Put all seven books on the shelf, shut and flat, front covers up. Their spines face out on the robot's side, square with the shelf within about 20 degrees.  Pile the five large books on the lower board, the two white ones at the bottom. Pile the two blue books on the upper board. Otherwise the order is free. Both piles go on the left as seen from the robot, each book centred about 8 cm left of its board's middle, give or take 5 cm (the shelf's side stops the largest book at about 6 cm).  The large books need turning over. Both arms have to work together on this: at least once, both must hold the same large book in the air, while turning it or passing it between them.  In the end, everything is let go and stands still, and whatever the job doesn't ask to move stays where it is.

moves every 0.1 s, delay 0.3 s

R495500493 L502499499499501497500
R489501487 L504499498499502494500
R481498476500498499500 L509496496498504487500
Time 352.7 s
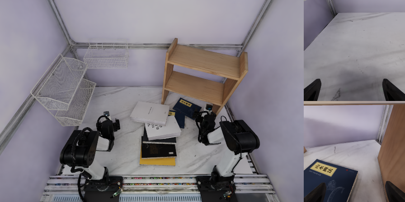C551 R589697390517518597598501482092 L427706374469544585595516526092

R475489471503496499500 L513492495499505481500
R476477470506493498500 L516491494497505477495
R477472473507490496500 L518494493496506474500
R480469478507486494500 L520497493494507472500
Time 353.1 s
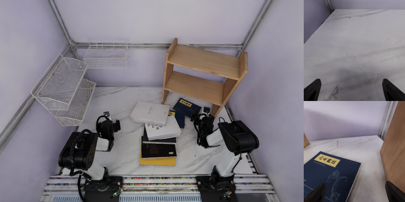C551 R585700384514523596599499485092 L429706372474547584596511524092

R480469482506481492500 L521496493494507471500
R478472483505477491495 L523494493494508471500
R477476483503475489495 L524492493495509470500
R476480483502474488500 L524491493495509470494
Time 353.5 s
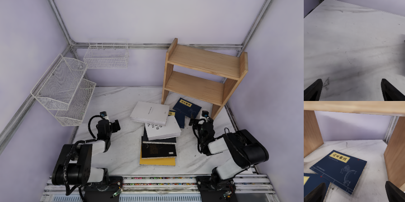C551 R578693376505517598600496496092 L433705369489555583597489520088

R475482482501473488500 L524490494496509470494
R473484481500472488500 L526488496496509470495
R473486479499471488500 L526487498497509471500
R472486479499471488500 L526485501497509471500
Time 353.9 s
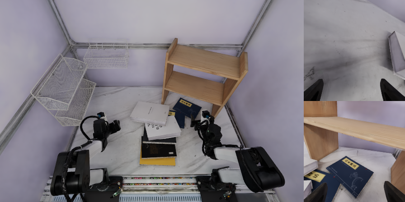C551 R573681371482510598597486520088 L438705366512561579591461515082

R472483481500471488500 L525486502497509471500
R471480481501471488494 L525488503496509470500
R472479480501471488494 L525489502495509470500
R473479478501471489500 L525487504496510470494
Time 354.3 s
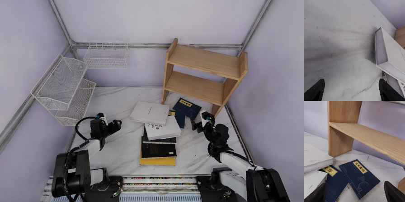C551 R567676365459512591587476542088 L444703365533558574578439513081

R473479477501471489500 L524484507498509471494
R474480476501471489500 L523483510499509471494
R474480475501471489500 L524483512500509471500
R476480474501471490500 L523482514500509471500
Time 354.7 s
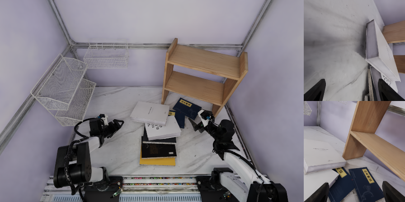C551 R562669361441515580573467560082 L450704364550554567562423515077

R476481472501471490500 L522481515500509471500
R477483472500471490494 L523480515501510471500
R477485472499471490494 L523479514501510471500
R478486471499472490500 L523480513501510472493
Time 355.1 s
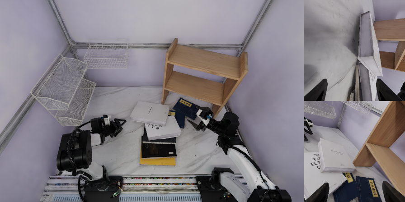C551 R555661356424519563551457575082 L456705366567543561540410519073

R478486469498472491500 L524479511501511472493
R478487467498471491500 L522477510502510476500
R479488467497472492500 L517477508503509481500
R484494470496478495500 L512477505505507487500
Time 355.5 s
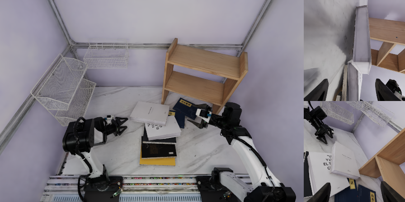C551 R550653351413527541523449583077 L462706370580524555512404525066

R486496470496481496500 L508480502506505492500
R488495471496484497500 L506486500505504495500
R488491475496485498500 L505490499503504497500
R490491477496486499500 L505494498502504498500
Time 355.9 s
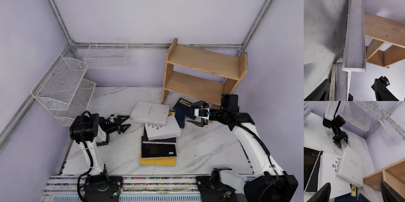C551 R546649348409535525502446584077 L465703372584512552499403525066

R492493479495488500500 L505496498502504499500
R492494480495489500495 L504497498502503499500
R492492480495490501495 L502499499
R492491481495490501500
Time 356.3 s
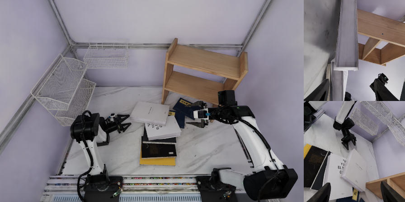C551 R543646344409540513488445583077 L466700372586508551496403522066

R493492483495491501500
R495494485494493502500
R496496486494495502500
R497496487494497503500
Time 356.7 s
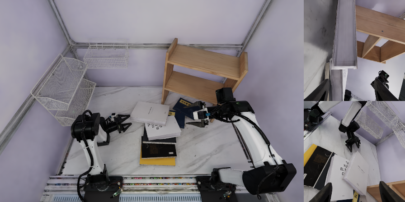C551 R542645342410542507481445581072 L466700372587507549496402521066

R497495489495497503500
R497495489495498503500
R497495490495498503500
R497495491495498503500
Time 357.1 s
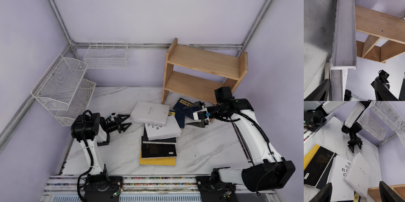C551 R541645341410543505478446581072 L466700372587507549496402521066

R497495493496498503500
R498496495498499502500
R499499498
hold
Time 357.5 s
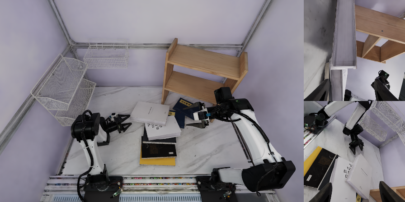C551 R541644339409542502478448583072 L466700372587507549496402521066

hold
hold
R500502504499500500500 L502501503499501501500
R500504507498501499500 L503502505
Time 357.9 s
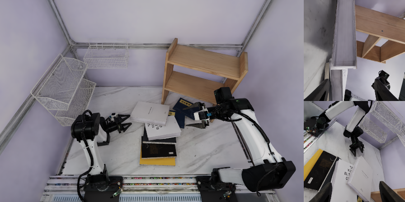C551 R540643338409540501478449583072 L466700372587507549496402521066

R500506511 L509503509498503501500
R500506514497501499500 L515505511497504500500
R500504512 L522506513496503500500
R501502508 L525508513496501500500
R501501504 L527507514496500500500
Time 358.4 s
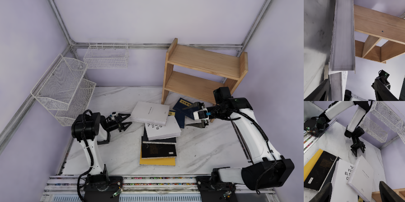C551 R540645339409541500478450584072 L468699374588507547497402520066

R501500503 L526505516497498499500
R501500503 L523504517497497499500
R501500503 L521502516498497499500
R501500503 L512500512499497500491
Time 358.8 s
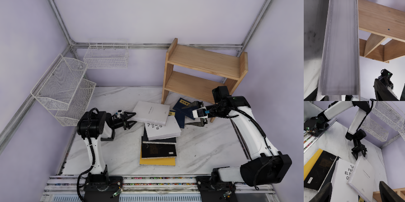C551 R540645341409541499478452585072 L478701378590508543498402522066

R501500503 L505499509500497500491
R501500503 L500500505500497500485
R501501502 L499500503499497500490
R501501502 L500501502499498500484
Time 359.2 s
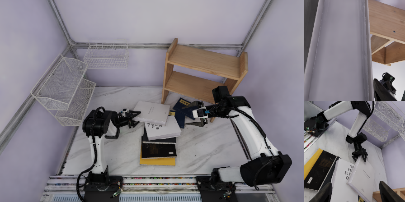C551 R540645341409541499478452585072 L483702381590509543498403523058

R501502501 L500500501500499500489
R500502501 L500501501500499500483
L501502500499499500488
L501501500500499500482
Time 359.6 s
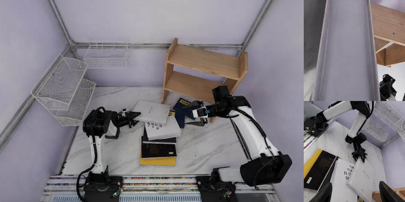C551 R540645342409541500478451585072 L483703382589509545498403524037

L501501500499499500482
L500490499499499500482
L499480499
L498466496503500502490
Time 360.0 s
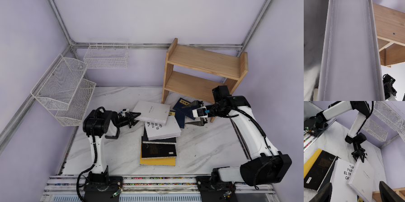C551 R540645342409541500478451585072 L483703382589509545498403524036

L498454492507500503490
L499450489514501505490
L500454486518502507490
L501463484521503509490
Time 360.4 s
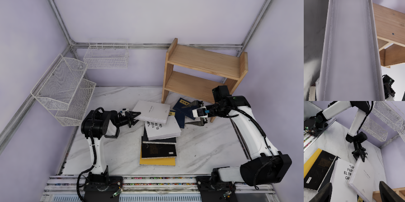C551 R540645342409541500478451585072 L483699381589510544499403525036

L503467482523504510490
L504468481525504511490
L506466479527505512490
L507465478529506512490
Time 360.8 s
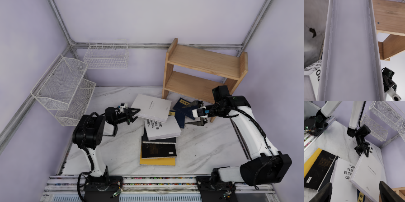C551 R540645342409541500478451585072 L483686378589508545505400509036

L507465478529506512490
L507467478529506512490
L507469477528506512490
L507469476528506512490
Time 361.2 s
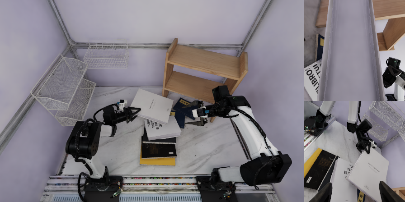C551 R540645342409541500478451585072 L484675373590507543517403481036

L506470476528506512490
L506472477529506512490
L507474477529506512490
L507477478529506512490
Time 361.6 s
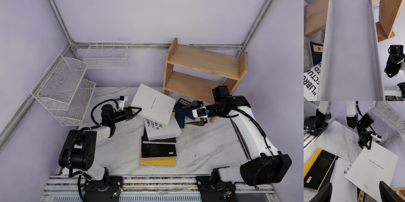C551 R540645342409541500478451585072 L486666368591507541526414457036

L507477478529506512490
L506477478530506512490
L506476478530506512490
L506477479531506512490
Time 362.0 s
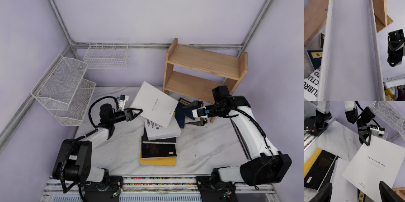C551 R540645342409541500478452585072 L488661362592508538532430436036

L506477479531506511490
L506479480532506511490
L506480480532506511490
L506483480532506511490
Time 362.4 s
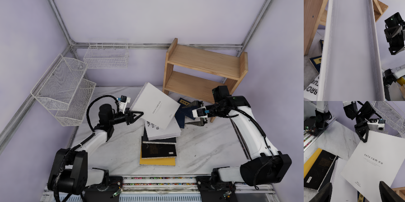C551 R540645342409541500478452585072 L489658357593510536536452420036

L506485480532506511490
L506486480532506511490
L505488480532506511490
L505489480531505511490
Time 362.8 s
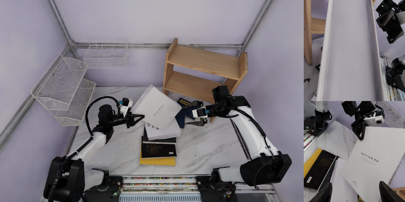C551 R540645342409541500478452585072 L491656352594511533535475410036

L504490480531505511490
L504491481531504511490
L503493482529504511490
L502495487522502508490
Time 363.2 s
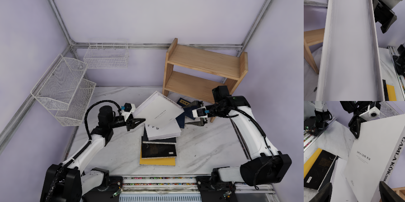C551 R540645342409541500478452585072 L493655347594512530530504405036

L502495489519502507490
L502495490518501506490
L502494488518502506490
L501493489516501505490
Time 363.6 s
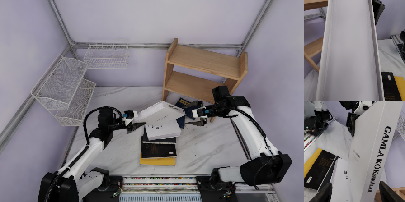C551 R540645342409541500478452585072 L494654342595514529524530408036

L501494490515501505490
L501495490515501505490
L501495492512501504490
L500494494508500502490
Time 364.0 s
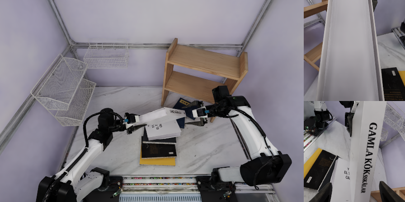C551 R540645342409541500478452585072 L495654339594516529520544412036

L499494496505500501490
L499494496504500500490
L499493496504500500490
L499492496504500499490
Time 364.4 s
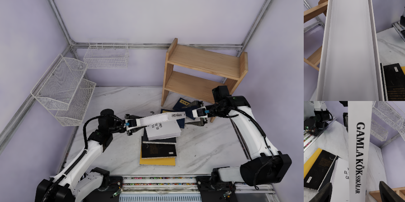C551 R540645342409541500478452585072 L495655338594517529517551415036

L500493497503500499490
L500495498
L500498500
L500498501
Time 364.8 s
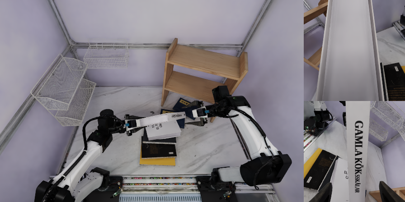C551 R540645342409541500478452585072 L495654338594517530517552417036

hold
hold
hold
hold
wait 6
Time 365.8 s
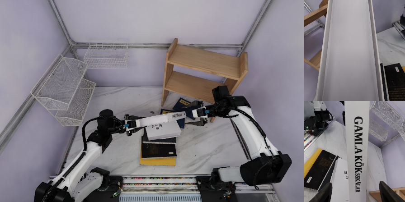C551 R540645342409541500478452585072 L495653337594516530517553417036

R494502501
R487505502
R475510504
R466512506502500501500
R474505507504501501500
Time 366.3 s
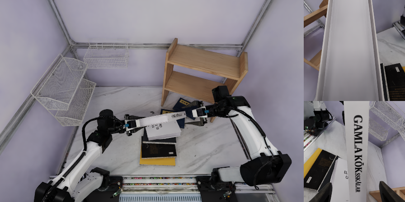C551 R539647342409541499478453585072 L495653337594516530517554417036

R480500510505502502500
R483497512506503502500
R488497509505502501486
R492496505504502501486
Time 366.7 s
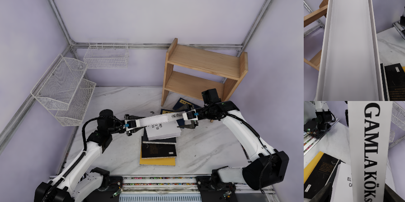C551 R530652342409541496476455586072 L495653337594516530517554417036

R497493505504502501492
R498494503504501500500
R499495502504501500500
R499495501504500500500
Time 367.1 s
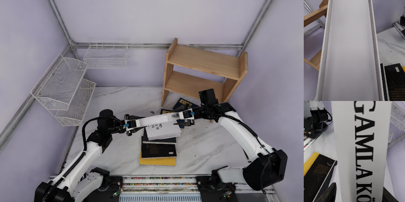C551 R527653343409541497477454586059 L495653337594516530517553417036

R499495501503500500460
R499495500503500500460
R499495500502500501477
R500496499502500501482
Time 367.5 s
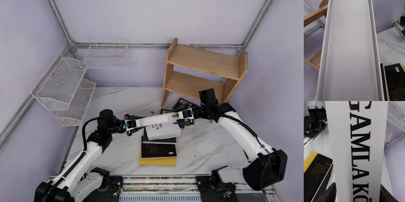C551 R527653344409541499478453585040 L495653337594516530517553417036

R499496500501500501482
R499497500501500501482
R499498500
R499498500
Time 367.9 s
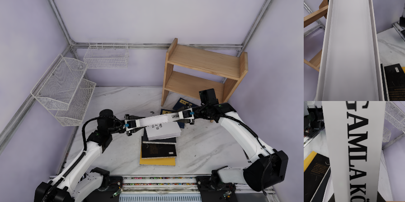C551 R527652344409541499478452585035 L495653337594515529517554417036

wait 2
L500502500499499500534
L500502500499499500534
L500502499499500500524
R502502499 L500502498
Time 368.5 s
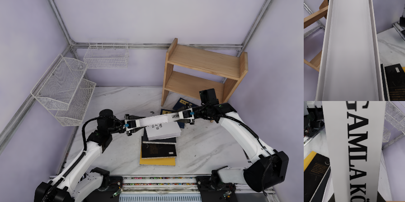C551 R527652344409541500478451585035 L495652337594515529517554418040

R502503498 L501502497
R502503498 L501502497
R502502498 L500502497
R501501498 L500502497
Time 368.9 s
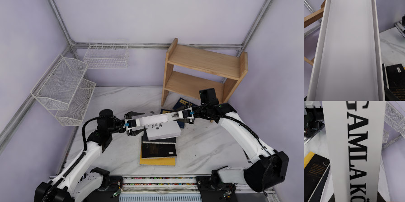C551 R527651344408540501479450584035 L495652338594515531518554418068

R507501497 L497501493
R513500496 L494499489
R525499493500499499490 L486496480
R534497490 L479497474497500501500
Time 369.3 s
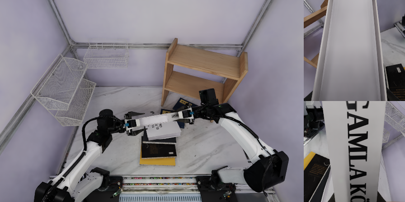C551 R527651344409540500478451584035 L495652338594515531518554418068

R529490487502503497490 L477506475490499501500
R519484484503506495490 L479517477483499501500
R506480483505511492490 L482530483475499500500
R500481488504517488490 L483536486471498498500
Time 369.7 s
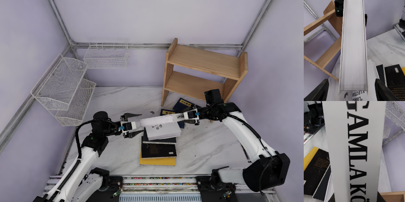C551 R535653344410543503480452586035 L491648332594512532520557420068

R497485495503522486490 L485540488467497497500
R498487503502526485490 L485540487466497496500
R501486511503530485490 L485537487466496496500
R502482514505532485490 L485536486466496495500
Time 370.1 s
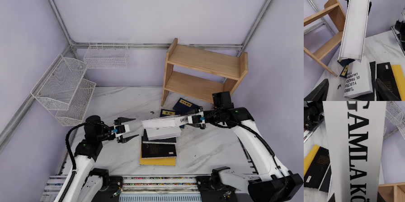C551 R537646335414549514483448583035 L483652328593517534524541412068

R504480515507533485490 L486537485466497495500
R506479515507534485490 L487537484466497494500
R510481517508535485490 L487537484466497494500
R511483520509536486490 L488534482467497493500
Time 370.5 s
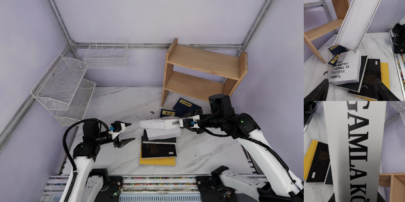C551 R534643332425560528489448584035 L479659327591523535531519407068

R513490528510536486490 L489530483469497492500
R515492533512535486490 L492525485471497491500
R516492537515534487490 L494520488473496490500
R515490536517532488490 L496516491474495489500
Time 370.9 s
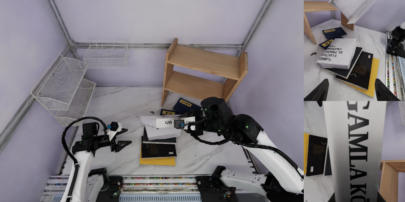C551 R533638330443568545498443582035 L473670326589531533538489408068

R514487535519531489490 L497515494474494488500
R513485535520530490490 L497517495473493487500
R514488541522528490490 L498517496472491486500
R516492546524527490490 L499516498472490486500
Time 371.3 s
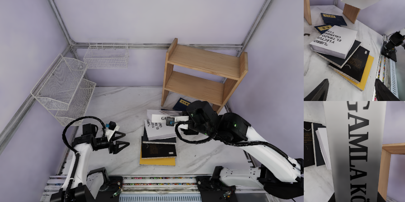C551 R535640336467571562506436577035 L470677326589534531543464417068

R516496552526525491490 L501514502473489485500
R515500555527523491490 L501512506474489485500
R511494546523518494490 L501508505479491487500
R507488540522515495490 L503506508480491486500
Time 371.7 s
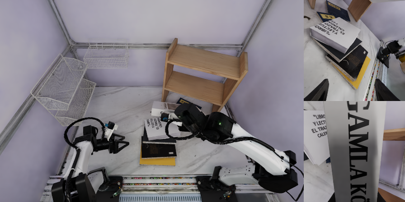C551 R538642344489564576511425565035 L468683327589534531546443432068

R505485536521514496490 L504507510479490485500
R506486529518512497490 L505509512477488484500
R506488521514510498490 L506507514477488484500
R505485514511508499490 L505506517477487484500
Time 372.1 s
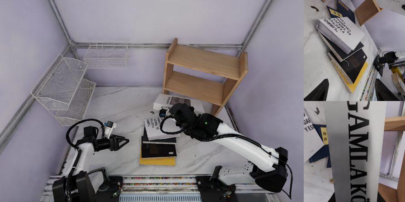C551 R540646356504552585512415551035 L468687331588532535547425453068

R505484511510508500490 L504507519477487485500
R506486509509508500490 L502510520476486486500
R506487509508508500490 L501512521476485487500
R505489507507507499490 L501512520477485488500
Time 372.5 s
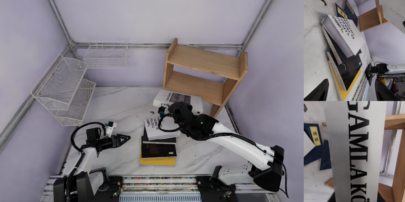C551 R540646359507547588511412547035 L469689335588528539539411475068

R505492506505505499490 L501511521478485488500
R504493503504504500490 L500512521479485489500
R503494501502502500490 L500513520479485489500
R501496500 L499515516483487492500
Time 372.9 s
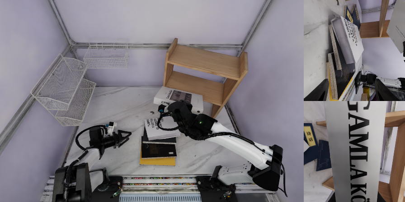C551 R541645361511543590513410541035 L470693341586527544529404502068

R500498499 L499516512488489494500
L499515508491492496500
L499513505494494497500
L499510504497496498500
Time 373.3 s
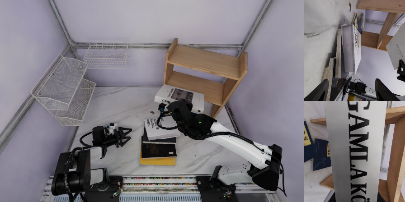C551 R542643361513541590514409539035 L470698346583528548518405523068

L499510501
R500502499 L500512499
R500502499 L500512498
R499502499 L500512498
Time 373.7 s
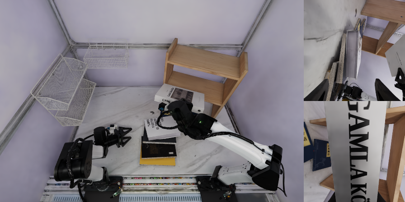C551 R542643361513540591514409539035 L470701348582528550514405529068

L501509498
L500506497
L501504497
L500505496
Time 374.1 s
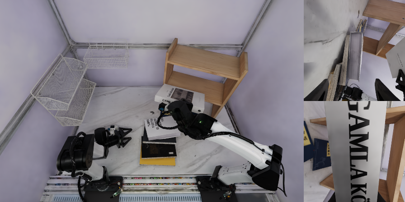C551 R542643361513541590513409539035 L470704348582527551513405529068

L501505496
L501506496
L500505497
L500504498
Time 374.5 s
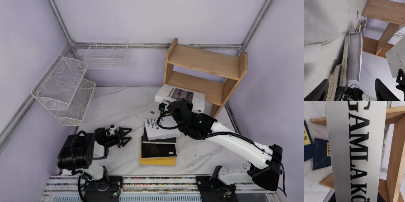C551 R542643361513541590513409539035 L470703348582527551514405528068

L500503499
L500502499
hold
hold
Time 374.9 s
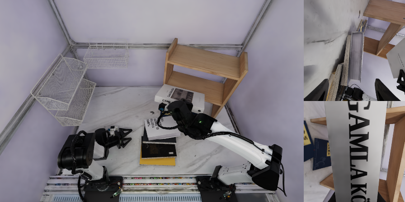C551 R542643361513541590513409539035 L470704347581528551514405529068

hold
R505500505
R510501509501500501490
R518501521
R522501530502498501490
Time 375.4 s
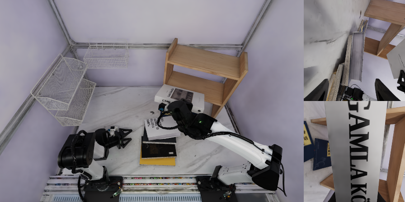C551 R542643361513541590513409540035 L470705347581528551514406530068

R518500525502497501490
R513496528503495501490
R509493531504494501490
R507494533504494501490
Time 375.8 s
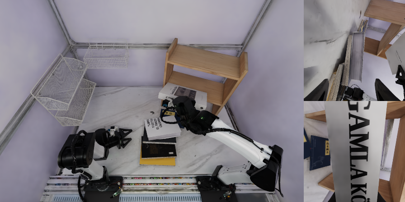C551 R550646370517543589515410541035 L470705347581528551514406530068

R509496538503496500490
R505498541503495499490
R504494540503495500490
R505488541505495501490
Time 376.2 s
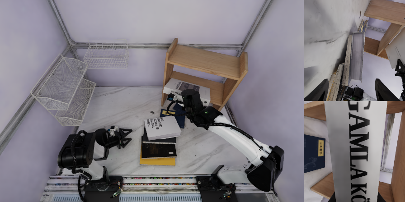C551 R555645378515542589516410540035 L470705347581528551514406530068

R506485542506495501490
R506486540506495501490
R507489541505496501490
R507490542505495501490
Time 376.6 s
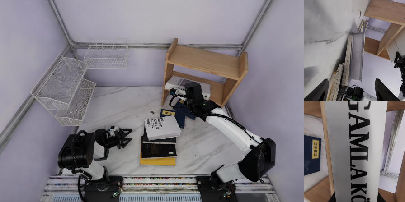C551 R559647390515544588515411542035 L470705347581528551514406530068

R504489535506495501490
R504493532506496500490
R503497529506496500490
R502502525505496500490
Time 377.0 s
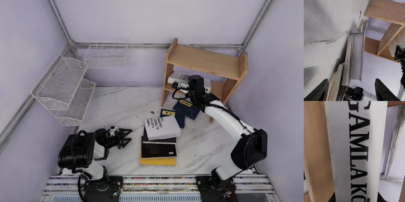C551 R564648404514545588515411542035 L470705347581528551514406530068

R502506520505497500490
R499505512504497499514
R497505507503497499506
R497506504502497499523
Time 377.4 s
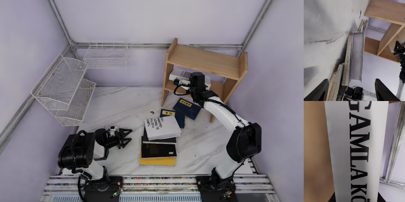C551 R566650411514542590516410540035 L470705347581528551514406530068

R498509503502497499516
R498515501501498499511
R497521500
R497523499
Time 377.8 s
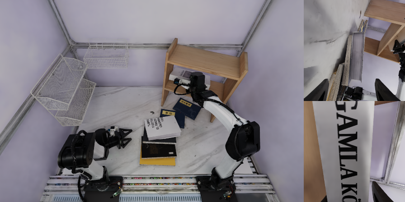C551 R566650412513541590516409539054 L470705347581528551514406530068

R496523499
R490517496502498500500
R484512492503498500500
R473506485503499501500
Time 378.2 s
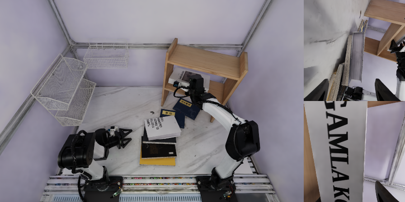C551 R566657412513542590515410540060 L470705347581528551514406530068

R465503479503499501500
R466501471
R471503463
R484503468
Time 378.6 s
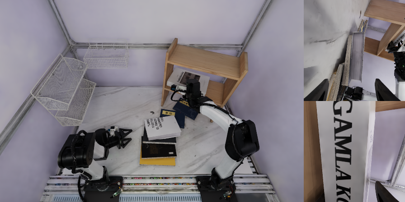C551 R559660409511542590514409540060 L470705347581528551514406530068

R492507467499500504500
R499510466497499507500
R507510467496495512495
R509507471496492517495
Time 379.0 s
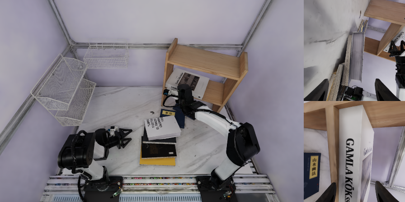C551 R549661401509541591514409539060 L470705347581528551514406530068

R511506477495488521493
R513509481493487523495
R510512482492485524493
R505513481492482524500
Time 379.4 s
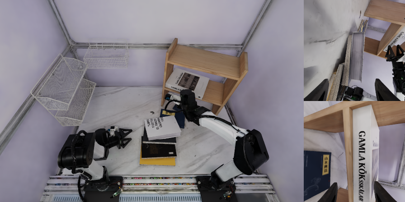C551 R552664392500545590524413543054 L470705347581528551514406530068

R502514479492481525494
R502512478492480525500
R500510478493480526494
R499507478494480526500
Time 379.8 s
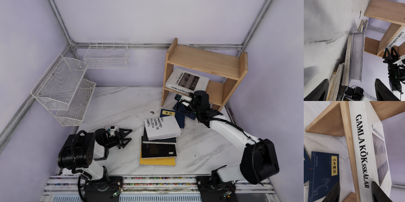C551 R560667389482549585538424552046 L470705347581528551514406530068

R496509477494479526494
R493509476494479526495
R488513475492480525493
R483518474491480524495
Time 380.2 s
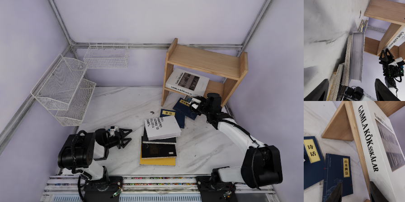C551 R565672386461549578549439563039 L470705347581528551514406530068

R480525474489481523491
R481533474487482522493
R481538474485483521486
R481537474485484520489
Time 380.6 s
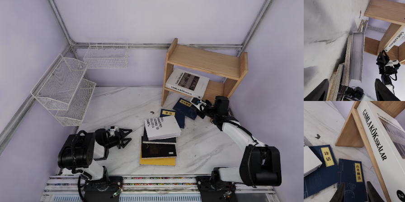C551 R564676381441544568552456574029 L470705347581528551514406530068

R477537474485485517486
R474539475486486514491
R473538476486488512500
R475536477488490510494
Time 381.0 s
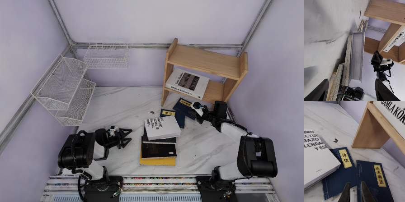C551 R560688376427542554549478584011 L470705347581528551514406530068

R478531479490491509495
R482526481492492507500
R485521483494493506500
R486518483495493506500
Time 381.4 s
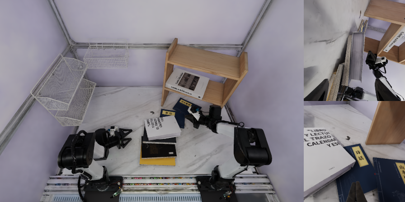C551 R555699372421542544545492589000 L470705347581528551514406530068

R487515483495494505500
R489514484496494505500
R491514484496495504500
R492515484496495504500
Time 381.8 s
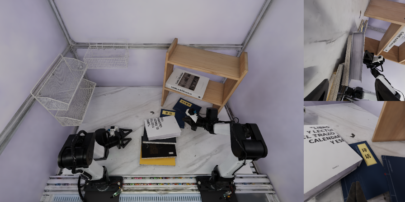C551 R553703371419542541544496590000 L470705347581528551514406530068

R492516484496495504500
R492515484497495504500
R492512484497495503500
R492508483497495503500
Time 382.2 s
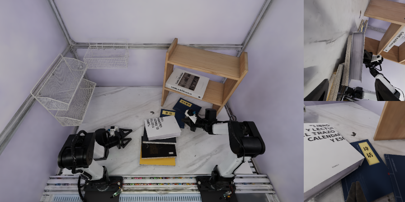C551 R552706371418542540543498590000 L470705347581528551514406530068

R493506484497495503500
R493506484497495503500
R493506484497495503500
R493506484497495503500
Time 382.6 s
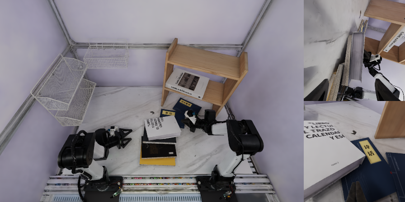C551 R552708371418542540543498590000 L470705347581528551514406530068

R494505486497496503500
R496503491498497502500
R498502496
R499501498
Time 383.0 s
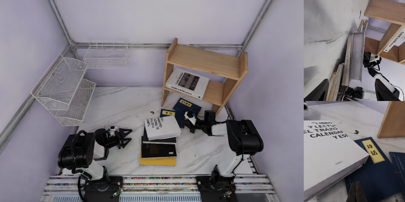C551 R551709368417541537541501591000 L470705347581528551514406530068

hold
hold
hold
hold
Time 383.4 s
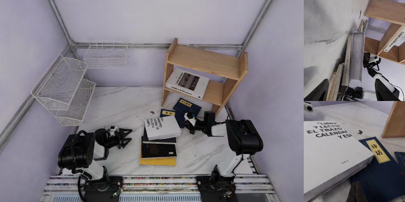C551 R550709367416540535540502592000 L470705347581528551514406530068

R498501500
R495503500
R488505499
R483508499
R478507501
R476504504500504499500
R475500506501505500500
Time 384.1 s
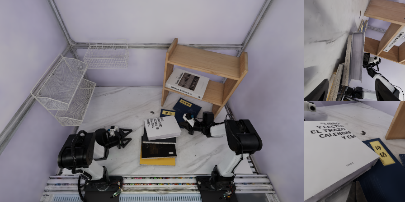C551 R546710365414539532536502593000 L470705347581528551514406530068

R477499507501506500500
R485499508501507500500
R489499509501507499500
R491498510501507499500
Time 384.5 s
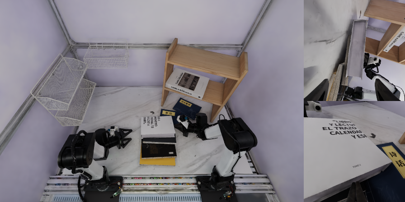C551 R537712363413539530534502594000 L470705347581528551514406530068

R491499509500506499500
R493499509500506499500
R494499510501506500500
R495498510501506500500
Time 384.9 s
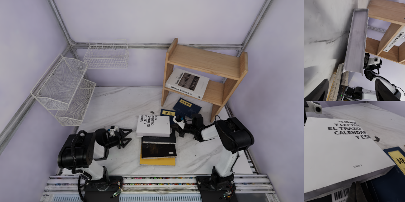C551 R531712362413540531534502594000 L470705347581528551514406530068

R494498510501505500500
R494497510502505500500
R496496510502505499500
R499496511502505499500
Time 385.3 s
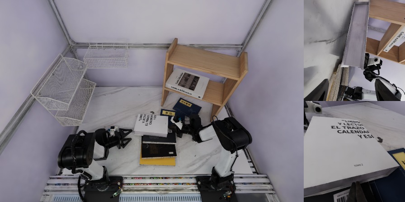C551 R529712361414540531535503594000 L470705347581528551514406530068

R501495512502505500500
R502495512502505500500
R502495512502505500500
R501495512502505500500
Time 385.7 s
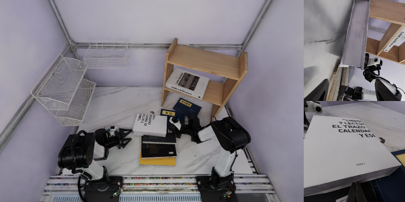C551 R527713361414540531535503594000 L470705347581528551514406530068

R501495511502504500500
R500495508502503500500
R500497505
R500499502
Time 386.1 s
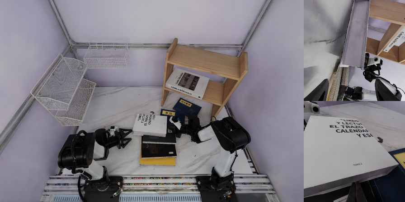C551 R527712362415541533537503593000 L470705347581528551514406530068

hold
hold
hold
hold
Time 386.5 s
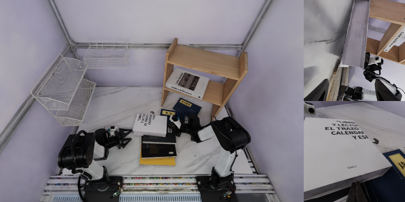C551 R528712364416540536540502592000 L470705347581528551514406530068

R506494500 L502501502
R513488501 L504502503
R520476500502497499514 L508504506501501500500
R525463497503495498507 L510505510502500500500
R520463494504493497500 L508504513503499500500
R512464486504488495508 L508500518505498500500
R506470478502485492512 L509497522506497500500
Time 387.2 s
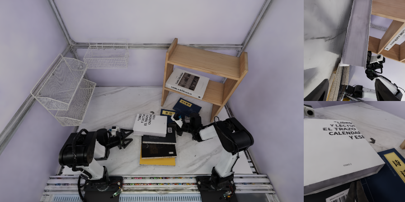C551 R532706366416540538541500591009 L473707346583528547514406531068

R504473475501485491507 L510497522506497500500
R503469474503484491514 L511497523505496500500
R503468472503483490514 L511497524505496500500
R503471472503483491508 L511497523504495500500
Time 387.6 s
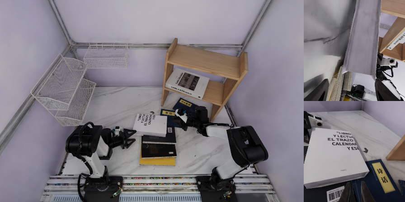C551 R535694366415541535534490594015 L477708348584528546515406530068

R503469470503483490514 L512497523504495500500
R504468468503483490514 L512498522503495500500
R503469468502484491507 L512499522503495500500
R503467467503483491514 L510499522502495500500
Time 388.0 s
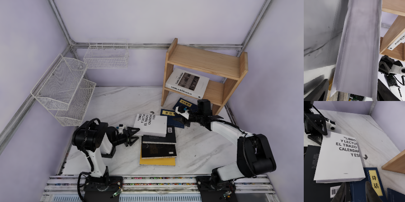C551 R535680363415546526518478596035 L483708352585527546515405528068

R503467465503482490514 L510500521502495500500
R503468466502483491508 L508499520502495500500
R502468465502483491514 L504499516502495500493
R502470464501482490514 L500498512502495500493
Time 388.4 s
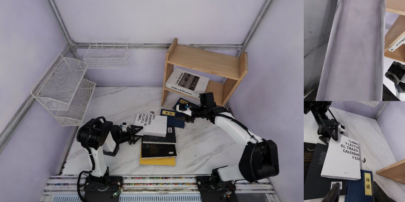C551 R536669361417552521505469595052 L487709355585527546515405527068

R502474466501484490507 L499497510502496500500
R503480470499485489507 L498495509502496500489
R505488471497487489507 L498493509502497500489
R505498476495491491500 L498490508503497499484
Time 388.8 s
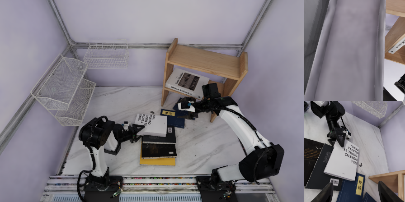C551 R535652356419556514485456589069 L489709357584527547515405528062

R505506479493494494500 L498487508503496499489
R505511482492497496500 L498485508504496498482
R504509486493498497500 L497490506502495498487
R503507488494498498500 L497492504501495498481
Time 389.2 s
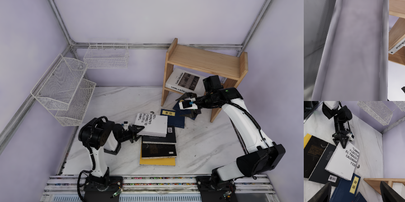C551 R535646353422561509474455585075 L489707358584525548514404526043

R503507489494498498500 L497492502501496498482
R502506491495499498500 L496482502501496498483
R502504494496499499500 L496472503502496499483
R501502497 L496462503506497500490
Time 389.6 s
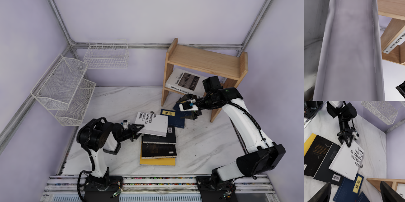C551 R536647351422563507473457586075 L489704359583523550512404525039

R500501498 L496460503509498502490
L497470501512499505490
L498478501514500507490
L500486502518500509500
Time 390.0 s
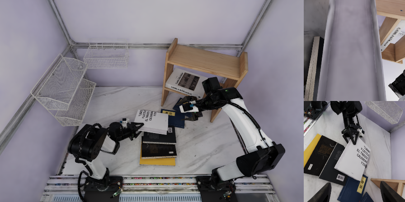C551 R537649349424564503471461588075 L488693358583519552510403520039

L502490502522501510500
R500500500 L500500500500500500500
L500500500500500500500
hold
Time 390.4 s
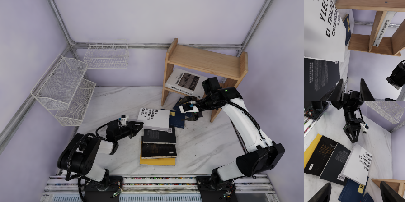C551 R537649349424564503471461588075 L489688356584517552515402508022

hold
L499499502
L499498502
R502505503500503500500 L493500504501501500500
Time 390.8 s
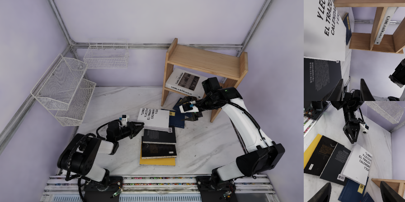C551 R537649349424564503471461588075 L489688356584518551517402507022

R505509505499506501500 L487502506501502500500
R509516510499513502487 L475506511501507499512
R513518514500518503487 L467511515501510499512
R512512515502517503492 L473508512502511499507
R512513521503519503489 L476507510503514500512
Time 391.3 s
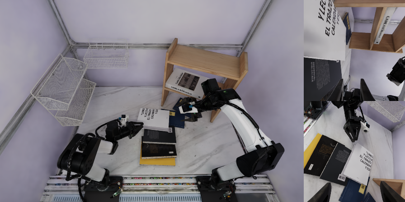C551 R537653349423564504474464589070 L486689356585517549516402507027

R513516526503521503489 L476509510503517500512
R513516523502519502494 L479510510502515501507
R511518527502520504489 L487518512499513503523
R509520531502521506489 L498524510497513504523
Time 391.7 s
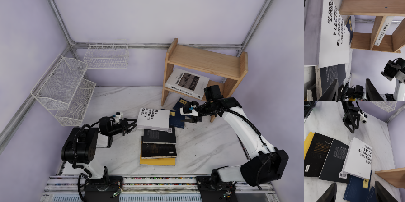C551 R541661351423562515490465593053 L476691363589516543516401504045

R507517527501518506494 L502523508497510503512
R505517531501518507490 L504528507496507504506
R503517534501519509490 L507530504496506504506
R504517530501517508494 L508525506497505503500
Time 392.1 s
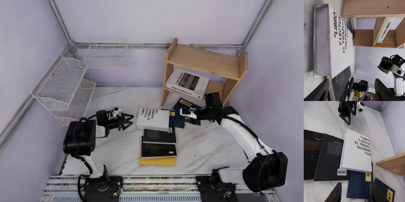C551 R543670355425561524504468595042 L472694369592519536520402501068

R502521533499517508490 L506521504498503502500
R500522537499518510490 L502518502
R499522534499516510495 L500516502
R497525534498515511490 L500512503
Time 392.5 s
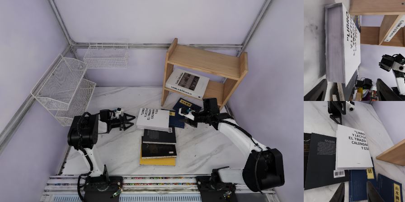C551 R543678360425557533520472594030 L473702370593523530523403502073

R494521536499515512490 L500507503
R492522537499514513494 L500505503
R490524536498514514493 L500505503
R489523535499514514493 L500505503
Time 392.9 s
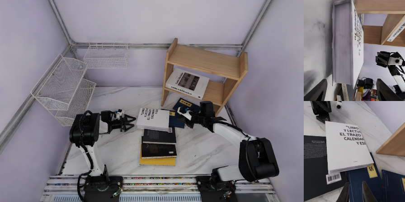C551 R542689367425554539535482592017 L474705370593523529523403504073

R489520534500513514500 L500505503
R491517530502511512494 L500504503
R493511526503510511494 L500503503
R495507522504508509500 L500501502
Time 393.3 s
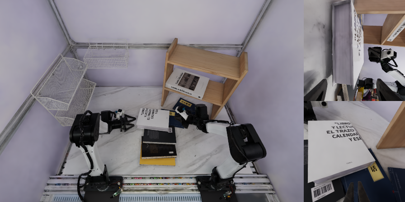C551 R539703375425549543548496588005 L474706370593523529523403503073

R495504519504507507500
R496503516504506505500
R497500513504505504500
R498499511505504503500
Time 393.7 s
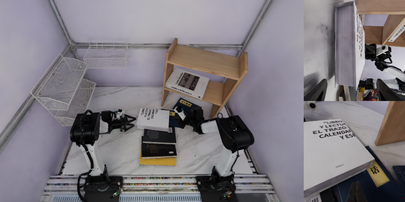C551 R537710379424544547554502584000 L474706371593524529524403503073

R499501510505503502500
R499504508504503501500
R499506507503503501500
R499506506503503501500
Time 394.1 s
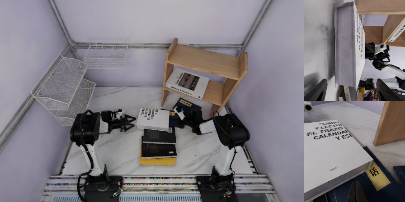C551 R536711381424542549556503583000 L474706371593524529524403503073

R499503506503503501500
R500501505503502500500
R500498506503502500500
R500498506503502500500
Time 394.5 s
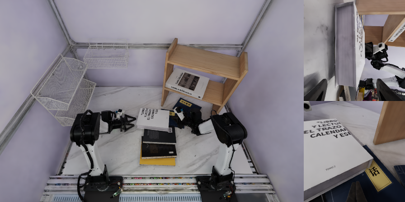C551 R536714381424542550556504583000 L474706371593524529524403503073

R500498506503502500500
R500498506503502500500
R500498505503502500500
R499498504
R499498503
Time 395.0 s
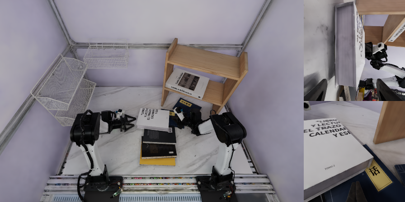C551 R536714382424541550556503583000 L474706371593524529524403503073

hold
hold
hold
hold
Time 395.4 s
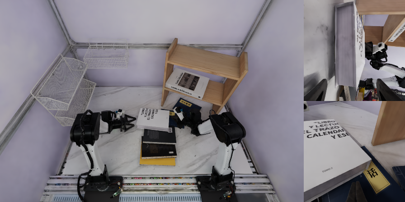C551 R536714383425540552557501582000 L474706371593524529524403503073

R499500500 L502502501
R498500500 L504504501
R495500500 L509508503
R492500501 L513510506501500500500
R491499502 L516508507502502500500
R491498503 L517504508502503500500
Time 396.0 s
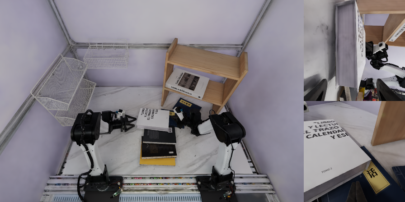C551 R536714383425540552558501582000 L475707371593524528524403503073

R494497504 L518505506501503501500
R497497503 L518506505501503501500
R499497503 L517506504500503501500
R499497503 L517507505500504501500
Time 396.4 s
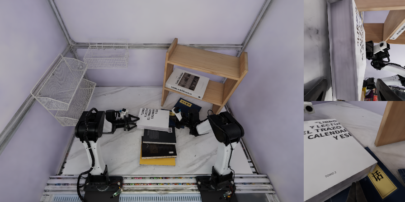C551 R533714382425541552557502582000 L481708373594522525523403498073

R499497502 L511507503
R499497502 L511507501500502501500
R499497502 L509508500499502502500
R499498501 L510508500
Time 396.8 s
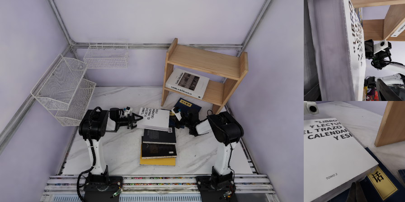C551 R533714383425541552558502582000 L487707375596521520523403494073

L509508500499502501500
L508508499499502501500
L508508499
L510508499499502501500
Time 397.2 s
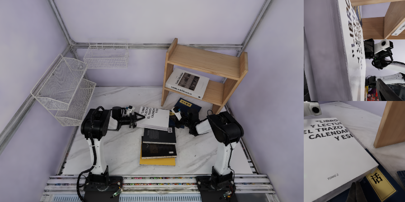C551 R533714383425541553558501581000 L489707376596521519523403492073

L509508499499502502500
L506508499
L502509498
L500509497
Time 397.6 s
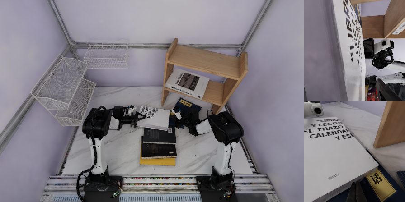C551 R533714383425540553558501581000 L492707376597521516522403491073

L500509497
L500508497
L500508497
L500508497
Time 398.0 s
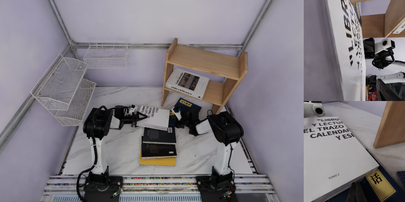C551 R533714383425540553558501582000 L493707376597521515523403490073

L500508497
L500508497
L500508497
L500508497
L500508497
L500508497
L499505499496499500491
L499503500494498498491
L499498501491497496483
L498491503490496495488
L498487504491497494479
L498483505493497494485
L497483505495498495477
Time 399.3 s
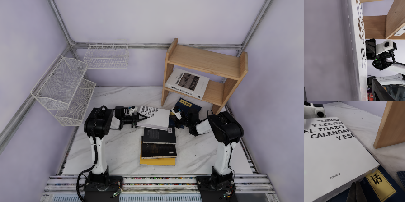C551 R533714383425540553558501582000 L492709376596521516522403497056

L497486505495497496481
R507493495 L496489506495496498472
R516487491 L496489507495495498473
R521474486500498500514 L496489506496496499473
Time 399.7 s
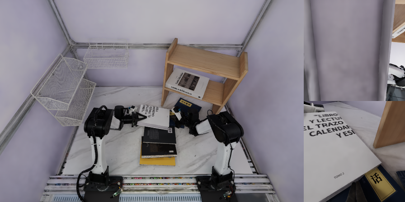C551 R533714383425540553558501581000 L493707377597517514517401503040

R523459486502496500508 L496488506497496499490
R520455488503495500505 L495488506498496500490
R512458483501492499509 L495482505498496500490
R507465477497490498512 L494476505499496500490
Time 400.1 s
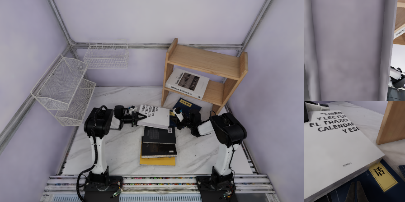C551 R536711379424541550556504583006 L493706377598517515516401507039

R504464475496488497507 L493471505499496500490
R503452474497486497514 L493461503502498500490
R502442471497484498514 L494451500506500499490
R502446469496484498520 L496449498511502499490
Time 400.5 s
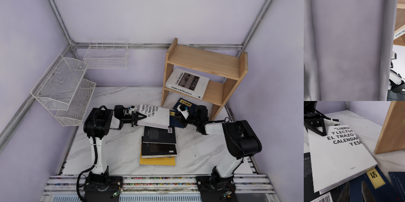C551 R538696374418538543548502588017 L492705377597518516517402510039

R502454467495484498513 L496452497514504500490
R503463466493485497507 L496457496515505500490
R503466466492486497514 L498461495517506500490
R504461466494486498514 L499461493519507500490
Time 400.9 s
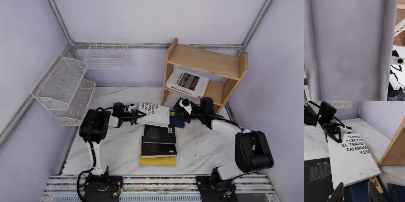C551 R537677369413537531533498594043 L492697376597519516518402506039

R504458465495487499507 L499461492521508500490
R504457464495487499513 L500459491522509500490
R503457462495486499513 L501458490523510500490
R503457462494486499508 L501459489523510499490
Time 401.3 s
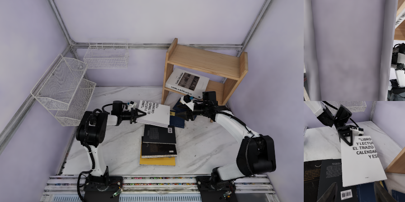C551 R537667364410540519521501598056 L492694375597521514522402497039

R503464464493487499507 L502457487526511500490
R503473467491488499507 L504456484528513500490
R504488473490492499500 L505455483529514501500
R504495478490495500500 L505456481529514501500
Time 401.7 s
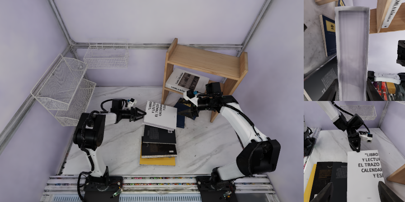C551 R536649357409540507506497600072 L492688373597523512525406477014

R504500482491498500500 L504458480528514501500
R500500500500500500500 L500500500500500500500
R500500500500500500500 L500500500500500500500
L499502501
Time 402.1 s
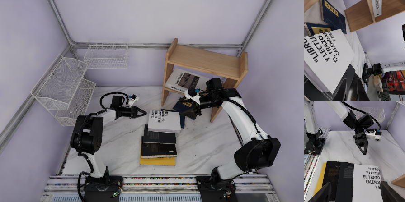C551 R537647353409541499500501600075 L494680370596526506526417451012

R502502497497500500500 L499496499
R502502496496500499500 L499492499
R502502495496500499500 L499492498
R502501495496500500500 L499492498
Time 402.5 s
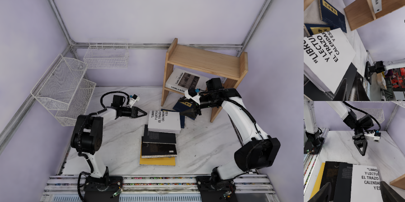C551 R536646354409541501500497600075 L494682370596527506526416452012

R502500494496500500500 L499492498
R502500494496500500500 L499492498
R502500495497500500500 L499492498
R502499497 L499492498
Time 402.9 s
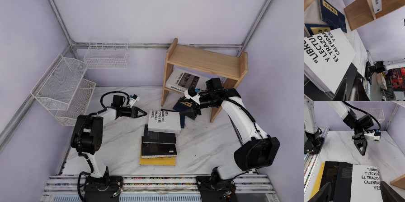C551 R536647354409541501500499600075 L494682370596527506526417452012

R501499498 L499492499
R500498499 L499494500
R500498500 L499496500
R500498500
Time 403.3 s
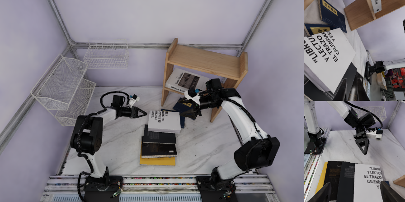C551 R537647353409541499500502600075 L494681370596527506526417451012

R500498500
R500498500
R503506503500503501496 L501502501498501499500
R506513506499507502500 L501506502495500499500
R512526510498512503483 L501513506490500500519
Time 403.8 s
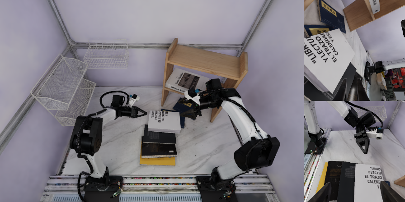C551 R536647353409541499499502600075 L494681370596526506526417451012

R515532514498516505485 L501519509486500500519
R514527516500515505492 L501522511485500500511
R513526520502515505485 L501526511482500501517
R513526523504515505485 L500525510481500500517
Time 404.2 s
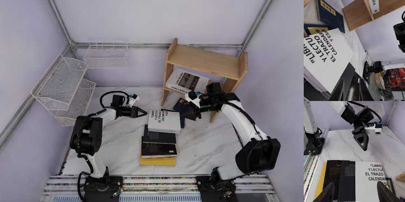C551 R539656353408540504508507599058 L494681370597526505525415454030

R514530522503516505492 L500525511480499500509
R515531523504516505487 L500527509480499500517
R515530524506516504487 L499528509480499500516
R515530525507516503492 L499528509480499500509
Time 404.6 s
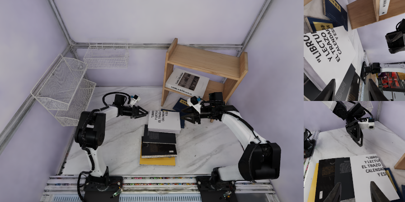C551 R543666356408537515520511597044 L495686373596526502525410465047

R511517522508512501500 L499521507484500500500
R512520524508512500487 L498522505486500500506
R513528525507513499487 L498523505488500500506
R515542523505515499493 L498528505488499500500
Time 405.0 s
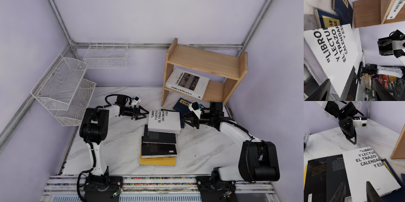C551 R546679359409532526532514594030 L495693376596526498525405481063

R513533520504513498500 L497525504489499501500
R513528522507513498489 L497522503492499500500
R514527524509513498489 L497519503495499500500
R515537522508513498495 L498520504496500500500
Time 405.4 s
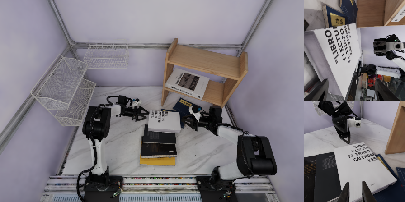C551 R548689361411531532538513592018 L496697377596526496526404487069

R513530518506512498500 L498520503495500500500
R512522518508511497494 L498517502495500500500
R511515518510510497494 L498512502497500500500
R510518516508509498500 L498509503
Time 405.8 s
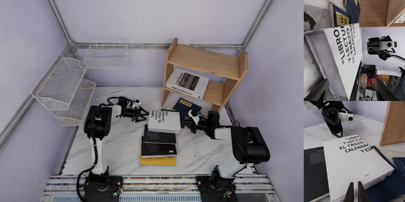C551 R551702364413531539545513588006 L496701377596526495526404490069

R510520513506509498500 L498509503
R510514512506509498500 L498509503
R509509511506508498500 L498508501
R508506510505507498500 L498506500
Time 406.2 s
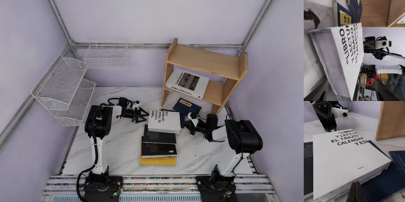C551 R552709367415530543548509587000 L496702377596526495526404491069

R508507508504507498500 L499503499
R507509507503507498500
R507511506502507498500
R507512506502506499500
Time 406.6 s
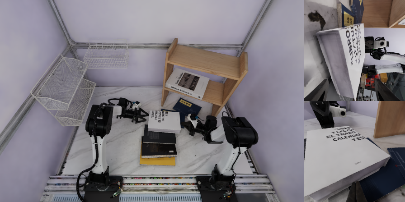C551 R552711368416529546549506587000 L495704378596526495526404492069

R507508506502506499500
R507504505502506499500
R506500506503506499500
R506500505502506498500
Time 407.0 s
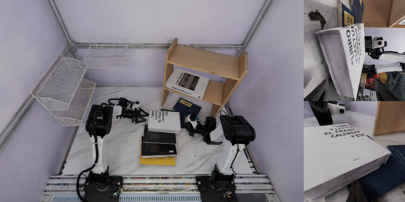C551 R552715368416529546550507586000 L495704378596526495526404493069

R506501505502506498500
R506502504501506498500
R505501504501505499500
R504500504501503499500
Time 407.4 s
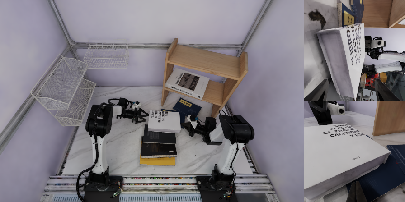C551 R553714369417529547551505586000 L495704378596526495526404493069

R503500503
R502501501
hold
hold
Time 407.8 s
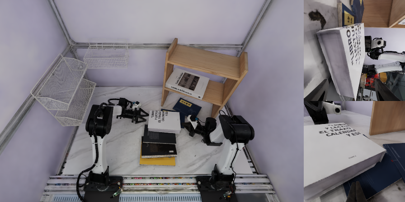C551 R554715370419529551554504584000 L495704378596526495526404493069

hold
R498500501 L502506500
R498500503501499500500 L504512500499499501500
R495499507502499501500 L506516500
R493497511504499501500 L507518499
R491494512504499501500 L505515497
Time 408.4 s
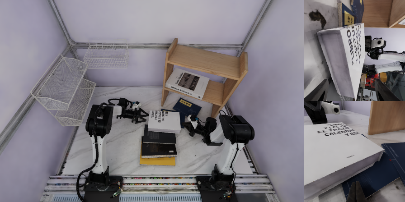C551 R554715370419529551554504584000 L495705378596526495526404493069

R488493511504499501500 L505511496
R487493507503499501500 L510507495499502502500
R487496505 L516505495500503502500
R491497504 L521505494500505501500
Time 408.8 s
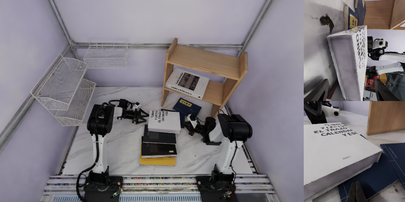C551 R553715372419528552554502584000 L495708379597526496525403493069

R494497504 L523503495501505501500
R497496504 L523502498503505501500
R497496503 L522501498503505501500
R497496503 L522501499503505501500
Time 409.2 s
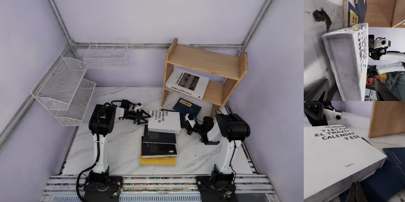C551 R551715373419527552554502584000 L500709377596526492525403493069

R497497502 L521501498503505501500
R498498501 L516501498502503501500
R498498500 L515502497502503501500
R498499500 L515502497502503501500
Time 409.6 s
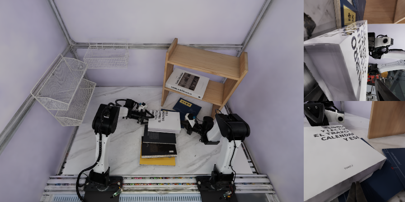C551 R550714374419527552555502584000 L506709377596525488524404489069

L516502498502503501500
L515502498502503501500
L514502497502503501500
L513502498502503501500
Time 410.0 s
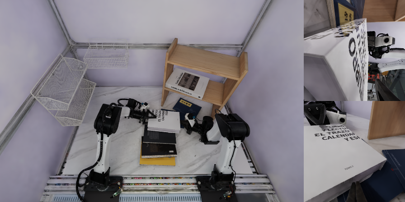C551 R550714374419527552554501584000 L509709377596525485523404487069

L514502497502503501500
L513502496502503501500
L512502494502503502500
L511502493502503502500
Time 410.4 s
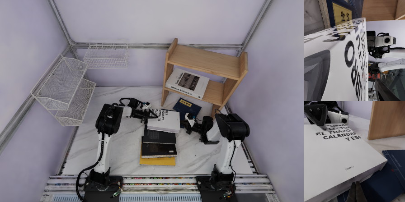C551 R550714374419527552554501584000 L511709378596525484523404486069

L511503493501502502500
L511503493501502502500
L511503493501502502500
L510502493
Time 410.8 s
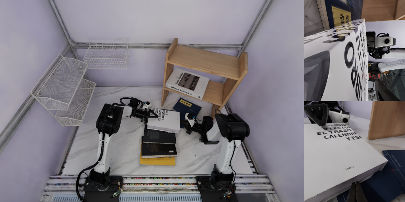C551 R550714374419527552554501584000 L511709378595525484523404486069

L510502493
L509502493
L508502493
L508502492
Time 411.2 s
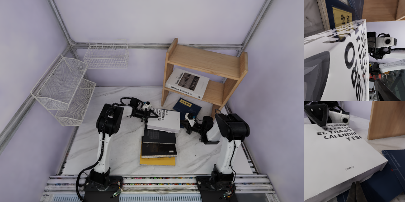C551 R550714374419527552555501584000 L511709378595526484524404485069

L508502493
L507502493
L507502492
L507502492
L507502493
L507501493
L507502493
L506500494498501500493
L505498496495500499493
L503495497492498498486
L501492498488497496489
L499489497487498496479
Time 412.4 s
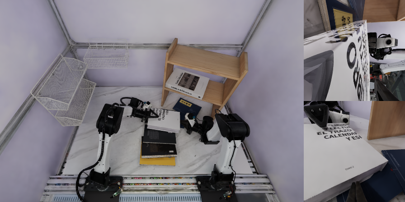C551 R550714374419527552555501584000 L512709379595527486525404485063

L499485498488498496484
L498484498491499497470
L498489501495497500475
L497492503497496502462
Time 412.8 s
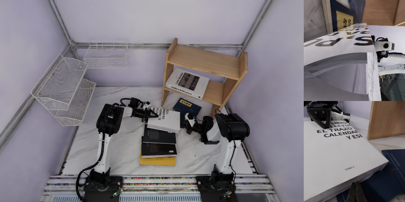C551 R550714374419527552555501584000 L512708379596523486522403494047

L497489504497496502462
R500498500 L497487504498497501462
R500498500 L497487504500497501490
R502495499 L497482504501497501490
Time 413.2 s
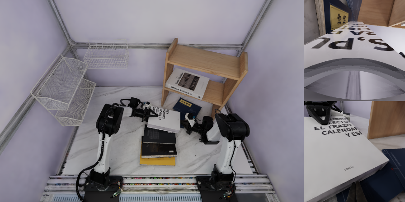C551 R550714374419527552555502584000 L512706379597519484520402502039

R504493499 L497477504501497501490
R505492499 L497475504502497501490
R506490499 L496474504502498501490
R505491499 L496476504502498500490
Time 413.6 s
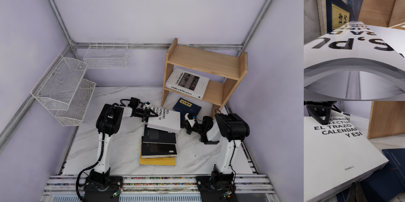C551 R550714374419527552555502584000 L512705379597519484520402504039

R505493499 L495478505503498499490
R505493500 L496480506503498499490
R505494500 L495480506503498499490
R505494500 L495480506504498499490
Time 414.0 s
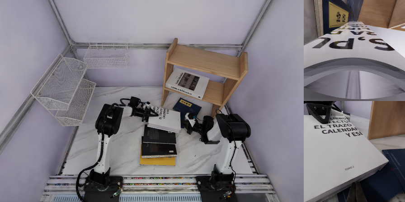C551 R550714374419527551554503584000 L513704378597521484522403506039

R505493501 L495480506504498499490
R505495501 L496481506504498499490
R505499501 L495487505503498499490
R504504501 L495494504
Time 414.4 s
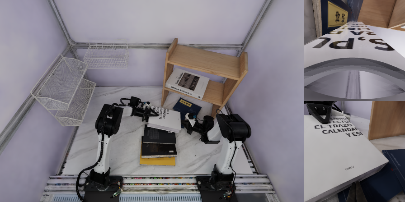C551 R550712373418526551553502585000 L513702378597521484522402505039

R504504501499502499500 L495501503
R504503502499503499500 L496504503
R504502502 L497504501
R503502502 L497504501
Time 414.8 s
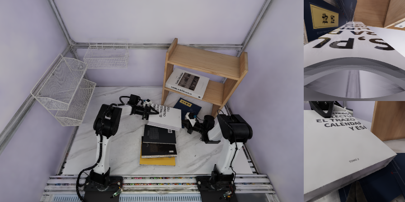C551 R550711373417526550552502586000 L513698379597520485521402502039

R503502502 L497504501
R502502501 L498503501
L498503501
L499503500
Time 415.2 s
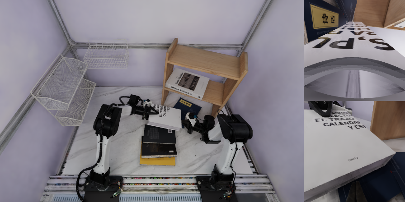C551 R551712373418526551553502585000 L513698379597520485521402502039

L500502500
L500502500
L500502500
L500502500
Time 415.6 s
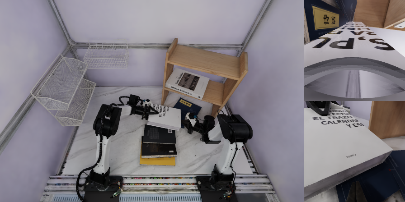C551 R551712373419527552554502584000 L512698379597520486521402502039

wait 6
R505495498 L499497498
R509491495 L498492497
R512476489500498499514 L496483493502501500490
R512464483499495498506 L494474490505502500490
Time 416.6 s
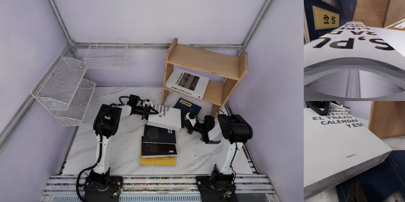C551 R551712373419527552554502584000 L512698379597520486521402502039

R503459479497492497507 L494468488510503500490
R495464476494491496500 L495464487514504499490
R490474477490490496505 L495466488515504499490
R489477478489491496509 L496471488516505500490
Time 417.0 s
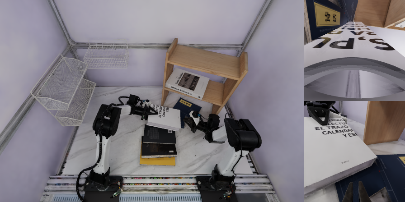C551 R556699372420525554555495583005 L511696378597521485521402501039

R485475477488490496508 L495475488518505500490
R483472476489490496500 L496474489520505500490
R483469476489490495508 L496471490522505500490
R485468476490490495509 L496469490523505499490
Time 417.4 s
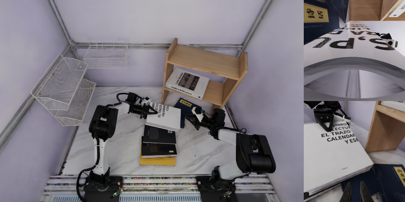C551 R555687368418530549550494587017 L510691374596523484521403488039

R486470475489491495505 L496470491523505499490
R485471474490491493508 L496471491523506500490
R483471473490491492508 L495472490524506500490
R484472475492492492505 L495472490523505500490
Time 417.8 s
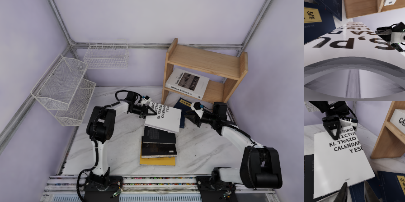C551 R550673364416535541542494591025 L509686371595525483519407470039

R485473474492493491511 L495471489523505500490
R485473473493493489511 L495471489524506500490
R485475475494493489506 L496474489522505500490
R485473475495492489514 L496474489522506500490
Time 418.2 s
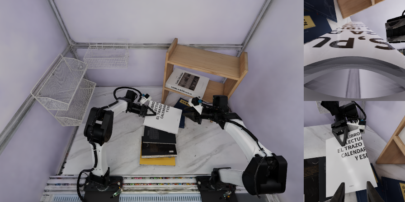C551 R545663359415541533534494594035 L508682369595528483517413454039

R485476474494492487514 L495472488523506500490
R486480477494493488507 L496473488522505500490
R484484477494493486514 L496471488523506500490
R483488476494493483514 L495470487525506500490
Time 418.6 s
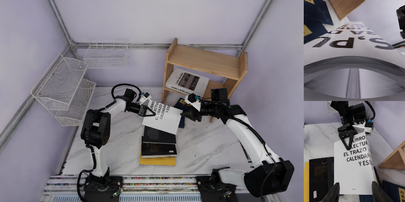C551 R539649353417549527525490596056 L507677365594531484513425436039

R485491479495494484508 L496475488521506500490
R489493481495495485507 L496474487523506500490
R493497483495496486506 L495472486525507500490
R496502488495497489500 L495469484529507500490
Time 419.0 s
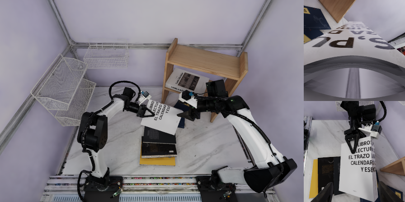C551 R533641348420557521516486598069 L506673363593533485510437423039

R500506491495498492500 L494467483530508500490
R503509494495499494500 L494467482531508500490
R502507496496499496500 L494470482530509501490
R501505497497499497500 L495472482530508501490
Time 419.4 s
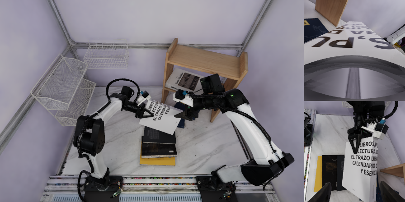C551 R530637344426565517510485598075 L504666359592536488504459409039

R500504497497499497500 L495473483528508501490
R500503497498499498500 L497477486522506500490
R499502498 L497480487519506500490
R500501498 L498483488517505501490
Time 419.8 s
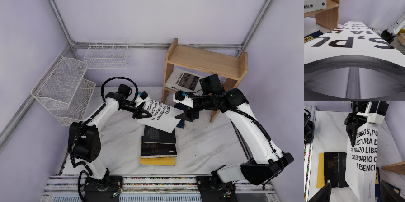C551 R530638344428567516510487599075 L502660355592539491497486401039

L498483488515505501490
L498482488515504501490
L498483490512503500490
L498483490512503500490
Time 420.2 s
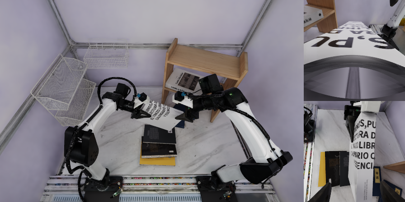C551 R530638343429568515509488599075 L501657353591540493493499400039

L498483490512503500490
L498484490511503501490
L499486491509503501490
L500488492506502500490
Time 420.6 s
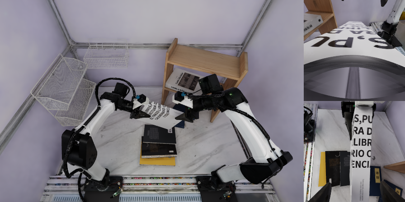C551 R530639343429568515509488599075 L500655352591541495490510401039

L500488494505501500490
L500488494504501500490
L500488494504501500490
L500488494503501500490
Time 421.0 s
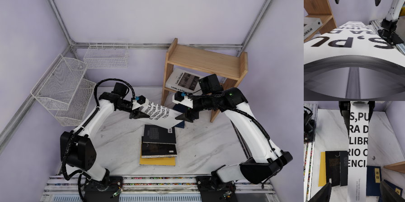C551 R530639343429568515509488599075 L500654351591541495488515402039

L500489495503500500490
L500492497
L501497498
hold
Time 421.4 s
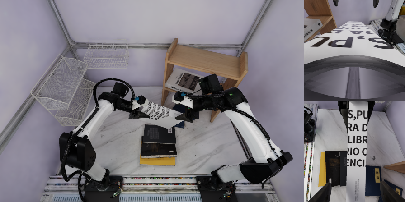C551 R530639343429568515509488599075 L500652350591541496488517402039

L502502500
L501502500
L501502501
hold
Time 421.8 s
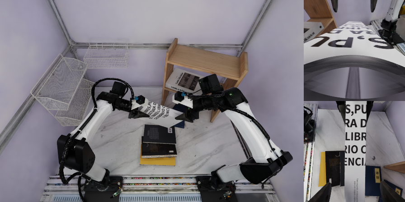C551 R530639343429568515509488599075 L500650349591541497488520403039

L500502501
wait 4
R494505501
R487509503500501500500
R477519505499502499500
R471528508498505499500
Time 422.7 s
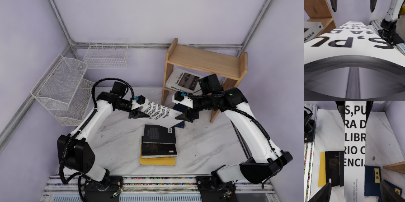C551 R530638343428568515509487599075 L500651349591542497488519403039

R478524510498506499500
R482520513498507499500
R485516515499507499500
R489514511499506499487
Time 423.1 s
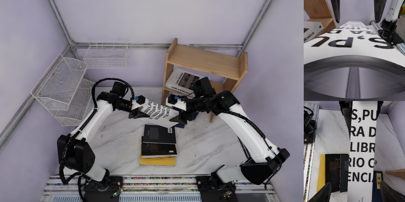C551 R523643342428568513506487599075 L500651349591542497488519403039

R494513508498505499487
R499510506498504499492
R501508505498503499500
R501509504498503499500
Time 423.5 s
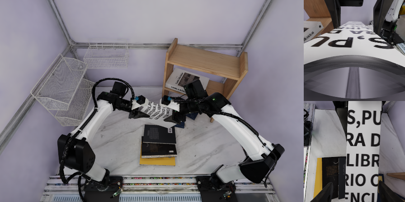C551 R517646345429568516509487599063 L500651349591542497488519403039

R501509503498503499500
R501508503498502499460
R501504502499501499460
R501501501500501500477
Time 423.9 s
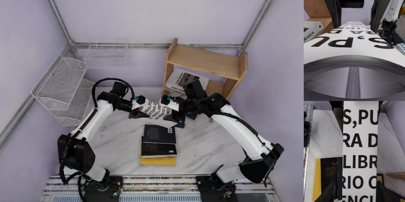C551 R517647345429569517511487599062 L500651349591542497488519403039

R500501498499500500483
R500501498499500500483
R500501498499500500483
hold
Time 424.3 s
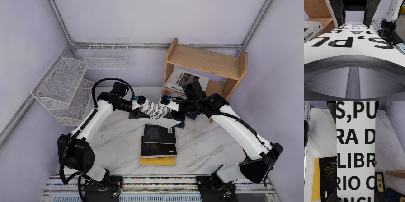C551 R518648346430569518512487598038 L500651349591542496487519403039

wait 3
L500500500500500500534
L500499500500500500534
L500499500500500500530
R500496500
R500495501
R500495501
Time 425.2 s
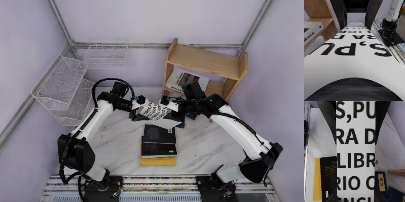C551 R518649346430570517513489599038 L500651350591541497488520403072

R499495501
R499495501
R499495501
R505497501 L497497499
R511500500 L494495500
R524504499 L488489500
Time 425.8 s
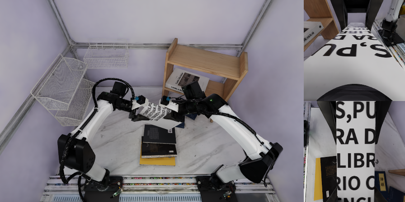C551 R518649345430570517513489599038 L500651349591542496488519403072

R536506496501500499490 L482485501
R536504494504501496490 L474489502496497497500
R528500492508502494490 L471494500492494495500
R517498494512504490490 L468504500486490492500
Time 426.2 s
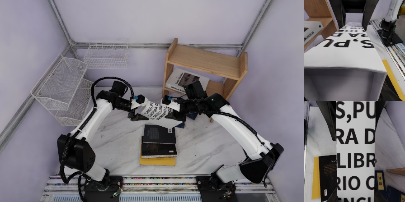C551 R521650347431570518514488598038 L498649350590543497488518402072

R513499499515507486490 L468508500484488490500
R510499503518510484490 L468510499482487489500
R512498507519513483490 L468505499483486488500
R515495512521515483490 L471503500484486488500
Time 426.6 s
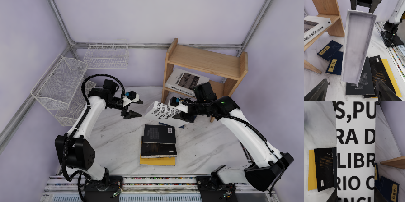C551 R529648346435571526515479597038 L488649353592540502498511401072

R516491516523517484490 L474505500483486488500
R518489522524517485490 L481508500482488490500
R519487526525518486490 L487511500481490491500
R521485529526517487490 L491514500481491492500
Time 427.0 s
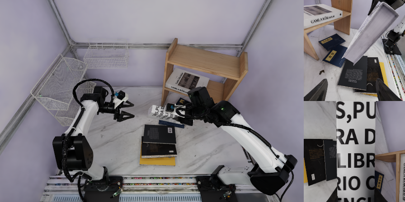C551 R530648345451576543514458590038 L476654355594533512517488402072

R521482530528516488490 L493517500479492492500
R522479531529515488490 L494519501478492493500
R523475533530514489490 L495520502477492493500
R524472537531513491490 L499526503475494494500
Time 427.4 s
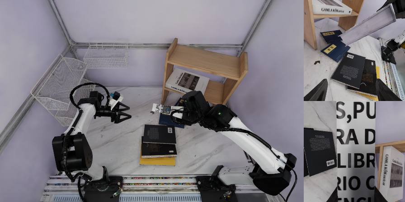C551 R533646350467571562515440578038 L472660356594530515526467409072

R526470540532512491490 L503530502474495494500
R524470537530510493490 L509533502473497495500
R523469534528509495490 L514534499473499496500
R516471523521507498490 L518534499472500496500
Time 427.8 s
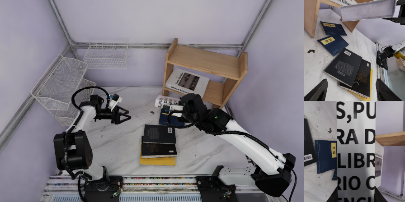C551 R538644359480558579511422561038 L471667357594530515530446422072

R512474514516506501490 L519536498472501497500
R509478508511505502490 L519537497472501498500
R509483505509505503490 L518537497472501498500
R510487504507505502490 L518537496472500498500
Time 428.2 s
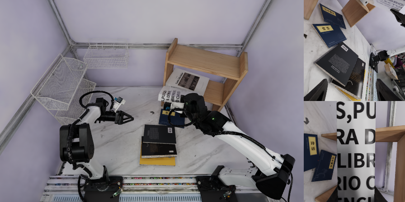C551 R541641366485546588507412547038 L476677357595530507528425440072

R510487503507506503490 L518537496471500498500
R509489503506505502490 L518536496472500498500
R506492502504503502490 L517534497474501498500
R503496501 L513523497481500498500
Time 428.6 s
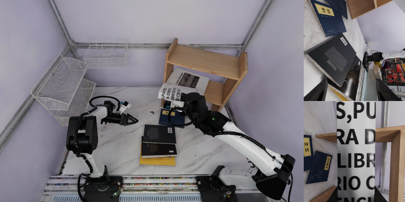C551 R542638367486542590509410543038 L481688357596529498526411463072

L510518498486500498500
R499502500 L508513500490500497500
R499503500 L507514499491500497500
R499502500 L507514499492501497500
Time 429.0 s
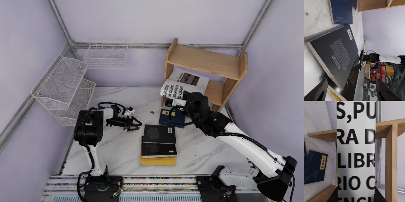C551 R544636368488538592512409539038 L485698357595529491527405483072

L506508499495501497500
L505506499497500497500
L504505499498500497500
L503507498498500497500
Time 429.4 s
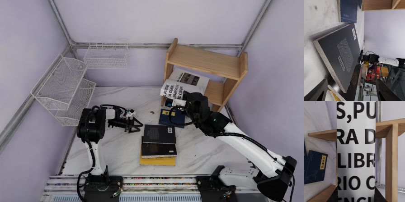C551 R544636368489538592511409539038 L486703357595528489527404491072

L503510496497501497500
L503510495497501498500
L503506495498501498500
L503502496
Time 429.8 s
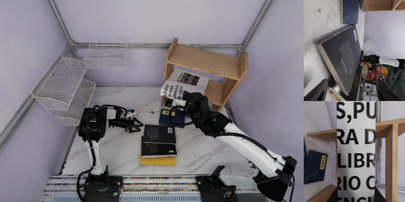C551 R544636368489538592511409539038 L486705358596527489526404491072

L503501496
L503501495
L503501495
L503501495
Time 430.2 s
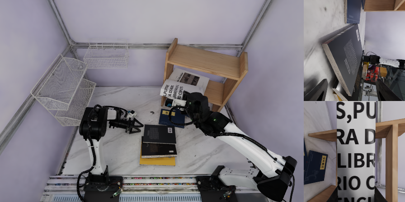C551 R543636368488538592511409539038 L486706358596527489526404492072

L502501495
L501501496
L501501496
L500500498
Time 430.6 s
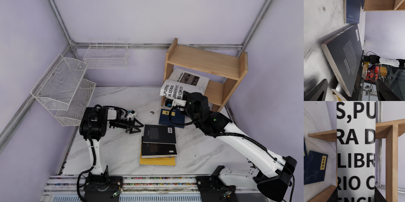C551 R543636368488538592511409539038 L487706358596526488525404492072

hold
hold
hold
R502500506 L503505499
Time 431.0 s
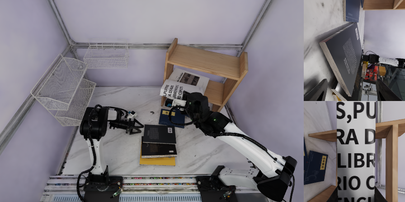C551 R543636368488538592511409539038 L487707357596525488524403492072

R505500512 L506511497500499501500
R509500525 L508512496
R510499536501500499490 L508509498
R505496533 L506503504502500501500
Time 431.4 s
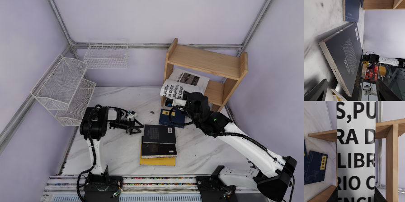C551 R544636368488538592512409540038 L487707356596525488524403492072

R504492535504497501490 L510504502503502503500
R504488536505496502490 L514505500503505503500
R503485536505496503490 L514505500503505503500
R505486539505497502490 L515505502504505504500
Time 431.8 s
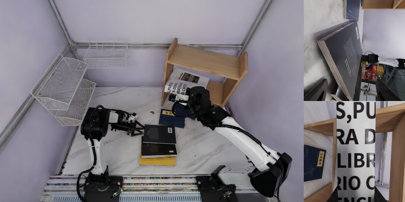C551 R551640379493542591510410542038 L490708355597522487522403494072

R504487540505496502490 L515505502504505504500
R503488537505496501490 L515505502504505504500
R505489537505497501490 L515505503504505503500
R503490535505497501490 L513505503504505503500
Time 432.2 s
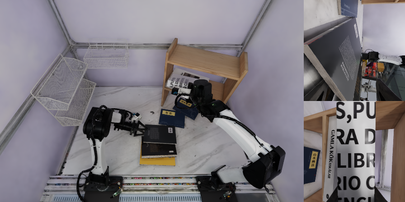C551 R555639389493542591511410542038 L495708353596522482521403492072

R503489533505497501490 L512505503504504503500
R500489524505497501490 L509505503504503503500
R499491520505497501490 L505505502504502503500
R498493517505497501490 L502505504504501503500
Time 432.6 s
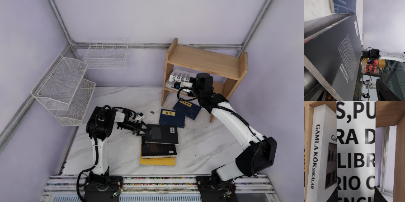C551 R559640401493541591512410542038 L500708353595522477520403489072

R499493518505497502490 L501505505504500503500
R499495518505498501490 L501505505504500503500
R498493516505498501490 L501505505504500503500
R497493513505498501490 L501505505504500503500
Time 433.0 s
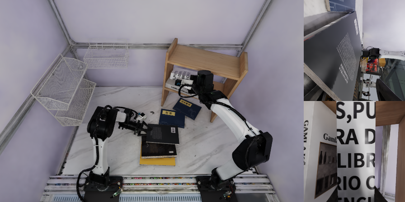C551 R560641405492541591511410542038 L501708352594522476520403489072

R498494511504498501490 L501505505504500503500
R498496511504498501490 L501505504504500503500
R499497512504499501490 L500504503503500502500
R498498512504499501490 L499504503503500501500
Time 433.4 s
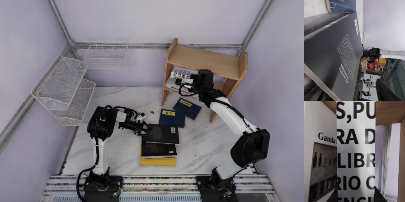C551 R561641408492540591511410541038 L501708353594523476521403488072

R497497510503499501490 L499504502503500501500
R497497508503499500490 L499504502503500501500
R497496506 L499503502503500501500
R497496506 L499503502
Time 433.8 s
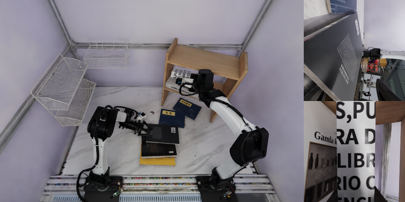C551 R562642410491539592512409540038 L501709353594524476522403488072

R497496506 L499503502
R497496506 L499503502
R497496505 L499503502
R498496503 L499503502
R499496501 L499503502
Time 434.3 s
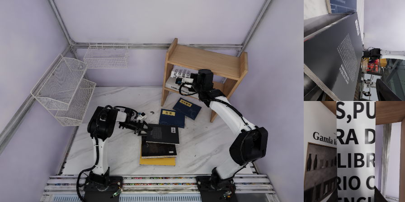C551 R561642411491539592511409540038 L501709353594524476522403488072

R499496500 L499503502
R499496500 L499503502503500501500
R499497500 L499503502503500501500
R500498500 L499503502
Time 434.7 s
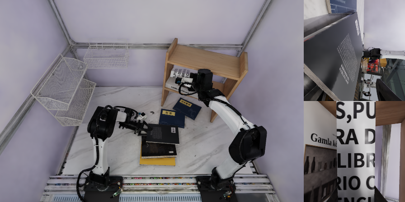C551 R561642412491538592511409539038 L501709353594524476522403488072

L499503502503500501500
L499504502
L499503502
R500502499 L499503502
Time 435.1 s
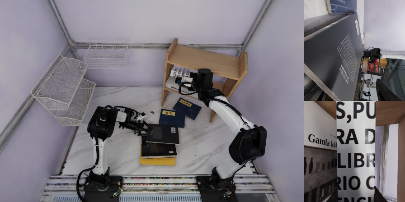C551 R561641412491537592511408538038 L501709353594524476522403488072

R500504499 L499503502
R500507499500500500508 L499504502
R500510499 L499504502
R500512499499500500519 L499503502
R500514498498500500519 L499503502
R500518497497500500518 L499503502
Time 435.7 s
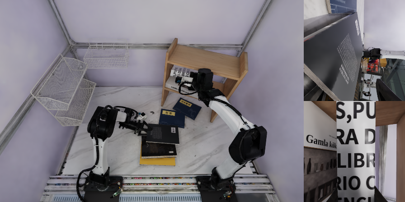C551 R561640412491536593512408537038 L501709353594524476522403488072

R500523496497500500508 L499503502
R499527495496500499500 L499503502503500501500
R499528495496500500500 L499503502
R497524493 L499503502
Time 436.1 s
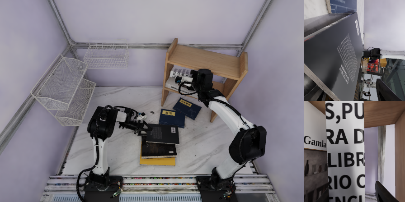C551 R561642413490534593512407535063 L501709353594524476522403488072

R495523491 L499503502
R484518484 L499503502
R474512478 L499504502
R468506470 L499503502
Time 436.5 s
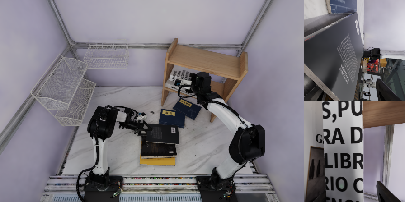C551 R560648412490536593511408537064 L501709353594524476522403488072

R470502464 L499503502
R480507458497503502500 L499503502
R488512456496505501500 L499503502
R498514464495505501500 L499503502
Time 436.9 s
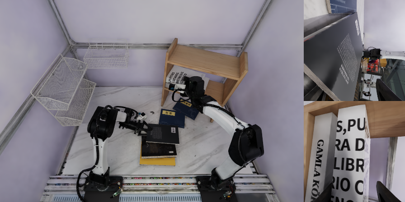C551 R548650406487537592509408538064 L501709353594524476522403488072

R505524466488505499500 L499503502
R510534467481505498500 L499503502
R513545464474504496500 L499503502
R513551462469503495500 L499503502
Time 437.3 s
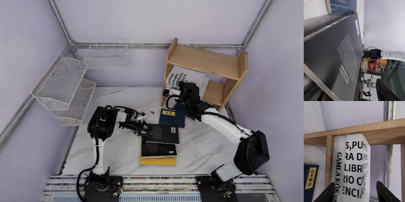C551 R543650397485536592511408538064 L501709353594524476522403488072

R515552462467502495496 L499503502
R514548461466502496500 L499503502
R514551460465501496500 L499503502
R513557458464501495500 L499503502
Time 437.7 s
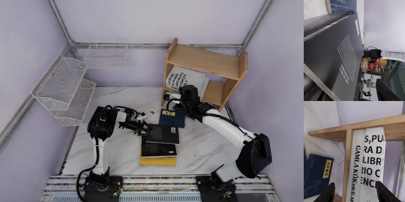C551 R545658389489552585510416553063 L501709353594524476522403488072

R514564457463501494500 L499503502
R515569456463501493500 L499504502
R514558460469501494500 L499503502
R514554460470502495494 L499503502
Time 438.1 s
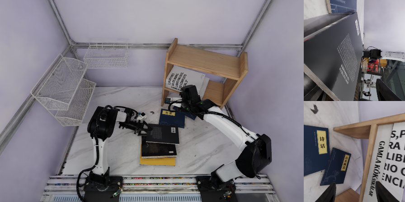C551 R546667381489573567508433574060 L501709353594524476522403488072

R514554458469502495494 L499503502
R514551461471502495500 L499503502
R514554458471501494500 L499503502
R514554455471501494500 L499503502
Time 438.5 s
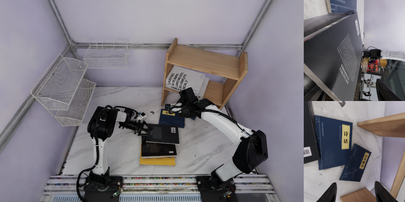C551 R547677374490585552507448585056 L501709353594524476522403488072

R514555454471501494500 L499503502
R516560452470502493495 L499503502
R516561451470502493495 L499503502
R516560450470502493500 L499503502
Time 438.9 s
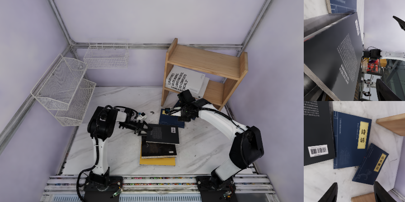C551 R548689368491593535506465594055 L501709353594524476522403488072

R515547455475502494500 L499503502
R515542458477502494500 L499503502
R515538460479502495500 L499503502
R515539461480502494500 L499503502
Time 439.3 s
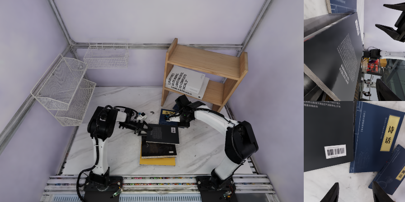C551 R549700363493598521505479598051 L501709353594524476522403488072

R515538462480502494500 L499503502
R514532465482501495500 L499503502
R514527467484501495500 L499503502
R514524468485501495500 L499503502
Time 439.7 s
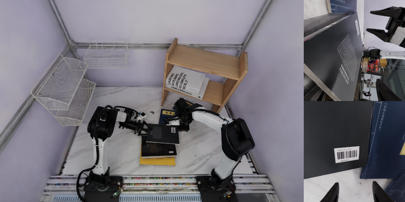C551 R550709358494599511505489599051 L501709353594524476522403488072

R514524469486501495500 L499503502
R514525470486501495500 L499503502
R514526469486501495500 L499503502
R514526470486501494500 L499503502
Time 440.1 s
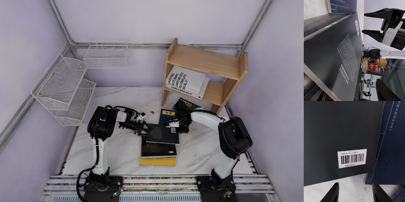C551 R549712358494599509505491599051 L501709353594524476522403488072

R514522470486501494500 L499503502
R514522469486501494500 L499503502
R515522469486501494500 L499503502
R514522469486501494500 L499504502
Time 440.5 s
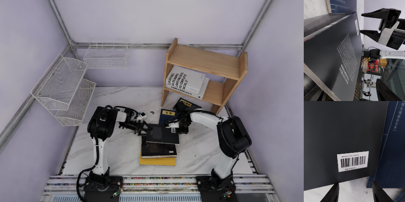C551 R549713358494599509505491599051 L501709353594524476522403488072

R514522469486501494500 L499504502
R514522469486501494500 L499503502
R514522470486501494500 L499503502
R514521470486501494500 L499503502
R514522470486501494500 L499503502
R514522470486501494500 L499503502
R514521470486501494500 L499503502
R514521470486501494500 L499504502
R514521470486501494500 L499503502
R500500500500500500500 L499503502
L499503502
L499503502
R503502494 L499503502
R505503490495500498500 L499503502
R506503489495500497500 L499503502
R505503489495500498500 L499503502
R504503491496500498500 L499503502
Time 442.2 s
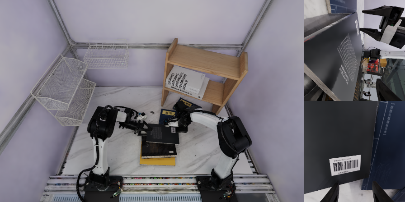C551 R548713360491599513506488599051 L501709353594524476522403488072

R503502494497500499500 L499503502
R502501496 L499503502
R501501497 L499503502
L499503502
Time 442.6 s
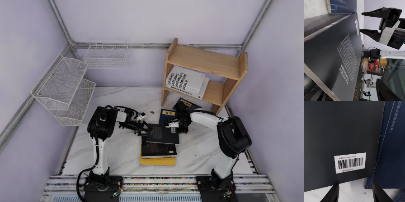C551 R549713358493599510505490599051 L501709353594524476522403488072

L499503502
R502500499 L499503502
R505499498 L499503502
R509499495499500499500 L499503502
R513498491 L499503502
R513499486496500498500 L499503502
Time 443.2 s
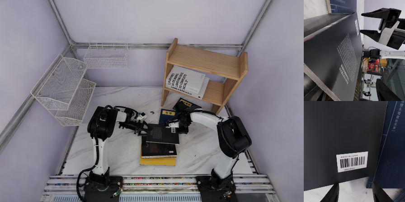C551 R550713358493599509506492599051 L501709353594524476522403488072

R512498484495500497500 L499503502
R508496484495500497500 L499503502
R506497485495500497500 L499503502
R505498486495501498500 L499503502
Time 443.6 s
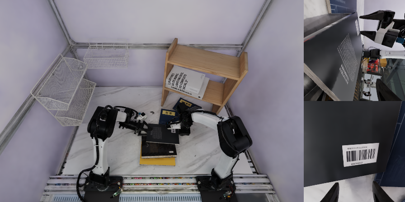C551 R553715355496600504507497600051 L501709353594524476522403488072

R504497490497501498500 L499503502
R503498491497501499500 L499503502
R503500491497501499500 L499503502
R503501491497501498500 L499503502
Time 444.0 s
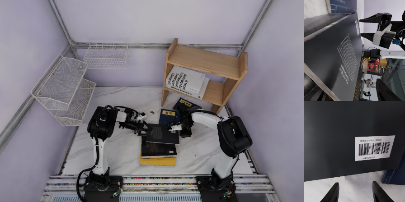C551 R555715351498600498508502600051 L501709353594524476522403488072

R502502491497501498500 L499503502
R502503492 L499503502
R502504494 L499503502
R502504495 L499503502
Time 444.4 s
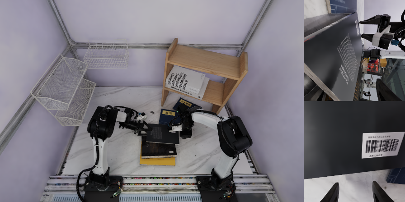C551 R556715349500600495508505600051 L501709353594524476522403488072

R502504495 L499503502
R502504496 L499503502
R501503496 L499503502
R501503497 L499503502
R501503498 L499503502
R500502499 L499503502
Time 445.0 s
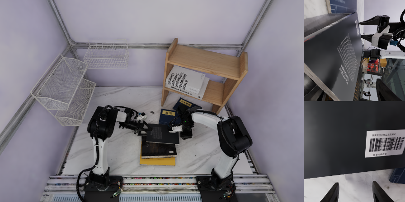C551 R556716348500600494509506599051 L501709353594524476522403488072

L499503502
L499504502
L499503502
L499503502
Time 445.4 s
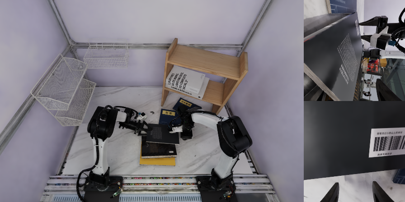C551 R557716347500600493510507599051 L501709353594524476522403488072

L499503502
L499503502
L499503502
R497501503501500501500 L499503502
R494502505503500501500 L499503502
R490503508504499502500 L499503502
R487503509504499502500 L499503502
R485502508503500501500 L499503502
R484500507 L499503502
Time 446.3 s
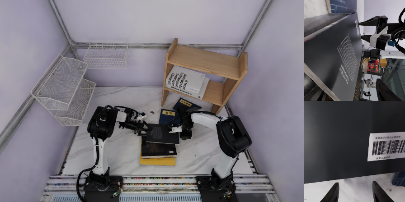C551 R555717348500600495509505599051 L501709353594524476522403488072

R487496507503501501500 L499503502
R488494509503501502500 L499503502
R487494509503501502500 L499503501
R485494509503501503500 L499503502
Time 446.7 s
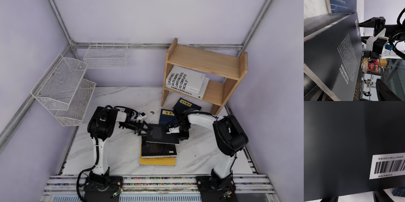C551 R552719348501600495507505600051 L501709353594524476522403488072

R486494508503501503500 L499503502
R486494508502501503500 L499503501
R485494508502501503500 L499503501
R484495508502500503500 L499503501
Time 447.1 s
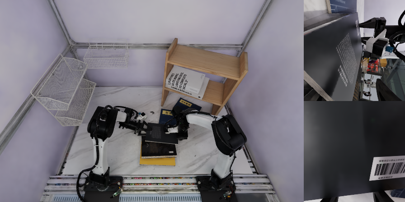C551 R550719348502600495508505600051 L501709353594524476522403488072

R486495507502500504500 L499503501
R487495507502500504500 L499503501
R486495507502500505500 L499503501
R486495507502500505500 L499503501
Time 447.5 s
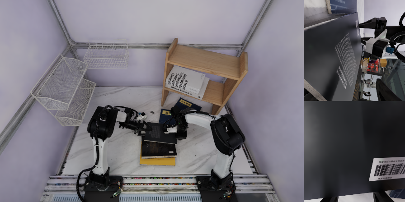C551 R549718349503600495508505600051 L501709353594524476522403488072

R486495507502500505500 L499503501
R486495507503500505500 L499503501
R487495507503500505500 L499503501
R490496506502500505500 L499503501
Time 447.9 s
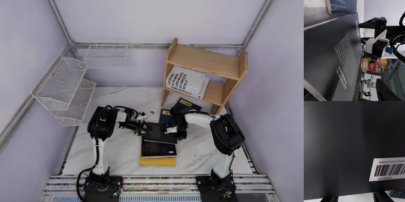C551 R549718349504600494508505600051 L501709353594524476522403488072

R496498503501500503500 L499503501
R499499502 L499503501
L499503501
L499503501
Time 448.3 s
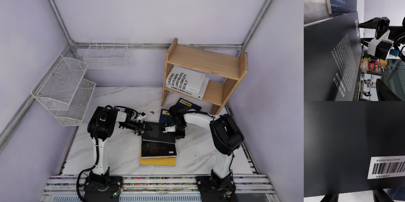C551 R546718350500600497508503600050 L501709353594524476522403488072

L499503501
L499503501
L499503501
L499503501
R506498500 L499502501501500500486
R511496499 L499501502499499500486
R519485498 L500497500495498498475
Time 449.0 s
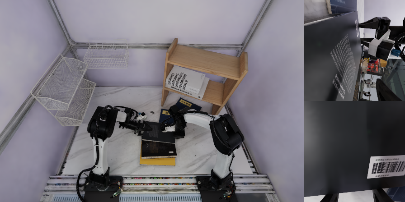C551 R545718350499600497508503600050 L501709353594524476522403488072

R528473495 L500491499491497496482
R526473492 L500490497490498496490
R522466488499499498500 L499488494487498495482
R517463485498498498500 L499487494486498495482
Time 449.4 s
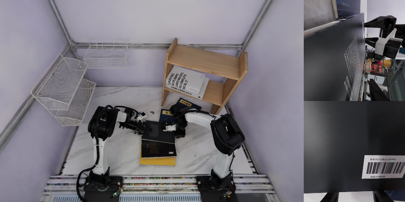C551 R547716352496600498509502600050 L501711355593528478524404484046

R515456486498498498500 L499485494486497494490
R512463488 L499485494487498494500
R507463487500499501500 L499484493487498494490
R502464484499499503500 L499481494487498493490
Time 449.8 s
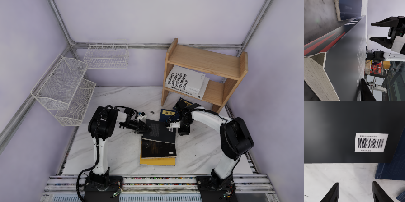C551 R550707352494600501509500600050 L501712355594528478525404486023

R498458485501499505500 L498481495488498493493
R498464488501499504500 L497486495490498496500
R496464487502499505500 L497487495491498497492
R493465486502499506500 L497486495492498497493
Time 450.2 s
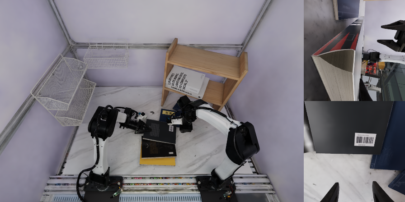C551 R550695351489599503508498600050 L502710355595523478522403493016

R489459486503499508500 L496488496493498499495
R491464487503499507500 L495491496494498501500
R491463487503500508500 L495490496493498501489
R490463486502501508500 L495489496493498501489
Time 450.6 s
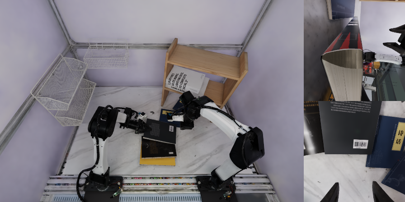C551 R547685351481598507507494600050 L502708355596518478518402496012

R487458487503501509500 L495488496492498501489
R490465488503501508500 L495488496493498501490
R490465487503501508500 L495487496493498501490
R490464487503501509500 L495486496493498501490
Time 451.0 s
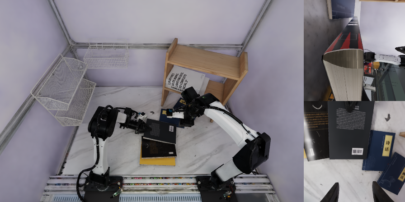C551 R542674350471595512507489599050 L502708355596518478518402497012

R486457488504501510500 L495485496493498501490
R490464489503501509500 L495485496493499501490
R490463489504501509495 L495478496494499501490
R489463489503501509495 L494472496494499500490
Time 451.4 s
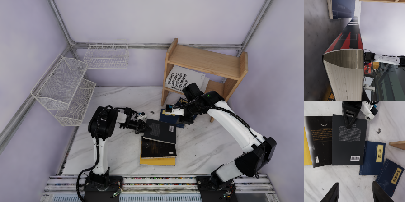C551 R536662349460590517507484599050 L502708355596518478518402498012

R486457489505501511500 L493466496494498500490
R489465490504502509500 L493467496494498499490
R491469491503502509500 L492460497498499498490
R491468492503502509500 L492454498501500497490
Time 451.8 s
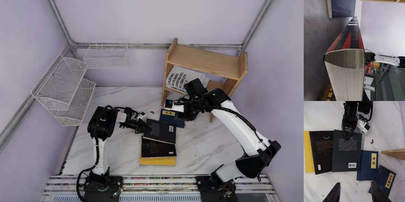C551 R531652348451585521508480598046 L502707355595519477520402499011

R494474494503502507500 L492448499506501496490
R497483495502502504500 L492444498511503494490
R500493496 L493445497516504493490
R502495497 L494448495518505492490
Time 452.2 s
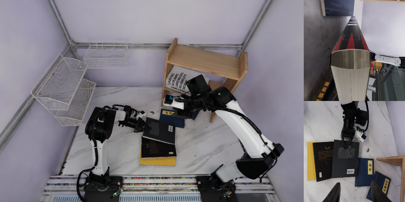C551 R526641347443578525510476597046 L501702355594525477524403494011

R502495497 L495451493520505492490
R502495497 L495451494521506492490
R502495498 L496450495523506491490
R503496498 L496450496524506491490
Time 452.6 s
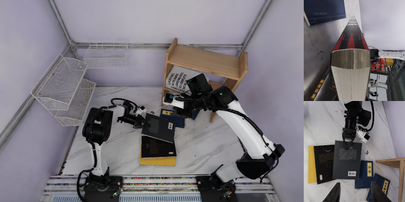C551 R526641347442578525510477597046 L500696356593529477524406476011

R504497499 L496450494524506491490
R503499500 L496450494524506491490
R502501501 L497449495524506491490
R501502502 L497449495525506491490
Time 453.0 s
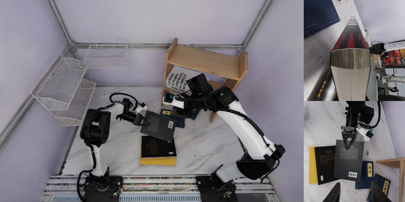C551 R526639346441577525512477597046 L499690356591535478519417448011

R500502501 L497450494525506491490
R500502501 L497450493525507491490
R499502501 L498450493525507491490
R499502501 L498450493525507491490
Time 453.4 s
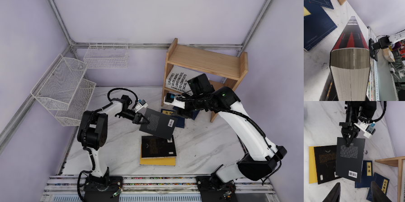C551 R527639346442577526512476596046 L498685356590539480515431429011

L498450492525507491490
L498450492525507492490
L498450492525507492490
L498450491525508492490
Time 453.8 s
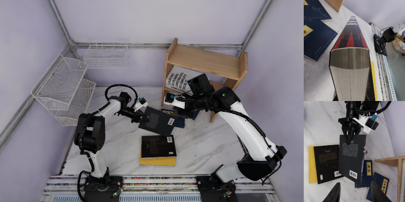C551 R527639346442577527512476596046 L498680357589543484508452412011

L498450490525508491490
L499450490526508491490
L499451489526508491490
L499451490525508491490
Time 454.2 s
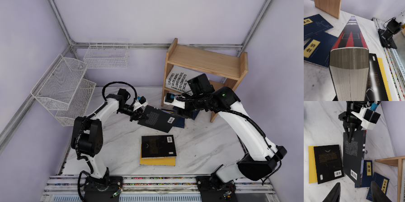C551 R527639346442577527512476596046 L497673358588547490499480402011

L499455491520506491490
L499457491517505491490
L500459490515505492490
L500459490515505492490
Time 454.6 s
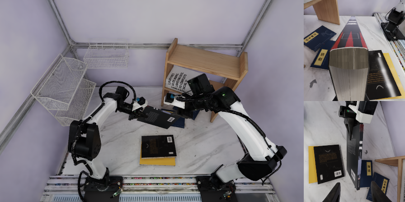C551 R527639346442577527512476596046 L496669357587548494492501400011

L500459491514505491490
L500458490514504491490
L500458490515505491490
L500460489511504491490
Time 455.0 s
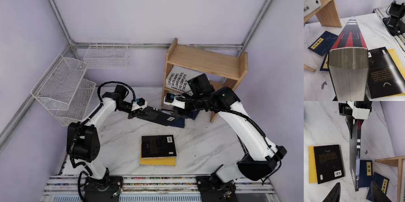C551 R527639346442577526512476596046 L496667358587549497487517402011

L500463489507503491490
L500466489504502492490
L501466489503501492490
L501466489502501491490
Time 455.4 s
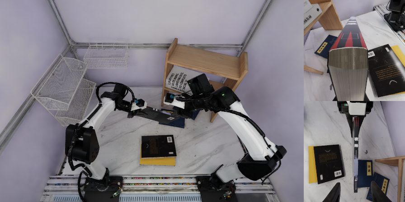C551 R527639346442577526512476596046 L496665358587549499484526405011

L500466489502501491490
L501469489501501491490
L502476490499502492490
L503486493496502493490
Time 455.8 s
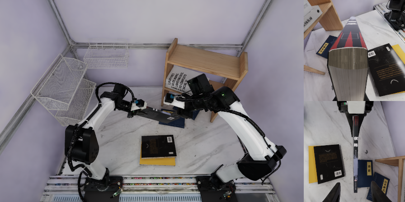C551 R527640346443578526512476596046 L496663358587549500484529406011

L502495496495502495490
L501499497496501497490
L500501499497501499490
L500503500
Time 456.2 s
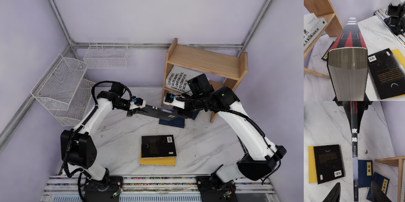C551 R526640346442577526512476596046 L496656355590543500485532407011

L500503501
L500505502
L500505502
L500504502
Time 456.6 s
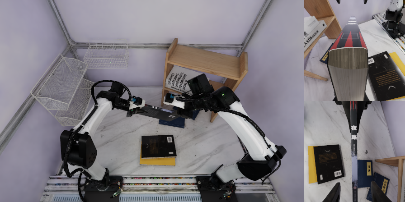C551 R526640346442577526512476596046 L496655354591542499485530406011

L500502501
hold
hold
hold
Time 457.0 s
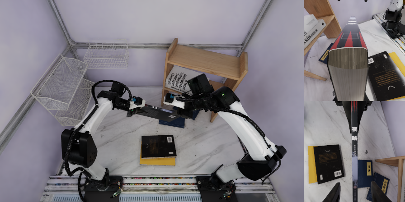C551 R526640346442577526512476596046 L496656355591542498485529406011

R495505502
R491511504499500501500
R482521509
R476526513500500502500
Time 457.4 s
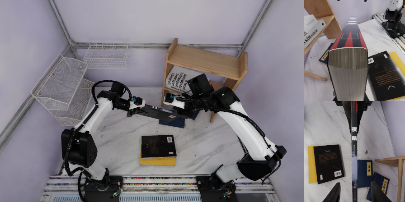C551 R526640346442577526512476596046 L496656355591542498484530406011

R479519512
R483513513501502503500
R486507513502503504500
R490503510502503503485
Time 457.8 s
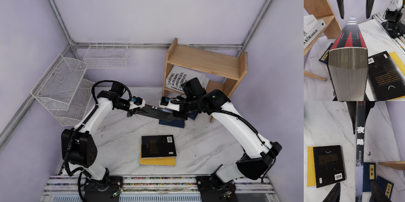C551 R521648347443579523509478597046 L496656355591542498484530406011

R494502506501503502485
R498499505501503502492
R500498503500503501500
R501498503
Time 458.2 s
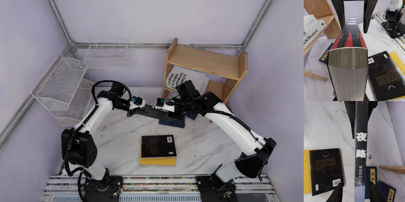C551 R517652350441577523509478597032 L496656355591542498484530406011

R501497502
R501497502500502500468
R501497502501502500468
R501497501501501500487
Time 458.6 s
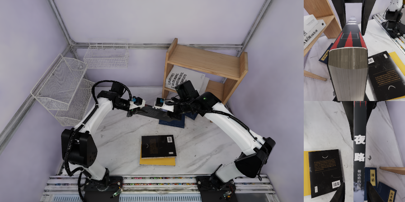C551 R517652350441577524510478597032 L496656355591542498484530406011

R500497499500500501489
R500497500500500501489
R500497500500500500489
R500497499
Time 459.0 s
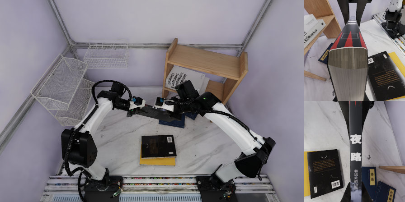C551 R517652351441577525512477597011 L496656355591542498485529406011

R500497500
R500498499
hold
L500502501501500500534
L500502501501500500534
L500502500500499500525
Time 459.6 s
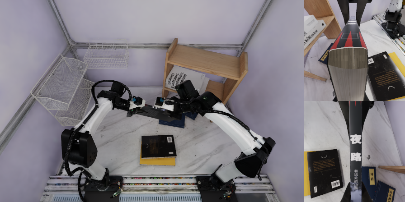C551 R517652351441577525512477597011 L496655355591542498485529406011

R498497502 L499503498
R498496503502499502490 L499504497497499501500
R498496503502499502490 L499504496497499501500
R498496503502499502490 L499504496496499501500
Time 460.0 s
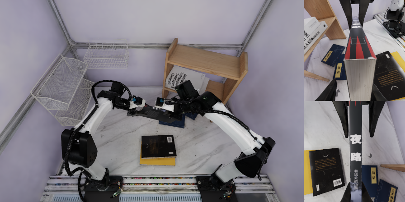C551 R518652350442578524512479597011 L497655356591541499485533407044

R497496502502499502490 L499503497497499501500
R503497502502499502490 L495498498
R509499501 L490494498
R517504499503501500490 L481491497497499500500
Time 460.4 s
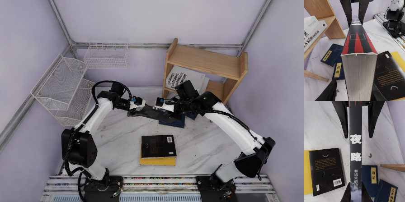C551 R517652350442578524512479597011 L497656356591541499485531406044

R525508496503503498490 L475486497497499499500
R521508491506507495490 L475492494492497497500
R514505492510512492490 L478501490485496495500
R506505495513517489490 L482511486479495494505
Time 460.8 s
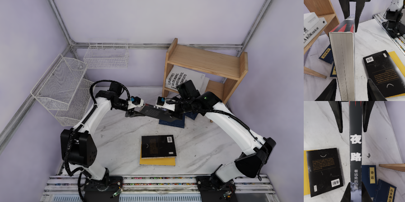C551 R519653351442578525513478597011 L493655355590543500487528405044

R502508497513520487490 L483515485476494493505
R504510501513524487490 L483516485475493492505
R508510504514528486490 L484515486474492491500
R510511506515529486490 L484514486473491491500
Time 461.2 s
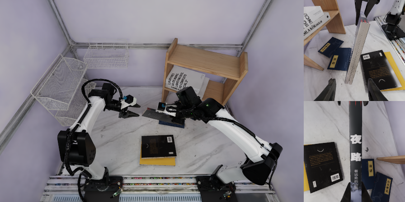C551 R520656346452580536518468593011 L484657353591541501495513401048

R510513507515529485490 L485514486473491491500
R515509512516527484490 L487514487473491491505
R521503515518525484490 L490515488473491491505
R528490519520521484490 L494517488472490491505
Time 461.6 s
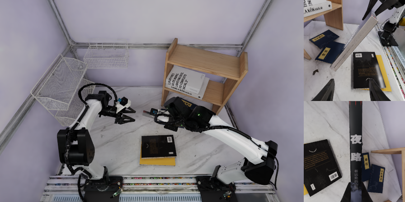C551 R518658344469579553529455585011 L478663350593536501505490401050

R532479522522518485490 L496518489471490492500
R534472524524514484490 L497518491472490492500
R535470525524512483490 L497515493474489493500
R536466527523507483490 L498513495477490493500
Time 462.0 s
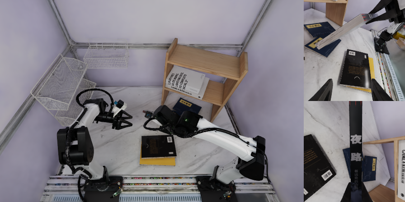C551 R519659347487574566535441573011 L475670346595532501513463408057

R538461529523503485490 L499511496480491494500
R541458529522501486490 L500508498483492494500
R543455528522499487490 L502509497483492495506
R540453527522498487490 L504509497483492495506
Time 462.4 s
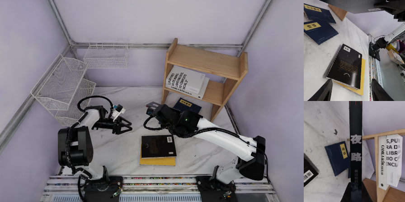C551 R524653354496563578530427561011 L474676343596529503520441422057

R537455527521497487490 L505510498483493495500
R526467519516498489490 L504505501488495496500
R521470516515497491490 L506509500485494495500
R520472515514496491490 L509513497482493495500
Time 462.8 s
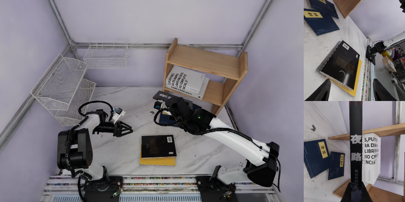C551 R535641363497549587521415549011 L475680341596528505525428435062

R516478511511497494490 L512519493477492495500
R514481507509500496490 L513519495476492495500
R508486501507501499490 L513519498476491495506
R506491498505501500490 L512519499476491495506
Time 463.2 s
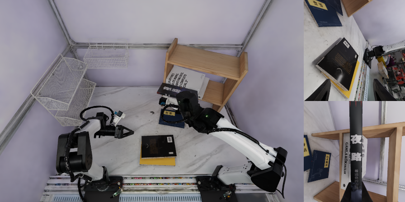C551 R539636368496542591512410542011 L476685339596528507527418449062

R507492498504502500490 L512519500477491495506
R508493498504503500490 L511519502479491496500
R508493498504503501490 L508512505487494498500
R507494499503503501490 L506511507491495499500
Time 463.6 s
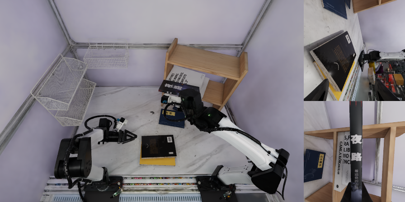C551 R540634370495539592509408539011 L479693335596526509528407476069

R505496500502503500490 L504513509494496500500
R503498501 L504518504493497500500
L503519503494498501500
L503513504497498501500
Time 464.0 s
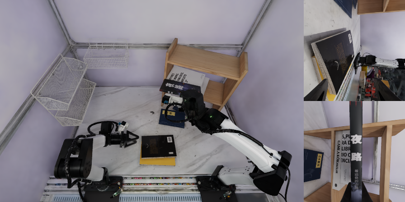C551 R542632369495536593510407536011 L482697335596524510525404493071

L502511504
L502512503
L501513503
L501515502
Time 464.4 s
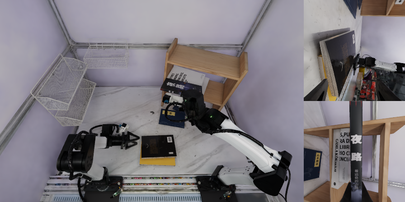C551 R543631369497535594511407535011 L482701335596524511524403500071

L501514502
L501511502
L501508502
L501506502
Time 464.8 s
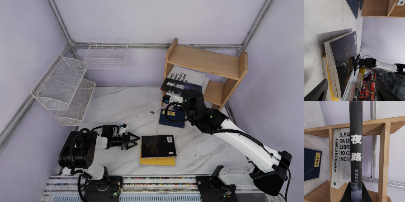C551 R543631369497535594511407535011 L482704335596524512524403501071

L501506501
L501506500
L501506500
L501506500
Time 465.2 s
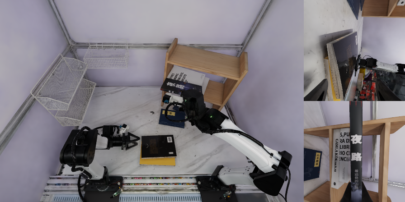C551 R543631369497535594511407535011 L482704335596524512524403500071

L501504500
L501502500
hold
hold
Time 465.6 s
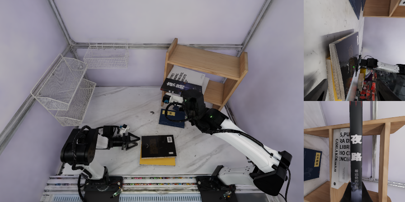C551 R543631369497535594511407535011 L483706335596525512525403501071

hold
hold
hold
R502499506 L501501500
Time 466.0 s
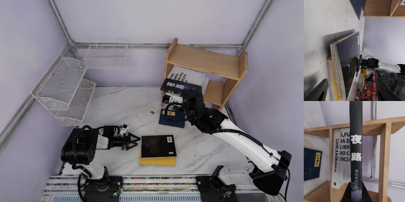C551 R543632370497535594510407535011 L483706335596526512526403500071

R505500513 L502502499
R511500526 L504505499
R515500537 L505508499
R512497534 L504507501
R509494535503498501490 L504505503
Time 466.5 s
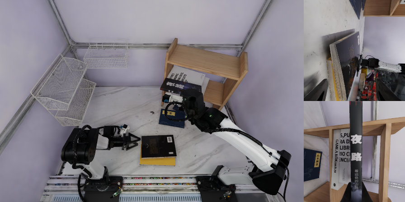C551 R543632371497536593510407536011 L483706335596525511526403499071

R508491536504497501490 L504503504501498500500
R507489535505496502490 L504503504
R510489538505497502490 L503502504
R511489539505497502490 L502503504
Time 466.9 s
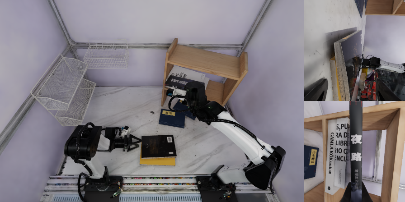C551 R549635383500539592509408538011 L485709334596526511526403500071

R508488537505497502490 L501503503
R510491538505497501490 L501504502
R510494539505496501490 L500504501
R507492528505496501490 L500504501
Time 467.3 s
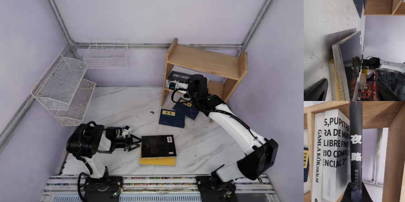C551 R554635394501539592510408538011 L486709335596525511525403499071

R505497524505497502490 L499504500
R503500520505496502490 L499504500
R501502517505497502507 L499504500
R501505514504497501500 L499504500
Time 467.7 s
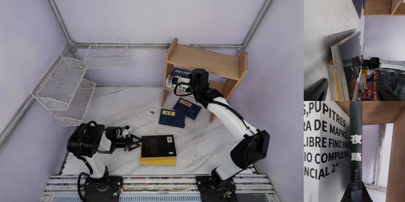C551 R559637405502539592510408538011 L486709335596524512525403498071

R500505508503498501514 L499504500
R500505505503498500513 L499504500
R500508503502498500518 L499504500
R501514501500498500510 L499504500
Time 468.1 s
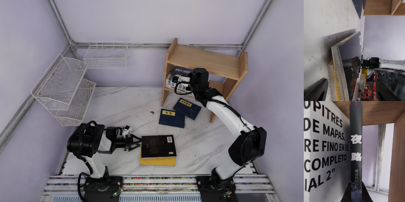C551 R559637409500536593510407536015 L486709335596524512524403499071

R500517500498498500506 L499504500
R501519499497498501500 L499504500
R500519499496499501500 L499504500
R499521498496499501500 L499504500
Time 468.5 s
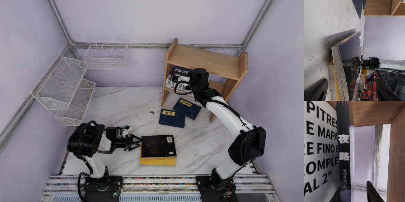C551 R558638410499534594511406534033 L486709335596524512524403499071

R491520498496499501500 L499504500
R483520498496499502500 L499504500
R472518493496499502500 L499504500
R463517488496499502500 L499504500
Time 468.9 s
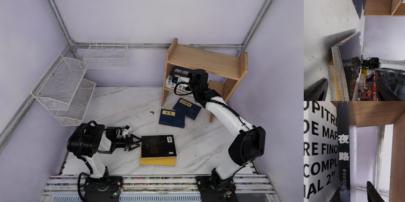C551 R558639410499535594511407535033 L486709335596524512524403499071

R462515482497500502500 L499504500
R466512477497501501500 L499504500
R476517471496502501500 L499504500
R483521464494503500500 L499504500
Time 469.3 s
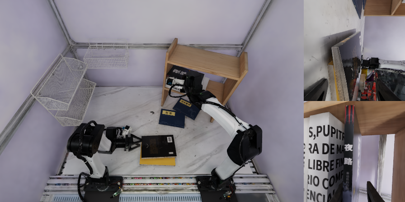C551 R549641407497535593511407536033 L486709335596524512524403499071

R494524467493503500500 L499504500
R503528464489503499500 L499504500
R508535463485502498500 L499504500
R510539464483501497500 L499504500
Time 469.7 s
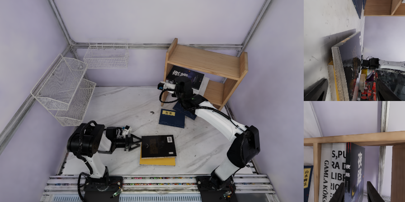C551 R537643399495536593511407536033 L486709335596524512524403499071

R510547463479500496505 L499504500
R511553462476499495505 L499504500
R511552463476499495500 L499504500
R510555460474498495500 L499504500
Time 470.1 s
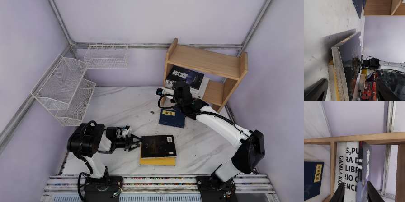C551 R536647390495543590512411544035 L486709335596524512524403499071

R510556457472497495500 L499504500
R510554459474497496500 L499504500
R511555456472497495506 L499504500
R511556453471496495506 L499504500
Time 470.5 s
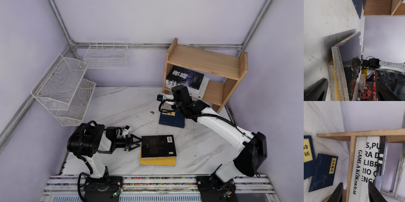C551 R537656382495558581510419558037 L486709335596524512524403499071

R511552455473497496500 L499504500
R512554452472497495500 L499504500
R512555450471497495500 L499504500
R512550452473497495500 L499504500
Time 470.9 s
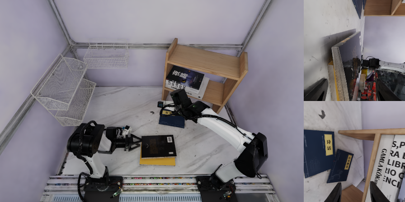C551 R538666374494572569507431572043 L486709335596524512524403499071

R513552450472497495505 L499504500
R514553448470497495505 L499504500
R514551450472497495500 L499504500
R515552448471497494500 L499504500
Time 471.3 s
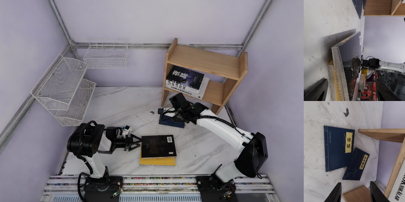C551 R538674367493582557504443582044 L486709335596524512524403499071

R516554445469497493500 L499504500
R515551447470497493500 L499504500
R516553445469497493506 L499504500
R516556443468497492506 L499504500
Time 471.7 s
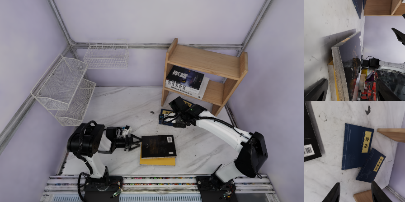C551 R540684357493591541501459591047 L486709335596524512524403499071

R517553444468497492500 L499504500
R517550448470498493500 L499504500
R516544451473498493500 L499504500
R517540454475498493500 L499504500
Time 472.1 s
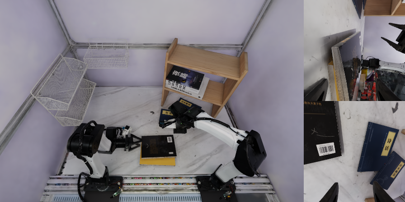C551 R540692350493596526498473596053 L486709335596524512524403499071

R517535458478499493500 L499504500
R517532462481499493500 L499504500
R517530465483499494500 L499504500
R516529468484499494500 L499504500
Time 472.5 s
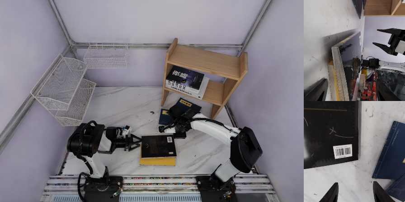C551 R540701343494599512496488599053 L486709335596524512524403499071

R515528470485499494500 L499504500
R515526471485499494500 L499504500
R515525471486499494500 L499504500
R516526471486499494500 L499504500
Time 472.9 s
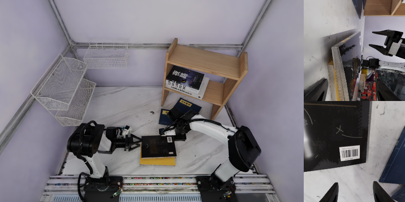C551 R541704342494599509496491599053 L486709335596524512524403499071

R516525471486499494500 L499504500
R516523471486499494500 L499504500
R516520471486499494500 L499504500
R517518471486499494500 L499504500
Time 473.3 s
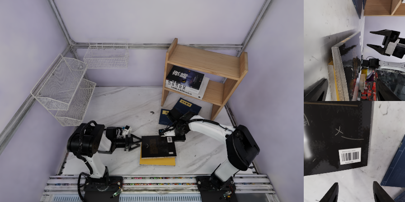C551 R541707342494599509496491599053 L486709335596524512524403499071

R517518470486499494500 L499504500
R518518470486499493500 L499504500
R516515473487500494500 L499504500
R513509480490500495500 L499504500
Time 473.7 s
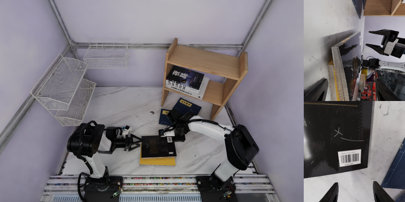C551 R540707342494599508496491600053 L486709335596524512524403499071

R509504486494500497500 L499504500
R506501492496500498500 L499504500
R504500496 L499504500
R502499499 L499504500
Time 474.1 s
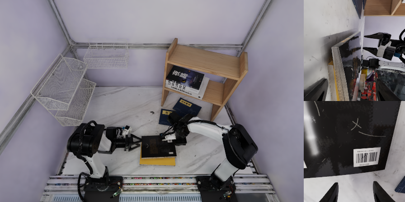C551 R543711336497600499495501600053 L486709335596524512524403499071

L499504500
R499499502 L499504500
R499499502 L499504500
R499499502 L499504500
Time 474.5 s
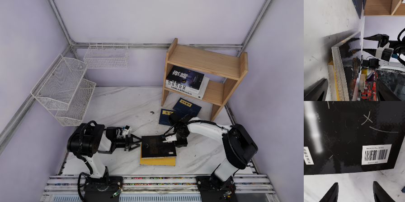C551 R544711334499600496495504600053 L486709335596524512524403499071

R499499502 L499504500
R499499502 L499504500
R499499502 L499504500
R499499502 L499504500
R499499502 L499504500
R500506502 L499504500
R502513501 L499504500
R501517500 L499504500
R502520499 L499504500
R494515499 L499504500
R486510500 L499504500
R480506499 L499504500
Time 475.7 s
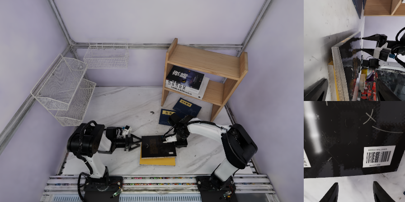C551 R545715334499600496495504600053 L486709335596524512524403499071

R475502499 L499504500
R480500501 L499504500
R481499501 L499504500
R483500500 L499504500
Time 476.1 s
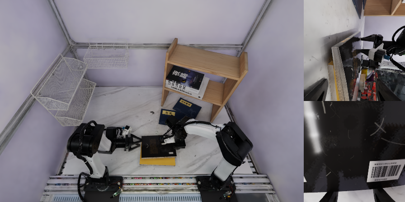C551 R541717333500600495493505600053 L486709335596524512524403499071

R482500500 L499504500
R484501500 L499504500
R486500500 L499504500
R486501500 L499504500
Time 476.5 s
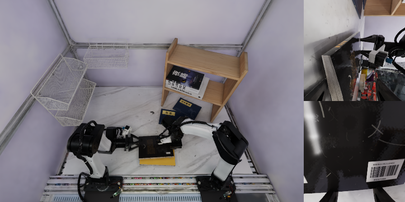C551 R537717333500600496493504600053 L486709335596524512524403499071

R484501500 L499504500
R483501500 L499504500
R484501500501501503500 L499504500
R487501500501501503500 L499504500
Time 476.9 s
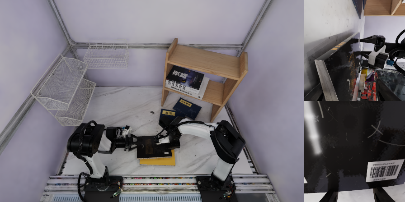C551 R535717333502600496494504600053 L486709335596524512524403499071

R488501501501501503500 L499504500
R489501501501501503500 L499504500
R489501501501501503500 L499504500
R489501501501501503500 L499504500
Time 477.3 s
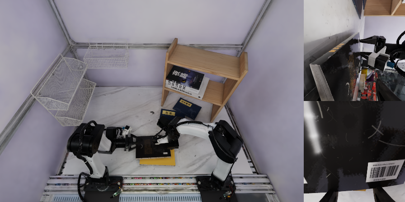C551 R533717333502600496494504600053 L486709335596524512524403499071

R490501501501501503500 L499504500
R492501502501501503500 L499504500
R492501502501501503500 L499504500
R492501502501501503500 L499504500
R492500502501500503500 L499504500
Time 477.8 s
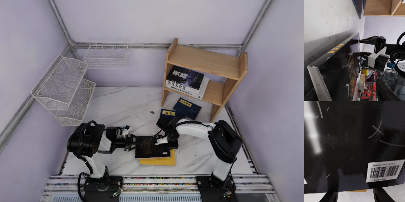C551 R533717333502600496494504600053 L486709335596524512524403499071

R497499502 L499504500
R501498501 L499504500
R503498501 L499504500
R504499501 L499504500
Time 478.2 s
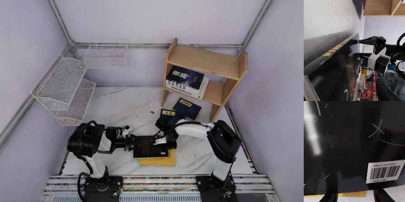C551 R530717333499600497495503600053 L486709335596524512524403499071

R504499500 L499504500
R504499500 L499504500
R504499500 L499504500
R504499500 L499504500
R503499500 L499504500
R503499499 L499504500
R507496499 L499503500499499500487
R511494500 L500502500499499499487
R519482500 L500498500499499497475
R527470499 L501492501500500495482
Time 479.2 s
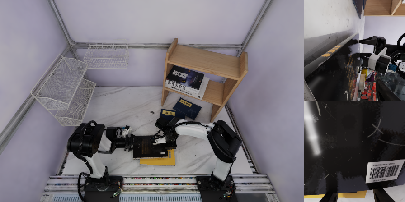C551 R530717333498600497494503600053 L486710335596525512525403500065

R525472496 L501490501501501495490
R523468493 L502487504503502494482
R520466492498498498500 L502486503503502494482
R520459493 L502486502503502493490
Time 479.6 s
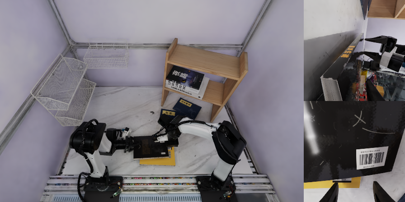C551 R533712336496600500495500600053 L486712334596526513526403504041

R516452496501498503500 L501486501503502493490
R513450496502498505500 L501485501503503493491
R510453495502497507500 L500485500502503494495
R507454496503496508500 L500486499501503494492
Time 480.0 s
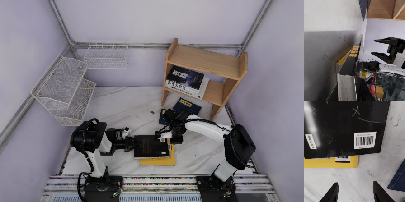C551 R536701336494600501495499600053 L486712335596525515525403504021

R504455497503496510500 L500486499501503494492
R502454498504496511500 L500487499500503494494
R501454499505496512500 L499493499497501497489
R500454499505495513500 L498493499497501497489
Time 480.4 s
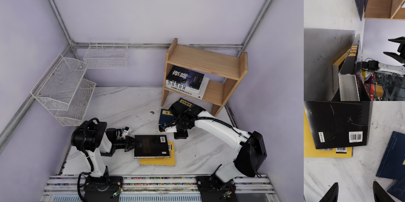C551 R537686338484599506494493600053 L486710335597521514522402501013

R499454499505495513500 L498493499497501497489
R498453500506495514495 L498491499498501497490
R497453500506495514495 L498489499498501497490
R497453499506495514500 L498488499498501497490
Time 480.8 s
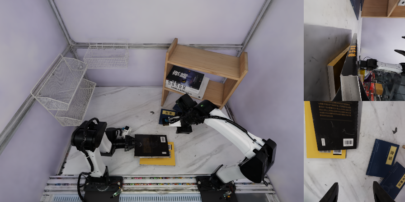C551 R536670340468594513492483598053 L486709335597520513520402500012

R496445501507495517500 L497475499499501497490
R495438502508495519500 L495463500
R495443501508495518500 L496455501504502498490
R494452498507495516500 L498454502508504498490
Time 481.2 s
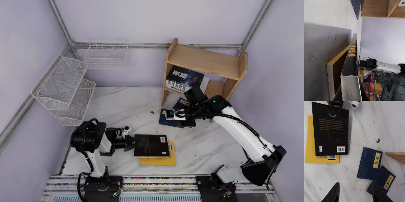C551 R535658343456588519492475597048 L486708335597520513520402501011

R496474494503495510500 L502458503514506499490
R497487494500497505500 L505461504518507499490
R499494495500498503500 L507463504523508500490
R500495496 L509461506527509500490
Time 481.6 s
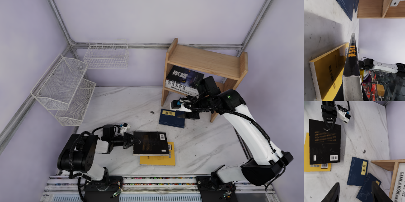C551 R533641345441577525495465594048 L485699336597521515522403497011

R500496497 L511459507531510501490
R500496498 L511457508533510501490
R501496498 L511456508534510501490
R501497498 L510455507534510501490
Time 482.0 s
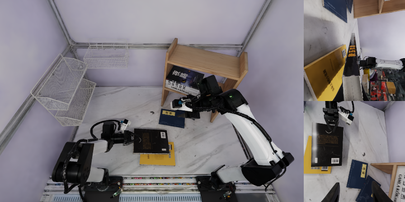C551 R532640345438575523494465594048 L486693337596523514526405481011

R501497499 L510454507535511501490
L511453507536511500490
L511453506536511500490
L511453505536511500490
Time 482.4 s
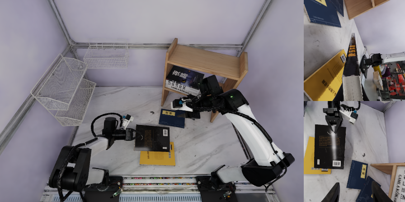C551 R532639344437574524494465593048 L490686339596526514529417453011

L511451506537510500490
L511450506537510500490
L510449506538510500490
L510449505538510500490
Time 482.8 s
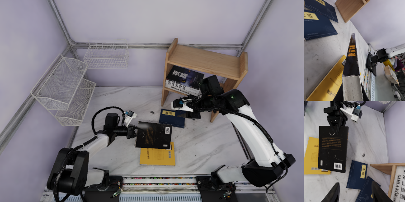C551 R532639344437574524494465593048 L493680341595527513528433431011

L510448505538510500490
L511447504538511500490
L511446504538511500490
L510446503538511500490
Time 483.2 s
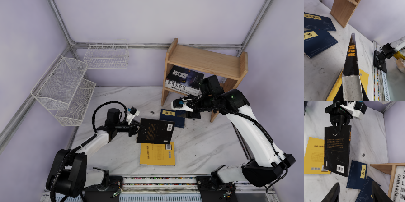C551 R532639344437574524494465593048 L495675343595528513526452416011

L510447503538510500490
L510448502538510500490
L510448503538510500490
L509448503536510500490
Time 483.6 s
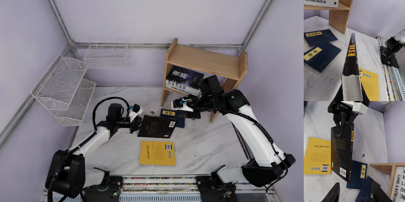C551 R532639344437574524494465593048 L498667345594530513520478405011

L507454502530509498490
L507458501527508498490
L506462500523507498490
L506461499522507497490
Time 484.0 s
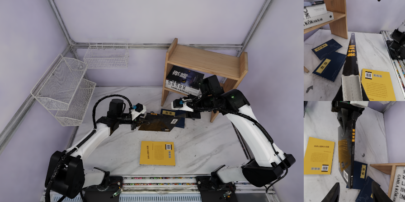C551 R532639344437574524494465593048 L501660347594531515513509401011

L506458500522507496490
L505460499520506496490
L506460499519506496490
L506460499519506496490
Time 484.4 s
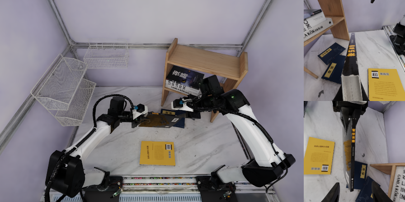C551 R532639344437574524494465593048 L502658347594532515509521403011

L505460499519506496490
L504462499517505495490
L503464498514505494490
L503465497512505494490
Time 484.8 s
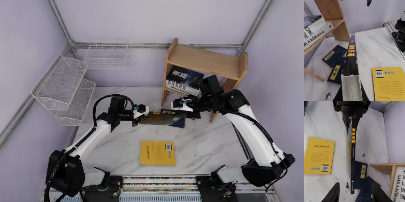C551 R532639344437574524494465593048 L503656348593533516506530405011

L503465497511504494490
L503465497511504494490
L503465497511504493490
L503467496510504494490
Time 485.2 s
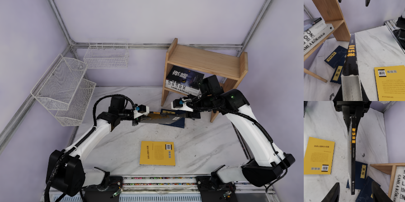C551 R532639344437574524494465593048 L503656348593533516505533406011

L502474494508504495490
L502481494506504496490
L501488495504503497490
L501495497
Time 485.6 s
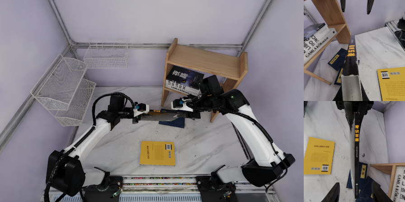C551 R532639344437574524494465593048 L503651349594530517505537407011

hold
hold
L499502501
L499502501
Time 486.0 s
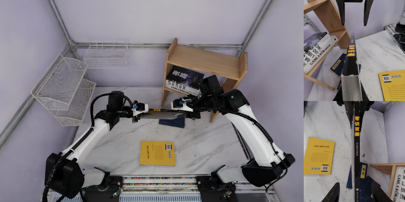C551 R532639344437574524494465593048 L504647347595526515503541409011

L499502501
L499502501
L499502501
L499502501
L500502501
L500502501
R495505502 L500502501
R491509504499500500500 L499502501
R481519509498500500500 L500502501
R473528513497500499500 L500502501
R472529514 L500502501
R477523515 L500502501
R486511511501502501483
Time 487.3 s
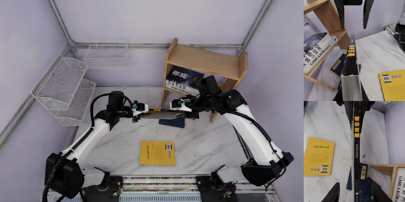C551 R529643345437575521492467594048 L504647347595526515503542409011

R492503508502502502483 L500502501
R495501505501502502491 L500502501
R496502503
R497503502
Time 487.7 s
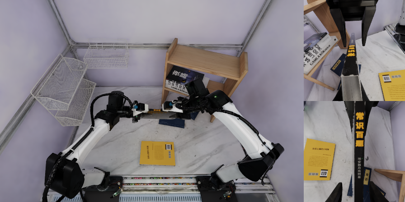C551 R524648348438576519491469595036 L504647347595526515503542409011

R497504502
R498503501500501500467
R498502501500501500467
R499500500501500500488
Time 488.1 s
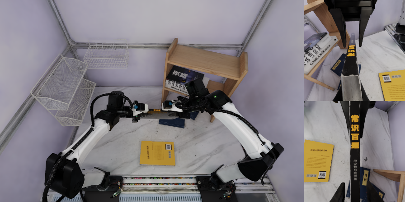C551 R524648348437575520493468594032 L504647347595526515503542409011

R499500500500500500489
R500500500500500500489
R500499500500500500489
hold
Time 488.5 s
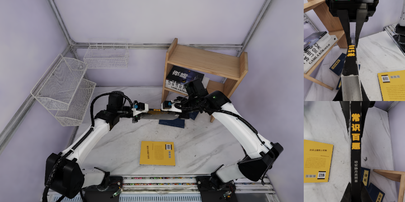C551 R523649349437575521493468594011 L504647347595526515504539408011

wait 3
L500500500502500500534
L500500500502500500534
L500501500499500500525
R499497500 L499505498494499501500
R499495499 L499506498492499501500
R499495499 L499506498493499501500
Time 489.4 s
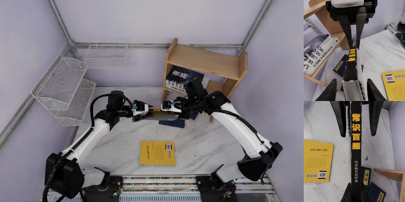C551 R523650349438576520493469595011 L504646348596524516503547412044

R499496500 L499506498493499501500
R499496500 L499505498494499501500
R505495499 L496501496495499501500
R510495498 L494497495
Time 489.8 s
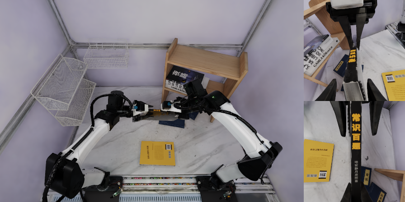C551 R523650349438576520493469595011 L504646348596525516503545411044

R522493495 L487489489498499500500
R533491491503500500490 L481481484499499499500
R531484483507500498490 L477480477494496499500
R522478476512500497490 L476483472489494499500
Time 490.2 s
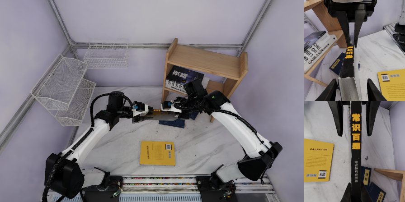C551 R525649349439576521493468595011 L503648346595528514503539408044

R512473474517500494490 L477489468482491499500
R508473475519503492490 L476496467477489499500
R507473479521505490490 L476503468474488499500
R509471484522509490490 L476509470471487500500
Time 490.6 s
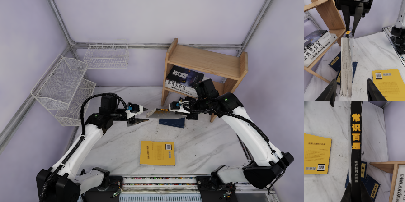C551 R532642344440574530494459591011 L496641339594528519509533406044

R512469493523512491490 L478516474469487501500
R514467501525515492490 L479520477468488501500
R517470513525518494490 L482525482468490502505
R518474522525520495490 L484528486469492502505
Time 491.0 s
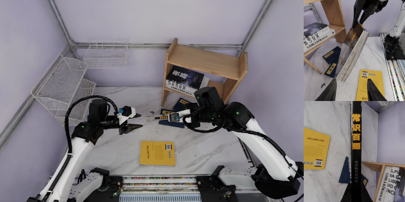C551 R531637336445573540486445582011 L490639329593530523519515403044

R518475528525522497490 L486528486470493501500
R516474529526522498490 L486526485471494500500
R515478535526522499490 L488527485471495499500
R516479541526523500490 L489529486470497498500
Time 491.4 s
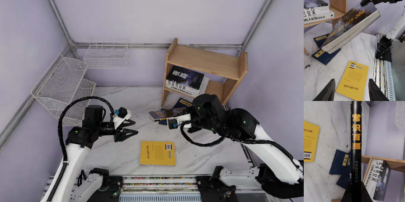C551 R533631335457567560486429569011 L484646324589540523531485406048

R518483549525524502490 L493531489471499497500
R518484553525524503490 L495534492472501497500
R518483547522521504490 L498527493479502496500
R517481547522520505490 L498526495481503496500
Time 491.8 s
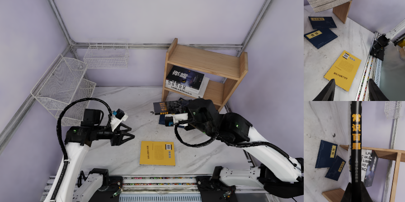C551 R535632343470557576491418557011 L479653321587547518538461416048

R515481548522520505490 L498528497480503495500
R513483542519518505490 L499522497484502495500
R512486539518517504490 L499527498481502494500
R511486534517516504490 L499528498480502494500
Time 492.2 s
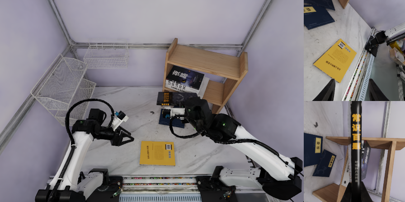C551 R538633356482545588499411545011 L478664322586550506538442428048

R511484526514513504490 L498535500475501494500
R511484518511511504490 L498537500474501494500
R510483510509508503490 L498535500474501494505
R510485507508508503490 L497535500474501494505
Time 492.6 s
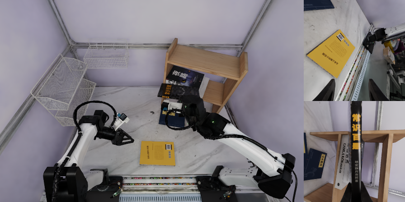C551 R539634365491536593503407536011 L477675323587549493537427442048

R510487506507507502490 L497535499474500494500
R510489506506507502490 L497533497476500494500
R509490505505506502490 L498521496482499495500
R507493504504505502490 L499517496487499496500
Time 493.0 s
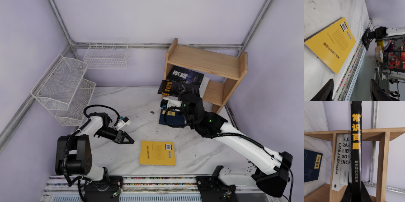C551 R539632367493533594505406533011 L476688325588544480535413464053

R503496502502503501490 L499514496490499496500
L499516496490499496500
L499515496490499496500
L499511496492499497500
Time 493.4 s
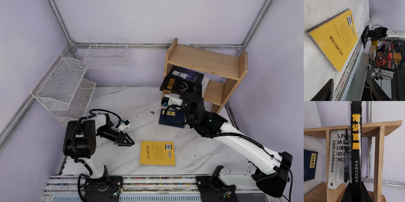C551 R542630368497529596508405529011 L476695325588539474533409476053

R498501500 L499508495494499497500
R498501500 L499507495495499497500
L499507495495499497500
L499508494495498497500
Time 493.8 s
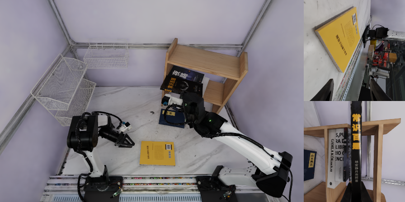C551 R542630368498528596508404528011 L476700326588537471533407482053

L499508493495498497500
L499505493495498498500
L499502494495499498500
L499500494495499498500
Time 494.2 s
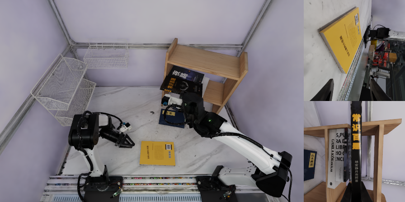C551 R542630368498528596508404528011 L476703326588537471532407482053

L499499493494499497500
L499499493494499497500
L499499493494499498500
L500497494494499498500
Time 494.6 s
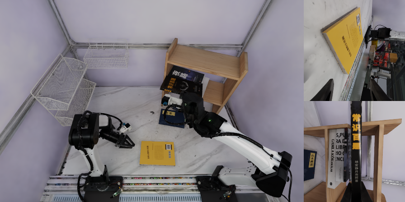C551 R542630368498528596508404528011 L476704326588537471532407481053

L501496494496499498500
L501497496497499498500
L501497498
L501498500
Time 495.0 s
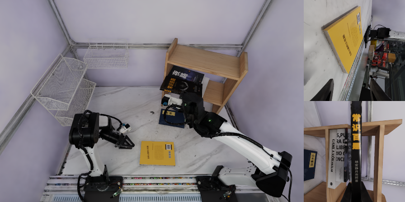C551 R542630368498529596507404529011 L475704325589535471532407484053

L501498501
hold
hold
hold
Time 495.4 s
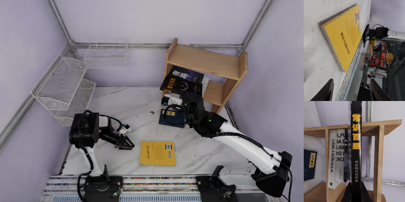C551 R542630368498529596508404529011 L475703324589534470531406486053

hold
R503500507
R506500514
R511501526
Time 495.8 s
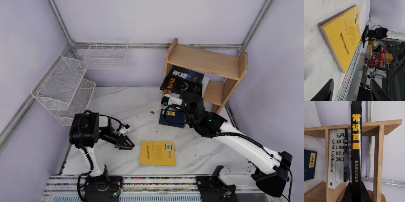C551 R542630368498528596508404529011 L475703324590533471530406486053

R514500535502499500490
R510498533503498500490
R507494534504497500490
R506491536505496500490
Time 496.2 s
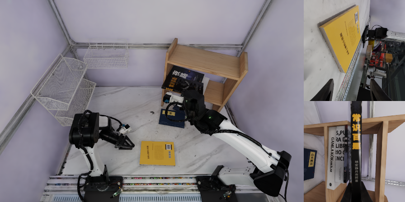C551 R546632374500531595508405531011 L475703324590533471530406486053

R505489535506495501490
R509489538506496501490
R509489539506496501490
R507487536506496501490
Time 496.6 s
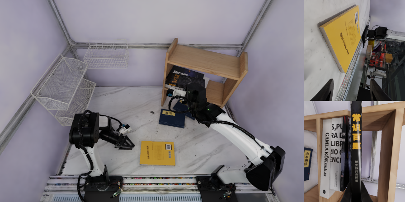C551 R551634386501532595508406532011 L475703324590533471530406486053

R507489537506496501490
R508490538506496500490
R505490529506496500490
R503494523506496500490
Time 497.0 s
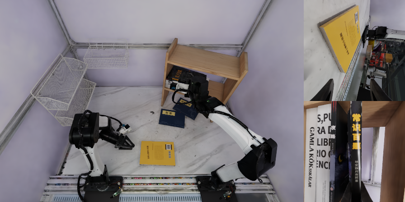C551 R556636398501532595508406532011 L475703324590533471530406486053

R501499518506496500490
R500500514505497500514
R499502510505497499500
R498502505504498499516
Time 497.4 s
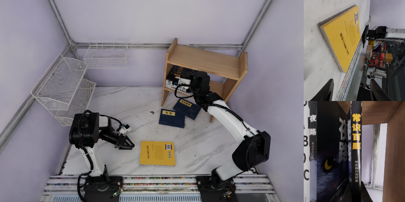C551 R559636405501531595509405531011 L475703324590533471530406486053

R498505503502498499505
R498511502499498499508
R498516501497498499506
R497519501495498500500
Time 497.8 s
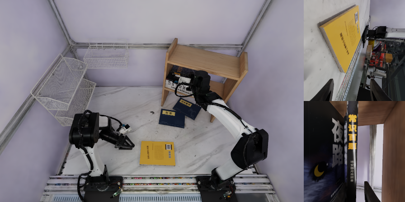C551 R559635408500527596510404527026 L475703324590533471530406486053

R497522500493498500500
R495524501492498501500
R493525501491498501500
R483522499492498501500
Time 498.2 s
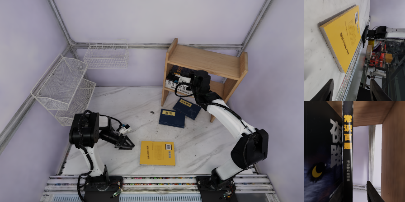C551 R559635408499527596510404527033 L475703324590533471530406486053

R473517496494498501500
R463514489495498501500
R458512483496499500500
R462512475496500500500
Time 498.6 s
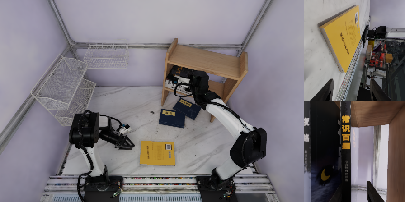C551 R556638409498531595511406531033 L475703324590533471530406486053

R469513470496502499500
R484513477496503499500
R493521473494505500500
R497527466492507501500
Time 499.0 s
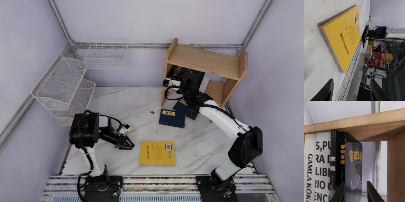C551 R542638403494531595511406532033 L475703324590533471530406486053

R499528467491507500500
R496533467488510503505
R499539470485514506505
R501546471482518508506
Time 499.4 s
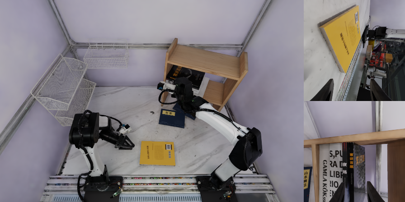C551 R535641395495533594515407533033 L475703324590533471530406486053

R499548471480520510500
R499552474479521510506
R500558473477522509500
R502561470476522508506
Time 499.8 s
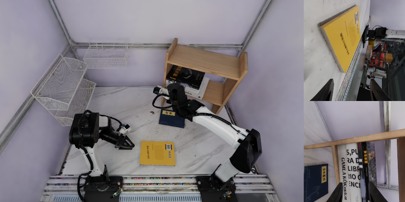C551 R531646387501542591530413539040 L475703324590533471530406486053

R503559468476522508500
R504557466477522508506
R505555465477521507500
R504555464476521507506
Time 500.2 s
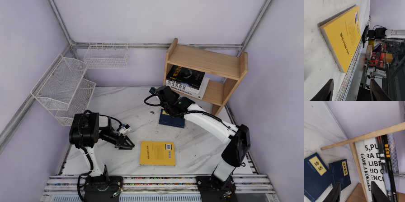C551 R527655382508555583549425545047 L475703324590533471530406486053

R502555462475520507500
R501555461475520508506
R502554459474519507500
R502553459474519507506
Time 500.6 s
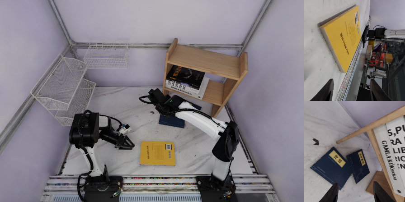C551 R523665376514569571568441544054 L475703324590533471530406486053

R501551459474519507500
R500551458474519507506
R500550457474519507500
R500549457474518507506
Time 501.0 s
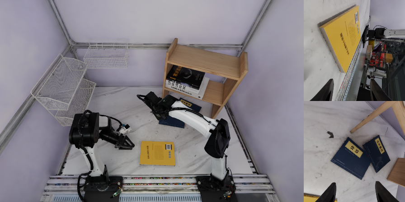C551 R519676369513582556583460539061 L475703324590533471530406486053

R499548457474518508500
R500549456474518507506
R501552455473518506500
R501554456473518506506
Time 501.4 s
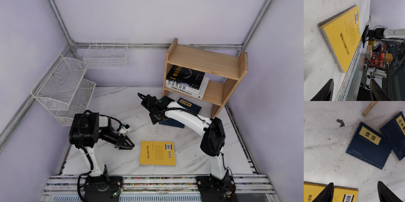C551 R514685362507592540594480528068 L475703324590533471530406486053

R500552458474517506500
R504542465479513503500
R505538469481511502500
R507536471483509500500
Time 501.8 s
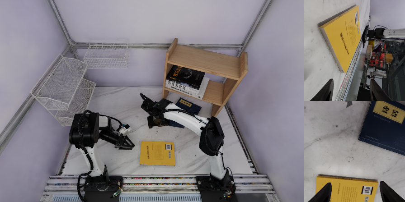C551 R509695353497598521599500511076 L475703324590533471530406486053

R509536472483507499500
R512534475485505496500
R514532478487503495500
R516532480489502493500
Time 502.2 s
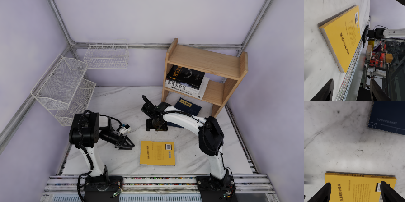C551 R506700349491599513600509502076 L475703324590533471530406486053

R518531480489501492500
R519528481490500491500
R520528481490500491500
R521529481490500491500
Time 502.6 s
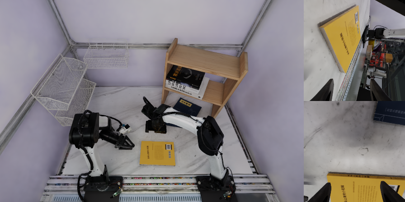C551 R504704348487599510599513498076 L475703324590533471530406486053

R521529481490500491500
R521527481489499491500
R521524481490499490500
R521522480490499490500
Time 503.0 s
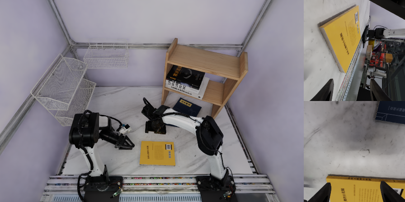C551 R504706348486599510599514497076 L475703324590533471530406486053

R522521480490499490500
R522521480490499490500
R522521480490499490500
R520518482491499491500
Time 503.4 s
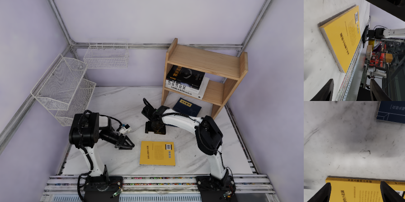C551 R504707348486599510599514497076 L475703324590533471530406486053

R515512486493499493500
R510505491495499496500
R505500495498500498500
R503500498
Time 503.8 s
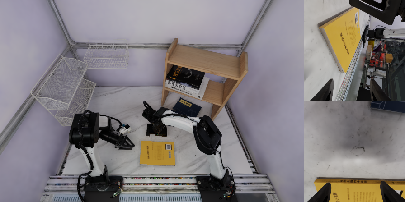C551 R507712345492600504600508497076 L475703324590533471530406486053

hold
hold
hold
hold
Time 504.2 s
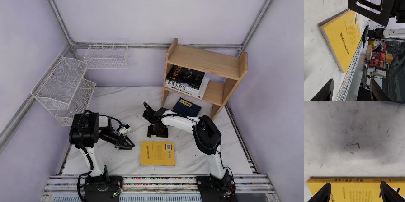C551 R509712343494600502600506496076 L475703324590533471530406486053

R500502500
R500505499
R501510496
R500514495501501501500
R498512496
R495507500502501503500
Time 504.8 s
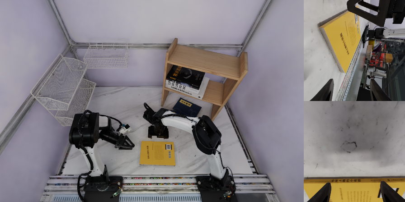C551 R511715342496600500600504496076 L475703324590533471530406486053

R491502499503501504500
R491501497503501504500
R490499488502500503500
R489496480502499503500
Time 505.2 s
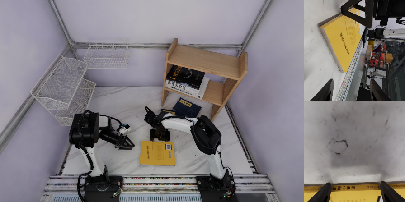C551 R513719340497600499600503496076 L475703324590533471530406486053

R489495470502497503500
R490495461501496503500
R491495460500497502500
R493495462
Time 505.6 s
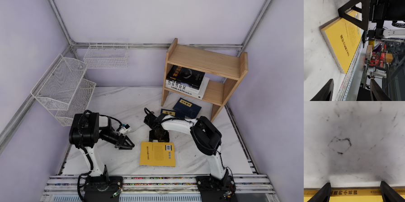C551 R511720337496600502600504498076 L475703324590533471530406486053

R495495471
R496495477499502503500
R496495485499503503500
R496495490499502503500
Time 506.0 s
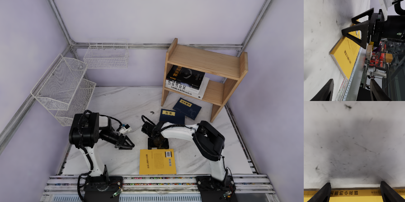C551 R510720326497600502600503503076 L475703324590533471530406486053

R496495492
R496495492
R496493497
R496492501
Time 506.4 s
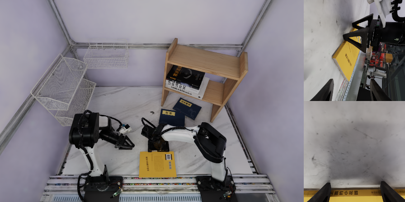C551 R510720324496600502600504501076 L475703324590533471530406486053

R496480507
R496467513
R496458508500497502500
R498455503501492502500
R502466490501484501495
R503475484502479501495
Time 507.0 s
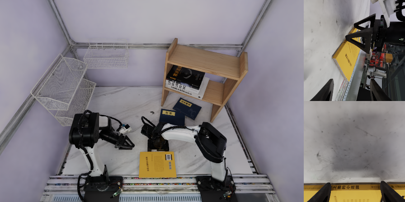C551 R509715326495600500600505501076 L475703324590533471530406486053

R501484480502474501491
R501491478502472501494
R502494480502472501491
R501494481502472502494
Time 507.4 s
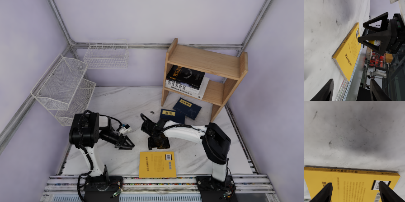C551 R510709323495600499599505513070 L475703324590533471530406486053

R498492482503472503491
R497492482503471504494
R496492482503471504491
R496493483503471504494
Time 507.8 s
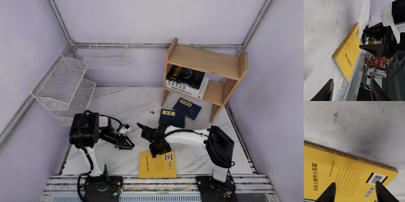C551 R513710314498600497591503542058 L475703324590533471530406486053

R495493483503471504491
R496494483503471504494
R496494482503471504491
R496494482503471504494
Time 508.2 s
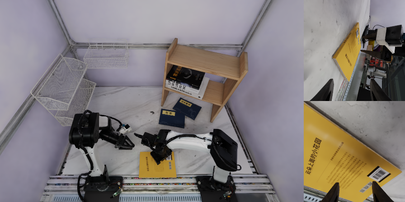C551 R515710307499600496576503565047 L475703324590533471530406486053

R495493483502471504491 L504503499
R495494483502472504494 L509506498
R496494483502472504491 L519513495
R497494483503473504494 L527516494
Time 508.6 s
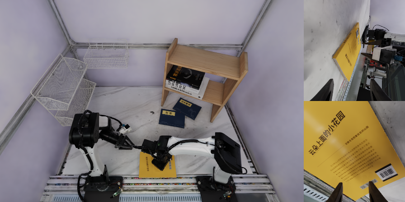C551 R517710300500600495555504583036 L475703324590533471530406486053

R496493489503479505500 L524512498
R494497489502483505487 L520509504502497498500
R494500488502486505487 L516506508502496497500
R494503486502487504493 L515505506502497497500
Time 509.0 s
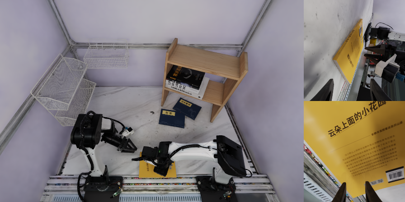C551 R518710294502600495535505594028 L480707320588535468532406487053

R493500489502490504500 L513503505501498497500
R492499493502494505484 L509500506502498496500
R492499496502496505484 L507497506502498496500
R493501495502497504500 L506496504501498496500
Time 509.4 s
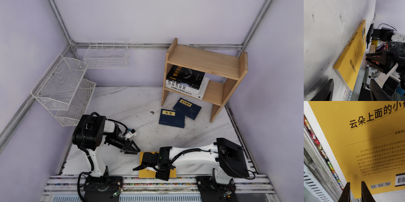C551 R519712289502600495521505598016 L484711320588536469533407487053

R492500495502498504500 L505496503501499496500
R492501495502498504500 L505496502501499496500
R493502495502499504500 L504497502501499497500
R494502497502500503500 L503498502
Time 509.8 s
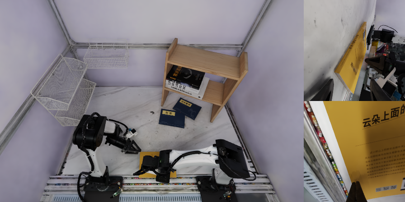C551 R518714287501600495517505598000 L485711321589535470533407487053

R493500499502501503500 L502499501
R493498501502501503500
R494498502501501503500
R494498501501501503500
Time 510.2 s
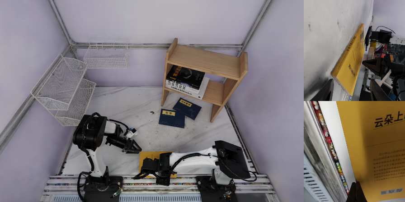C551 R518715285501600495516505599000 L486710321590533471531406486053

R494498501501501503500
R495498502
R497498501
R498498501
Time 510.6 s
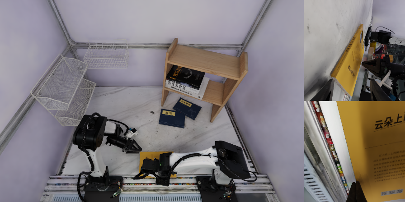C551 R518715285500600495516505599000 L486710322590533472530406486053

R499498500
hold
hold
hold
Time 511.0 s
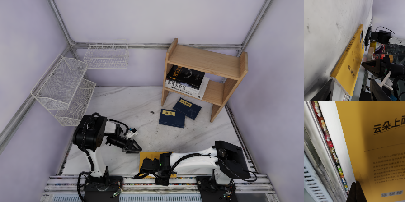C551 R517715286499600495517505598000 L486710321590533472530406486053

hold
hold
hold
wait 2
R498501501 L499503499
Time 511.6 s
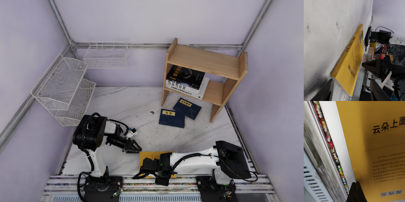C551 R517714286498600495517505598000 L486710321590533472530406486053

R496501502 L498506498
R495504503 L499509497
R494506503 L499511498
R494510504 L499510499
R494513503 L499509500
R496514503 L499507499
R498516502 L499506499
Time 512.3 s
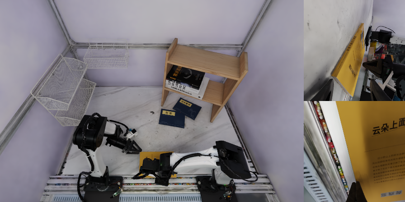C551 R516714286497600495517505598000 L486711321590533472530406486053

R500517503 L499506498
R501517502 L499506499
R501516502 L499505499
R500515502 L499503499
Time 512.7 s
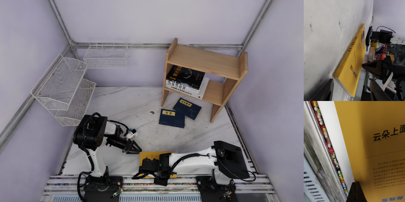C551 R515716286496600496516505599000 L486712321590533472530406485053

R500513502 L499503500
R501512502 L499503500
R501512502 L499503500
R501512502 L499503500
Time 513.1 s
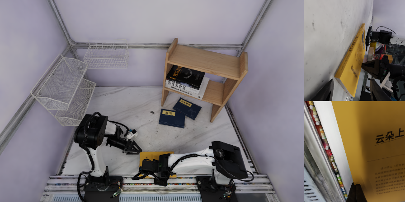C551 R515718286496600496516505599000 L486712321590532472530405487053

R501511502 L499503499
R501511502 L499503499
R501511502 L499503499
R501511501 L499502500
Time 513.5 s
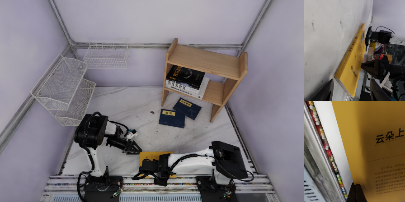C551 R515718286496600496516505599000 L486712321591532472529405487053

R502510501 L499502500
R502509502 L499502500
R502509502 L499502500
R502509502 L499502500
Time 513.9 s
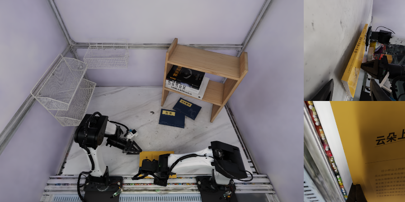C551 R515718286496600495516505599000 L486712321591532472529405487053

R502509501 L499502499
R502509501 L499502499
R502509502 L499502500
R502509502 L499502500
R502509502
R502509502
R502511501
R502513502
R502513502
R502513502
R502513502 L504501498501503501500
R502513502 L508501497501506500500
R502513501 L513501495502509500500
R502513501 L517501493503510499500
R502513502 L513501494503508499500
R502513502 L512501495503507499500
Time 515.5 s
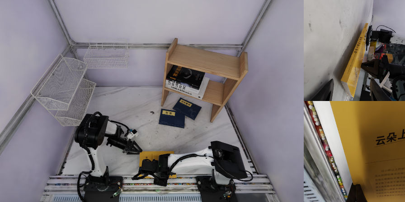C551 R515718286496600495516505599000 L487712320590532469529405486053

R502513502 L511501497502506499500
R502513501 L512501496502506499500
R502513502 L510501496502505499500
R502513502 L510501497502505499500
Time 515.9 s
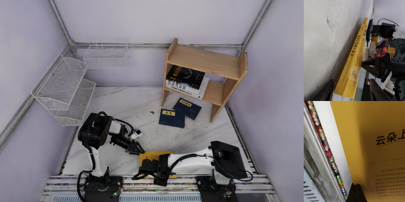C551 R515718286496600495516505599000 L491712318586533462528406481053

R502513502 L510501497502505499500
R501513501 L511501496502506499500
R502513502 L509501497501504499500
R502513502 L507501498501503498500
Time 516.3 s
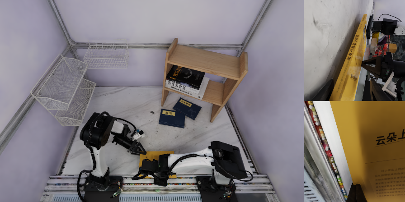C551 R515718286496600495516505599000 L493712317584534458527406478053

R502513502 L506501498
R502513502 L505501499
R502513502 L505501498
R502513502 L505501498
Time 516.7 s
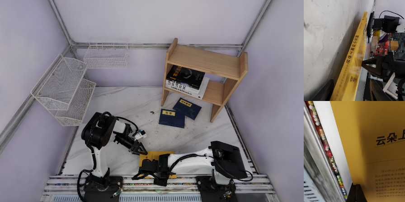C551 R515718286496600495516505598000 L494712317583534456527406477053

R502513502 L505501498
R502513502 L505501498
R502513502 L505501498
R502513502 L505501499
R502513502 L505501498
R502513502 L505501499
R502513502 L505501499
R502513502 L505501498
R504505502 L505501498
R506497501 L505501498
R511484502 L505500499
R517470502 L505500499
R518463503 L504499499
R523456505 L504497499501501498481
R526455507 L503496500501501498481
R530457508 L503492500500500497490
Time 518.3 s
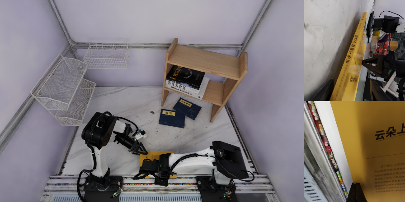C551 R517715286497600495517505598000 L495712317583534455526406477053

R531457512502498500514 L504484501498499495485
R530457516503497500506 L503482501497499495485
R527460518504497501500 L504479502495498494491
R521459521505496503500 L505474502493496492490
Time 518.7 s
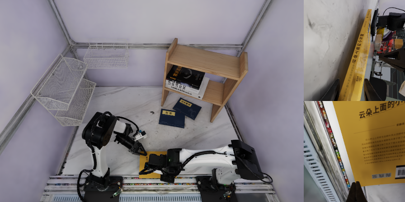C551 R524703288495600496518505598002 L494715316580540454529409472028

R517457524506496504506 L506473501491495491491
R514457525507495505506 L506473501490495491492
R510456527508495506511 L505475503491494491489
R508457527509494507509 L505475504491494491490
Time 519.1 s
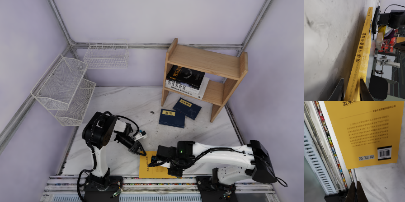C551 R530695294493600499517502598003 L493714316579539453529408472019

R505456529510494507505 L504476504491494492492
R504466521508495506500 L503483506494495494494
R503466521508495506507 L502484506496496495488
R503464523508495507507 L502484507496495495489
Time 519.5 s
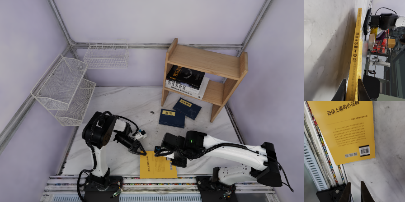C551 R532682304485599507516495599014 L494709315582530452524405481013

R502457529509495509500 L502485507497496495490
R502463521508495508500 L502487508498496496490
R502463520508494508508 L501480508498496496490
R502462521509494508508 L501474507498496496490
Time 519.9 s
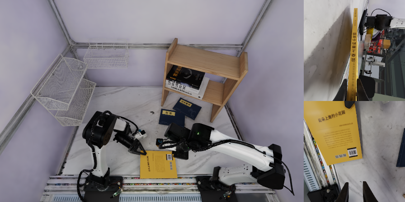C551 R531674312480597513514489598020 L494707315583527451523404485011

R501455527510495509500 L500467507498495496490
R500463519508495508500 L501468507498495495490
R498458522509494510508 L501458509502496494490
R498453529510493511508 L502450512505496494491
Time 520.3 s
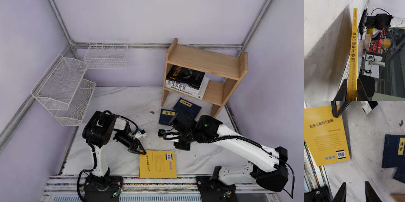C551 R532667319474595520513483598028 L494706316582528451524404485011

R497447535511493513511 L503447513508497493491
R495449533511493512507 L504448513509497492491
R493456526510491511500 L506450510506496491491
R492468516507492508500 L506458506501495491491
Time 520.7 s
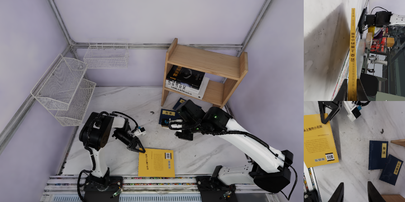C551 R532656329466590528514475596037 L493701317580533451525406477010

R493469514507493508500 L507455508505496490491
R493467515508493509500 L508452511510497489491
R494471512507494508500 L510447515516498488491
R495478507505496507500 L510444515519499487491
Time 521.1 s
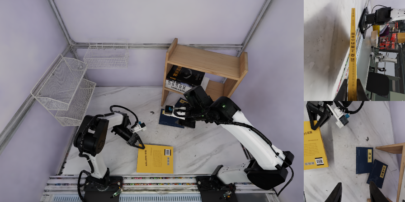C551 R532645339458584534512468594042 L492695320578541452525410463010

R493484501504496505500 L511445513520501487491
R494486500503497505500 L510446511519502487491
R494486500503497505500 L510447510520503487491
R495485501503497505500 L511446509520504486491
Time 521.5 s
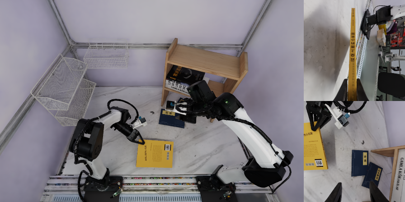C551 R532642342455582536512466593042 L492689325576550459522420445010

R495487501503498505500 L512445508521505486491
R496491501502498503500 L513444507522505485491
R498496501 L513444505523506485491
R499498501 L513444505524506485491
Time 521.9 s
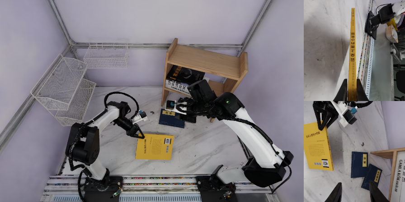C551 R531640342452580535511465593042 L492683331574558467518435426010

L513443506525507485491
L513443507525508485491
L514443507526509485491
L514443506527509485491
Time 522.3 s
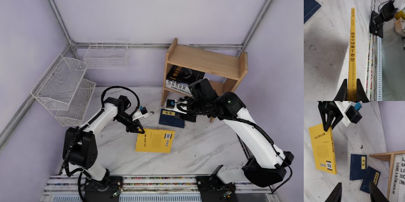C551 R530638342450579536510464593042 L492676336573564476513453413010

L514443505528510484491
L514441505529510484491
L515440506530511484491
L516439506531511484491
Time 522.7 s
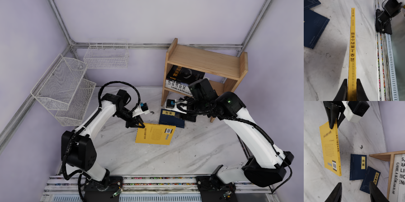C551 R530638342450579536510464593042 L492669341571569487505477403010

L516438505531511484491
L515439504530511484491
L515443501525510485491
L514446499523510485491
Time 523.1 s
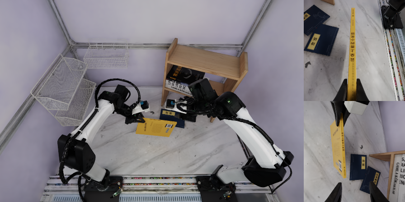C551 R530638342450579536510464593042 L493663346571570499497501400010

L514447497521510485491
L514448496520510485491
L515447496519509484491
L515448494518509484491
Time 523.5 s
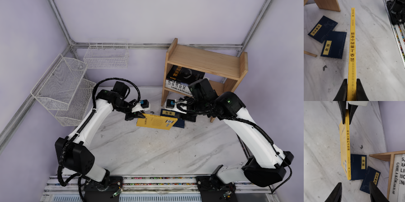C551 R530638342450579536510464593042 L493659349571570506492517402010

L514448494517509484491
L514447494518509485491
L514446494518509485491
L514449492516508485491
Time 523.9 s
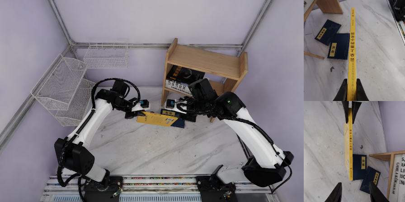C551 R530638342450579536510464593042 L493657351572569510489525404010

L514451490513508485491
L514453489511507485491
L514454488510507484491
L514455488510507484491
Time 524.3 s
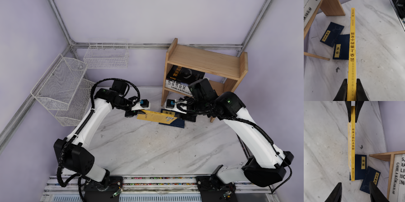C551 R530638342450579536510464593042 L493655353572568513487531406010

L514455488510507484491
L513458487508507485491
L513466488504507487491
L512479490500506489491
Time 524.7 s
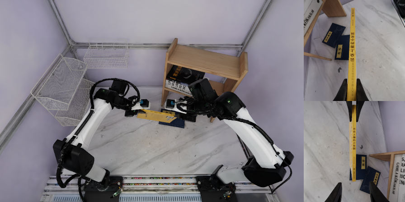C551 R530638342450579536510464593042 L493653353573567515487535407010

L509491492497505492491
L506498493496504494491
L504500494496503496491
L503502496497502497491
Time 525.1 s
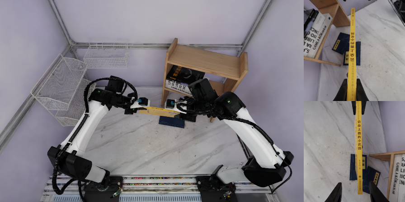C551 R530638342450579536510464593042 L496643351579559518487545411010

L501504498497501499491
L500505499
L499504500
L499505500
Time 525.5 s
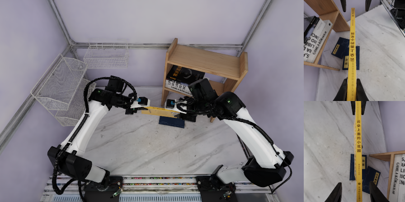C551 R530638342450579536510464593042 L497642350582556515486543411010

L499504501
L499504501
L499502501
L499502501
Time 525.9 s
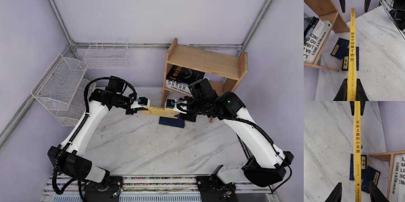C551 R530638342450579536510464593042 L497642350582556514486543411010

L499502501
L499502501
hold
hold
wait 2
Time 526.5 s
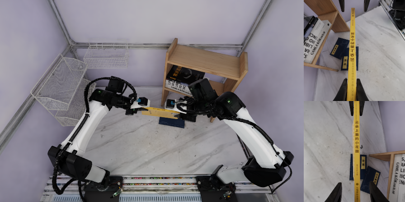C551 R530638342450579536510464593042 L497643350582556514486542410010

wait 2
R497504502
R494509505500501499500
R487518511499502498500
R481524516498503497500
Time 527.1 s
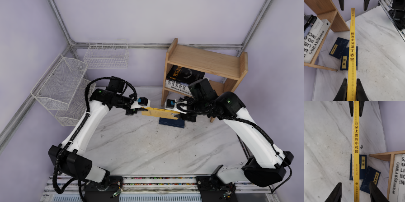C551 R530639342450579536510464593042 L497643350581557513486541410010

R480523516498502497500
R483519513499502498500
R490508507500502500490
R494500502501501501490
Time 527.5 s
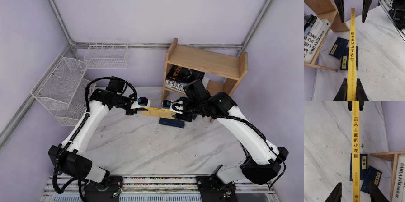C551 R526646346455582534510466594042 L497643350581557513486541410010

R496497500501500501494
R496497498
R497498498
R497498498
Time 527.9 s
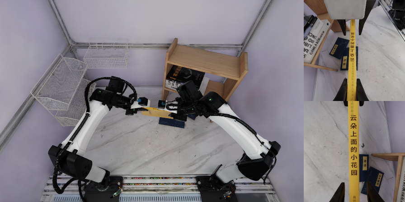C551 R525649349456583535511466594033 L497643350581556514486542410010

R497498499500500501467
R498498499500500501467
R499498500500500501487
R499498500500501501490
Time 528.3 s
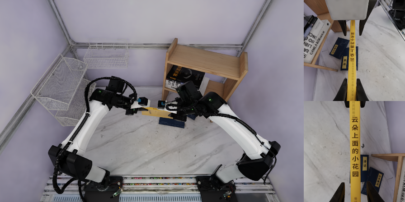C551 R524649348456583535511466593022 L497643350581556514486542410010

R499498500500501501490
R499498500500501501490
R499498500
R499498500
R499498500
R499498500
R499498500 L500500501501500500534
L500500501501500500534
R500498500 L500501500500500500525
R501496500 L499504497
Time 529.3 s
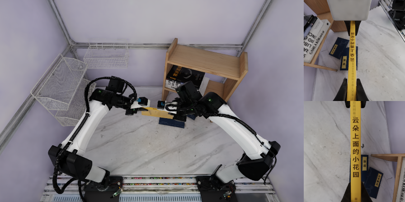C551 R524649348456583535511466593010 L497643350582556514486542410018

R501495500502497500490 L499504496497499501500
R501495500502497500490 L499504496496499501500
R501496500502497500490 L499504497497499501500
R501497500 L498504497497499501500
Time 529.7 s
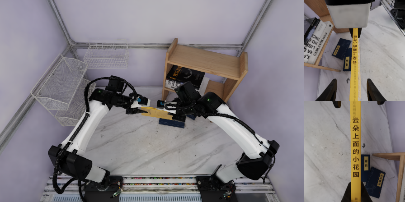C551 R524649348457583535513468594010 L497642351582555515486545412043

R505500500 L494501497497499501500
R509503501 L490497496497499501500
R518502504503500500490 L483499499498498501500
R525501505505501499490 L476500503501498501500
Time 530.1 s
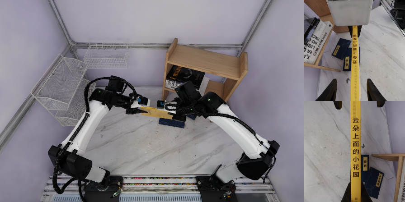C551 R524649348456583535511466594010 L497642350582556515486544411043

R522488507510502499490 L476513507503496502495
R517477508514502498490 L479524507504496502495
R512474509516503498490 L484531507504497502500
R512469512518505497490 L487533514506496502495
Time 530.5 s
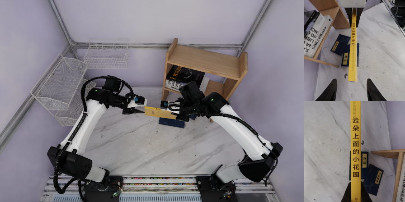C551 R529650349458583536511465593010 L492643352580558517489542410042

R512463513520505497490 L489534520509494503495
R511459513521505497490 L490535522509493503500
R512460514522506497490 L496534526510493504495
R513462514523507496490 L502531531510492503495
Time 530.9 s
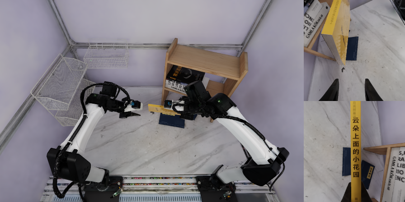C551 R533645351461580546511455589010 L487654353578559519492540409035

R512468514521507497490 L505525530510492503500
R512470515522507497490 L512526531508492503495
R513472516523508497490 L520527533507492503495
R512476515522507497490 L521528532506492502500
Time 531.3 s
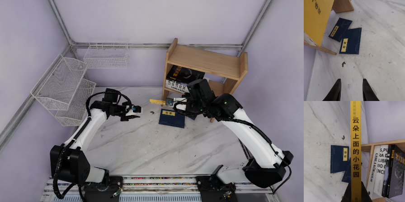C551 R536636354467573560510439579010 L485667358574561528496545411029

R511479515521507497490 L524527532505492502494
R511479516522508497490 L527522533506491502494
R511479516522508497490 L532519535506492502500
R509480514519507499490 L523513528505493501500
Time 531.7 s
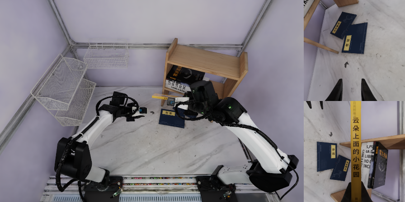C551 R539631356471563572509427568010 L492676365571562533499548412022

R510481514519507500490 L523511529506492501495
R510485514520508500490 L526507532507492500495
R511488514522508500490 L534509535508493500500
R509486512519507501490 L527506530507494500500
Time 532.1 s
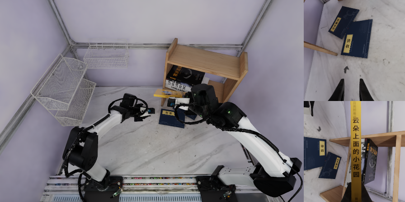C551 R541629359476554581506418557010 L500684370568564536501548412017

R509483512520507501490 L526505531507493499495
R509481513521507502490 L528503533508492499495
R512484512523508501490 L536506536508492499500
R510484510519507502490 L529505529507493499500
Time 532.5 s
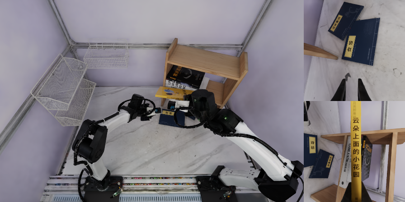C551 R543632361480547586504412548010 L508689375566565538502549413014

R510481510518507503490 L528506529507493500500
R510478509517507504490 L528505532507493499500
R511481508517507504490 L535506536508493499500
R511483505514507504490 L527505527507494499500
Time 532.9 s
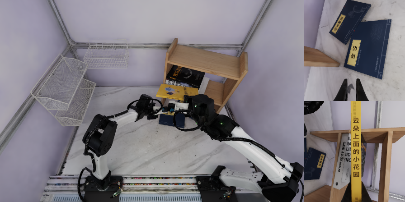C551 R544633364483535592500407536010 L518695382563565543505551414010

R510482504512506505490 L527507526506494500491
R509481503510506506490 L529506529506493499491
R509483502508506506490 L533506534507493499500
R509486502507505506490 L534513532505494499500
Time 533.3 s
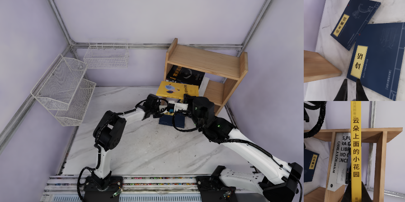C551 R544633365484528595499404528010 L526699388561565546507553416001

R509487501506505505490 L532514531504495499500
R507488501506504505490 L527511529504495499500
R505490501505503504490 L523510525503496500500
R503494502503502503490 L519510521502496500500
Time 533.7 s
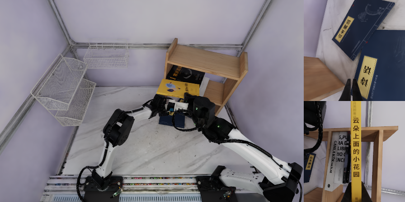C551 R545631366486525596501403525010 L537703397560563550510556418000

R501498501 L517509518502497500500
L515511515502497500500
R498502500 L512510512
R498502500 L511509511
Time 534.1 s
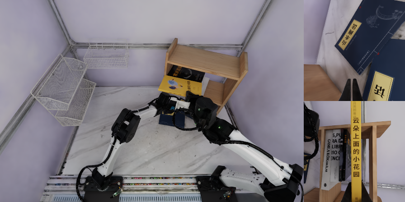C551 R547628366488520597505402520010 L544705404559561552512558419000

R498502500 L510507509
R498502500 L509506509
R498502500 L509506509
R498502500 L509507509
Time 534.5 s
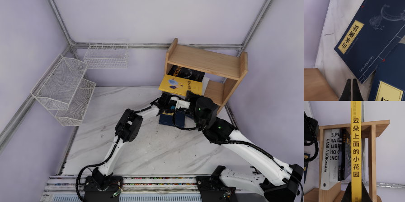C551 R547628366488519597505402520010 L546708406559561553512558419000

R499502500 L508507508
R499502500 L506506506
R499502500 L505505504
R499502500 L504503504
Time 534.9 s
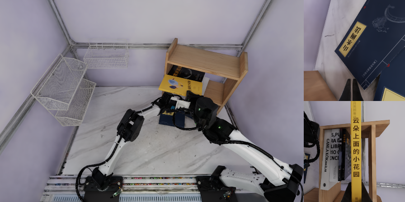C551 R547628366488519597505402520010 L548708408559561553512558419000

R499502500 L504503504
R499502500 L504503504
R499502500 L504503504
R499502500 L504502503
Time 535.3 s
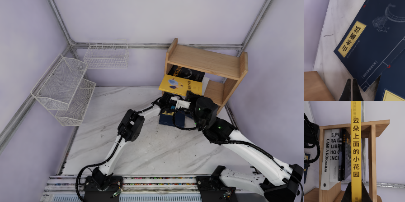C551 R547628366488519597506402520010 L548709408559562553512558419000

L503501503
L502497503
L501495503
L500495503
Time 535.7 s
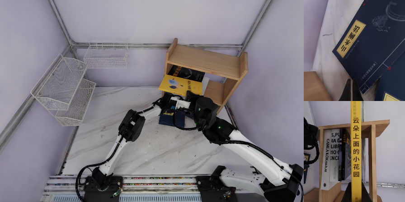C551 R547628366488520597506402520010 L549711408557562553512558419000

L500496502
L500497501
L500498501
hold
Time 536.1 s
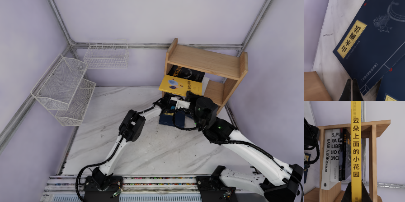C551 R547628366488520597505402521010 L549710409557561554513559420000

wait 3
R504499506
R508499512
R514499523
R519496532
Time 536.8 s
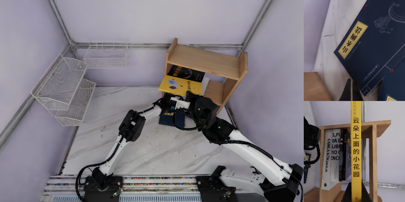C551 R547628366488520597505402521010 L549710409558561555513559420000

R513493527503498500490
R509487529505497500490
R507481531507496501490
R506478531508495502490
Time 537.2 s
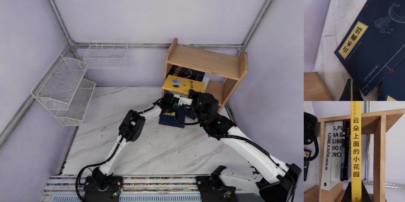C551 R553633374492525596505403526010 L549710409558561555513559420000

R510479535508497501490
R510480536508497501490
R507480533508496500490
R508482535508496500490
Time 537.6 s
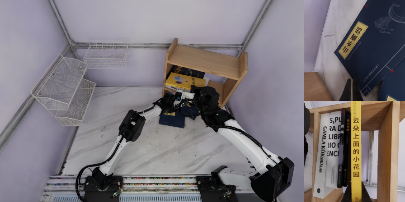C551 R558635385492526596505404527010 L549710409558561555513559420000

R509483536508496499490
R506483529507497499490
R506487526507497499490
R505490523506497499490
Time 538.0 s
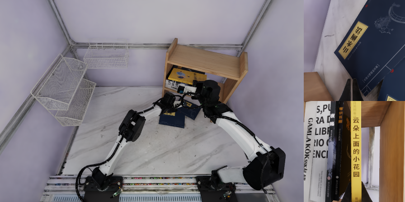C551 R563636397491525596506404526010 L549710409558561555513559420000

R504493519506498499506
R503496514506499499500
R500496507505499498514
R499497504504498499512
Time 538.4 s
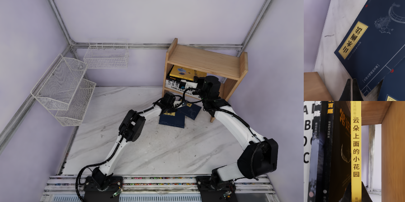C551 R565636405490523597507403524010 L549710409558561555513559420000

R500499502502498499520
R500503502500499499512
R500506502497499500507
R500507502494499501500
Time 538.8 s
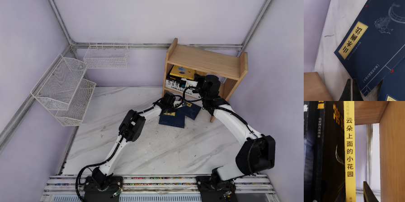C551 R565635406489520597507402521027 L550710409558561555513559420000

R500509502491499502500
R500509502489499503500
R493508501490499502500
R487510501491499502500
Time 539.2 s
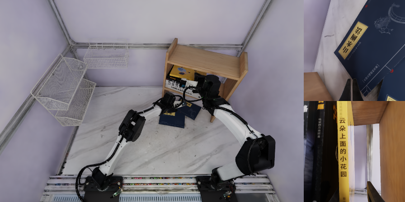C551 R565636406489522597508403523033 L550710409558561555513559420000

R476512496492499501500
R468512491494500500500
R463509484495500500500
R465506481497501500500
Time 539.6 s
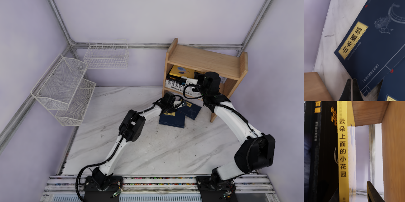C551 R564636407488527596510405528033 L550710409558561555513559420000

R473508473497503500500
R479509466497503500500
R490509469497504499500
R505515471499505498500 L499502499
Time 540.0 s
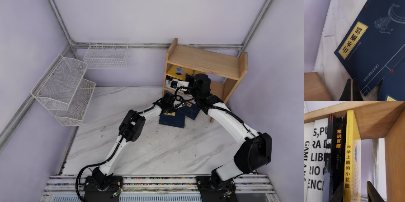C551 R550637403484529594510405531033 L550710409558561555513559420000

R517527473498506497500 L498503499
R518533477497505496500 L498504498
R519532482498504496508 L497508497
R521529486500504497508 L496511496
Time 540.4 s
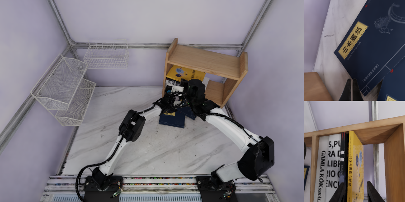C551 R546641393486530594511406532034 L550710409558561555513559420000

R526533486501504497500 L495514496
R521523491501503497500 L497508497
R523522492501503496505 L498504499
R523522492502502496505 L499503500
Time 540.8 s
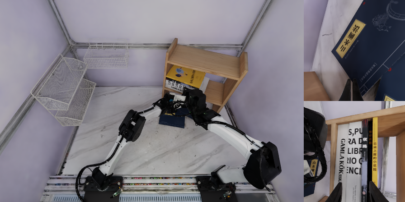C551 R551653387489533594509406534041 L549713408557562554513558419000

R528532488501502495500 L499506499
R521525491500501495500 L498506499
R518524491501501495505 L498508499
R518525491502500495505 L498510499
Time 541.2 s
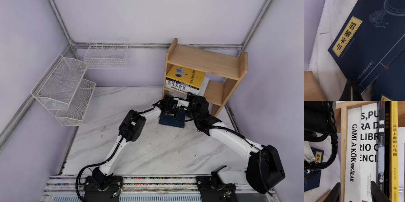C551 R559661385494533594509406533045 L549714408558561554513558420000

R524534488501501494500 L498511499
R519527491500500495500 L498512499
R515525493501500496505 L498513499
R514526495502500496505 L498514498
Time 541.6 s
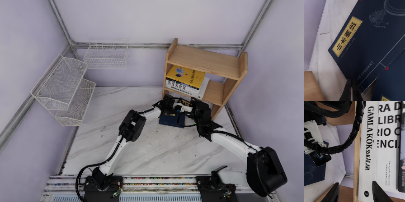C551 R566671383498533594508406533050 L549714408558561554513559420000

R517538494500501495500 L498515498
R517547495498501494500 L497516498
R515549496498501494500 L497516498
R514545497500500495500 L497516497
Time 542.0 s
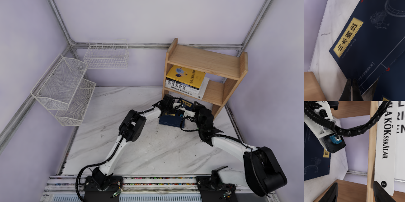C551 R572678381501531595507405531054 L549713408558560555514559421000

R510541500501500496507 L497517497
R506535502502500497507 L497517497
R503528502503500497500 L498514498
R502521501503500497500 L499509499
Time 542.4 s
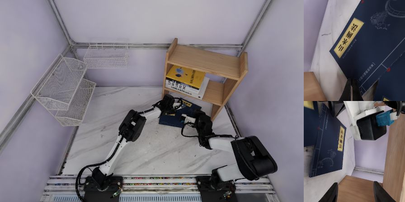C551 R576693380504535594505406535055 L549714408559560555514559421000

R503517500502500498500 L499504500
R503515499 L499503500
R503516498 L499503500
R503517496499500497500 L499503500
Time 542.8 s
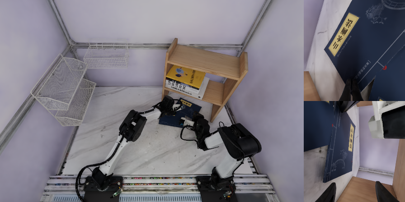C551 R577702381504534594504406533060 L549717407558560555513559421000

R503517496498500497500 L499502500
R503515495497500497500 L499502499
R502516495497500496500 L499502500
R502517495497500496500 L499502500
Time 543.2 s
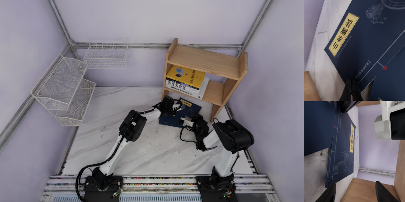C551 R576705383504531595505405530060 L549717407558560555513559421000

R502519495496500496500 L499502500
R502516495496500496500 L499502500
R502511496497500497500 L499502500
R502510496496500497500 L499502500
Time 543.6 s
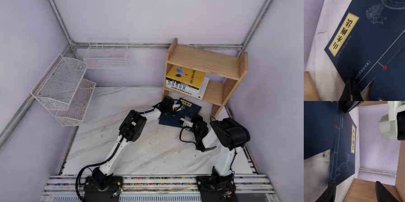C551 R576708383504530595505405530060 L549717407558560555513559421000

R503511495496500496500 L499502500
R502512495496500496500 L499502499
R502512495496500496500
R502511495496500497500 L499502500
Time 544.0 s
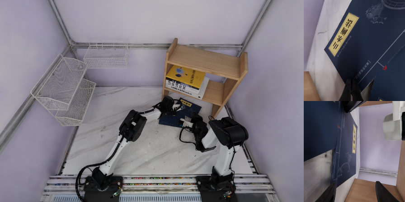C551 R576707383504530595505405529060 L549717407558560555513559421000

R503508496497501498500
R502506496497501498500
R502505497
R502504498
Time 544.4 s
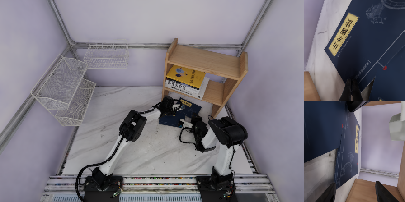C551 R577709382504531595503405531060 L549717407559560555513559421000

R501503499
R500502499
hold
hold
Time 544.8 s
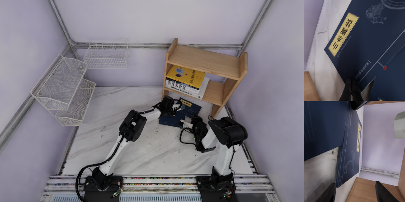C551 R577710382506533594502405533060 L549717407559560555513559421000

R500498500
R499497501
R499497501
R499497501
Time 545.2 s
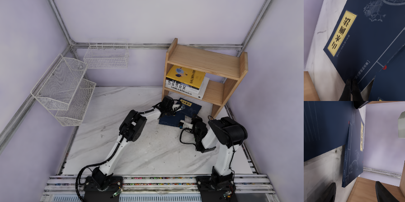C551 R577711381506534594502406534060 L549717407558560554513559420000

R499497501
R499497501
R498498503
R497499505501499501500
R495501512501497501500
R493503518501496501500
R494504525501497500500
R496508526499497500500
R499509526498498499500
R501508525498498499500
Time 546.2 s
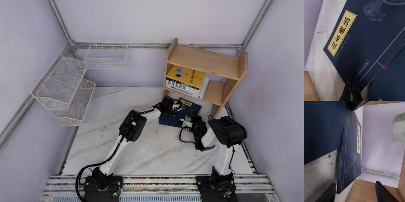C551 R576709385505531595502405531060 L549717407558560554513559420000

R500510516497498499500 L500495499
R499512508496498499500 L500491498
R498513502496498499500 L493483493
R498512502496498499500 L487476487
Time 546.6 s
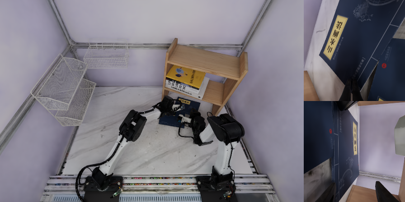C551 R576708394505529595503404529060 L548718407558561554513559420000

R498513501496498499486 L477473478
R499512501497498499486 L471469473
R499510500497498500492 L472463475503501498500
R500505501499499500482 L473461475503501496500
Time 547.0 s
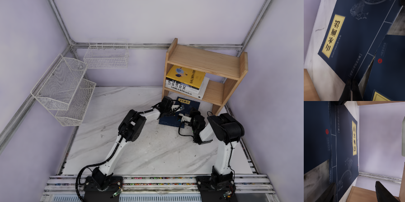C551 R576709394504531595502405530055 L544719404556564552512557418000

R500500501500499500482 L475458477503501494500
R500499500500500500491 L480456481504500493500
R500499499501500500483 L483454481502500491514
R500499499501500500483 L484453480499499489507
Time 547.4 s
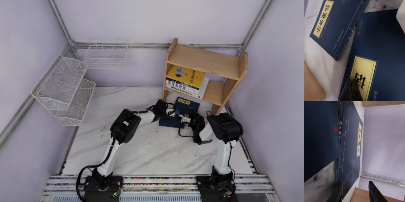C551 R576712394503533594501406533030 L532718393553569549510552415000

R500498498503500500486 L485455478493497487506
R500498497505500500495 L487459478488496487500
R500496496507500500495 L489464477484495487505
R500494495508501500500 L489471474480495488500
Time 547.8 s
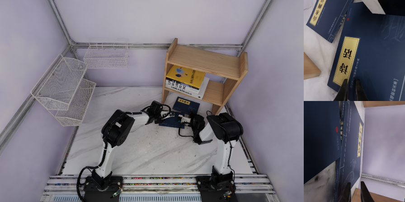C551 R576712394503534594501406534012 L525715386553571546512547413008

R500490495508501500494 L488475471478495488506
R501486496508501501500 L488476470477495488500
R498475488507501501500 L487476469477495488506
R496466480505501501500 L488475468477496488500
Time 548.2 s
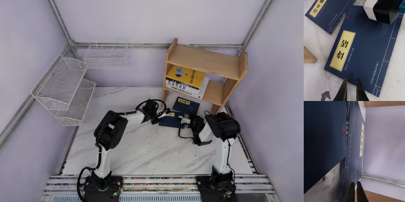C551 R576714393502531595500405531000 L519710379556575534522526406012

R490460471504500501500 L489475470478496488506
R485455468504499502500 L491476472480497489500
R486467468501499502500 L493477474483497490500
R486482464496499503500 L494478475485498490500
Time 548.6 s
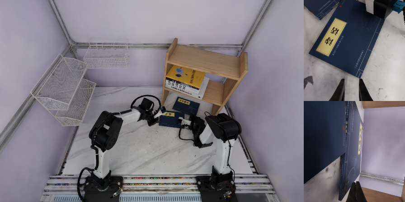C551 R575710389502530596500404530000 L514709373559578521528504404019

R486490461493499503500 L495478476486498490500
R484492458492498503500 L494477477486498490500
R490496469494500503500 L497477482490499492500
R492497469493501503500 L497477481490499492508
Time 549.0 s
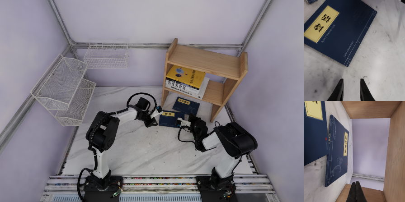C551 R569698380496527596500404527000 L511708367562578508533483407022

R491499466492501503500 L496478480489498491508
R487493459492499503500 L494477479487498491500
R488484462493499503500 L492477477486497490500
R492484466492500502500 L492477476485497490500
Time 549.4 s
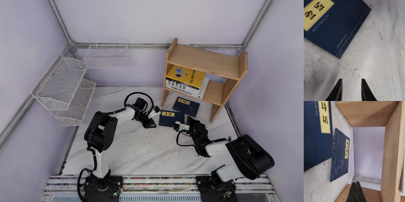C551 R561693369490531594500405531000 L508707362565576498535468412029

R495486471491501501500 L493478475485498490500
R495478477493502501500 L494478476485498490508
R496472481494502501500 L494479475485498491508
R497468482495502501500 L493479474484498491500
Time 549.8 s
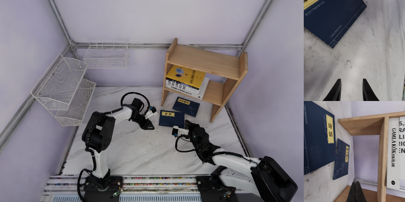C551 R555684359483533593502406534000 L504705357569572490538452421029

R500464486496503502500 L493479474484498491500
R501463490497502501500 L493478475484497490500
R503461493498502501500 L493479474484497490500
R504474494 L496480479488498491500
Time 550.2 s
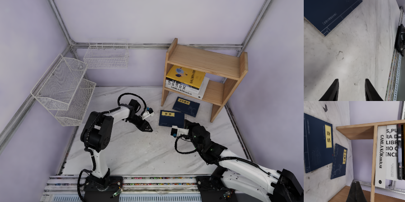C551 R551674355480535591503407536000 L501705353572567482539440430037

R503471495 L496480479489498491508
R503467497500501502500 L496480479488498491508
R501455499502501503500 L493481476486498491500
R501466499502501503500 L496481481489498492500
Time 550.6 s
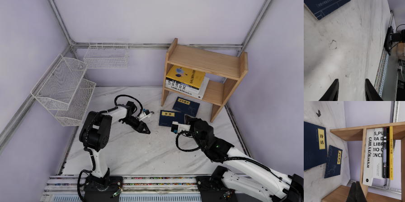C551 R550663353480537591503408538000 L498703348575561475538428442040

R501469502 L496482480489498492500
R502470504501500500500 L495483478488498491500
R501459507 L493484476485498491500
R502465504503499501500 L495485480488498492500
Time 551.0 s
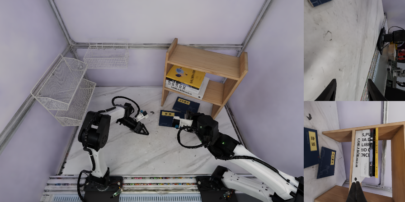C551 R549651354479534592505407536000 L495702345578555471538421451044

R502465504503498501500 L496486480488498492508
R502466505502498500500 L495489478486498492508
R501458507503498500500 L493490477484497492500
R500464504503498501500 L495491480486498492500
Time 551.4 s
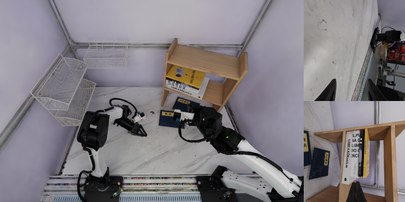C551 R549639357478532592506406534000 L493700340581549467536415462048

R500465503503498500500 L497494482488498493500
R501465504502498500500 L499497484490498493500
R501457507503498500500 L498500484489498493500
R502466504503498501500 L499499487491498494500
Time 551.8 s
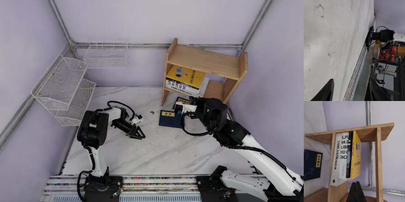C551 R549628360477529593506405532000 L490700337583542463534410473052

R501467503502498500500 L500499490493498495500
R500470502501498500500 L502498492496498495500
R500467504502498500500 L502499493497498495500
R501471502 L502500494497498496500
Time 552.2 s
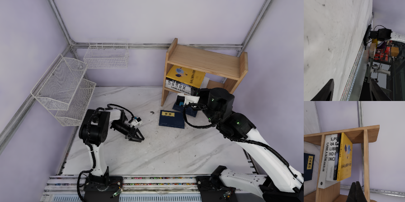C551 R549617363476527593507405529000 L489702335584538461532408479052

R502478500 L502500496498498496500
R501482499501499500500 L502497496498498496500
R502485499 L502496496498498496500
R502487499502499500500 L502494496498499496500
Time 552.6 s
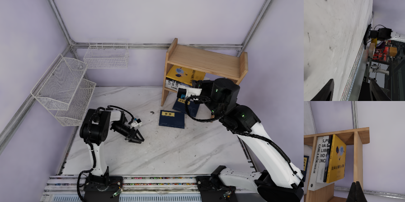C551 R548607365474525593506404528000 L489704334584537461532407481052

R502487499 L503494496498499496500
R502487499 L503493496498499496500
R502485499 L503492496498498496500
R502485499 L502493496498499497500
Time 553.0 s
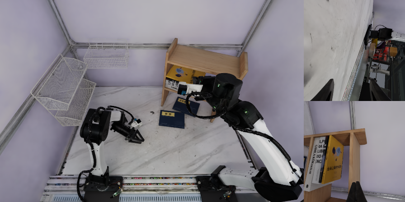C551 R548604366473525593506404528000 L489705334584537461532407481052

R502488498 L501494496498499498500
R502492497 L501495498
R503495497 L501496498
R503495497 L500497499
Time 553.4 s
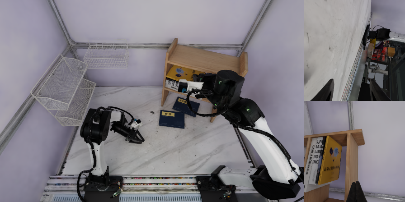C551 R548600367473525593505404527000 L489704333586534461530406483052

R503494497 L500498499
R503494497 L500498500
R502494497
R502494498
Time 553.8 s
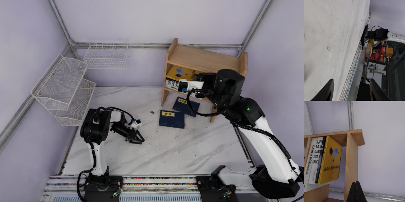C551 R548600367473525593505404528000 L489704333586533461529406484052

R502495498
R502495498
R502497498
R502497498
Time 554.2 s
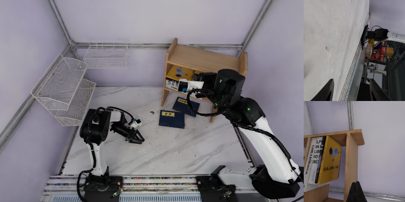C551 R548600366473525593505404527000 L489703333586533462529406483052

R502497498
R501498499
hold
hold
hold
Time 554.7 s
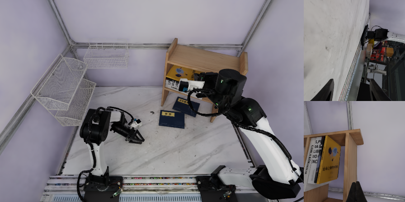C551 R549599366473524593506404527000 L489703333586533462529406483052

hold
R499510501498501500500
R498519502496502499500
R498534503493504497500
R497544505490505497500
R497546505489506497500
R497547505489507497500
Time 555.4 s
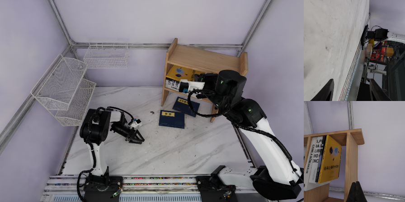C551 R549603366474527593504404529000 L489703333586533462529406483052

R498549504488508497500
R498554505487509496500
R499542504489507497500
R498546506489507497500
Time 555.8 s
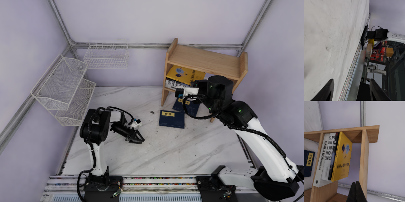C551 R548615367479537591502407538000 L489703333586533462529406483052

R497551508488507497500
R495560509486508496500
R495548508489506497500
R495547508489506497500
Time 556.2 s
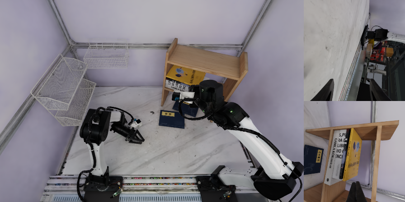C551 R548624367484543589502410544000 L489703333586533462529406483052

R496547508490506498500
R495553510489507497500
R496546508490506497500
R496545510491506498500
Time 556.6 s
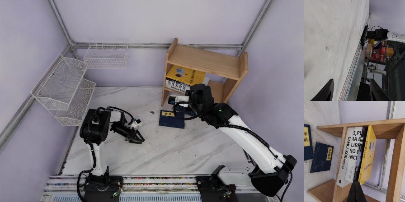C551 R547636369489552585502415552000 L489703333586533462529406483052

R496545510491507499500
R495552513490507498500
R496545510491506498500
R497546510491506498500
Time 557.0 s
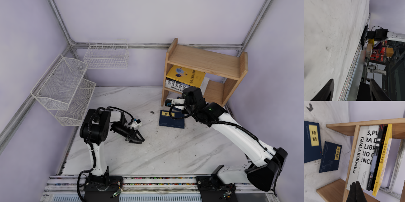C551 R545649372493560580503420560000 L489703333586533462529406483052

R497545510492507499500
R497552513491507499500
R499547509491506498500
R500547510491506498500
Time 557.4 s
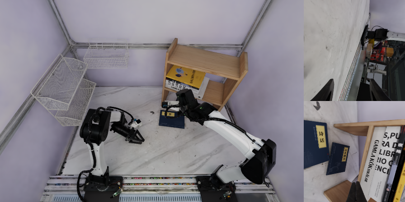C551 R543659375497565576504424565000 L489703333586533462529406483052

R499546511492506499500
R497552514491506499500
R498545509492505499500
R499546510492504499500
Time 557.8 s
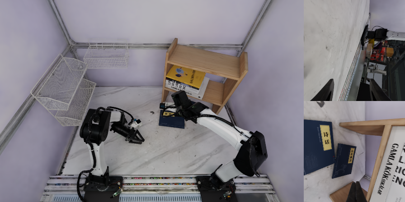C551 R542670378501570572507429570000 L489703333586533462529406483052

R500544513493504499500
R500551517492504499500
R501544512493503499500
R501539514494502499500
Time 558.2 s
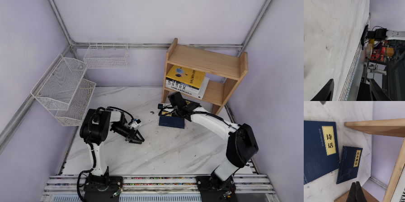C551 R541680383503573568509432573000 L489703333586533462529406483052

R501534519497502500500
R501541525496502500500
R501536519496501499500
R501533519497500499500
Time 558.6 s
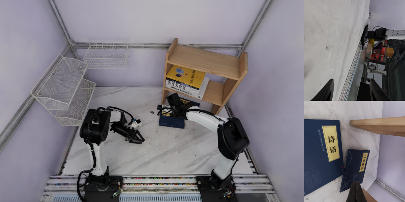C551 R542692389506577564511436576000 L489703333586533462529406483052

R500526519
R500526521
R502528518
R501524510497499498500
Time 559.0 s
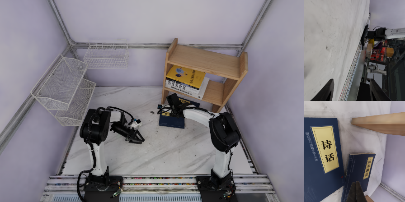C551 R543701395507578562513437577000 L489703333586533462529406483052

R500521508497499498500
R500518507498499498500
R500518507498499498500
R502520505497499497500
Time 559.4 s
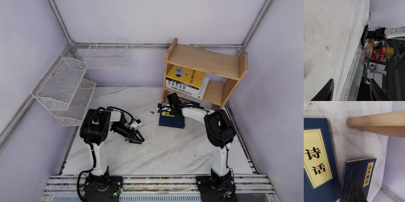C551 R543706401506577563513437576000 L489703333586533462529406483052

R502521505496499497500
R502518503496500498500
R502518503496500498500
R502519502497500498500
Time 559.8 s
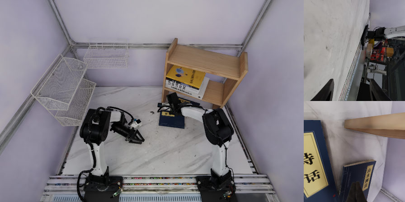C551 R543707403506577564513436576000 L489703333586533462529406483052

R501519501497499498500
R501518499496499497500
R502516497496499497500
R502516497496500497500
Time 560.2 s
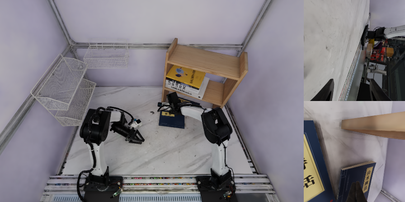C551 R543709405506576564513436575000 L489703333586533462529406483052

R502515497496500497500
R502516496496500498500
R502514496496500498500
R502509496497500498500
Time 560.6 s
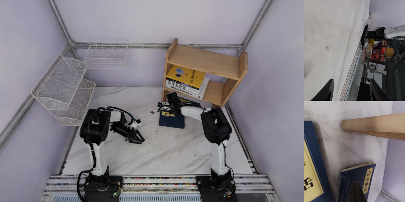C551 R543709406505576564513436575000 L489703333586533462529406483052

R501505497
R501503497
R501502498
R501501498
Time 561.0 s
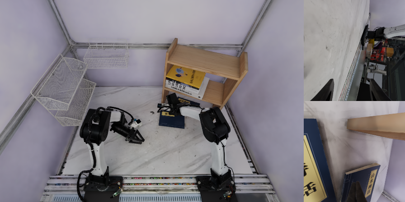C551 R543712405506578563512437577000 L489703333586533462529406483052

hold
hold
hold
hold
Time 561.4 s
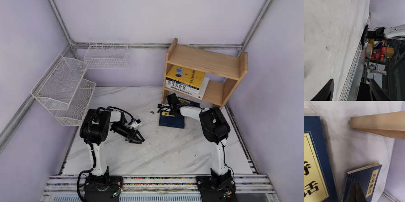C551 R544713405507578562512438578000 L489703333586533462529406483052

R500502500
R500504500
R501511498
R501518496
R502521495
R503522495
R501515489500501501500
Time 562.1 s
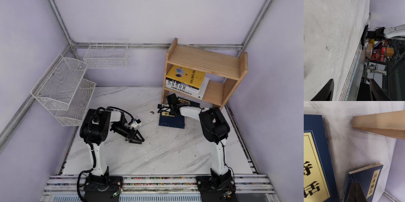C551 R544714405507579561511438578000 L489703333586533462529406483052

R499508484499501501500
R496505473498501502500
R493502463497500502500
R492503452492500503500
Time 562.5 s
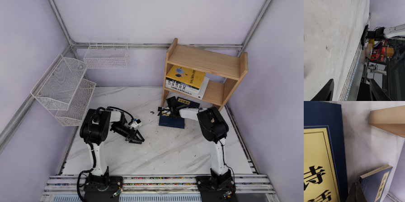C551 R545720402508580560511440579000 L489703333586533462529406483052

R492505447489500503500
R493505446485500504500
R494507444482500504500
R495508441479500504500
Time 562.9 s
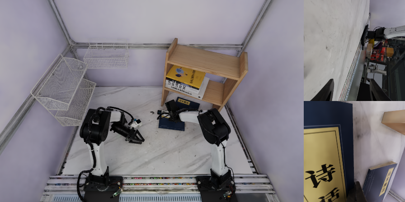C551 R543720394508580559511440580000 L489703333586533462529406483052

R496509439478501504500
R497509437477501503500
R497509436477500503500
R497507437478500503500
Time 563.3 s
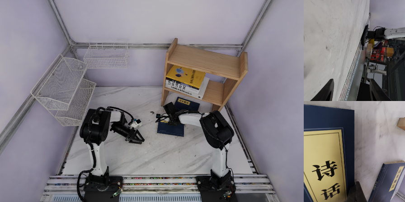C551 R540720382506587549512451586000 L489703333586533462529406483052

R498506436480501503500
R498505436482501502500
R499505436485501502500
R499504437487501501500
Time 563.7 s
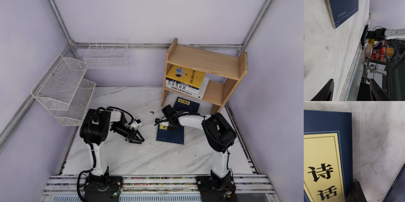C551 R538720369503594535513465593000 L489703333586533462529406483052

R500504438489502501500
R500504440491502501500
R501504441492503501500
R501503442493503501500
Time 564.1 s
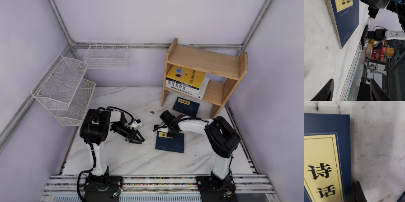C551 R536720356502596528512472595000 L489703333586533462529406483052

R502503447493503500500
R504503458494503500500
R506503464495504500500
R507503467495504500500
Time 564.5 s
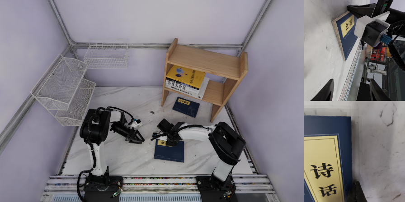C551 R533720342501597525511475596000 L489703333586533462529406483052

R507503467495503499500
R507503470495502499500
R508503473495502499500
R509503475495502499500
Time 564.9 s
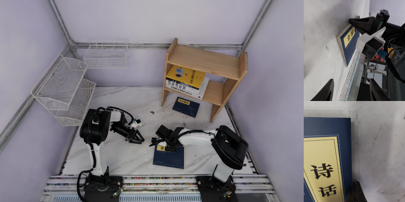C551 R532720334500597525512476596000 L489703333586533462529406483052

R509503476495502499500
R509503476495502499500
R510503476495502499500
R510503478495502498500
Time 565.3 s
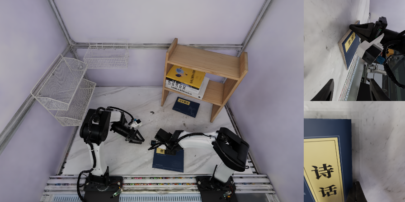C551 R531720330500597525513476596000 L489703333586533462529406483052

R510503481495502498500
R510503484496501498500
R511503485496501498500
R511503486496501498500
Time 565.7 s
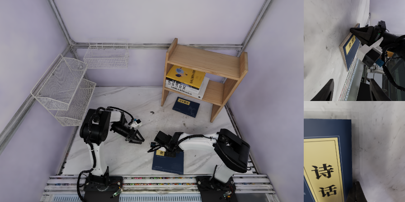C551 R531720327500597524514476596000 L489703333586533462529406483052

R511503486496501498500
R511503486496501498500
R509503488496500499500
R507502492496500499500
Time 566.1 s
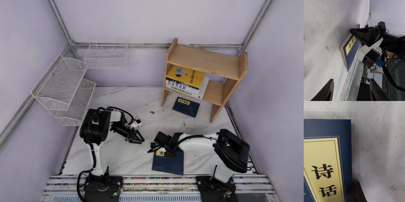C551 R531720327500597524514476596000 L489703333586533462529406483052

R505502495497500499500
R503502496
R503502498
R503502498
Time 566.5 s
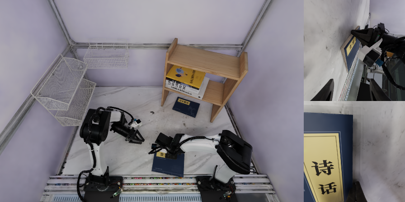C551 R532720324500597522514478596000 L489703333586533462529406483052

R502502498
R502502498
R502502498
R502502499
R502502499
R502502498
R501502498
R502502498
R502502499
R501502497
R500502495
R500502495
R500502495
R501500501
R502499507
R503484510
R503470511
R501470512
R497465502503499503514
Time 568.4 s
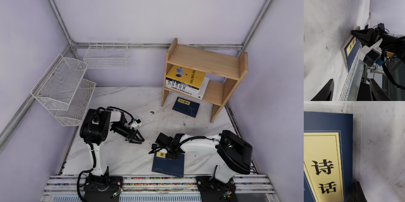C551 R533720324500598521515479597000 L489703333586533462529406483052

R497465491503499506507
R497469492503499506500
R499478485502500506504 L503501499
R504488478500501505507 L507502497
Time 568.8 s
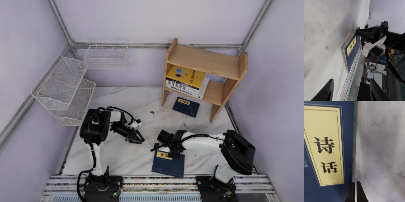C551 R537716321505599513515487598005 L489703333586533462529406483052

R507493471498501504500 L509503496
R506491470498502506507 L516505492
R504491470498502507507 L522506489
R503492470498503507500 L527507489
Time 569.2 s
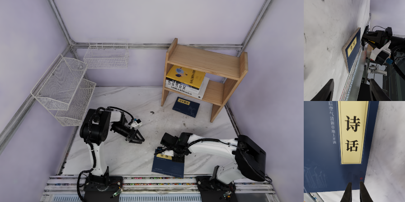C551 R542712310505600506513494599011 L490704333586534462530406482052

R501496472498503507500 L530506492500498497500
R498498476500503507500 L529505496500497496500
R495499481501503506500 L527503498500497496500
R491498486502503507500 L524501500500497495500
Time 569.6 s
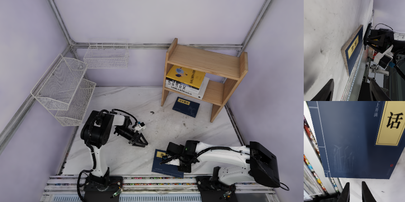C551 R548712297504600498513502599017 L497707327584536460532407482052

R488497493503503507500 L520499501500497495500
R487498497504503508482 L516498501500497495500
R484499499504503508482 L513496501500498495500
R483499501505502508495 L511495500501499495500
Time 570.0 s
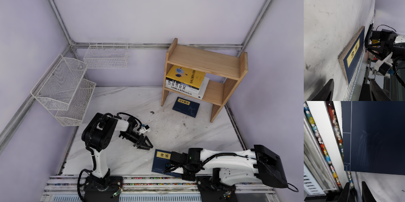C551 R551714289505600493514506599017 L503710325584536460532407483052

R480499502505501509500 L510495499501500495500
R479499503506501509500 L509495498500500496500
R479499502506501509500 L509495497500500496500
R479499503506501509500 L509495497500500496500
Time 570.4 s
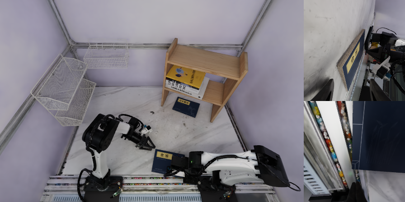C551 R553715286506599492516507598000 L506711326585536462532407484052

R479497506505501509500 L507495497500500496500
R479496508505501509500 L505495498501500496500
R478495509505501509500 L503495499501500496500
R479495509506501509500 L503494498501501496500
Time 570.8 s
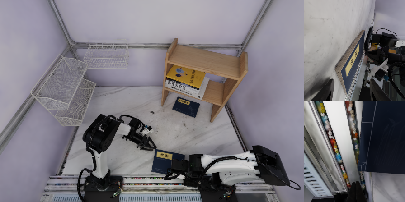C551 R553717284506600492516507598000 L508711325585536462532407485052

R479495509506500509500 L503494498501501496500
R479495509506500509500 L503494498501501496500
R482495509505500508500 L502495498501501496500
R485495508505500506500 L502496498
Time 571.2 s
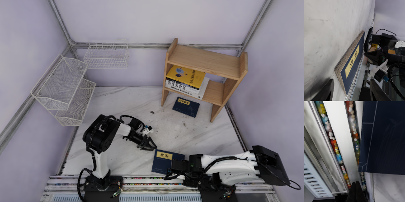C551 R553717283505600492517507598000 L508711325586536463532407485052

R489495506504500504500 L501498499
R492495504502500503500
R496497502
hold
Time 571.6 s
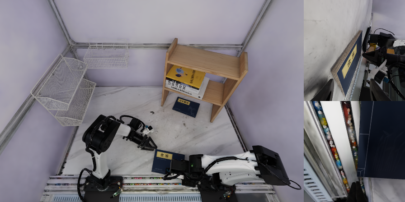C551 R550717285501600494517505598000 L509710325586533462529406484052

hold
hold
hold
R500502501 L500504499
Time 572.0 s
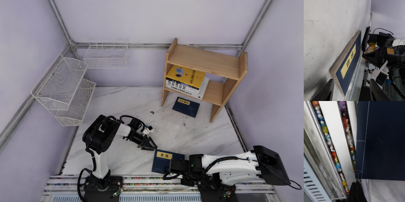C551 R548716285498600496516504599000 L509710325587533462528406483052

R499505502 L501507498
R498509503 L502509498
R498513503 L503510499
R500513502 L502510501
R503514501 L501510501
R505515500 L500510500498499502500
R507517500500499497500 L500509499497499502500
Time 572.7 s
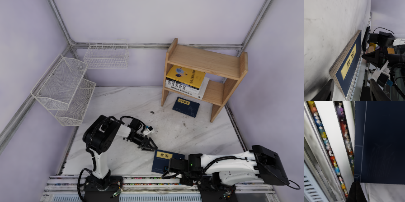C551 R546717286496600496517504598000 L509710324587532462527406481052

R507516499500499497500 L500509499497500502500
R506515500 L500509499498500502500
R506514499 L499507500
R507513499 L500504501
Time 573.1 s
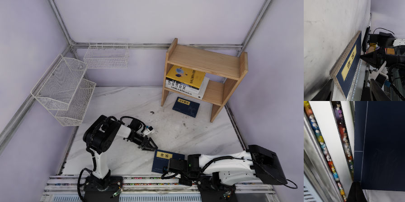C551 R546719286496600496517504599000 L510711324587532463527406482052

R507513499 L500502502
R507513499 L500501502
R507513499499499497500
R507513499499499497500
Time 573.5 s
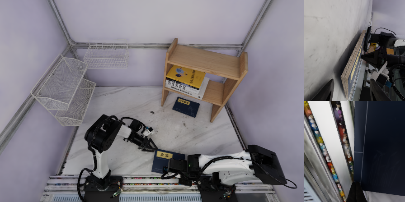C551 R545719286496600496517504599000 L509712324587532462528405484052

R507513499
R507513499500499497500
R507513499500499497500
R507513499500499497500
R507513499
R507513499
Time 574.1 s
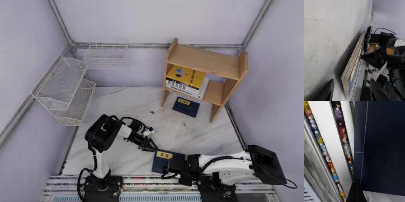C551 R545719286496600496517504599000 L510712324587532462528405483052

R507513499
R507513500 L503501499500501500500
R507513500 L505501497500502500500
R507512500 L511500495501504500500
R507512499 L514500493501506500500
R507513499499499497500 L514500493501506499500
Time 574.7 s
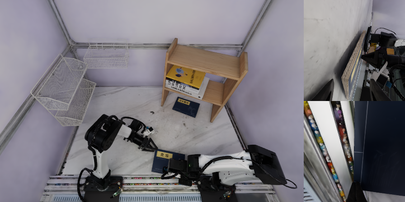C551 R545719286496600496517504599000 L510712324586533462528406483052

R507513499 L510500495500504499500
R507513499 L507501495500503499500
R507512499 L507501495500503499500
R507513499 L509500495501504499500
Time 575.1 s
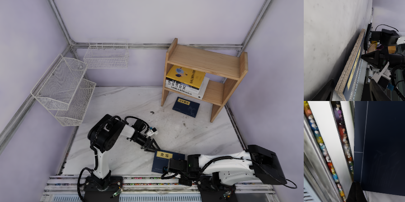C551 R545719286496600496517504599000 L514712322584533457527406480052

R507512499 L510500495501504499500
R507513499500499497500 L509500495501504500500
R507513499 L506500497
R507512499 L503501498
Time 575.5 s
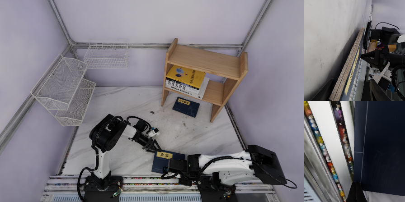C551 R545720286496600496517504599000 L516712321583533454525406478052

R507513499 L501500497
R507513499 L501500497
R507513499 L501500497
R507513499 L501500497
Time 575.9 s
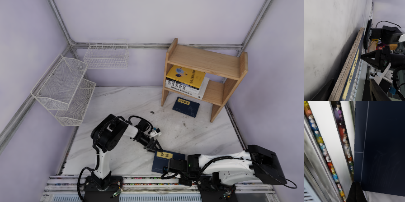C551 R545719286496600496517504599000 L517712321582533453525406477052

R507513499 L501500497
R507513499 L500500498
R507513500
R507513499
R507512499
R507512499
R507513499
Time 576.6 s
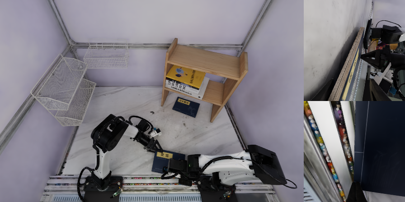C551 R545720286496600496517504599000 L518712320582533453525406477052

R508505499
R510496500
R514482501
R518469501
R518466502 L500500501
R527468503499499496500 L500499502500499500480
R537472504499499493500 L500498502500499500480
R541473504499498493500 L501496502500499499489
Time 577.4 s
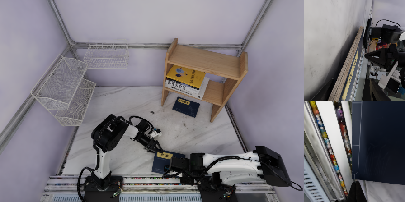C551 R546711287492600497517504599000 L518712320581533452525406477052

R539471507501497495514 L501494503500499499484
R537470511503496497505 L501493504500499499484
R530479508503496497500 L501493504500499499491
R521481509505495499500 L501490504499499497493
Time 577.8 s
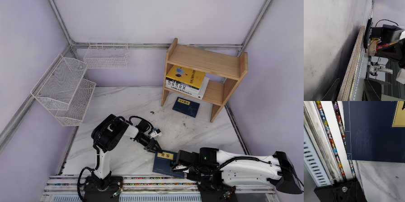C551 R553702290492600498518504598001 L518713320581533452525406478029

R514483510507494500506 L501487505498499495493
R506480516511495504508 L501485505497499493493
R500478520514495508508 L501483505496499491500
R495478522515495509507 L501483505496499492491
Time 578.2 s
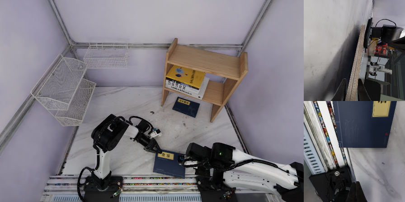C551 R560693294488599504517498598001 L517713320581533452526406479011

R491478524516496510500 L500487506498499495493
R486477526517496512505 L498480507500498497495
R483475527518496514500 L497470508
R482475528518496514506 L495457513499496499500
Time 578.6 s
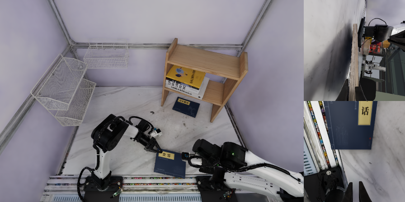C551 R560686300477596517515486598010 L518709319583524449519403484006

R481473528518496514500 L494446519498494500496
R482478523515496512500 L494453519498494500496
R482477522515496512500 L492456520494491502496
R481476523516496513500 L490459520489489505496
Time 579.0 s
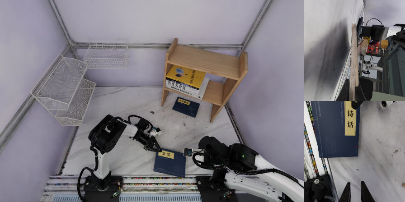C551 R558682305467590529516475595016 L517704320583525450521403486005

R483479520514497511500 L491464519490490504496
R483479522515496512507 L492459525490488505496
R482479522515496513507 L491458528489487506496
R483483520513496512500 L492463524490488505496
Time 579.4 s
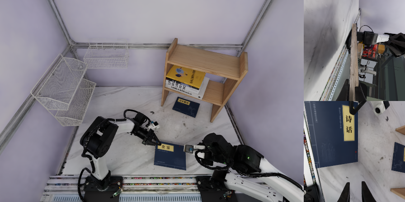C551 R555676311458581540517463592017 L516693326586525455525403494005

R480480519514495513505 L491460527490487506496
R479478520515494513500 L490459527488486507496
R481479518513495512500 L491463524490487506496
R480476519515495513500 L489460526490486506496
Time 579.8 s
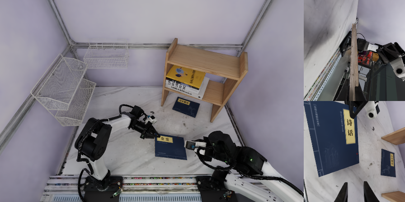C551 R552671317450571550520453586025 L514684334589526463531405509005

R479474520516494515500 L489459526488485507496
R481477518514495513500 L490462524490487506496
R481473519516495514507 L489459525490486507496
R480471519517494515507 L488459524489485507496
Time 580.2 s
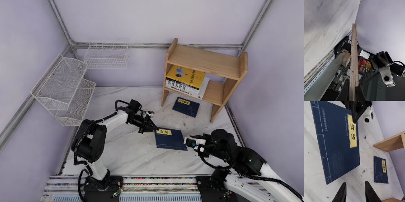C551 R550667321444562555522447582028 L512677341591528469536409523005

R482474517515494514500 L489462521491487506496
R484474516515495513500 L489464520491487506496
R484473513514495512500 L489468517492488506496
R485476512513495511500 L490470516492489505496
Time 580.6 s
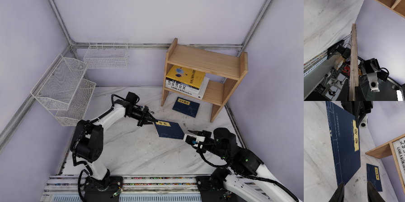C551 R546663327437548561527440576034 L510668350592532478539417539005

R487478511512496510500 L490474515493490504496
R488482510511496509500 L491479513494491503496
R489484509509496508506 L492483512495492503496
R490485509508497507506 L493486512496493503496
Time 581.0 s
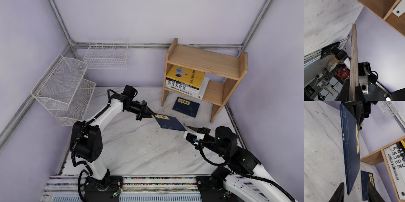C551 R544659330433539563530437571034 L508661354592536482539422548005

R491486508508497507500 L493486512497493502496
R491487507508497506500 L493486512497494502496
R492488507508497506500 L493486511498494502496
R493488506507498506500 L494487511499494501496
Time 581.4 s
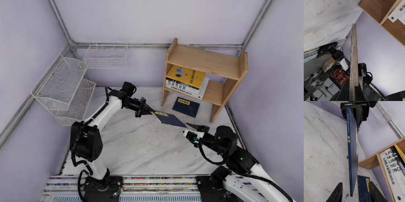C551 R542656332430532564532434568039 L507658357591538485539426555005

R494490505506498505500 L494489508500495501496
R494492504505498504500 L495491507500496500496
R495493504504498504500 L495490506501497500496
R495494504504498503500 L495490507502497499496
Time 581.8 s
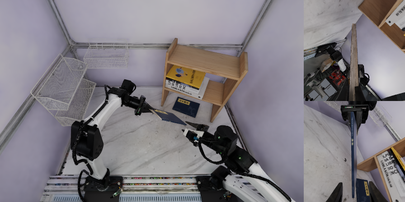C551 R541655333429528564533433566039 L507656358591539487539429558005

R495495503504498503500 L495491507502497499496
R495494502503499503500 L496492506502497499496
R497493502503499502500 L499493503503499499496
R498493501503499502500 L500493502503500499496
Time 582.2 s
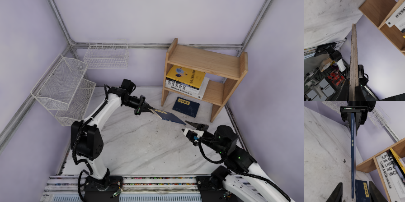C551 R541654334428527564533433566039 L506656359591540487539430560005

R499496501 L500494501503500499496
L500496500
L500498499
R501502500 L500498499
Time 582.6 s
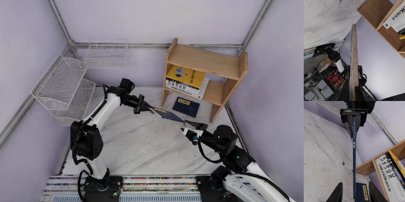C551 R540653334426523564534432564039 L505655360591540489538429560005

R501502500 L500499498
R501502500 L500499498
R501502500 L500499498
L500499498
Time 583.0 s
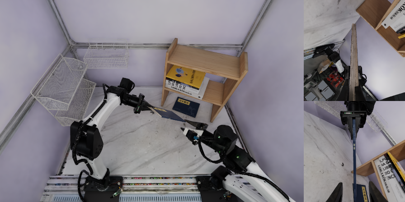C551 R540652335426523564534431564039 L506654361591539490537429559005

L500500498
hold
L500502499
L500502499
L500502499
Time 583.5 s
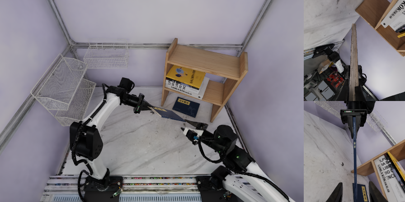C551 R540652335426523564534431564039 L506654360591539490537428559005

L500502499
hold
hold
hold
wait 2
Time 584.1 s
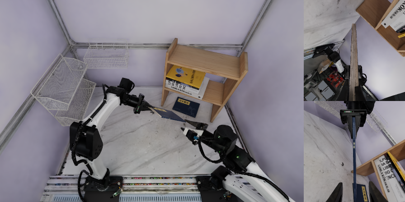C551 R540653335426523564534431564039 L505654360591539490537428559005

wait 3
R497501503
R494502507
R487505516501500501500
R482505522503500502500
R484501520504500503500
R486494517506500505500
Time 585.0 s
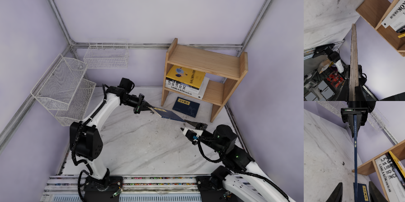C551 R539655336427525563533432565039 L505654360591539490537428559005

R487489515507500506500
R488486513507500506500
R488489512506499505500
R490490510505499505500
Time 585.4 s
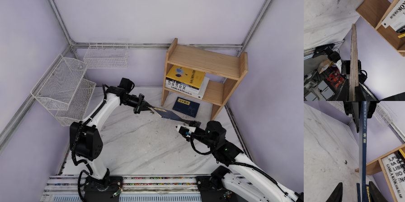C551 R535660342427528563532433567039 L505654360591539490537428559005

R492490507505499504500
R492491506504499504500
R492492506504499504500
R491494507503499504500
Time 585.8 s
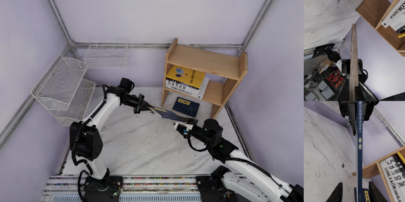C551 R532660345426525563533432565039 L505654360591539490537428559005

R492494506503499503500
R494493503503499503500
R495492501503500503500
R496491500503500503486
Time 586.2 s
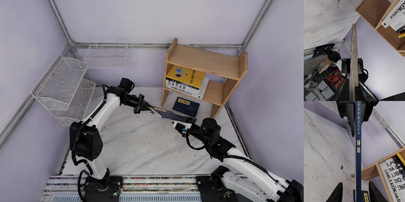C551 R531661347426524563533431565039 L505654360591539490537428559005

R496493500502500503486
R497494501502500503492
R498495501
R499497501
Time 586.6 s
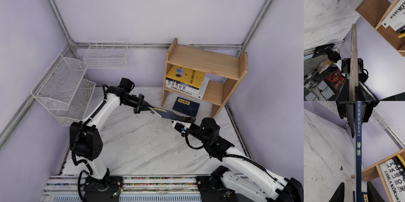C551 R530660347426522563534431564026 L505654360591539490537428559005

hold
R500500501499501501473
R500501501499500500473
R500501500499500500491
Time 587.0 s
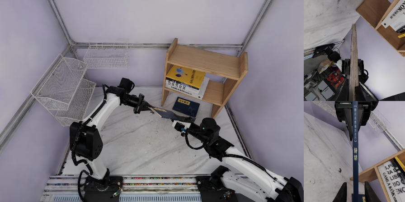C551 R529658348425519563535430563026 L505654360591539490537428559005

R501500501500501500495
R501500501500501500495
R501500501500501500495
hold
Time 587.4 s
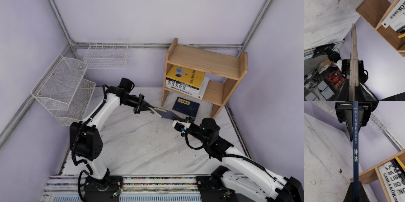C551 R529659347424519563535431563005 L505654360591539490537428559005

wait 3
L500500500500500500534
L500500500500500500534
L500500500500500500524
R499499498
R498498498
R498498498
R498498498
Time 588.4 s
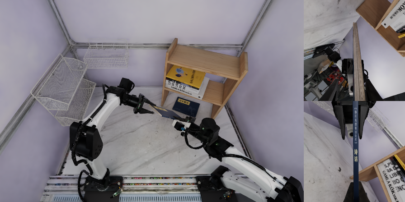C551 R530659348427520565537431563005 L505654360591539490537429559038

R498498498
R504499497 L496497501
R509500497 L491493501
R518496499501500498495 L486492503503500501500
R525492501502503496495 L481490506507501502500
R520478505504506491495 L485501507512502504500
R512465509505509488495 L490513508515503507500
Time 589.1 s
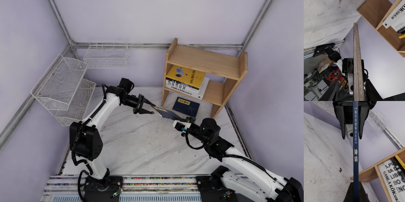C551 R532659348426520564536431563005 L504653360591540490538429560038

R506462510505509489495 L494520507513502508500
R506463513505512487495 L495526509515502509500
R508470516503514485495 L497529511518502510500
R508473517503515485495 L498526512519501510500
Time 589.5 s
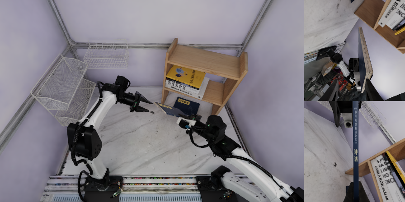C551 R536649350431521569535426558005 L500652361590543493540424551038

R510467518504516485495 L498525514521501510500
R511464518505517484495 L499524514523502510500
R511466517505516485495 L500522514522502510500
R513464517505517485495 L501524515523502510500
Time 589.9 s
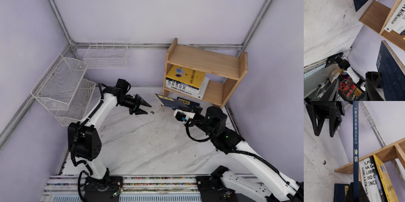C551 R535640354440526576531421552005 L499661362586550497547422543038

R514464516505518484495 L502524517524502510500
R513466515505517485495 L503521517523502510500
R513464515505517484495 L506520520524502510505
R515463516505518483495 L508520522526502510505
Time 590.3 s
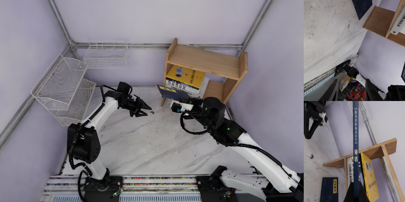C551 R535628359454529584527414544005 L499668363582557504554421529038

R514466514504517484495 L508518520524501509500
R515465514505517484495 L511517522525501510500
R516465513504518483495 L514515525526501510500
R515467512504516484495 L514512525525500509500
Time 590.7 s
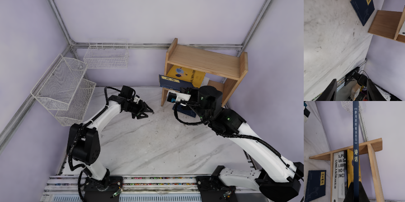C551 R536615364468528591521409536005 L501675365578562510561422515043

R514471510504515485495 L518516528527500510500
R515477508503514486495 L522521531528500511500
R514485505501511489495 L528524534531500512500
R512492503500508492495 L531529536531500513500
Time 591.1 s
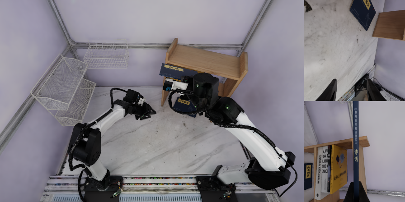C551 R537603368483526595515405529005 L506680368573565520567425499043

R511499500499506493495 L530531538531499513500
R509499499500504495495 L529528539532499513500
R507498500500503496495 L529525539533499512505
R506498500501503497495 L530523539534499512505
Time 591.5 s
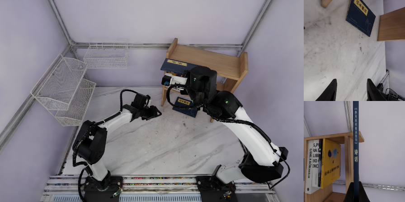C551 R538600369491526596510404527005 L515688372567567532573435480043

R505498500501503498495 L530522538534499512500
R504498500 L530521537534498512500
R502498500 L530517539532498510500
L531511542531498508500
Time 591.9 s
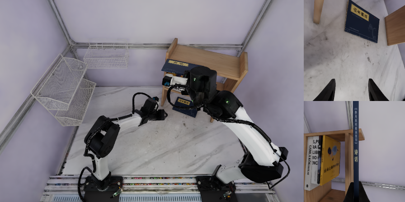C551 R540600369494526596508404527005 L525698378561565545579451463047

L531504546527498506500
L530499545524497503500
L522495537519497502500
L518496532515497501500
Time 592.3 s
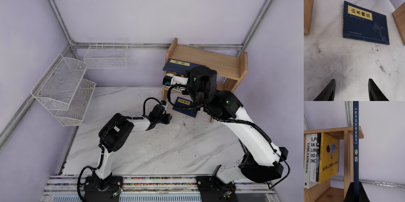C551 R540599369495526597508404526005 L534708385556561556582468452047

L515498528511497500500
L516499527509497499500
L513502524508497500500
L510503520507497500500
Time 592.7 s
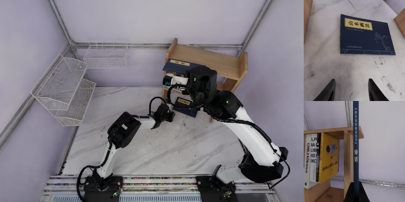C551 R540599369495526597508404526005 L539709392555557561582474449047

L508503518506497501500
L508504517506498501500
L508505517505498501500
L507507516505497501500
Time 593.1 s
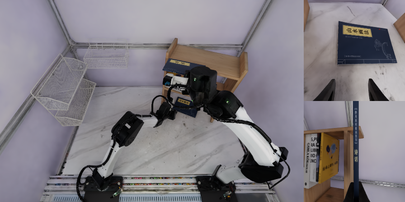C551 R540599369495526597508404526005 L543709396556554563582475449047

L505508515504497502500
L503507513504497502500
L502506511504497502500
L501505510504497501500
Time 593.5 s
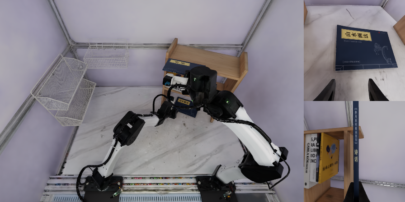C551 R540599369495526597508404526005 L545709399556553563582475448047

L501505510505497501500
L501504510505497501500
L501504510505497501500
L501503508504498501500
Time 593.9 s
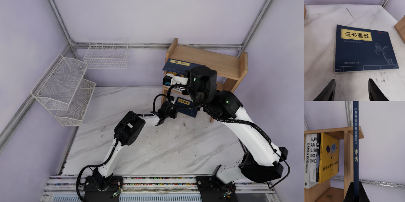C551 R540599369495526597508404526005 L546709399556553563582475449047

L501498506504499500500
L502493504504499499500
L503492503503500498500
L502495502
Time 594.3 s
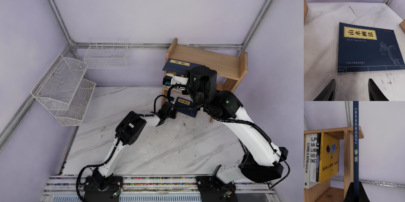C551 R540599369495526597508404526005 L545712401554554565583477450047

L502498500
hold
L500502498
L500502498
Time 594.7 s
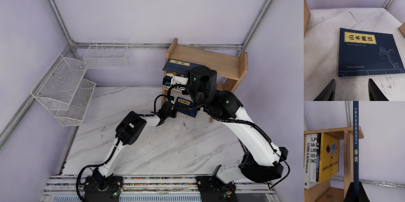C551 R540599369495526597508404526005 L546710402554551567584478450047

L500502499
L500502499
hold
hold
L500502499
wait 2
R503500506
R505500513
R511501526
R516501537
R513500533
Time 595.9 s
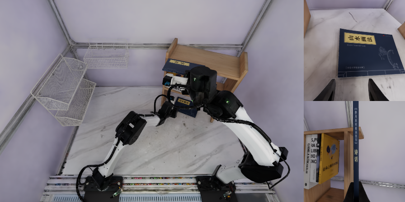C551 R540599370494526596508404526005 L546710402554551567584478450047

R511499534501497498495
R511498535501496498495
R510497532502496498495
R513498536502498498495
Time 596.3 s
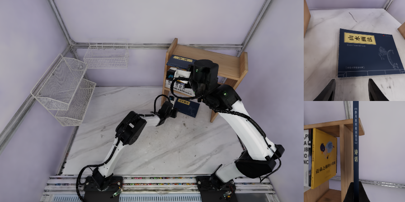C551 R546601381497527596509404527005 L546710402554551567584478450047

R512498537501497498495
R510496534502497499495
R513499536502497499495
R513502536501497498495
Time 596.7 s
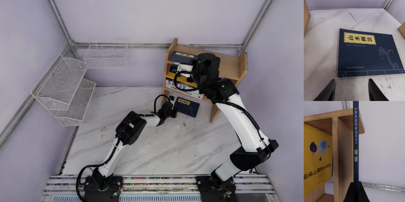C551 R550601391497527596509404527005 L546710402554551567584478450047

R510499528502497498495
R509503526502498498495
R508508522501498498495
R507509519502498499508
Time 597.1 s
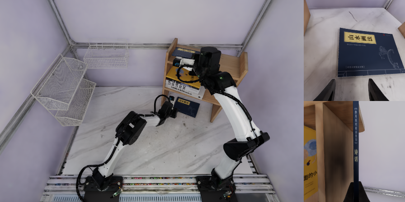C551 R555603405497527596509404527005 L546710402554551567584478450047

R506512515
R505510509502499499516
R502508504501499499516
R503499500502499499525
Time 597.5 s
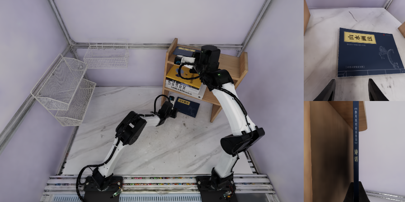C551 R556606410495527596509404527005 L546710402554551567584478450047

R505498498501499499516
R505500498499499499508
R505502498496500500500
R505502498494500500500
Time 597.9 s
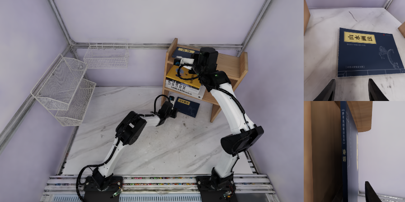C551 R556608412495526596509404527031 L546710402554551567584478450047

R505504498493500501500
R498512501491500501500
R492519504490500500500
R479519502491500500500
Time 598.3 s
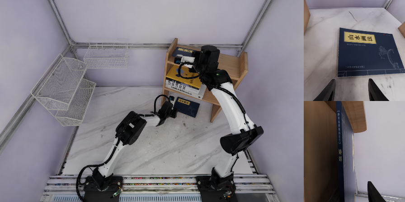C551 R556605412494525597510404525035 L546710402554551567584478450047

R471520497492500499500
R463517490493500499500
R463514487494502499500
R470513482495503499500
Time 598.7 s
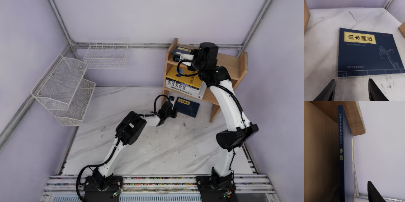C551 R552605413492528596512405529035 L546710402554551567584478450047

R475517477495504499500
R489531474494506499500
R501536472495507501500
R512523473499507504500
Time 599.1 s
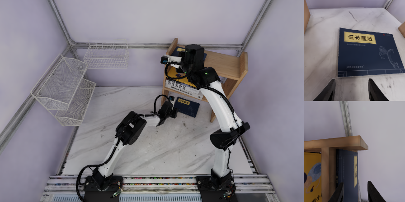C551 R537606409489529595511405530035 L546710402554551567584478450047

R522510475502509510500
R526508476503510514500
R527516477501511515500
R528522477500511516500
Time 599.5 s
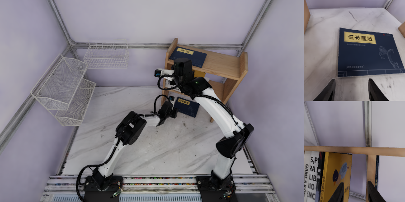C551 R533621401492538592510409539035 L546710402554551567584478450047

R529524478499512517500
R530526479498512517500
R532525479498512518505
R533527478498512518505
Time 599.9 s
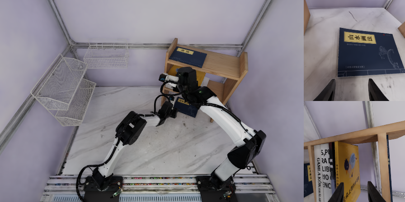C551 R538629394495538592525411538035 L546710402554551567584478450047

R534528478497512518500
R534529479497513518500
R532531479497512518500
R530532480497512517500
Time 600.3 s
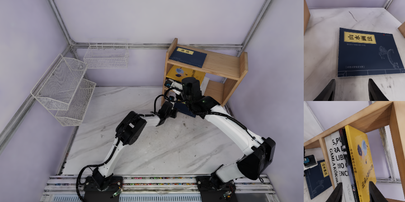C551 R546639386497541591544419538040 L546710402554551567584478450047

R529534481497512518500
R527535482497512520500
R522530485498510517500
R521532486498511519505
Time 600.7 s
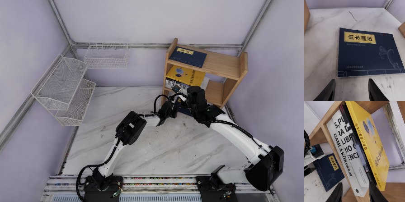C551 R554649380501544590561428534040 L546710402554551567584478450047

R521535486499512521505
R518529488498510516500
R517530490499511517500
R515530492500512520500
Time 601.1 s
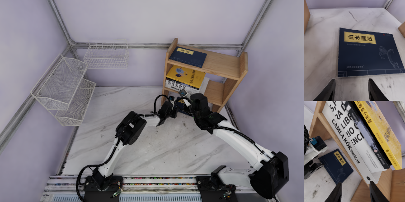C551 R559658376502545589576441528044 L546710402554551567584478450047

R518538492500514523500 L499502501
R518541493500516524500 L499504502
R516538494502516525500 L499510505
R515537494502516526500 L499514508
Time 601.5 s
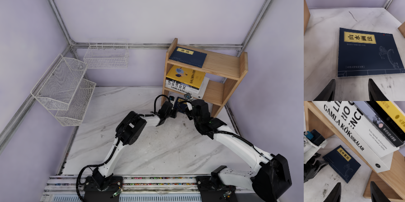C551 R563668374504547588587456519044 L546710402554551567584478450047

R516539495502517525500 L502513514
R517540496501517525500 L504507518
R516543496501517525500 L508500523503499498500
R517545495500517525500 L506501524
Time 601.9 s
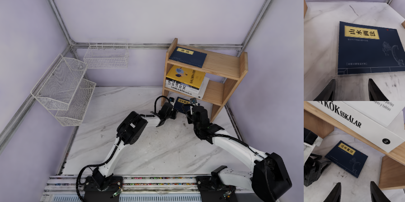C551 R565677373506547588597475506044 L546716402553553565584478450047

R516545494500516525500 L503504523
R515543495500516524500 L499508519
R515542498501514522505 L495510514498499502500
R514540502501513520505 L493513510497499503500
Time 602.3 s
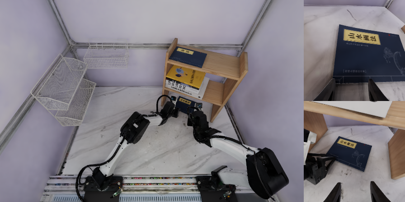C551 R569689373510547588599499490044 L551715407555549567583477449047

R514539508500510516500 L492513506497499503500
R512534513501507512500 L491513505497499503500
R509524509501504507500 L490513504497499503500
R506518509501502504500 L491513503497499503500
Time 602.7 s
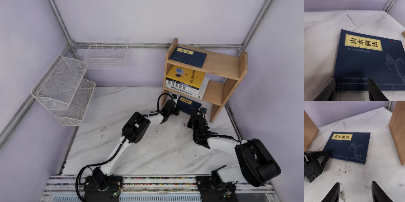C551 R572700374512549586595519476048 L553715411556548568582477448047

R505514509 L491513503497499503500
R507516510 L490513503497499503500
R507515509 L491513503498499503500
R506510508 L491512502498499504500
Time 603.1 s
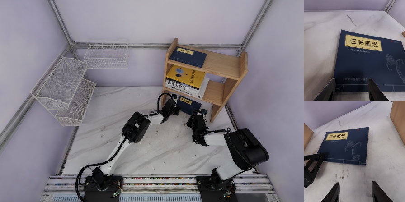C551 R573707378512549587592527472048 L553715411556548568582477448047

R506509506 L492512502498498504500
R506510504 L493512501498498503500
R506512503497500498500 L493512500498498503500
R506513503497500498500 L494512500498498503500
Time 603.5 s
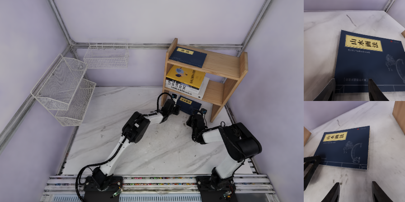C551 R574710382512548587591529471048 L553715412557548567582476448047

R507512502497500497500 L494511500498498503500
R507511500497500497500 L494511500498498503500
R506509498496500497500 L494511499498498503500
R505507497496500497500 L494511500498498502500
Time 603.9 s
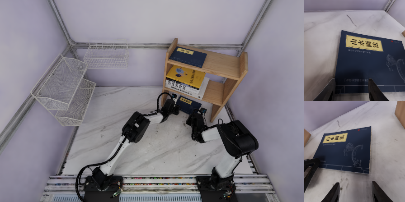C551 R574712385512547587591530471048 L552715412557548567582477447047

R506508496496500497500 L494511499498499502500
R506510494496500497500 L495510499497499502500
R506511493495499497500 L495510499497499502500
R506510493495499497500 L495510499498499502500
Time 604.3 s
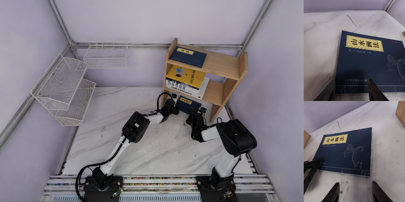C551 R574711386512546588591531471048 L552715412556548567582477448047

R504510493496499497500 L495510499498499502500
R502510493496500498500 L496510499498499502500
R501508494497500499500 L496509499498499502500
R501505496 L496509498497499502500
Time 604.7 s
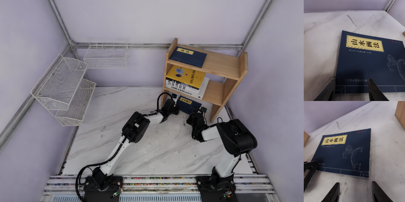C551 R575712386512547587591530471048 L552715412556548567582477448047

R501503498 L496509498497499502500
L496509498498499502500
L502503496
L504503494
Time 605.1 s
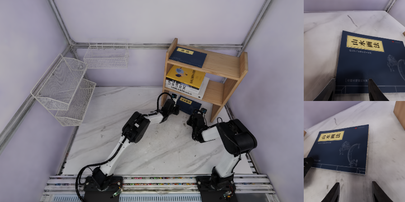C551 R576714384513549586592528471048 L551716413555549568583478449047

L504503494
L504503494
L504503494498502500500
L504503494498502500500
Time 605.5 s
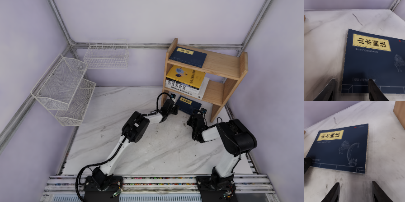C551 R576714384513550586592527471048 L550717413553549569584479450047

L504503494498502500500
L504503494498502500500
L504503494498502500500
L504503494498502500500
R500500503 L504503494498502500500
R501502505500502500500 L504503494498502500500
R503504511500504500500 L505503495498503500500
R504504518501506500500 L506503495498504500500
R507502523502506501500 L508502496499505500508
R511501523503506501500 L511502497499506500508
R514499522503505501500 L513501498499508499508
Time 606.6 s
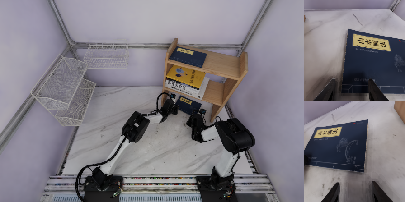C551 R576717386514551585592526469048 L550717413553549569584479450047

R514500521502503500500 L514501498499509499500
R512501519 L514501497499510499506
R510502518 L515501496499510499500
R503503513 L516501492498509499500
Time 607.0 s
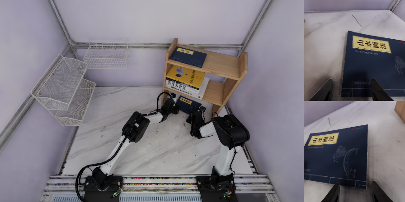C551 R579718392517550585590527466048 L550716415554549569584479449057

R498503509 L516501490498508499500
R493503506 L517502488498507499500
R492503505 L519502486498507498500
R491503505 L520502486498507498500
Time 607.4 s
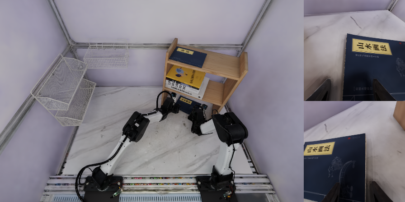C551 R582718397519548585589527465048 L551716417555548568582481446061

R490503505 L521502485498507498500
R491503504 L521502484498507498500
R493502503 L521502484497507498500
R492503499 L518502481497507498500
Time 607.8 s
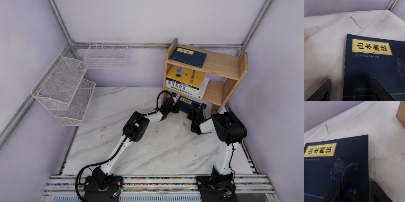C551 R581718398519548586590527465048 L551716417555548568582481446061

R491503495 L516502479497506498500
R486503487 L511503470497506498500
R483504479 L505503463497506499500
R480504469 L499503453495506500500
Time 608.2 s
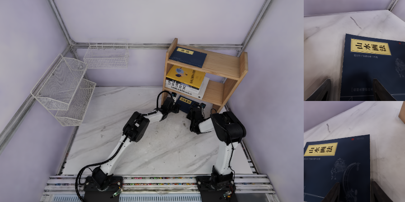C551 R579718399519548585590526465048 L551716417556548568582481446061

R477505462498500503500 L498504448494506500500
R478505459497501503500 L497504445494507500500
R479505459497502503500 L498504444494507499500
R481505458497503502500 L498504444494507499500
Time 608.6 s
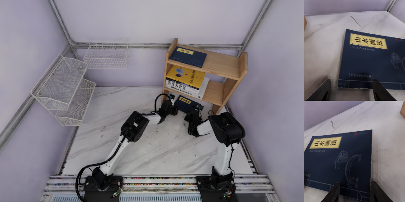C551 R574718392518547586591526467048 L546716410556546569582482446061

R483506458497503501500 L498504444494506499500
R485506459497503501500 L498504445494506500500
R488506462496504501500 L499505447494506500500
R493506469496504500500 L503505455494507500500
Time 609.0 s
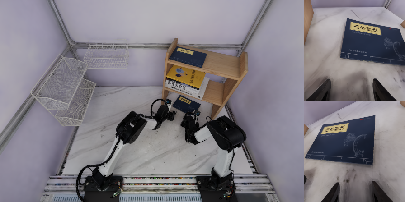C551 R565718381516547587591528468048 L540716399556546569582481446061

R496506473496504500500 L504505459494507499500
R498506475496504500500 L506504462494507500500
R499506476496503499500 L506505462493507500500
R500506478496502499500 L507505465493507500500
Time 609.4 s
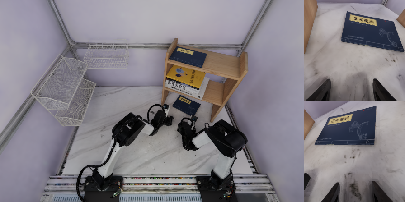C551 R560718373516547587590529468048 L535716391556545570582482446061

R501506481496502499500 L508505467493507500500
R502506485497502499500 L510505470493507500500
R502506485496502498500 L510505470493507501500
R502506485496502498500 L510505470493507501500
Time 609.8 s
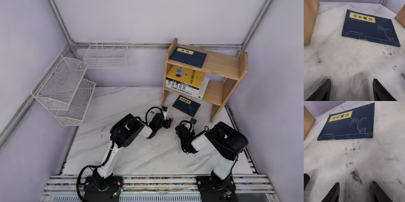C551 R558718369516548587590529467048 L533716387556545570582481446061

R501506483496501498500 L509505469493507501500
R501506484496501499500 L510505470493507501500
R503506487496501499500 L511505472493508501500
R504506490496501499500 L512505475493508501500
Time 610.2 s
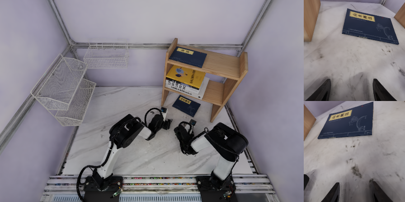C551 R556718366517547586590529467048 L532716384556545570582481447061

R505506491496501498500 L513505476493508500500
R505506491496501498500 L513505476493508500500
R505506491496501498500 L513505476493508500500
R505506491496501498500 L513505476493508501500
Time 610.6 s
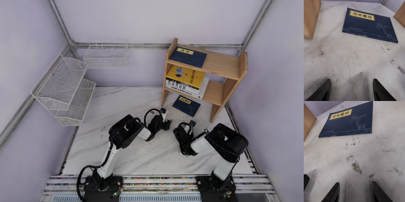C551 R556718365517547586589530466048 L531716383555545570583481447061

R504505493497500498500 L514505476493508501500
R504505495497500498500 L514505476493508501500
R503505497 L513505476493508501500
R502505498 L513505476493508501500
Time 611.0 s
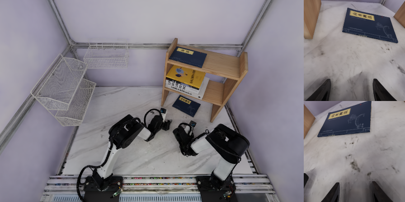C551 R556718364518548586589529465048 L531716383555545570582481447061

R502505498 L513505476493508501500
R502505498 L514505476493508501500
R502505498 L513505476493508501500
R502504498 L513505476493508501500
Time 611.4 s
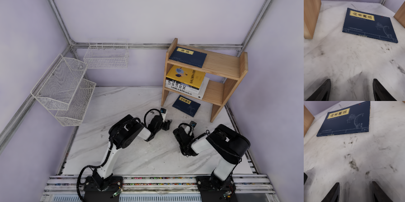C551 R557718364518549586589529465048 L531716383555545570582481447061

R501504498 L513505476493508501500
R501504498 L513505476493508501500
R500503499 L513505476493508501500
R501503499 L513505476493508501500
R501503498 L513505476493508501500
R500503498 L513505476493508501500
R500503499 L513505476493508501500
R501503499 L513505476493508501500
R501503499 L514505476493508501500
R500503498 L513505476493508501500
R500503498 L513505476493508501500
R500503499 L514505476493508501500
R500500500500500500500 L500500500500500500500
hold
L502500498
L504501495
L504501495
L504501495
R503497502 L506499497
R505494505 L508496499
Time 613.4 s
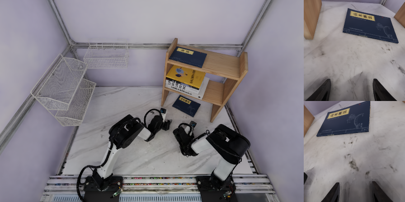C551 R557718364518549586589529465048 L531716383555544571583482447062

R511490513 L513492505
R517486521501499501500 L519488511499503500500
R523486532502498502496 L525487517499505499500
R521485539504496503500 L530486520499507498500
R511485534505495503500 L528486515499507497500
R508485537506494504500 L530485514499509497500
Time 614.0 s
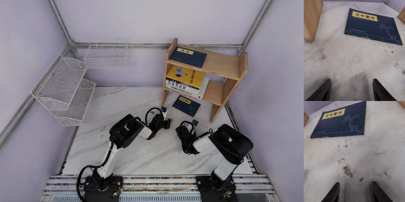C551 R562718366520552583589527463048 L532717387553546571584484449062

R506484539507493504500 L531485512499510496500
R509484540508494505500 L533485512500510496500
R505484535508494504494 L532485510500511496500
R500484528508494503494 L531485507500511496500
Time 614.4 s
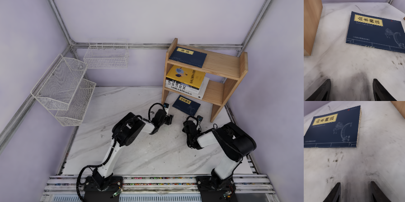C551 R570718373519554582588527462045 L536717395551548571585485449062

R500500500500500500500 L500500500500500500500
R500500500 L500500500500500500500
R499500496 L500499497
R500500497 L503498497
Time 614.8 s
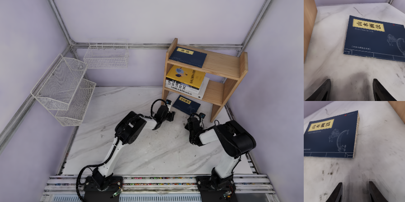C551 R574718377518554582588528462039 L540717401553549570584485447062

R499500498 L503499497
R499497497 L502496496
R499494497 L502494496
R498486497 L503487495498502500500
R497480498502500500500 L504480494498503500500
R495475508506498502500 L511475495498506498500
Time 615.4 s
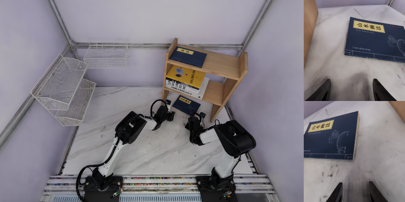C551 R574718377518555582588528462039 L539717401553547571584486447062

R493470519511497503500 L518471496497509497500
R492467526514497504500 L523470497498510495500
R490464530515496505500 L525467497499511494500
R491464529515497505500 L524467496501510493500
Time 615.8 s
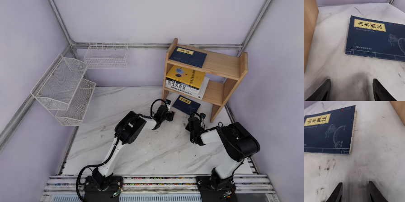C551 R574719374518559578589525461039 L539717401552549570584486447062

R491465528516497504500 L524468495502509492500
R492465526516498503500 L524467495504509492500
R493465526516499503500 L523468495504508492500
R493465526516499503500 L523467495504508492500
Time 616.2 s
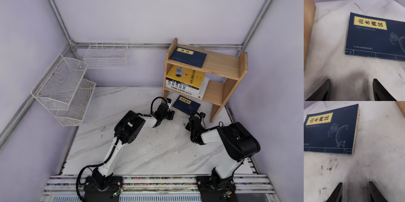C551 R573718375514560579589526463039 L539717402552554566583485446062

R493465526516500503500 L523468495504508492500
R494466525516500503500 L523468495504508492500
R496468522515501503500 L520469497505507492500
R498474517512501503500 L516469500505505493500
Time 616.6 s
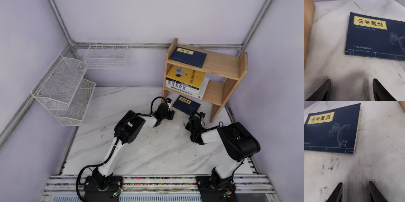C551 R573718376513560579590527465039 L539717402553554565583485446062

R499480512510501502500 L513470501506503494500
R499483509508501502500 L510471503507501494500
R499487506506501501500 L507472506507499495500
R500491503504501501500 L504472508507498495500
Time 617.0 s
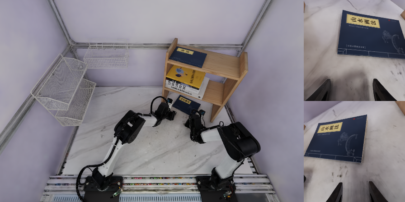C551 R571714380512555583590530467039 L542717400558555561579482442062

R500494502 L502474509507498496500
R500496501 L501479509506498496500
R500497500 L500487507504498498500
L498497504
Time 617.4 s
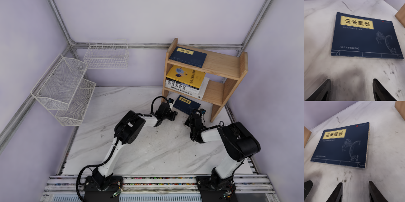C551 R571711382512550586589533469039 L544713399560552561577481440062

L497504502
L497505501
R500502499 L498505500
R500502499 L498505500
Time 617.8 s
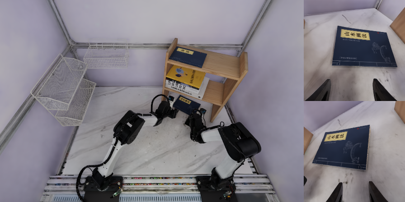C551 R571710382512549586589534469039 L545708401561547564578481440062

R500502499 L499504499
R500502499 L499505499
R500502499 L499505499
R500502499 L499504499
R500502499 L499504499
R502504501 L500506501
R503506504 L500508504
R505510510 L501513511
R507514515498500500500 L503518516
R507516519 L504526519499501502500
R506515519 L502535518497501503500
R506511519 L503535516496502504500
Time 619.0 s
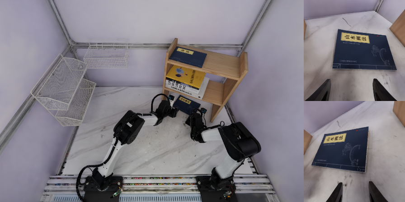C551 R573710384513549586588534467039 L546706403561545565578481440062

R507509519 L506530514496502504500
R506508518500497500500 L509525514496502504500
R506508518500497499500 L509524513496502504500
R503510515500496499500 L507529511496502505500
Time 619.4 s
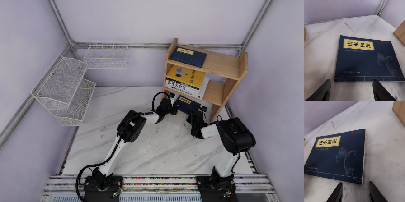C551 R577713389515550585587534465039 L548708410561543566578481440062

R502513511499496499500 L505534508495502505500
R500514508499496500500 L502538505494502506500
R498514507500497500500 L501539503494502505500
R497511506500497500500 L499535500495502505500
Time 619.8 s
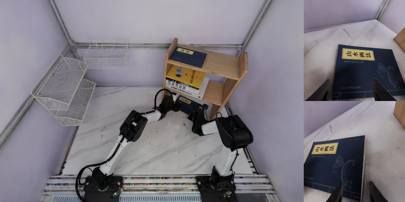C551 R580714394515550585588533465039 L552706416562541567578481440062

R496508505500497500500 L498531499496501504500
R494506505500497500500 L499528497496501504500
R492506506 L501526495496501504500
R490507507 L503526494496501504500
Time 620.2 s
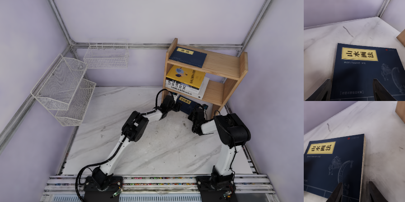C551 R580716395515550585588533465039 L553710417562543566578481440062

R490509506 L505527493496501504500
R490510504 L503526495497501504500
R490511502 L504527494497501503500
R491512502 L506528491496501504500
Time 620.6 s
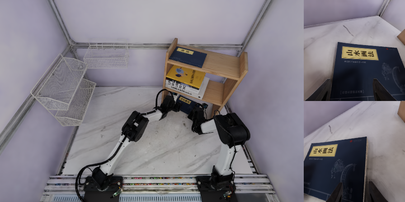C551 R579715398514549586588534466039 L553710417561544566578481440062

R493512502 L506528492496501504500
R495513500 L505527492496501503500
R497514498 L504526494497501503500
R498514497 L502526495496500503500
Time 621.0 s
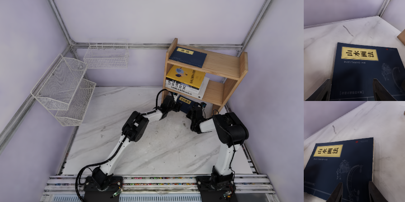C551 R577715399513548587588534467039 L554710416561544566578481440062

R498513497 L501527495496500503500
R497514497 L501526495496500503500
R498511498 L501524495497501503500
R498507498 L501516496498501502500
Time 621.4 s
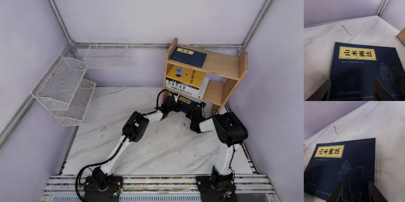C551 R577715399513548587588534467039 L555711416561544566578482440062

R498507498 L500508498
R499507498 L500507498
R499507498 L500507498
R499507497 L500507497
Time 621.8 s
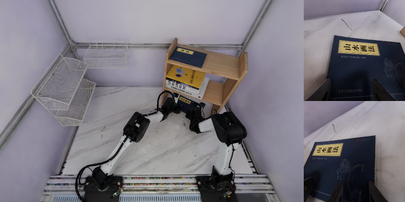C551 R577716399514549586588533467039 L555715415561546565578482440062

R499507497 L500507497
R499507497 L500507498
R499506497 L500507498
R500506497 L500506498
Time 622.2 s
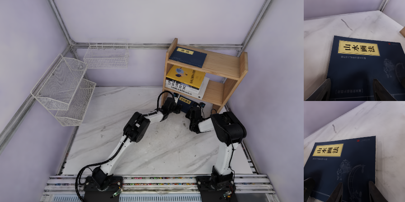C551 R576716400514548587588533467039 L555715415561545565578482440062

R500506497 L499507497
R500506497 L499506497
R500505496 L498506498
R501504495 L497505498
R502503492 L494504499
R504502489 L491503501
R507503487 L489505502
R509504486 L487506503
R508506487497499500500 L489508502
R508509488497500499500 L489511501497500502500
R507511489496501498500 L490513501497500502500
R508512489495501497500 L490514501497499502500
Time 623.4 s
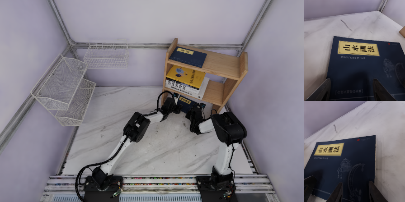C551 R576716399512547588588536469039 L555715415562545565577482439062

R508512489495502497500 L489514501497499502500
R507512489495501497500 L489514501497499502500
R505512491495501497500 L491514500497499502500
R503512493495502497500 L493514499497499502500
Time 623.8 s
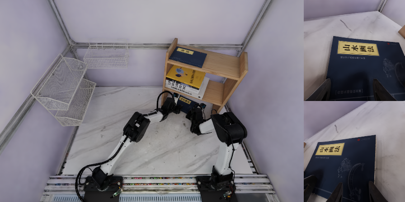C551 R576716399511546588588537470039 L555715415562544565577482439062

R500512494495502497500 L495514497497499502500
R500512496495502498500 L497514496497499502500
R499512497495502498500 L496514497497499502500
R497512498495501498500 L497514497497499502500
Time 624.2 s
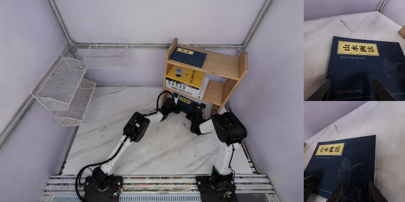C551 R576716399512546588588536470039 L555715415562544565577482439062

R495511498495500499500 L499514495497499502500
R495512497495500499500 L499514495497499502500
R496512496494499499500 L499514495497499503500
R496511495495499499500 L499514495497499503500
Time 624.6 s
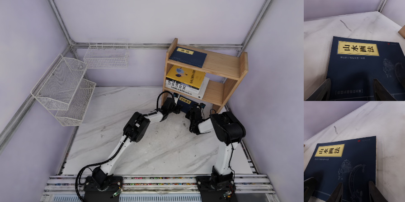C551 R576716400514545588588535468039 L555715415562544565577482439062

R496511495494499500500 L498514495497499502500
R496511495495499500500 L498513495497499502500
R496511494495498500500 L498513495497499502500
R496511494495498499500 L498514495497500502500
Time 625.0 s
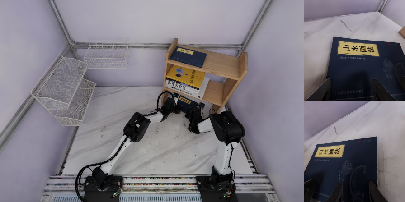C551 R576716400515546588588535467039 L555715415562544565577482439062

R496511494495498499500 L498513495497500502500
R496511494495498499500 L498513495496500502500
R496511494495498499500 L498513495496500502500
R496511494495498499500 L498512495496500502500
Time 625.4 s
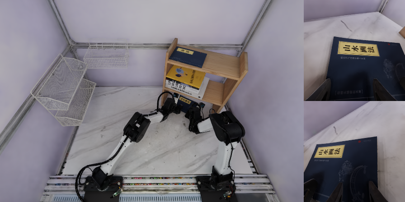C551 R576716401515546588588535467039 L555715415561544566578483439062

R496511494495498499500 L498512495496500502500
R496511494495498499500 L498512496496500503500
R496511494495498499500 L498512496496500503500
R496511494495498499500 L498512496496500503500
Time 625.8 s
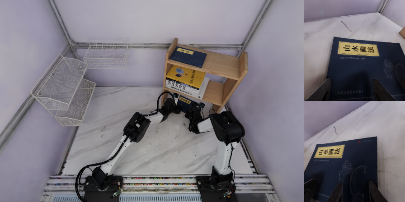C551 R576716401515546588588535467039 L555715415561543566578483439062

R496511494495498499500 L498511496496500502500
R496511494495498499500 L499510496496500502500
R496511494495498499500 L499510496496500502500
R496511494495498499500 L498510496497500502500
R496511494495498499500 L499510496497500503500
R496511494495498499500 L499511496497500503500
R496511494495498499500 L499511496496500503500
R496511494495498499500 L499510496496501502500
R496511494495498499500 L498510496496501502500
R496511494495498499500 L499511496496501502500
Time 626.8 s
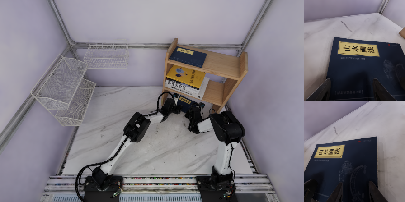C551 R576716401515546588588535467039 L555715415561543567578482440062

R496509494495498499500 L498508496496501502500
R496507494495498499500 L498506496496501502500
R496502494495498499500 L499502496496501502500
R496497494495498500500 L498497496496501503500
R496496494495498500500 L498496496496501502500
R497495493496498500500 L498495496496501502500
R502495490497498500500 L493496500497501502500
R507495488 L489496503497501502500
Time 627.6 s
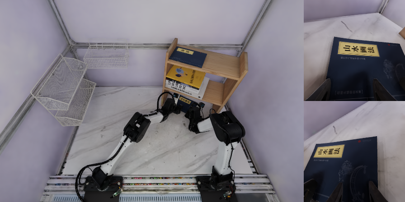C551 R576716400515548587588534466039 L555715415561543566578482440062

R511496486 L486496505497501502500
R514496486 L484496507497501502500
R514496489 L485497506497500502500
R512496492500501497500 L487497504498500503500
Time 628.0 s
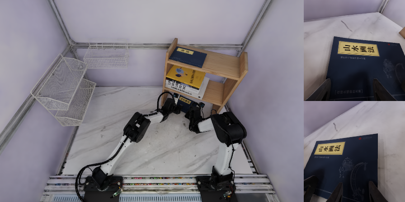C551 R575716399513550586588534467039 L555715415561543566578482440062

R511496493500502496500 L487497504498500503500
R511499493499502496500 L487499505498500503500
R511502494499502496500 L488502505498500503500
R511505494499502496500 L488505505498500503500
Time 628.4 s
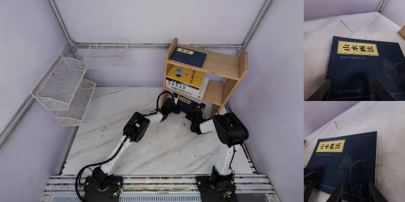C551 R575716397509550586588537470039 L555715415562544565577481439062

R511507494499502496500 L488507505498499503500
R511508494499503496500 L487508505498499503500
R511510494498503496500 L488509505498499503500
R511512494498503496500 L488511505498499503500
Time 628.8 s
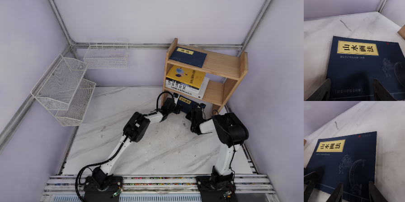C551 R575716397509549587588537470039 L555715415562544565577481439062

R511512493497502496500 L488511505498499503500
R511512493497502496500 L487511506498499503500
R511512492496502496500 L487511506498499503500
R511512492496502496500 L488511505498499503500
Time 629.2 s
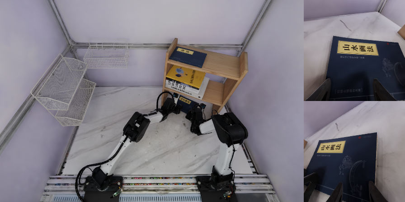C551 R575716398509547588588538470039 L555715415562544565577481439062

R512512492495503496500 L488511505498499503500
R512512492495503496500 L488511505498499503500
R512512492495503496500 L487511505498499503500
R511512492495502496500 L487511506498499503500
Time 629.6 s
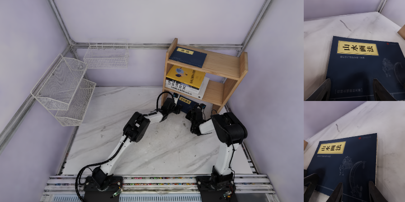C551 R575716398509546588588538471039 L555715415562544565577481439062

R511512492495502496500 L487511505498499503500
R511512492495502496500 L488511505498499503500
R512512492495503496500 L488511505498499503500
R512512492495503496500 L488511505498499503500
R512512491495503496500 L487511505498499503500
R511510491495502496500 L487509505498499503500
R511508491495502496500 L487508505498499503500
R511504491495502496500 L488503505498499503500
R512499491495503496500 L488499505498499503500
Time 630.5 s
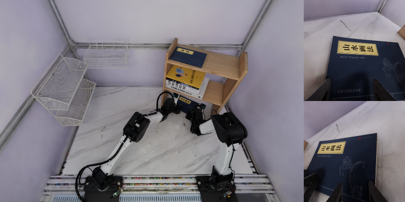C551 R575716398509546588588538471039 L555715415563543565577481439062

R512496491495503496500 L488497505498499503500
R512494491495503496500 L488495505498499503500
R511494493496502496500 L488495505498499503500
R510494495498502496500 L488496505498499503500
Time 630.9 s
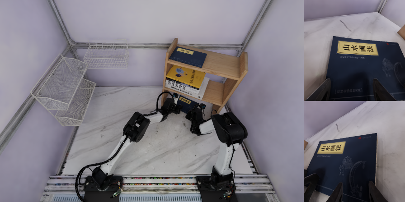C551 R575716398509547588588537470039 L555715415563543565577481439062

R510494496499502496500 L488496505498499503500
R510494496499502497500 L487496505498499503500
R510494496499502497500 L487496505498499503500
R510494496499502497500 L487495505498499503500
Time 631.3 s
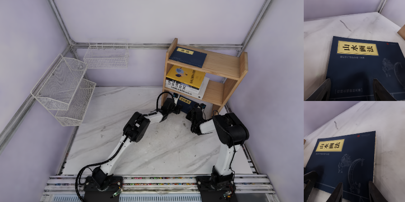C551 R576716397509550586588536470039 L555715415563543565577481439062

R510494497500502497500 L488496505498499503500
R508494498501502497500 L488496505498499503500
R506493501502502498500 L488496505498499503500
R502488506505502499500 L488496505498499503500
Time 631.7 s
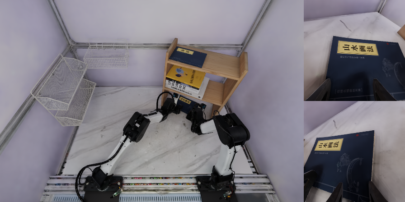C551 R576716396510551585588535469039 L555715415563543565577481439062

R501487506505502500500 L487496506498499503500
R500487506505501500500 L487496506498499503500
R499488507505500500500 L488496505498499503500
R498488507506500501500 L488496505498499503500
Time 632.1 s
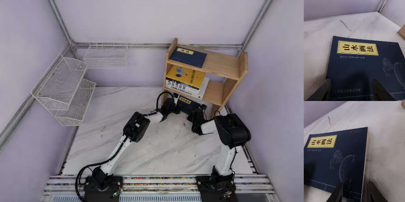C551 R578718394512554583589531466039 L555715415563543565577481439062

R498488507506500501500 L488496505498499503500
R497488507505500501500 L487496506498499503500
R497489506505500501500 L488496505498499503500
R498492505504500501500 L488496505498499503500
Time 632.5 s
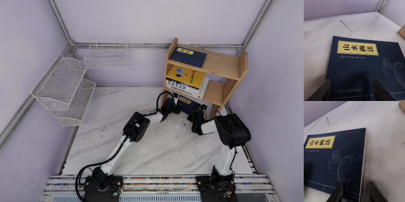C551 R579718394513554583589531466039 L555715415563543565577481439062

R499494504503500501500 L488496505498499503500
R499497503 L488496506498499503500
R499499502 L488496505498499503500
L488496505498499503500
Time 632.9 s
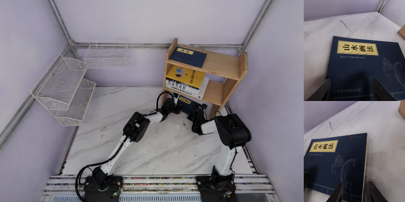C551 R579716395513551585588533467039 L555715415563543565577481439062

L488496505498499503500
L487496506498499503500
L487496506498499503500
L487496505498499503500
L488496505498499503500
L488496505498499503500
L488496505498499503500
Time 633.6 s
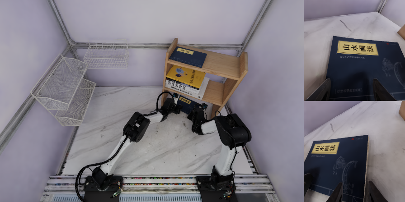C551 R579715396513550586588533467039 L555715415563543565577481439062

L488496505498499503500
L488496505498499503500
L488496505498499503500
L487496506498499503500
L488495505498499503500
L489495503498499503500
L490494501498499503500
L491493500498499503500
L491493500498499503500
L492492500498499502500
L492492501
L492492501
L493492502
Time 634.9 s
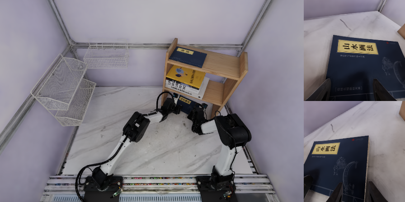C551 R579715396513550586588533467039 L555715414562544564577481439062

L493492502
L493492502
L493492502
L493492502
L493492502
L493492502
L493492502
L493492502
L493492502
L493492502
L493492502
L493492502
L493492502
L493492502
L493492502
L493492502
L493492502
L493492502
L493492502
L493492502
L493492502
L493492502
L493492502
L493492502
L493492502
L493492502
L493492502
L493492502
L493492502
L493492502
L493492502
L493492502
L493492502
L493492502
R500503499 L494495501
R500506499 L496497500
R501508499 L497499500
R501507499 L499502499
R501504500 L499504498
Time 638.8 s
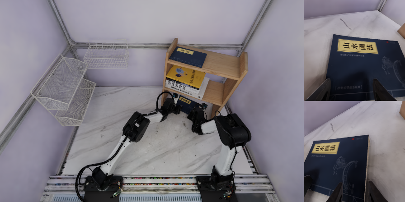C551 R579716396513551585588533467039 L555715414562545564577481439062

R500504500 L501506498
R500507499 L502509497
R500507497 L502509497
R501507496 L501509497
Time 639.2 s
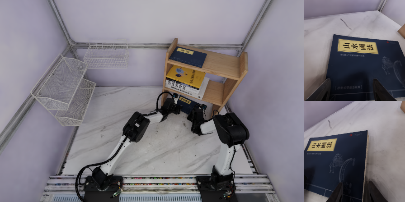C551 R579718396513551585588533467039 L555715414562545565577481439062

R501507494 L501509497
R501507494 L501509497
R501507494 L501509497
R501507494 L501509497
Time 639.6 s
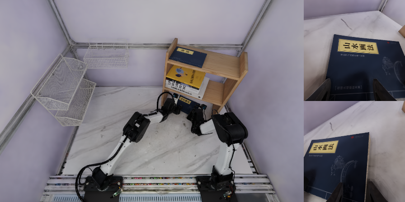C551 R578718397513549586588534468039 L555715414561545565578482440062

R501507494 L501509497
R501507495 L501509497
R501507496 L501509497
R501507496497500499500 L501509497
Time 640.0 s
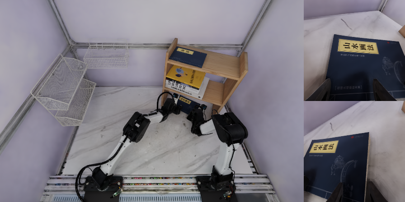C551 R578718397513548587588534468039 L555715414561545565578482440062

R501507496497500499500 L501509497
R501507496497499499500 L501509497
R501507496497500499500 L501509497
R501506496497500499500 L501509497
R501507496497500499500 L501509497
R501506496497500499500 L501509497
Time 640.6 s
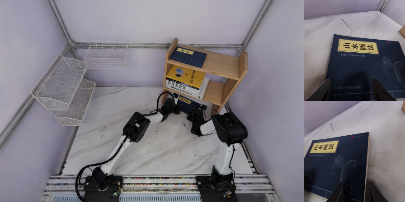C551 R578718396513548587588535468039 L555715414561545565578482440062

R501506497497500499500 L501509497
R501506497497500499500 L501509497
R501506497497500500500 L501509497
R501506497 L501509497
R501506497 L501509497
R500506497 L501508497501502505500
R500506497 L500507498504504508500
R501506497 L499506498508507511500
R500505497 L498505499510509514500
R500504498 L498504500510509513507
R501504498 L497502502509508512507
R501504498 L495501504507506508517
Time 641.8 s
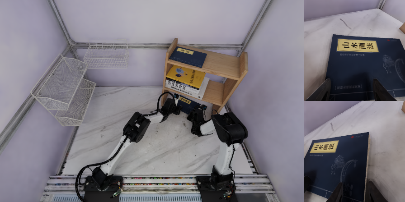C551 R578718396513548587588535468039 L555716413560546565577490436062

R501504498 L493500506505504505513
R501504498 L491500508504501503517
R501504498 L489499510503500502511
R501504498 L488499511502499502506
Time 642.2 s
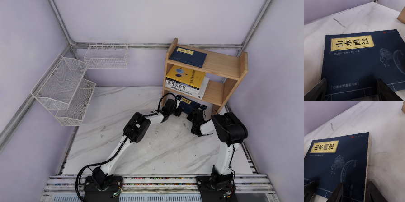C551 R578718396513548587588535468039 L557716411561547563572500430081

R501504498 L487499512502498501500
R501504498 L487499512
R501504498 L487498512
R501504498 L487499512
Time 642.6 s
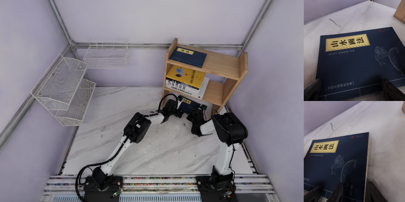C551 R578718396513548587588535468039 L557717410562547562570502429091

R501504498 L488499512
R501504498 L488498511
R501504498 L488498511501497500500
R501504498 L488499512501497500500
R501504498 L488498512501497500500
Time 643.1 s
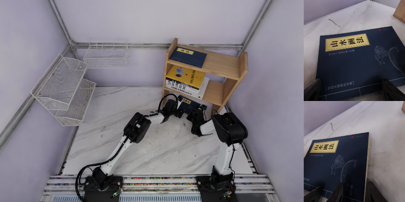C551 R578718396513548587588535468039 L557717410563547562570502428091

R501504498 L488498511501497500500
R501504498 L488498511501497500500
R501504498 L488498512501497500500
R501504498 L488498512501497500500
R501504498 L488498512501497500500
R500503499 L488498511498494497500
R499502499 L488498511495492494500
R498501500 L488499512493492493488
R496500502 L488499512493492492488
R495500502 L489500510493493494481
R495499502 L492502508494494496488
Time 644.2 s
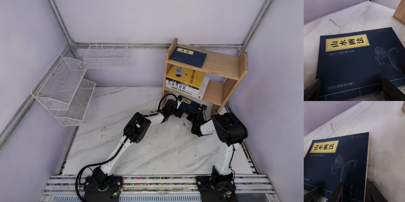C551 R578718396513548587588535468039 L557716411563547562570500429089

R496499502 L493503507495495497483
R496499501 L496502505496496498489
R496499501 L497503503497497499494
R496499501 L498502502
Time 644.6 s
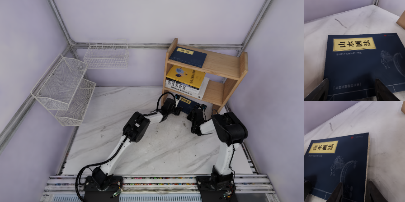C551 R579718397514549586588533467039 L555716413563546563573493432066

R496499501 L499503502503501505500
R496499501 L499503501507504509500
R496499501 L499503501510507513500
R496499501 L499502502513508515500
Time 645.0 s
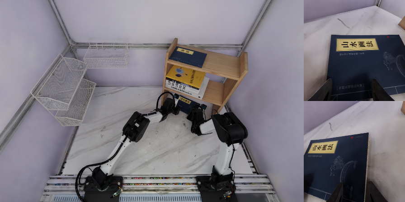C551 R579718397514549586588533467039 L554716414562546563574491434057

R496499501 L499501502513508515500
R496499501 L499500503513507513500
R496499501 L499499503511505510500
R496499501 L498500504508504508500
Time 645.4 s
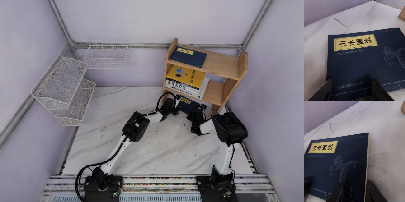C551 R579718397514549586588533467039 L554717413562547563570504428057

R496499501 L497500505506502507507
R496499501 L495500506505502506507
R496499501 L495501506505501506512
R496499501 L495500507504501505508
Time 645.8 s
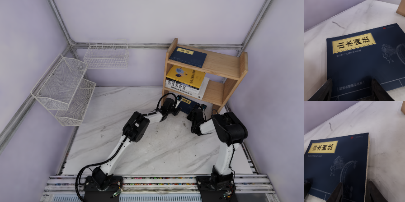C551 R579718397514549586588533467039 L554716413562547563567510426059

R496499501 L497501505504502505505
R496499501 L497501504504502505500
R496499501 L499501503504502505500
R496499501 L499501502504502505500
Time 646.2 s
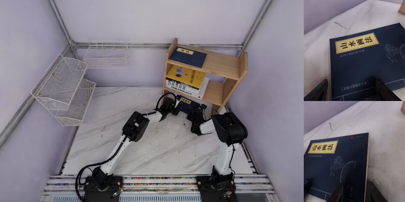C551 R579718397514549586588533467039 L553716414562547563567511427071

R496499501 L499501502504502505500
R496499501 L499501503504502505500
R496499501 L499501502503501504500
R496499501 L499502502502501503500
R496499501 L498502502
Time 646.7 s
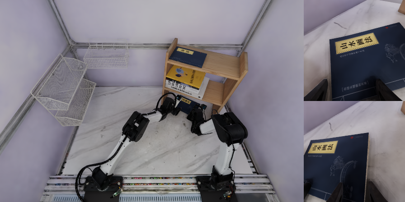C551 R579718397514549586588533467039 L554716414562547563566513426071

R496499501 L498502502
R496499501 L499502501
R496499501 L499502501
R496499501 L499502501
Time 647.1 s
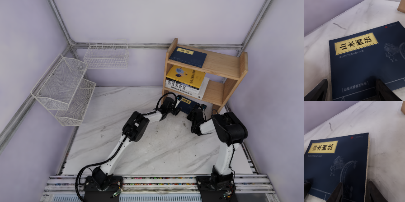C551 R579718397514549586588533467039 L554716414562547563565515425071

R496499501 L499504500499498499500
R495499502 L498505500496496497500
R494500502 L497507499493494494500
R494500503 L496508499491493491500
R493500503 L496508499491493491500
R493500503 L496508498492494492500
R493501503 L497507498494496495500
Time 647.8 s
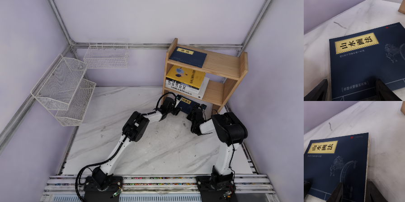C551 R579718397515549586588533466039 L553716414562547563567510427071

R493501503 L498506498496497497500
R493501503 L499505498498498499500
R493502502 L499505498
R493502502 L499505498499499500495
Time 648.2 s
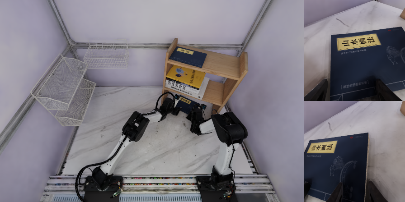C551 R579718397515549586588532466039 L553717414562547563571501430072

R493502502 L498504498499499500495
R493502502 L498504499498498499500
R493502502 L498504499497497498500
R493502502 L498503500494496496500
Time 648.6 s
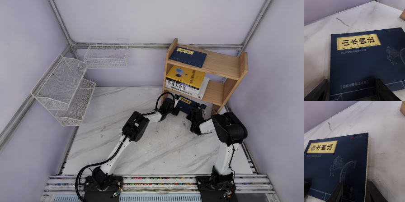C551 R579718397515549586588532466039 L553717414562547563571499430069

R493502502 L499502500493494495500
R493502502 L499502500494495496500
R493502502 L499501501496497497500
R493502502 L499501501496497497500
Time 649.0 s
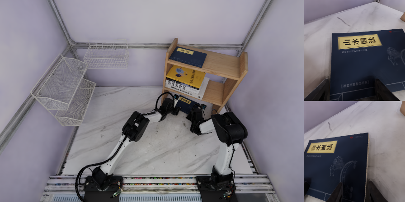C551 R579718397515549586588532466039 L553717414562547563573495432067

R493502502 L499502500496497497500
R493502502 L500502500496497497500
R493502502 L500501500496497497500
R493502502 L500501500496497497500
R493502502 L499501500496497497500
R493502502 L499501500496497497500
R493502502 L499501500496497497500
R493502502 L500502500496497497500
R493502502 L499501500496497497500
R493502502 L499502500496497497500
R493502503 L500502500496497497500
R492502503 L501502499496497497500
R491502504 L502502498496497497500
R490502504501498502500 L504502497496497497500
R489503505501497502500 L505503495496498497500
R487503505501497503500 L507503494495498497500
R485503503500496503500 L506503491494498497500
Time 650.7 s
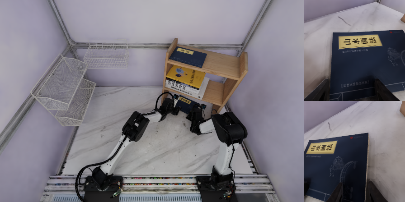C551 R579718397516549585588531465039 L553717414562547563573495432067

R483503499500495503500 L505503488494498497500
R481504495499495503500 L502503484492498497500
R478504490499494503500 L500503480491498498500
R473505484499493503500 L497503474489498499500
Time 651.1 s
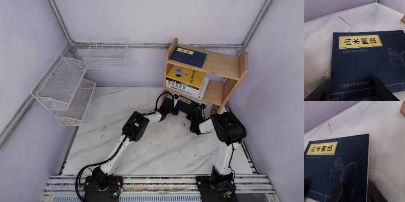C551 R579718398517549586588531465039 L553717414562546563574494433067

R469504479498492503500 L494503470487498500500
R467504475498491503500 L493504466487499501500
R467504473497491504500 L492504464487500502500
R467504472497491504500 L493504463488501502500
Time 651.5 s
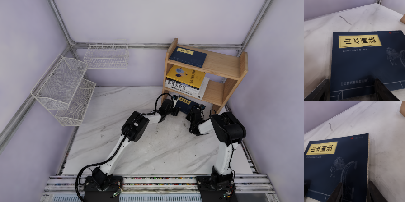C551 R577718395517548586589531466039 L550717411561547564575492434067

R467504472496491504500 L493504462488501503500
R468504471496491504500 L493504461488501503500
R469504471497491505500 L493504461488502503500
R469504471497490505500 L493504460488502502500
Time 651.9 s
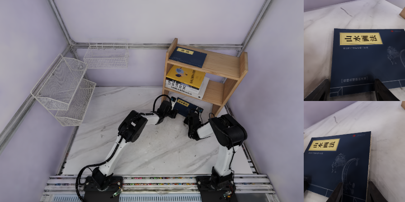C551 R572718389514548586590529469039 L546717406559552562576491435067

R469504472497490505500 L493503460489502502500
R469504472497490505500 L493503460489502502500
R469504471497490505500 L493503460489502502500
R469504470497490506500 L493503459489502502500
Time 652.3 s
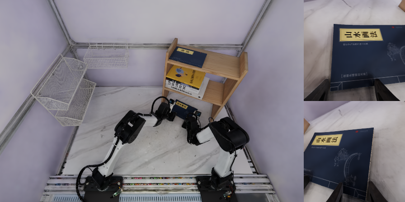C551 R567718380511550586592528473039 L541717397557557559576491435067

R468504470496490506500 L492503459489503502500
R469503470496490506500 L492503459489503502500
R469504470496490506500 L492502459489503501500
R470503470497490506500 L492502459490502501500
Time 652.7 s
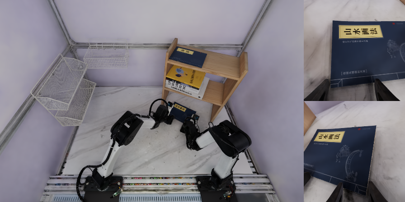C551 R562718373508550586593527476039 L537718391556560557576491435067

R472503471497490506500 L492502460490502501500
R476503477497491507500 L496502467490502500500
R478503479497492507500 L497502470491502500500
R480503481497492507500 L497501472491502500500
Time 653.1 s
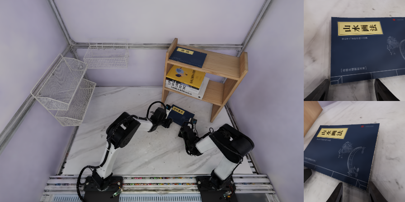C551 R557718364503551586595525481039 L532718383554564554575492435067

R480503481497492507500 L496501472491502500500
R481503483497492507500 L496501474491501500500
R483503485497493506500 L497501477492501500500
R484503485497493506500 L496501478492501500500
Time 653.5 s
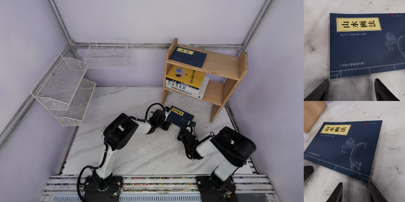C551 R555718360500551586595526485039 L531718378554566552575491434067

R484503484497493506500 L496501479492500500500
R484503484497493506500 L495501478492500500500
R485502487497494506500 L496501480493500500500
R486502490497495506500 L497501483493500499500
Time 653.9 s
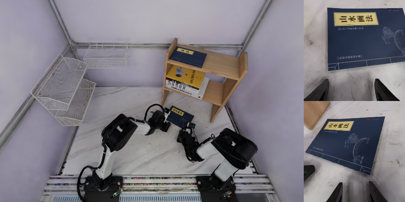C551 R553718357498551586596526487039 L529718376554567551574491434067

R488503492497495505500 L498501485493500499500
R488503492497495505500 L499501486494500499500
R488503492497495505500 L499501486493500499500
R488503492497495505500 L499501486493500499500
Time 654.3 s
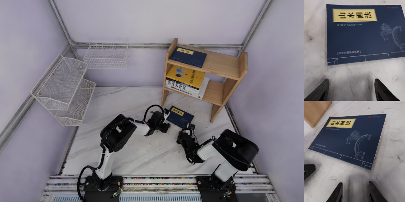C551 R553718356497551586596527488039 L529718374554567550574491433067

R488503492497495505500 L499501486493500499500
R488503492497495505500 L499501486493500499500
R488503492497495505500 L499501486493500499500
R488503492497495505500 L499501486493500499500
R488503492497495505500 L499501486493500499500
R488503492497495505500 L499501486493500499500
R488503492497495505500 L499501486493500499500
R488503492497495505500 L499501486493500499500
R488497492497495505500 L497496485493500499500
R488491491497495505500 L496492483493500499500
R487479490497495505489 L491481479493500499500
R488467492498496505489 L488470477494499499500
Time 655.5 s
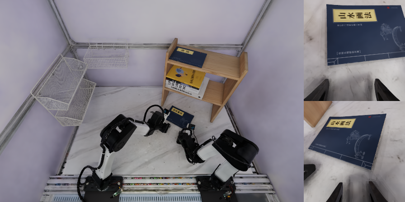C551 R552718356497552586596527488039 L529718374554567551574491433067

R487461500500495502489 L484462476493499496500
R484454512503495500494 L483455479493499492500
R481456526505492496495 L481452483492498486500
R482460532505490492500 L480450487491498481500
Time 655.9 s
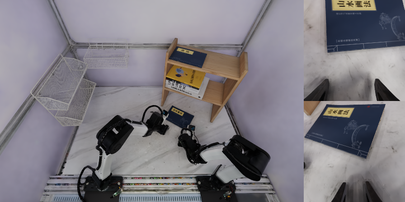C551 R554718349496563578597519489026 L523718367550575544574489434067

R484464537506488489500 L478448492490497477500
R483468538505487487500 L479448493490497474500
R482468540506486487494 L481448492490498473495
R481466542506485487494 L482447491491498472495
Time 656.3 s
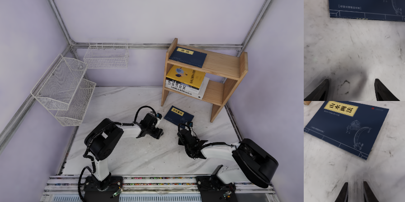C551 R554716351500570572600505495022 L512717357552580529575473439067

R482465543507485487495 L483447492492499472495
R482465544507485486500 L483447493493500472500
R483466544507485486500 L483446495494500473500
R483467544507485485500 L482445496496501473500
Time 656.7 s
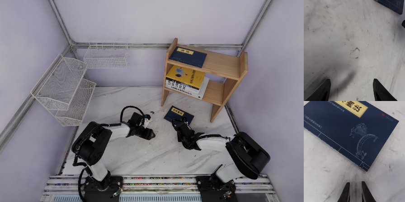C551 R555717356506576565599486508016 L500715349561578515573452452062

R485466545508486485495 L481445496498502473500
R486466545508486484495 L479448495499502473500
R488465546509486484500 L477452493499502474500
R489465547509487483500 L476454492500502475500
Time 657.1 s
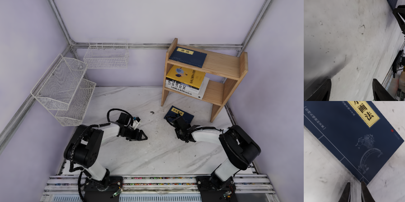C551 R554717362513581558590466527013 L488711341574567499564428475060

R489466547509487483500 L475459493500502477494
R489466547509487482500 L475463495500502478494
R490466547509487482500 L479473498503502482500
R491465547509487482500 L482483500506502485500
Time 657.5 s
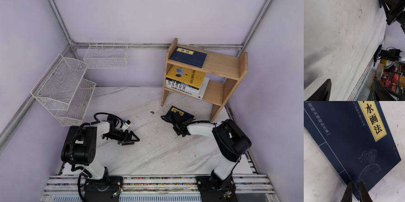C551 R555717367520582554578453542010 L478707335585552491552415492059

R492466548509488482495 L490491505511501490500
R492466547509488483495 L495498513516500494500
R495468548510490485493 L498496518519500497500
R498469549511491487500 L498494520518499499500
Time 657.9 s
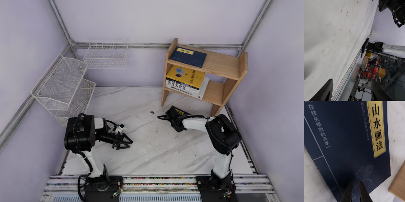C551 R555717375531580551557441558006 L471705328593534483536407508055

R502472553513494492500 L498493521517498499500
R504473554514496496500 L498492521516497500500
R499471548516497500500 L498492521515497500500
R497471546517498503500 L498492521515497500500
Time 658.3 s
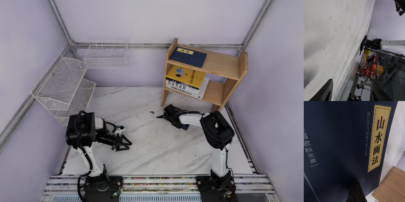C551 R558718382539578549540437567000 L471706327593532482533406505055

R495473544517498504500 L498492520515497500500
R494474544517499505500 L498493517513498501500
R494475543517499506500 L498495512509499501500
R493476539516499507500 L499499506504499500500
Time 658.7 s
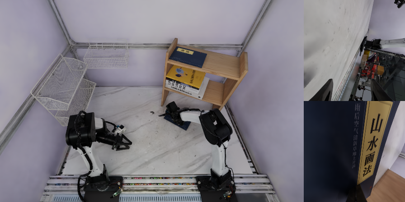C551 R562718388542576550535436569000 L471705329593532485533405500055

R492477537516499507500 L499501502
R492478537516499507500
R492479536515499506500
R492480536515499506500 L501501498
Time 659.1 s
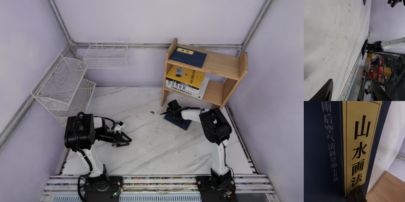C551 R564718392542575551535435568000 L470703333594534490533406492055

R491480533514499507500 L501501498
R490480530514500507500
R490480528514500507500
R489480527514500506500
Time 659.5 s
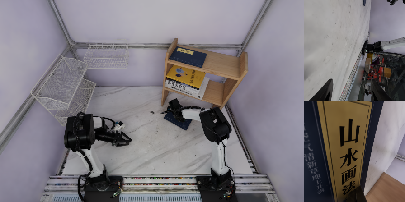C551 R565718394542575552534434567000 L470703333594534490533406492055

R489480527514499506500 L501501498
R489480527514499506500
R490480525513499506500
R490481522512500506500
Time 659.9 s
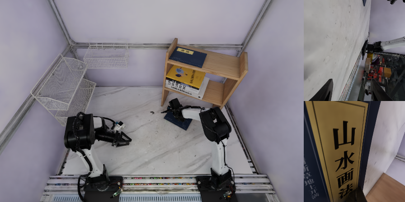C551 R565718395542574552535434567000 L470703333594534490533406492055

R491481518511500505500
R492482515510500504500
R494486511508500503500
R496489507505500502500
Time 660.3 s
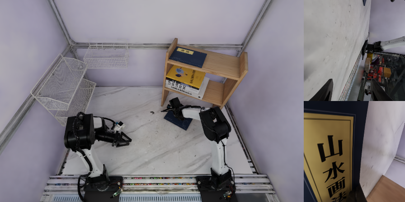C551 R564717399539573556537432564000 L470703333594534490533406493055

R498491504504500501500
R499492502
R500494500
R501495499
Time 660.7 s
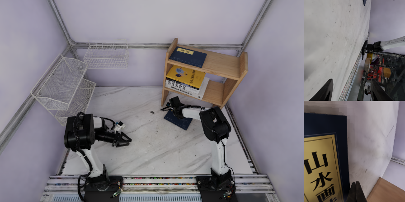C551 R563716401537571559538430560000 L470703333594534490533406493055

R501495499
R501495499
R502495499
R502496499
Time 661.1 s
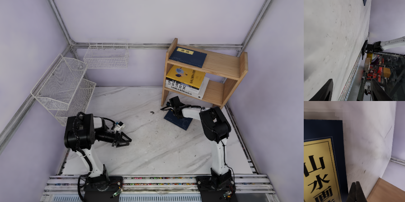C551 R563715402537571560538429559000 L470703333594534490533406493055

R502498499
R501501498
R502503498
R501503498
R501503498
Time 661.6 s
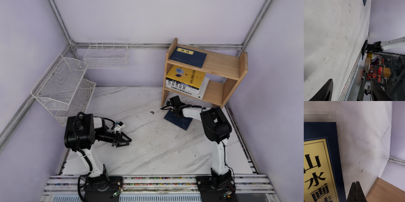C551 R563714402537570561539429558000 L470703333594534490533406493055

R501503498
R501503498
R501502498
R500502499
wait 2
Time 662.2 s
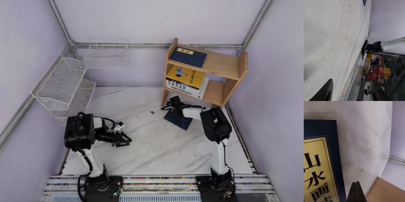C551 R563714402537570561538429559000 L470703333594534490533406493055

R502503500
R503505502
R505510504
R506515506
R506520506
R503525505
R499526503
R498524502
R498519502
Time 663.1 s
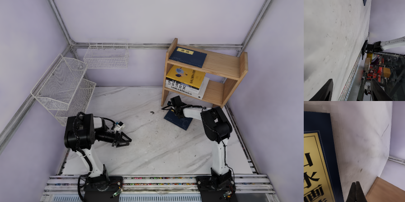C551 R565715403538569561538428558000 L470703333594534490533406493055

R497515502
R494516497
R492517492
R489516485
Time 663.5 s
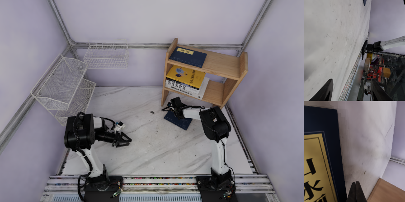C551 R565717403538569561538428558000 L470703333594534490533406493055

R485513482498500501500
R481509479497501503500
R479508474494500505500
R477509466489500508500
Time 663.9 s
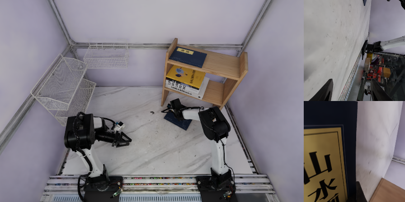C551 R564720400539569561537428559000 L470703333594534490533406493055

R475510460484499510500
R474511456481499512500
R474512454479499513500
R473512453477499514500
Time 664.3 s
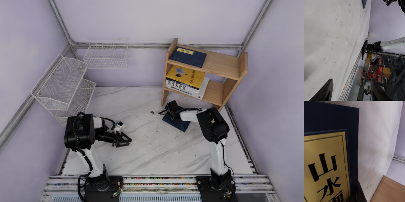C551 R560719396538571560539429559000 L470703333594534490533406493055

R471513451476498514500
R471514449475498514500
R471514448475498515500
R471514447474499514500
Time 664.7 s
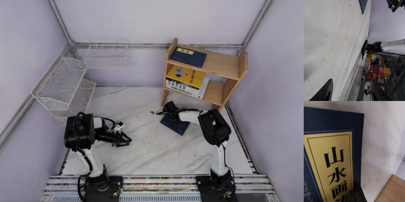C551 R553719386531581550545441567000 L470703333594534490533406493055

R473514447475499513500
R477514454478499511500
R480513456480499510500
R481513458481499509500
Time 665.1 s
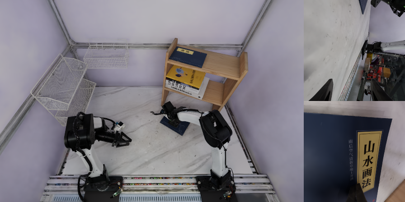C551 R547719378522589539550455574000 L470703333594534490533406493055

R482513459482499508500
R483512460483499507500
R485512462483499506500
R488512466485499505500
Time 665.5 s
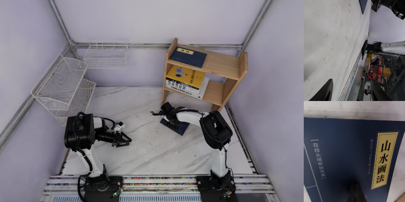C551 R543719374517592534552462576000 L470703333594534490533406493055

R489512468485499505500
R489512467485499504500
R488512466485499505500
R488512465485499505500
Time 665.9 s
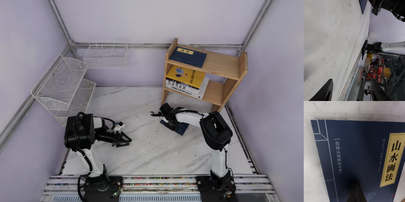C551 R541719370514594531553466578000 L470703333594533490533406493055

R490512467485499504500
R492512470486499503500
R493512472487499503500
R494512472487499503500
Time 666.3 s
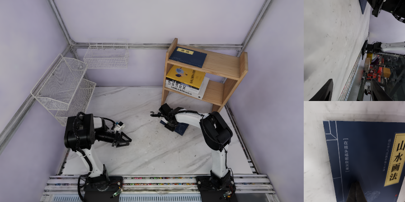C551 R539719368513595529553469579000 L470703333594533490533406493055

R494512472487499503500
R494512473487499503500
R495512474487499503500
R496511477488499502500
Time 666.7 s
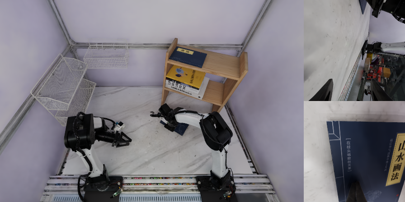C551 R539719368512595529554469578000 L470703333594533490533406493055

R497511478489499502500
R497511479489499502500
R498511479489499502500
R498511480489499502500
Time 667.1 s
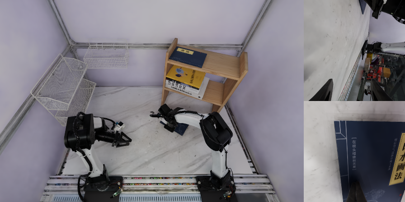C551 R538719367512596527554471579000 L470703333594533490533406493055

R498511480490499501500
R499511482491499501500
R499511484491499501500
R500511485492499500500
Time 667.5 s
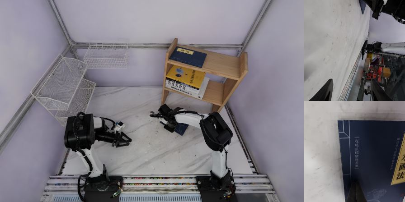C551 R538719366511596526554473579000 L470703333594533490533406493055

R500511485492499500500
R500511485492499500500
R500511485492499500500
R500511485492499500500
R500511485492499500500
R500511486492499500500
R500511486492499500500
R500511486492499500500
R500511486493499500500
R500511486493499500500
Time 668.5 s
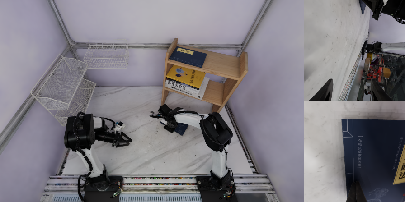C551 R537719365510596525554474580000 L470703333594533490533406493055

R500511487493499500500
R500511487493499500500
R500511487493499500500
R500511487493499500500
R500511487493499500500
R500511487493499500500
R500511487493499500500
R500506487493499500500
R500501486493499500500
R500489486493499500500
R500477487494499500500
R505469499499500498500
R508459520508501498500
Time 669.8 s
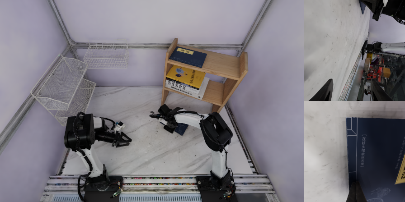C551 R537719362510597521554477581000 L470703333594533490533406493055

R514460543517502497500
R521465555522502494500
R523472554522502493500
R525476558523502492500
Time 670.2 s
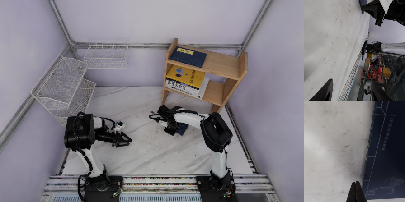C551 R537716356512599510552485584000 L470703333594533490533406493055

R525478563525501491500
R521479560524501492500
R522484561522501493500
R521488559520501493500
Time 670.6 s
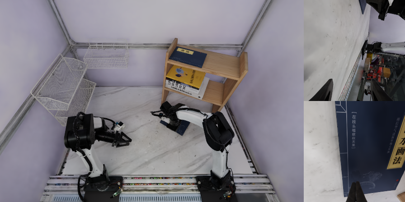C551 R543713364517597518553476581000 L470703333594533490533406493055

R519490555518501494500
R519490552516501495500
R516488548515500496500
R514488546514500497500
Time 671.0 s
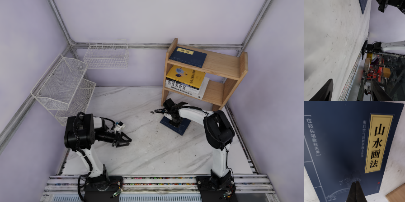C551 R549714374522594527552465578000 L470703333594533490533406493055

R513488543514501497500
R512488540513501497500
R511488538513501497500
R511487538513501497500
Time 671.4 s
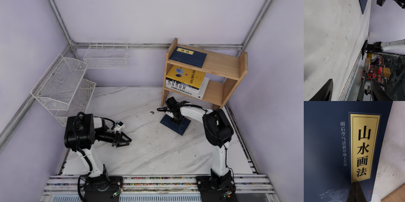C551 R552716379522593529551464578000 L470703333594533490533406493055

R511487537512501497500
R511487537512501497500
R510486535512501497500
R509486532512501497500
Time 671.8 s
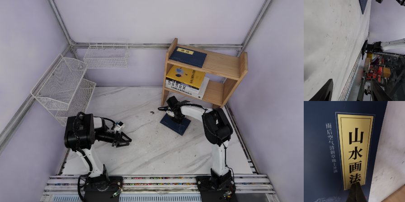C551 R554717382523593529551463578000 L470703333594533490533406493055

R507485530512502498500
R507485529512502498500
R507485529512502498500
R507485529512502498500
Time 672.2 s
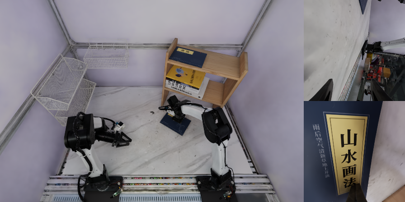C551 R555717383523593529550463578000 L470703333594533490533406493055

R507486526511502497500
R505490519509501497500
R503495510505501498500
R501498504
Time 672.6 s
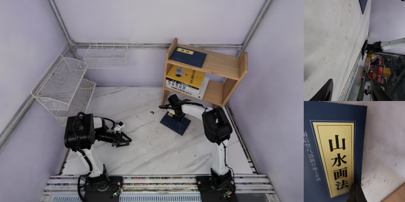C551 R556715388523591535551458575000 L470703333594533490533406493055

hold
hold
hold
hold
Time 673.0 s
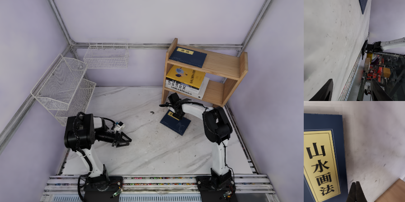C551 R556714391525589539550454573000 L470703333594533490533406493055

R500502500
R501505501
R501511502
R502516503
R502519502
R501520500
R501516497
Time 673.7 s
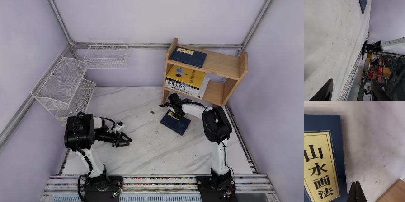C551 R557716392525589539551454573000 L470703333594533490533406493055

R501513495
R500509493
R499508491
R495508485
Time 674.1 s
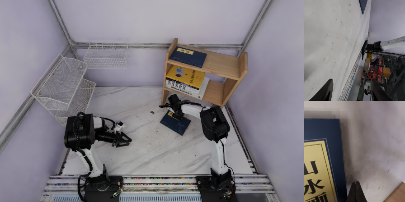C551 R557719393525588540551453572000 L470703333594533490533406493055

R492508480
R488507476
R484508469497499501500
R480508462495499503500
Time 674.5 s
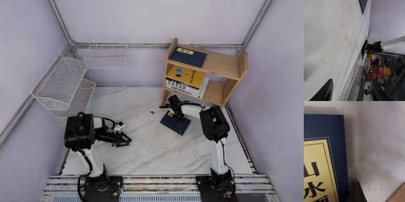C551 R557720393526588540551452572000 L470703333594533490533406493055

R477509457493499505500
R476509454490500506500
R475509451489500507500
R475509448487500507500
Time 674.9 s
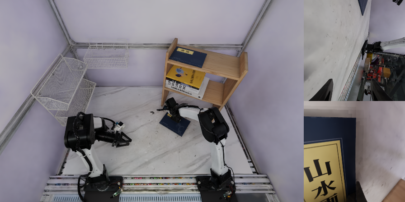C551 R553720388528585544549448570000 L470703333594533490533406493055

R476509445486500508500
R476509444485500508500
R477509444485500508500
R478509443485500507500
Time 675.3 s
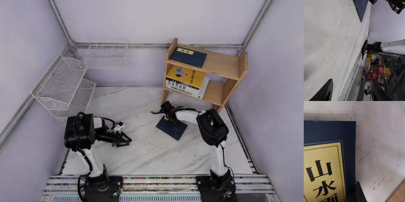C551 R547720381526587542550451571000 L470703333594533490533406493055

R478509443485500507500
R479509443484500507500
R480509443484501506500
R481509442484501506500
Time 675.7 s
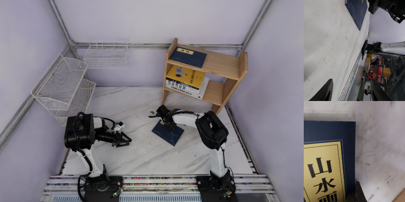C551 R539720372522590538552456574000 L470703333594533490533406493055

R481509442484501506500
R481508441483501506500
R482508441483501506500
R483507441484501505500
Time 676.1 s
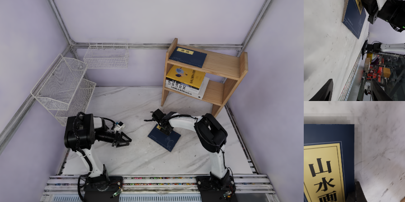C551 R532720363517592534553462576000 L470703333594533490533406493055

R482507441484501505500
R483507441485501504500
R484507442486501503500
R484506443487502502500
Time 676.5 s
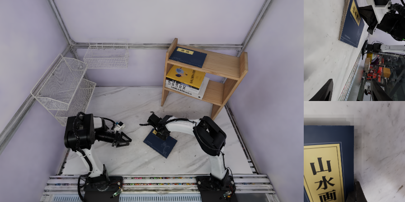C551 R524720352513595529554469578000 L470703333594533490533406493055

R485506445488502502500
R491506454488502501500
R494506460489502501500
R496506465490503500500
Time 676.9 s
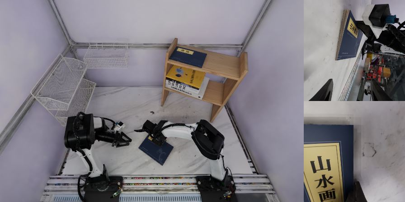C551 R517720341510596526554472580000 L470703333594533490533406493055

R496505466491502500500
R495505467491501499500
R497505471492501499500
R499505475493502499500
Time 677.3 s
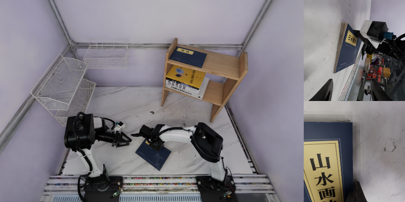C551 R514720335509597524555475580000 L470703333594533490533406493055

R500505477493502498500
R500505478493502498500
R500505478494501498500
R502505480494501498500
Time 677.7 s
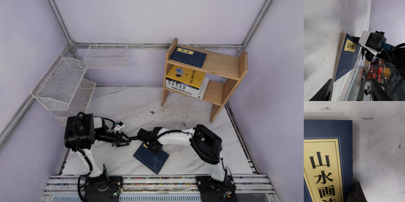C551 R511720331508597522555477580000 L470703333594533490533406493055

R504505483494501498500
R505505485494501498500
R505505486494501498500
R505505486494501498500
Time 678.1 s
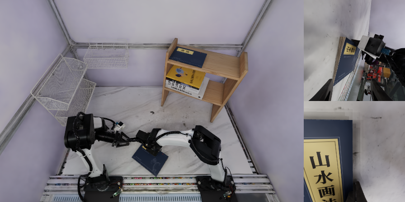C551 R510720328508597521556478580000 L470703333594533490533406493055

R505505486494501498500
R505505487495500498500
R505505488495500498500
R505505490496500498500
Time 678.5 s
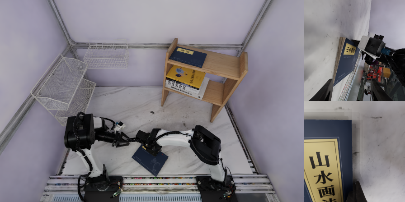C551 R510720328508597521556478580000 L470703333594533490533406493055

R505504492496500498500
R505504493497499498500
R505504494497499498500
R505504494497499498500
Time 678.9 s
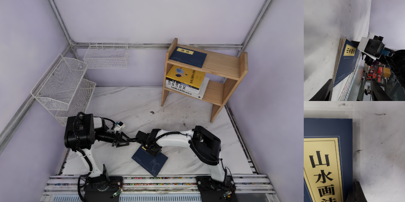C551 R510720327508598520557479580000 L470703333594533490533406493055

R505504494497499498500
R505504494497499498500
R505504494497499498500
R505504494497499498500
R505504494497499498500
R505504495497499498500
R505504495497499498500
R505504495497499498500
R503504494497499498500
R501504494497499498500
R499504493497499498500
R496504494
R497504498
R498504500
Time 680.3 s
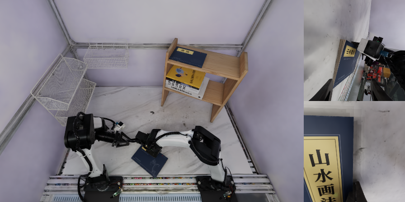C551 R510720325509598518556481580000 L470703333594533490533406493055

R503497509
R508491517
R508476513
R507462509500498501500
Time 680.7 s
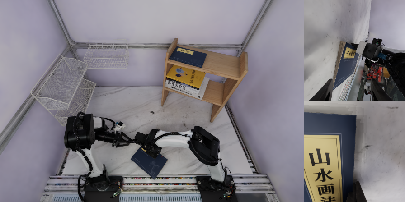C551 R510720324510598517556481581000 L470703333594533490533406493055

R504460508503497501500
R497460497503492505514
R492464485502488507508
R492471485502488507505
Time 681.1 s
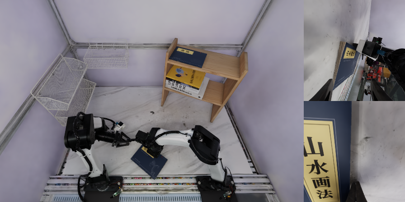C551 R513718322513599509555485582000 L470703333594533490533406493055

R493479478501486507504 L504502500
R494485476499485507506 L509504500
R492486475499485507500 L511505500
R487485473499484509506 L521508501
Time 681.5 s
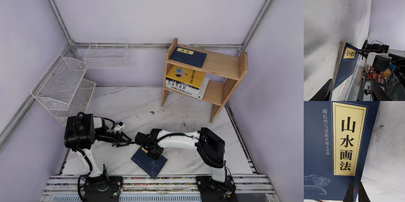C551 R511713314509599506548491588009 L470704333594534490533406493055

R485485471499483511507 L528510504
R486485474499484511500 L530510506
R485488476500486511496 L525506511504498499500
R484491481501489511500 L518503516505496498500
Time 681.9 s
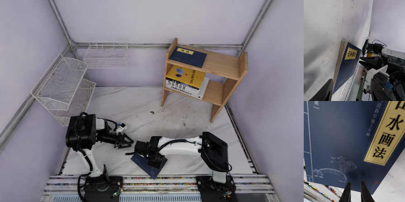C551 R512713302509600499534498594018 L476707330593534487534406496055

R485493485501491511500 L514501515505496498500
R485492489502493511500 L512499512505497498500
R484489496503494511500 L510496511505498498500
R484489499504496511485 L507494511505499498500
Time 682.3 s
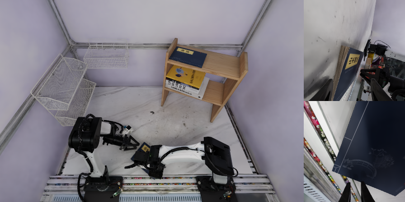C551 R512715290507600493522505597015 L482711330593535487535406497055

R485490502505497511485 L505493509505499498500
R486491503505498510500 L504493507504499498500
R486491503505499510500 L503493506504500498500
R485491504505500510500 L503493505504500498500
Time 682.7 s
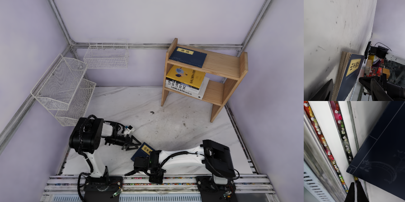C551 R512716286506599491518508598000 L484712331593535488535406497055

R485492504505500509500 L503493505505500498500
R485491505505500509500 L502493505504500498500
R485490507505500509500 L502495503503500498500
R486490509505501509500 L501498501
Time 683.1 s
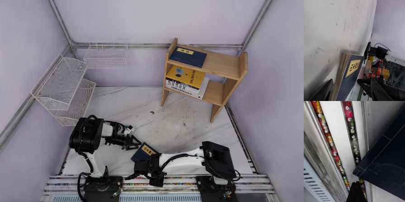C551 R512717283506599491516508598000 L484712331593535489535406497055

R487490511505501508500
R488490511505501508500
R487489511505500508500
R487489511505500508500
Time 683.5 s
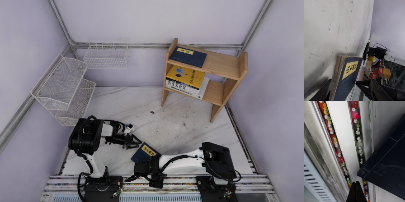C551 R511718282505599491516508598000 L485710332594533490533406494055

R489489511505500507500
R491490510504500506500
R494494507503500504500
R497498505
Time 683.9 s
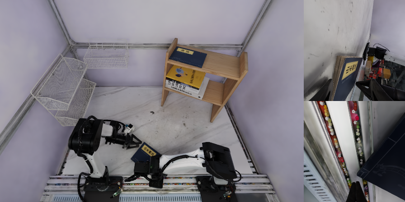C551 R510717283502600492516508598000 L485710333594533490533406494055

R499500503
hold
hold
hold
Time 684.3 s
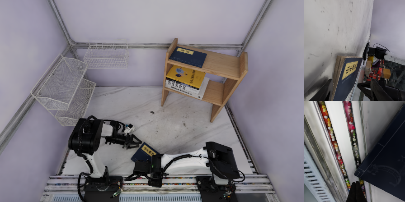C551 R508715284498600495516506599000 L485710333594533490533406494055

hold
R499503499 L501502497500502500500
R498506499 L502503496500504500500
R497509499 L504506493500507500500
R498512499 L505509493500508500500
R499514499 L505509494500508501500
R502518498 L503508496500506501500
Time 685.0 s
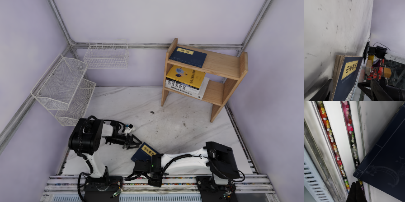C551 R508715284497600495516506599000 L486710332594533488532406493055

R503520498500500497500 L502508498500504501500
R504521498500500496500 L501509498
R503520498500500496500 L501509499
R502519498500500497500 L500509499
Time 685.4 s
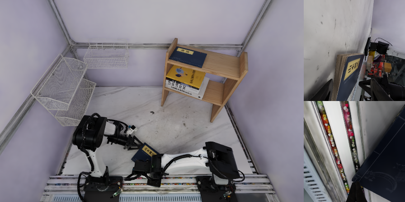C551 R507716284495600495516506599000 L487712330593533482531406490055

R503516499500500497500 L499509499
R504514499500500497500 L499509500500501503500
R504512499499500496500 L499509499500501503500
R504512498499500496500 L499509499500501503500
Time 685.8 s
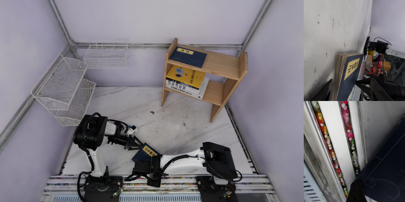C551 R506719284495600495516506599000 L488712329593531481530405490055

R504512498500500496500 L498508499500501503500
R504512498500500496500 L498508499500501504500
R504512498500500496500 L498508499500501504500
R504512499500500497500 L498508499500501504500
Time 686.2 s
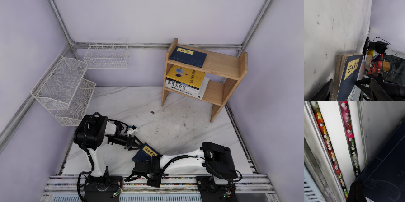C551 R506719284495600495516506599000 L488712330594530481529405491054

R504511499500500497500 L498508499500501504500
R504510500500500497500 L498508499501501504500
R504510499500500497500 L498508498501501504500
R504510499500500497500 L498508498501501505500
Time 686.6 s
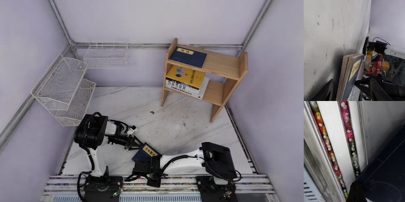C551 R506719284495600495516506599000 L488712330594529481528404491054

R504510500500500497500 L498508498501501505500
R504510500500500497500 L497508498501501505500
R504510499500500497500 L498507498501501504500
R504510499500500497500 L498507498500501504500
R504510499500500497500 L498507498500501504500
R504510500500500497500 L498507498501501504500
R504510500500500497500 L498506499501501504500
R504510499500500497500 L498507498500501504500
R504510499500500497500 L502506497501503504500
R504510499500500497500 L506506496502505504500
R504510500500500497500 L511505495502507503500
R504510500500500497500 L513505495502508503500
R504510499500500497500 L509506497501506503500
R504510499500500497500 L507505497501505503500
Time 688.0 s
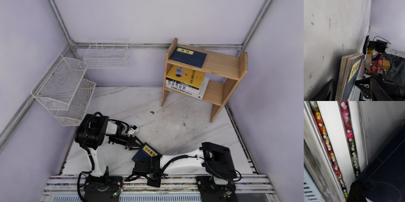C551 R506719284495600495516506599000 L490712329593530478528405489054

R504510499500500497500 L507505496501504503500
R504510500500500497500 L508505496501505503500
R504510499500500497500 L507505496501504503500
R504510499500500497500 L506504496500504503500
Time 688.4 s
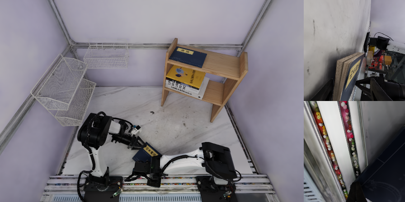C551 R506719284496600495516506599000 L493712328591531473528405486053

R504510499 L506504496500504503500
R504510500 L508504496500504503500
R504510499 L505504496499503502500
R503510499 L502504497498501502500
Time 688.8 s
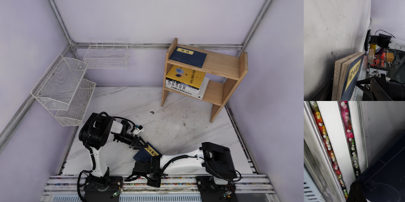C551 R507719284496600495516506599000 L496712328590531470527405482054

R503510499 L500504497498500502500
R503510500 L500504497498500502500
R503510499 L500504497498500502500
R503510500 L500504497498500502500
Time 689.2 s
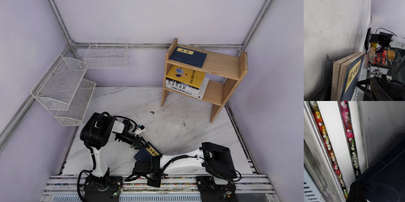C551 R507719284496600495516506599000 L497712327589532468527406480054

R503510500 L500504497498501502500
R503510499 L500504497
R503510499 L500504497
R503510500 L500504497
R503510500 L500504497
R503510500 L500504497
R503510499 L500504497
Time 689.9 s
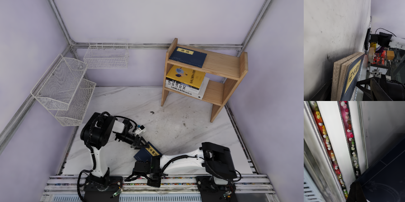C551 R507719284496600495516506599000 L497712327589531468527405481054

R503510499 L500502497498500502506
R503510500 L500501497497500501506
R503510499 L500500498496501500512
R503510500 L499499498496501499509
R503510500 L499498498495501498512
R503510499 L499498498497501497509
R503510499 L499499498498500497509
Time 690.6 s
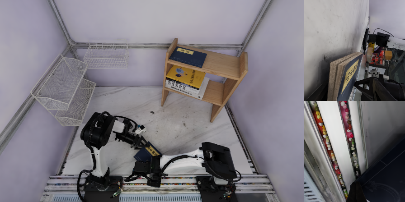C551 R507719284496600495516506599000 L498711327590529467525405484064

R503510500 L498501499499500497505
R503510500 L500502498
R503510499 L502503497500502498500
R503510499 L505503496500503498500
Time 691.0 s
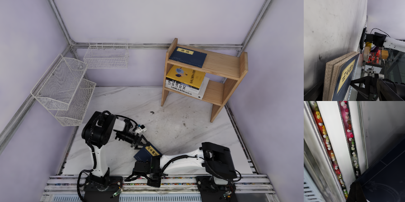C551 R507719284496600495516506599000 L498709327590526465523403488076

R503510500 L507503495501504498500
R503510500 L507503495501504498500
R503510499 L506504495501503498500
R503510499 L504503496
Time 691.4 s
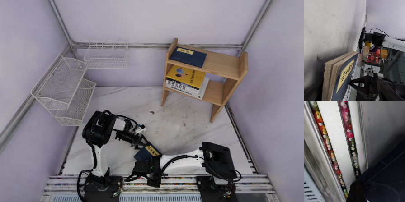C551 R507719284496600495516506599000 L498709327590525464523403488076

R503510499 L503503496
R503510499 L503503496
R503510500 L503504496
R503510500 L503504496
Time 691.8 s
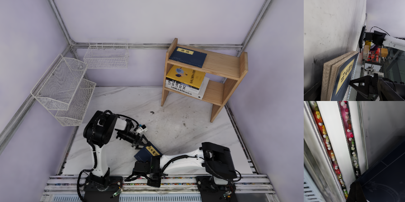C551 R507719284496600495516506599000 L499709327589526462523403487076

R503510499 L503503496
R503510499 L503503496
R503510499 L503504496
R503510499 L503503496
R503510499 L503503496
R503510500 L503504496
R503510500 L503503496
R505502499 L503503496
R507493499 L503504496
R513480500 L503503496501501498496
R519466501 L503503496
R520457501 L502503497
R523450503 L501501498500500498483
R527450507 L501500498500500498484
R531453509 L501497499500500497491
R532456513504501500514 L500492501499499496483
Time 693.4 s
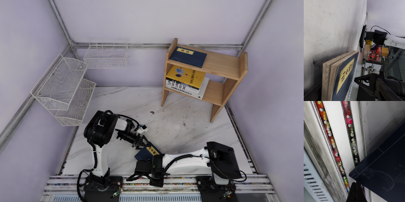C551 R511712284498600495515505599000 L500710326588527461523404486065

R533458516507500500506 L500491501499499496483
R527468514507500499500 L500491501498499497490
R521466520512501500500 L500491501497498497482
R515464525516501501505 L500491502497498497483
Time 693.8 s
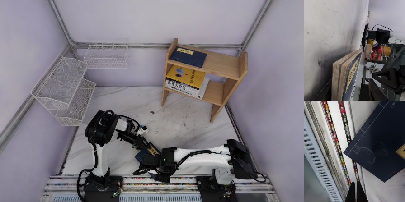C551 R518700288496600498516503599008 L499712326588528461523404483040

R507459533522502504507 L500491503498498497483
R501453537525502506507 L500490503498498497492
R501462529520502505500 L500491502498499498495
R501463530521502505505 L500493503499499498493
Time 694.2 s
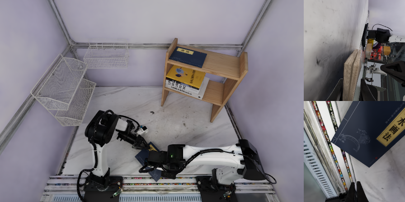C551 R523693294497599510517491598006 L499711325588527460523404484019

R501461533523503505500 L500493504500499499494
R501465526519502505500 L500494505
R499462527520502507505 L500494505501499499493
R500463526519502506505 L499494505502499499493
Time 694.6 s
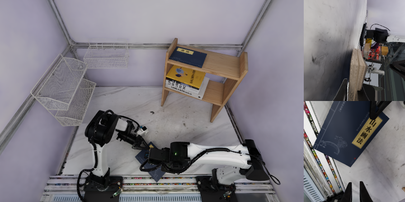C551 R522686303495596529518472594013 L499710325588525460522403487007

R499462527520502507500 L499496505502499500495
R498466521515502507500 L499497504502500500495
R498468518514502507500 L499498502502500500495
R497469517513502508500
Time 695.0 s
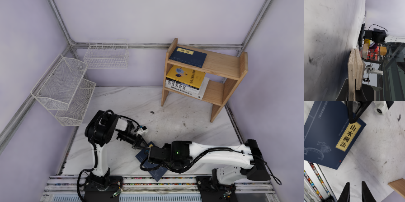C551 R522681309494590542519459589017 L499709325589524460521403488006

R497469517513502508500
R497470515512501508500 L499501498
R497471514511501508500 L499502498
R498471514510501508500 L499502498
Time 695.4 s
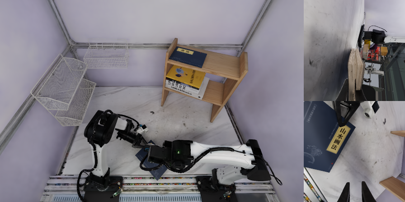C551 R521677314493585553519449584017 L499708327589524461520403485006

R498471513510502508500 L499502498
R498471513510502508500 L499502498
R498473511508502508500 L500502498
R498476509507502508500 L500501498
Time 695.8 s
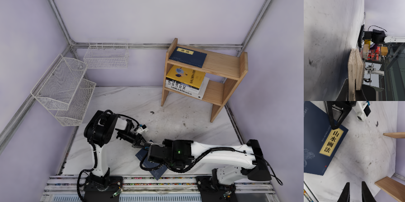C551 R521675316492581558519444581017 L499708326589524461520403485006

R499477507505502508500
R499478506505502508500
R499478505504501508500
R499479505504501507500
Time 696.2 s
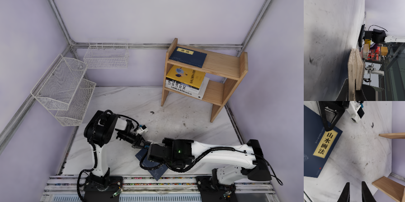C551 R520674318492579561520442579017 L499709326589524461521403486006

R499481505504501507500
R499488503503501504500
R500496502
hold
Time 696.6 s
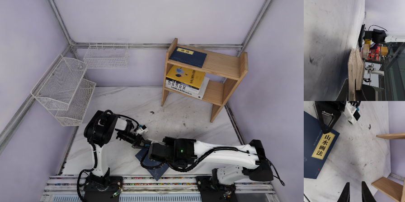C551 R520671318489577562523441577017 L499709326589525461521403486006

hold
R499502499
R499502499
R499502500
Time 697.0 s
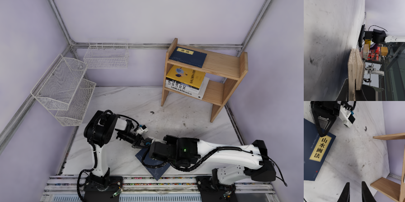C551 R520668319487576564525440576017 L499709326589525461521403486006

R500502500
R500502500
R499502499
R500502499
hold
R499498502502500500505 L500495501
R499494505505501501505 L500490502
R497485513511501502507 L500478504
R496476519517502503505 L500468506
R496468524522502504507 L501459514499498501495
R496463527525503504505 L500454519498497502495
R497459528527503505507 L500452528496493503495
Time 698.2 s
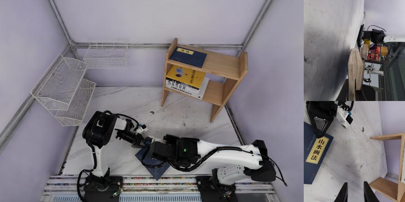C551 R519666322487571570526435571026 L499704326589525461521403486006

R499458529528503505500 L499452536494490504495
R501461526526503505506 L499457538492488505495
R501462523524503505500 L499461537492488505495
R500464520522503505500 L499466535492489505495
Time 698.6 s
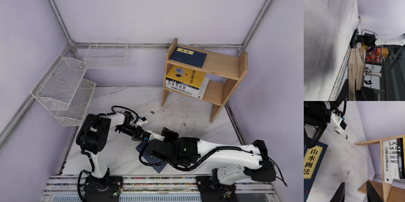C551 R517657330486552584530421554034 L500689334590526466522404485006

R500469516518502505500 L500467536493489505495
R500473513515502505500 L500466538495489504495
R500475510513501505500 L500465538496489504495
R501481506509501504500 L500463539497489504495
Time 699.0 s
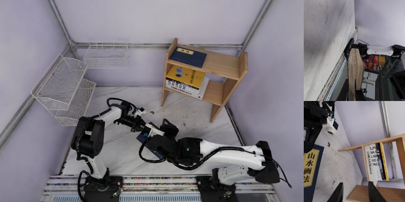C551 R516649337486533593532413536037 L500678345592528474527404494006

R502486503506501503500 L500462540498488504495
R503489501503501503500 L499463540498488503495
R504492501502500503500 L499464540498488503495
R504494500502500503500 L499464542498488504495
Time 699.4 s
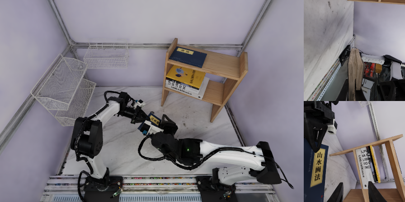C551 R515645339486525596534410528037 L501668355593531482532405501006

R504494500501500503500 L500466543499488504495
R504496500 L500473541497489504495
R502498500 L499481537495489504495
L498486534495490504495
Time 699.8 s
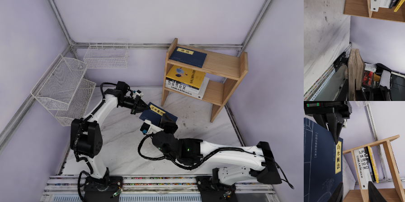C551 R515644339486523596534410527037 L501657364594533491534406505006

L498488530496492503495
L498490527497493502495
L498495521498495502495
L498497518499495502495
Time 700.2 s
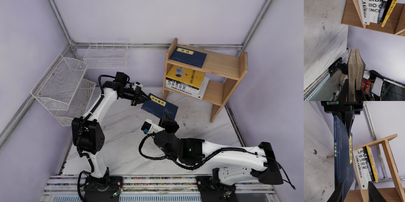C551 R516643339486522596536410526037 L501648373593536498536407511006

L498497518500496502495
L499496519501496501495
L499495520502496501495
L499496519501496501495
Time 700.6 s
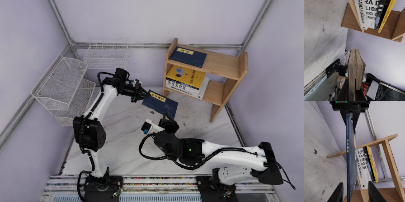C551 R516643339486522596536410526037 L501646376593537500537408515006

L499495520502496501495
L499496519502497501495
L498498516502497501495
L498501514502498501495
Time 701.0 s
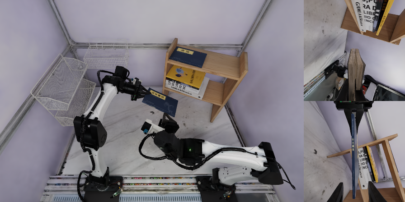C551 R516643339486522596536410526037 L501643379592538502537409517006

L498502513502498501495
L499501513503498500495
L499501514504498500495
L499501512504499500495
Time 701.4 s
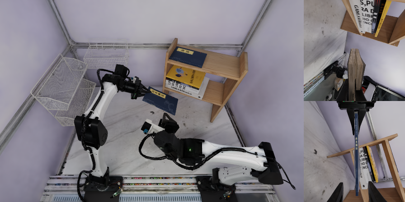C551 R516643339486522596536410526037 L501643379592539503538409519006

L499500510504499500495
L500498506503500500495
L500497502
L501497500
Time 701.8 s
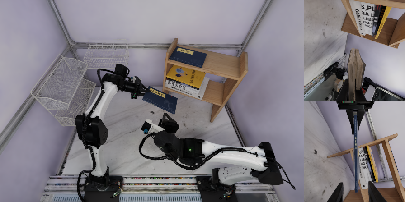C551 R516643339486522596536411526037 L500644382592539504538409519006

hold
hold
hold
hold
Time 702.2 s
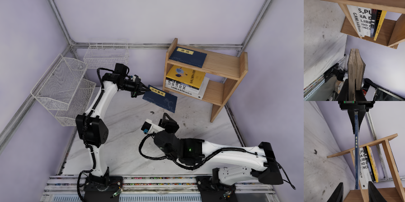C551 R516643339486522596536411526037 L500643383592539505538409517006

hold
hold
hold
hold
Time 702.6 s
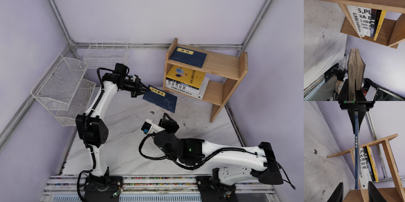C551 R516643339486523596536410526037 L500643383592539505538409516006

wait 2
R500501507
R499502515
R497504528501500500500
R493504534
R490504529502497501500
R487503525502496500500
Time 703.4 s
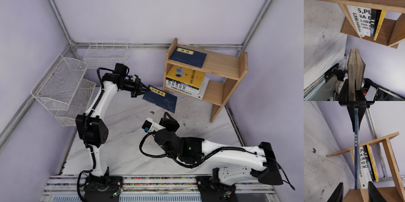C551 R517644342488523597536410526037 L500643383592539505538409516006

R486501521502495501500
R486500521502495501500
R488500519502496501500
R488500516502496501500
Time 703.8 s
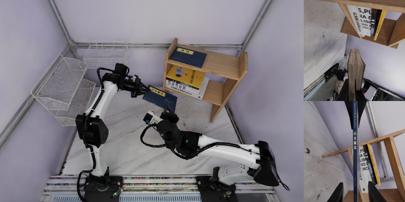C551 R518646352490523597536410525037 L500643383592539505538409516006

R489499509502496501500
R490498508502497501500
R491498508502497501500
R492499510501497501500
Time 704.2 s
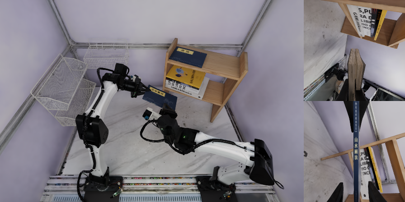C551 R517647358489523597536410525037 L500643383592539505538409517006

R492499511
R491499511501497501500
R490497508502497501500
R490495505502498502500
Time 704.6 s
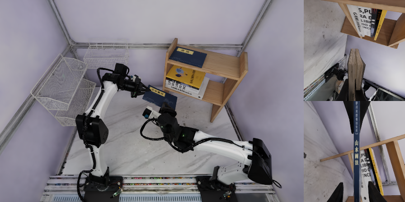C551 R517648360489523597536410525037 L500643383592539505538409517006

R491493503502498502500
R492493502502498502489
R492492502502498502489
R492492502502498502493
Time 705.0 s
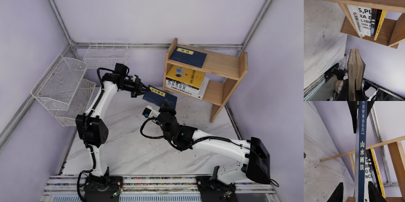C551 R517649362489523597535410526037 L500643383592539505538409517006

R493492502502498502500
R495492501502498502500
R497494501
R498496500501500501473
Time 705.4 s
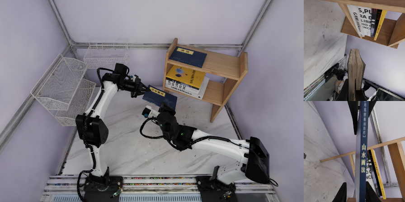C551 R515649362488523597535410526027 L500643383592539505538409517006

R500498500500500501473
R500499500500500500490
R500501500500500500495
R500501499500500500495
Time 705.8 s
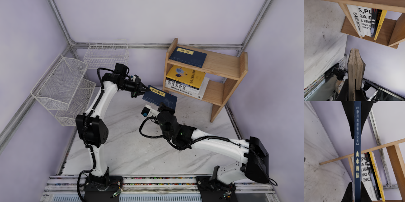C551 R515647362487521597536410524005 L500643383592539505538409517006

R500501500500500500495
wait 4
L500500500500500500534
L500500500500500500534
L500500500500500500524
hold
hold
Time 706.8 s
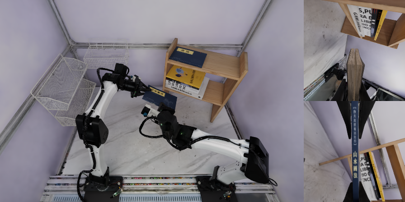C551 R514647362486521597536410525006 L500643383592539505538409517038

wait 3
R506500499 L496498500
R511500499 L493494499
R521494500500500499494 L486490493499499500500
R531483501500500498495 L478485490497497501500
R532464502501500497495 L474489483494494502508
R528456501501499495495 L474488476492493503508
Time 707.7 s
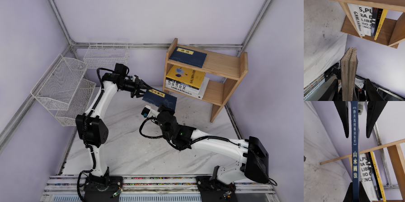C551 R516650363487522597534409526006 L500642382592539505538409517039

R520457502499499492495 L477489471492493504505
R517456503499498491495 L478491469490492505507
R518456502498498490495 L477498470488490506507
R520457501498498489495 L475504471486489507500
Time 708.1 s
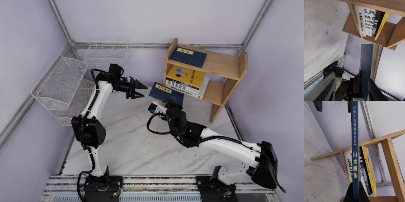C551 R524640364489521597533409524006 L493642380591540507538411525046

R520455500498499489495 L474505472486488507507
R520455501498499489495 L474504472486488507507
R519458501497499488495 L475505471486488508500
R517466503496499487495 L477505472486489508507
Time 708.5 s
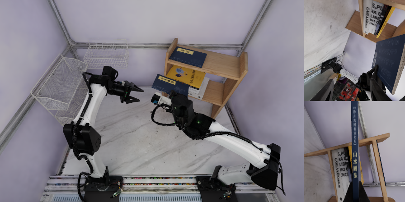C551 R529624367490522597526406523006 L486641371589544509538416539056

R513476503495498487495 L479506474487490507507
R510485503495498487495 L481506477488491507500
R508488502495498489495 L483507479489492506500
R507490501496498491495 L485505482490493506500
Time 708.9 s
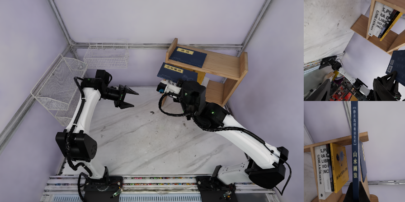C551 R535608369493521598520405522006 L480641364586549512537422551066

R505494499497498493494 L488505485492494505500
R504495499497499494495 L490504487493495505500
R504495499497499495495 L491504487494495504500
R504492500498499496494 L491504488494495504500
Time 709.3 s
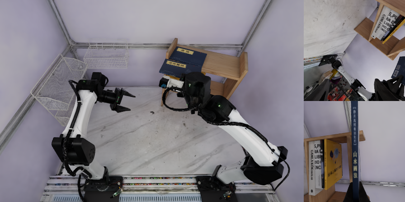C551 R537603370493523597513404524006 L476642360584552513536427558066

R506492500498499496495 L490503488494495504500
R505492500499499496495 L490503488495496504500
R505492500499499497494 L490503488495496504500
R504495500498499497494 L492503489495496504500
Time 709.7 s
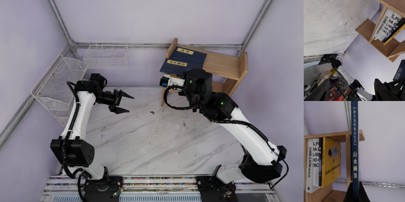C551 R538601370494525597510404525006 L475643358583553513535430562066

R503497500 L493503490496497504500
L494503491496497504500
L495503492497498504500
L495503493497498503500
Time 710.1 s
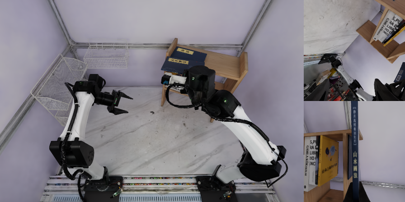C551 R539598370494525597508404525006 L474643357583554514535431564066

L495503493497498503500
L495502494497498503500
L497501496498498502500
L498501498
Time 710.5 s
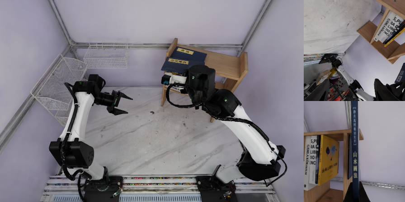C551 R539599370494526596507404526006 L474643357582555514535432564066

hold
hold
hold
hold
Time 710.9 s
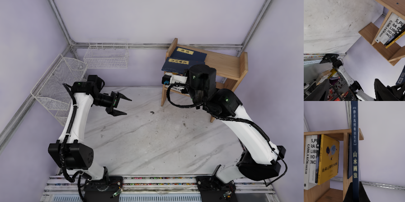C551 R539599370494527596506404527006 L473643355581557514535434566066

R503500506
R505500512
R511500525501501500494
R513499533
R509497529503499501495
R507494530504497502495
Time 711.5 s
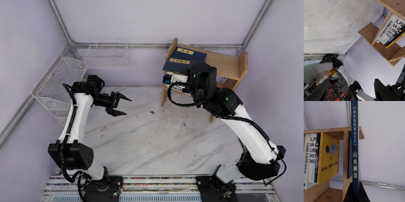C551 R542600373496528596506404528006 L472644355581557514535434567066

R507491532505496502495
R505490530505496502495
R509491534505498502495
R508491535505497502494
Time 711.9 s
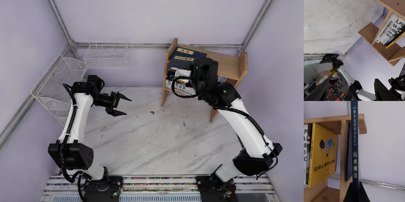C551 R547602384498529596505404529006 L472644355581557514535434567066

R506490531505497502495
R509491533505497502495
R509492535505497502494
R506491527505496502495
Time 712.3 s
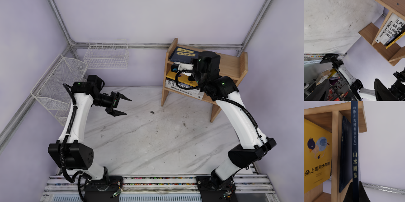C551 R552602394499529596505404529006 L472644355581557514535434567066

R504496525505497502494
R502500522505496502495
R500502519506497502506
R499506516505497502500
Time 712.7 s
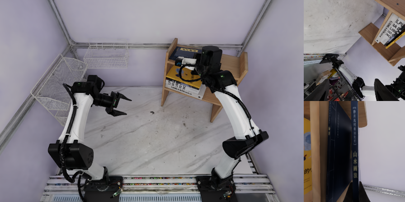C551 R558604406500529596506405529006 L472644355581557514535434566066

R498507511504498501514
R496503506504498501513
R496502502503498501526
R497499500503499501518
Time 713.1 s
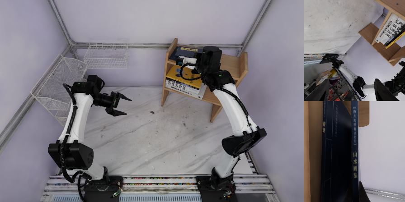C551 R559607411498527596506404527009 L472644355581557514535434566066

R498497498500499502510
R498504498496499503500
R498505498493499504500
R498507499491499505500
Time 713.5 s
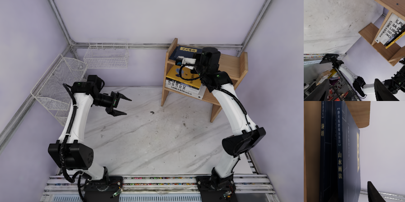C551 R558607412497525597506403525035 L472644355581557514535434566066

R494510501490499505500
R491515502490499504500
R480516501491499503500
R470516499493499503500
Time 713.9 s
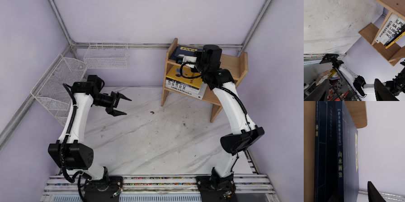C551 R558605412496528596509404528035 L472644355581557514535434566066

R460513494495499502500
R456512489496500502500
R461508484497502502500
R466506481497503502500
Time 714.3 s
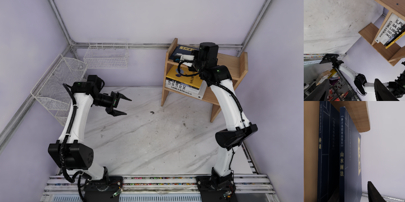C551 R551607412494533594510406533035 L472644355581557514535434566066

R475511478497504502518
R483517477497504501518
R491521479497504500510
R497506478501504502500
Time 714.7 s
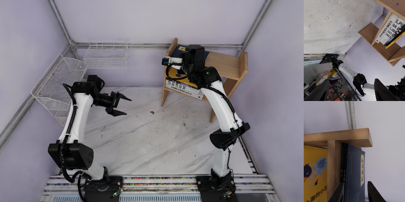C551 R539607407491533594510406534040 L472644355581557514535434566066

R501488481505504505500
R502484482506503506516
R502488484505503506516
R501496486504502504508
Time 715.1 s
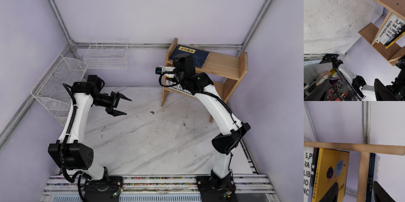C551 R534618402494541591506409541053 L472644355581557514535434566066

R499498487503502504500
R498498487503502504500
R499496487503502504500
R500494487503502504500
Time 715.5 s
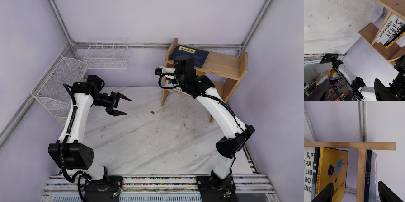C551 R534617399494538592508408538069 L472643355581557514535434566066

R502492489503502504500
R503491491503502504500
R503492491502501503500
R503493492502501503500
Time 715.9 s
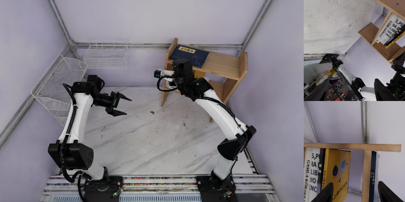C551 R532619398494538592508408538069 L472643355581557514535434566066

R502493491502501503500
R502493493502501503500
R501494495
R501498499
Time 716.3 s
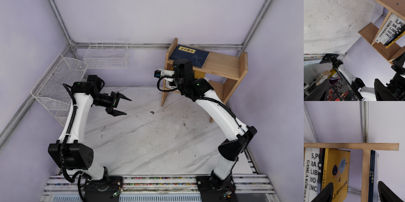C551 R533618397495537593509408537069 L472643355581557514535434566066

R500503501
R499504501
R499503501
R499502501
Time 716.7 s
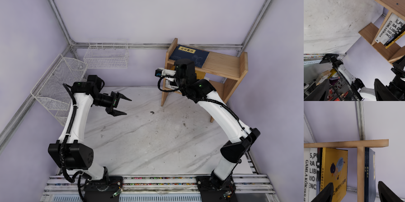C551 R533615395494535594512407535069 L472643355581557514535434566066

R499502501
R499502501
R499502501
R499502501
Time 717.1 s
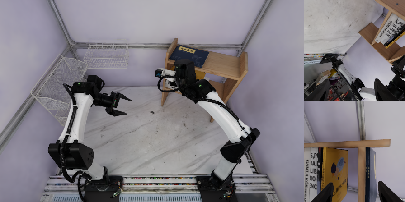C551 R533616395495535594512407535069 L472643355581557514535434566066

hold
hold
hold
hold
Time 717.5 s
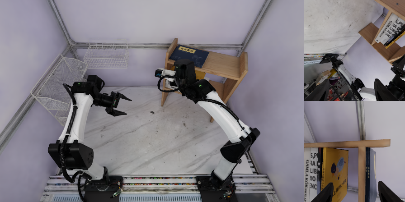C551 R533616395495535594512407535069 L472643355581557514535434566066

hold
hold
hold
hold
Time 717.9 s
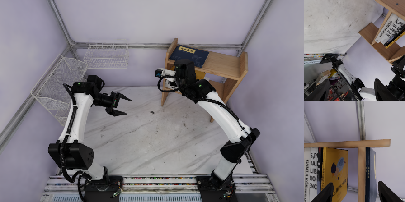C551 R533616395495535594512407535069 L472643355581557514535434566066

hold
hold
hold
hold
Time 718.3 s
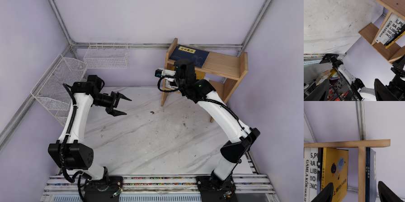C551 R533616395495535594512407535069 L472643355581557514535434566066

done
